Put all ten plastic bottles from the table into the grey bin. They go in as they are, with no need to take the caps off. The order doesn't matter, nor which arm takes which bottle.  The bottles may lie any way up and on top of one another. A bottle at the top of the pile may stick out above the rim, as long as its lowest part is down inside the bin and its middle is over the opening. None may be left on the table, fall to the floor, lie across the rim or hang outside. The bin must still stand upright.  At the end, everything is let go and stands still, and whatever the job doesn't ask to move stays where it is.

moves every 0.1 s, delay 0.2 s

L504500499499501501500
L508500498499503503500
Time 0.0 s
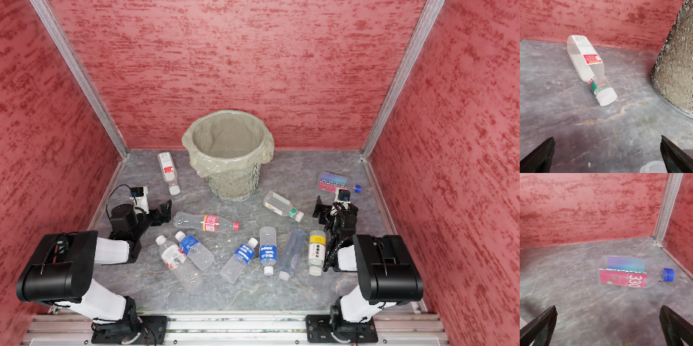C550 R568693380509521597599505489091 L410700380512536592599484493091

L519498495497507507500
L529494493496510511500
L538490490495514515500
L540489489495516517500
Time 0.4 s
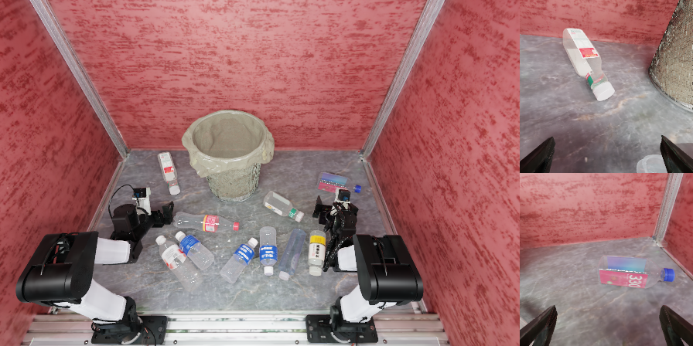C550 R568693380509521597599505489091 L413702379514540590599486491091

L526493492496512514500
L525498489495512515500
L527499487494513517500
L534495485494517519500
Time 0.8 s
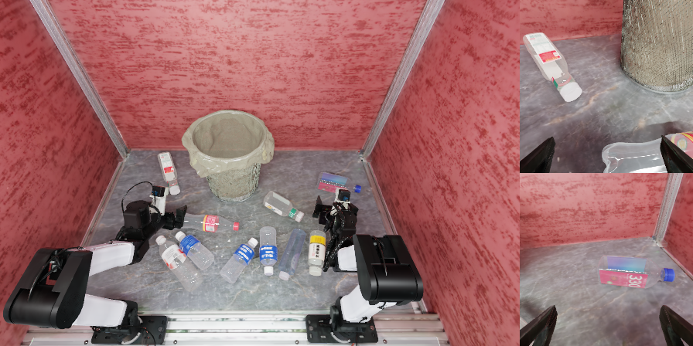C550 R568693380509521597599505489091 L426699376523546586597498475091

L536492484495518520500
L532495483495518521500
L529499481494518521500
L527501481493518522500
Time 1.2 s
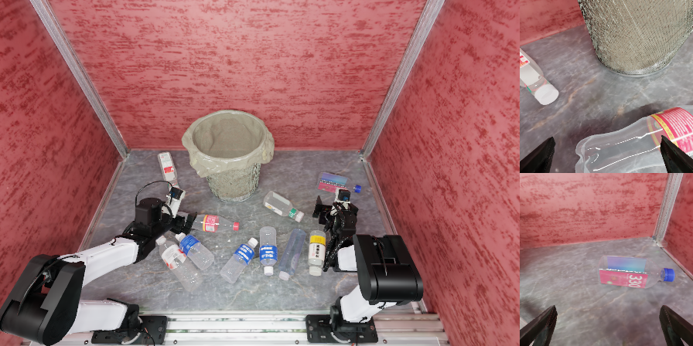C550 R568693380509521597599505489091 L438699372529556578590511458091

L525499481494518522500
L524498482495518521500
L522500481494518521500
L521503481494519522500
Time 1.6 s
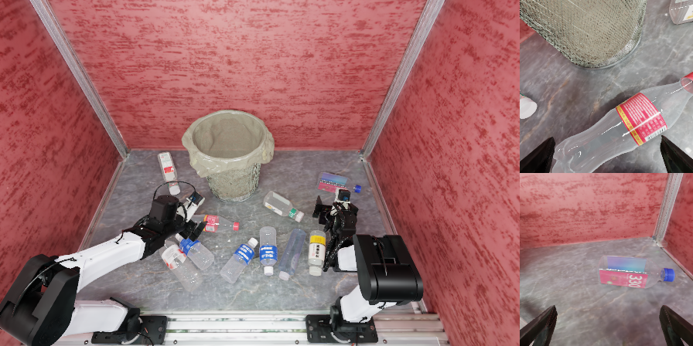C550 R568693380509521597599505489091 L447699367532566569578523442091

L521505482494519522500
L520506482494519522500
L519505483494519522500
L518503485494519522500
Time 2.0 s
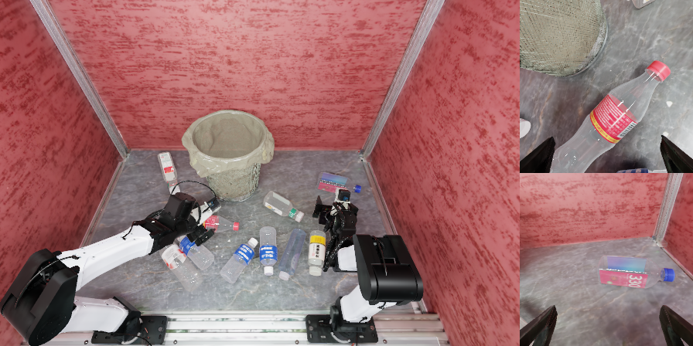C550 R568693380509521597599505489091 L458698362531575558557534425091

L518502486494519522500
L517503488494519523500
L517503489494520523500
L516503493494519523500
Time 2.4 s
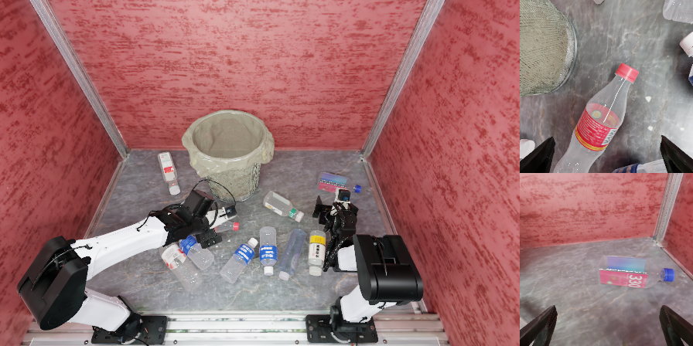C550 R568693380509521597599505489091 L466698358527583548534539414091

L514502496494518521500
L509502497495514518500
L504502498495511515500
L502503497495509513500
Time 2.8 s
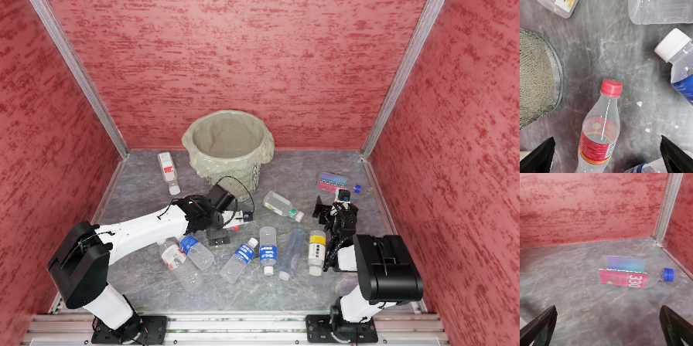C550 R568693380509521597599505489091 L475698358519589540510539408091

L502502499496508511500
L503501498496507510500
L502501498497507509500
L500501497497505508500
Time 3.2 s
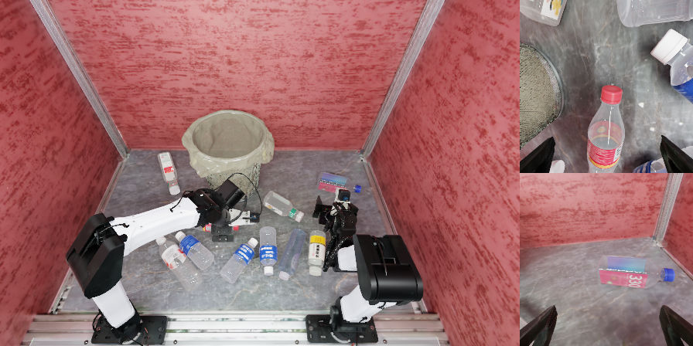C550 R568693380509521597599505489091 L478699360514592536499537407091

L500501498497505507500
L501501499497505507500
L502501499497504507500
L500501497498503506500
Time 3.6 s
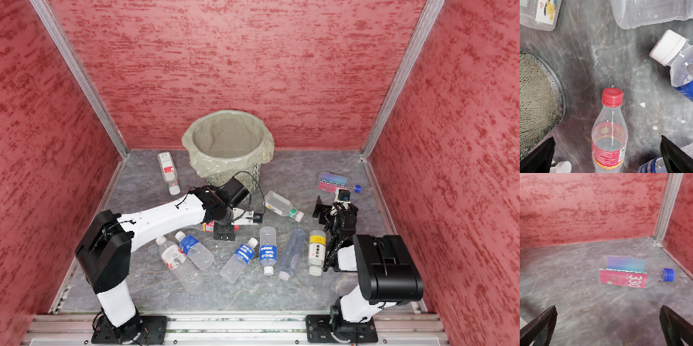C550 R568693380509521597599505489091 L479698360511593535494536407091

L497502495498502505500
L496501494498502504500
L496501495498501503500
L496501495498501503500
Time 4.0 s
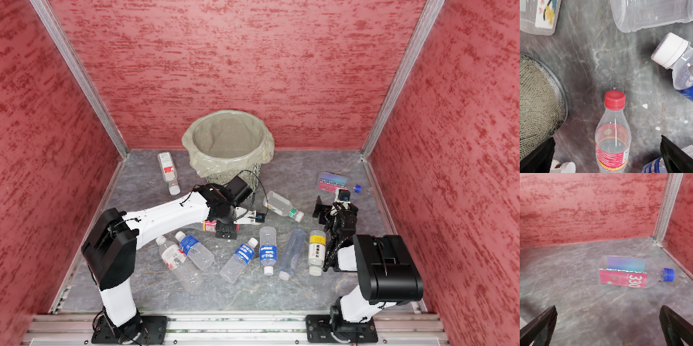C550 R568693380509521597599505489091 L481698361510594534490535407091

L497501496498501503500
L499500498
hold
hold
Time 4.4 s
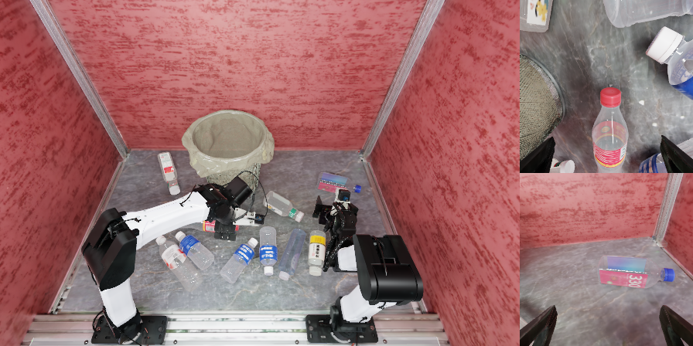C550 R568693380509521597599505489091 L480699360508594532489533406091

hold
hold
hold
hold
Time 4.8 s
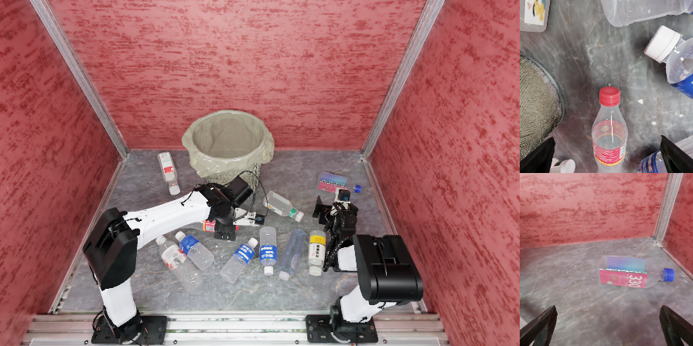C550 R568693380509521597599505489091 L480699360507595532488532406091

hold
L501503501500500499471
L502505501501500499471
L504513503501499500485
L506521504
L505530506500498502500
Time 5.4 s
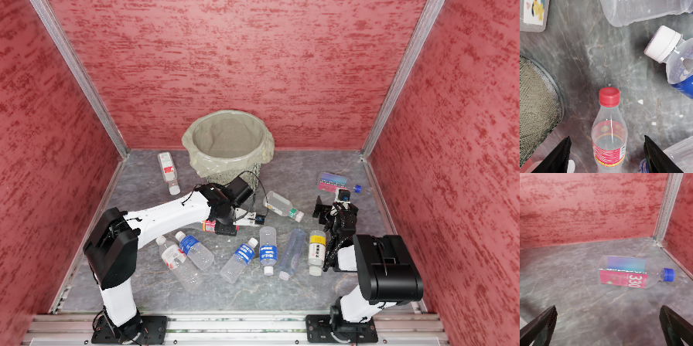C550 R568693380509521597599505489091 L480699360507595532488533406062

L504534507500498502500
L502525506501497502500
L501523506
L501520506
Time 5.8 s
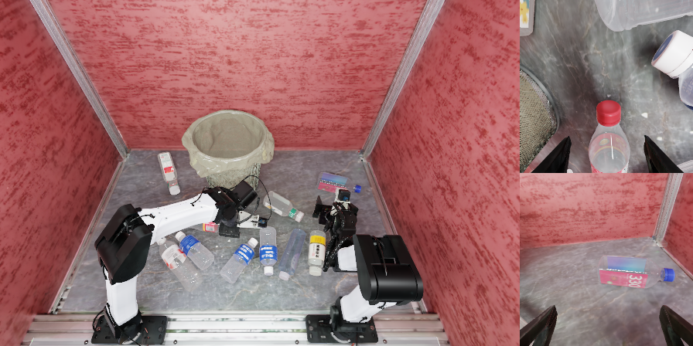C550 R568693380509521597599505489091 L482707362504595531487532406062

L500521506
L499519504
L498516504
L498514504
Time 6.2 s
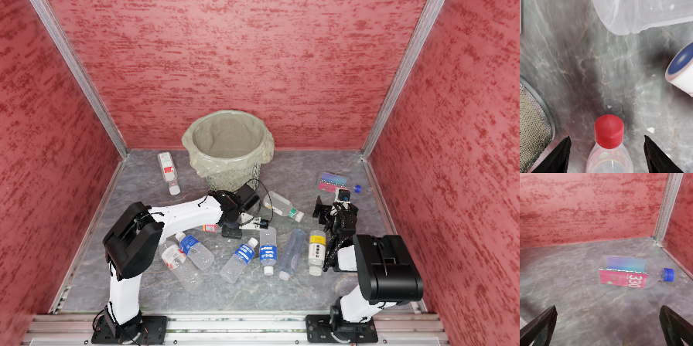C550 R568693380509521597599505489091 L483712364503595532487532406062

L498514503
L496515503
L495514503
L495513503
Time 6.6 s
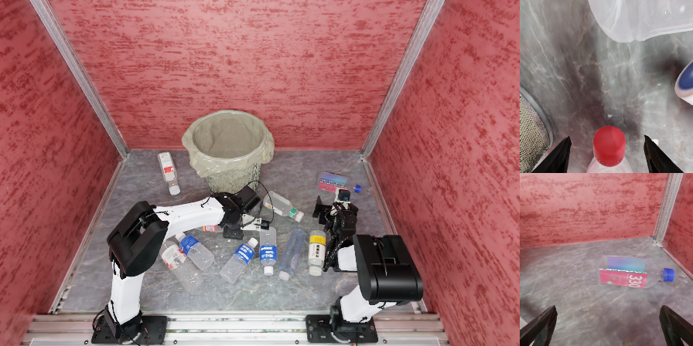C550 R568693380509521597599505489091 L484715365504594533487533406062

L495513503
L494511502
L494509501
L494507501
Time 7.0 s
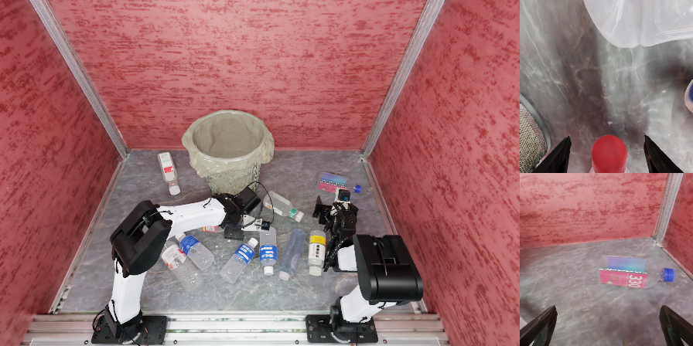C550 R568693380509521597599505489091 L484717365504594533488533407062

L494507501
L494507501
L494507501
L494506500
L497504500
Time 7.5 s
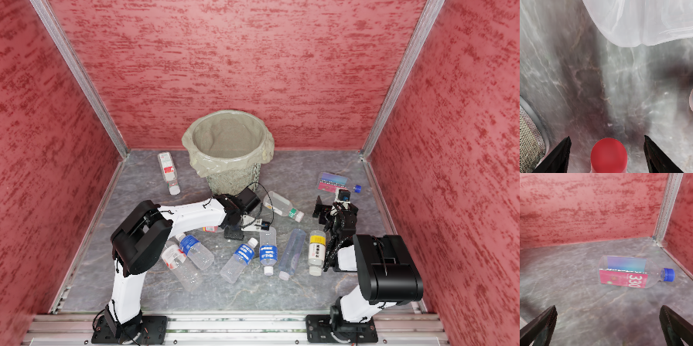C550 R568693380509521597599505489091 L484718365504594533488533406062

hold
hold
hold
hold
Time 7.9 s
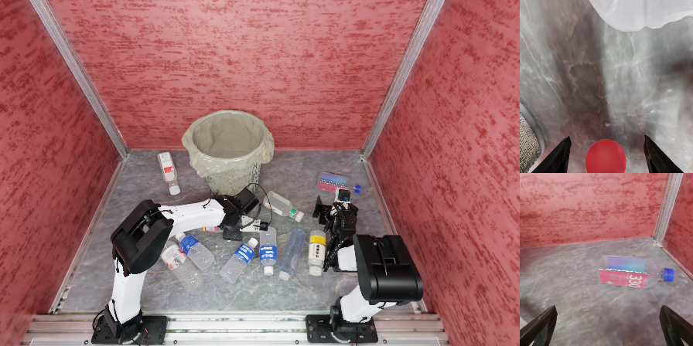C550 R568693380509521597599505489091 L483719365503594533489533406062

hold
R498500500499499498500 L500500499500500500460
R497500499498498497500 L500500500500500500460
R492501498495496492500 L500497499500500500472
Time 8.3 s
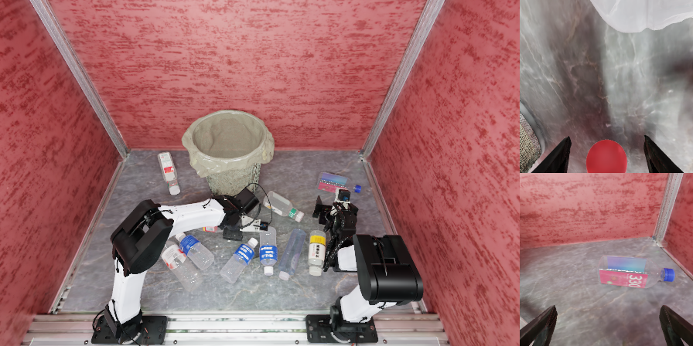C550 R568693380509521597599505489091 L483719366504594533489533406062

R487499498494494488500 L500495498500500500486
R482498497492490483500 L499488495500501500486
R481498496491489480500 L498481493500502500486
R480500495489487478500 L496469489500504501490
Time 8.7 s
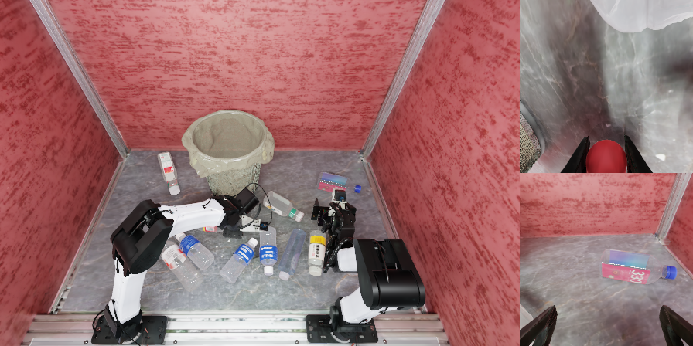C550 R566694379507526596600498494091 L483719366504594533489533406029

R479503493488486478500 L495457486501506501490
R480505492488486478500 L493445486503508500490
R480506491488486478500 L492439485504510499490
R486505493490489483500 L494451488503508499490
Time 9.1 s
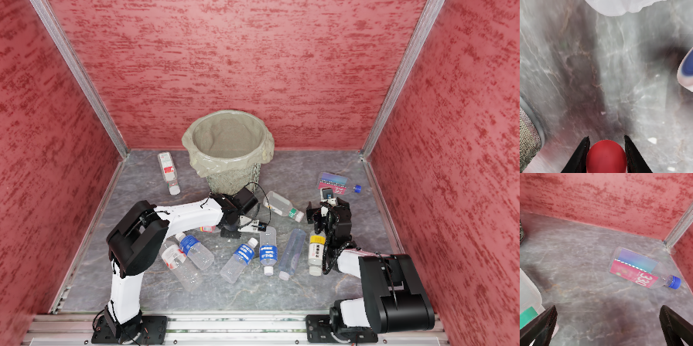C550 R559693377501534594597478507091 L481715363502595532486532406029

R487503492491489483500 L491454490503504498490
R486501491491488483500 L488455492502501496490
R487499493493489486500 L491460494502500496490
R486498492493488485500 L491454497503496493490
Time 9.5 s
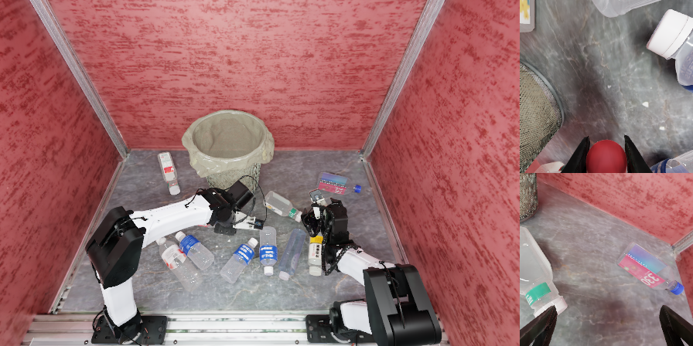C550 R555695375497543590591464520091 L479704361505594534482535408029

R485500489492486483500 L490452501502492490490
R482500486491483481500 L490448504503489488490
R482498485491482481500 L491445505503486486490
R483500483490482480500 L493446505504486485490
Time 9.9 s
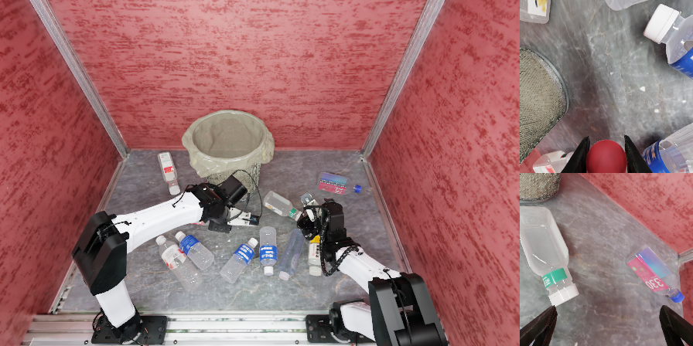C550 R550696371492551586580452536091 L475694360507593535486536408029

R482501482490481480500 L494449505503486485490
R483503480489480480500 L493451505503485485490
R485503479489480481500 L493450506504485484490
R486502477489480481500 L494449506504485484490
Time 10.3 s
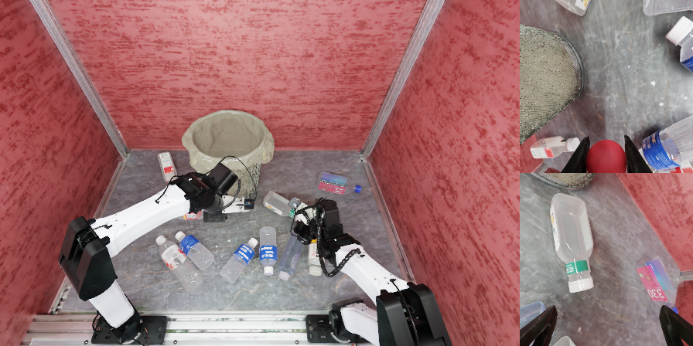C550 R544695367487560579561442554091 L472683363511591539503539408029

R486502476490479482500 L494448506505486483490
R486502475490478482500 L495449507505486483490
R487503474489478482500 L494450507505486483490
R487503474489477483500 L495451507504486483490
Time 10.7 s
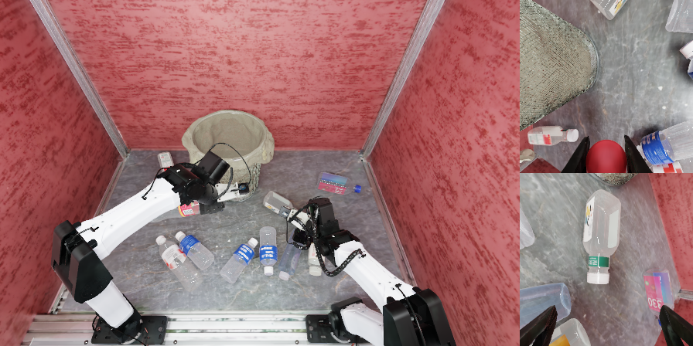C550 R540696362484569570538439569091 L470674367515589543521540411029

R488503473489477483500 L495450507505486483490
R489505472489477484500 L495450506505486483490
R490506470488477484500 L495451506505487483490
R491507470488476484500 L494450506505487482490
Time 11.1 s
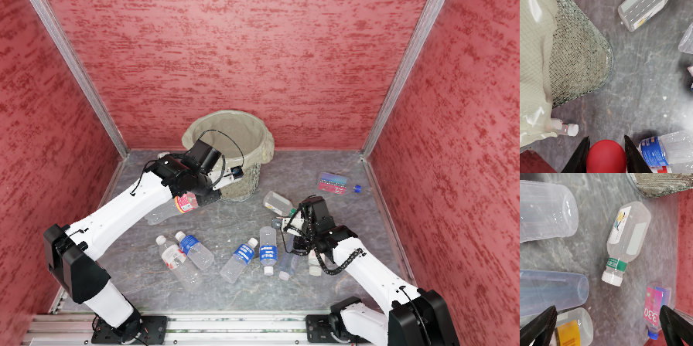C550 R535696356482578561512441580091 L468665371519586548539538416029

R491507469487476484500 L494450506505487482490
R492509469487476485500 L494450506506487481490
R493509468486476485500 L495449505506487481490
R495510467486476485500 L495450505506487481490
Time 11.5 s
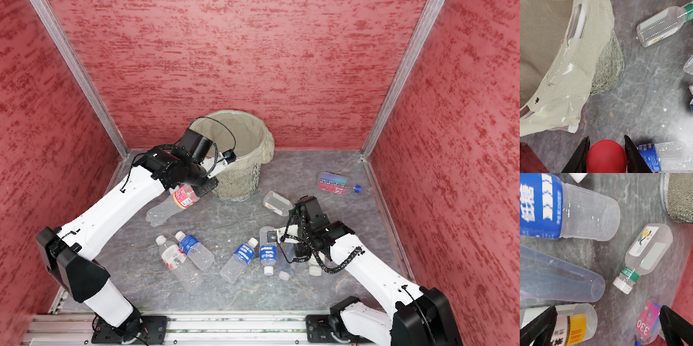C550 R532696350481584551488446583091 L466658374522583552552535422029

R495509467486475485500 L495448506506488481490
R496509466486475486500 L494449506506488481490
R497508466485475486500 L494450506506488481490
R498508465485475486500 L495453506506488481490
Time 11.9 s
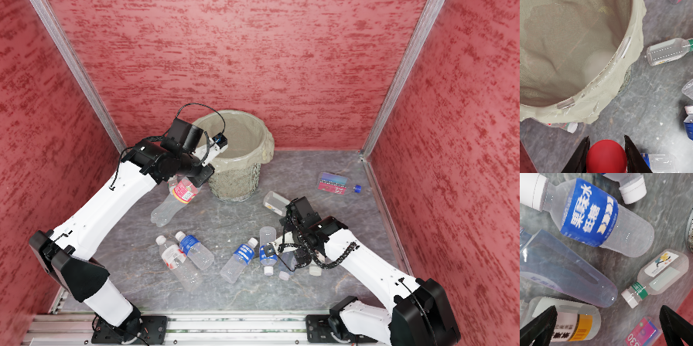C550 R528698342482591537459459581091 L464648378526577558568528433029

R498507465485475487500 L496455507505489481490
R500507464484475487500 L495455507505489481490
R501506465485476487500 L496457508505490482490
R504505470487482490500 L498467505504493486490
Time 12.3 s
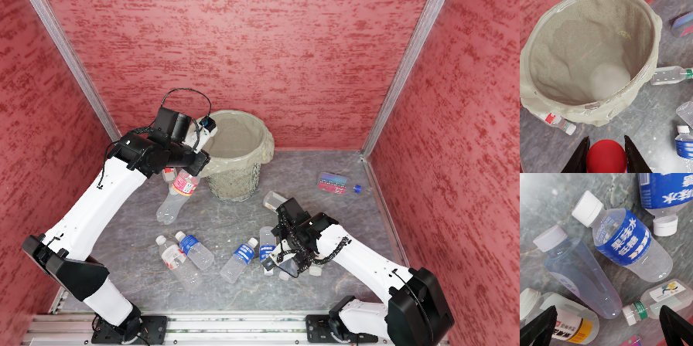C550 R525699335485596524436472572091 L461638381529571564580519443029

R505505471487483490500 L500473505503495488490
R506504472487485490500 L500475504503495489490
R504504473487484490500 L499473504504496489490
R506503476489488492500 L499475502504497490490
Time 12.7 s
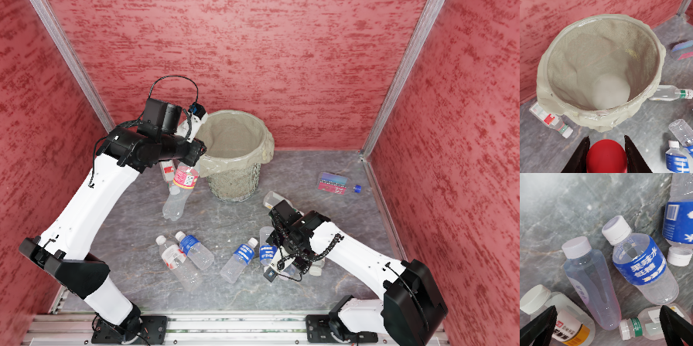C550 R524700330489598515422483560091 L460631383531566568586511451029

R508502477489490493500 L500476501504498491490
R508501477490490493500 L501476501505498492490
R507501477489489492500 L501475502505498492490
R507502477489490492500 L500476502505498492490
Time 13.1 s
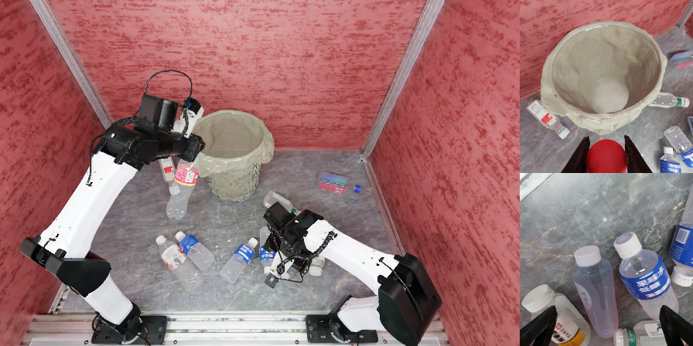C550 R523701327492599509415489551091 L459629384531565570589506455029

R508502478489491492500 L500477502505499493490
R509501479490492493500 L500478501505499493490
R510500481491494493500 L501479501505500494490
R510500483492496494500 L502480500505500495490
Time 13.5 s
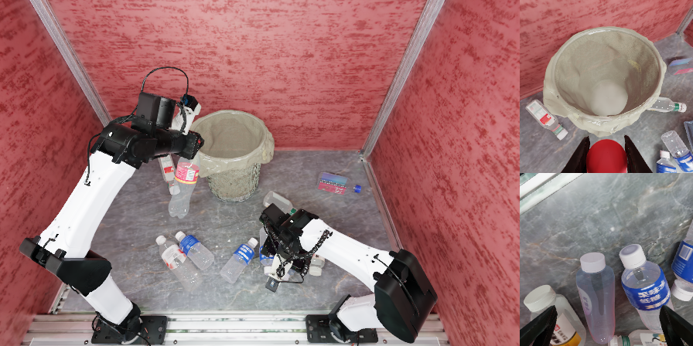C550 R522701324495600505410493544091 L458627385532563571590503457029

R510500484492497494500 L502480500505501495490
R510501485493498495500 L502481500505501496490
R510501485493498495500 L502481500505501496490
R510500486493499495500 L502483500505501496490
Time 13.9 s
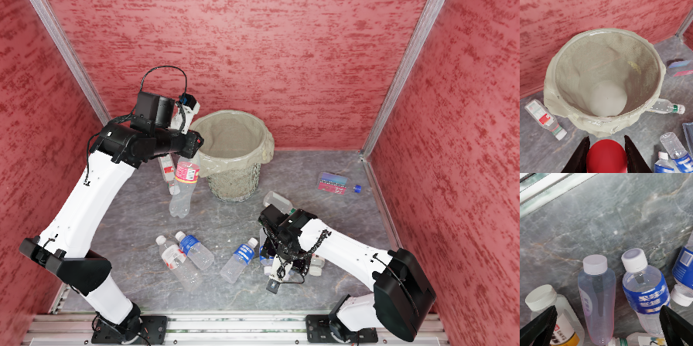C550 R522701323496600503409495541091 L458626385532563571591501458029

R509500489494499496500 L501489500503500497490
R506500492496500497500 L501493501503500498490
R504500496 L501493500
R502500498 L500494500
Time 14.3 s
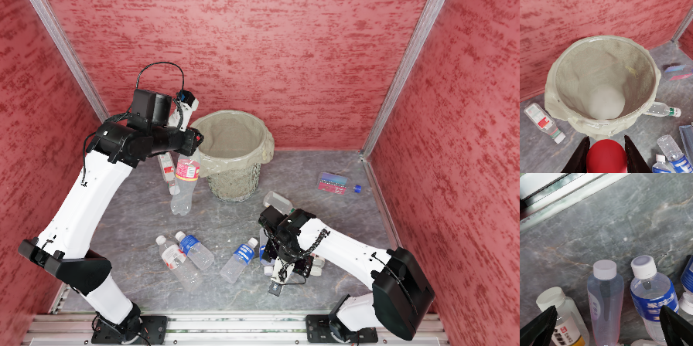C550 R524701321499600498408500540091 L459624385534560572590500457029

L500496499
L499497498
L499499497
L499500497
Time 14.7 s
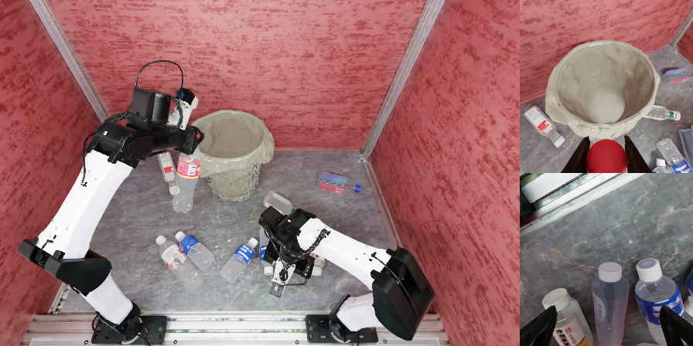C550 R524701320500600497408502540091 L459622386535558573590500457029

L499499497
hold
hold
hold
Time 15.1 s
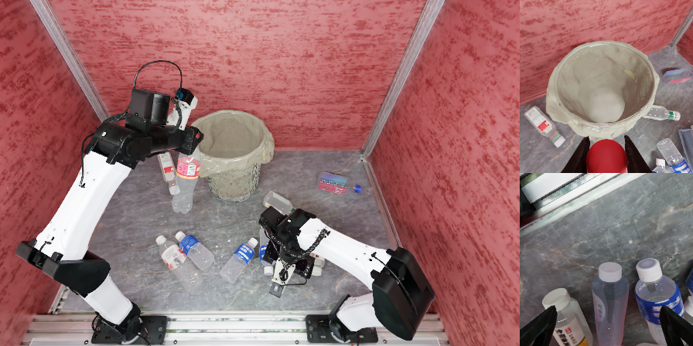C550 R524701320500600497408502540091 L459622385535558574590500457029

hold
R499500501501500500461 L501496501501500500490
R499501501501500500461 L501491501502500499490
R498502501501500500480 L503475503507500495490
R497502501 L505461505511500492490
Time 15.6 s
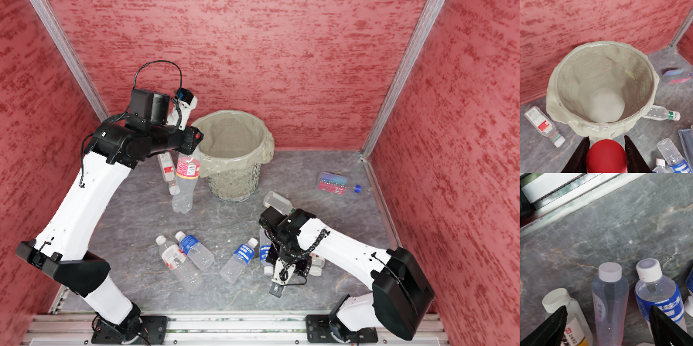C550 R524701320500600497408502540062 L459622385535558574590500457029

R497503501 L507452506514500490490
R497504501500500499500 L508448508516500489490
R497505502500500498500 L509454509515500489490
R497506501500501497500 L510456512514500489490
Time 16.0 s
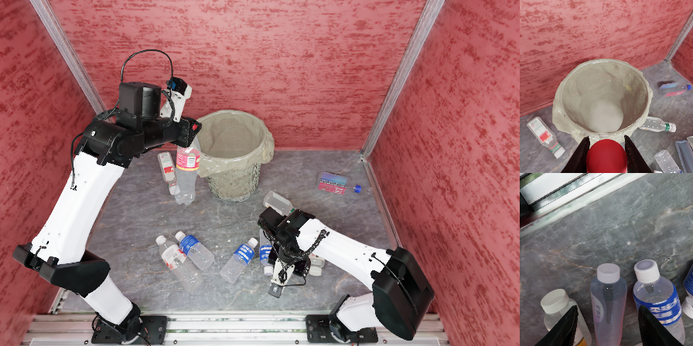C550 R524701319500600497408501540052 L459611385538547580591498458029

R496505502500501497500 L512456514515501489490
R497504503501501497500 L512458514515501490490
R497505504501500496500 L515460518515502490490
R498505504501500495500 L518462522516502490490
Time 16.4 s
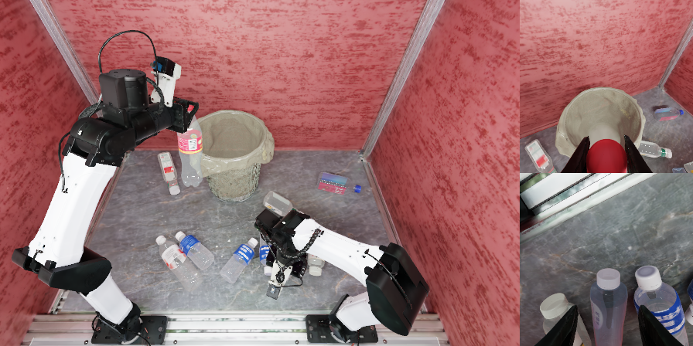C550 R523703318502600495408504540052 L459598386541532586591496458029

R499505504501500495500 L518467522514502491490
R500506504501501495500 L522477530513502492490
R501507504501501494500 L525482537514502493490
R501507503501500494500 L526488540513502494490
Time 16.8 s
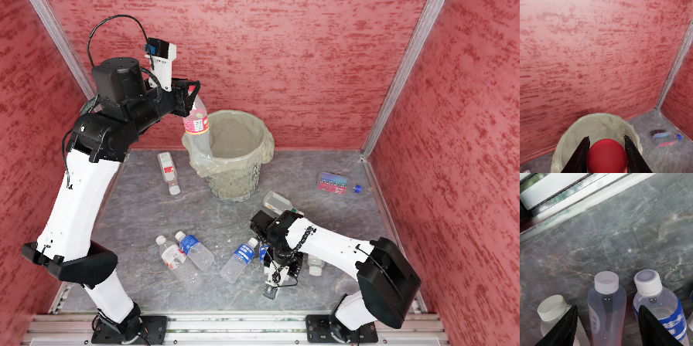C550 R522705318506600494409508540052 L462585391543513589590494457029

R501507503501500495500 L527504540509502497490
R501507503502500495500 L526513538505502499490
R501508503502500495500 L525519535504502500490
R501506503502500496500 L520515526503502500490
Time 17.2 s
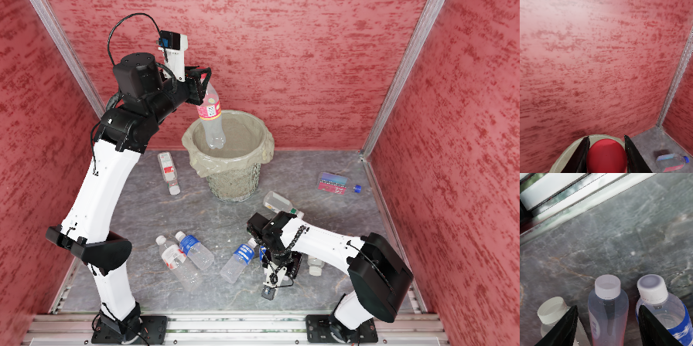C550 R522707318511599493409513540052 L467583400544503590590493456029

R502507504501500496500 L519521525501502502490
R503508503501500496500 L519528526499502503490
R503509503501500496500 L522538531498502504490
R503507502501500497500 L519535526497502504490
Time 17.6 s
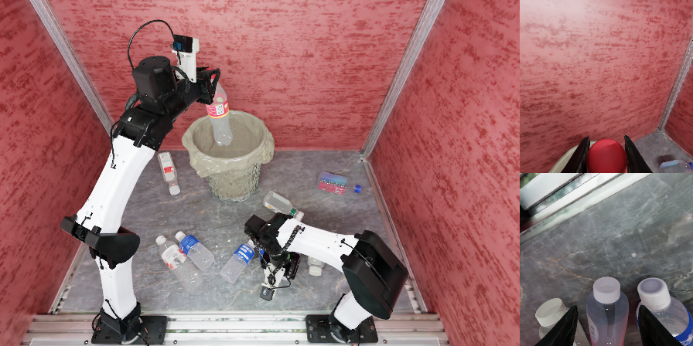C550 R521709318513599493410515540052 L472588408544501590589493456029

R504508502 L520539525496502505490
R505510501501500497500 L520541524496502505490
R506512500500499496500 L521546526495502505490
R507511498500499496500 L518540523496502505490
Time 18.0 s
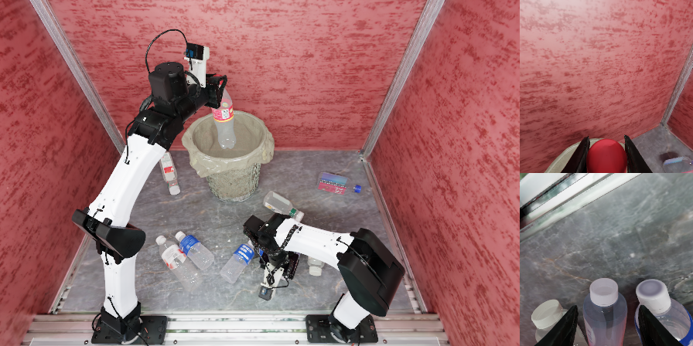C550 R521710319514599493410516541052 L475596414545506589589494456029

R508511498500499496500 L517544523495501505490
R508511498500499497500 L517547522495501506490
R508513498500500497500 L518551523494501506490
R507511498500500497500 L516542520496501505490
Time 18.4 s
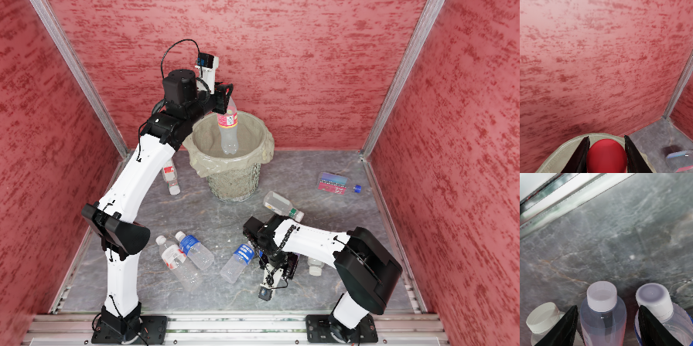C550 R521712319515599493410516540052 L478605419545511589589495456029

R507511499500500497500 L515546521495501505490
R507511499 L514548520495501505490
R508513498500499497500 L515552521494501506490
R508511498500499497500 L513545518495501505490
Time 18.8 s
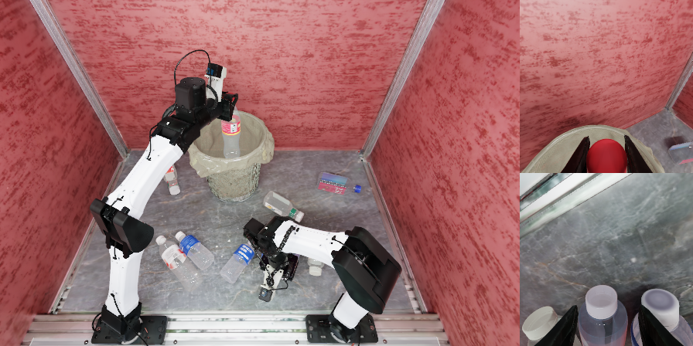C550 R521714319515599493410516540052 L481615423545518588589496455029

R508510498500500497500 L514549518495501505490
R507510499500500497500 L514550517495501506490
R508511498500500497500 L515554518494501506490
R508510498500499497500 L513546516495501505490
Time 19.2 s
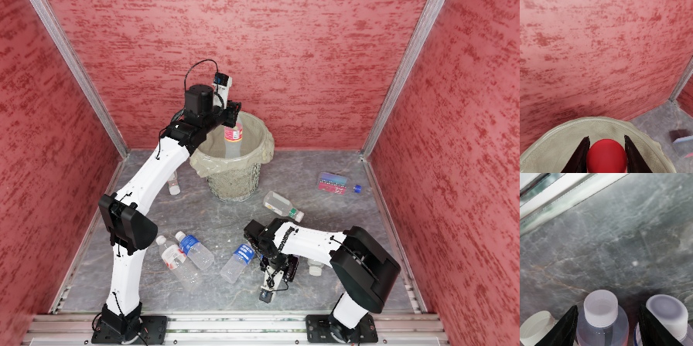C550 R521716319514599494410516541052 L483627427544524586589496455029

R508510498500499497500 L512550515495501505490
R508509499500499497500 L512552514495501505490
R508510498500500497500 L512551514495501505490
R508510498500500496500 L512552514495501505490
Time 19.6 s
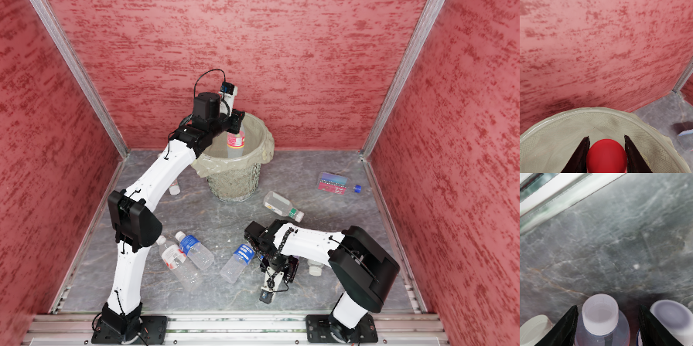C550 R522717319514599494410516541052 L485637430544530585589497455029

R509509498499500496500 L512551513495501505490
R508508498500499497500 L510546511496501505490
R508507498500499497500 L509537509497501504490
R508507498500499497500 L508534508497501504490
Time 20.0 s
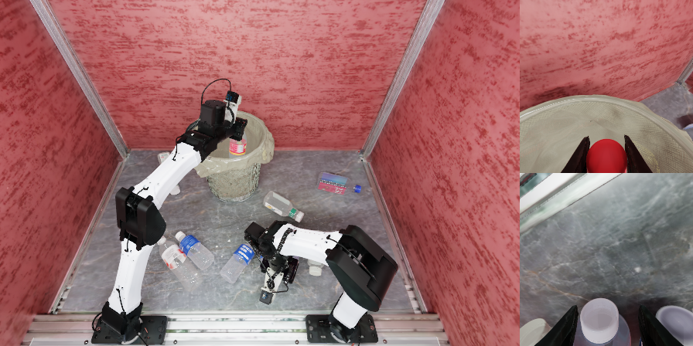C550 R522719319515599494410516541052 L487648432543535583589497455029

R508506499500500497500 L508531508498501504490
R508506498500500497500 L508531508498501504490
R509506498499499497500 L508531507498501503490
R509506498499499496500 L507530506498501503490
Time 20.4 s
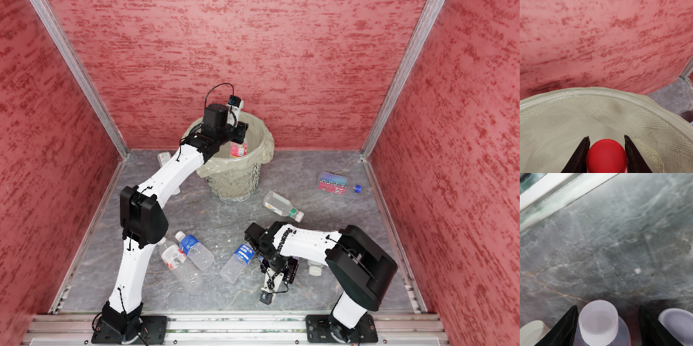C550 R522719319514599494410516541052 L488653433543538582589498455029

R508506498499499496500 L506527506498501503490
R507505498500499497500 L507528506498501503490
R505503499 L507529506498501503490
R503501500 L506527506498501503490
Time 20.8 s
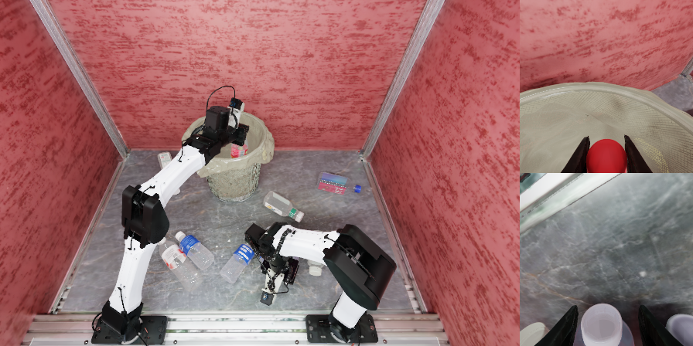C550 R523720318516598493410518540052 L488656434543538582589498454029

L506526505498501503490
L506524505498501503490
L506523504498501503490
L506523504498501503490
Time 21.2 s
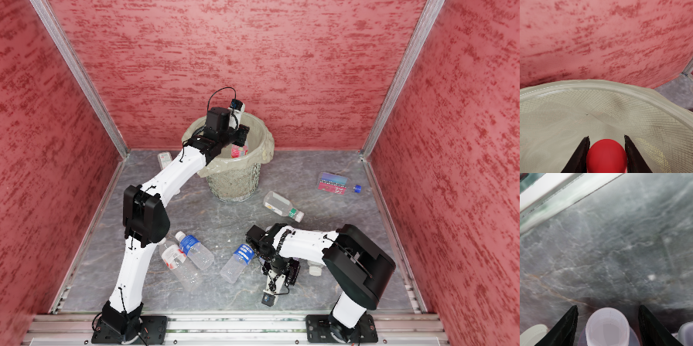C550 R524721318518598493410519540052 L488657434543539582589498454029

L506522504498501503490
L505519504498501502490
L503511502
hold
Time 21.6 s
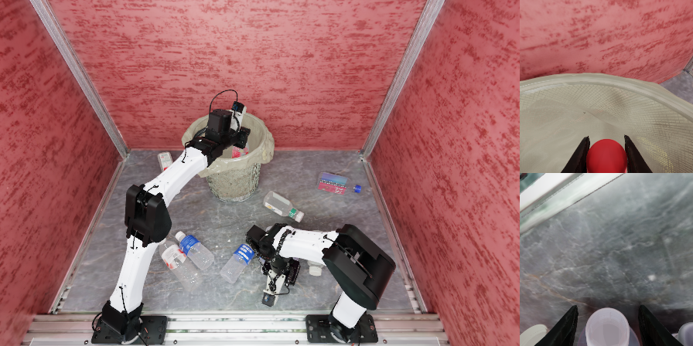C550 R524721318518598493410519540052 L489661435543541581589499454029

hold
hold
hold
hold
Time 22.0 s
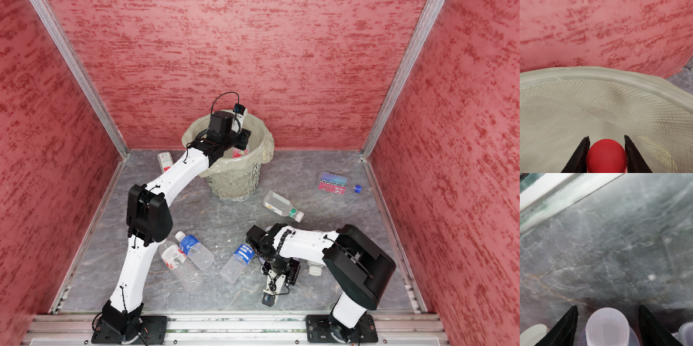C550 R524721318517598494410518540052 L490663435543541581589499454029

hold
hold
R500500500500500500465 L500501500500499500524
R500500500500500500465 L500501501500499500524
R500500500500500500482 L500501500500500500518
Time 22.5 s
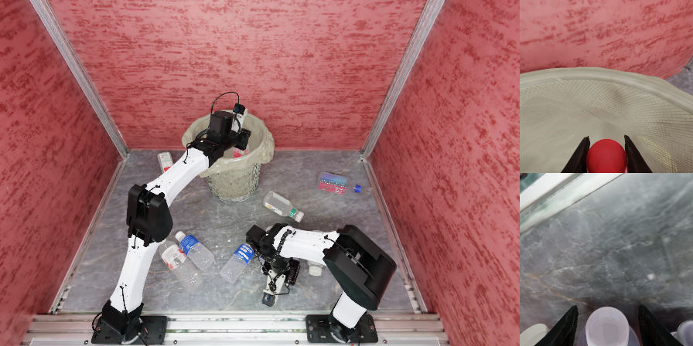C550 R524721318517598494410518540052 L490663435543541581589499454029

R500500500500500500485
R500500500500500500485 L500502500
R500500500500500500485 L500502500
R499495501 L499500499
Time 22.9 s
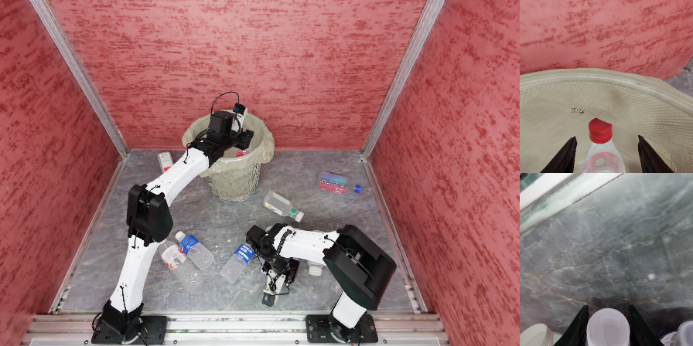C550 R524721318517598494410518540033 L490662435543540581589499454052

R498490502 L498498497
R499475504501502499490 L495491494
R500461507502504499490 L492485491
R501464506502504499490 L492484491
R509456508504510497490 L483471487500499500500
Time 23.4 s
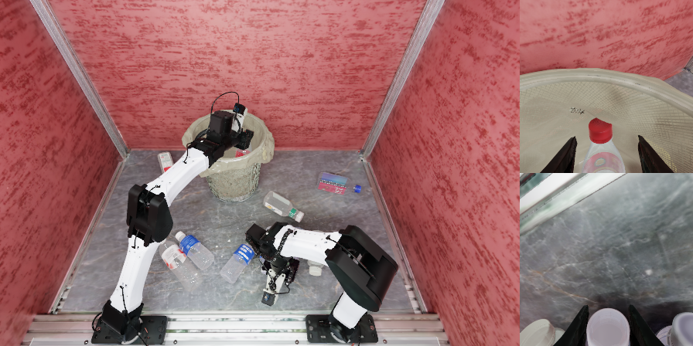C550 R524719318517598494410518540033 L490662435543540581589499454052

R517449510505516495490 L474459482500498499500
R515443515507521498490 L464446479500497498500
R511442518509523500490 L454431479502496496500
R510463509505517499490 L460436483504497496500
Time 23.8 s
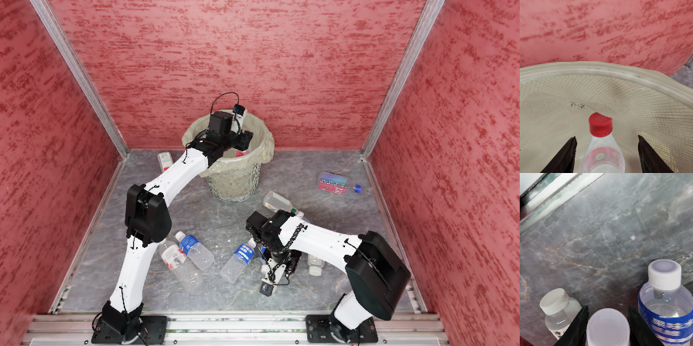C550 R523704323515599499414513548033 L488662434542543580589499454052

R505469509505518500490 L458443479502496495500
R502470512506519503490 L459452474499497496500
R497465518508521506490 L459462467494496495500
R494465521509522508490 L456462463493495495500
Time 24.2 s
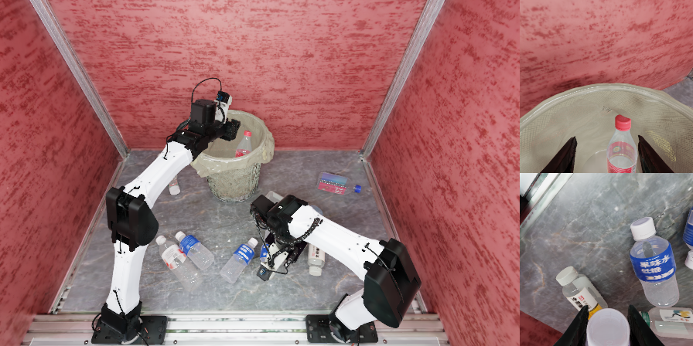C550 R524692327513599505423507563033 L477648431539539583591499458052

R495472516507519507490 L461465464494495495500
R495475515507518507490 L463471460493495494500
R494475516507519508490 L464479458490494494500
R494476516507517508490 L467486460490494494500
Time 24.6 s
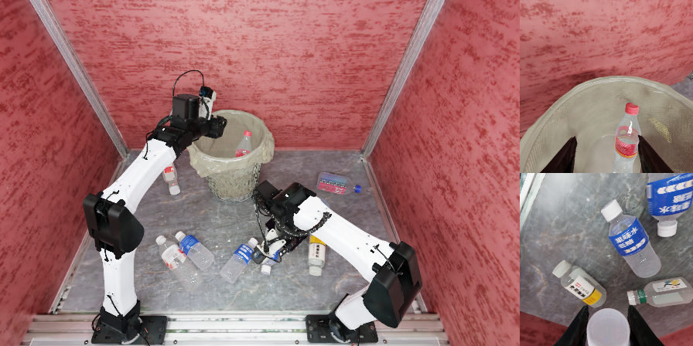C550 R522683333507599511435496576033 L466641425536542583593494464052

R493474519507518509490 L465489459489493493500
R492474520507519509490 L463494457488492493500
R492477518506517509490 L467494460489492493500
R490478520506518510490 L468497459488491493500
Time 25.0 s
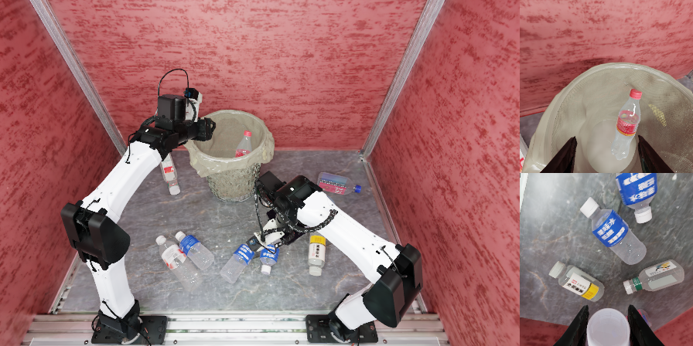C550 R521676337502599517448487585033 L458640416532549581595487471052

R490479522505520511490 L468501457487490493500
R490482520505517509490 L473502462488492494500
R488480523506518511490 L472506461487491494500
R486479524506519512490 L471509459487490494500
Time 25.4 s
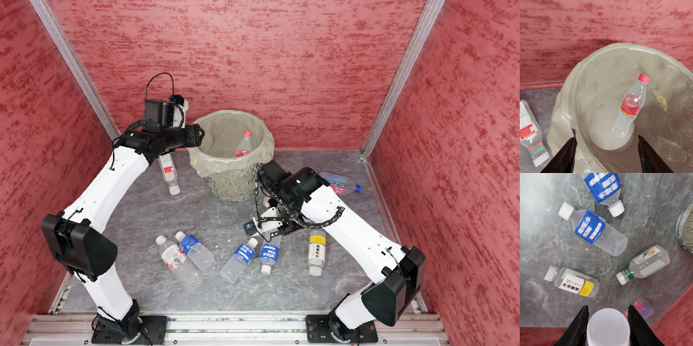C550 R520670341498598522461479590033 L450642409528556578596480480052

R488481522505517511490 L476508463488492495500
R487479524505518513490 L476510462488490495500
R486478525506519514490 L476512461487489494500
R486481523505516513490 L479512464488491495500
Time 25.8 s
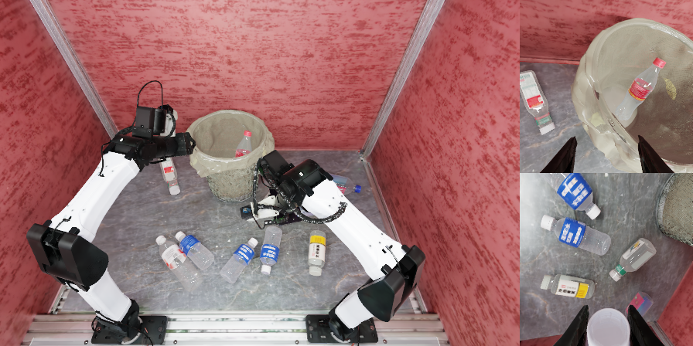C550 R517664346493596528479471594033 L443647400524565573596474492052

R484479525505517515490 L477514464487490496500
R482476528506518517490 L477517463487489496500
R483479525506515515490 L480514466489491497500
R482477527506516516490 L479517464487490497500
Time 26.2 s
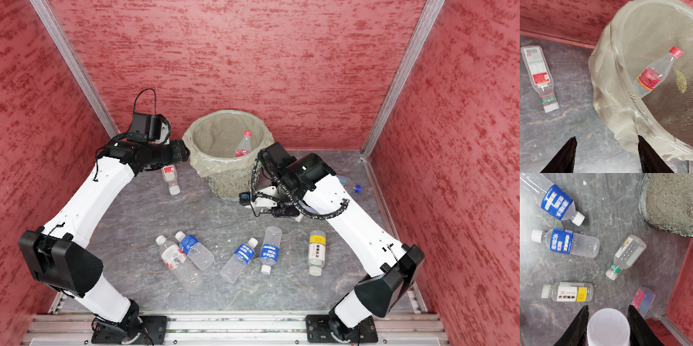C550 R516659350490594532496467594033 L438653394520572567595470504052

R481475529506517518490 L478519463486488497500
R482478527506515516490 L480516466488490498500
R482476528506516518490 L479520464487489498500
R481474529506517520490 L479522463486488498500
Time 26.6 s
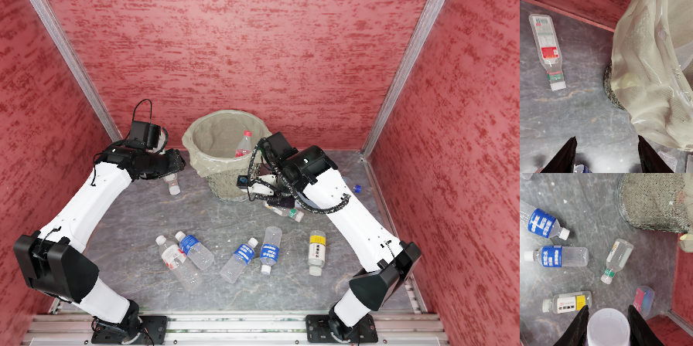C550 R513653356486592538513464592033 L434661387517579559594468515052

R482476528506514518490 L481517466488489499500
R481474530507515519490 L480519464487488500500
R480472531507516521490 L479522463486487500500
R481474529507513519490 L481518465487489500500
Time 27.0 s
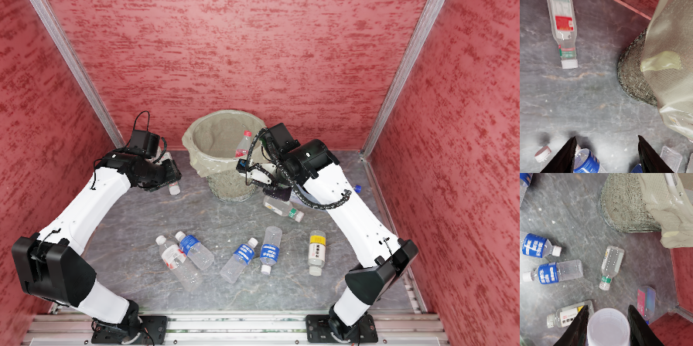C550 R511649360481589542530464588033 L431668381513585551591469527052

R481471531507514520490 L480521464486488500500
R480469533507515522490 L479523462485487501500
R481472530507513520490 L482520465487489501500
R481471531507514521490 L480521462485488501500
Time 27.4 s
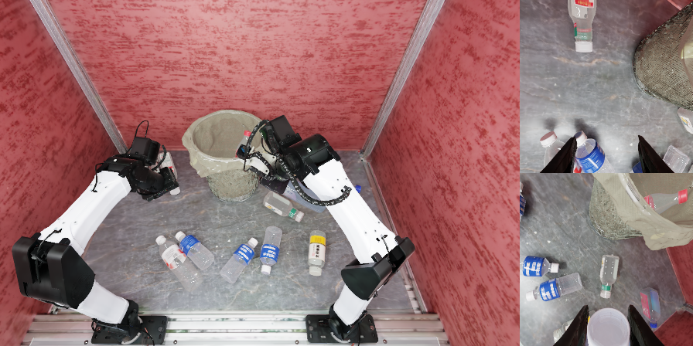C550 R509645364477586546543466584033 L428675376510589544589472536052

R480468532507515523490 L480523460484487501500
R481470530507512521490 L482518464486489502500
R481468532507513523490 L482522460484488502500
R481467532507513524490 L482522460484488503500
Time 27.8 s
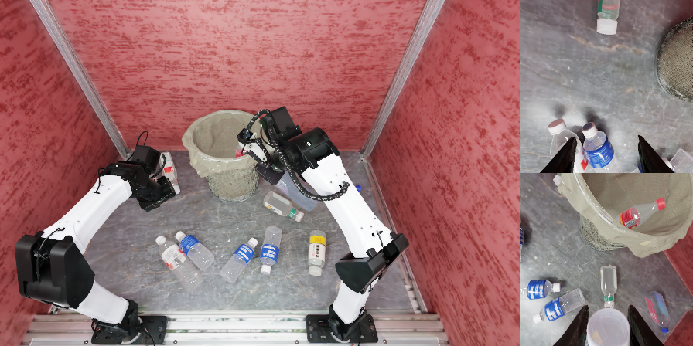C550 R506639371472581552560472575033 L424684370506594532584478549052

R482468530507511521490 L483520462485489502500
R482468529508510521490 L483520462485489503500
R483469528507510521490 L484518464485490503500
R483469528507509521490 L484519464485490503500
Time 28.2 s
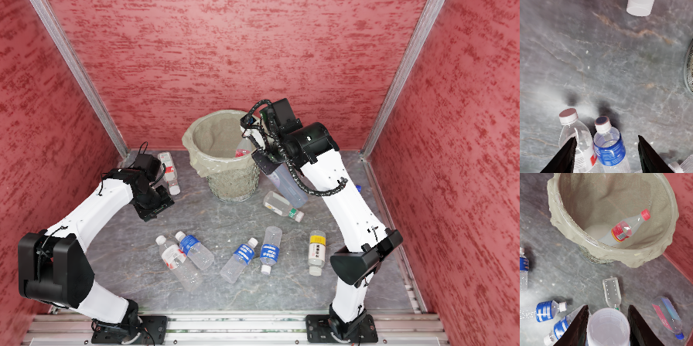C550 R503634376468576557571480567033 L421690364503597523580484558052

R485470527508508519490 L485516466486491503500
R485472525508507518490 L487515468486492503500
R486473523508506517490 L488513469486493503500
R486472523508505516490 L488512469487494503500
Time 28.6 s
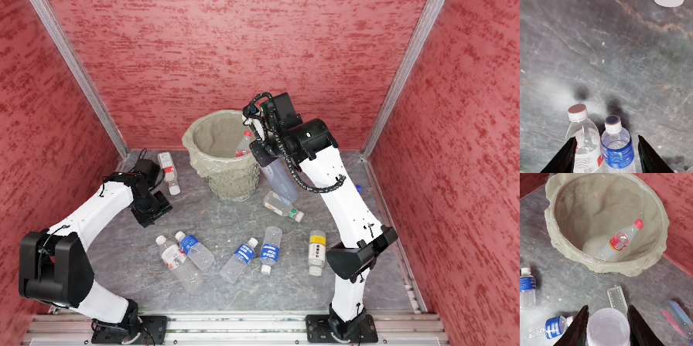C550 R502631380465572560579488561033 L419694360501599517576488564052

R487472522508505516490 L488511469487494503500
R487472522508504515490 L488511469487494503500
R488475519508503513490 L490508471489495503500
R488475519508503513490 L490508471488495503500
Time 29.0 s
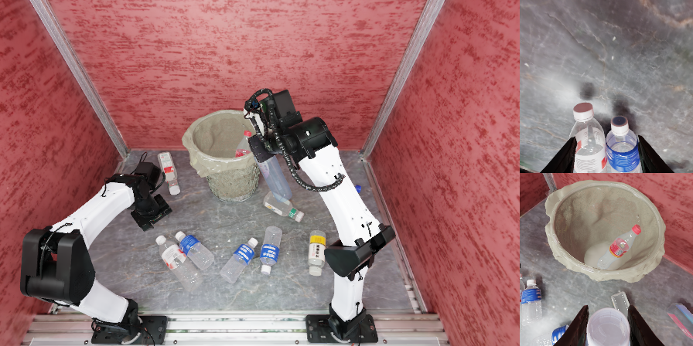C550 R500629382463569562582493557033 L418697358500599513574492567052

R488475519508503513490 L490508471488495503500
R489476518508503512490 L490507472489495502500
R489477518508502511490 L490506473490496502500
R490478516508501510490 L491504474490496502500
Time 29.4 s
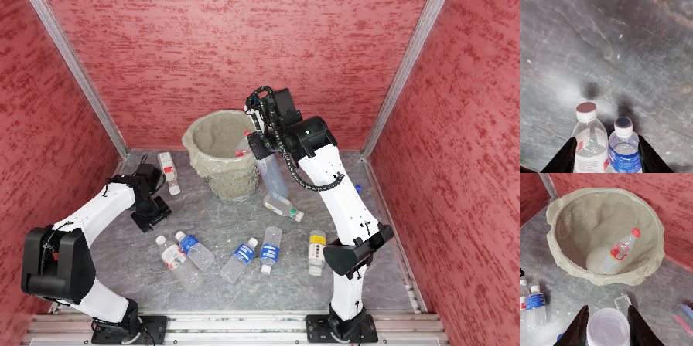C550 R499627383462567563584497554033 L418699357499599511573494568052

R491479516508501509490 L492502476491497502500
R491479515508501509490 L493502477491497502500
R491479515508500509490 L493502477491497502500
R492481514508500508490 L493502478492497502500
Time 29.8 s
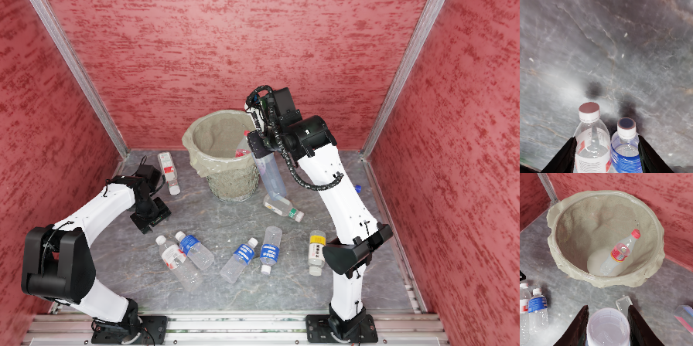C550 R499627384461567564585498553033 L417700356498600509572495569052

R493484511507500506490 L495501481493498502500
R495488507505500504490 L497498487496499501500
R496493504503500502490 L499497493
R498497502 L500496497
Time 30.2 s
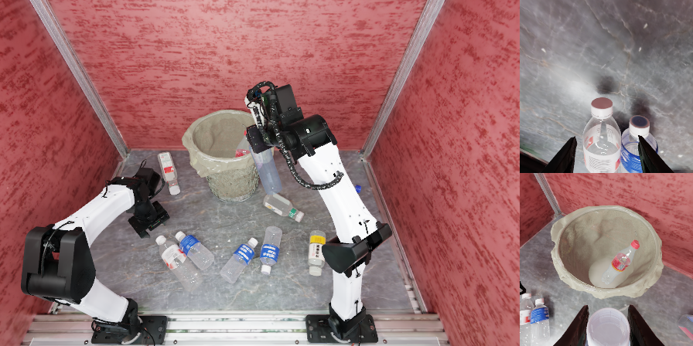C550 R498623387458561567585501553033 L416701352497600503570500571052

L500497499
hold
hold
hold
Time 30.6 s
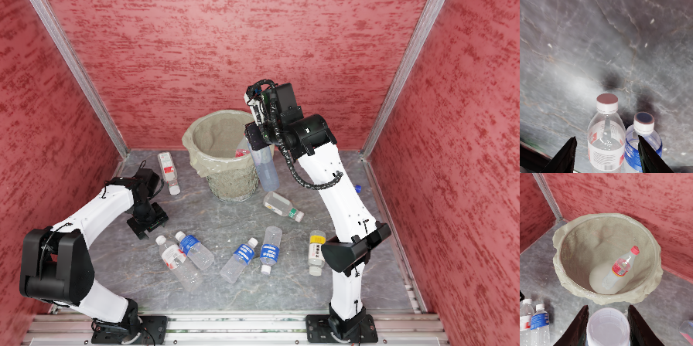C550 R497621388457559569585501553033 L415700350496600502570501571052

hold
R499497501501500500490 L500501502500500500511
R498492503503500502490 L500501502500500500511
R494480509508500505490 L500504502500500499506
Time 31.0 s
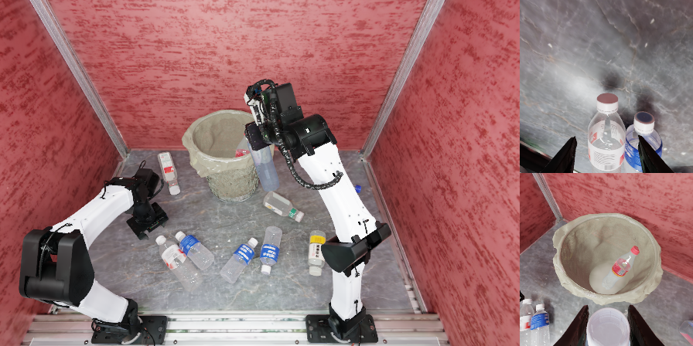C550 R497621388457559569585501553033 L415700350496600502570501571052

R491469514513500507490 L499506502
R488459520517500510490 L499508502499501498500
R487454522520500511490 L500509503498501497500
R489460520517500510490 L502509504498501497500
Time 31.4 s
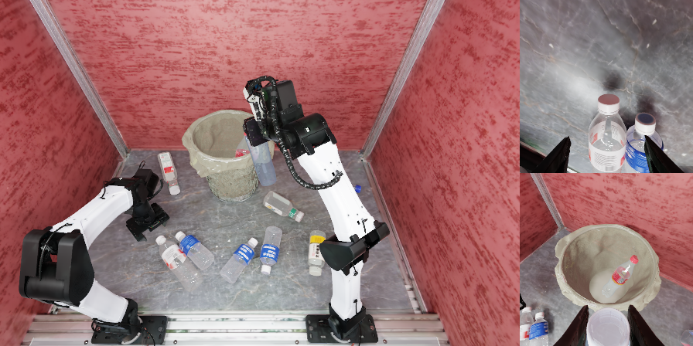C550 R495616390454552572585501553033 L415700350496600501570502572063

R488460522518500510490 L504512503496502495500
R487458525520500511490 L504513503495502494500
R488464522518500510490 L504512503495502494500
R486473528517500509490 L505512503495502493500
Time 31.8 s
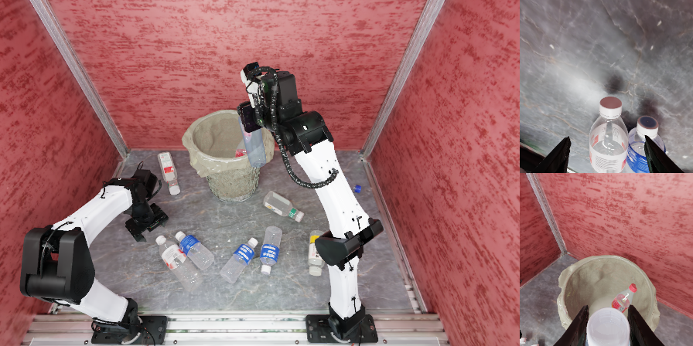C550 R491606397450534580585500553033 L414702350498600500569502572063

R483479533516501509490 L506511504495503492500
R483484535515501509490 L505510504495503492500
R485501532510501505490 L505510505495503492500
R489513527505501502490 L506509505496502492500
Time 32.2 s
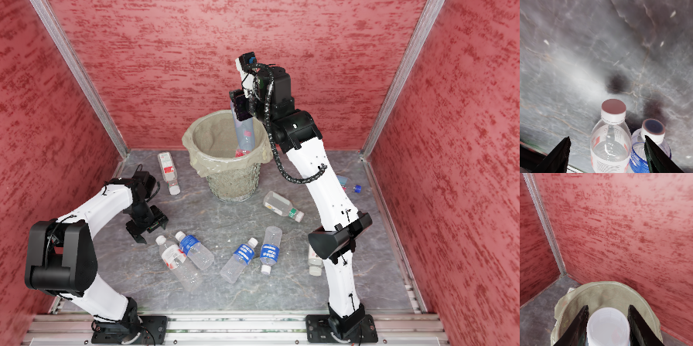C550 R487600404448520583585500553033 L414705349502600495569503572063

R491519524502501501490 L507509505495502492500
R493517519 L506507505496502493500
R494527520498501498490 L506507505497502494500
R494535520496501497490 L506508504497502494500
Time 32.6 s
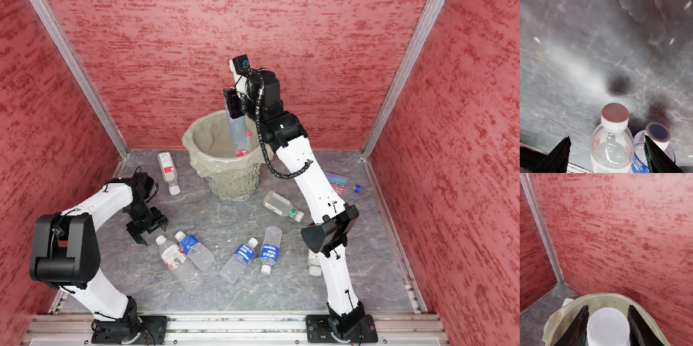C550 R481605414447514584585500553033 L413708349507599489570503572063

R494540521495501497490 L506510503496502494500
R496534517496501497490 L505510503497502495500
R496535516496501497490 L505510504498502495500
R496536515495501497490 L505510505499502496500
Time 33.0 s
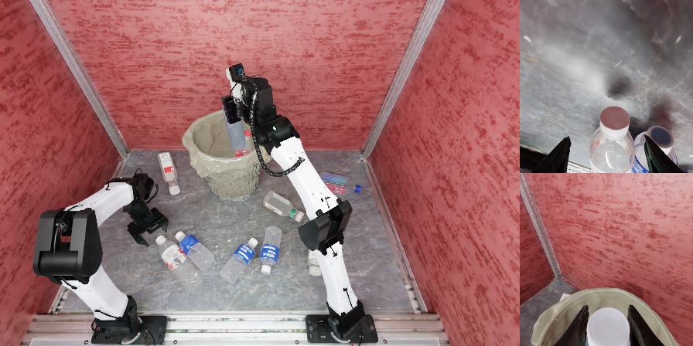C550 R478615419448519583585500553033 L414710349510599486570503571063

R496541516494501496490 L505513504499501496500
R497535514495501497490 L505512503499501497500
R497540514494501496490 L505513501499501497500
R497543513494501496490 L505514500498501497500
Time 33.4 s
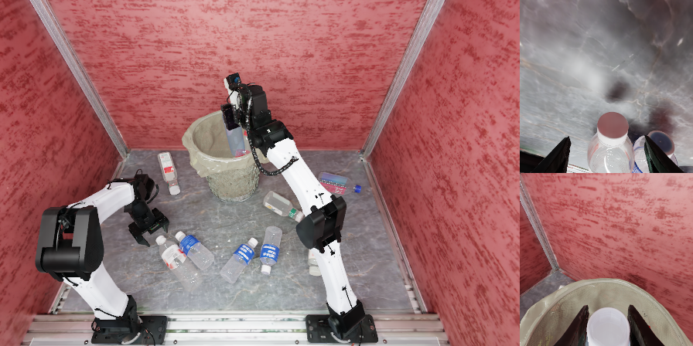C550 R476625422449525582585500553033 L414712350511598486570502571063

R497544514494501496490 L505515499498501497500
R498546513494501496490 L505515499498501497500
R498543512494501497490 L505514499498501497500
R500537510495501497490 L505512500498501497500
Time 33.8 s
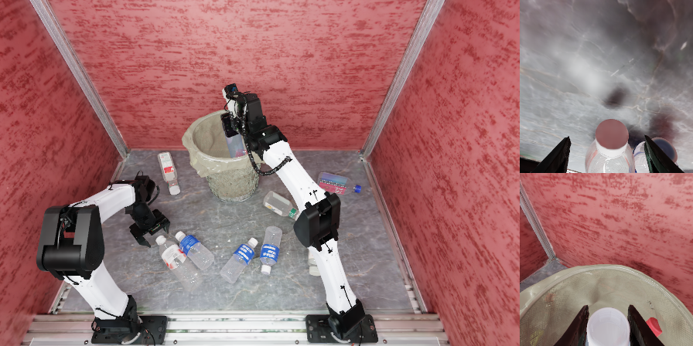C550 R475637425450533580585500553033 L414714350511598487570502571063

R501524508497501498490 L505511500498501497500
R501520507 L505510500498501497500
R502518506498501499490 L505510499498501497500
R502519506 L505509498498501497500
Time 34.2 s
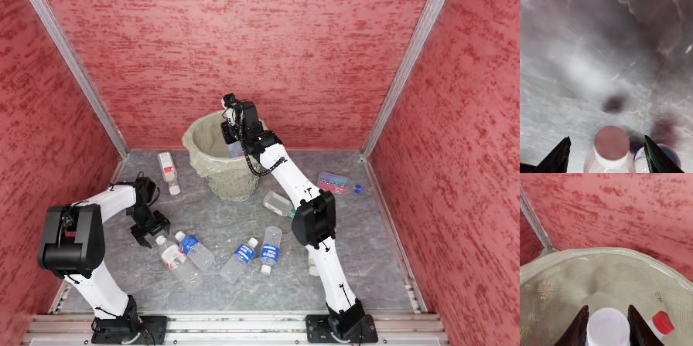C550 R474647427451538578585500553033 L414716350511599487570502571063

R502517506498501499490 L505509498497501497500
R502518506 L505508498497501497500
R502517505498501499490 L505508499498501497500
R502517505498501499490 L505508499498501497500
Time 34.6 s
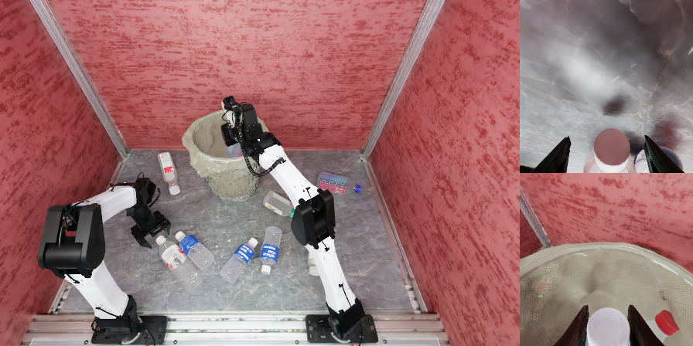C550 R473651428451540578585500553033 L414717350511599487570502571063

R502517505497501499490 L505508499498501497500
R502516505498501499490 L505507498498501498500
R503514504 L503504499
R503509503 L503502499
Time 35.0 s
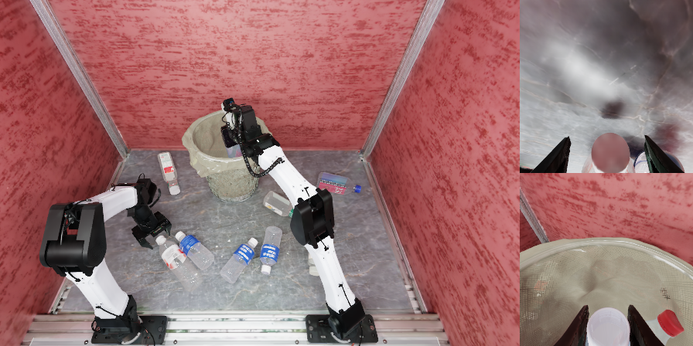C550 R473653429452540578585500553033 L414718350512598486571501571063

R503507503 L503502499
R503506502 L502502499
R503506502 L501502499
R503505502
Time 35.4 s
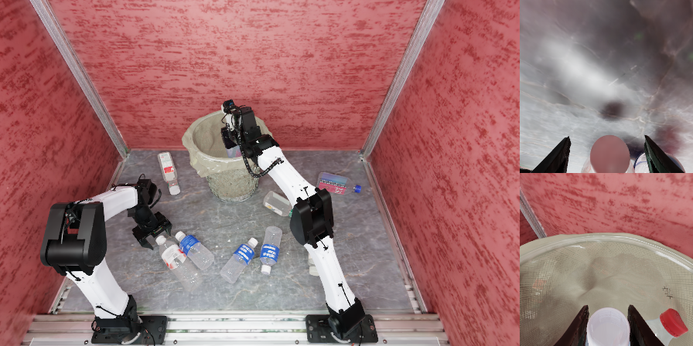C550 R473655429452541577585500553033 L415719350513598486571501571063

R503502502
R502499501
hold
hold
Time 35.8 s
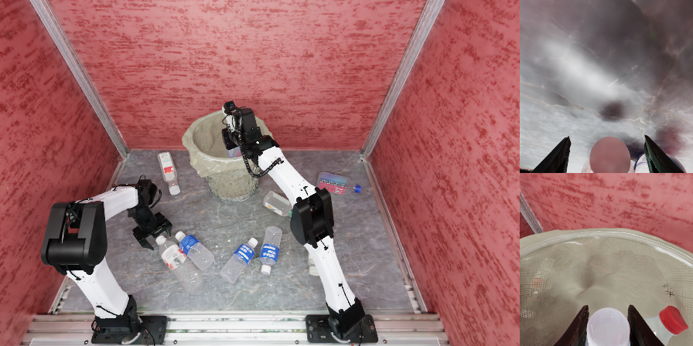C550 R474657429452542577585501552033 L415719350513598485571501571063

hold
hold
hold
hold
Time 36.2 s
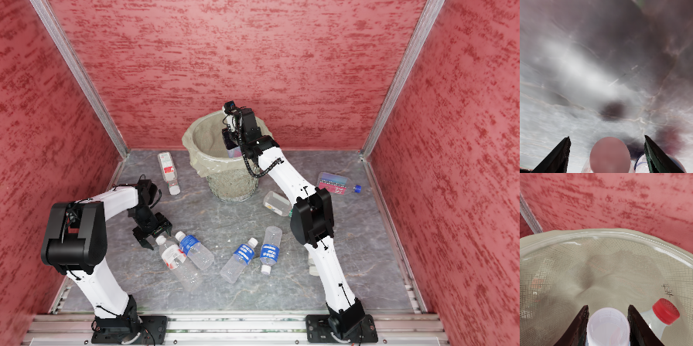C550 R474657430452542577585501552033 L415719350513598485571501571063

hold
R500498499500500500524 L500500500500500500460
R500498499500500500524 L500500500500500500460
R500498499500500500517 L500500500500500500472
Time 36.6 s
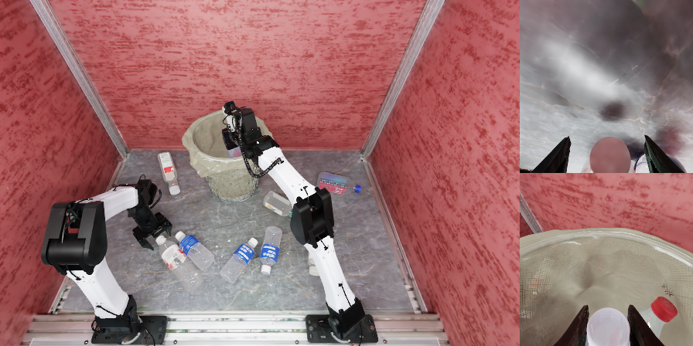C550 R474657430452542577585501552035 L415719350513598485571501571053

L500500500500500500486
L500500500500500500486
L500500500500500500486
R501496498 L500497500
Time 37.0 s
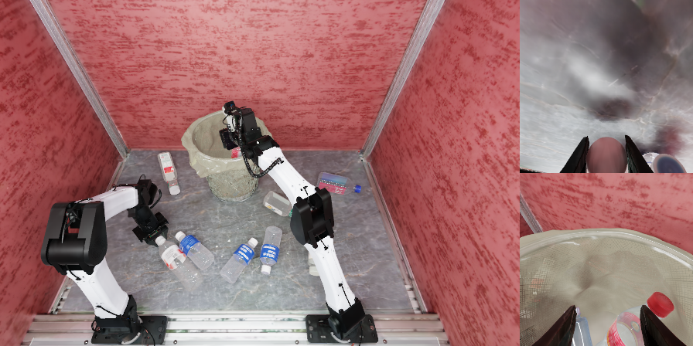C550 R474657430452542577585501552055 L415719350513598485571501571030

R502493497 L500494500
R504484493 L499487499499502500490
R507475490501501501500 L498479498499503500490
R511454487503502504500 L496469495499507501490
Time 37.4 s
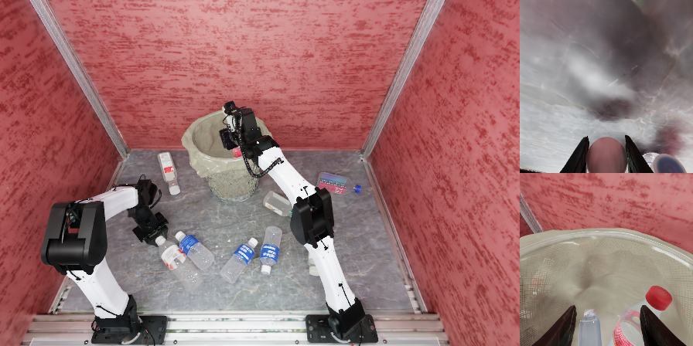C550 R474657429452542577585501552055 L415719350513598485571501571030

R515432484506503507500 L494461492500511501490
R520421485508505509500 L493460489500513501490
R518432489507504508500 L494468491500510501490
R521439492506506509500 L493473490500509502490
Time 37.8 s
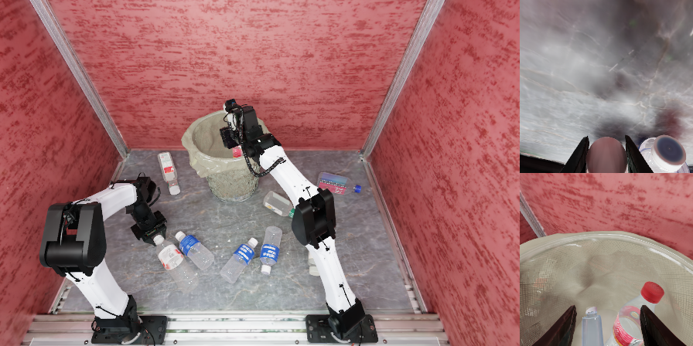C550 R475651428452542577586502551055 L415714348513598482576502565030

R522448493504507509500 L493475489499510502490
R519463494502506506500 L493476492500508502490
R528466492498508507500 L493472494502510502490
R539466490495510509500 L493469493502511502490
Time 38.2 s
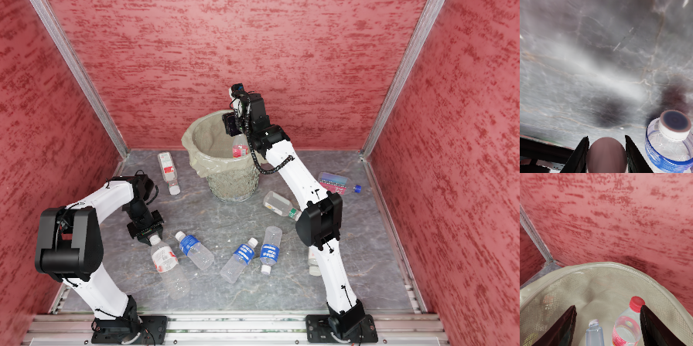C550 R479636427453533582587507548055 L414708346511597479582503558030

R543466489494511510500 L493469492502511502490
R549471489491513510500 L495464494504513502490
R549481488489514510500 L497461494505514502490
R538489488489511508500 L497464496505512502490
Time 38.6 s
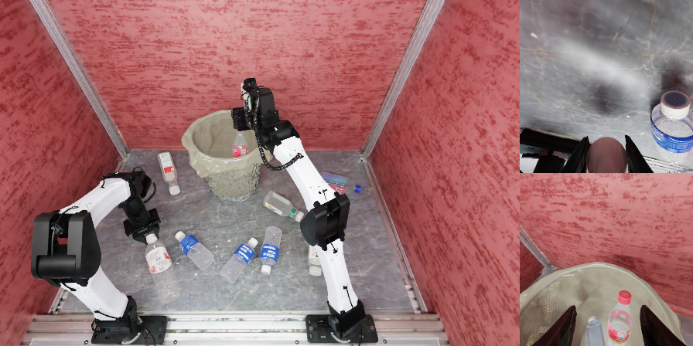C550 R488632427458535583591515539055 L413703344509597479587502549030

R539499489487512508500 L501462500508511502490
R540506489485513508500 L504460503509511501490
R535505490488511507500 L504464503509509501490
R538506490487512507500 L505462506511508500490
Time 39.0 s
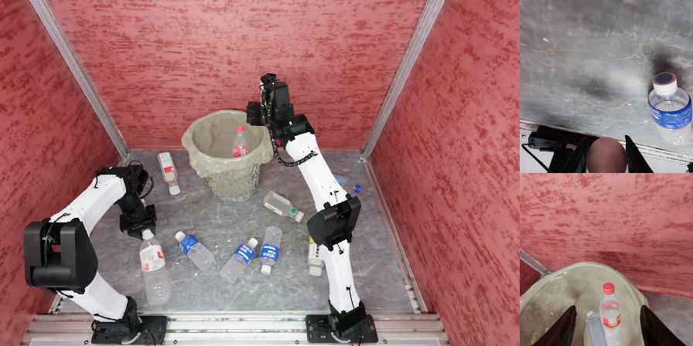C550 R499630426464540584593525528055 L413696344507598482591501541030

R540508489487513507500 L507462507512508500490
R533507489489511506500 L507467507511507500490
R535510488488513507500 L508466509512508500490
R536513488487514507500 L509465509513508500490
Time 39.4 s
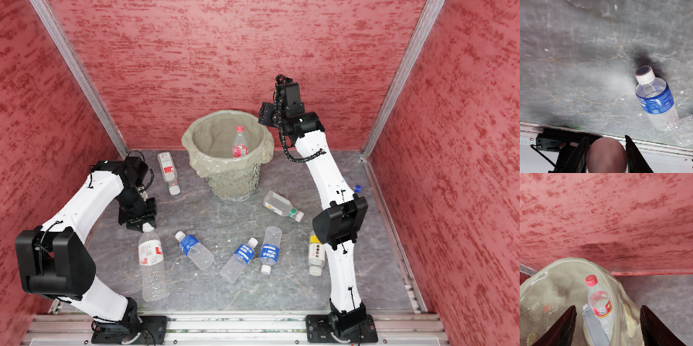C550 R512635426472550582593536510055 L416686347507599491595496531030

R531510489488512506500 L508468509512507500490
R535514489487513506500 L509467510514507500490
R537517488487514506500 L509466511514508500490
R530514489489512506500 L507469510513507500490
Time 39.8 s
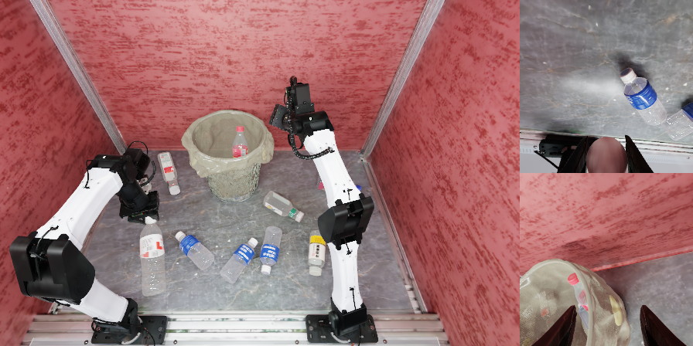C550 R522640425478558579591542494055 L419680350507600499597493523030

R532518488488513506500 L508467512514508500490
R533518487487514506500 L509467512515509500490
R529515487489512505500 L508469511514508500490
R532518486488514506500 L509467513516508500490
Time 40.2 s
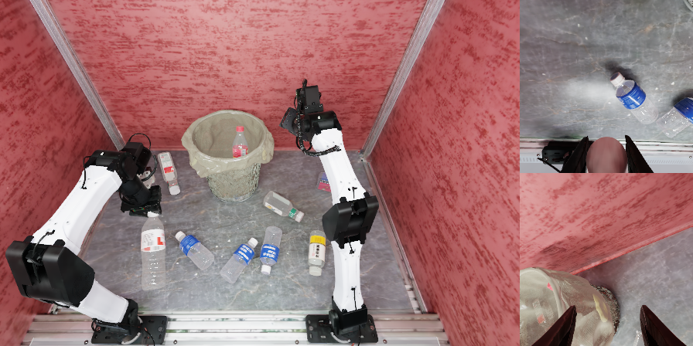C550 R532647425484565574586546478055 L422674353508599507598491515030

R533523486486515506500 L510465515517508500490
R528520486488513505500 L509467514516507500490
R530521486487514505500 L510464516518507500490
R532527487486515506500 L511462519519507499490
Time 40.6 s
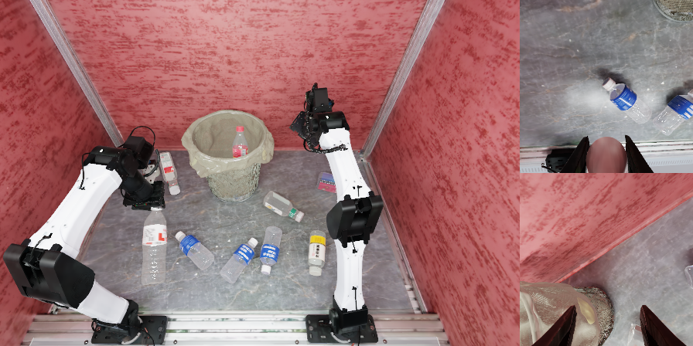C550 R540652423489571570580548463055 L425670355509599513599490507030

R527526487487513505500 L510464518518506499490
R530532488486515505500 L512462521520507499490
R530538487484516506500 L513462522520507499490
R525537488485513505500 L511464520519506499490
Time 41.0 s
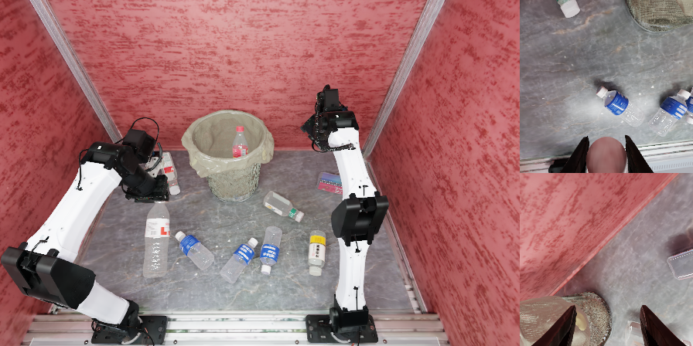C550 R551655421495576565569550447055 L430663359512597522599489497030

R529541488484515505500 L513462523520506498490
R531545487483516506500 L514461524521507498490
R526541487484514505500 L513463523519506499490
R528544485484515505500 L515461525520506498490
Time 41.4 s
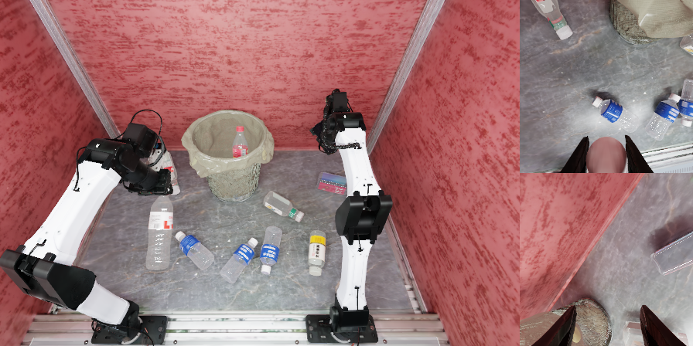C550 R559660420499580560558549435055 L433658362514594530599488490030

R529544484483516506500 L517461527521506498490
R524540485485514505500 L515466525519505498490
R527540485485515505500 L516463527520506498490
R529540483485516506500 L517460529521506498490
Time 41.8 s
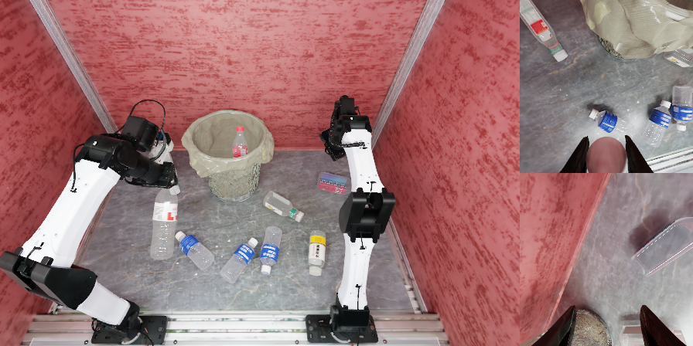C550 R569669418503586551543545421055 L438650366518590540597489481030

R524536483485514505500 L515461527520505498490
R527541481484516506500 L518459527521505498490
R528543480484517506500 L519457528522505497490
R523535482486514505500 L517459526521504497490
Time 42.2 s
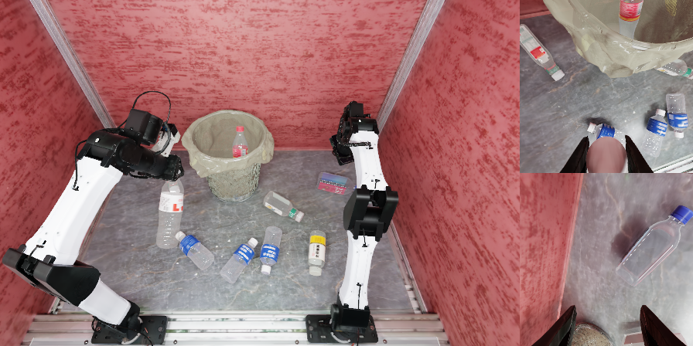C550 R578676416505590543527541413055 L443645371522585548596490473030

R525536480486516506500 L518456528522504497490
R526539478485517506500 L519453528523505497490
R522535480486515506500 L517454527522504496490
R523536479486516506500 L516454525521504496490
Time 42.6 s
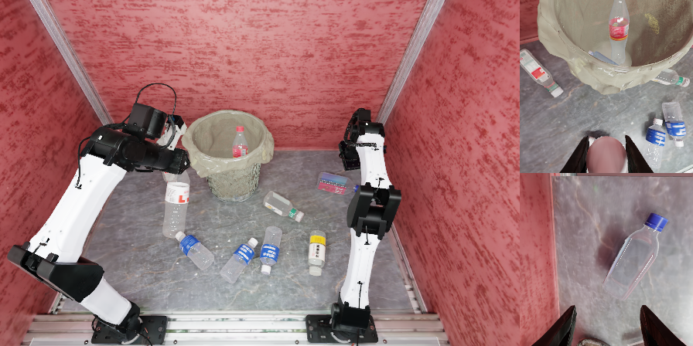C550 R587684414507593536511535407055 L448639375525580555594493467030

R522534479487515506500 L515456523520503496490
R520531480488515505500 L515456523520503496490
R514524482490510504500 L511462518518502496490
R510523482490509504500 L509463517517501496490
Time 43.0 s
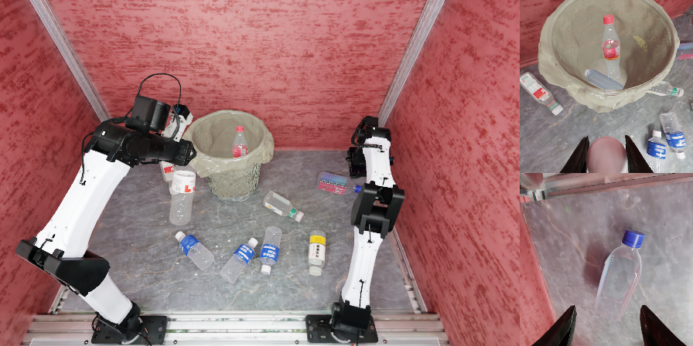C550 R595692411508596528494529404055 L453634380529574561592495462030

R508522483490508504500 L507463515517500496490
R508524482489507504500 L508463515516500496490
R508525482489507504500 L507464515516500496490
R506523483489506504500 L506464514515500496490
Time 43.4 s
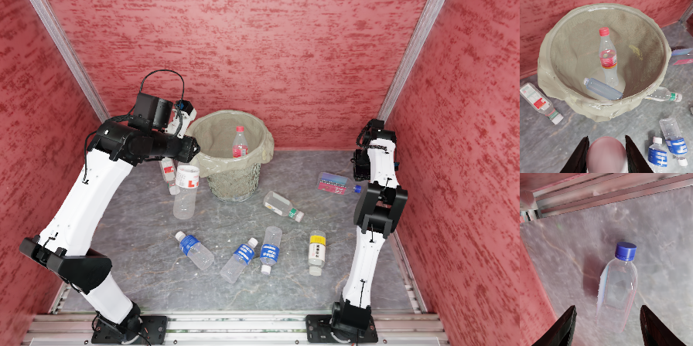C550 R599694409508596526485527405055 L455631382531571563591497460030

R504518484491505503500 L505466513515500496490
R503517485491504503500 L505466513515500496490
R503516484491504503500 L506466512515500496490
R504518483490504503500 L506466512514500496490
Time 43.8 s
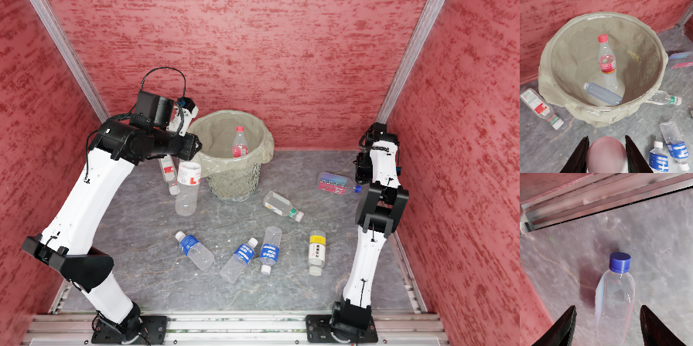C550 R603698408508597523478524406055 L457630383532569565591498458030

R502517484491503503500 L505467512514500495490
R500516485491502503500 L503468511513499495490
R498513486492501502500 L502470510512499496490
R497513486491500502500 L502471509512499496490
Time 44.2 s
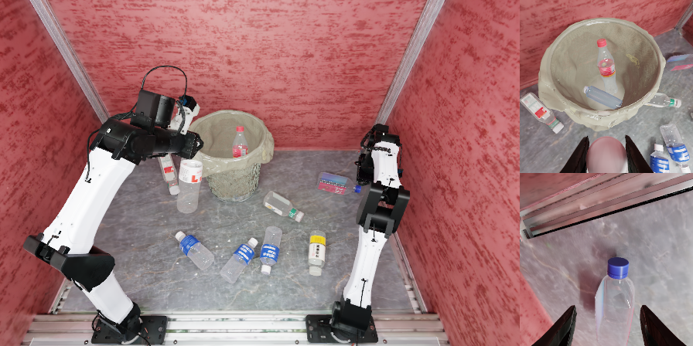C550 R604699408508597522474524406055 L458628384532567567591498458030

R497513486491500502500 L502471509512499496490
R497513486491500502500 L501473508511499496490
R498511487492500502500 L501477505509500497490
R499507490495500501500 L501483503507500497490
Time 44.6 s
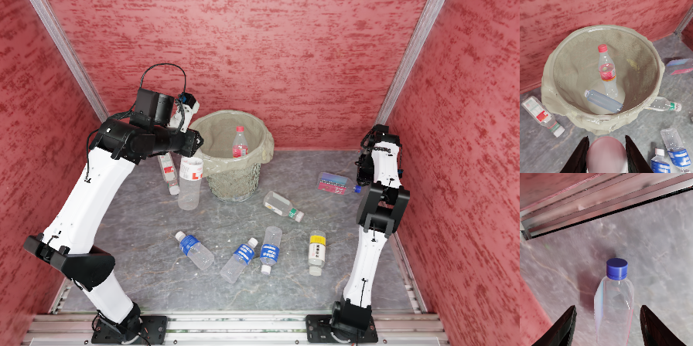C550 R604700407507598521474522406055 L458626385533564569591499458030

R500501494 L500490501504500498490
R501499497 L499495499
R501499498 L498498497
R501499498 L498499496
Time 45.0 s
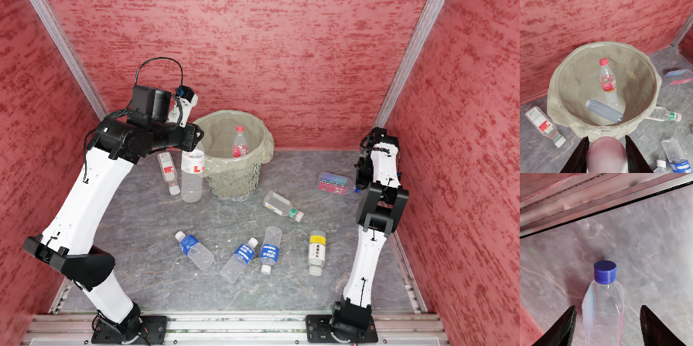C550 R604702405506599516473517405055 L459622387534559573591500458030

L498499497
L499501498
L500504499
R501497501 L500505500
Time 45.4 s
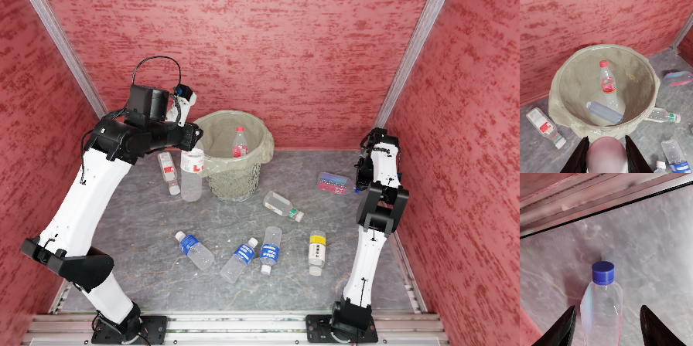C550 R604703404506599515473516405055 L458620386535557574591500458030

R501496501 L500504500
R500496502
R500496502
R500496502
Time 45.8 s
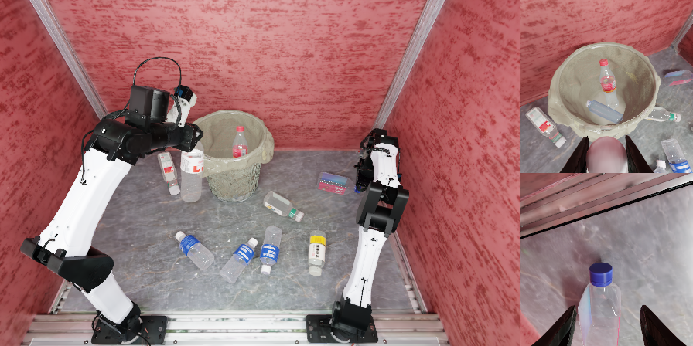C550 R604703404506599514473515405055 L458621386534558574591500458030

R500496501
R500496501
R500496501
R500496501
R500496501
R500497501500500500508 L499495500502500500490
R500498501500500500508 L497489500504500500490
R501499502 L494474501509500500490
R501502501 L492459501514500500490
R501504501 L491456501515499499490
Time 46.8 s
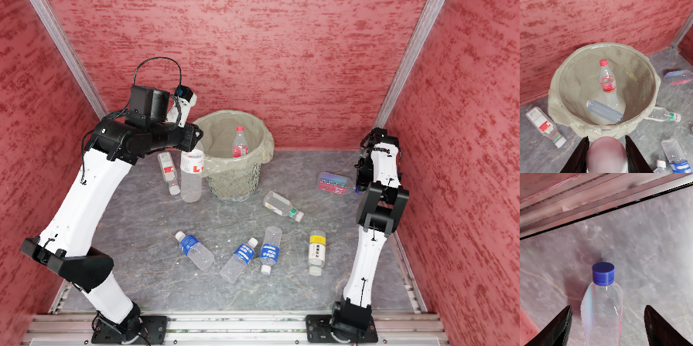C550 R604703404506599515473516405063 L458621386534558574591500458030

R501507501 L490453503517498499490
R501509501 L488453506517497498490
R502511501 L487446508520497497490
R502511501 L490456508517497498490
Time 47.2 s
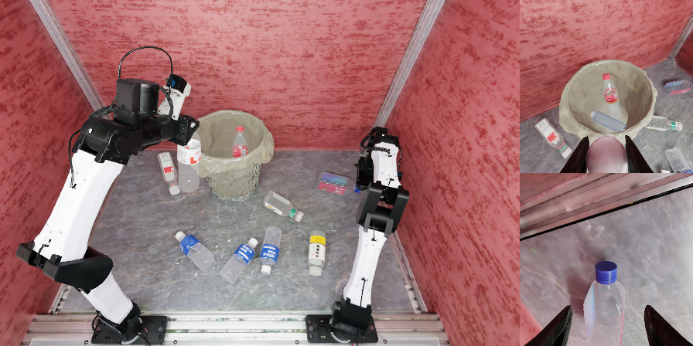C550 R604702405507598516473517405063 L457610386535549580590504457030

R502514502499501501500 L494459513516497496490
R503516503 L496458517516496494490
R503518503 L497455521517496492490
R503521502498501503500 L502465534516496489490
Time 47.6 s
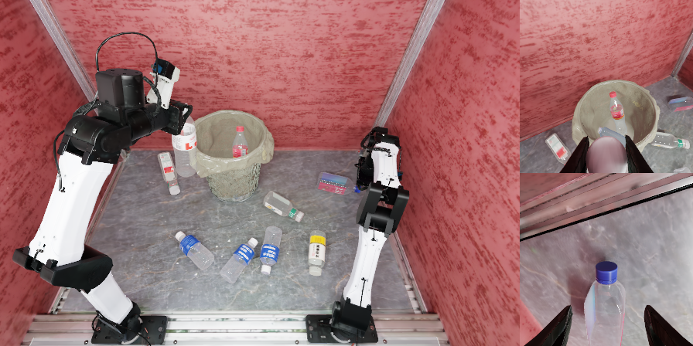C550 R604702405507598516473518405063 L455600386535537586591507460030

R502524502498501503500 L508479545512496487490
R501526502497501503500 L512488549509497487490
R499529502497501504500 L514501549506498489490
R499532502497501504500 L512510544503499492490
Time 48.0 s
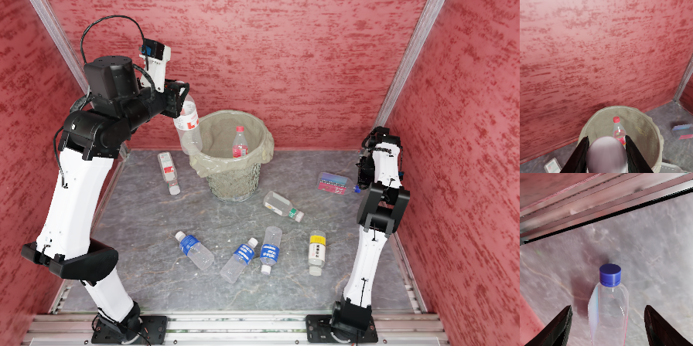C550 R606701406507598518472519406063 L455588393535519592593504464030

R498535502496502505500 L511515541502499494490
R498534501496501505500 L508512534501499495490
R498533502496501505500 L510521533499500497490
R498534502496501505500 L509527532498500499490
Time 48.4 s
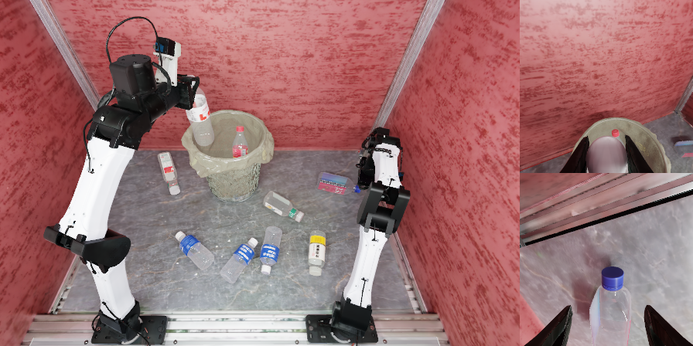C550 R606703406508598519472520406063 L458591404534516593594499465030

R498536501496501505500 L509530532497500499490
R497534501496501505500 L508526529
R497534501496501505500 L509534530496500500490
R497536501496501505500 L508539529495500501490
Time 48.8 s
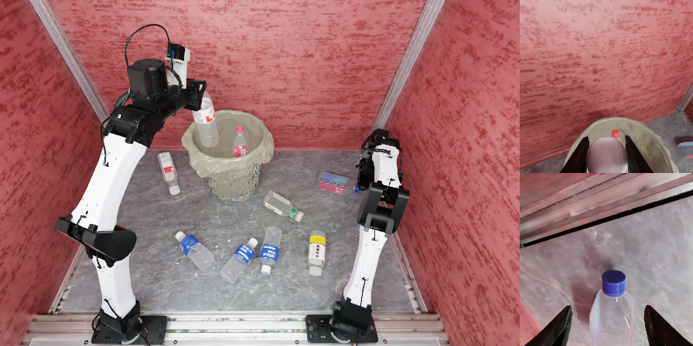C550 R607705407507598519472520406063 L460598411534519592594498466030

R497538500496501505500 L508543530494500502490
R497537499496501505500 L507535527495500501490
R497536499496501505500 L506539526494500502490
R497534501496501504500 L506541525494501502490
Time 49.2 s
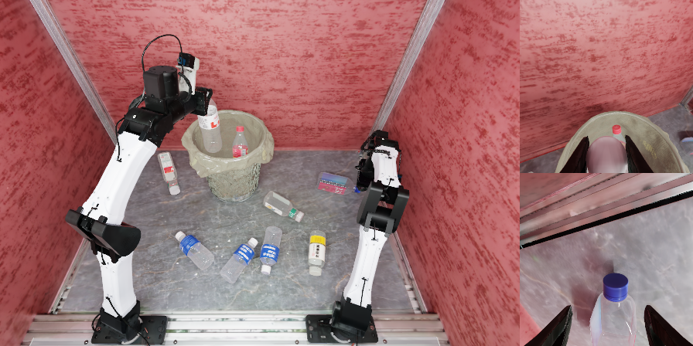C550 R607707408507598519472520406063 L463609418533526591594498466030

R497535501496501504500 L505543524494501502490
R496535499496501504500 L504538522495500502490
R496535499496501504500 L505543523494500503490
R496534499496501504500 L505546523493501503490
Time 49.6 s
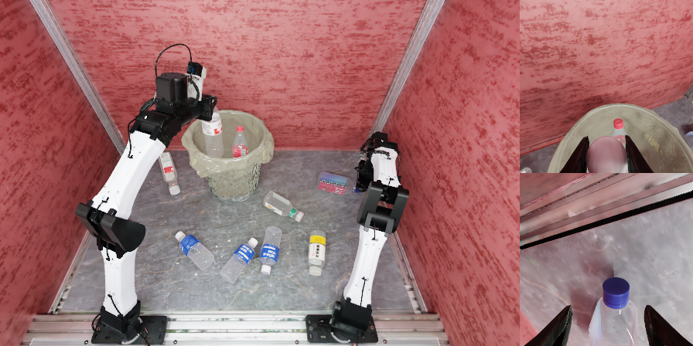C550 R607709408507598519472521406063 L464620422533533589594498466030

R496531500496501504500 L505549522493501504490
R496533500496501504500 L505552522492501504490
R496534499495501504500 L504550520493501504490
R495534499495501504500 L503544518494501503490
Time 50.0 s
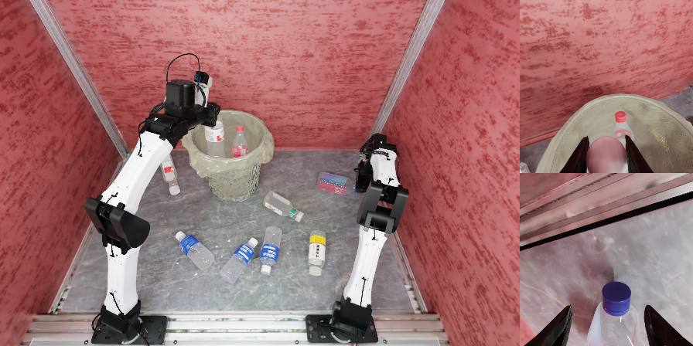C550 R607711408507598520471521406063 L466630426532540586594498466030

R495532498495501504500 L501533514496500503490
R496530498496501504500 L501527514498500502490
R496528499496501504500 L501525513498500502490
R495529498496500504500 L501526513
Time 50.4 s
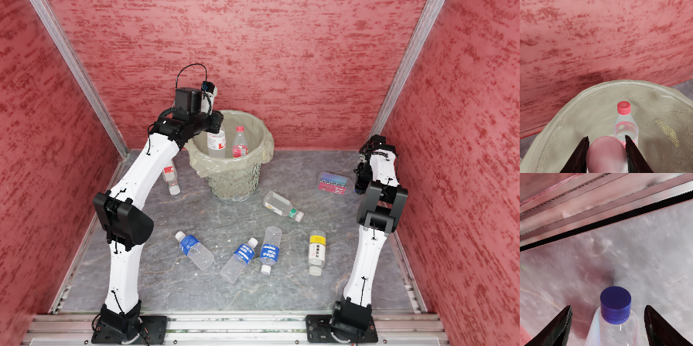C550 R607713409507598519471520406063 L466640429531546583594499466030

R495529497496500504500 L500526513498500502490
R495530497496500504500 L500526512498500502490
R495529497495501504500 L500524512
R495527498496501504500 L500523512498500502490
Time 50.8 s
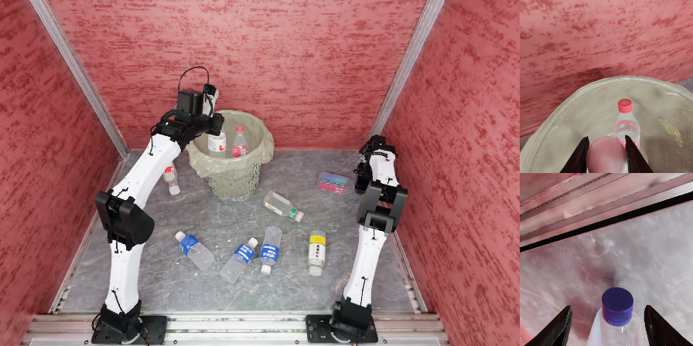C550 R608714409507598519471520407063 L467644430531548582594499466030

R495526498496501504500 L500523512
R495526499496500504500 L500522512
R495526498496500504500 L499517510
R495526498496500504500 L499515510
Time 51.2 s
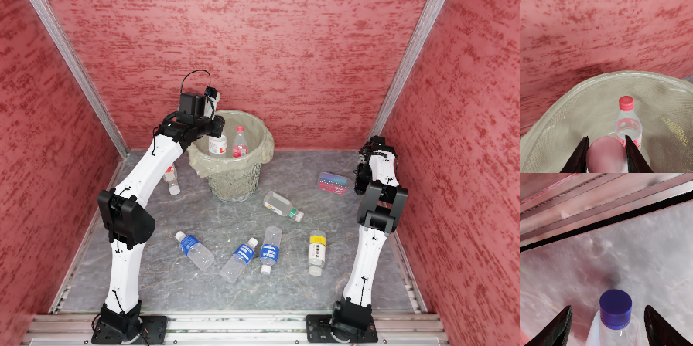C550 R608714409507598519471520406063 L467647430531549581594499465030

R496523499497500504500 L499515509
R497514500498500503500 L499514509
R498505501 L499514509
R499498501 L498513509
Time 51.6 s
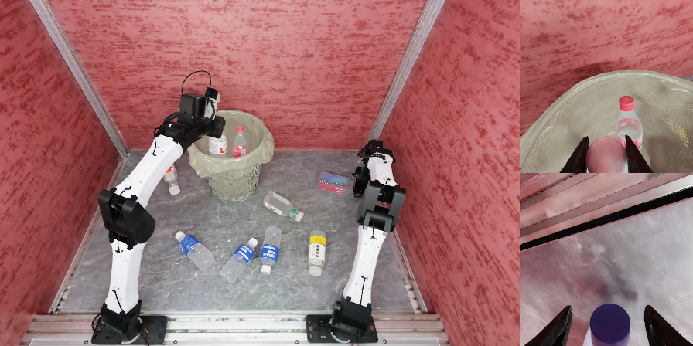C550 R607721408504599516470516406063 L467648431531549582594499465030

R500495502 L499513508
R501495501 L499510505
R501495501 L500505502
R500497500
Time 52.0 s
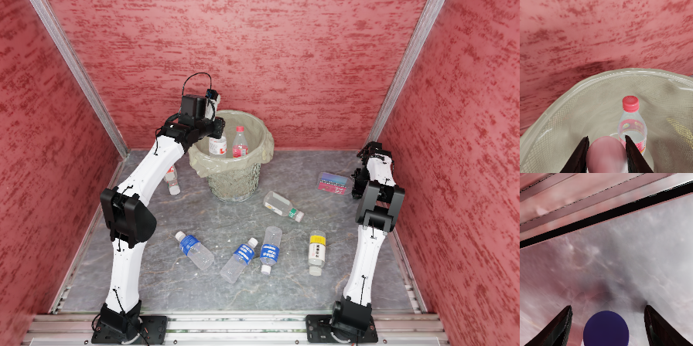C550 R606722408503599515470516406063 L467650432530550581594500466030

R500497500 L501497500
R500497500 L501498500
R500498499 L501498499
L501498499
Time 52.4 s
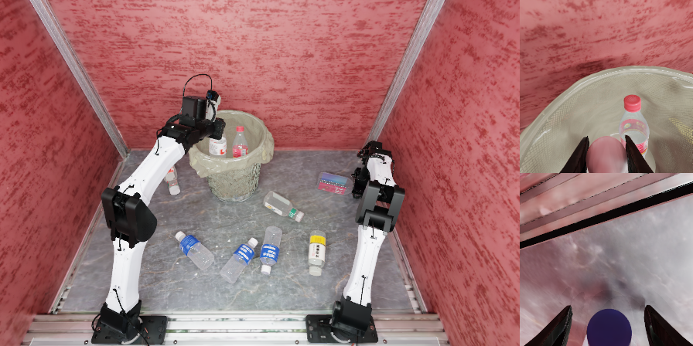C550 R606721409503599516470516406063 L467651433530550581594500466030

hold
L501498499
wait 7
R500498500
R501497501
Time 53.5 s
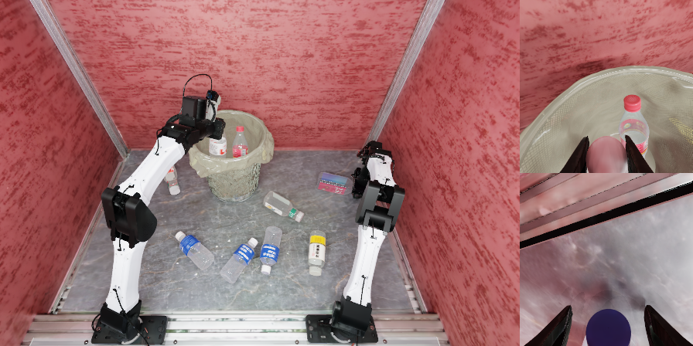C550 R606722408503599516470516406063 L467651433530550581594500466030

R501497501
R501497501
R501497502
R501497502
R501497502
R501497502
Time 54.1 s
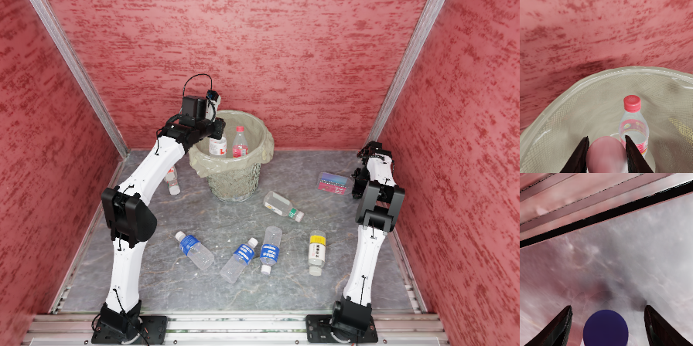C550 R606722408503599515470515406063 L467651433530550581594500466030

R501497502
R501497502501500499460 L499500500499500500524
R501497502501500499460 L499500500499500500524
R501498501501500499471 L500501500499500500517
R501498501501500499486 L500507500
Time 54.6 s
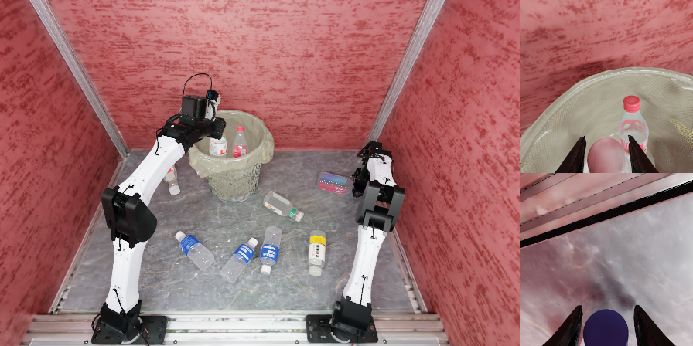C550 R606722408503599515470515406037 L467650433530549582594500466044

R501498501501500499486 L500509500
R501499501501500499486 L500509500
R500494500 L500507500
R499490498 L500504499
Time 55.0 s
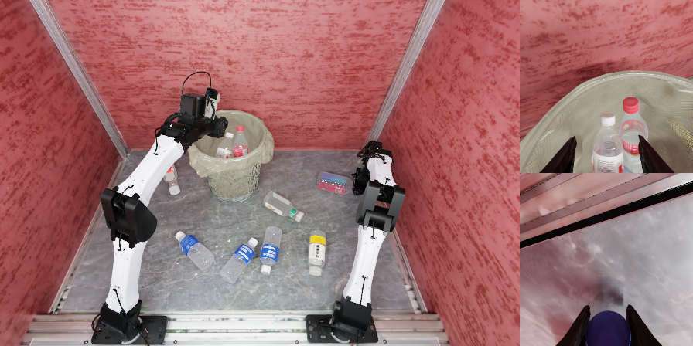C550 R606721408503599516470516406030 L467649433530549582594500465053

R494478496499498500490 L499499497
R489466494499495500490 L498494496
R489466495499495500490 L498492496
R484463494500491499490 L496485493
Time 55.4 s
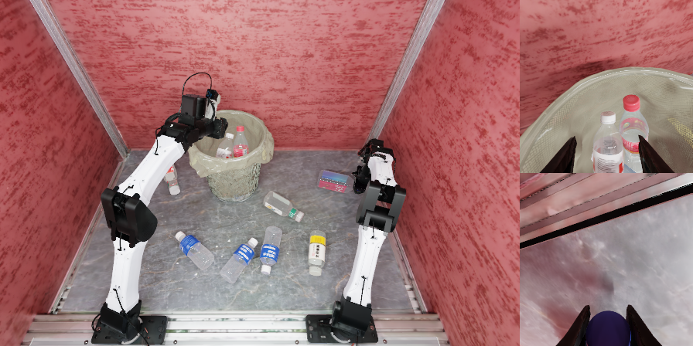C550 R606717408504599517470517406030 L467650432530551581594500465053

R477464494500487498490 L495479492
R471465493499484498490 L493474489
R475475494498487499490 L493472490
R475478494498485498490 L488466488503499499500
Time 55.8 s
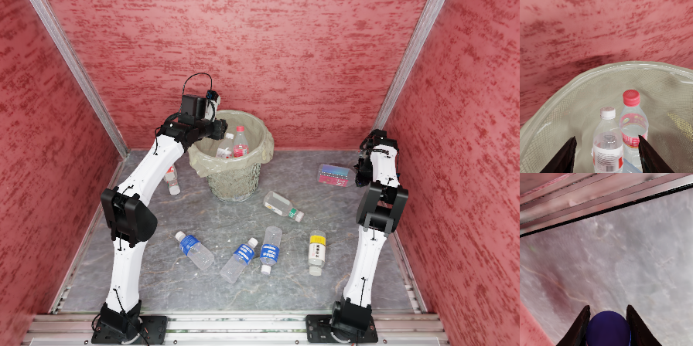C550 R604706408504598519475520405030 L466651431530553580594500465053

R474477494499484498490 L483459485503498498500
R472474493499482497490 L480452483504497498500
R468469494501480496490 L473451482504495498500
R466469495501478496490 L467450480503494497500
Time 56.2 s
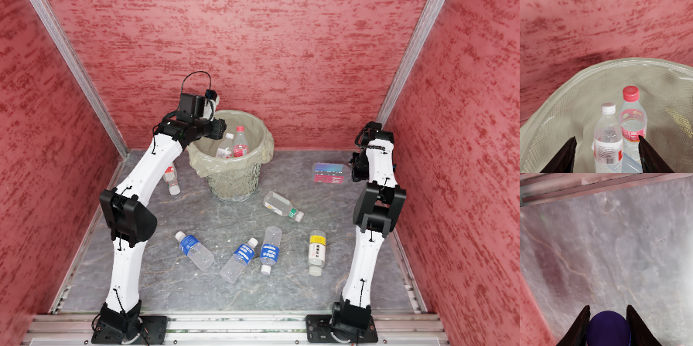C550 R597697407504598521489521403030 L465650430529555578594500465053

R471475496501481496490 L468453481503494497500
R470477496501480496490 L463457484502492497500
R469477496502479496490 L461463485501492497500
R473481497502481496490 L466469486501493498500
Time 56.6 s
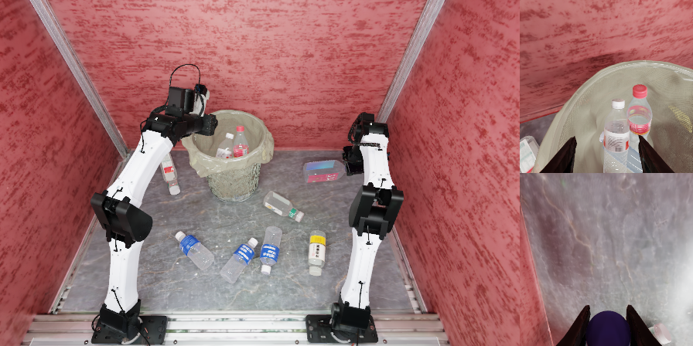C550 R586685406503597525510524404030 L458644427526556579595498470053

R471478497503480496490 L463477488500492498500
R469478497503478495490 L462480489499491498500
R474485497502482496490 L468479490500492498500
R471483498503480495490 L466484492500491498500
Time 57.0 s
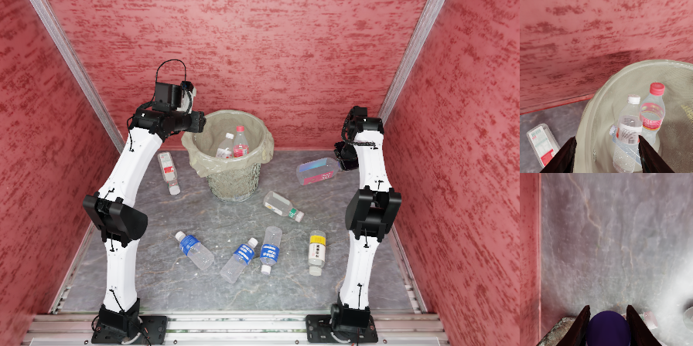C550 R577676405502596529529528408030 L448642426520559578597497477053

R469480498505479495490 L464487494500490497500
R475485499503482496490 L471488494500492498500
R471483498504480495490 L468493495499491498500
R469483498505479494490 L467497497499490498500
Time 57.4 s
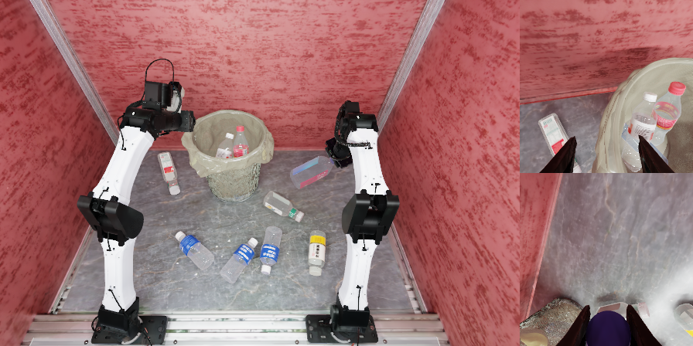C550 R569671404501594533544529415030 L440644427516562577599495484053

R475487499504483496490 L473496497499492499500
R471484499505481495490 L470501499498491499500
R469483499506479495490 L468504501498490499500
R475489501505483495490 L475503501499492499500
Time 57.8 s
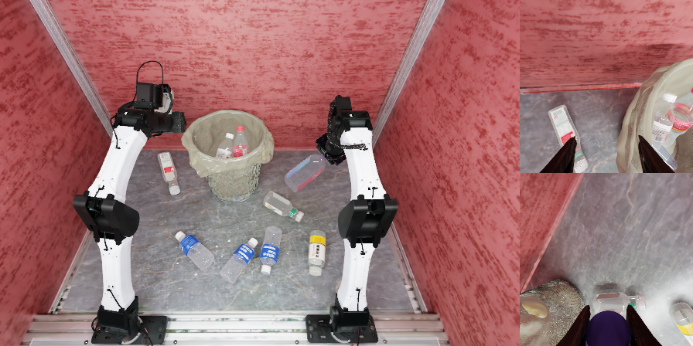C550 R559663402498592539562532428030 L430647427510565575599492493053

R471484500507481495490 L472512504497490500500
R468480500508479494490 L471522506496490500500
R475487503507483496490 L476520506496491500500
R471485503508481495490 L473526508495490500500
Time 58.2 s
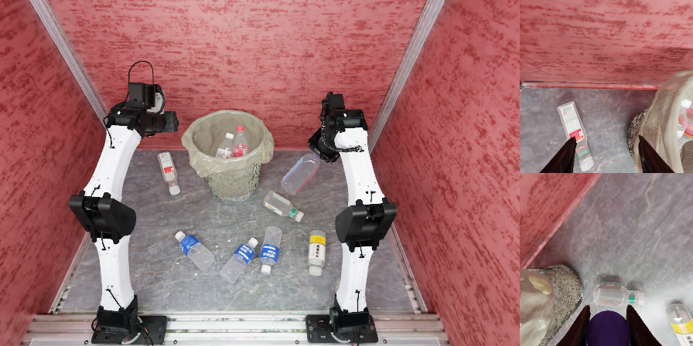C550 R553658401496591542573532440030 L424648428507566575600490500053

R468482503510479495490 L472527510496489501500
R474485505509483496490 L478519507498492501500
R469482504510482496490 L476522508498491501500
R466481504511480495490 L475525511498490501500
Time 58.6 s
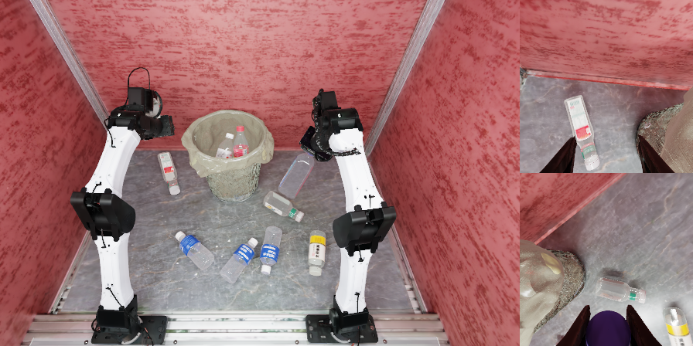C550 R543652398492588547585531458030 L417657430501571571599490509053

R461477503513477494490 L474532514497489502500
R456472502515475494490 L473539515496488502500
R457468501517474494490 L475542514496488503500
R458466502518475494490 L477540513497488503500
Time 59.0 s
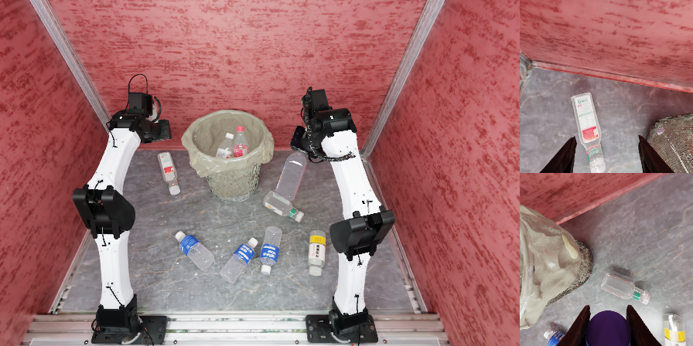C550 R534647396486585551593528478030 L411665432496574567598491516053

R457467501519475494490 L480538513498488504500
R456467501519475494490 L481538513498488504500
R455468501520475494490 L481540513498488504500
R456468501520476494490 L482542512498489505500
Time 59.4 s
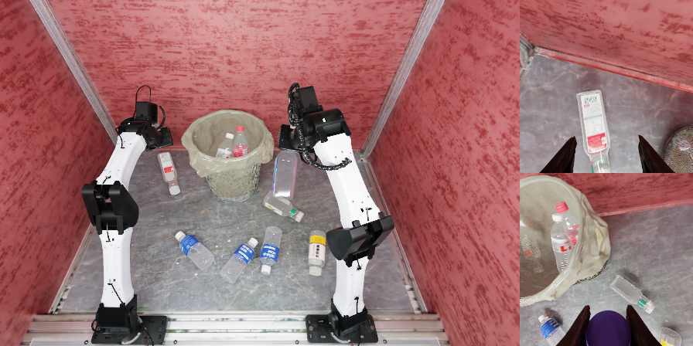C550 R522639393478578558597523505030 L407679436489577562596493526053

R468475504516483496490 L485527508500491504500
R470476504516484497490 L486520507501492504500
R471476504515486498490 L488514506502493504500
R470476504516486498490 L489515507502493504500
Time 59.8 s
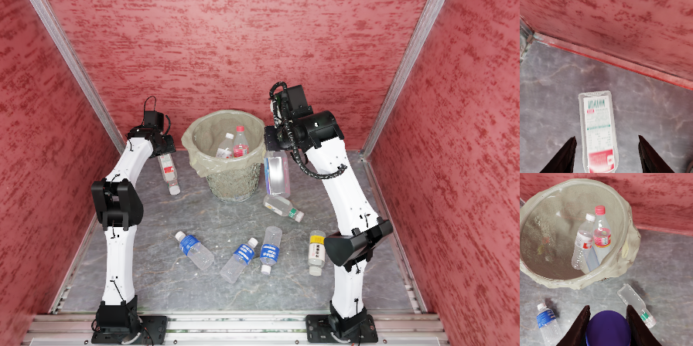C550 R511633390470573562595516527030 L404691438483580558595497532053

R474480505513489499490 L490514504500494503500
R478481506512490500490 L491515502499495503500
R481483506511491500490 L492512501500496503500
R480482506511492501490 L493507502501496503500
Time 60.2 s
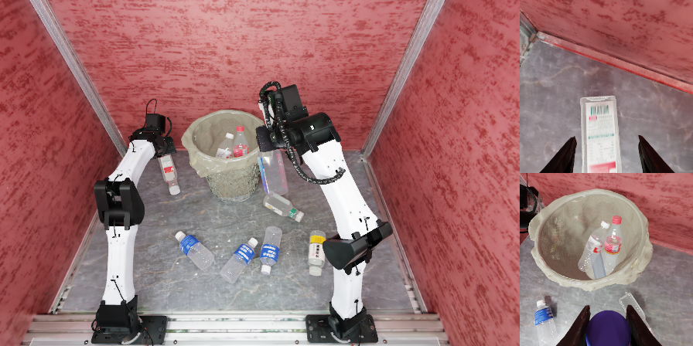C550 R505628388465568565591509540030 L403695440479579558593498536053

R479482505511492501490 L493505502501496503500
R480482505510493502490 L493505502501496503500
R483482505510494502490 L493506501500496503500
R484482505510494502490 L494507501500497503500
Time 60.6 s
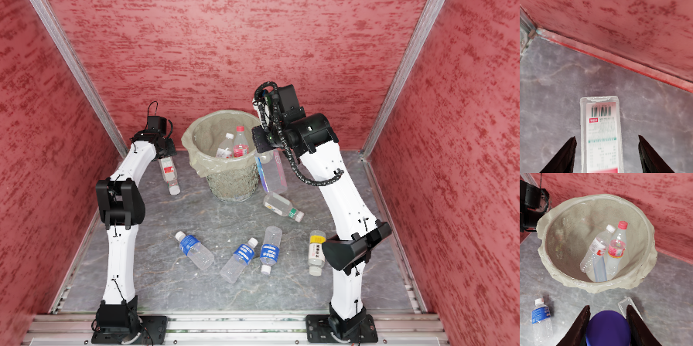C550 R502627387462566565589505546030 L402698440478579558593498538053

R483483505509494502490 L494507501500497503500
R483484506509494502490 L494505501500497503500
R485486507508496503490 L494504501500497503500
R487491508506497502490 L495504500500497503500
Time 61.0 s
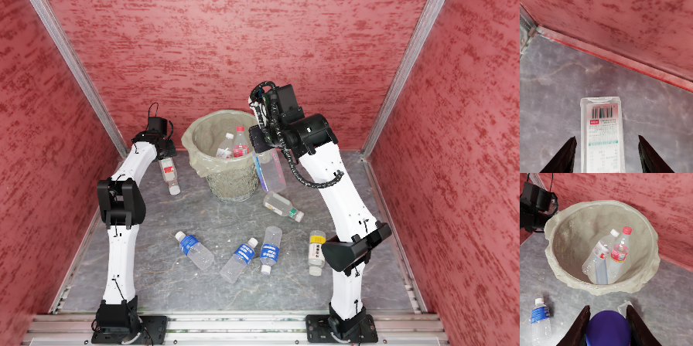C550 R500624387460563566587502550030 L402699440477579557592499539053

R489492508505497503490 L495501501501497503500
R489493508505497503490 L495499501501497502500
R489493508505498503490 L494499501501497502500
R489493508505498503490 L496499500
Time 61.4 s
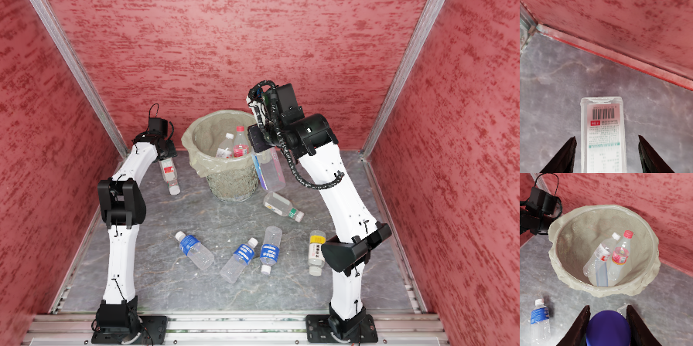C550 R499623386459562567586501551030 L401700440476579557592500539053

R490495507504498502490 L497500500
R492498505502498502490
R495501504
R496503504
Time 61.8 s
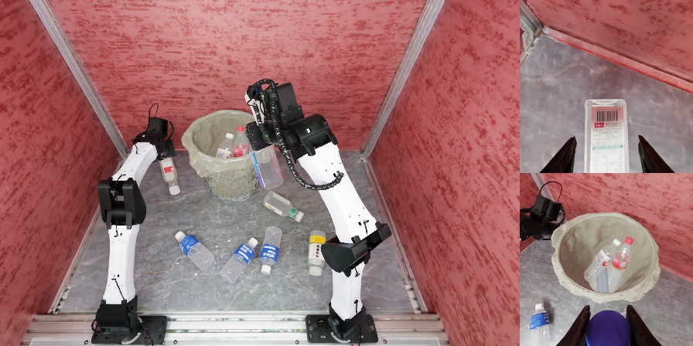C550 R497621387458559569585501552030 L400700441474578557591501541053

R497505503 L501502499
R498506502 L501502499
R498505502 L501502499
R499505502 L500502499
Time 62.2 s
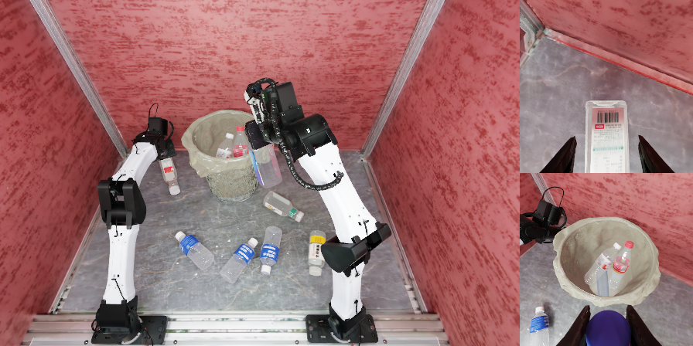C550 R497620388457557570585501552030 L400700441473578557591501542053

R499504502 L500502499
L500502499
R501498499 L500502499
R502498498 L501502499
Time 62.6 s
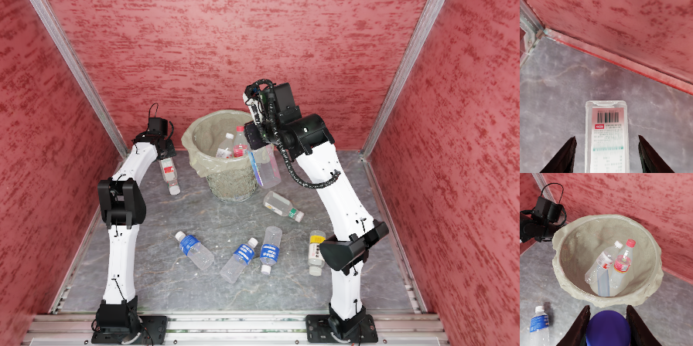C550 R496622389457558569585501553030 L400700441473578557591501542053

R502499498
R502500498
R502500498
R502500498
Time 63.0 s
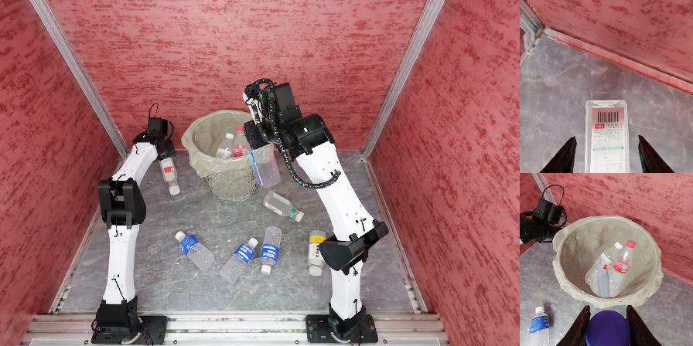C550 R496621389456558569585501553030 L400700441473578557591501542053

R501500498
hold
hold
hold
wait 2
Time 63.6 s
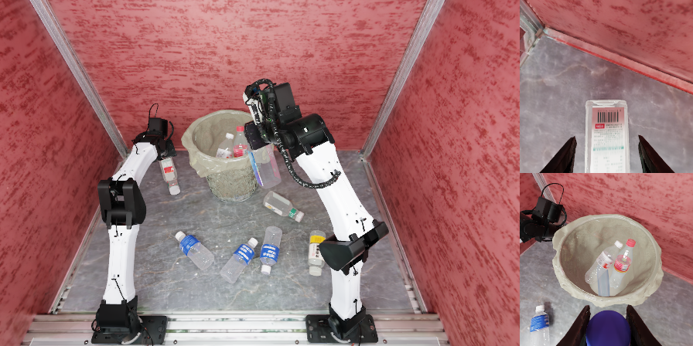C550 R496622389457558569585501553030 L400700441473578557591501542053

R499495502502500501490 L500501500500501500537
R498490504503501503490 L500501500500501500537
R494478510507502508490 L500502502500501500519
R490468516510502512490 L500501504
R486463523513503516490 L499502506
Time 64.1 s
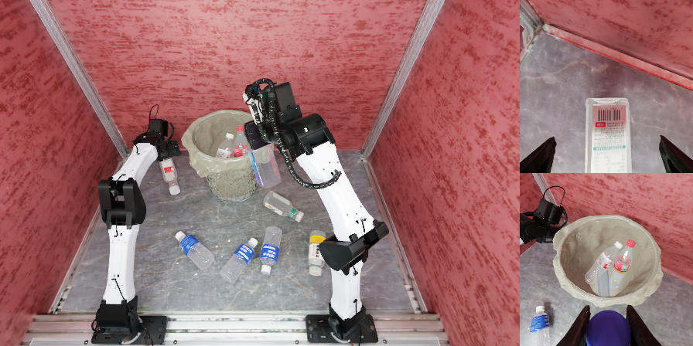C550 R496621389456558569585501553030 L400701440473579556591501542089

R482462528514503518490 L499502507
R483470526511502516490 L499500508
R480468529512502518490 L498498510504500500500
R479466531513502519490 L497496512504500500500
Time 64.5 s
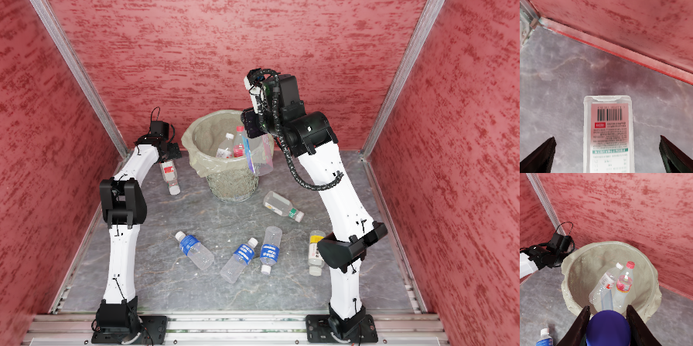C550 R493609392451543576586506551030 L400705440473580554591502542089

R482471527512501517490 L497493512505500500500
R479481532511501517490 L496494512505500500500
R475491536509501516490 L496496510504500500500
R473498540508501516490 L495497511504500500500
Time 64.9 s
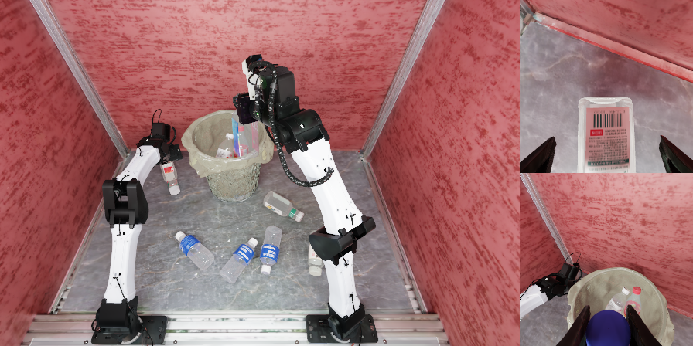C550 R489602399448529580585512551030 L400708441473580554591503541089

R473514541504501512490 L495499511504499500500
R476523536501501508490 L494498511505499500500
R479524531500501506490 L494496511505499500500
R483517522501500505490 L494493511506499500500
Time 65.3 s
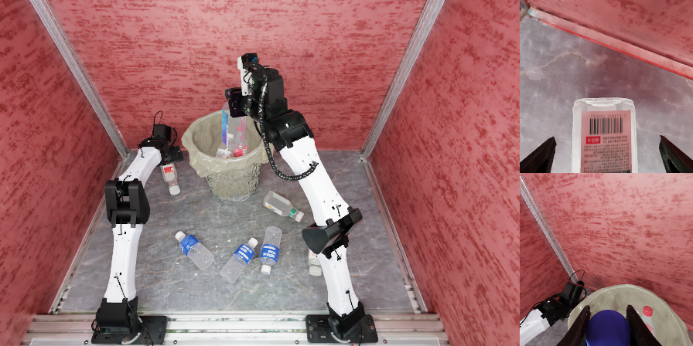C550 R483603409446518582584520550030 L400711441473581553591503541089

R484521519500500504490 L494495511505499500500
R485524518499500503490 L493497511505499500500
R483532520498500502490 L493499511504499500500
R485526517 L493497510504499500500
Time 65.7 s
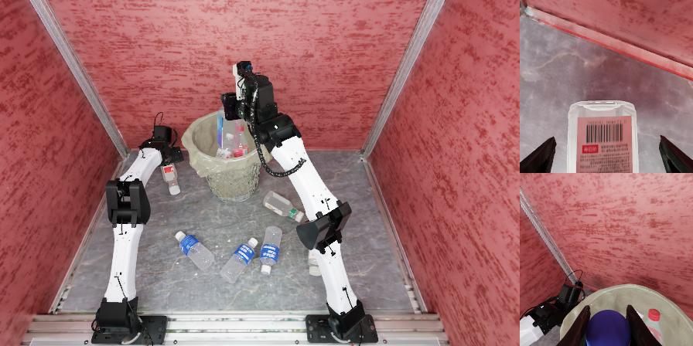C550 R478612416446520582584523549030 L400713443473580554591503542089

R485536518497501500490 L493495511505499500500
R484543519495501499490 L494494510505499500500
R484549520494501499490 L494494511505500500500
R486542517495501499490 L494494510505500500500
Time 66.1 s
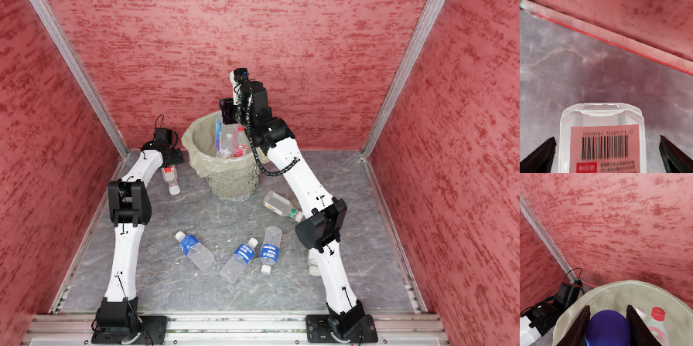C550 R476620420446522581584524549030 L399716443473581553591503542089

R488545516494501499490 L494495510505500500500
R489544515495501499490 L494495511505500500500
R489547515494501499490 L494497511505500500500
R490550515494501498490 L495499510504500500500
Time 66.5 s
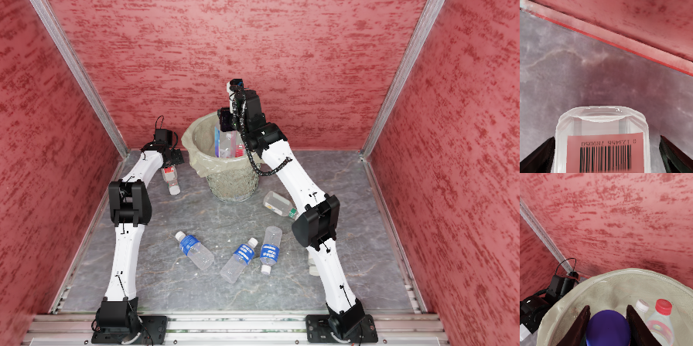C550 R473630423447529580585525547030 L399717444473580553591503542089

R491549513494502499490 L495497510504500500500
R492544511494502499490 L495497509504500500500
R493531509497502500490 L495497507503500500500
R494524509498501500490 L495498506
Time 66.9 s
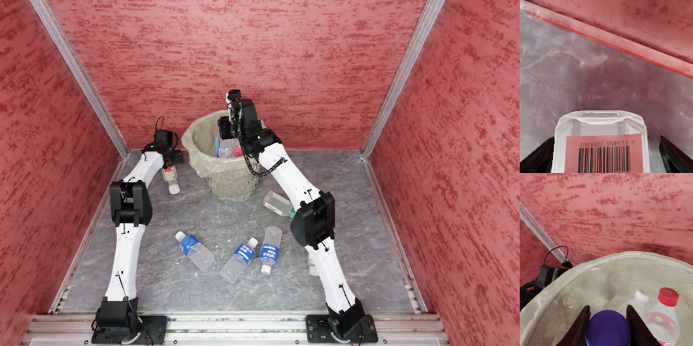C550 R471644426449537577586526545030 L399719445473579555591502542089

R495522508 L495498505
R495524508498502500490 L495498505
R495525508 L495499505
R496525508 L494499505
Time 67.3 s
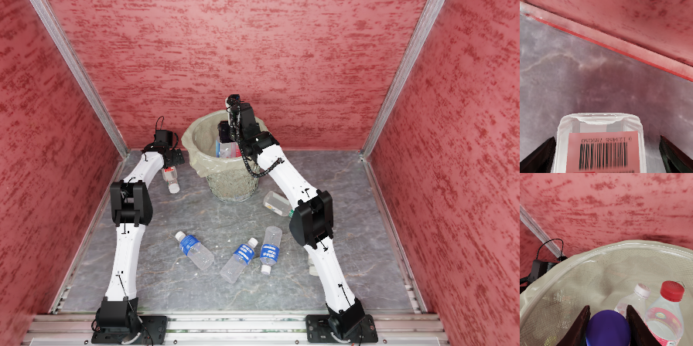C550 R471649426449539577586526544030 L399719446473579555591502542089

R496523507498502500490 L495500504
R497523507 L496500504
R497520507498502500490 L496501503
R497520507 L497501503
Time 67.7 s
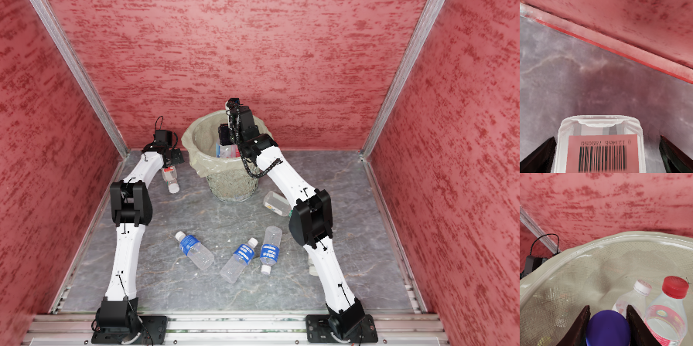C550 R471653427449541576586527543030 L398719446473579556590501543089

R497518506 L497501502
R498516506 L497501502
R498514505 L498501502
R498514505 L499501501
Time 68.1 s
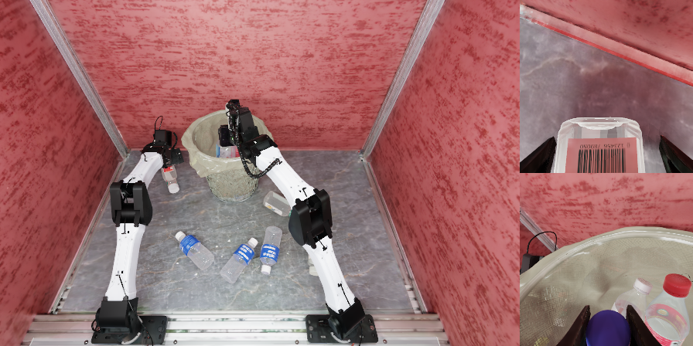C550 R470654427450542576586527543030 L398719447473578556590501543089

R498514505
R498514505
R498513505
R498510504
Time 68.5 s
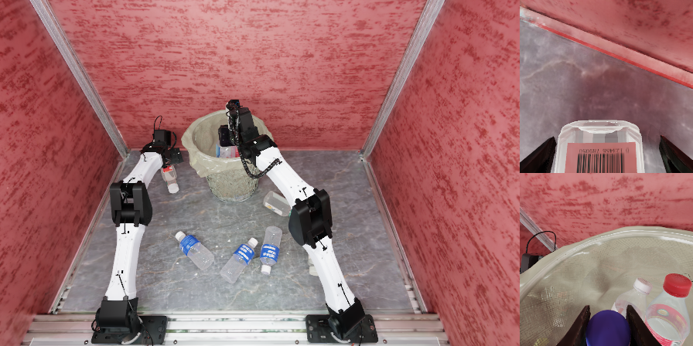C550 R470655427450542576586527542030 L397719447473578557590501543089

R498505502
hold
R499497499
R500497499
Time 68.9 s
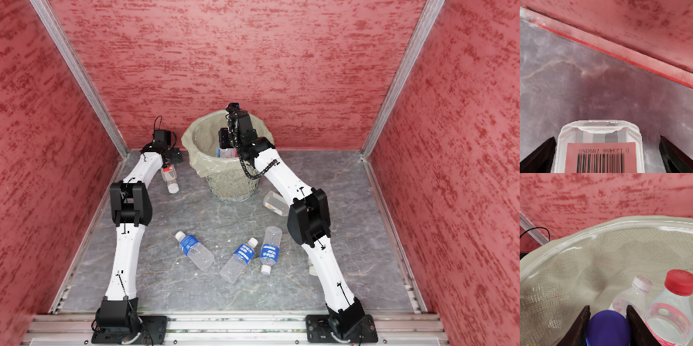C550 R470659429451543576587527541030 L397719447473578557591501543089

R501498500
R501497499
R501496499
R501496499
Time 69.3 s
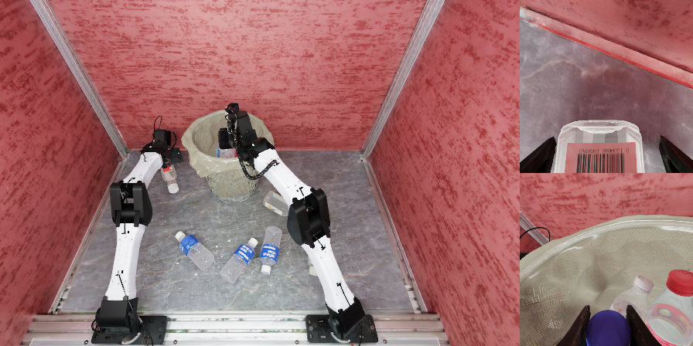C550 R470659429451542576587527541030 L397719447473578557591501543089

R501496499
R501496499
R501496499
R501497499
R501497500
R501497499
R501497500
R501497500
R501497499
R500497499500500500524 L500501499500500500460
R500497499500500500524 L500501499500500500460
R501497500500500500517 L500502498499500500474
R501497500 L500503496498500500489
R500497499 L500503496498500500490
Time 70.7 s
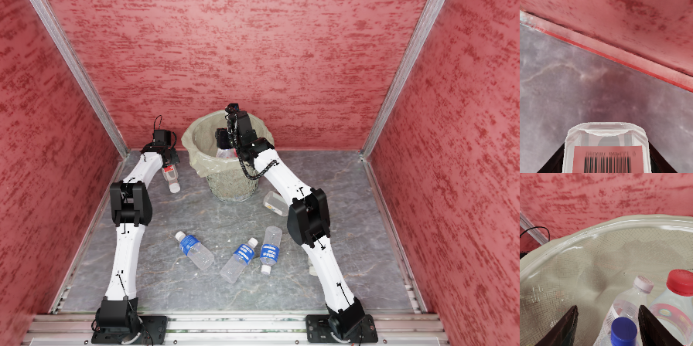C550 R470659429451543576587527541052 L397718448473577558591500542055

R500497499 L500503496498500500490
R500497499 L500502496
R502493498 L501499495
R502490497 L501495494
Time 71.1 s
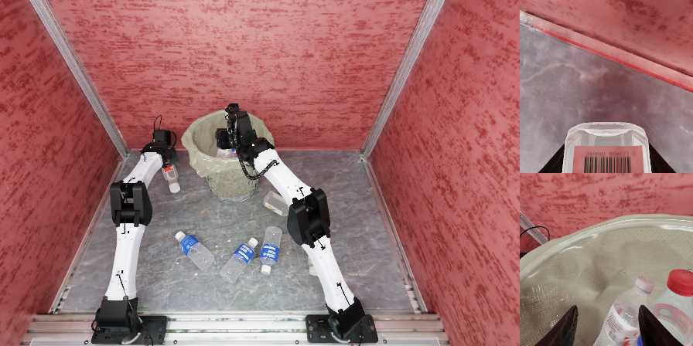C550 R470659429451543576587527541053 L397719448473577558591500542054

R501478495503498502500 L503483491
R499466492506497504500 L505472487
R486453494512493508500 L508454481497501499490
R474444497517490511500 L509437477498502499490
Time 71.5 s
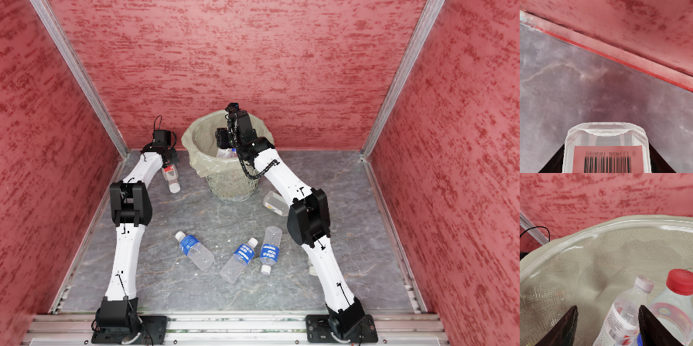C550 R470658428451543576587527541053 L397719448473577558591501542054

R478440496518488511500 L512420474500504498490
R482459496514490508500 L511423484504504499490
R489475495510490504500 L512414487507505499490
R493490496505493501500 L509430493508504499490
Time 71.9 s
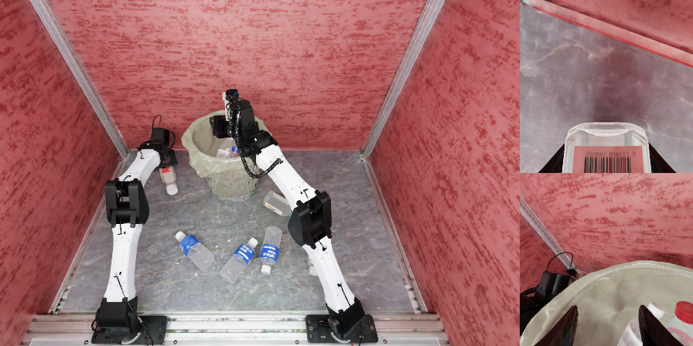C550 R467640427443526578581529550053 L398713440475582551591503541054

R507490490501495499500 L510436488506504499490
R520487482497498498500 L511436486506504499490
R533485476493500496500 L512431484506505499490
R530483481495501497500 L511433488507505499490
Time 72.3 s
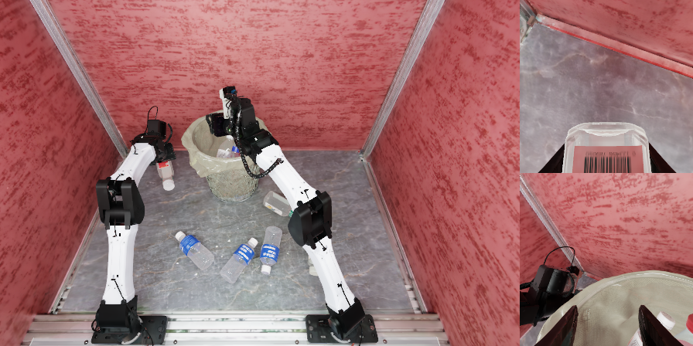C550 R465637425438524574578529556053 L400702437477582552593502538054

R530491479492502497500 L511430487508505499490
R528508475488502495500 L512431485508506499490
R529522471483503494500 L514431481507506499490
R523521478485503495500 L512437484507505499490
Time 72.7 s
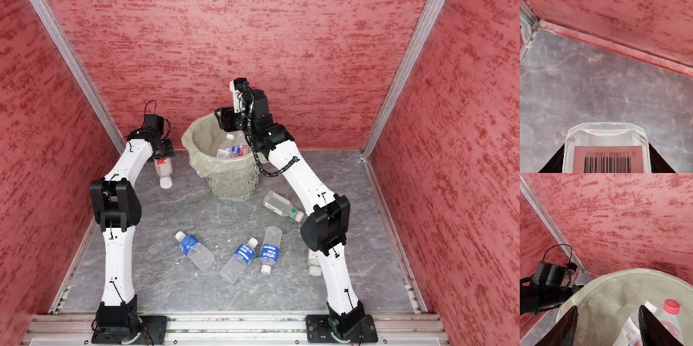C550 R475627418439527575579530553053 L403693434480582553594500534054

R525518477486504496500 L514436483508506499490
R528521475485506496500 L515437481508507499490
R533526470482507495500 L516435478508508499490
R527521478485506496500 L514438483508506499490
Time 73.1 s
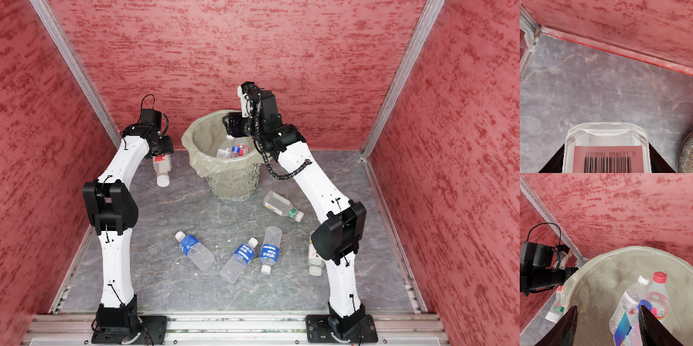C550 R481628410442536573581532549053 L406685430483582555595499530054

R526524478485507496500 L516437482509507499490
R526533476483507495500 L518437479509507500490
R529541471480508494500 L520433476509509500490
R528543470480509493500 L524430473510510499490
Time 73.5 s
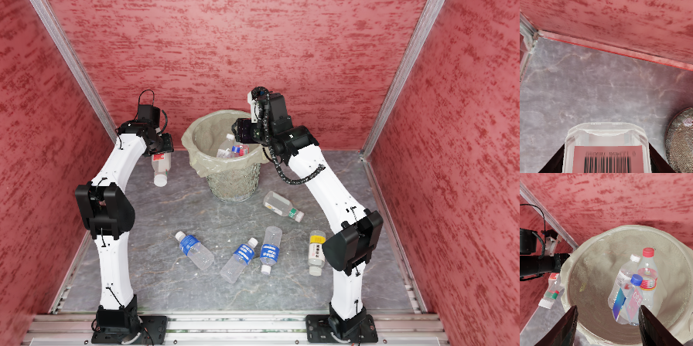C550 R489630400447548570584535540053 L410677425488582556597498523054

R528544471480509494500 L525430472511510499490
R525545473480509494500 L524435472510510499490
R522550474479509493500 L526439472510511499490
R521553475479509493500 L527442472510511500490
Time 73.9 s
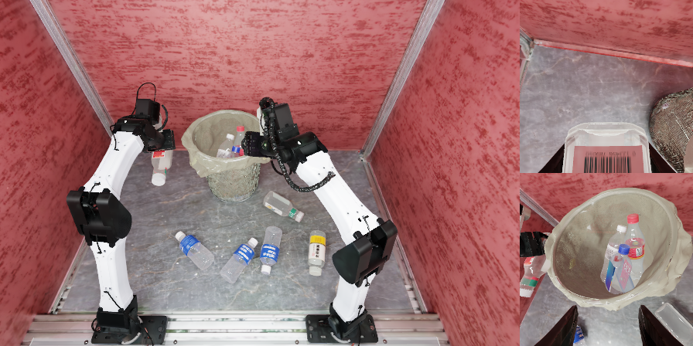C550 R497639391454561564588537528053 L417666420494580560599497515054

R519553475479508492500 L526444472509511500490
R518554474479508492500 L527443471510511499490
R516552474480507492500 L527441470511511499490
R516552474480507492500 L526440470512511499490
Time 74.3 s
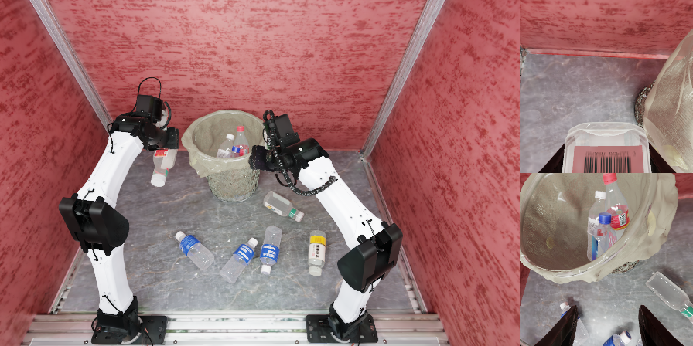C550 R502649384461573557592536517053 L424658414499578562600497505054

R515553473480507492500 L527440469512512499490
R514553472480507491500 L527444468512512499490
R513553471480507491500 L525447469511511499490
R514553471480507490500 L526447468512512498490
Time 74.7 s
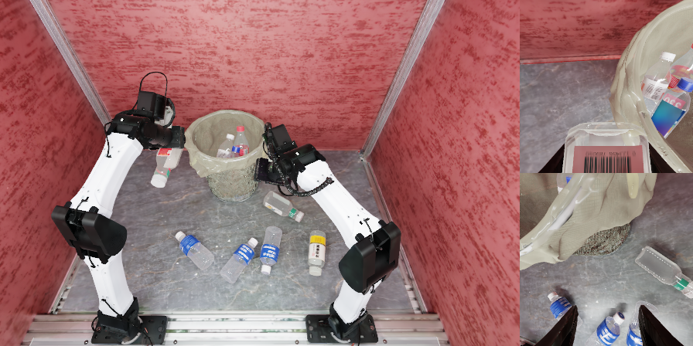C550 R506662378470584545595532503053 L434648408507575566600497492054

R514555471479507489500 L526446467512512498490
R515555471479507489500 L525446468513512497490
R515558471479507488500 L525446467513512497490
R515562470478507487500 L524447467513512497490
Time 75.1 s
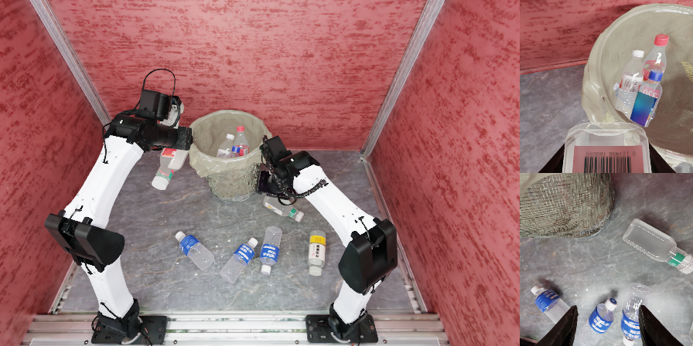C550 R509673371477591534596527493053 L443641401515572568598498481054

R515561471478506486500 L522450469513511497490
R513551475481505488500 L515455474511509497490
R513544477483504489500 L511457477511507497490
R513540477484504489500 L508459479511506497490
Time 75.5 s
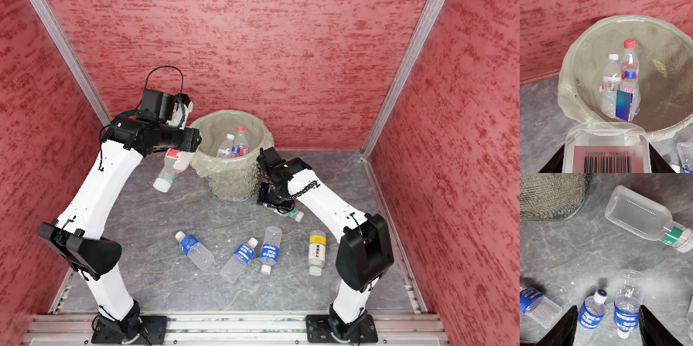C550 R511684365485596522597519485053 L452635395523568569595499469054

R513540477484503489500 L507458479511505496490
R513540477485503489500 L507456479511505496490
R513537477485502489500 L505457480511505496490
R513534479487502490500 L503459482511504496490
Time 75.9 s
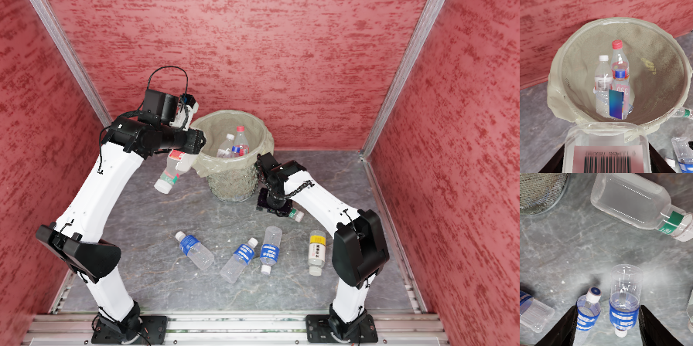C550 R512689363489598516597514481053 L455633392527568569593499464054

R512529481488501491500 L501459484511503495490
R512529481488501491500 L501458484511503495490
R512529481488501491500 L502459483511503495490
R513531480487502490500 L503459483511504495490
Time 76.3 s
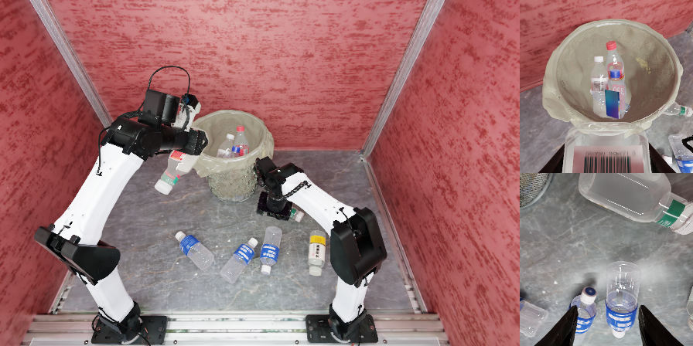C550 R513693361491599512597511479053 L457632391529567569592500462054

R513531479487501490500 L502459484511503495490
R512528480488501491500 L500461485511502495490
R512526481489501491500 L499462487510502495490
R512524482489500492500 L499462487510502496490
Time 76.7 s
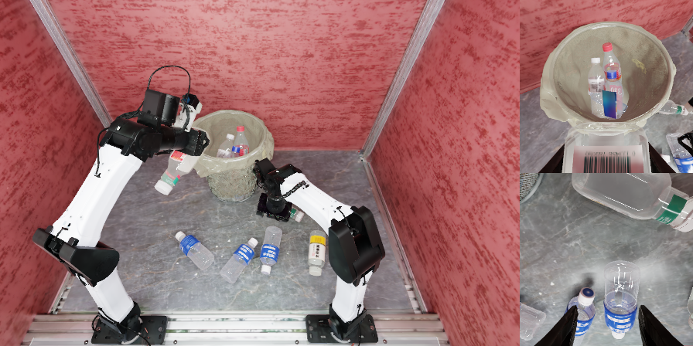C550 R513695361493599510597509477053 L458631389530566569592500460054

R512523483489500492500 L498464488510501496490
R512523483489500492500 L498464488510501496490
R512523483489500492500 L498465489509501496490
R511520484491500493500 L498472493508501496490
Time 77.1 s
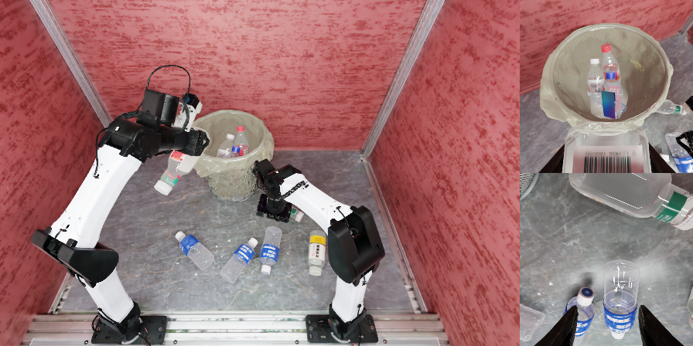C550 R513695360494599509597508477053 L458629388531565569591500459054

R507511489494500495500 L499485498505500498490
R503503495498500498500 L501500502
L502506505
L502509505
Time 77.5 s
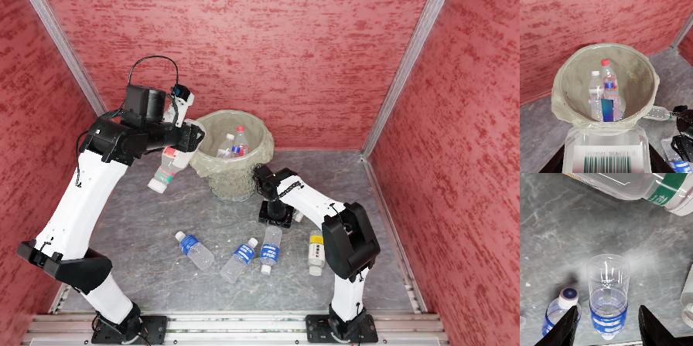C550 R516701356500600501597500477053 L457619385534557574591500458054

L502509505
L502509505
L502506504
L502505504
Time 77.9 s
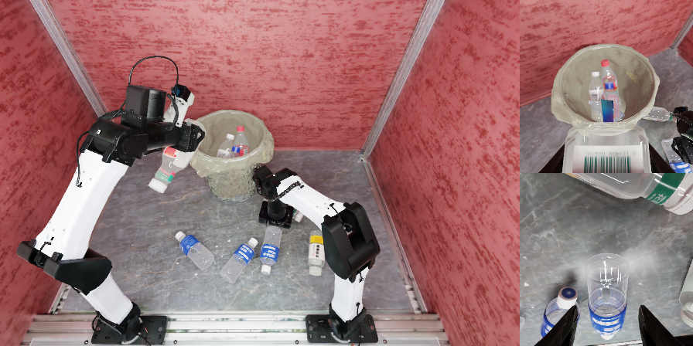C550 R516701356500600501597500477053 L457620385534557574591500458054

L501505503
L500503501
L500501500
hold
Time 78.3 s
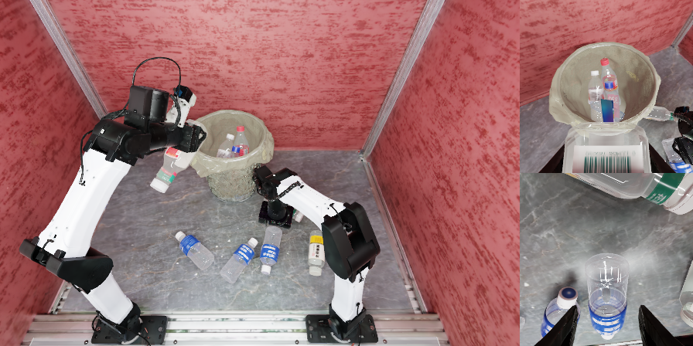C550 R516701356500600501597500477053 L458621386534558574591500458054

hold
R500500500500500500537 L501496504501500499490
R500501501500500500537 L503493508503499497490
R500503501500500500519 L506484520507498494490
R500504501 L509473530512497491490
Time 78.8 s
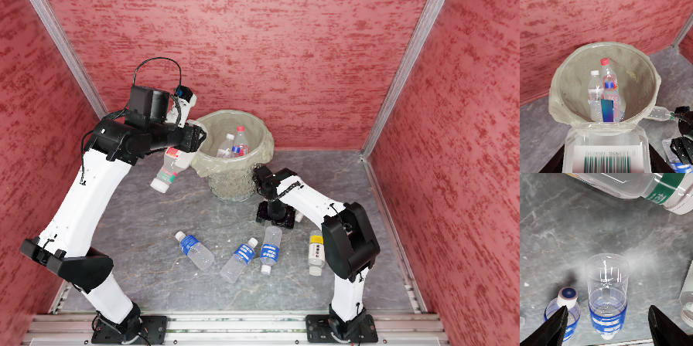C550 R516701356500600501597500477080 L458621386534558574591500458054

R500505501 L507473526512497491490
R500507502 L508468528513497490490
R500508502 L507464530515496489490
R500509502 L508462535516496487490
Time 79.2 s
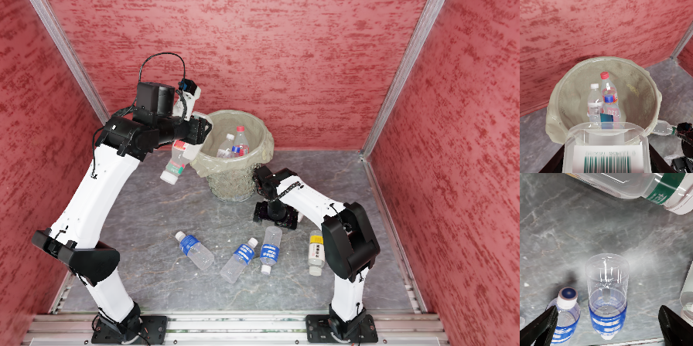C550 R516701356500600501597500477089 L462619394536551578591499459054

R500511503 L508463538517495486490
R501512503499500500500 L507462540518495486490
R500512503 L505460537518495486490
R500513503 L504461539519495486490
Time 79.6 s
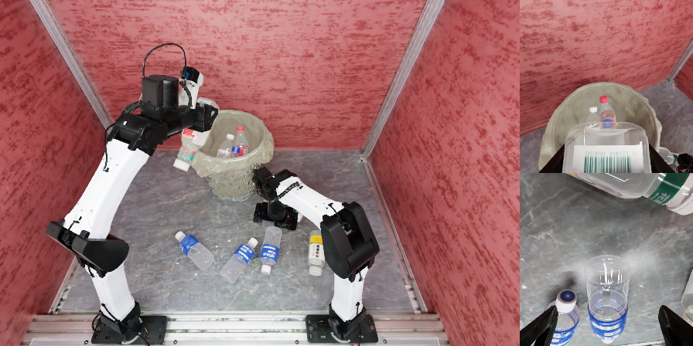C550 R516703356500600501597500477089 L466613404538538584592496460054

R500514503499500501500 L503463540520495486490
R501513503 L503466540520496486490
R500514503498500501500 L503480539517496489490
R500513503 L502490537515497492490
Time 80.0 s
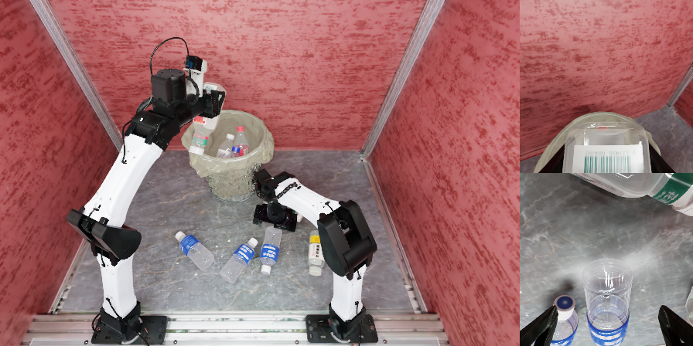C550 R516706356501600500597499477089 L470608416539521589592492462054

R500514503 L502497536513497494490
R500511502 L499494526511497495490
R500511502 L497505522507498498490
R500512502 L496511518504498500490
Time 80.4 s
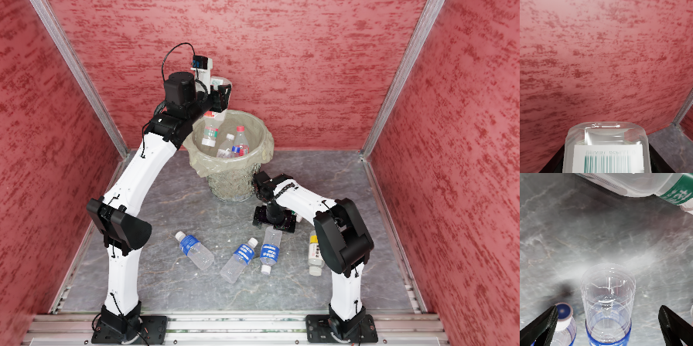C550 R516709356501600499597498477089 L473611428539510592592491462054

R501514502498501502500 L496518519503498502490
R501512501 L497518517502499502490
R500511502 L498528516499499504490
R500511501 L497533515498499505490
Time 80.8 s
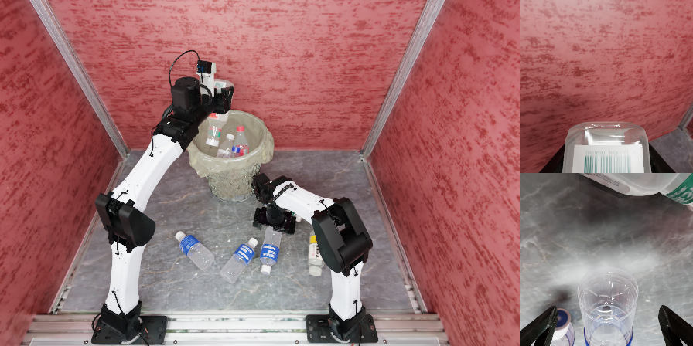C550 R516712357502600499597498476089 L474616433538508592592492463054

R500513501 L497536515497499506490
R500511501 L496527512499499504490
R500511501 L496530512498499504490
R500510502 L495533510497500504490
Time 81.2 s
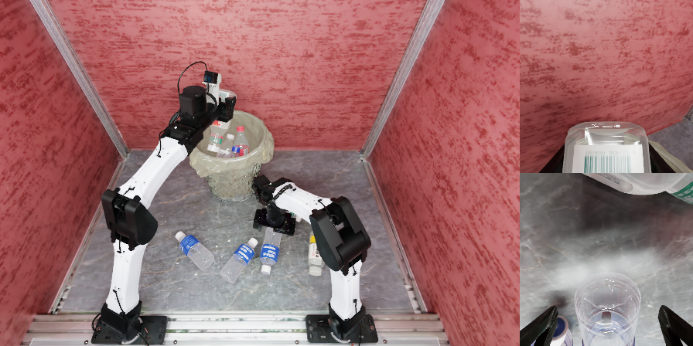C550 R516714357501600498597498476089 L475628437537515592593495463054

R500511501 L496533510497500504490
R500512501 L496536510496500504490
R500511501 L497534509496500503490
R500510501 L497529508497500503490
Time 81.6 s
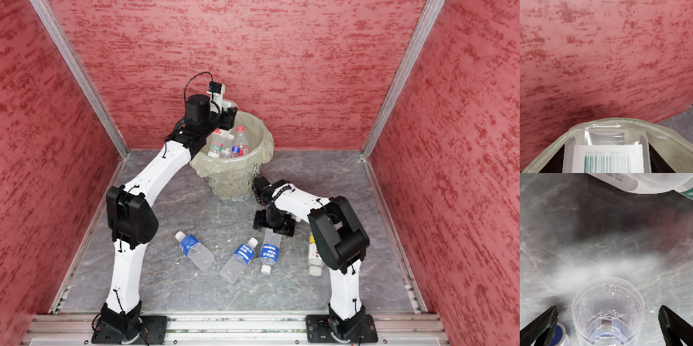C550 R516716357501600498597498476089 L475640439537521591593498463054

R500508501 L496518506
R500507500 L496513505500500501490
R500506500 L496510505500500501490
R500506500 L496510505
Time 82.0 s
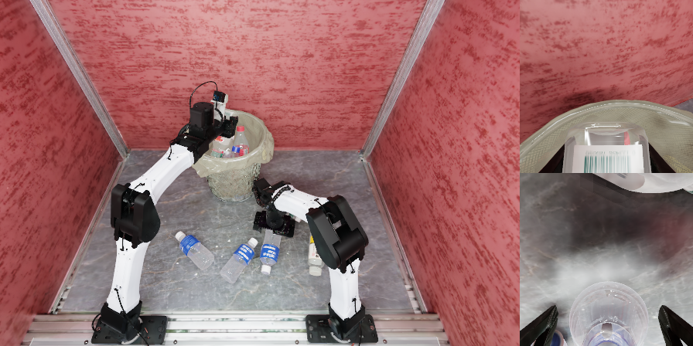C550 R516718357501600499597498476089 L475650440536527589593499463054

R500506500 L496509505
R501506500 L496511505499500500490
R501505499 L496509505
R501504500 L496508505
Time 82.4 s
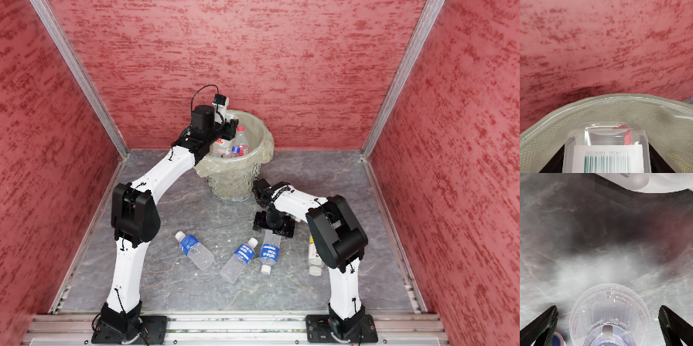C550 R516719357501600498597499476089 L476653440536528589593499463054

R500503500 L495508504499500501490
R500502500 L495507504
L495506504
L495505504
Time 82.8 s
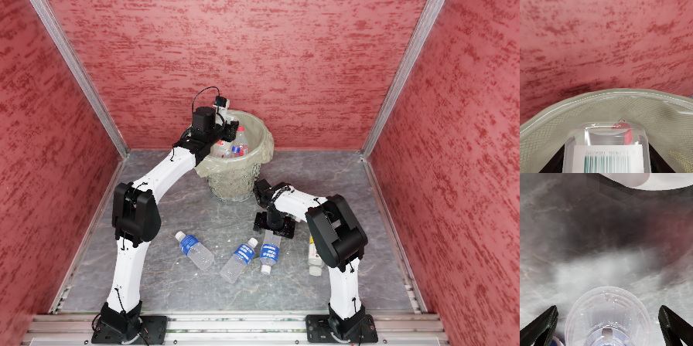C550 R516720357500600498597499476089 L476655440536529589593500463054

L495504504
L495504504
L496503503
L498501502
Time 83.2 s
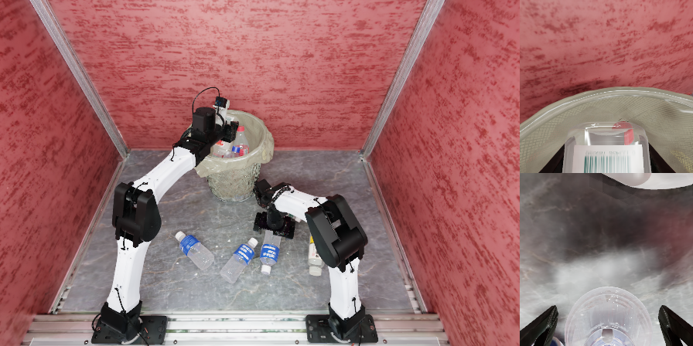C550 R516720357500600498597500475089 L476655440536530588593500463054

hold
L501498500
L501498500
L501498500
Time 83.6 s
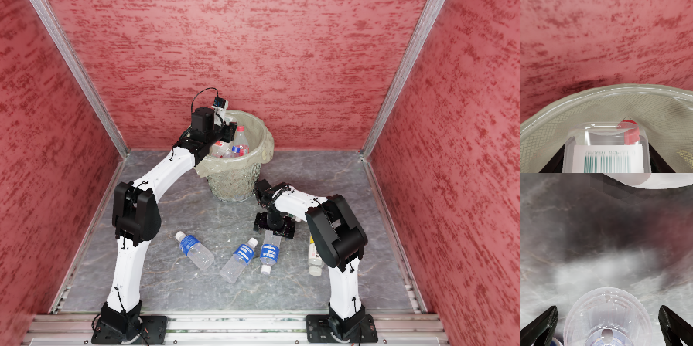C550 R516720357500600497597500476089 L474657441535531588593500463054

L501497500
L501498500
L501498500
L501498500
L500498500
L501498500
L501498500
L500498500
L500498500
L500498500
L500498500
L500498500
L500498500
hold
L500498500
R500500500500500500460 L501498500501500499529
R500500500500500500460 L500498500500500499529
R500500501500500500475 L500499500500500500519
R500500500500500500487
R500500500500500500488
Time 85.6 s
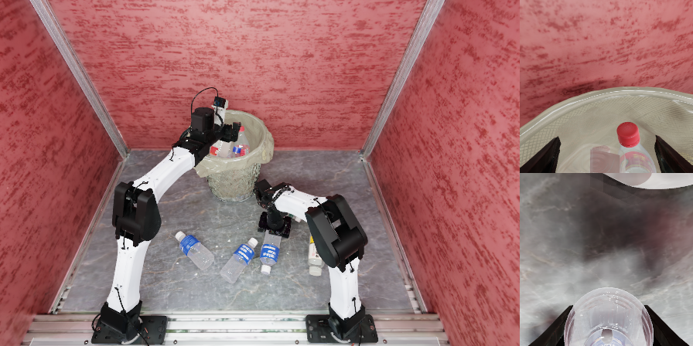C550 R516720357500600497597500476058 L474656441536530589593500463081

R500500500500500500488 L500502499
R500496501 L499499497
R500492501 L499496495
R503480502 L498488488
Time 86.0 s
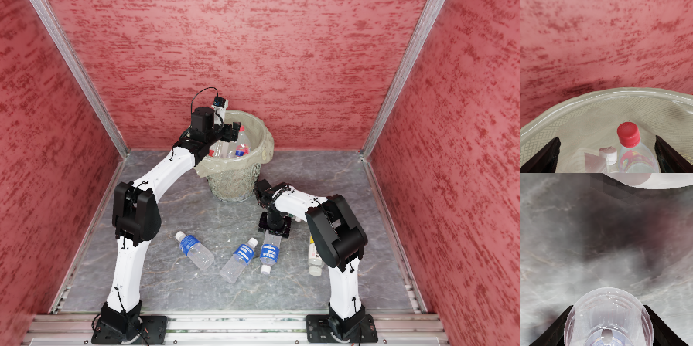C550 R516720357500600497597500476058 L474656441536529589593500463082

R505468503 L497479482
R511452507501499502490 L497465468500500500500
R516440510503499504490 L498450456501501500500
R516430512506496506490 L498439443
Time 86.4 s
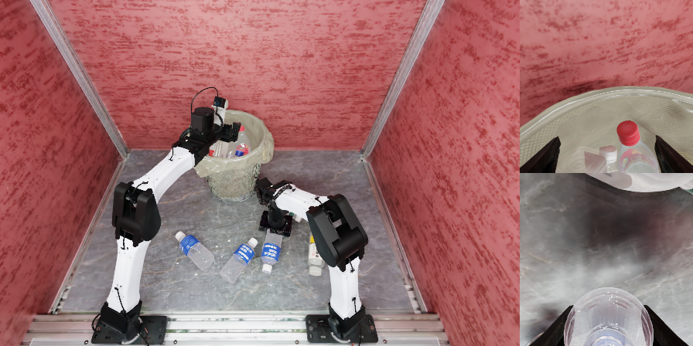C550 R517718357501600495597498475058 L474656440536530588593500463082

R512425512508493507490 L497436437502501500500
R503432510510490506490 L487456440499500500500
R497441508510488505490 L478477448495499501500
R495447506510488505490 L473495454492498502500
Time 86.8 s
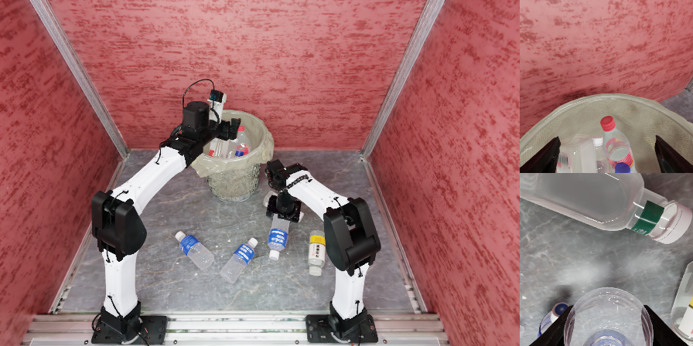C550 R522703363497600500597503476058 L476641428539528588592500460082

R496461503508491504490 L479505469492498502500
R495460505510492504490 L479510467491498501500
R493457507511491504490 L479511463491498501500
R490450512514490505490 L476512454490498500500
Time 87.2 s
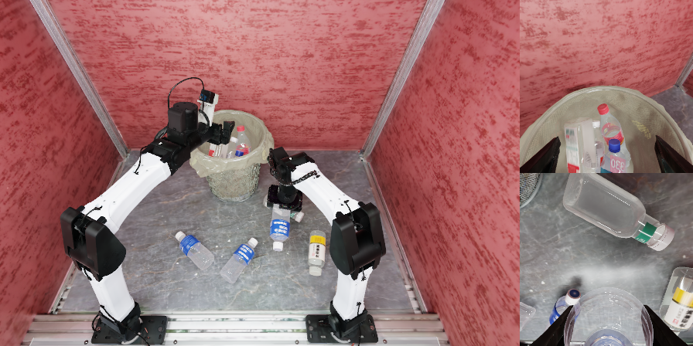C550 R521690366492599508599509487058 L472632413540529587591500458082

R491457509513492505490 L481503464493499500500
R491458507513492505490 L486503462494500499500
R490457507513491505490 L491511460493501499500
R487451511515490505490 L493523452490502500500
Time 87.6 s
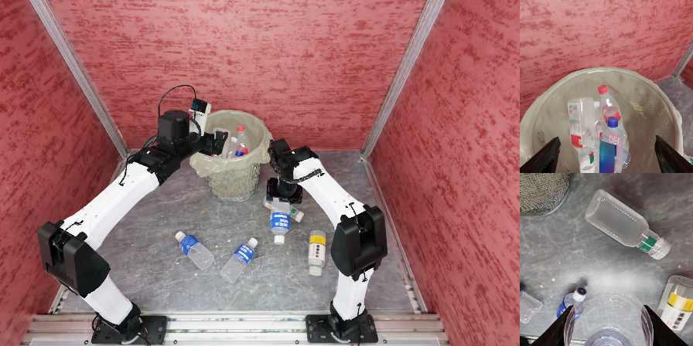C550 R520683369489598514599512494058 L467635403539535585591498459082

R489457509514492505490 L495517462492502500500
R488458507514492505490 L499517462492503499500
R487458506514491504490 L501521461491503499500
R484450510517490505490 L502530455489504500500
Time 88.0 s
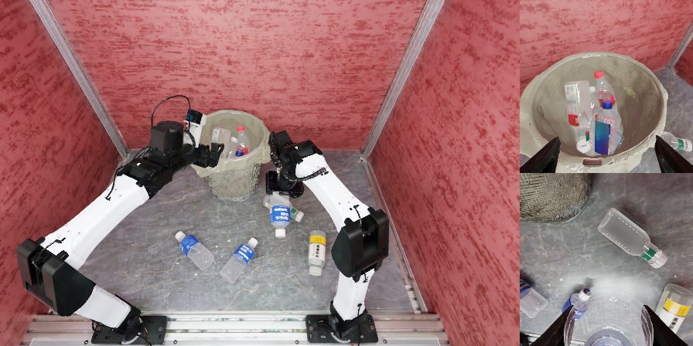C550 R518675372486597521599514502058 L465637392540539583591495458082

R486456508515492505490 L501523465491503500500
R487458507515492505490 L502525467491503500500
R486457507515491504490 L504529468490504499500
R483449510518490505490 L507539462488505500500
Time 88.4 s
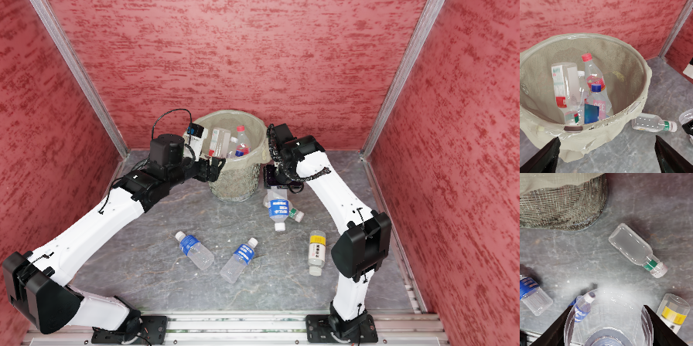C550 R515668375482594528598515510058 L467642383544544578589492455082

R485455508516492505490 L505529470490504500500
R486459507515492504490 L506529472490504500500
R486459508516492504490 L507532473490504500500
R482451511519490505490 L510541469488505500500
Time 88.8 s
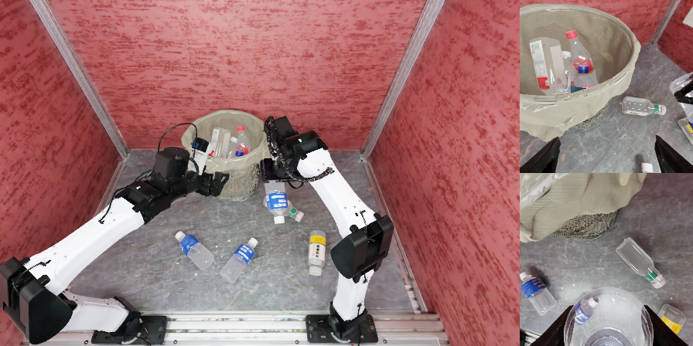C550 R513660377478591535597516519058 L470651375548550572586488451082

R484458510516492504490 L507531475490504500500
R484458511517492504490 L508529478491503499500
R483458512517492504490 L509531479490503499500
R481456514518491504490 L512541475488504500500
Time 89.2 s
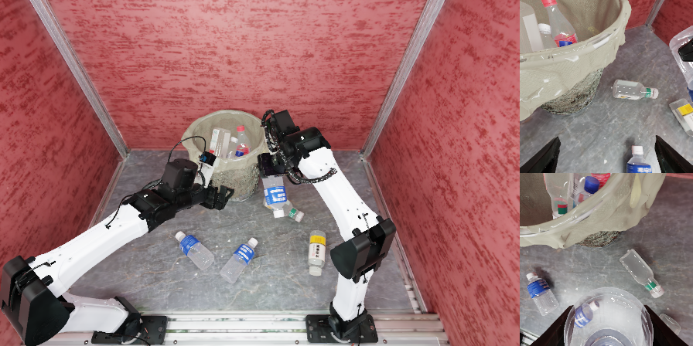C550 R510653378474587542595515527058 L474660368551557564584484448082

R483462512516493504490 L508533480490503500500
R483462512517493504490 L509535482490503501500
R482460512517493504490 L511540483489503501500
R480453514520492505490 L515548479487504502500
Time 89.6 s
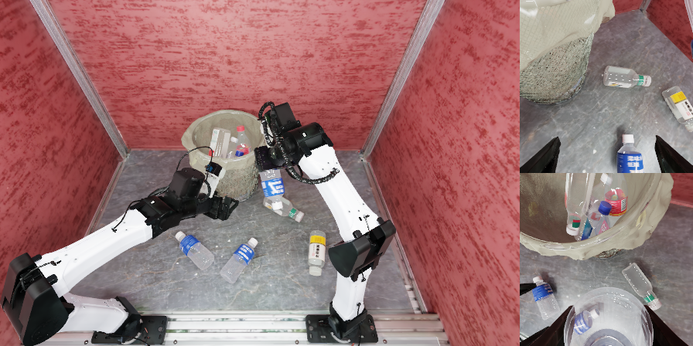C550 R507646381470582548593513535057 L477668363553562557582479447082

R483457512518494505490 L510541483489503502500
R484458511518494504490 L508539483489503502500
R483457511519494504490 L509539482489503501500
R482453513520493504490 L511543480488503502500
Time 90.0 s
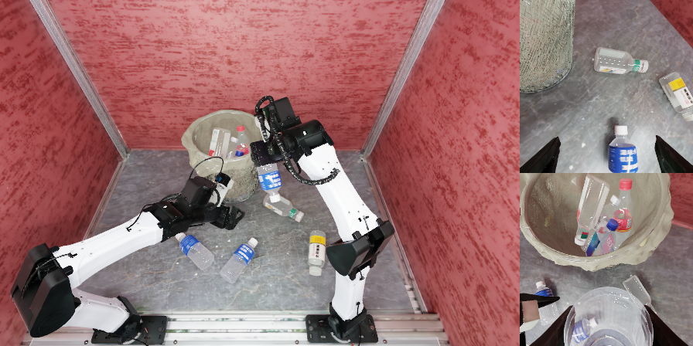C550 R504640383466578553590511541057 L482678359555567550580475446082

R484458511518494504490 L508540481489503502500
R486460510517496505490 L505535483490502502500
R487464508515496504490 L503529485492501501500
R488464507515497505490 L503528485492501502500
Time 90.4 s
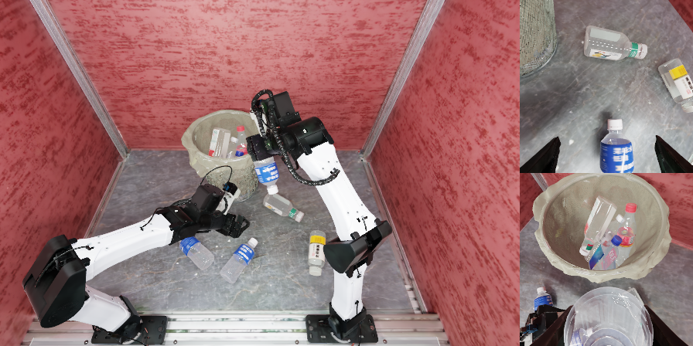C550 R501634385463572558588507547057 L486687355556572542578471445082

R488464507515497505490 L502528485492501502500
R490466506513498505490 L500525486493501503500
R491466505513498505490 L499523487493501503500
R492468505512498505490 L497520488494500503500
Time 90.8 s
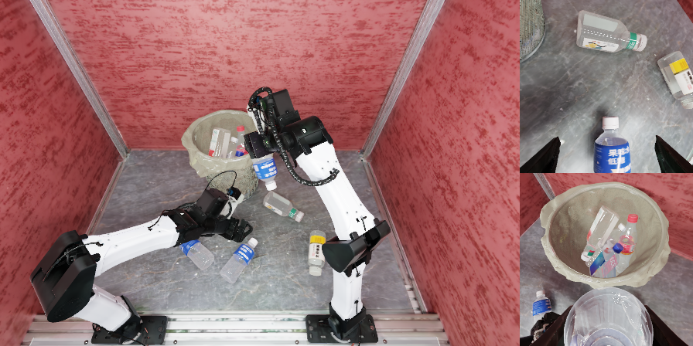C550 R499631386461569561586504551057 L488692353556574537577468445082

R492470504511498504490 L497520489494500502500
R491469504512498505490 L496520489494500502500
R491469504512499505490 L496522488494501503500
R492472502511499504490 L496522487494501503500
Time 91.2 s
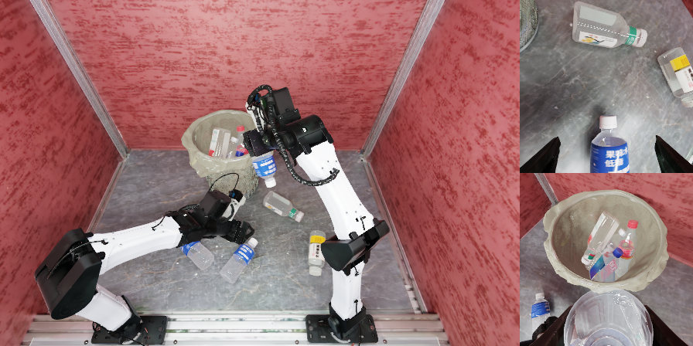C550 R498629387460567563585503552057 L489694352557574535577467446082

R492472502511499505490 L496520488495500503500
R493472503510499505490 L495517489495500503500
R494472503510500505490 L494515490495500503500
R494473502510500505490 L493515491496500503500
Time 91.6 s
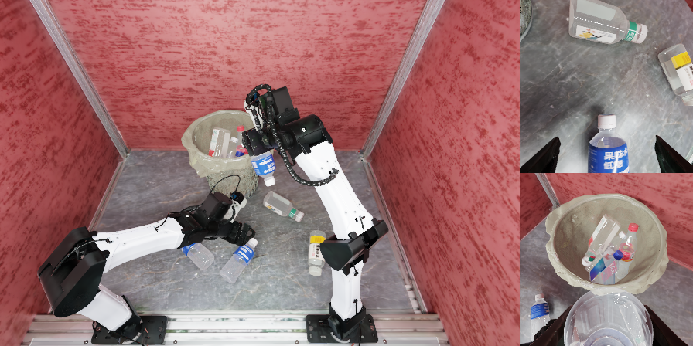C550 R498628387459566563585502553057 L490696351557575534577466445082

R495474502509500505490 L493515491496500503500
R495475502509500505490 L493515491496500503500
R498478501507500504490 L494513492496500503500
R499484500505500503490 L496508494497500502500
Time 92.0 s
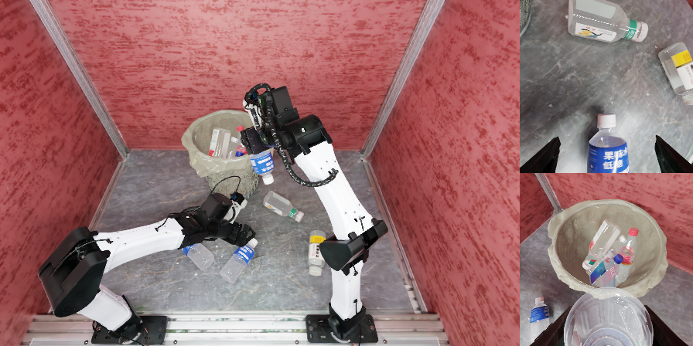C550 R496626388458563565585501553057 L490698351557575533577466446082

R501489498503500502490 L497505496
R501495498 L497504497
R501497497 L498503498
R502498497 L498501498
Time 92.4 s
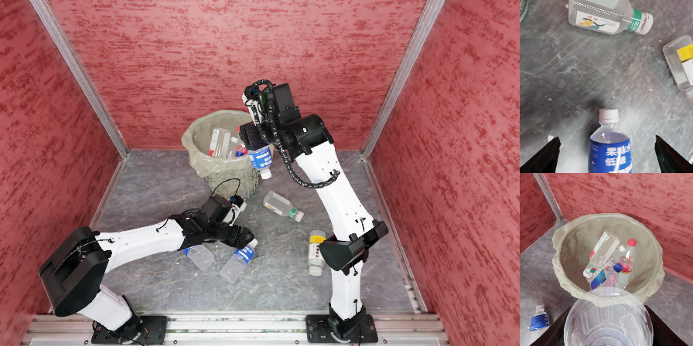C550 R496622389456559568585501553057 L489700349556577532577466447082

R502499497
R502499498
R501501498
R500504500
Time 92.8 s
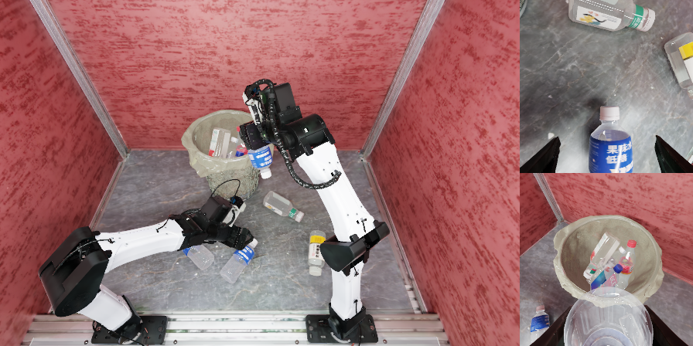C550 R496621388456558569585501553057 L489700349555578531578466447082

R500505500
R500505500
R500505500
R500503500
hold
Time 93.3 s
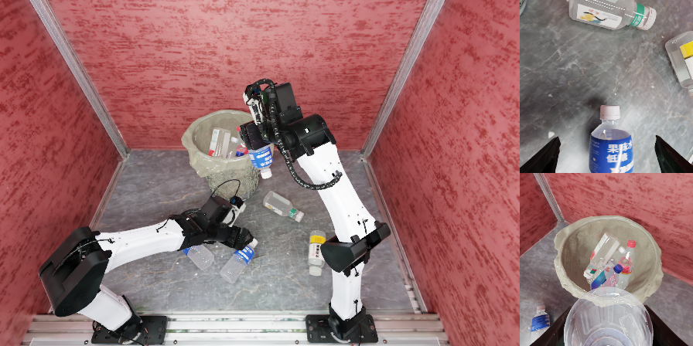C550 R496621388456558569585501553057 L488700349555578531578466447082

hold
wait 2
R498498503501500501490 L501500501500500500480
R496495506502501502490 L502501501500500500480
R491487515505502507490 L504502501500500500490
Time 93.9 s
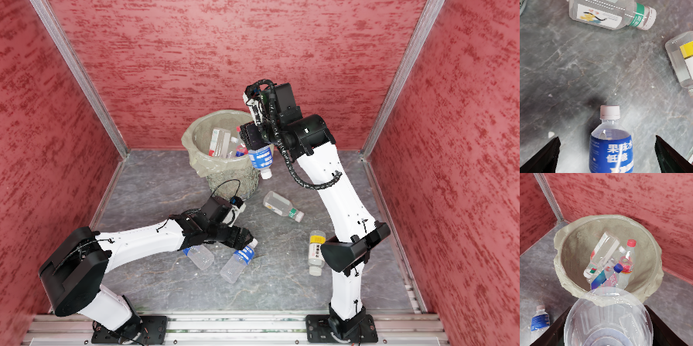C550 R496621388456558569585501553057 L488700349555578531578466447077

R486479523509503511490 L505505501
R480474534511504515490 L507507502
R475474541512504517490 L508510504
R477480537511503515490 L508508505
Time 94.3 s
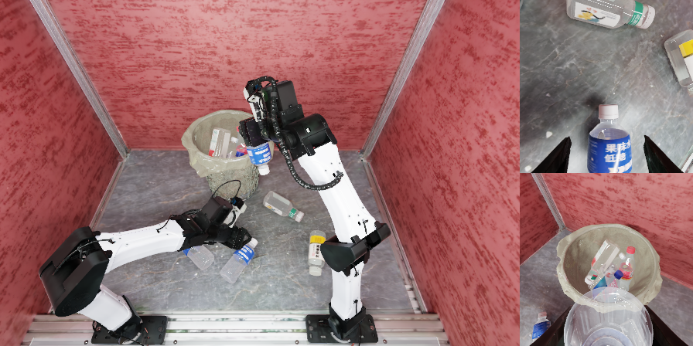C550 R495618389455554571585502553057 L489701348555578530577466447062

R477482538511503516490 L509507506
R476479539511503518490 L510507507503498499500
R477482536510503517490 L509507507503498499500
R474496537507502515490 L509509507503498499500
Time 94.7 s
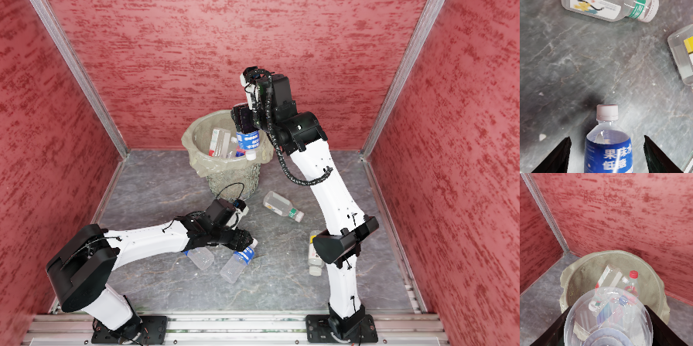C550 R490611398451540577586508551057 L490704347554579528577466447062

R474509536504502514490 L508510508503498499500
R472512536503501513490 L507511507502498499500
R473527533499501509490 L507512506502498499500
R476537529495501506490 L507512506502498499500
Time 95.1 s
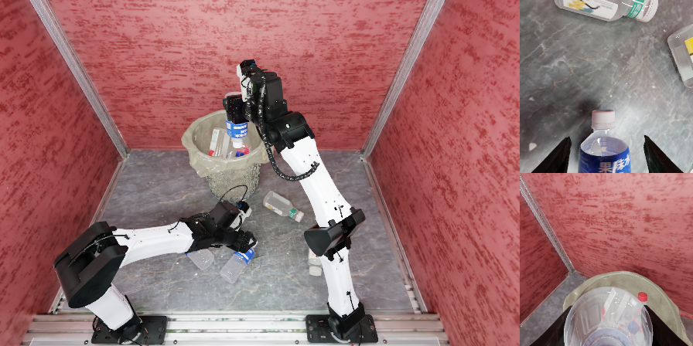C550 R484608407448527581585516549057 L493706347555578529577465447062

R479540523494500503490 L508512506503498499500
R481542520493500502490 L507513507503498500500
R482548519492500500490 L507513506502498500500
R482555519491500499490 L506512507502498500500
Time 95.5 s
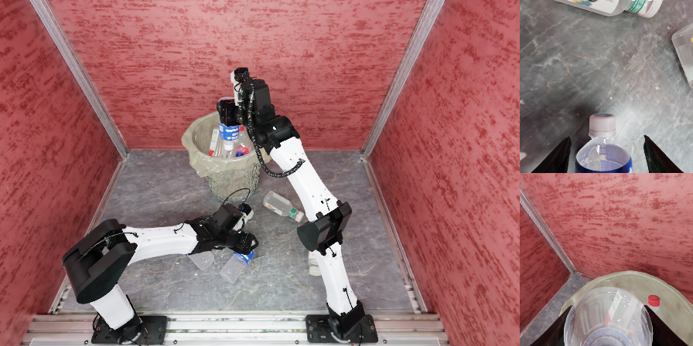C550 R478618415447528580585523548057 L495710347555578529577465447062

R483558518490500498490 L507512507502498499500
R484558517490500497490 L507511507503498499500
R486550514492500498490 L506510506503498499500
R488548512492500498490 L505510506503498499500
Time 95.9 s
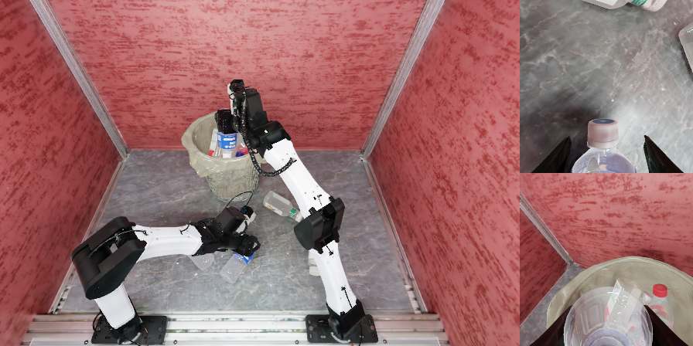C550 R474632418448537577586525545057 L496714348555579529578465447062

R490543509493500498490 L505509506502498499500
R490538509494500498490 L504508506
R491534509495500499490 L503506506
R492532509495500499490 L503505506
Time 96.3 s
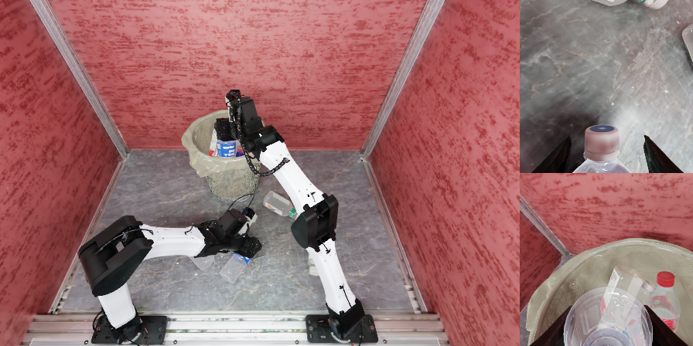C550 R473642420450544574587525543057 L498716348555578529578465447062

R493530508496500499490 L503505505
R493529507496501499490 L503506505
R494529507496501499490 L502505505
R494527507496501499490 L502505505
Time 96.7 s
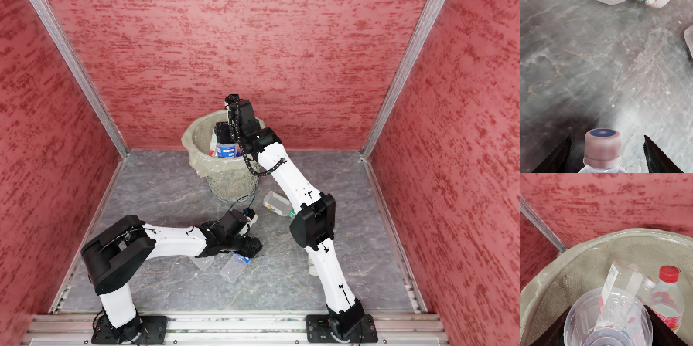C550 R472647420451547573587526542057 L498717348555578529578465448062

R494524507497501499490 L502504505
R494525507497501499490 L502505505
R495526507497501499490 L502505505
R495525507497501499490 L502505505
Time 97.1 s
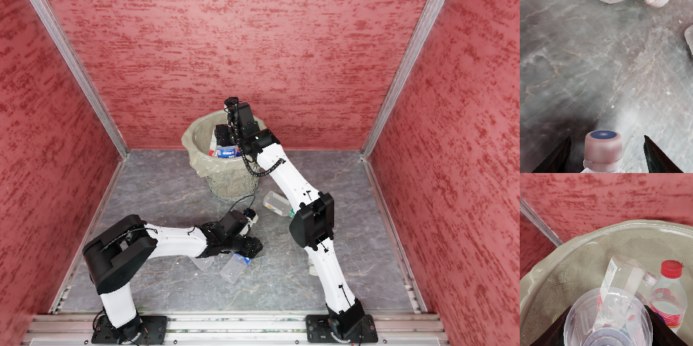C550 R472650420451549572587526542057 L499718348555578529578465448062

R496522507 L501504505
R495517507 L501503505
R496517507 L501503505
R496517507 L501503505
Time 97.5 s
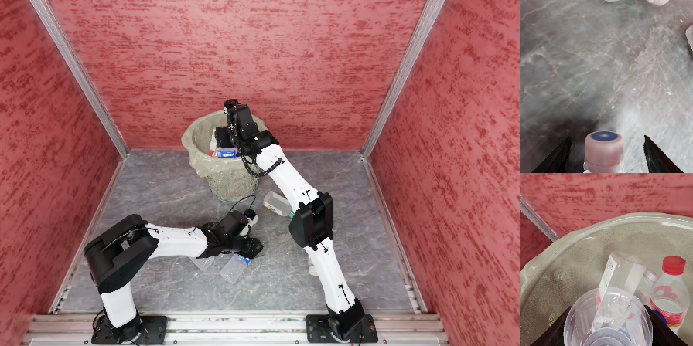C550 R472652420451550571587526541057 L499718348555578529578465448062

R495517507 L501503504
R496515506 L500501503
R497510504
hold
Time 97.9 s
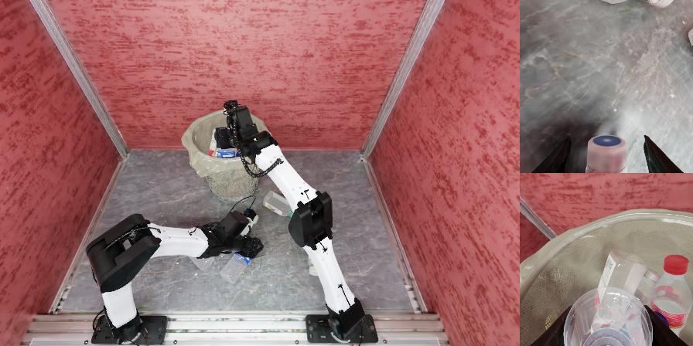C550 R471655421452551571588526541057 L499719349555578531578465448062

R500493500
R500492500
R501493500
R501494499
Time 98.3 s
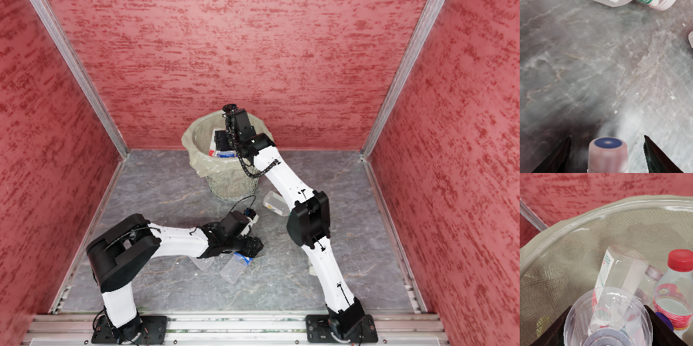C550 R470658422452552571588526540057 L499719349555577531578466448062

R501494499
R501494499
R501494499
R501495499
R501495499
R501495499
R501495499
R501495499
R501495499
R501495499
R501495499
R501495499
R501496499
R501496499500500500526 L500500500500500500460
R500496499500500500526 L500501500500500500460
R500496499500500500518 L500501500500500501462
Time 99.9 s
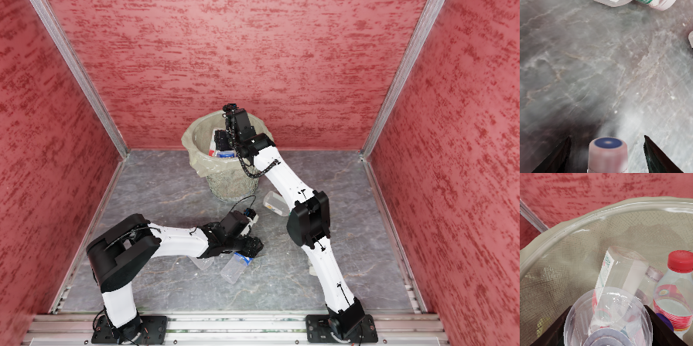C550 R470658422452552571588526540061 L499719349555577531578466448058

R501502499 L500501500500500501462
R501508499 L500501500500500500462
R501508499
R502505498 L499498500
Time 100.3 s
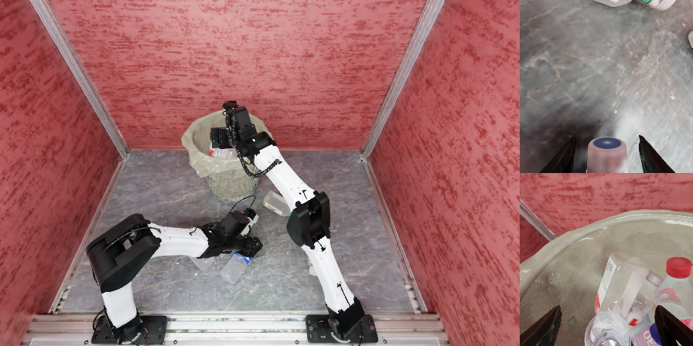C550 R470655422452550572588526541082 L499719349555577531578466448053

R502500498 L498495500
R503490496501498500500 L494487501
R503480495503497501500 L492478501
R495462496510493503500 L487465503501500501490
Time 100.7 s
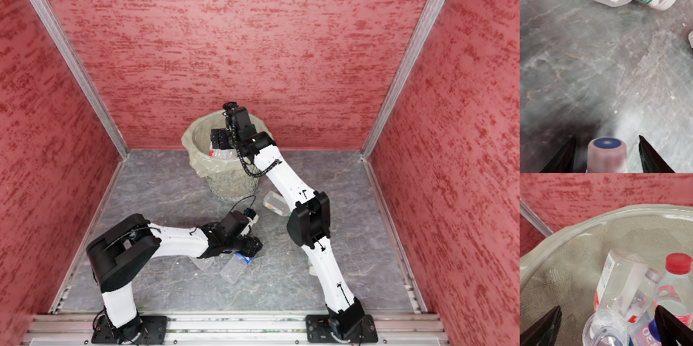C550 R470656422452552571588526540082 L499719349555577531578466448053

R488450498515489504500 L484452507
R481445500520486505500 L484440512505499498490
R477448502523484505500 L485435515505499497490
R478466503522483501500 L484436515506499498490
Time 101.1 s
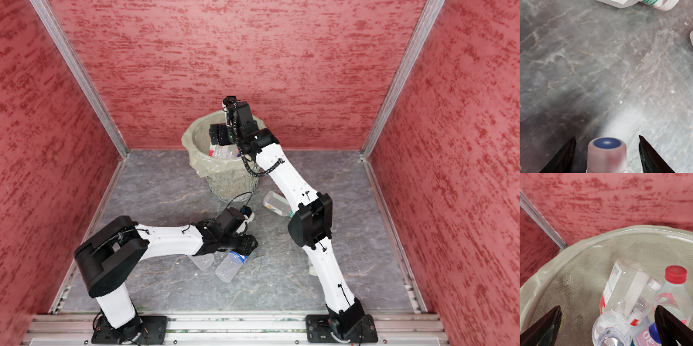C550 R470645420447544573585525546082 L494713349552580531580468449053

R481473504521483499500 L482438514505499499490
R498480499517483495500 L482445512505499500490
R515489496512485491500 L483449511504499500490
R526502495506487488500 L485454509504500500490
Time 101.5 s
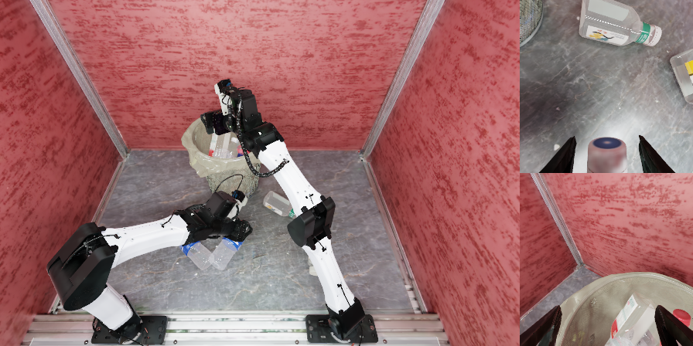C550 R465627418435526572576515563082 L490697355552577537581469450053

R533499487504488489500 L485456509505500500490
R534498479503488489500 L486455509505499499490
R534505473500488488500 L486452509506499499490
R522506481500490492500 L490458507506499498490
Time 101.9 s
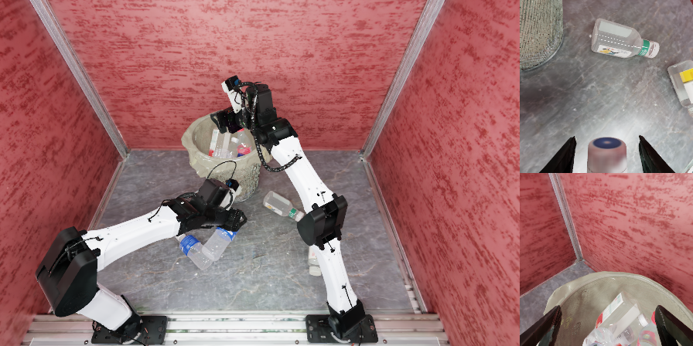C550 R473626418431528567571505570082 L486689358550577539582472451053

R522517483498491492500 L489458508506499498490
R523529484495492492500 L487458508506499499490
R529537482492493490500 L485453512507498499490
R523526487495494493500 L488458509507499498490
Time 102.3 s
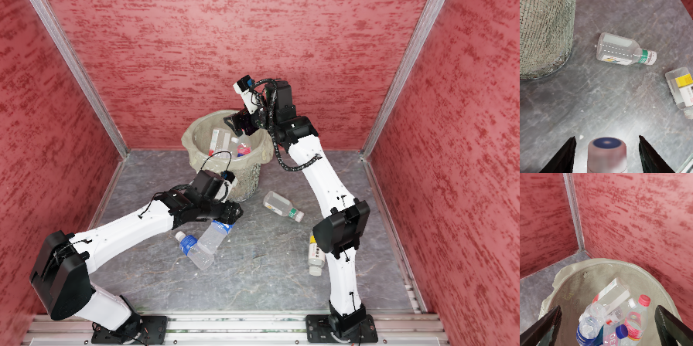C550 R485624410429534562565498576082 L482680361549577541583473452053

R522524486495495494500 L488457508508499498490
R522528483494495494500 L486457508508499499490
R527536481492495493500 L485452511508498499490
R522530487493496495500 L487456509508498499490
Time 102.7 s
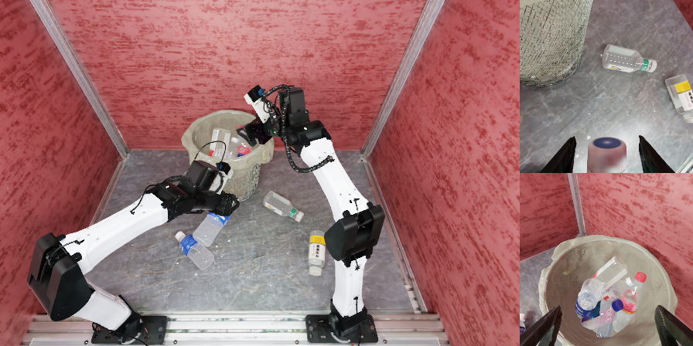C550 R494630405430542558563497578082 L479674364548576544584475452053

R521532488493496495500 L487457508508498499490
R520537487493496495500 L485459507508498500490
R523545484491496494500 L483454510508498500490
R518536488493496496500 L486459509508498500490
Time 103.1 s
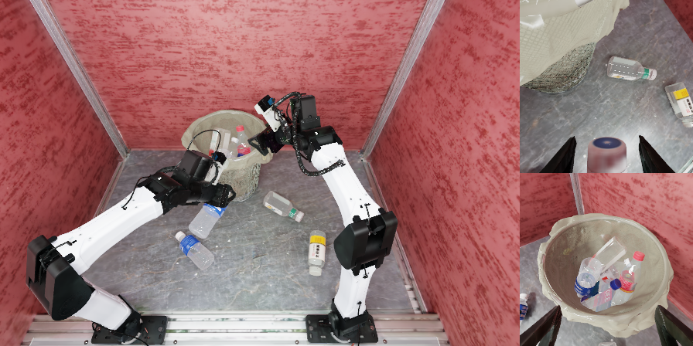C550 R502637400433548556562497578082 L477666367546574548585478453053

R516536489493497496500 L486460509508498500490
R515540489493496496500 L486464508507499501490
R518547487491497495500 L483460511508498502490
R514538492493497497500 L487466510507498501490
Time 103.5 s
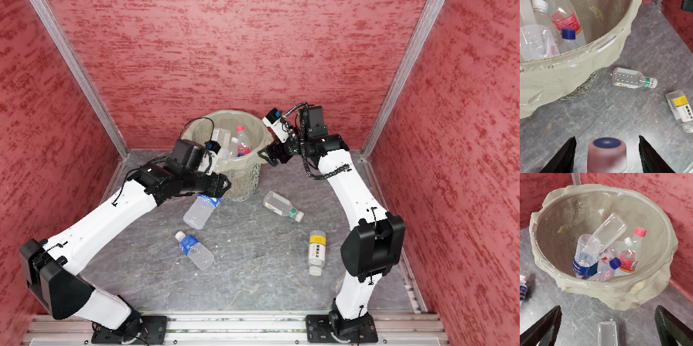C550 R509646397435555553562498578082 L474657371545572553586480453053

R512539493493497497500 L487469510506498502490
R511542493493497496500 L487471510506498503490
R513549491492497495500 L485466513507498503490
R510539494494497497500 L487470509507498502490
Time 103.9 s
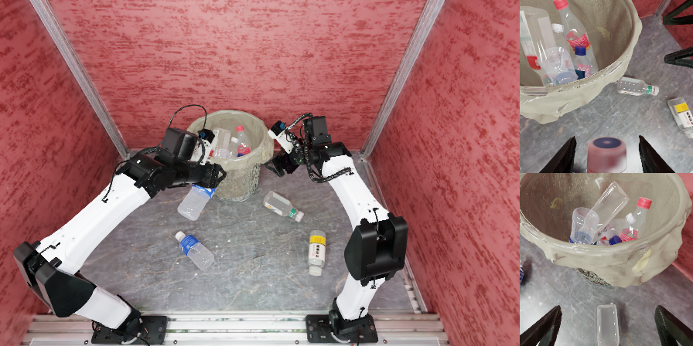C550 R514657394439562549562500578082 L470648374543569557587484454053

R509540496494498496500 L486469509507498502490
R509542497495498495500 L485469509507498502490
R511551497493498494500 L484464512508498502490
R510545498494499495500 L486469509507498502490
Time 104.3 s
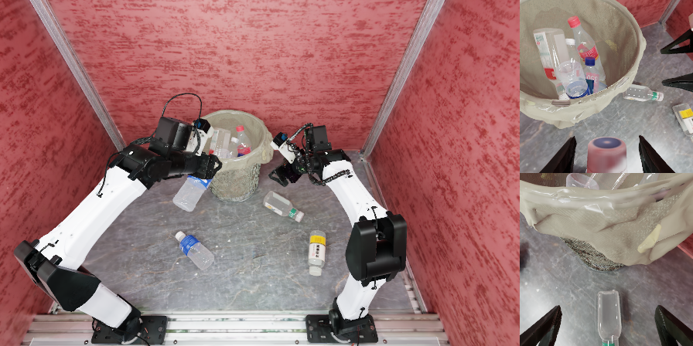C550 R518667391441567545561501579082 L468641377541568561588488455053

R510548500493499494500 L487470508507499502490
R508555500492498493500 L487471507507499502490
R508562499491498492500 L486470509507498502490
R508560498490499493500 L487473507507498502490
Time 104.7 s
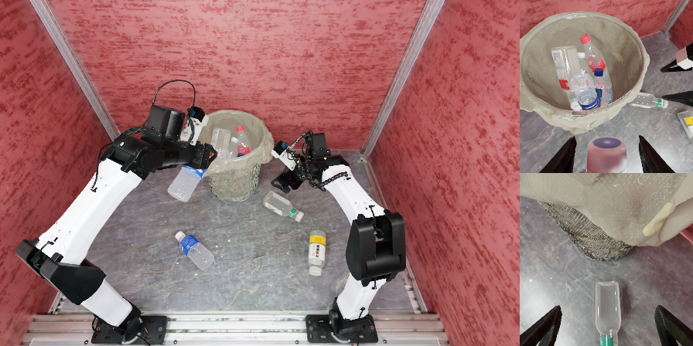C550 R520675390444571543560500580082 L465634381539565566589492455053

R507555497490499493500 L489476505506498502490
R506548498492498494500 L490479503506499502490
R505545498493498495500 L490480504505499501490
R504545496492498495500 L490481503505498501490
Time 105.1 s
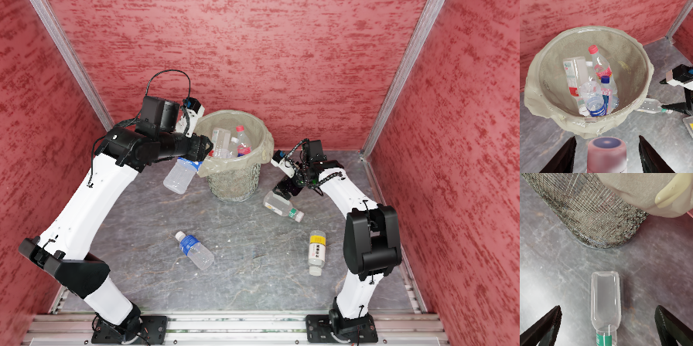C550 R522685390448576539560499580082 L462628383537563569590495456053

R503543495492499496500 L491481503505498500490
R503540495492499497500 L493483502505499500490
R502536494492499497500 L493484501505499500490
R502536494492498497500 L493484501505499500490
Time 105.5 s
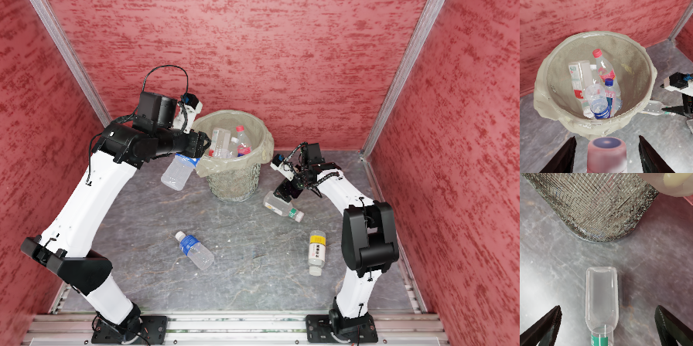C550 R523690391451578538559498580082 L461626385535562570590497457053

R502536493492498497500 L493483502505499500490
R502537493491498497500 L493481502505499499490
R502537492491499498500 L493482502505499499490
R501534492491499498500 L494485501504499499490
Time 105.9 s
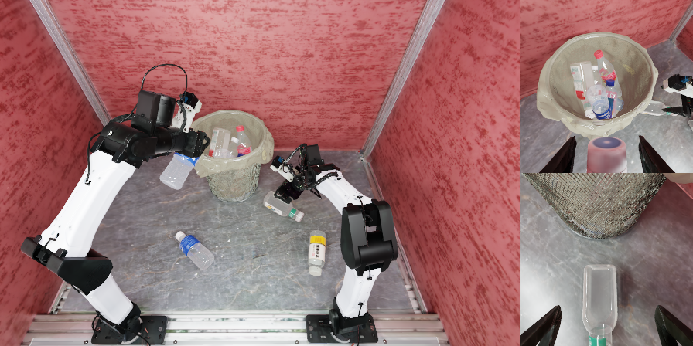C550 R523693391452579538559497581082 L460625385535561571590498457053

R501531492492499499500 L495486500504499500490
R501529493492499499500 L496486500504499499490
R501529493492499499500 L496486500504499499490
R500529492492499499500 L496487500504499499490
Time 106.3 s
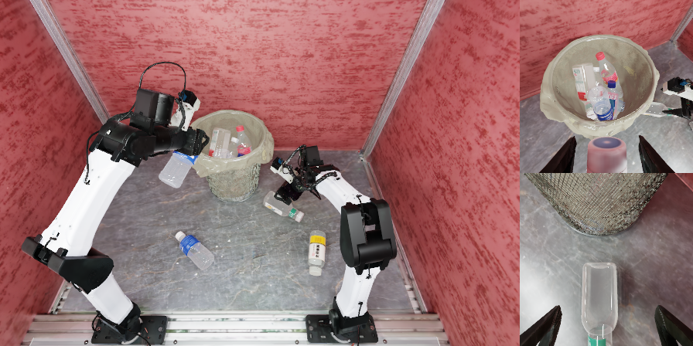C550 R523694391453580537559497581082 L460624385535561571590499457053

R500529492492499499500 L496488500504499499490
R501526492493499499500 L497491499
R500515495495499500500 L498492499
R499504498 L499493499
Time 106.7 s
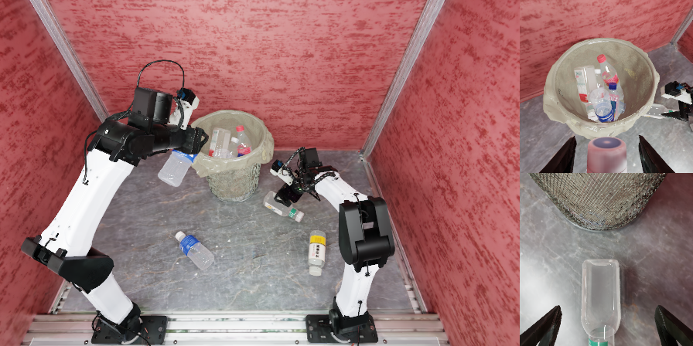C550 R524699390453582534559500581082 L459623386534560572591499458053

R499499499 L499493499
R498498499 L499494499
R498498499 L499494499
R498498499 L500494498
R499498499 L500494498
R499498500 L500495499
R499498500 L500497499
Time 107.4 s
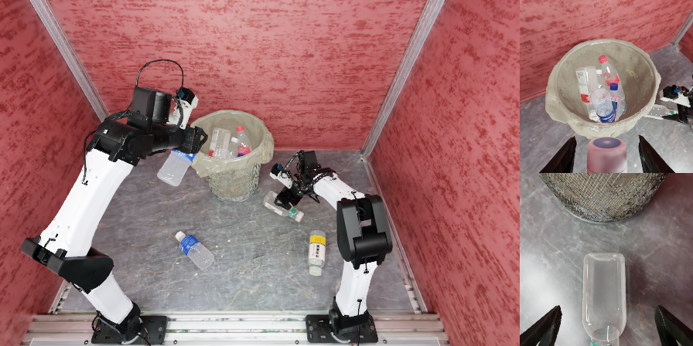C550 R524702389454583531558502581082 L459623386534560573591500458053

R499498501
R500498501
R500498502 L501502500
R500498502 L501502500
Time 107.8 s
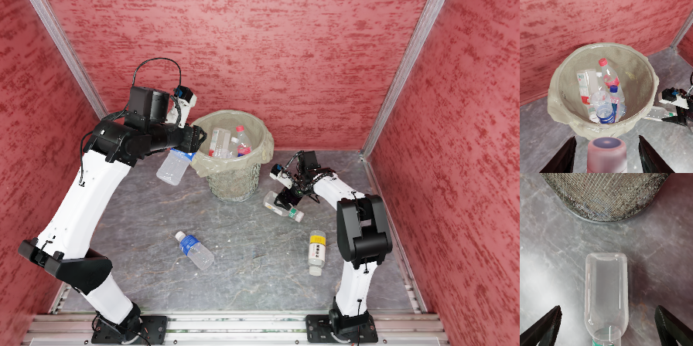C550 R524702388453583530558503582082 L459621385534558574591500458053

R500498502 L501502500
R500498501 L501502500
L501502500
L501502500
L501502500
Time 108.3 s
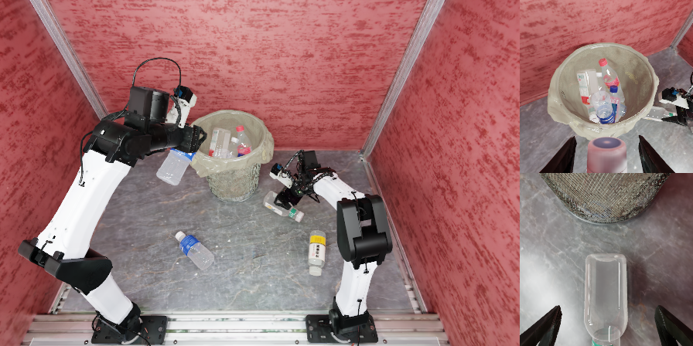C550 R523702389453583531558503582082 L459621385534558574591500458053

R500500501501500499507 L502501505500499499490
R499501501501500499507 L504500510500498497490
R498503501501500500500 L509496524502496492490
R498505502502500501500 L514493537504493488490
R499504502 L513498535503494489490
R498508502 L514501539503493488490
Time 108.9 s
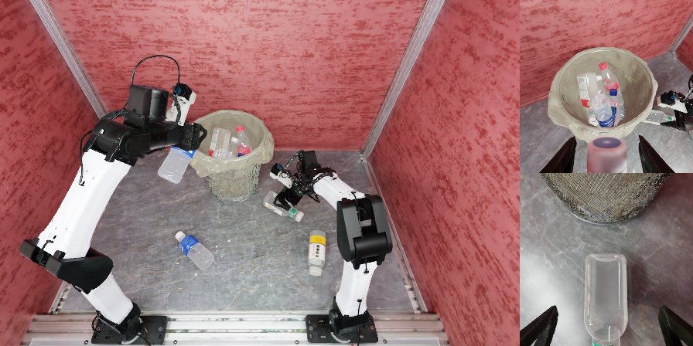C550 R523702389453583531558503582089 L459618387535555576591498459053

R497511500501500502500 L514498542504492486490
R497514499501500503500 L514494544505492484490
R496517498 L515494548506491482490
R495518499500501503500 L515495549506491481490
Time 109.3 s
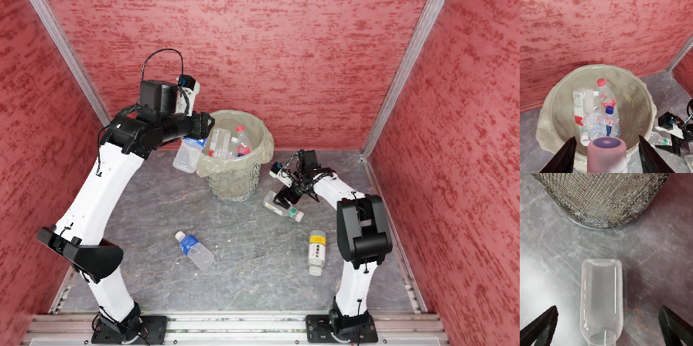C550 R523701390452581533558500582089 L464617397537548580593489464053

R495517500 L514494546506492482490
R495518499 L514496547507493481490
R494519499 L514498548507493481490
R494519499 L513500546507493481490
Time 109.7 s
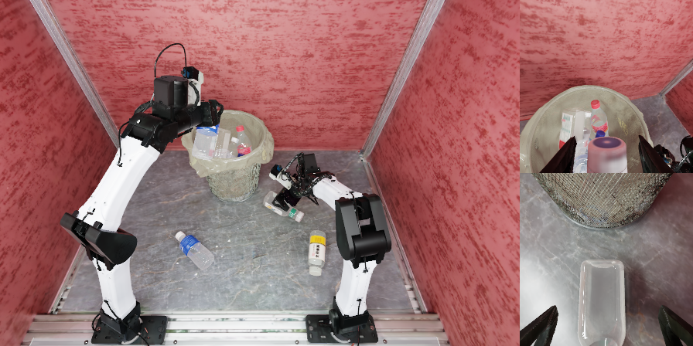C550 R522704391451580534558501582089 L468617408537539584592477470053

R494520499498501499500 L515507546506494482490
R495520499498502498500 L516514544504495483490
R496519499497502497500 L517517545504495483490
R499516499498502497500 L512513534503496486490
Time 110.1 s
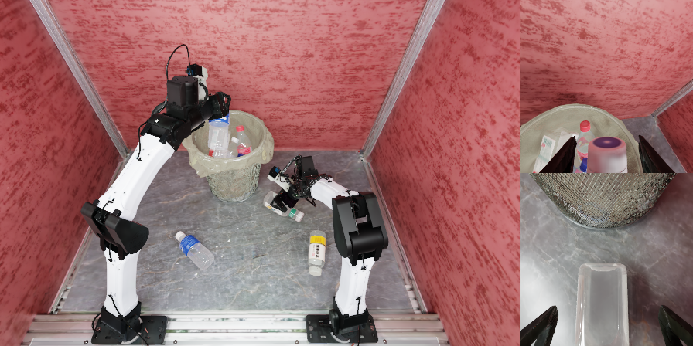C550 R521708391450580534557501582089 L473619422538527589589462474053

R501516501498503496500 L512519529502497489490
R501515502499503496500 L513523525501498490490
R500517503499503497500 L517531527500499490490
R500514503499502497500 L515534524498499493490
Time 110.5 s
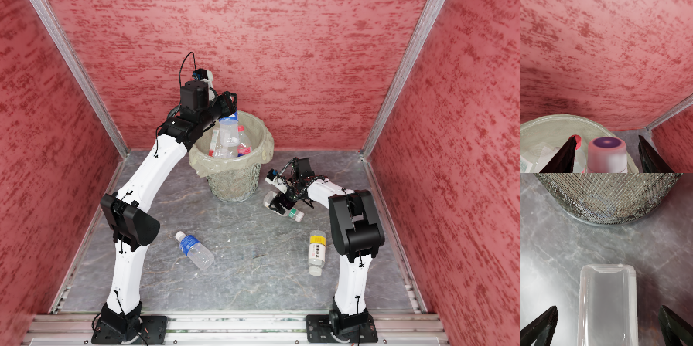C550 R519711390451581532557503582089 L477624431537521591585452476053

R501513504500502498500 L516545522495500496490
R500512504501502498500 L516548518494501497490
R500512505501502498500 L518547516495502498490
R500513505501502498500 L519550513495503499490
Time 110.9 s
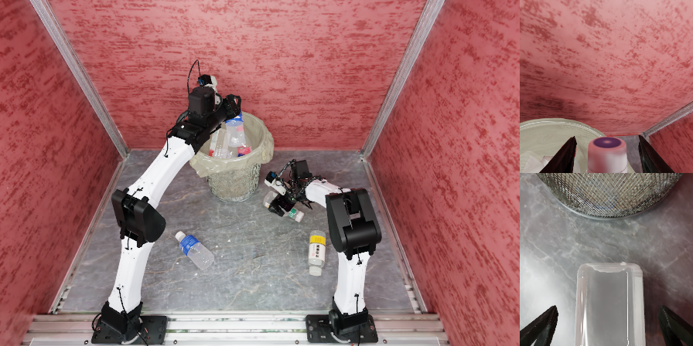C550 R519715390452582530557504582089 L480632437537520591582447478053

R500514503501503498500 L519552511494504500490
R500512503501503498500 L517551509493504501490
R501510502501502498500 L514540508495503500490
R501512500500502498500 L512535506496503500490
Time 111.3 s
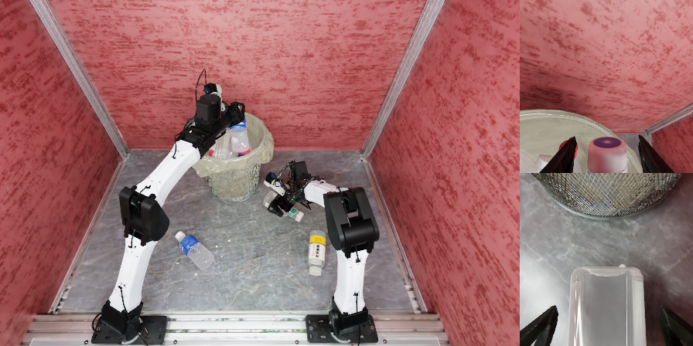C550 R518717391452582530557503582089 L482640440537522590581446479053

R502513499499502498500 L512533504496503501490
R502513499499502498500 L512534504496504501490
R502512499499502498500 L512533504496504501490
R502511499499502498500 L511534504495503501490
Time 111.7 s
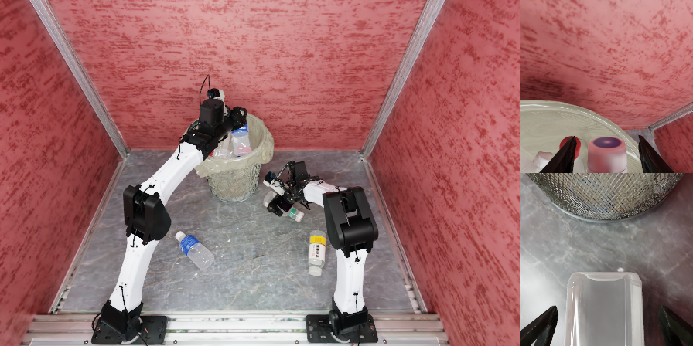C550 R518717392452582532557502582089 L484646441538525589582446480053

R502510499499502498500 L510533504495503501490
R502510499500502498500 L510534503495503502490
R502510499500502498500 L510534503495503502490
R502510499500502498500 L510533503496503501490
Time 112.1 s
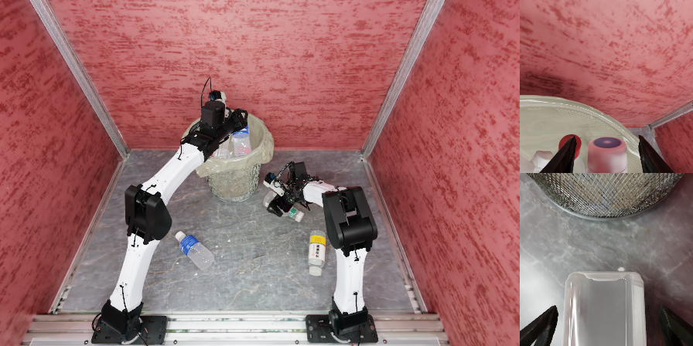C550 R518718392452582531557503582089 L485649441539526588582446480053

R502510498499502498500 L510531503496503501490
R502509497498502498500 L510528502496503501490
R502509496498502498500 L509524502497503501490
R502508496 L509522502497503501490
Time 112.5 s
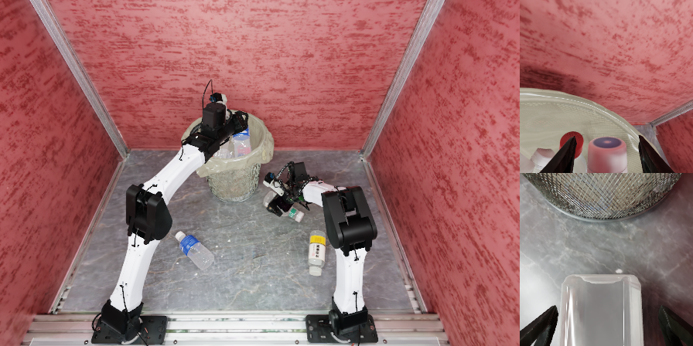C550 R518718393452582532558502582089 L485652441539527588582446480053

R502507496 L508522502497502501490
R502505498 L507521502497502501490
R501503499 L505515501
L502507500
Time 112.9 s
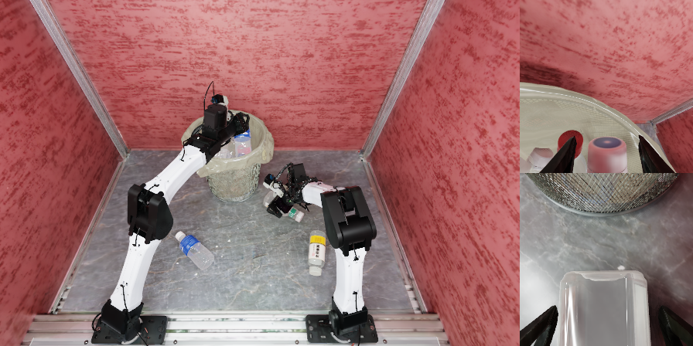C550 R518720392454583532559502581089 L486655442541529587582446480053

hold
L499496500
L499495500
L499495500
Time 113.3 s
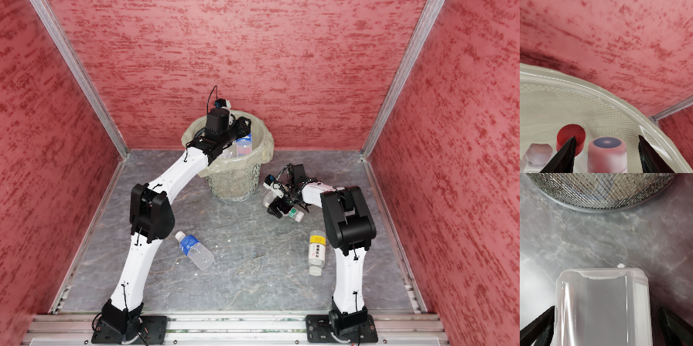C550 R518721392454583532559502580089 L488659442541531586582446480053

L499495500
L499495500
L499495500
L499495500
L499496500
L499496500
L499496500
L499496500
L499496500
L499496500
L500496500
L500496500
L500496500
L500497500
L500498500
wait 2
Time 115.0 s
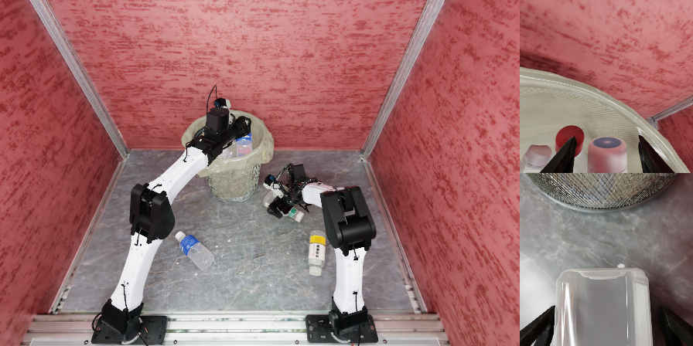C550 R518721392454583532559502581089 L488658442542530586582446480053

hold
hold
hold
R500499500500500500460 L500501499500500500522
R500499500500500500460 L500501499500500500522
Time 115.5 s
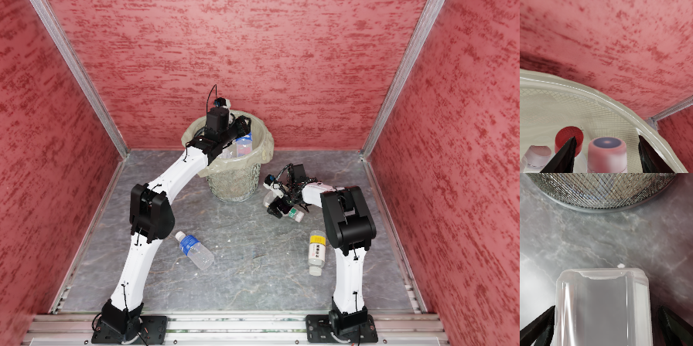C550 R518721392454583532559502581089 L488657442542530586581446479053

R500499500500500500471 L499501499500500500519
R500499500500500500486
R500499500500500500487
R500499500500500500487 L500502499
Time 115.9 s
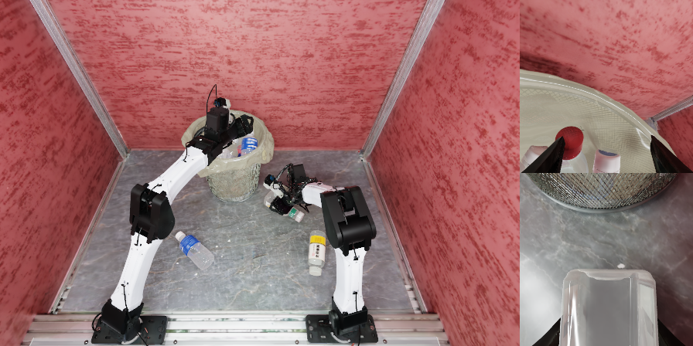C550 R518721392454583532559502581055 L488657442542530586581446479073

R500499500500500500487
R501496500 L498496497
R501494500 L495493496
R505487497 L488480489
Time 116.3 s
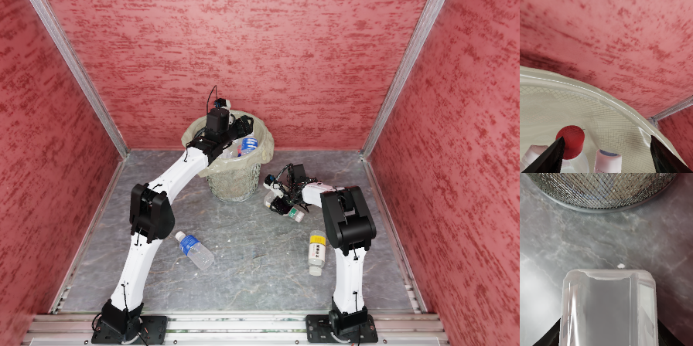C550 R518721392454583532559502581054 L488658442542530586582446479073

R508480495498501500490 L482469483501500500500
R508479494 L483467485
R511475493498501500490 L480459485504500499500
R516472493497503501490 L479461484504501499500
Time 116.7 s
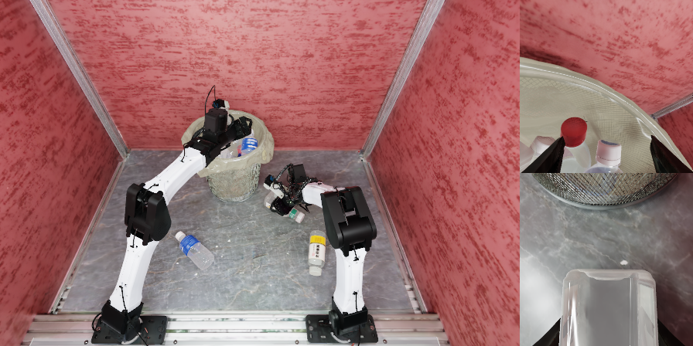C550 R519720390455584530559504580054 L486656439542531586582446480073

R521470491496504501490 L478466482503501500500
R517472494497503501490 L483473486503501500500
R514463491496504501490 L477466480
R513454488495505501490 L470460472502500500500
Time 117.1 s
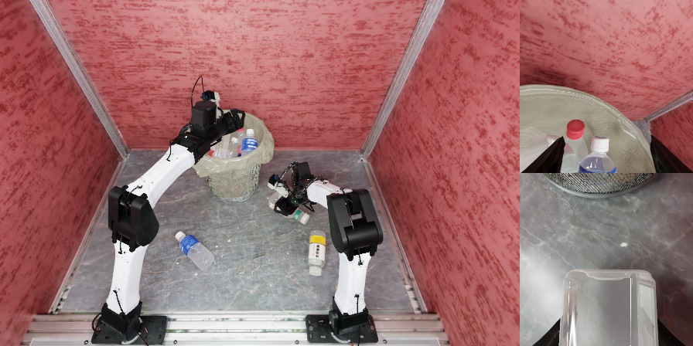C550 R522717387456586527561507579054 L481645434542527587581445478073

R509448491498506501490 L466466466498499500500
R506446495500506501490 L464472463496499500500
R503452497501506500490 L467484463493499500500
R503466498500505499490 L478502474491499501500
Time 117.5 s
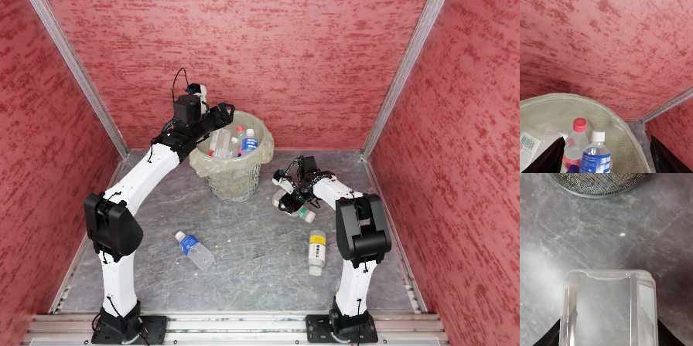C550 R526706384458587524565510576054 L471631425541523588580445477073

R502468498500505499490 L480517476486498501500
R500465499501505499490 L480526473483497500500
R497457500503505499490 L474530466480496500500
R497460501504504499490 L477521472484497499500
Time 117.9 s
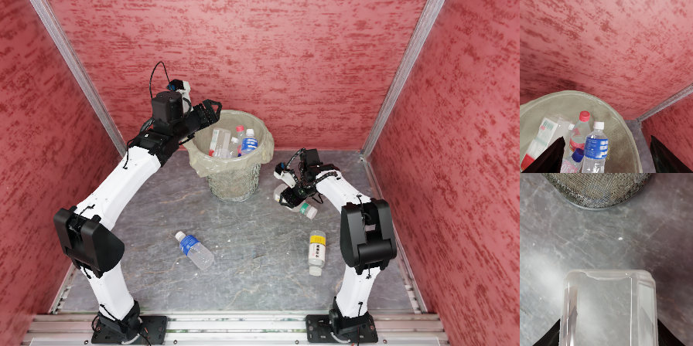C550 R527698383458587525567511573054 L464624417540524588580444479073

R497459501505504499490 L478519471485496499500
R498460501504505499490 L479525470483495499500
R497458501504505499490 L478536466479495499500
R498463501505505499490 L481531474482495500500
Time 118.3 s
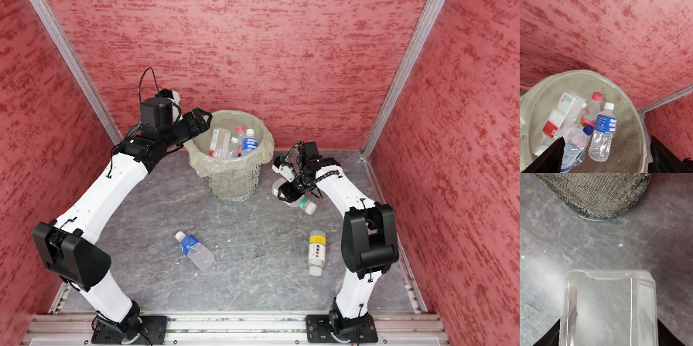C550 R524689383460587528569510571054 L457629407537536586580441490073

R497461500505505499490 L481533474482494500500
R496459500506505499490 L481536473481494500500
R494454502507506500490 L478542468478493500500
R493450503508506500490 L477544467477492500500
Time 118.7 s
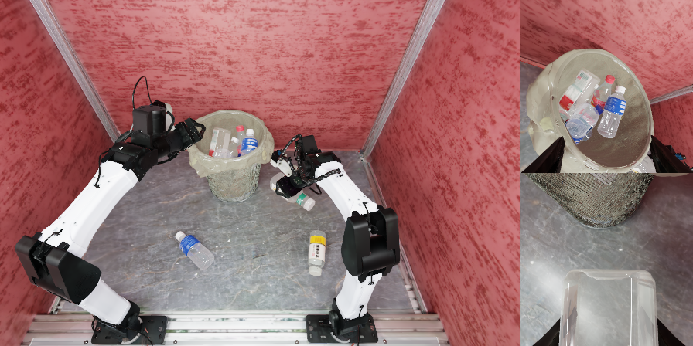C550 R522682383461587530571508570054 L452635398535547581579439501073

R493449502508506501490 L478545467477491500500
R493451502508506501490 L480545468477491501500
R493452501508507501490 L481548469476491502500
R492452501508507501490 L480549469476490502500
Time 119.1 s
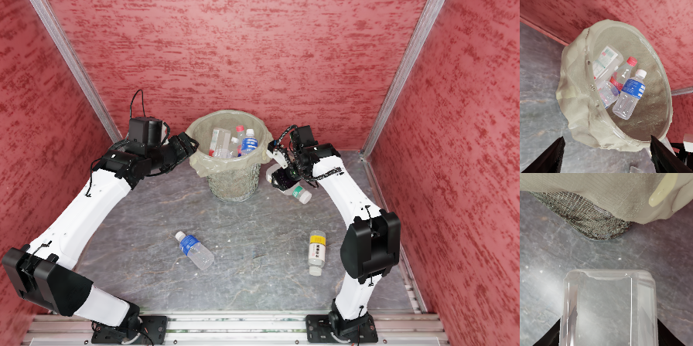C550 R518671384462585536573504568054 L447644389531559574578439516073

R492453501508506502490 L480548470477490503500
R492454502509506503490 L480549470476490504500
R492456503509507503490 L481549470476490504500
R492460503508507503490 L482547472477490504500
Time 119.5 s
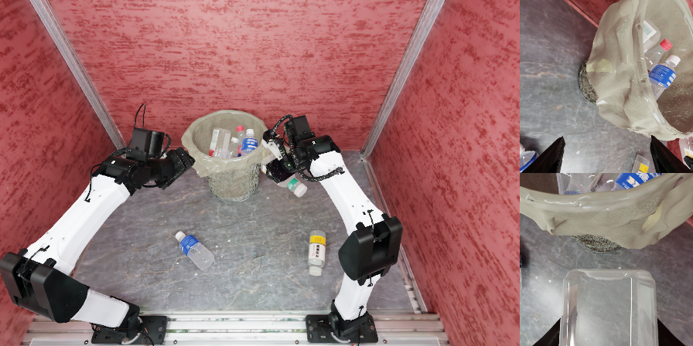C550 R514659385461582542575502566054 L444655381526572564576444532073

R489457505509507504490 L482550470476490505500
R488457506509507504490 L481550470475489506500
R489462507508507504490 L482547472476490506500
R488465508508507504490 L482550471475490507500
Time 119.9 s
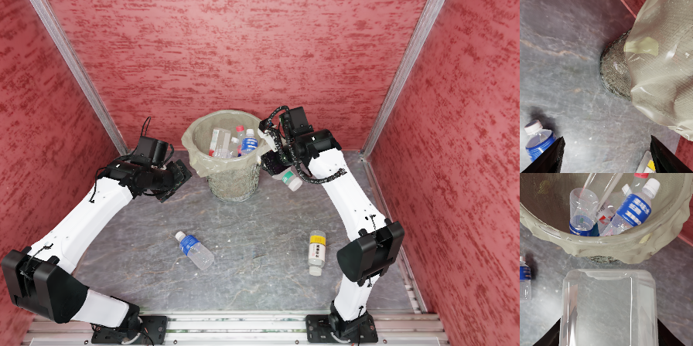C550 R509648384460577549578500563054 L441666375520582553575452546073

R487466509508507505490 L482556469473490509500
R488469509508507505490 L483555470473490509500
R487466509508507506490 L483555468472490510500
R489467508508507506490 L484551468473491510500
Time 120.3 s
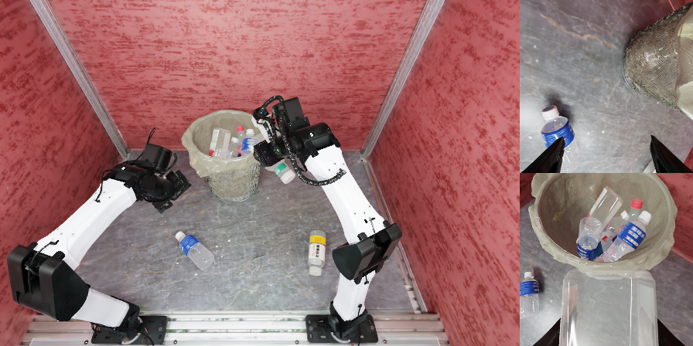C550 R504638385458572556579499561054 L438676369514590541572462558073

R490467509508507506490 L484548468474492510500
R495477507506506504490 L486539472478494508500
R497481507505506504490 L486533472480494508500
R498484507505505504490 L487530473481495508500
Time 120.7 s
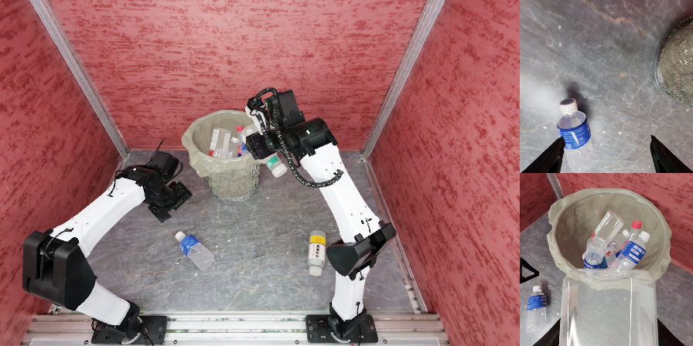C550 R499629386456566561581500559054 L436687364508596527569475568073

R497483508505505504490 L487530473481495509500
R497482508506504504490 L487530473481495509500
R497481508506504504490 L487528473482496508500
R498483507506504503490 L488525474483496508500
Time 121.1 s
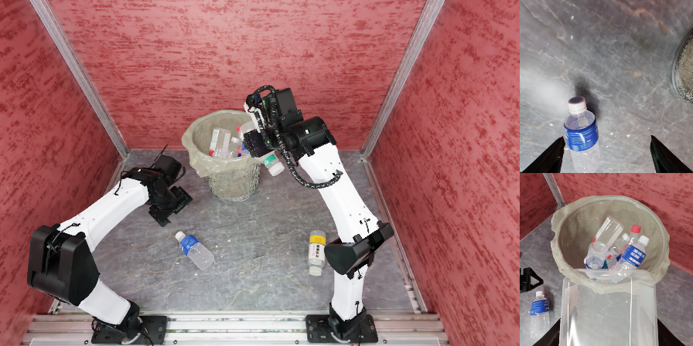C550 R498627386456564563582501557054 L434691362505598520567482572073

R498482507506504503490 L488524474483496508500
R498483507506503503490 L488524475483497508500
R498483507506503503490 L488524474482497508500
R499486507505503503490 L489521475483497507500
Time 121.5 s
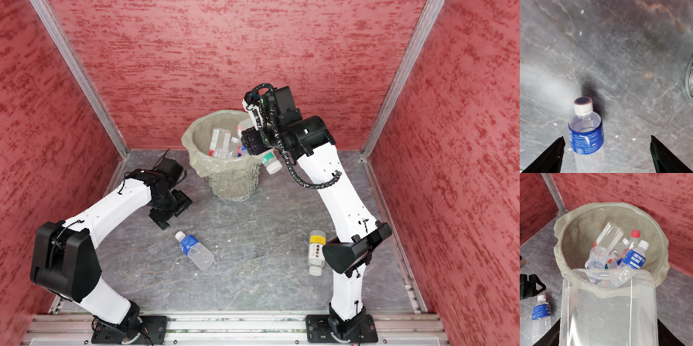C550 R496625386456563564583501556054 L434694361503599517566485574073

R500487507505503503490 L490518476485498507500
R501488507504503502490 L490515477486498507500
R501488507504503502490 L490515477486498507500
R501489507504503502490 L490514477486498506500
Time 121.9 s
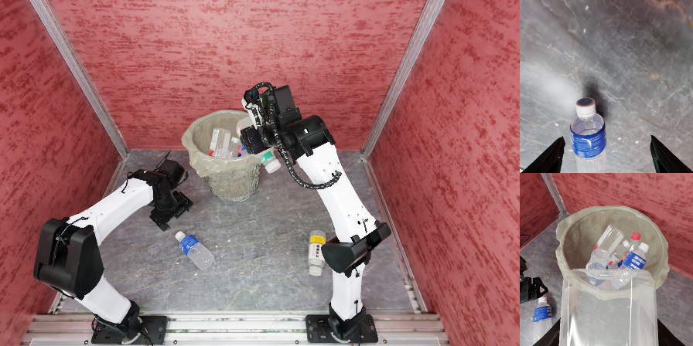C550 R496624386455562565583501556054 L433696360502599514565488575073

R502490506504503502490 L490514477486499506500
R501491505504503502490 L491512479488499506500
R500491505504502502490 L493508482491499505500
R500492504503501502490 L495504487493499503500
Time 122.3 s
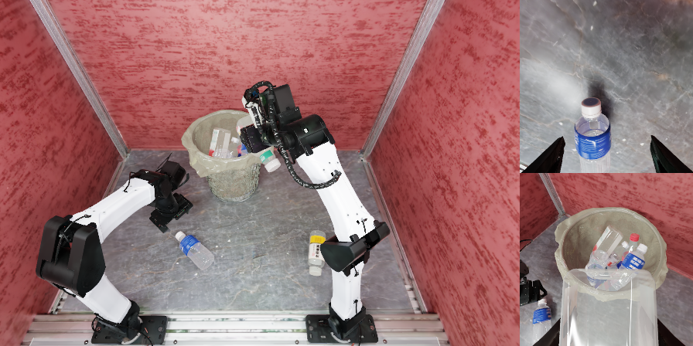C550 R496623387456561566584501555054 L433698358500600509565494576073

R499494502 L497501491496500502500
R500495501 L498500496
R500498501
hold
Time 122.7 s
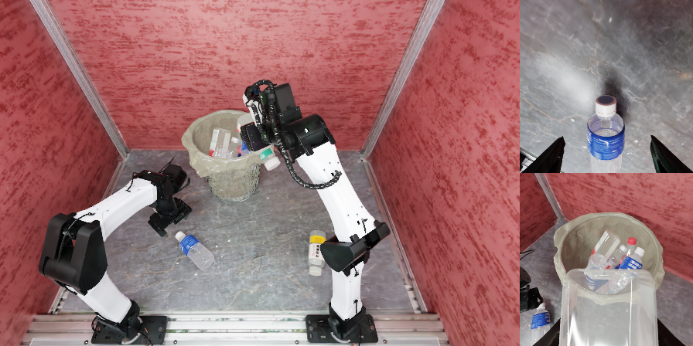C550 R496622388456559568584501554054 L431700355496600502565501576073

hold
hold
hold
hold
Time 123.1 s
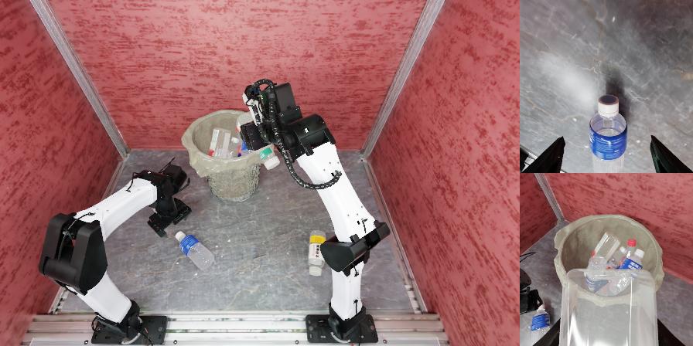C550 R496621388456558568584501554054 L431700354496600501565502576073

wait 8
R498499504501501501490 L501500501501500499489
R496499509502502502490 L500501501500500499489
R491496522505503506490 L501504501500500499494
R486495535507505510490 L501507500499500498500
R481496545508506512490 L501510500498500497500
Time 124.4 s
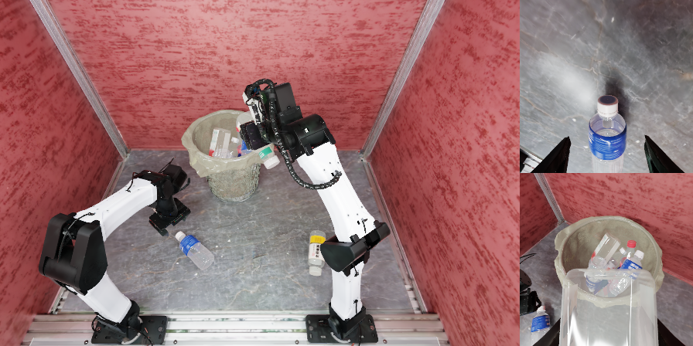C550 R495620389455557569585501553054 L431700354496600502565501576063

R480496549508506514490 L501514498496500495500
R483492547509507514490 L501516496494500495500
R486487546511507516490 L500517495493500494500
R487483546513507517490 L502517495492501493500
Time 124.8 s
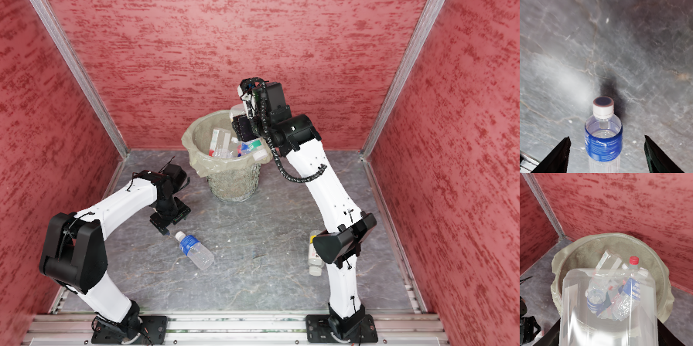C550 R489622400453549573586507550054 L431701356498600502564500577063

R489482544513506517490 L502516494492501492500
R488489545512506516490 L502517494492501492500
R488494546512506516490 L503517494492501491500
R489496545512506516490 L503517493491501491500
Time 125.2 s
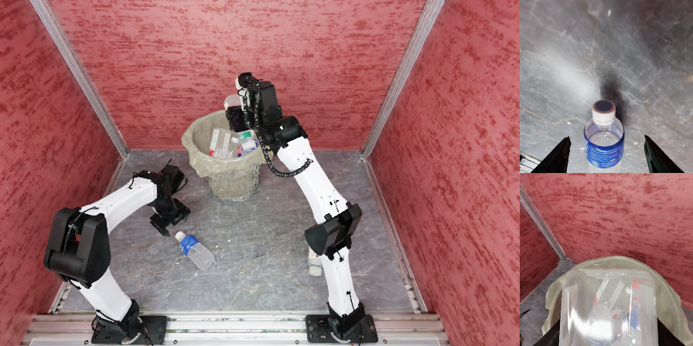C550 R484622413451536579587515547054 L431704356503600497564500577063

R491503543511505514490 L503519493491501491500
R493508541510505513490 L503519493492501492500
R495510538509504511490 L504518493494500493500
R496517534507504509490 L504519492495500494500
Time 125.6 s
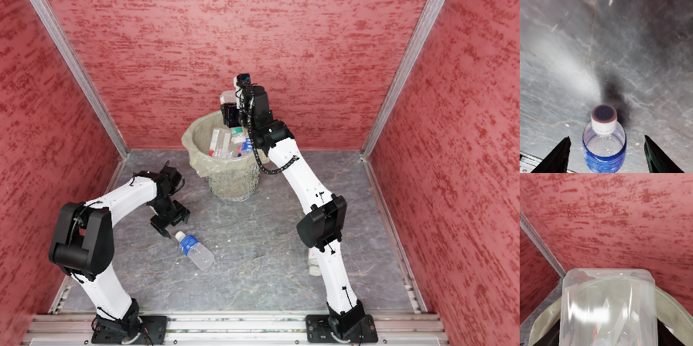C550 R479626425450524583587522545054 L431708356509599491564501576063

R496525531504503507490 L503520492496500496500
R498521524503503505490 L502518494496500497500
R500522520502502504490 L502517495497500497500
R501522517501502503490 L502515495497500497500
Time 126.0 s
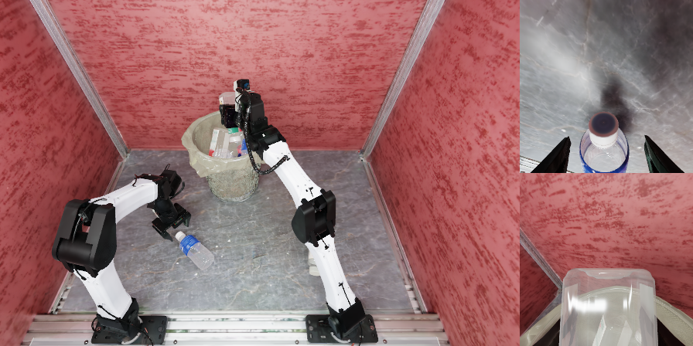C550 R476633434451518585586526544054 L432712355512599489565500576063

R502522515501502503490 L501514493497500498500
R502521513 L501512493497500498500
R502521512 L501511493497500498500
R502519511499501501490 L501510493497500498500
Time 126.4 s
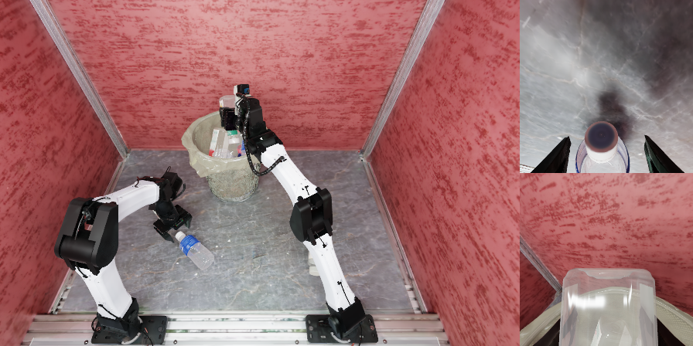C550 R475639438451516586586528544054 L432715355513599489565500576063

R502518510 L501510493496500498500
R503518509 L501510492496500498500
R503517508 L501510492496500498500
R503515507 L501509492496500498500
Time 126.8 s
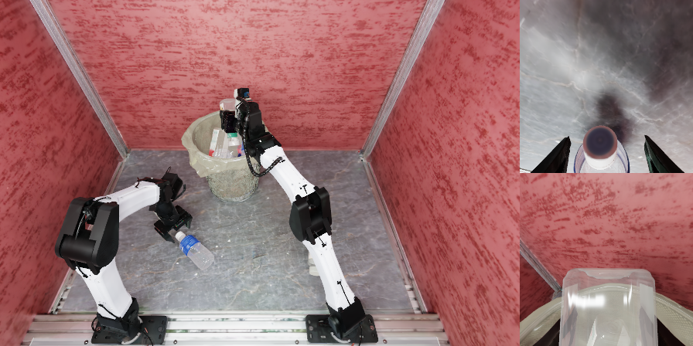C550 R475643439451516586586528543054 L432716356513599490565499576063

R503515507499501500490 L501509492496500498500
R502515507 L501509492496500498500
R502514507 L501509491496500498500
R502515507 L500508491496500498500
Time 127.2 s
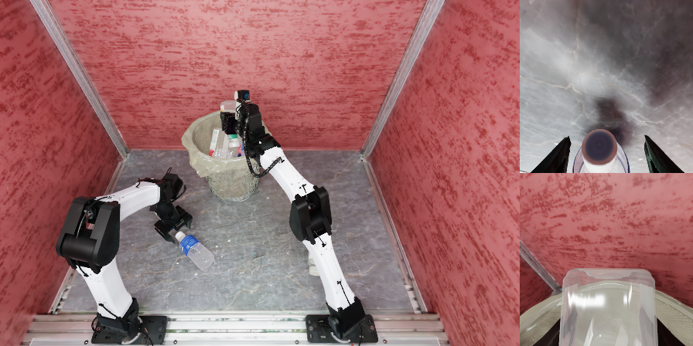C550 R475645440451516586586529543054 L432717356513599490565500576063

R502514506 L500507491496500498500
R503513506 L500507491496500498500
R503512506 L501507491496499498500
R502511505 L500506493496499499500
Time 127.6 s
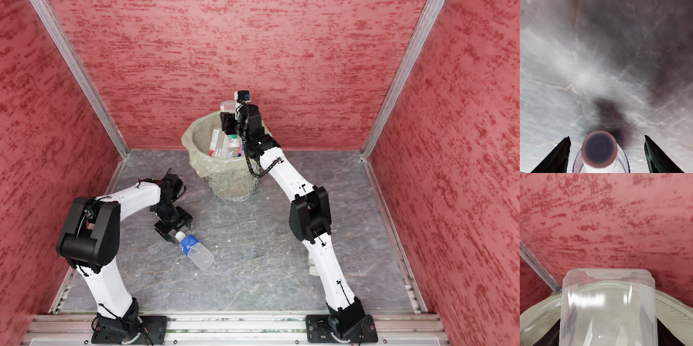C550 R475646440451516586586529543054 L432717356513599490565499576063

R502509503 L500503496
R500504501
R500498500
R499497499
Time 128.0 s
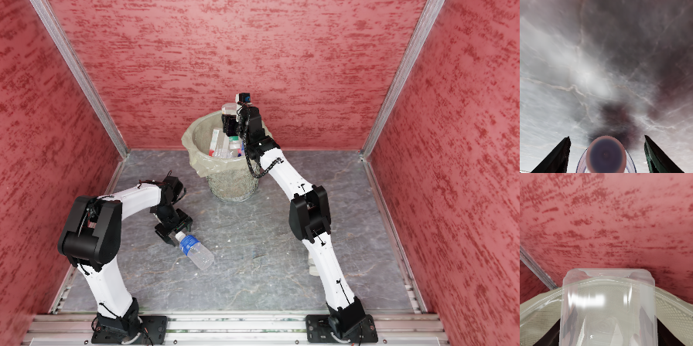C550 R476649442452517586586529542054 L432719354514598486565501576063

R500497499
R500497499
R500498499
R500498499
R500498499
R500498499
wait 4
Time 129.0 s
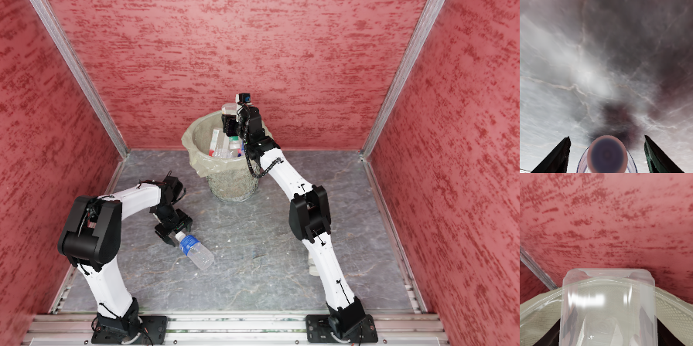C550 R476649442452517586586529542054 L432719353514598486565502576063

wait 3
R500499500499500500525 L500500501501500500460
R500499499499500500525 L500500501501500500460
R500498499499500500518 L500500501501500500471
L500500501501500500486
L500500501501500500486
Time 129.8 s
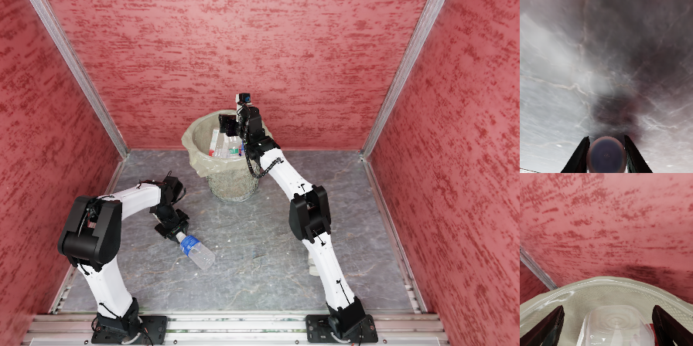C550 R476649442452517586586529542078 L432719353514598486565502576029

L501500501501500500486
R501495498 L500496501
R502492496 L500492502
R504483492502500501500 L500480503502501499490
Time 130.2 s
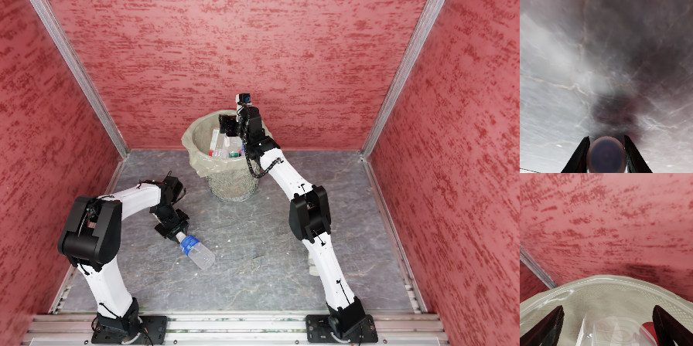C550 R476650442452518586586529542078 L432719353514598486565502576029

R506474487502500502500 L501469505502502499490
R505459478504500504500 L502452510506505499490
R503442470506501506500 L504441513509508499490
R498429462508502509500 L505437512511512499490
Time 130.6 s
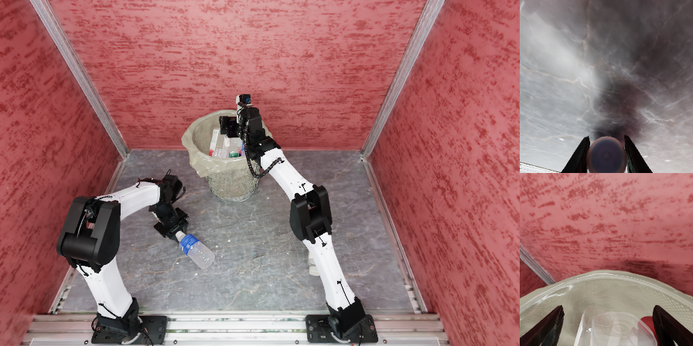C550 R477650441453520586586530541078 L432716354514598486565501576029

R494423457509502512500 L507437510512515499490
R494426453507503513500 L508443509513517499490
R498432453505504513500 L510447509514518500490
R516453459500505508500 L509455508513517500490
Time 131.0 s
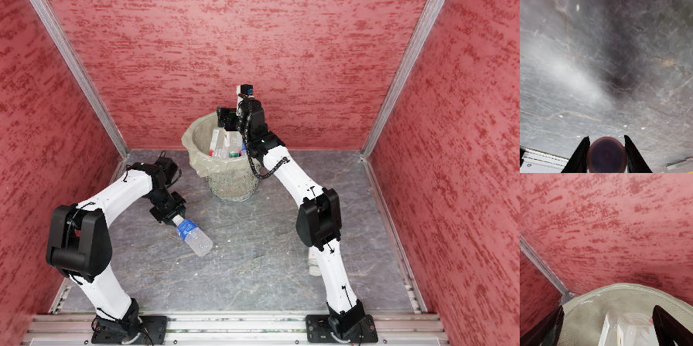C550 R476632430452512587584534542078 L434698360516599498571490570029

R530474465495506503500 L508460508513516501490
R537493469491505499500 L508465508512514501490
R539508474488505496500 L508466509513513501490
R539520476486505494500 L508466510514513500490
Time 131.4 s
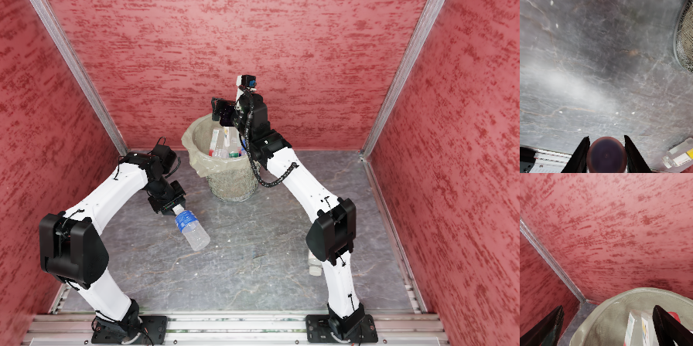C550 R478616416452507588582540541078 L436686363517598506580483557029

R537528476485505492500 L508465511515513500490
R526524482488503494500 L507471509512510500490
R525526482489503493500 L508471510513510500490
R527529482488503493500 L508470511513511501490
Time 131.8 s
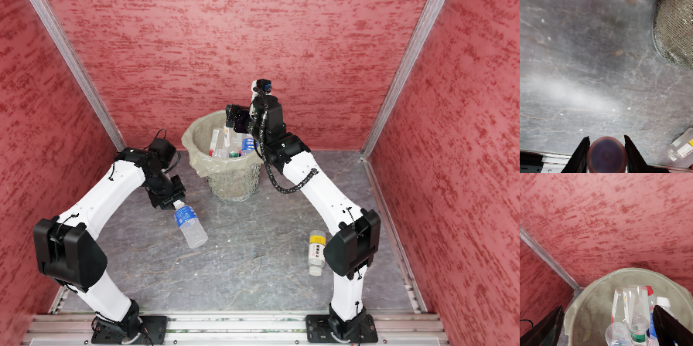C550 R488618409456518588585541534078 L438680364517598512585479548029

R531536478486503491500 L509466513515512501490
R525525483489502493500 L508470512514510500490
R524525483490502493500 L508470511514510500490
R524529482489502493500 L508470511514510500490
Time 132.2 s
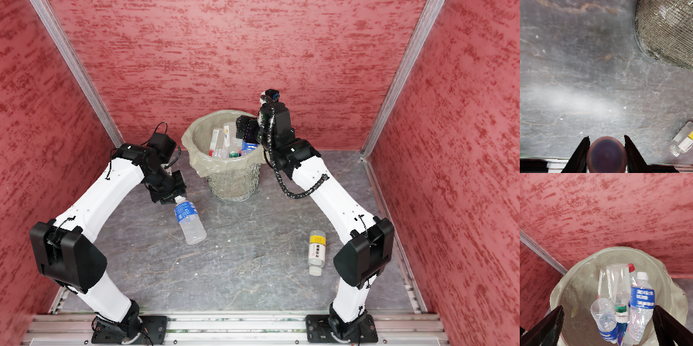C550 R497627403461533586589538526078 L440674367518597519589476538029

R528538479486502491500 L510465514517512501490
R522530483489501493500 L509469512515510500490
R522529483489500493500 L509468512515510500490
R523532481488500493500 L509466513516510500490
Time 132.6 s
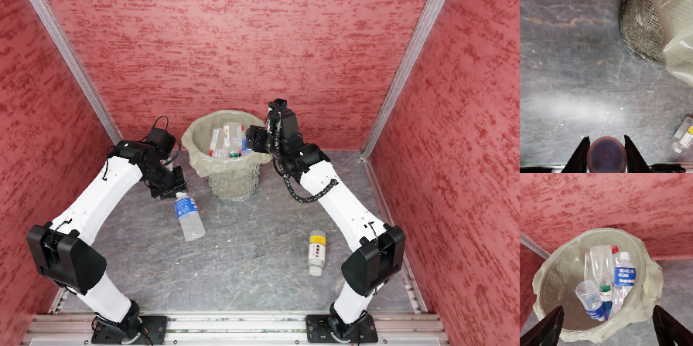C550 R504634398465545582591536519078 L441669369519595524592474529029

R527538478486501492500 L511463515518511501490
R521530482489500493500 L510468512516509501490
R521531482489500493500 L509467513516510501490
R522533481488500492500 L509464514518510500490
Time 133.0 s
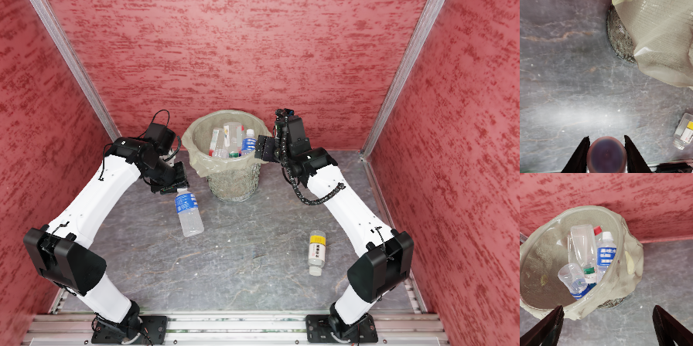C550 R511642393470556577594533513078 L443664370520593530594473520029

R527540477486501491500 L511460517520511500490
R521531481489500493500 L510465514517509500490
R521532480488500494500 L511463515518509500490
R522533479487500494500 L511462516519510500490
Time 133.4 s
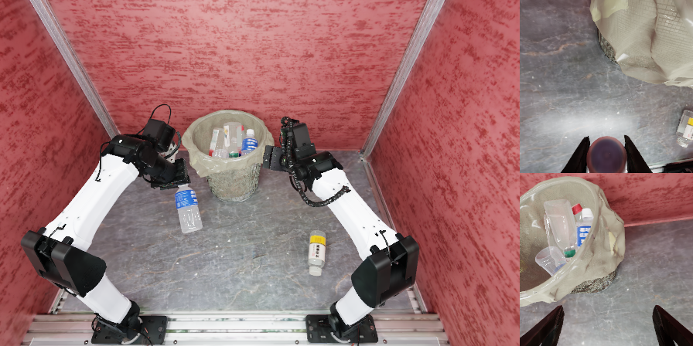C550 R517651389475566571596528508078 L444659372521591535596474510029

R526539476485501493500 L512459517521511501490
R520532479487500494500 L511464516519509500490
R520533478487500494500 L511462517519509500490
R522534476486500494500 L511460517520509500490
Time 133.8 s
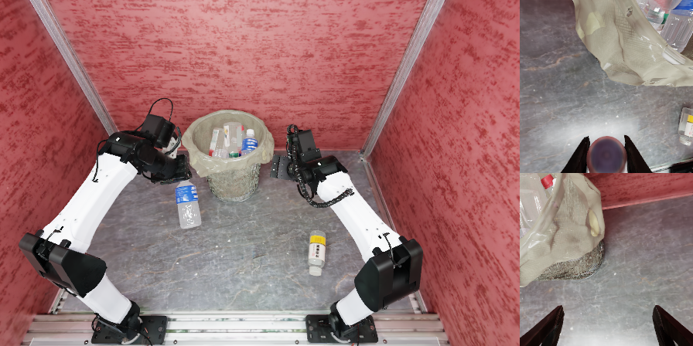C550 R523658385479573565597525504078 L446655373523589540597475502029

R526540473483501493500 L513455518522510500490
R521532477486500494500 L512462516519508500490
R520533476486500494500 L512461517519509500490
R522536474484501495500 L512460517520509501490
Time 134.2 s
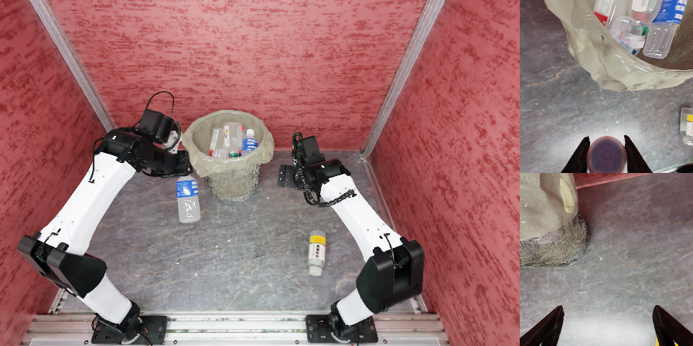C550 R530668379485582555598520498078 L448649375525585547597477491029

R526541470482502494500 L513457519522510501490
R520532475485501495500 L513464517519508501490
R519532473484500496500 L513463518519508501490
R521534471483501496500 L513460519521508501490
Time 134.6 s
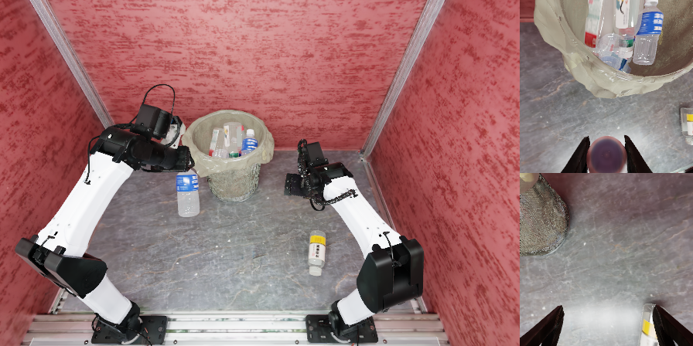C550 R537676374489589545598516492078 L450643377527581552596480482029

R526541467480502495500 L514457521522509501490
R527544463478502495500 L515457522523509502490
R525542464478502496500 L516457521523509502490
R522541465478502496500 L516460521522509502490
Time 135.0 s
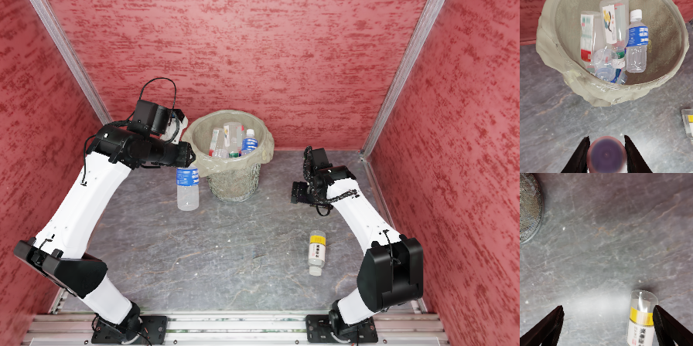C550 R543683369494594535598511487078 L452637379528576559595485474029

R516535470481501497500 L514466520518507501490
R513532471482500497500 L512468519517506501490
R512528473483500498500 L511469518516505500490
R512527473484501498500 L511470516516505500490
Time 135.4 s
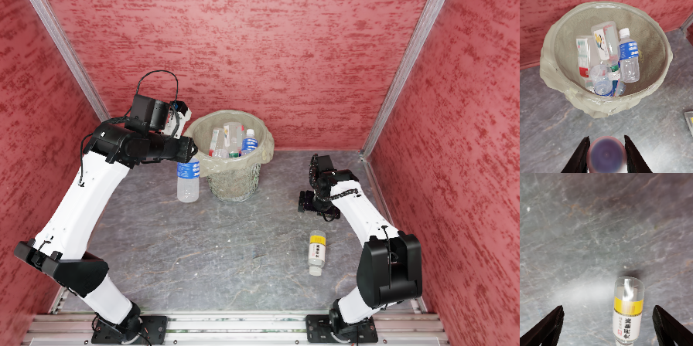C550 R549691363498597523598507481078 L454631381530570564593491465029

R511526474484501498500 L511470516516504499490
R509524474485500499500 L511471515515503499490
R508522476486500499500 L511471515514503498490
R506519478487499499500 L510472514513503498490
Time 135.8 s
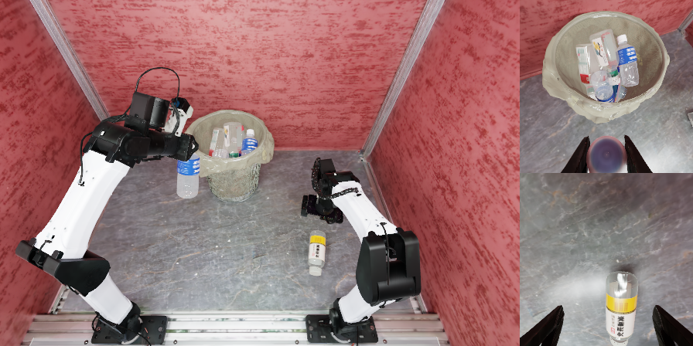C550 R552695361499599516598504479078 L455629382531568566592495462029

R505519478487499499500 L510473514513503498490
R506520477487499499500 L509474514513503498490
R507520476486500499500 L510474514513503498490
R506519476487499499500 L510474514513502498490
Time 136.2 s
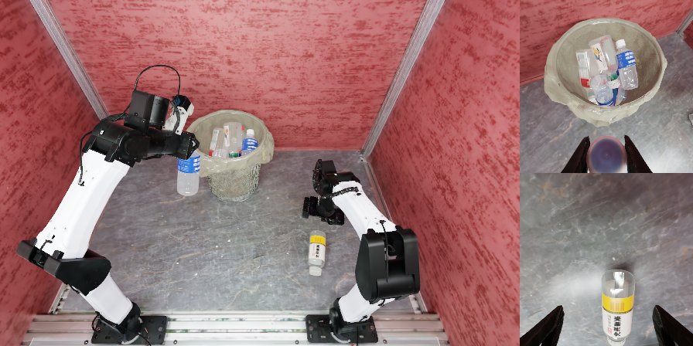C550 R554696360499599514597504478078 L455627382531567567592496461029

R504517478488499499500 L510474513513502497490
R503516479489499500500 L509475513512502497490
R503514480489499500500 L509476513512502497490
R502514480489499500500 L508477512511501497490
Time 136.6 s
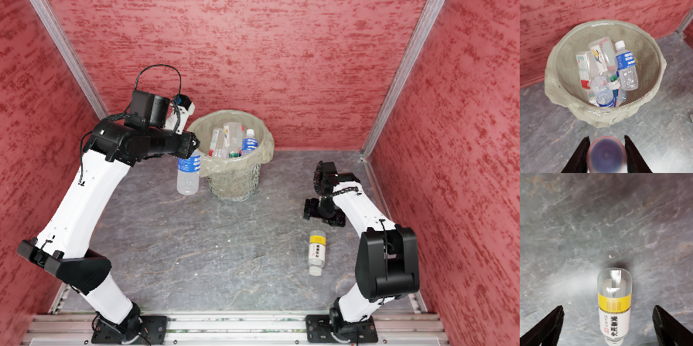C550 R555698359500599511597503477078 L456627383532566568591498460029

R502514481489498499500 L508477512511501497490
R501512483491498500500 L508478511510501497490
R501507488494499500500 L506483510508501498490
R501502493497500500500 L504489507506500498490
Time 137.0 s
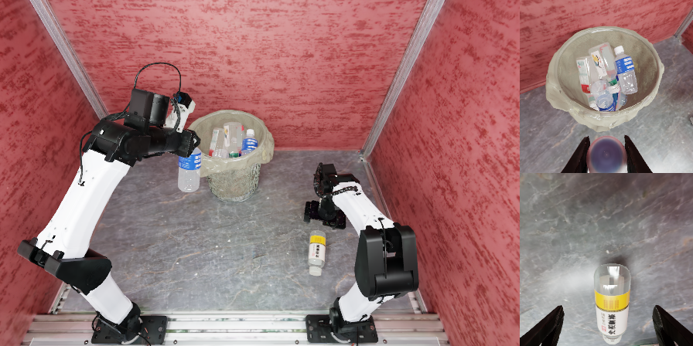C550 R555700356500600506597501477078 L457624384533563570591499459029

R500500498 L502495504503500499490
L501499502
hold
L499503499
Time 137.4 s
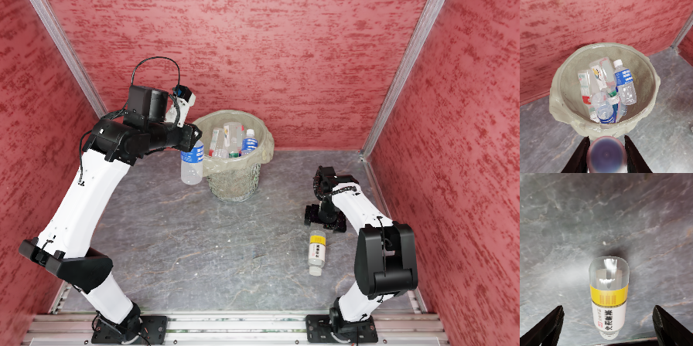C550 R555701353500600501597500478078 L458620386534558574591500458029

L499503499
L499503499
L499503499
L499503499
L500502499
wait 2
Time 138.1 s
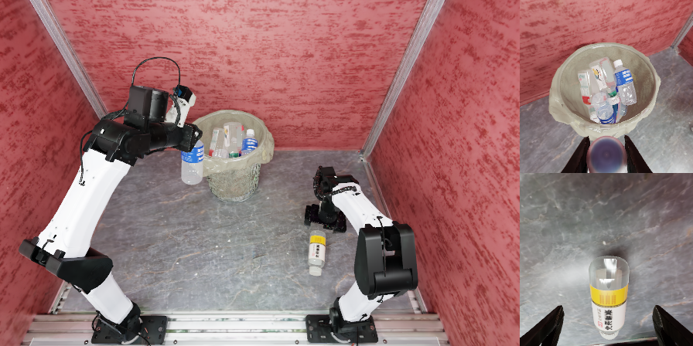C550 R555701353500600501597500478078 L458621386534558574591500458029

hold
R500500501500500500511 L500496500502500500490
R500501501500500500511 L502491501503501499490
R500502502500500500506 L504480504508502498490
R500503502 L507468507513502497490
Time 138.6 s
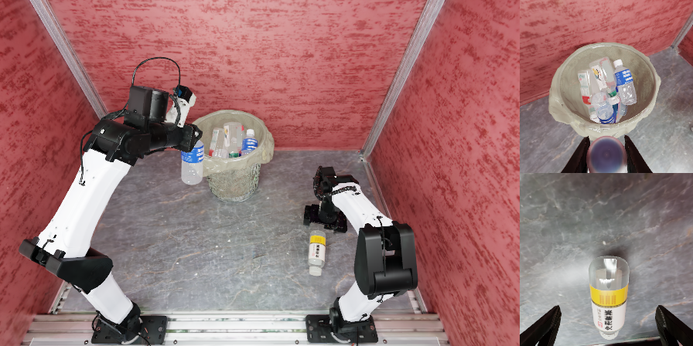C550 R555701353500600501597500478083 L458621386534558574591500458029

R501506502499500501500 L511456512518503496490
R501507503498500501500 L515449515521503495490
R501509503497500501500 L519451522523503495490
R501508503496500502500 L521456528523503495490
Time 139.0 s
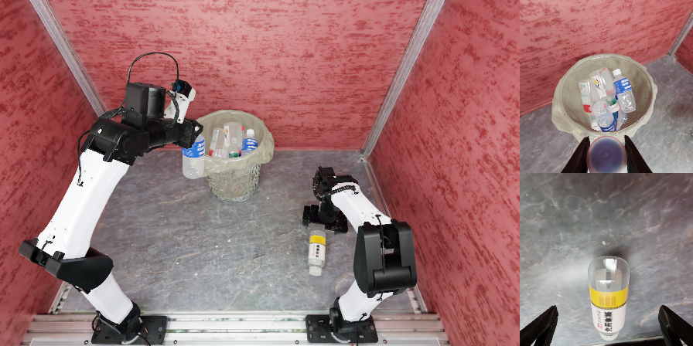C550 R555703353500600499597500478089 L460614387537551578590502456029

R501505504 L519465526519502495490
R501503505498500502500 L521469530519501494490
R500502504497499502500 L525471532520502493490
R500502504496499502500 L526472532520502493490
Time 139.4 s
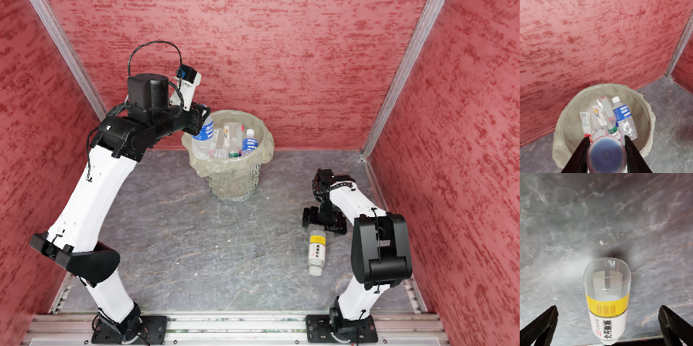C550 R556706353499600494597499477089 L465606395541536584589506454029

R500504502494499502500 L527487530517502492490
R501505499493499503500 L527502527514502491490
R501504498493499503500 L523507521512502492490
R501505497493499503500 L518510511509502491490
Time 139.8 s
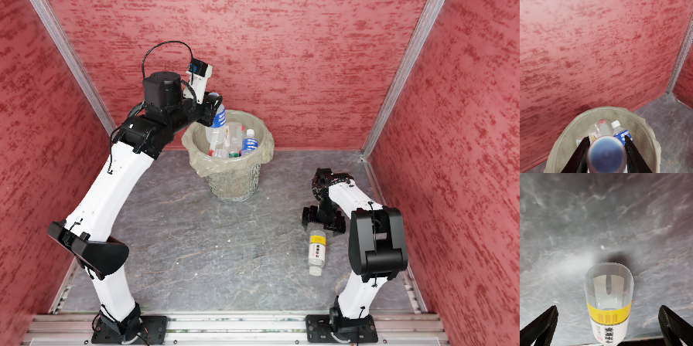C550 R556709354498599490597499476089 L473605404544522587588508453029

R500505498493499502500 L513508502508502490490
R499506498493499502500 L511511496505502490490
R500508497494499502500 L507506489505502490490
R500510496495499502500 L504496486507502489490
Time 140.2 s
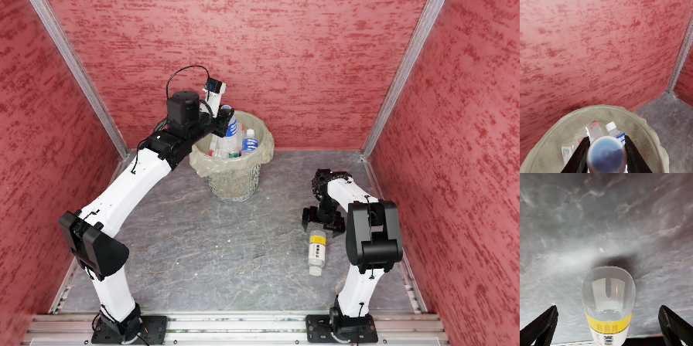C550 R556711354497599484597499476089 L479618409546521586587507452029

R500511496497499502500 L501489485508501489490
R500512497 L500487487508501490490
R500513497 L500487489508501491490
R501514496 L500489491507501492490
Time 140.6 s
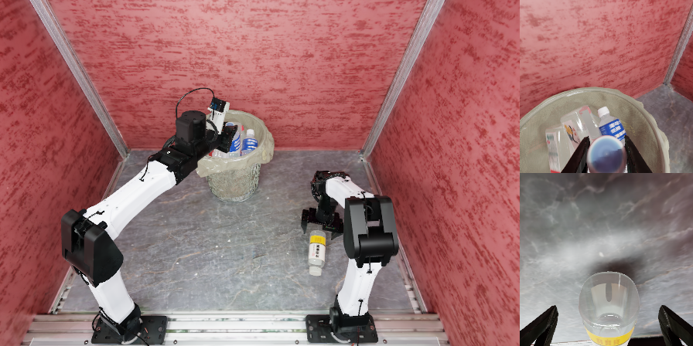C550 R556715354496598479597499476089 L481634408547524585587503451029

R501511496 L500484492507501493490
R501509497 L500482492507501494490
R501507497 L500481492507501494490
R501507496 L500483491507501494490
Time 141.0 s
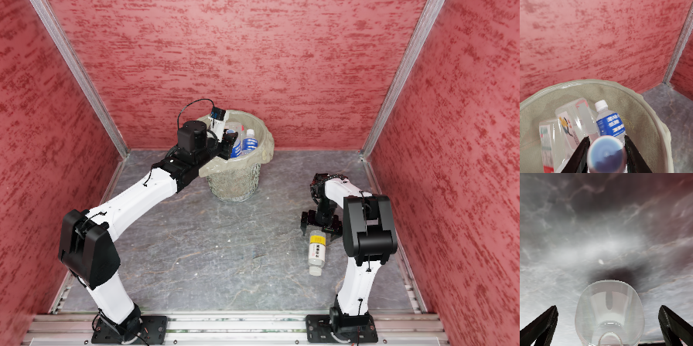C550 R555717354496598479597499476089 L480639407547523585587502451029

R501507495 L500482492506501494490
R501506495 L500481492506501495490
R501506496 L500480493506501495490
R501506496 L499482492506501495490
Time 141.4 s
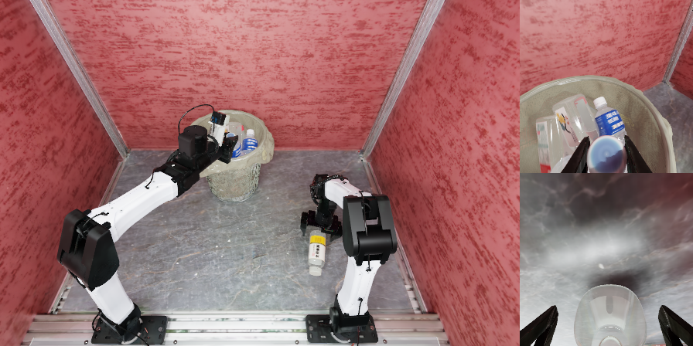C550 R555719354495598480597500476089 L481642406547523585587501451029

R501506495 L499482492506501495490
R501505495 L499482493505501495490
R501505495 L500479493506501495490
R501504495 L500478493506501495490
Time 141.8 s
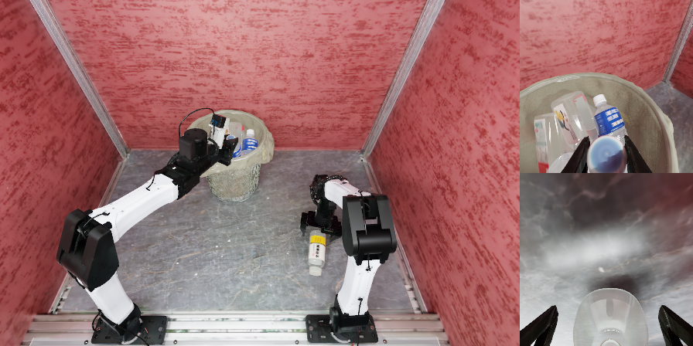C550 R555720354495598480597500476089 L481644406548522585587501451029

R501504495 L500478493505501495490
R501503494 L500477493505501495490
R501503495 L500477494505501495490
R500503495 L499477494505501495490
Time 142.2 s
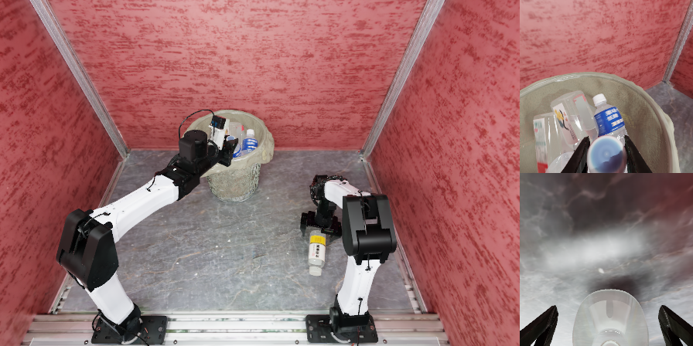C550 R556720354495598480597500476089 L481645406548521585587501451029

R500501497 L500477494505501496490
L500479494504501496490
L501485496503501497490
L501493498
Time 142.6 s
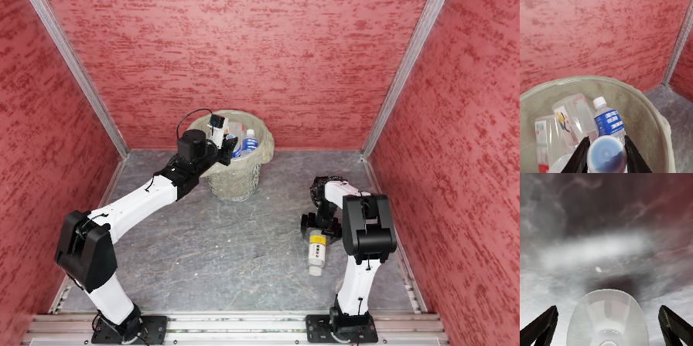C550 R556721353495598479597500477089 L480643405548519586587501451029

hold
L500503501
L500503501
L500503501
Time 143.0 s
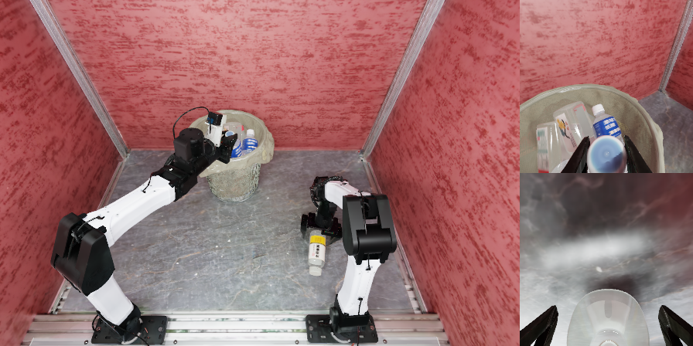C550 R556721353495598478597500477089 L480638404549515586587500450029

L500503501
L500503501
L500503501
L500503501
L500503501
L500503501
L500503501
L500503501
L500502501
L500503501
L500502501
L500502501
R500500500500500500460 L500502501499500500524
R500500500500500500460 L500502501500500500524
R500500500500500500471 L500501501500500500518
R500500500500500500486
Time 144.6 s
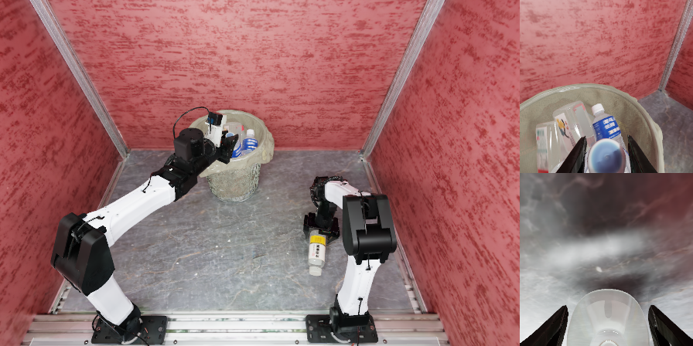C550 R556721353495598478597500477063 L481639404549515586587500450043

R500500500500500500488
R500500500500500500488
R500500500500500500488
R500494501 L499499498
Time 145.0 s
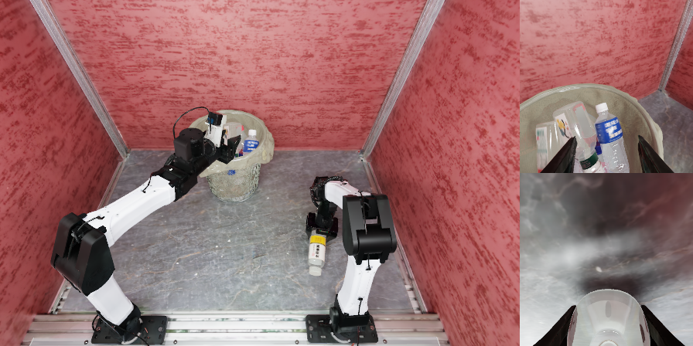C550 R556721353495598478597500477054 L481639404549515586587500450052

R500488502 L498496496
R498474505501499500490 L493491491
R496460511504498500490 L489485486
R496460512505498500490 L488483485500500501500
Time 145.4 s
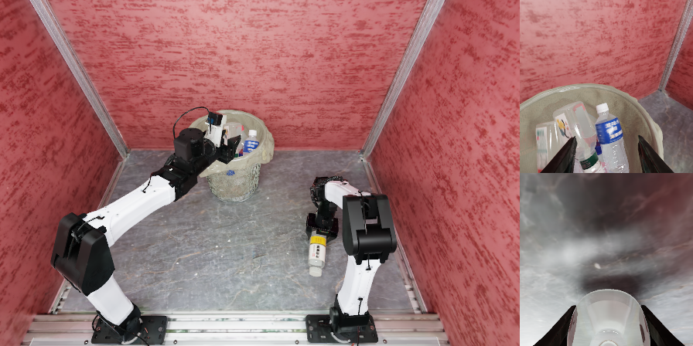C550 R556720352495597477597500477054 L481639404549515586587500450052

R493456512508496501490 L482479480500500500500
R490454511508494501490 L476480477499499501500
R487451513509493501490 L471483476
R487459511509493501490 L476489481
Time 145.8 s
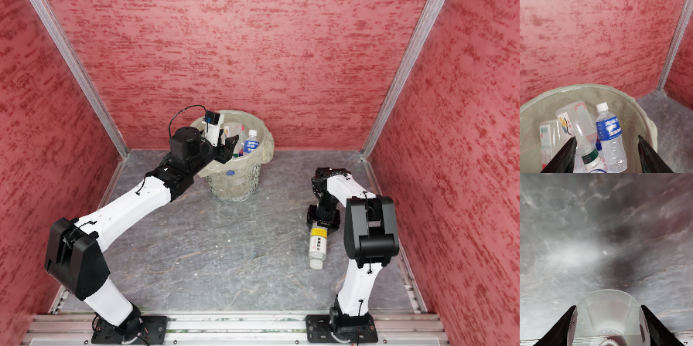C550 R555710356494598481597501478054 L478635401550516585586500450052

R486460511510492501490 L475495481497499502500
R484459511511492501490 L473501480496499503500
R481453516514491501490 L468503477495498504500
R484459515513492501490 L473500480497499503500
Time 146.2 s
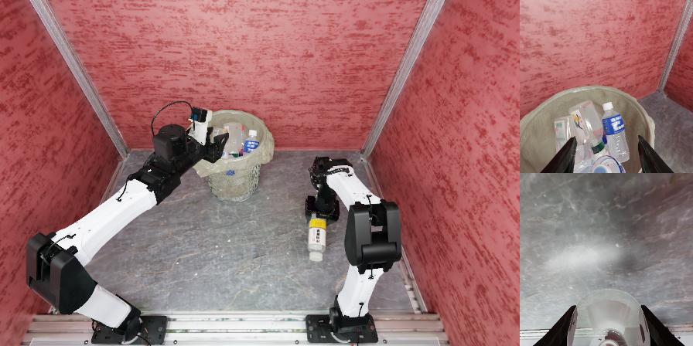C550 R552699359494599487599503483054 L472630396548516586587499451052

R484459514514492502490 L474497479498499503500
R483459515514491502490 L473500477497498503500
R479454518517490502490 L469503475496497503500
R482461516515491502490 L476502480497498503500
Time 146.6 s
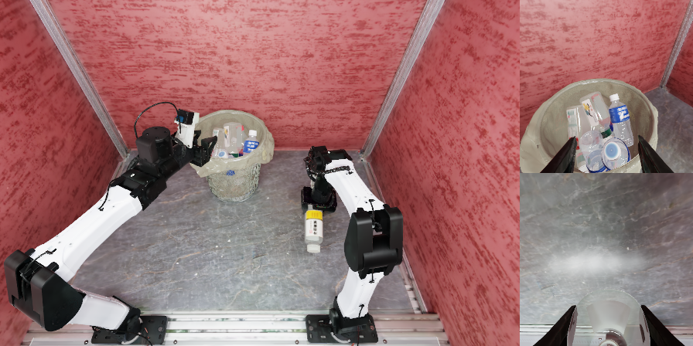C550 R547689363494600496599506491054 L464629391546519587588499453052

R481459515516491502490 L475502480497497503500
R480458516517491502490 L473505479496497503500
R476454519519490503490 L468507476495496503500
R473450521522489503490 L464508475494494503500
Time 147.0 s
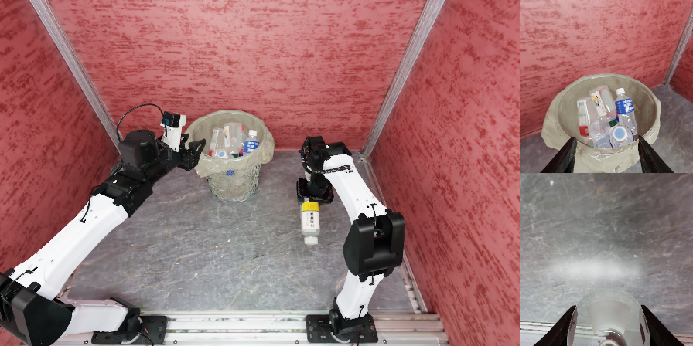C550 R542680366492600506600508499053 L456627385543521588590499456052

R473448521523489504490 L464511475494494504500
R474449521522490504490 L466515476493494504500
R473448521523490504490 L466522478491493504500
R472447522524490504490 L467524478491492504500
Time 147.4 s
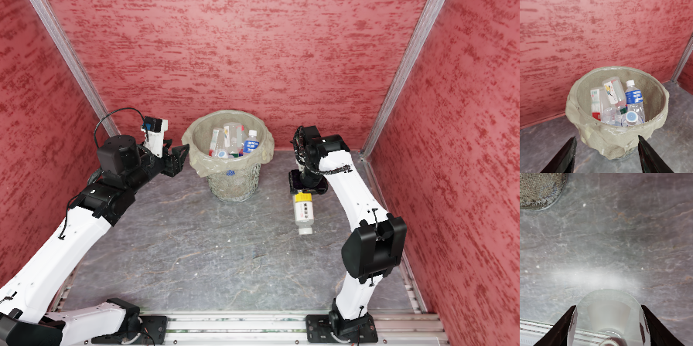C550 R535670370488598518599510510054 L445627379537524590593499462052

R471449521523490504490 L468525479491492504500
R470447523524490505490 L467526480490491503500
R469446525525490505490 L465526481490490503500
R469449526525490505490 L466527481490490503500
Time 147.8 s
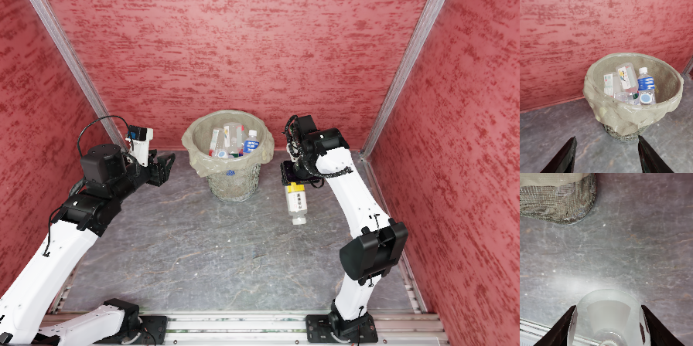C550 R527659373482594530597511521054 L436631373529531590595498470052

R467451527525490505490 L467529481490489503500
R466452528525491505490 L467530481489489503500
R465452529525491505490 L467530481489489503500
R463450528525491506490 L468530482489488503500
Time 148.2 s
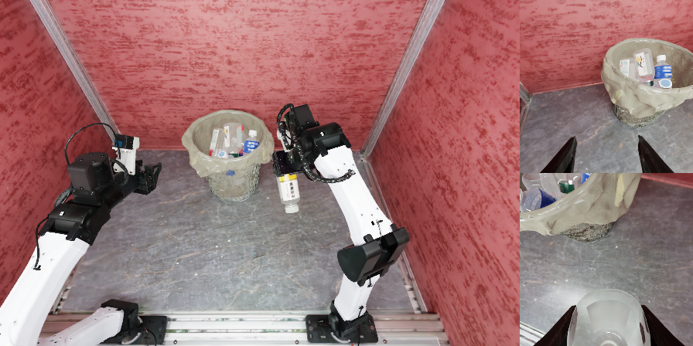C550 R519647376475587543594511533054 L426636369520538590598498479052

R463448528526492506490 L470530482490489502500
R464449526525492506490 L473528483490489502500
R472457522522494506490 L478523486492491502500
R475460521520495506490 L483519488493493502500
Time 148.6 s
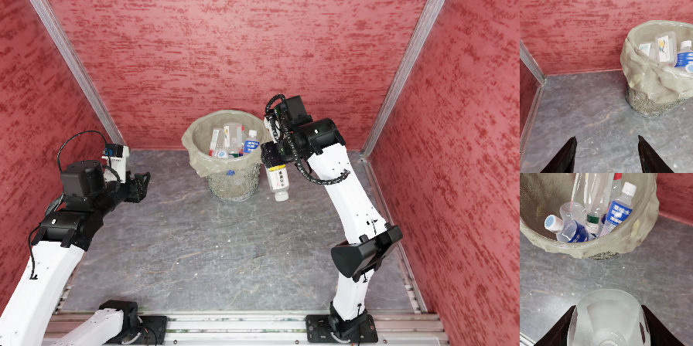C550 R510638380468579552590508543054 L417642364510546588599498490052

R477462519519496506490 L485517489494494501500
R476461519519496506490 L486516489494494501500
R477462517519497506490 L488515489495495501500
R480463516518497506490 L490514490495495501500
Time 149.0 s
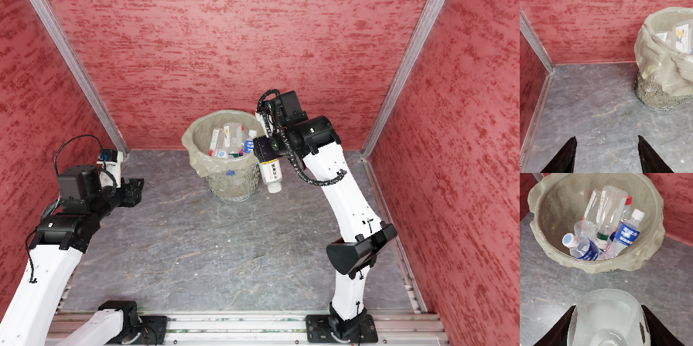C550 R504633383463574557587506548054 L412646362504550586600499496052

R482464516517498506490 L490514491496495501500
R485466515516499506490 L491512493496496501500
R485467515515499506490 L491512493496496501500
R485468514515499506490 L491511493497496501500
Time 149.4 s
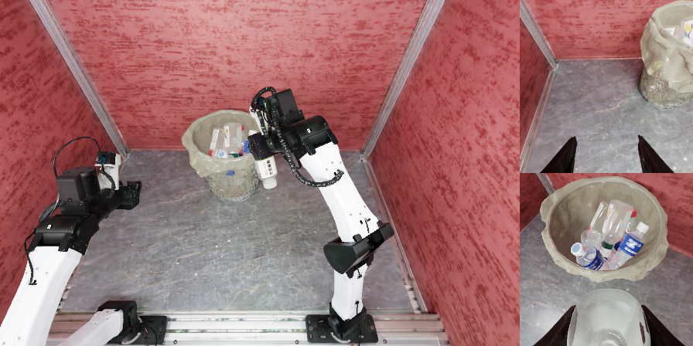C550 R501631384461570560586504551054 L411647361502552585600499499052

R483467514515498506490 L492511492496496501500
R484467513515498506490 L492511492496496501500
R486468513515499506490 L493510493497497501500
R488470512514499506490 L493508493498497500500
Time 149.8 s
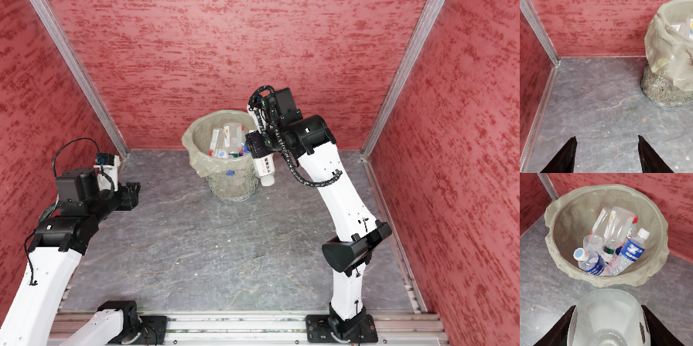C550 R499629385460568561585503552054 L410648361500553585600499500052

R489471511513500506490 L494508494498497500500
R490473511512500505490 L496508494498498500500
R490473510512500505490 L497508495498498500500
R490473510512500505490 L497508495498498501500
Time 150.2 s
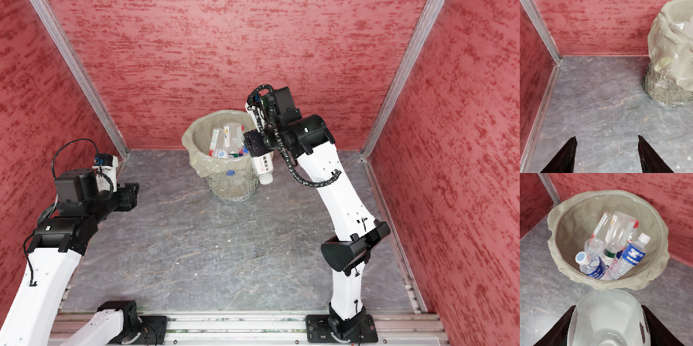C550 R498628385459567562585503553054 L409649360499553585600499501052

R492475510511500505490 L497506496
R494479509509500505490 L497504497
R496484508507500504490 L498502498
R497490506505500502490 L499502499
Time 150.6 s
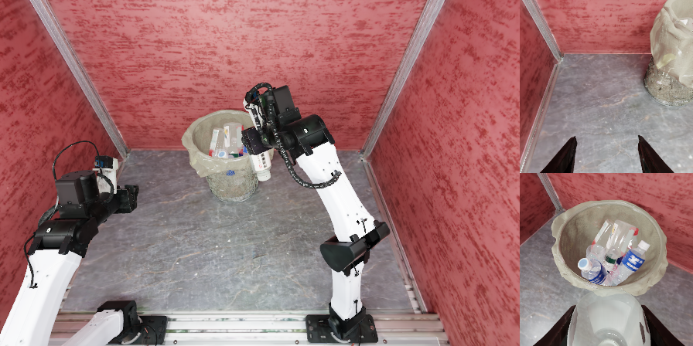C550 R497625386458563565584501554054 L408650359498554584600500503052

R498494503503500501490
R499497501
hold
hold
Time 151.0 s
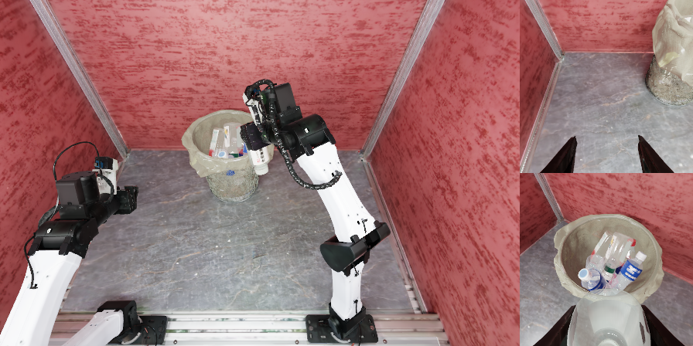C550 R496621388456558569585501553054 L408651359497555584600500503052

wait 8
R498498502501500501490
R496494504503500502490
R488484510508500506490
R482474516512500509490
R474464524518500513490
R469458529521501516490
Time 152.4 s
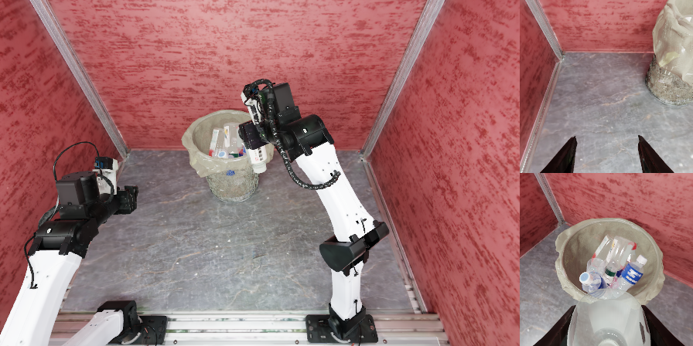C550 R495621389455557569584500554054 L408651359497555584600500503052

R466462532521501517490
R465468534519501516490
R468474533517501515490
R469485532515501513490
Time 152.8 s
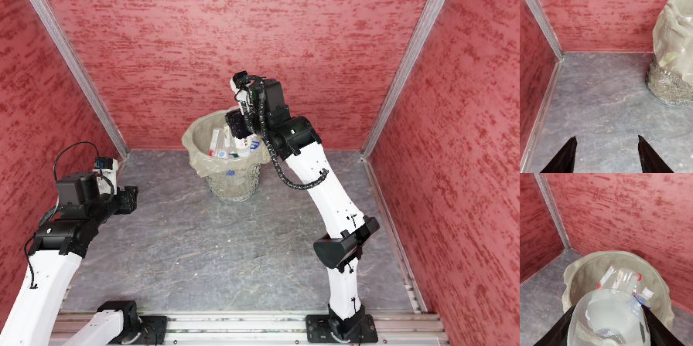C550 R484612397448537577583500555054 L408651359497555584600500503052

R471493529513500512490
R471498528512500511490
R479500522509500508490
R479510522506500507490
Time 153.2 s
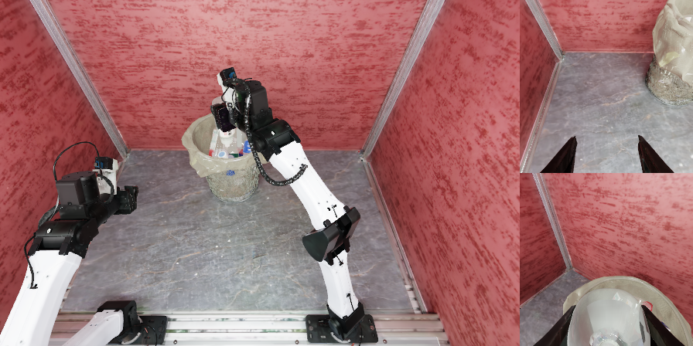C550 R475611405445524580583501556054 L408651359497555584600500503052

R479515520505499506490
R476519522505499506490
R481517517503499505490
R481523516502499504490
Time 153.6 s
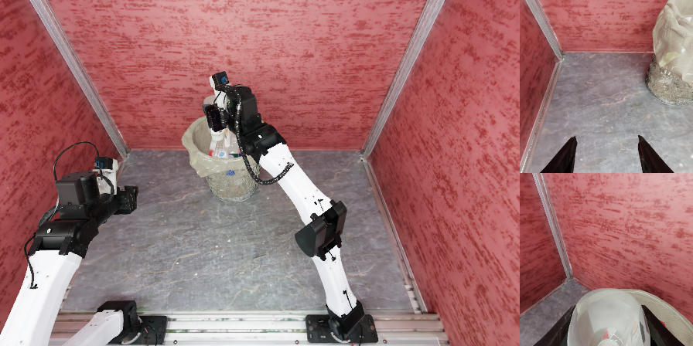C550 R466616413443515581582502557054 L408651359497555584600500503052

R483523514502498503490
R482522513502498503490
R483528513501497502490
R484531511500497500490
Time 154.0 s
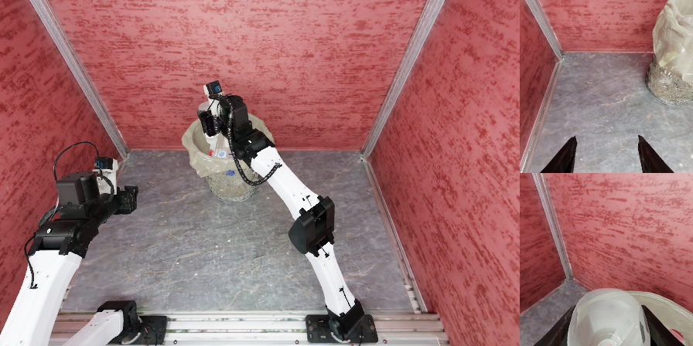C550 R460625418442514580581502558054 L408651359497555584600500503052

R487526508
R491516505
R492512503501497501490
R493511502
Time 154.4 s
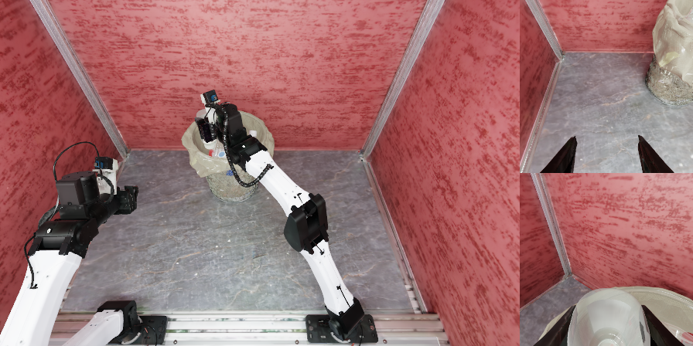C550 R457635421442516580581502559054 L408651359497555584600500503052

R494512503501497500490
R494515503
R494515503500498499490
R495513502
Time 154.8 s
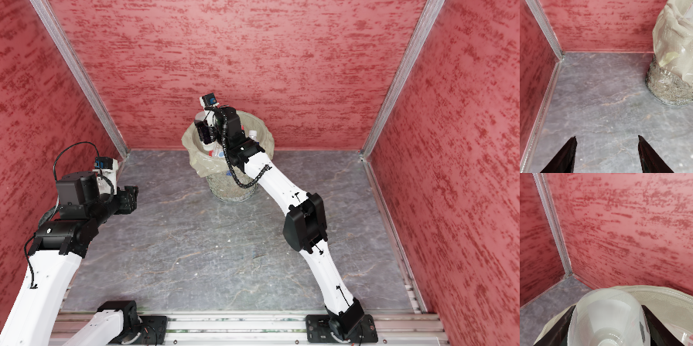C550 R455637422441516579580501560054 L408651359497555584600500503052

R495513502499498499490
R495512502
R495511501
R496508500
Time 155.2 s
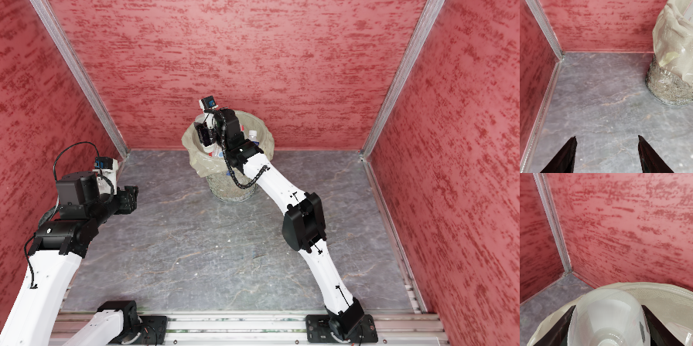C550 R455640423441517579580501560054 L408651359497555584600500503052

R497504500
R497503500
R497503500
R497503500
R497503499
R498503500
R499503500
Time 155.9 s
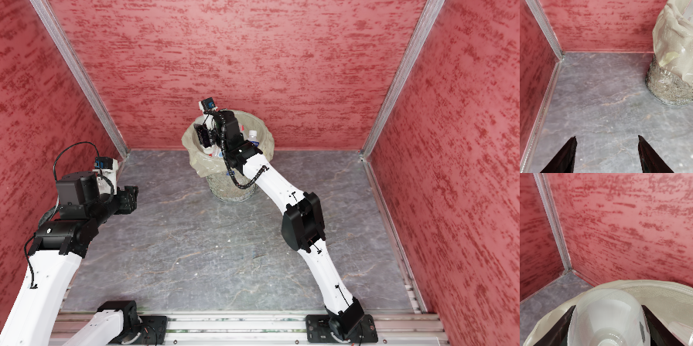C550 R454642423441518578580501560054 L408651359497555584600500503052

hold
hold
hold
hold
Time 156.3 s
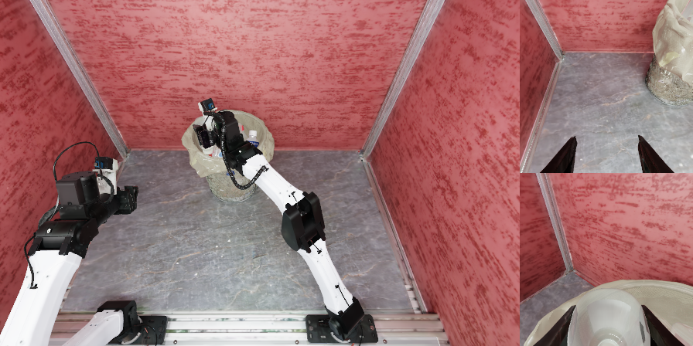C550 R453643423439517578579501561054 L408651359497555584600500503052

hold
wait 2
R500500500500500500526
R501500500500500500526
R501500500500500499518
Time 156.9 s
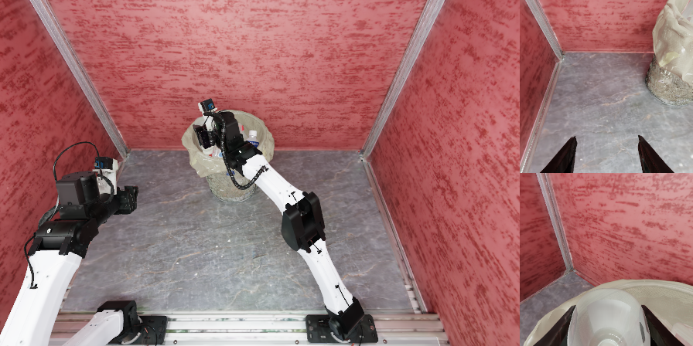C550 R453643423439517578579501561057 L408651359497555584600500503052

hold
hold
hold
R502497498
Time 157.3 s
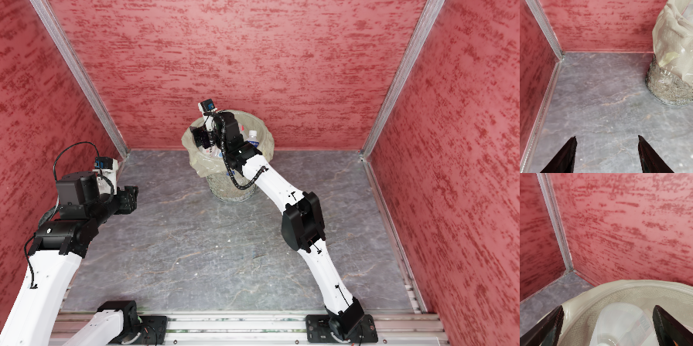C550 R453643423439517578579501562078 L408651359497555584600500503052

R504493495
R510483487
R516471479
R527451468
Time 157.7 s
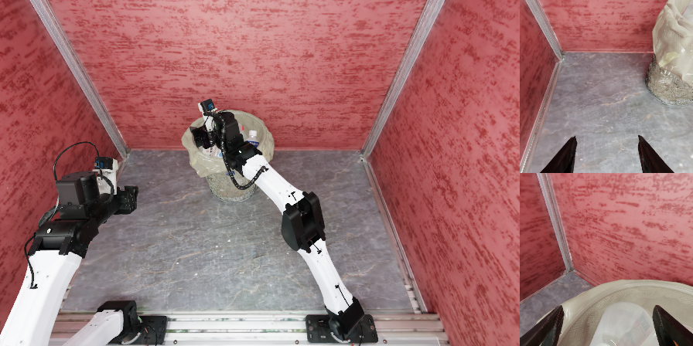C550 R453644423439518578579500562078 L408651359497555584600500503052

R534434460
R527440467502500503500
R529441465502500502500
R533452464499501500500
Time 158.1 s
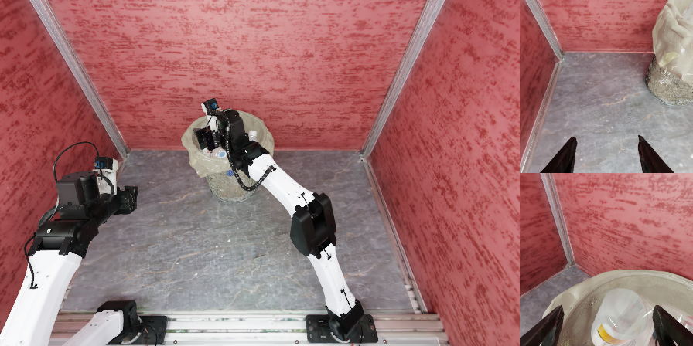C550 R459637415440521577579500562078 L408651359497555584600500503052

R537467464494502497500
R539469465493502496500
R540470467493503496500
R543479469490503493500
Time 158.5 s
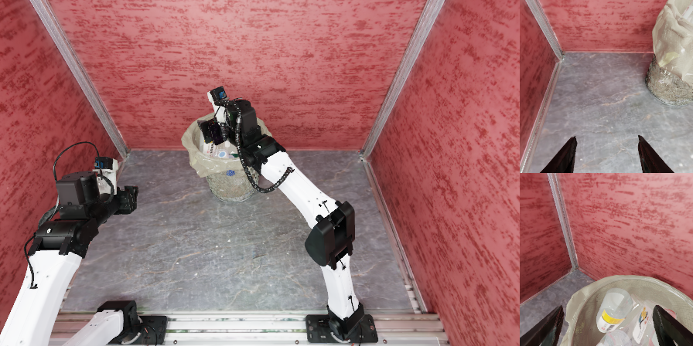C550 R467622405440520577579500562078 L408651359497555584600500503052

R545484469488504492500
R541486472489503492500
R541489470488503492500
R539492471488503492500
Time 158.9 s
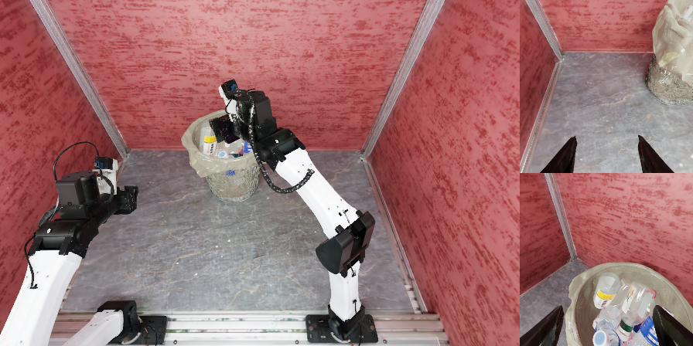C550 R477617398443531577580500559078 L408651359497555584600500503052

R536495472488503492500
R529496477491503494500
R525498479492502495500
R523501482492502495500
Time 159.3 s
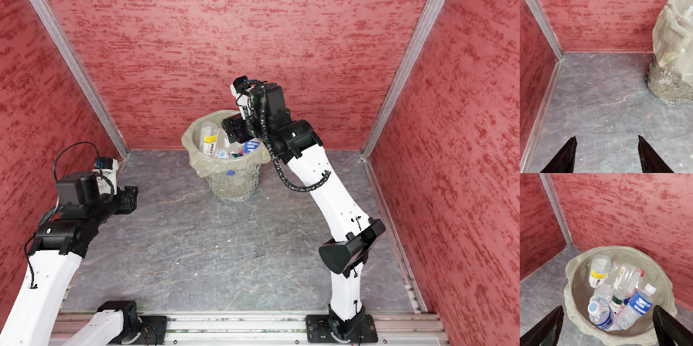C550 R487615393448542575582501557078 L408651359497555584600500503052

R523498483494502496500
R520496485495502497500
R517500487495502497500
R515496488496501498500
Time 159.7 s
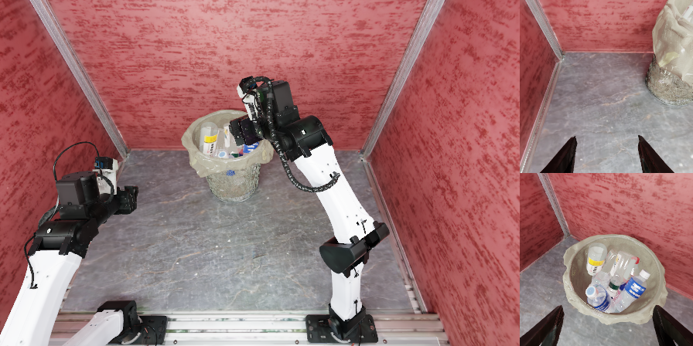C550 R492615389451549572583501555078 L408651359497555584600500503052

R515496489497502498500
R514498490497502498500
R513502492496502497500
R511500493497501498500
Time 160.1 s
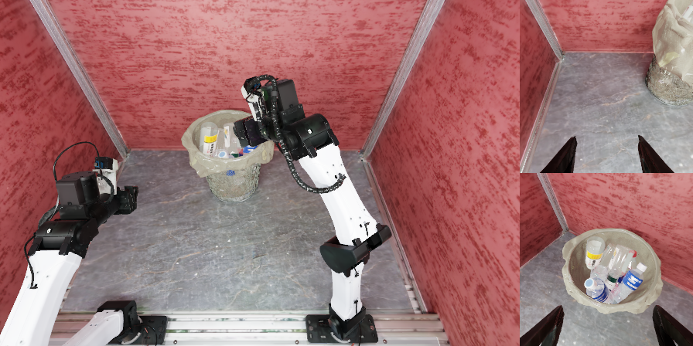C550 R494615387453552571584501555078 L408651359497555584600500503052

R510497495
R507501497
R505502497
R505501498
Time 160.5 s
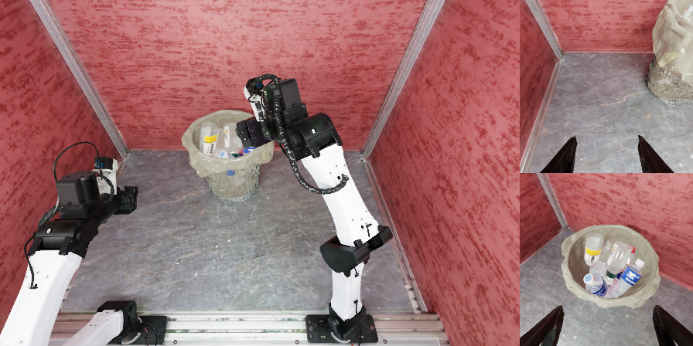C550 R496615385454554571584501554078 L408651359497555584600500503052

R505501498
R504500498
R502499498
R501499499
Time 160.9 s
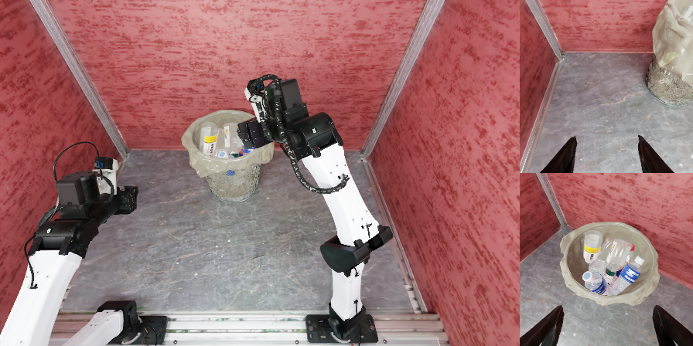C550 R497615385455555570584501554078 L408651359497555584600500503052

hold
R500498500
R500498500
hold
hold
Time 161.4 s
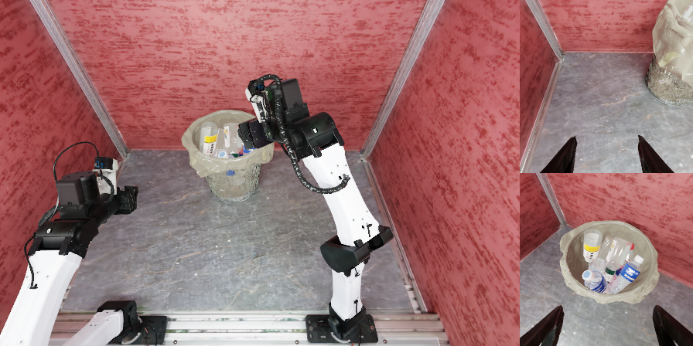C550 R498615385455555570584501554078 L408651359497555584600500503052

hold
hold
hold
hold
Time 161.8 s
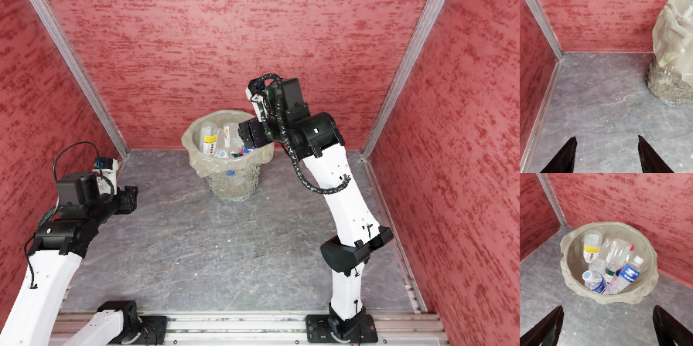C550 R498615385455555570584501554078 L408651359497555584600500503052

hold
hold
hold
hold
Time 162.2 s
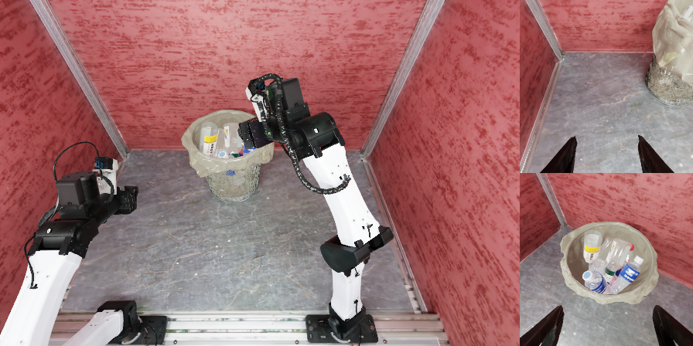C550 R498615385455555570584501554078 L408651359497555584600500503052

hold
hold
hold
hold
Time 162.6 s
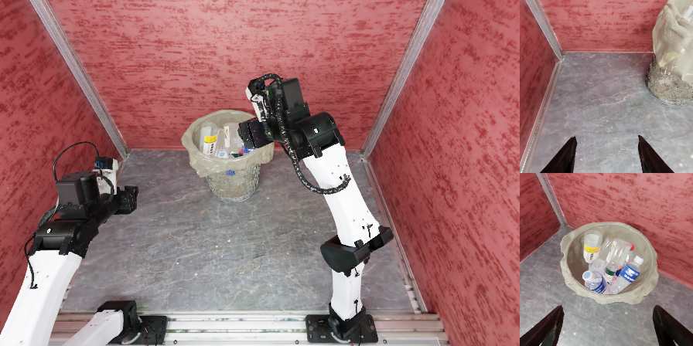C550 R498615385455555570584501554078 L408651359497555584600500503052

done
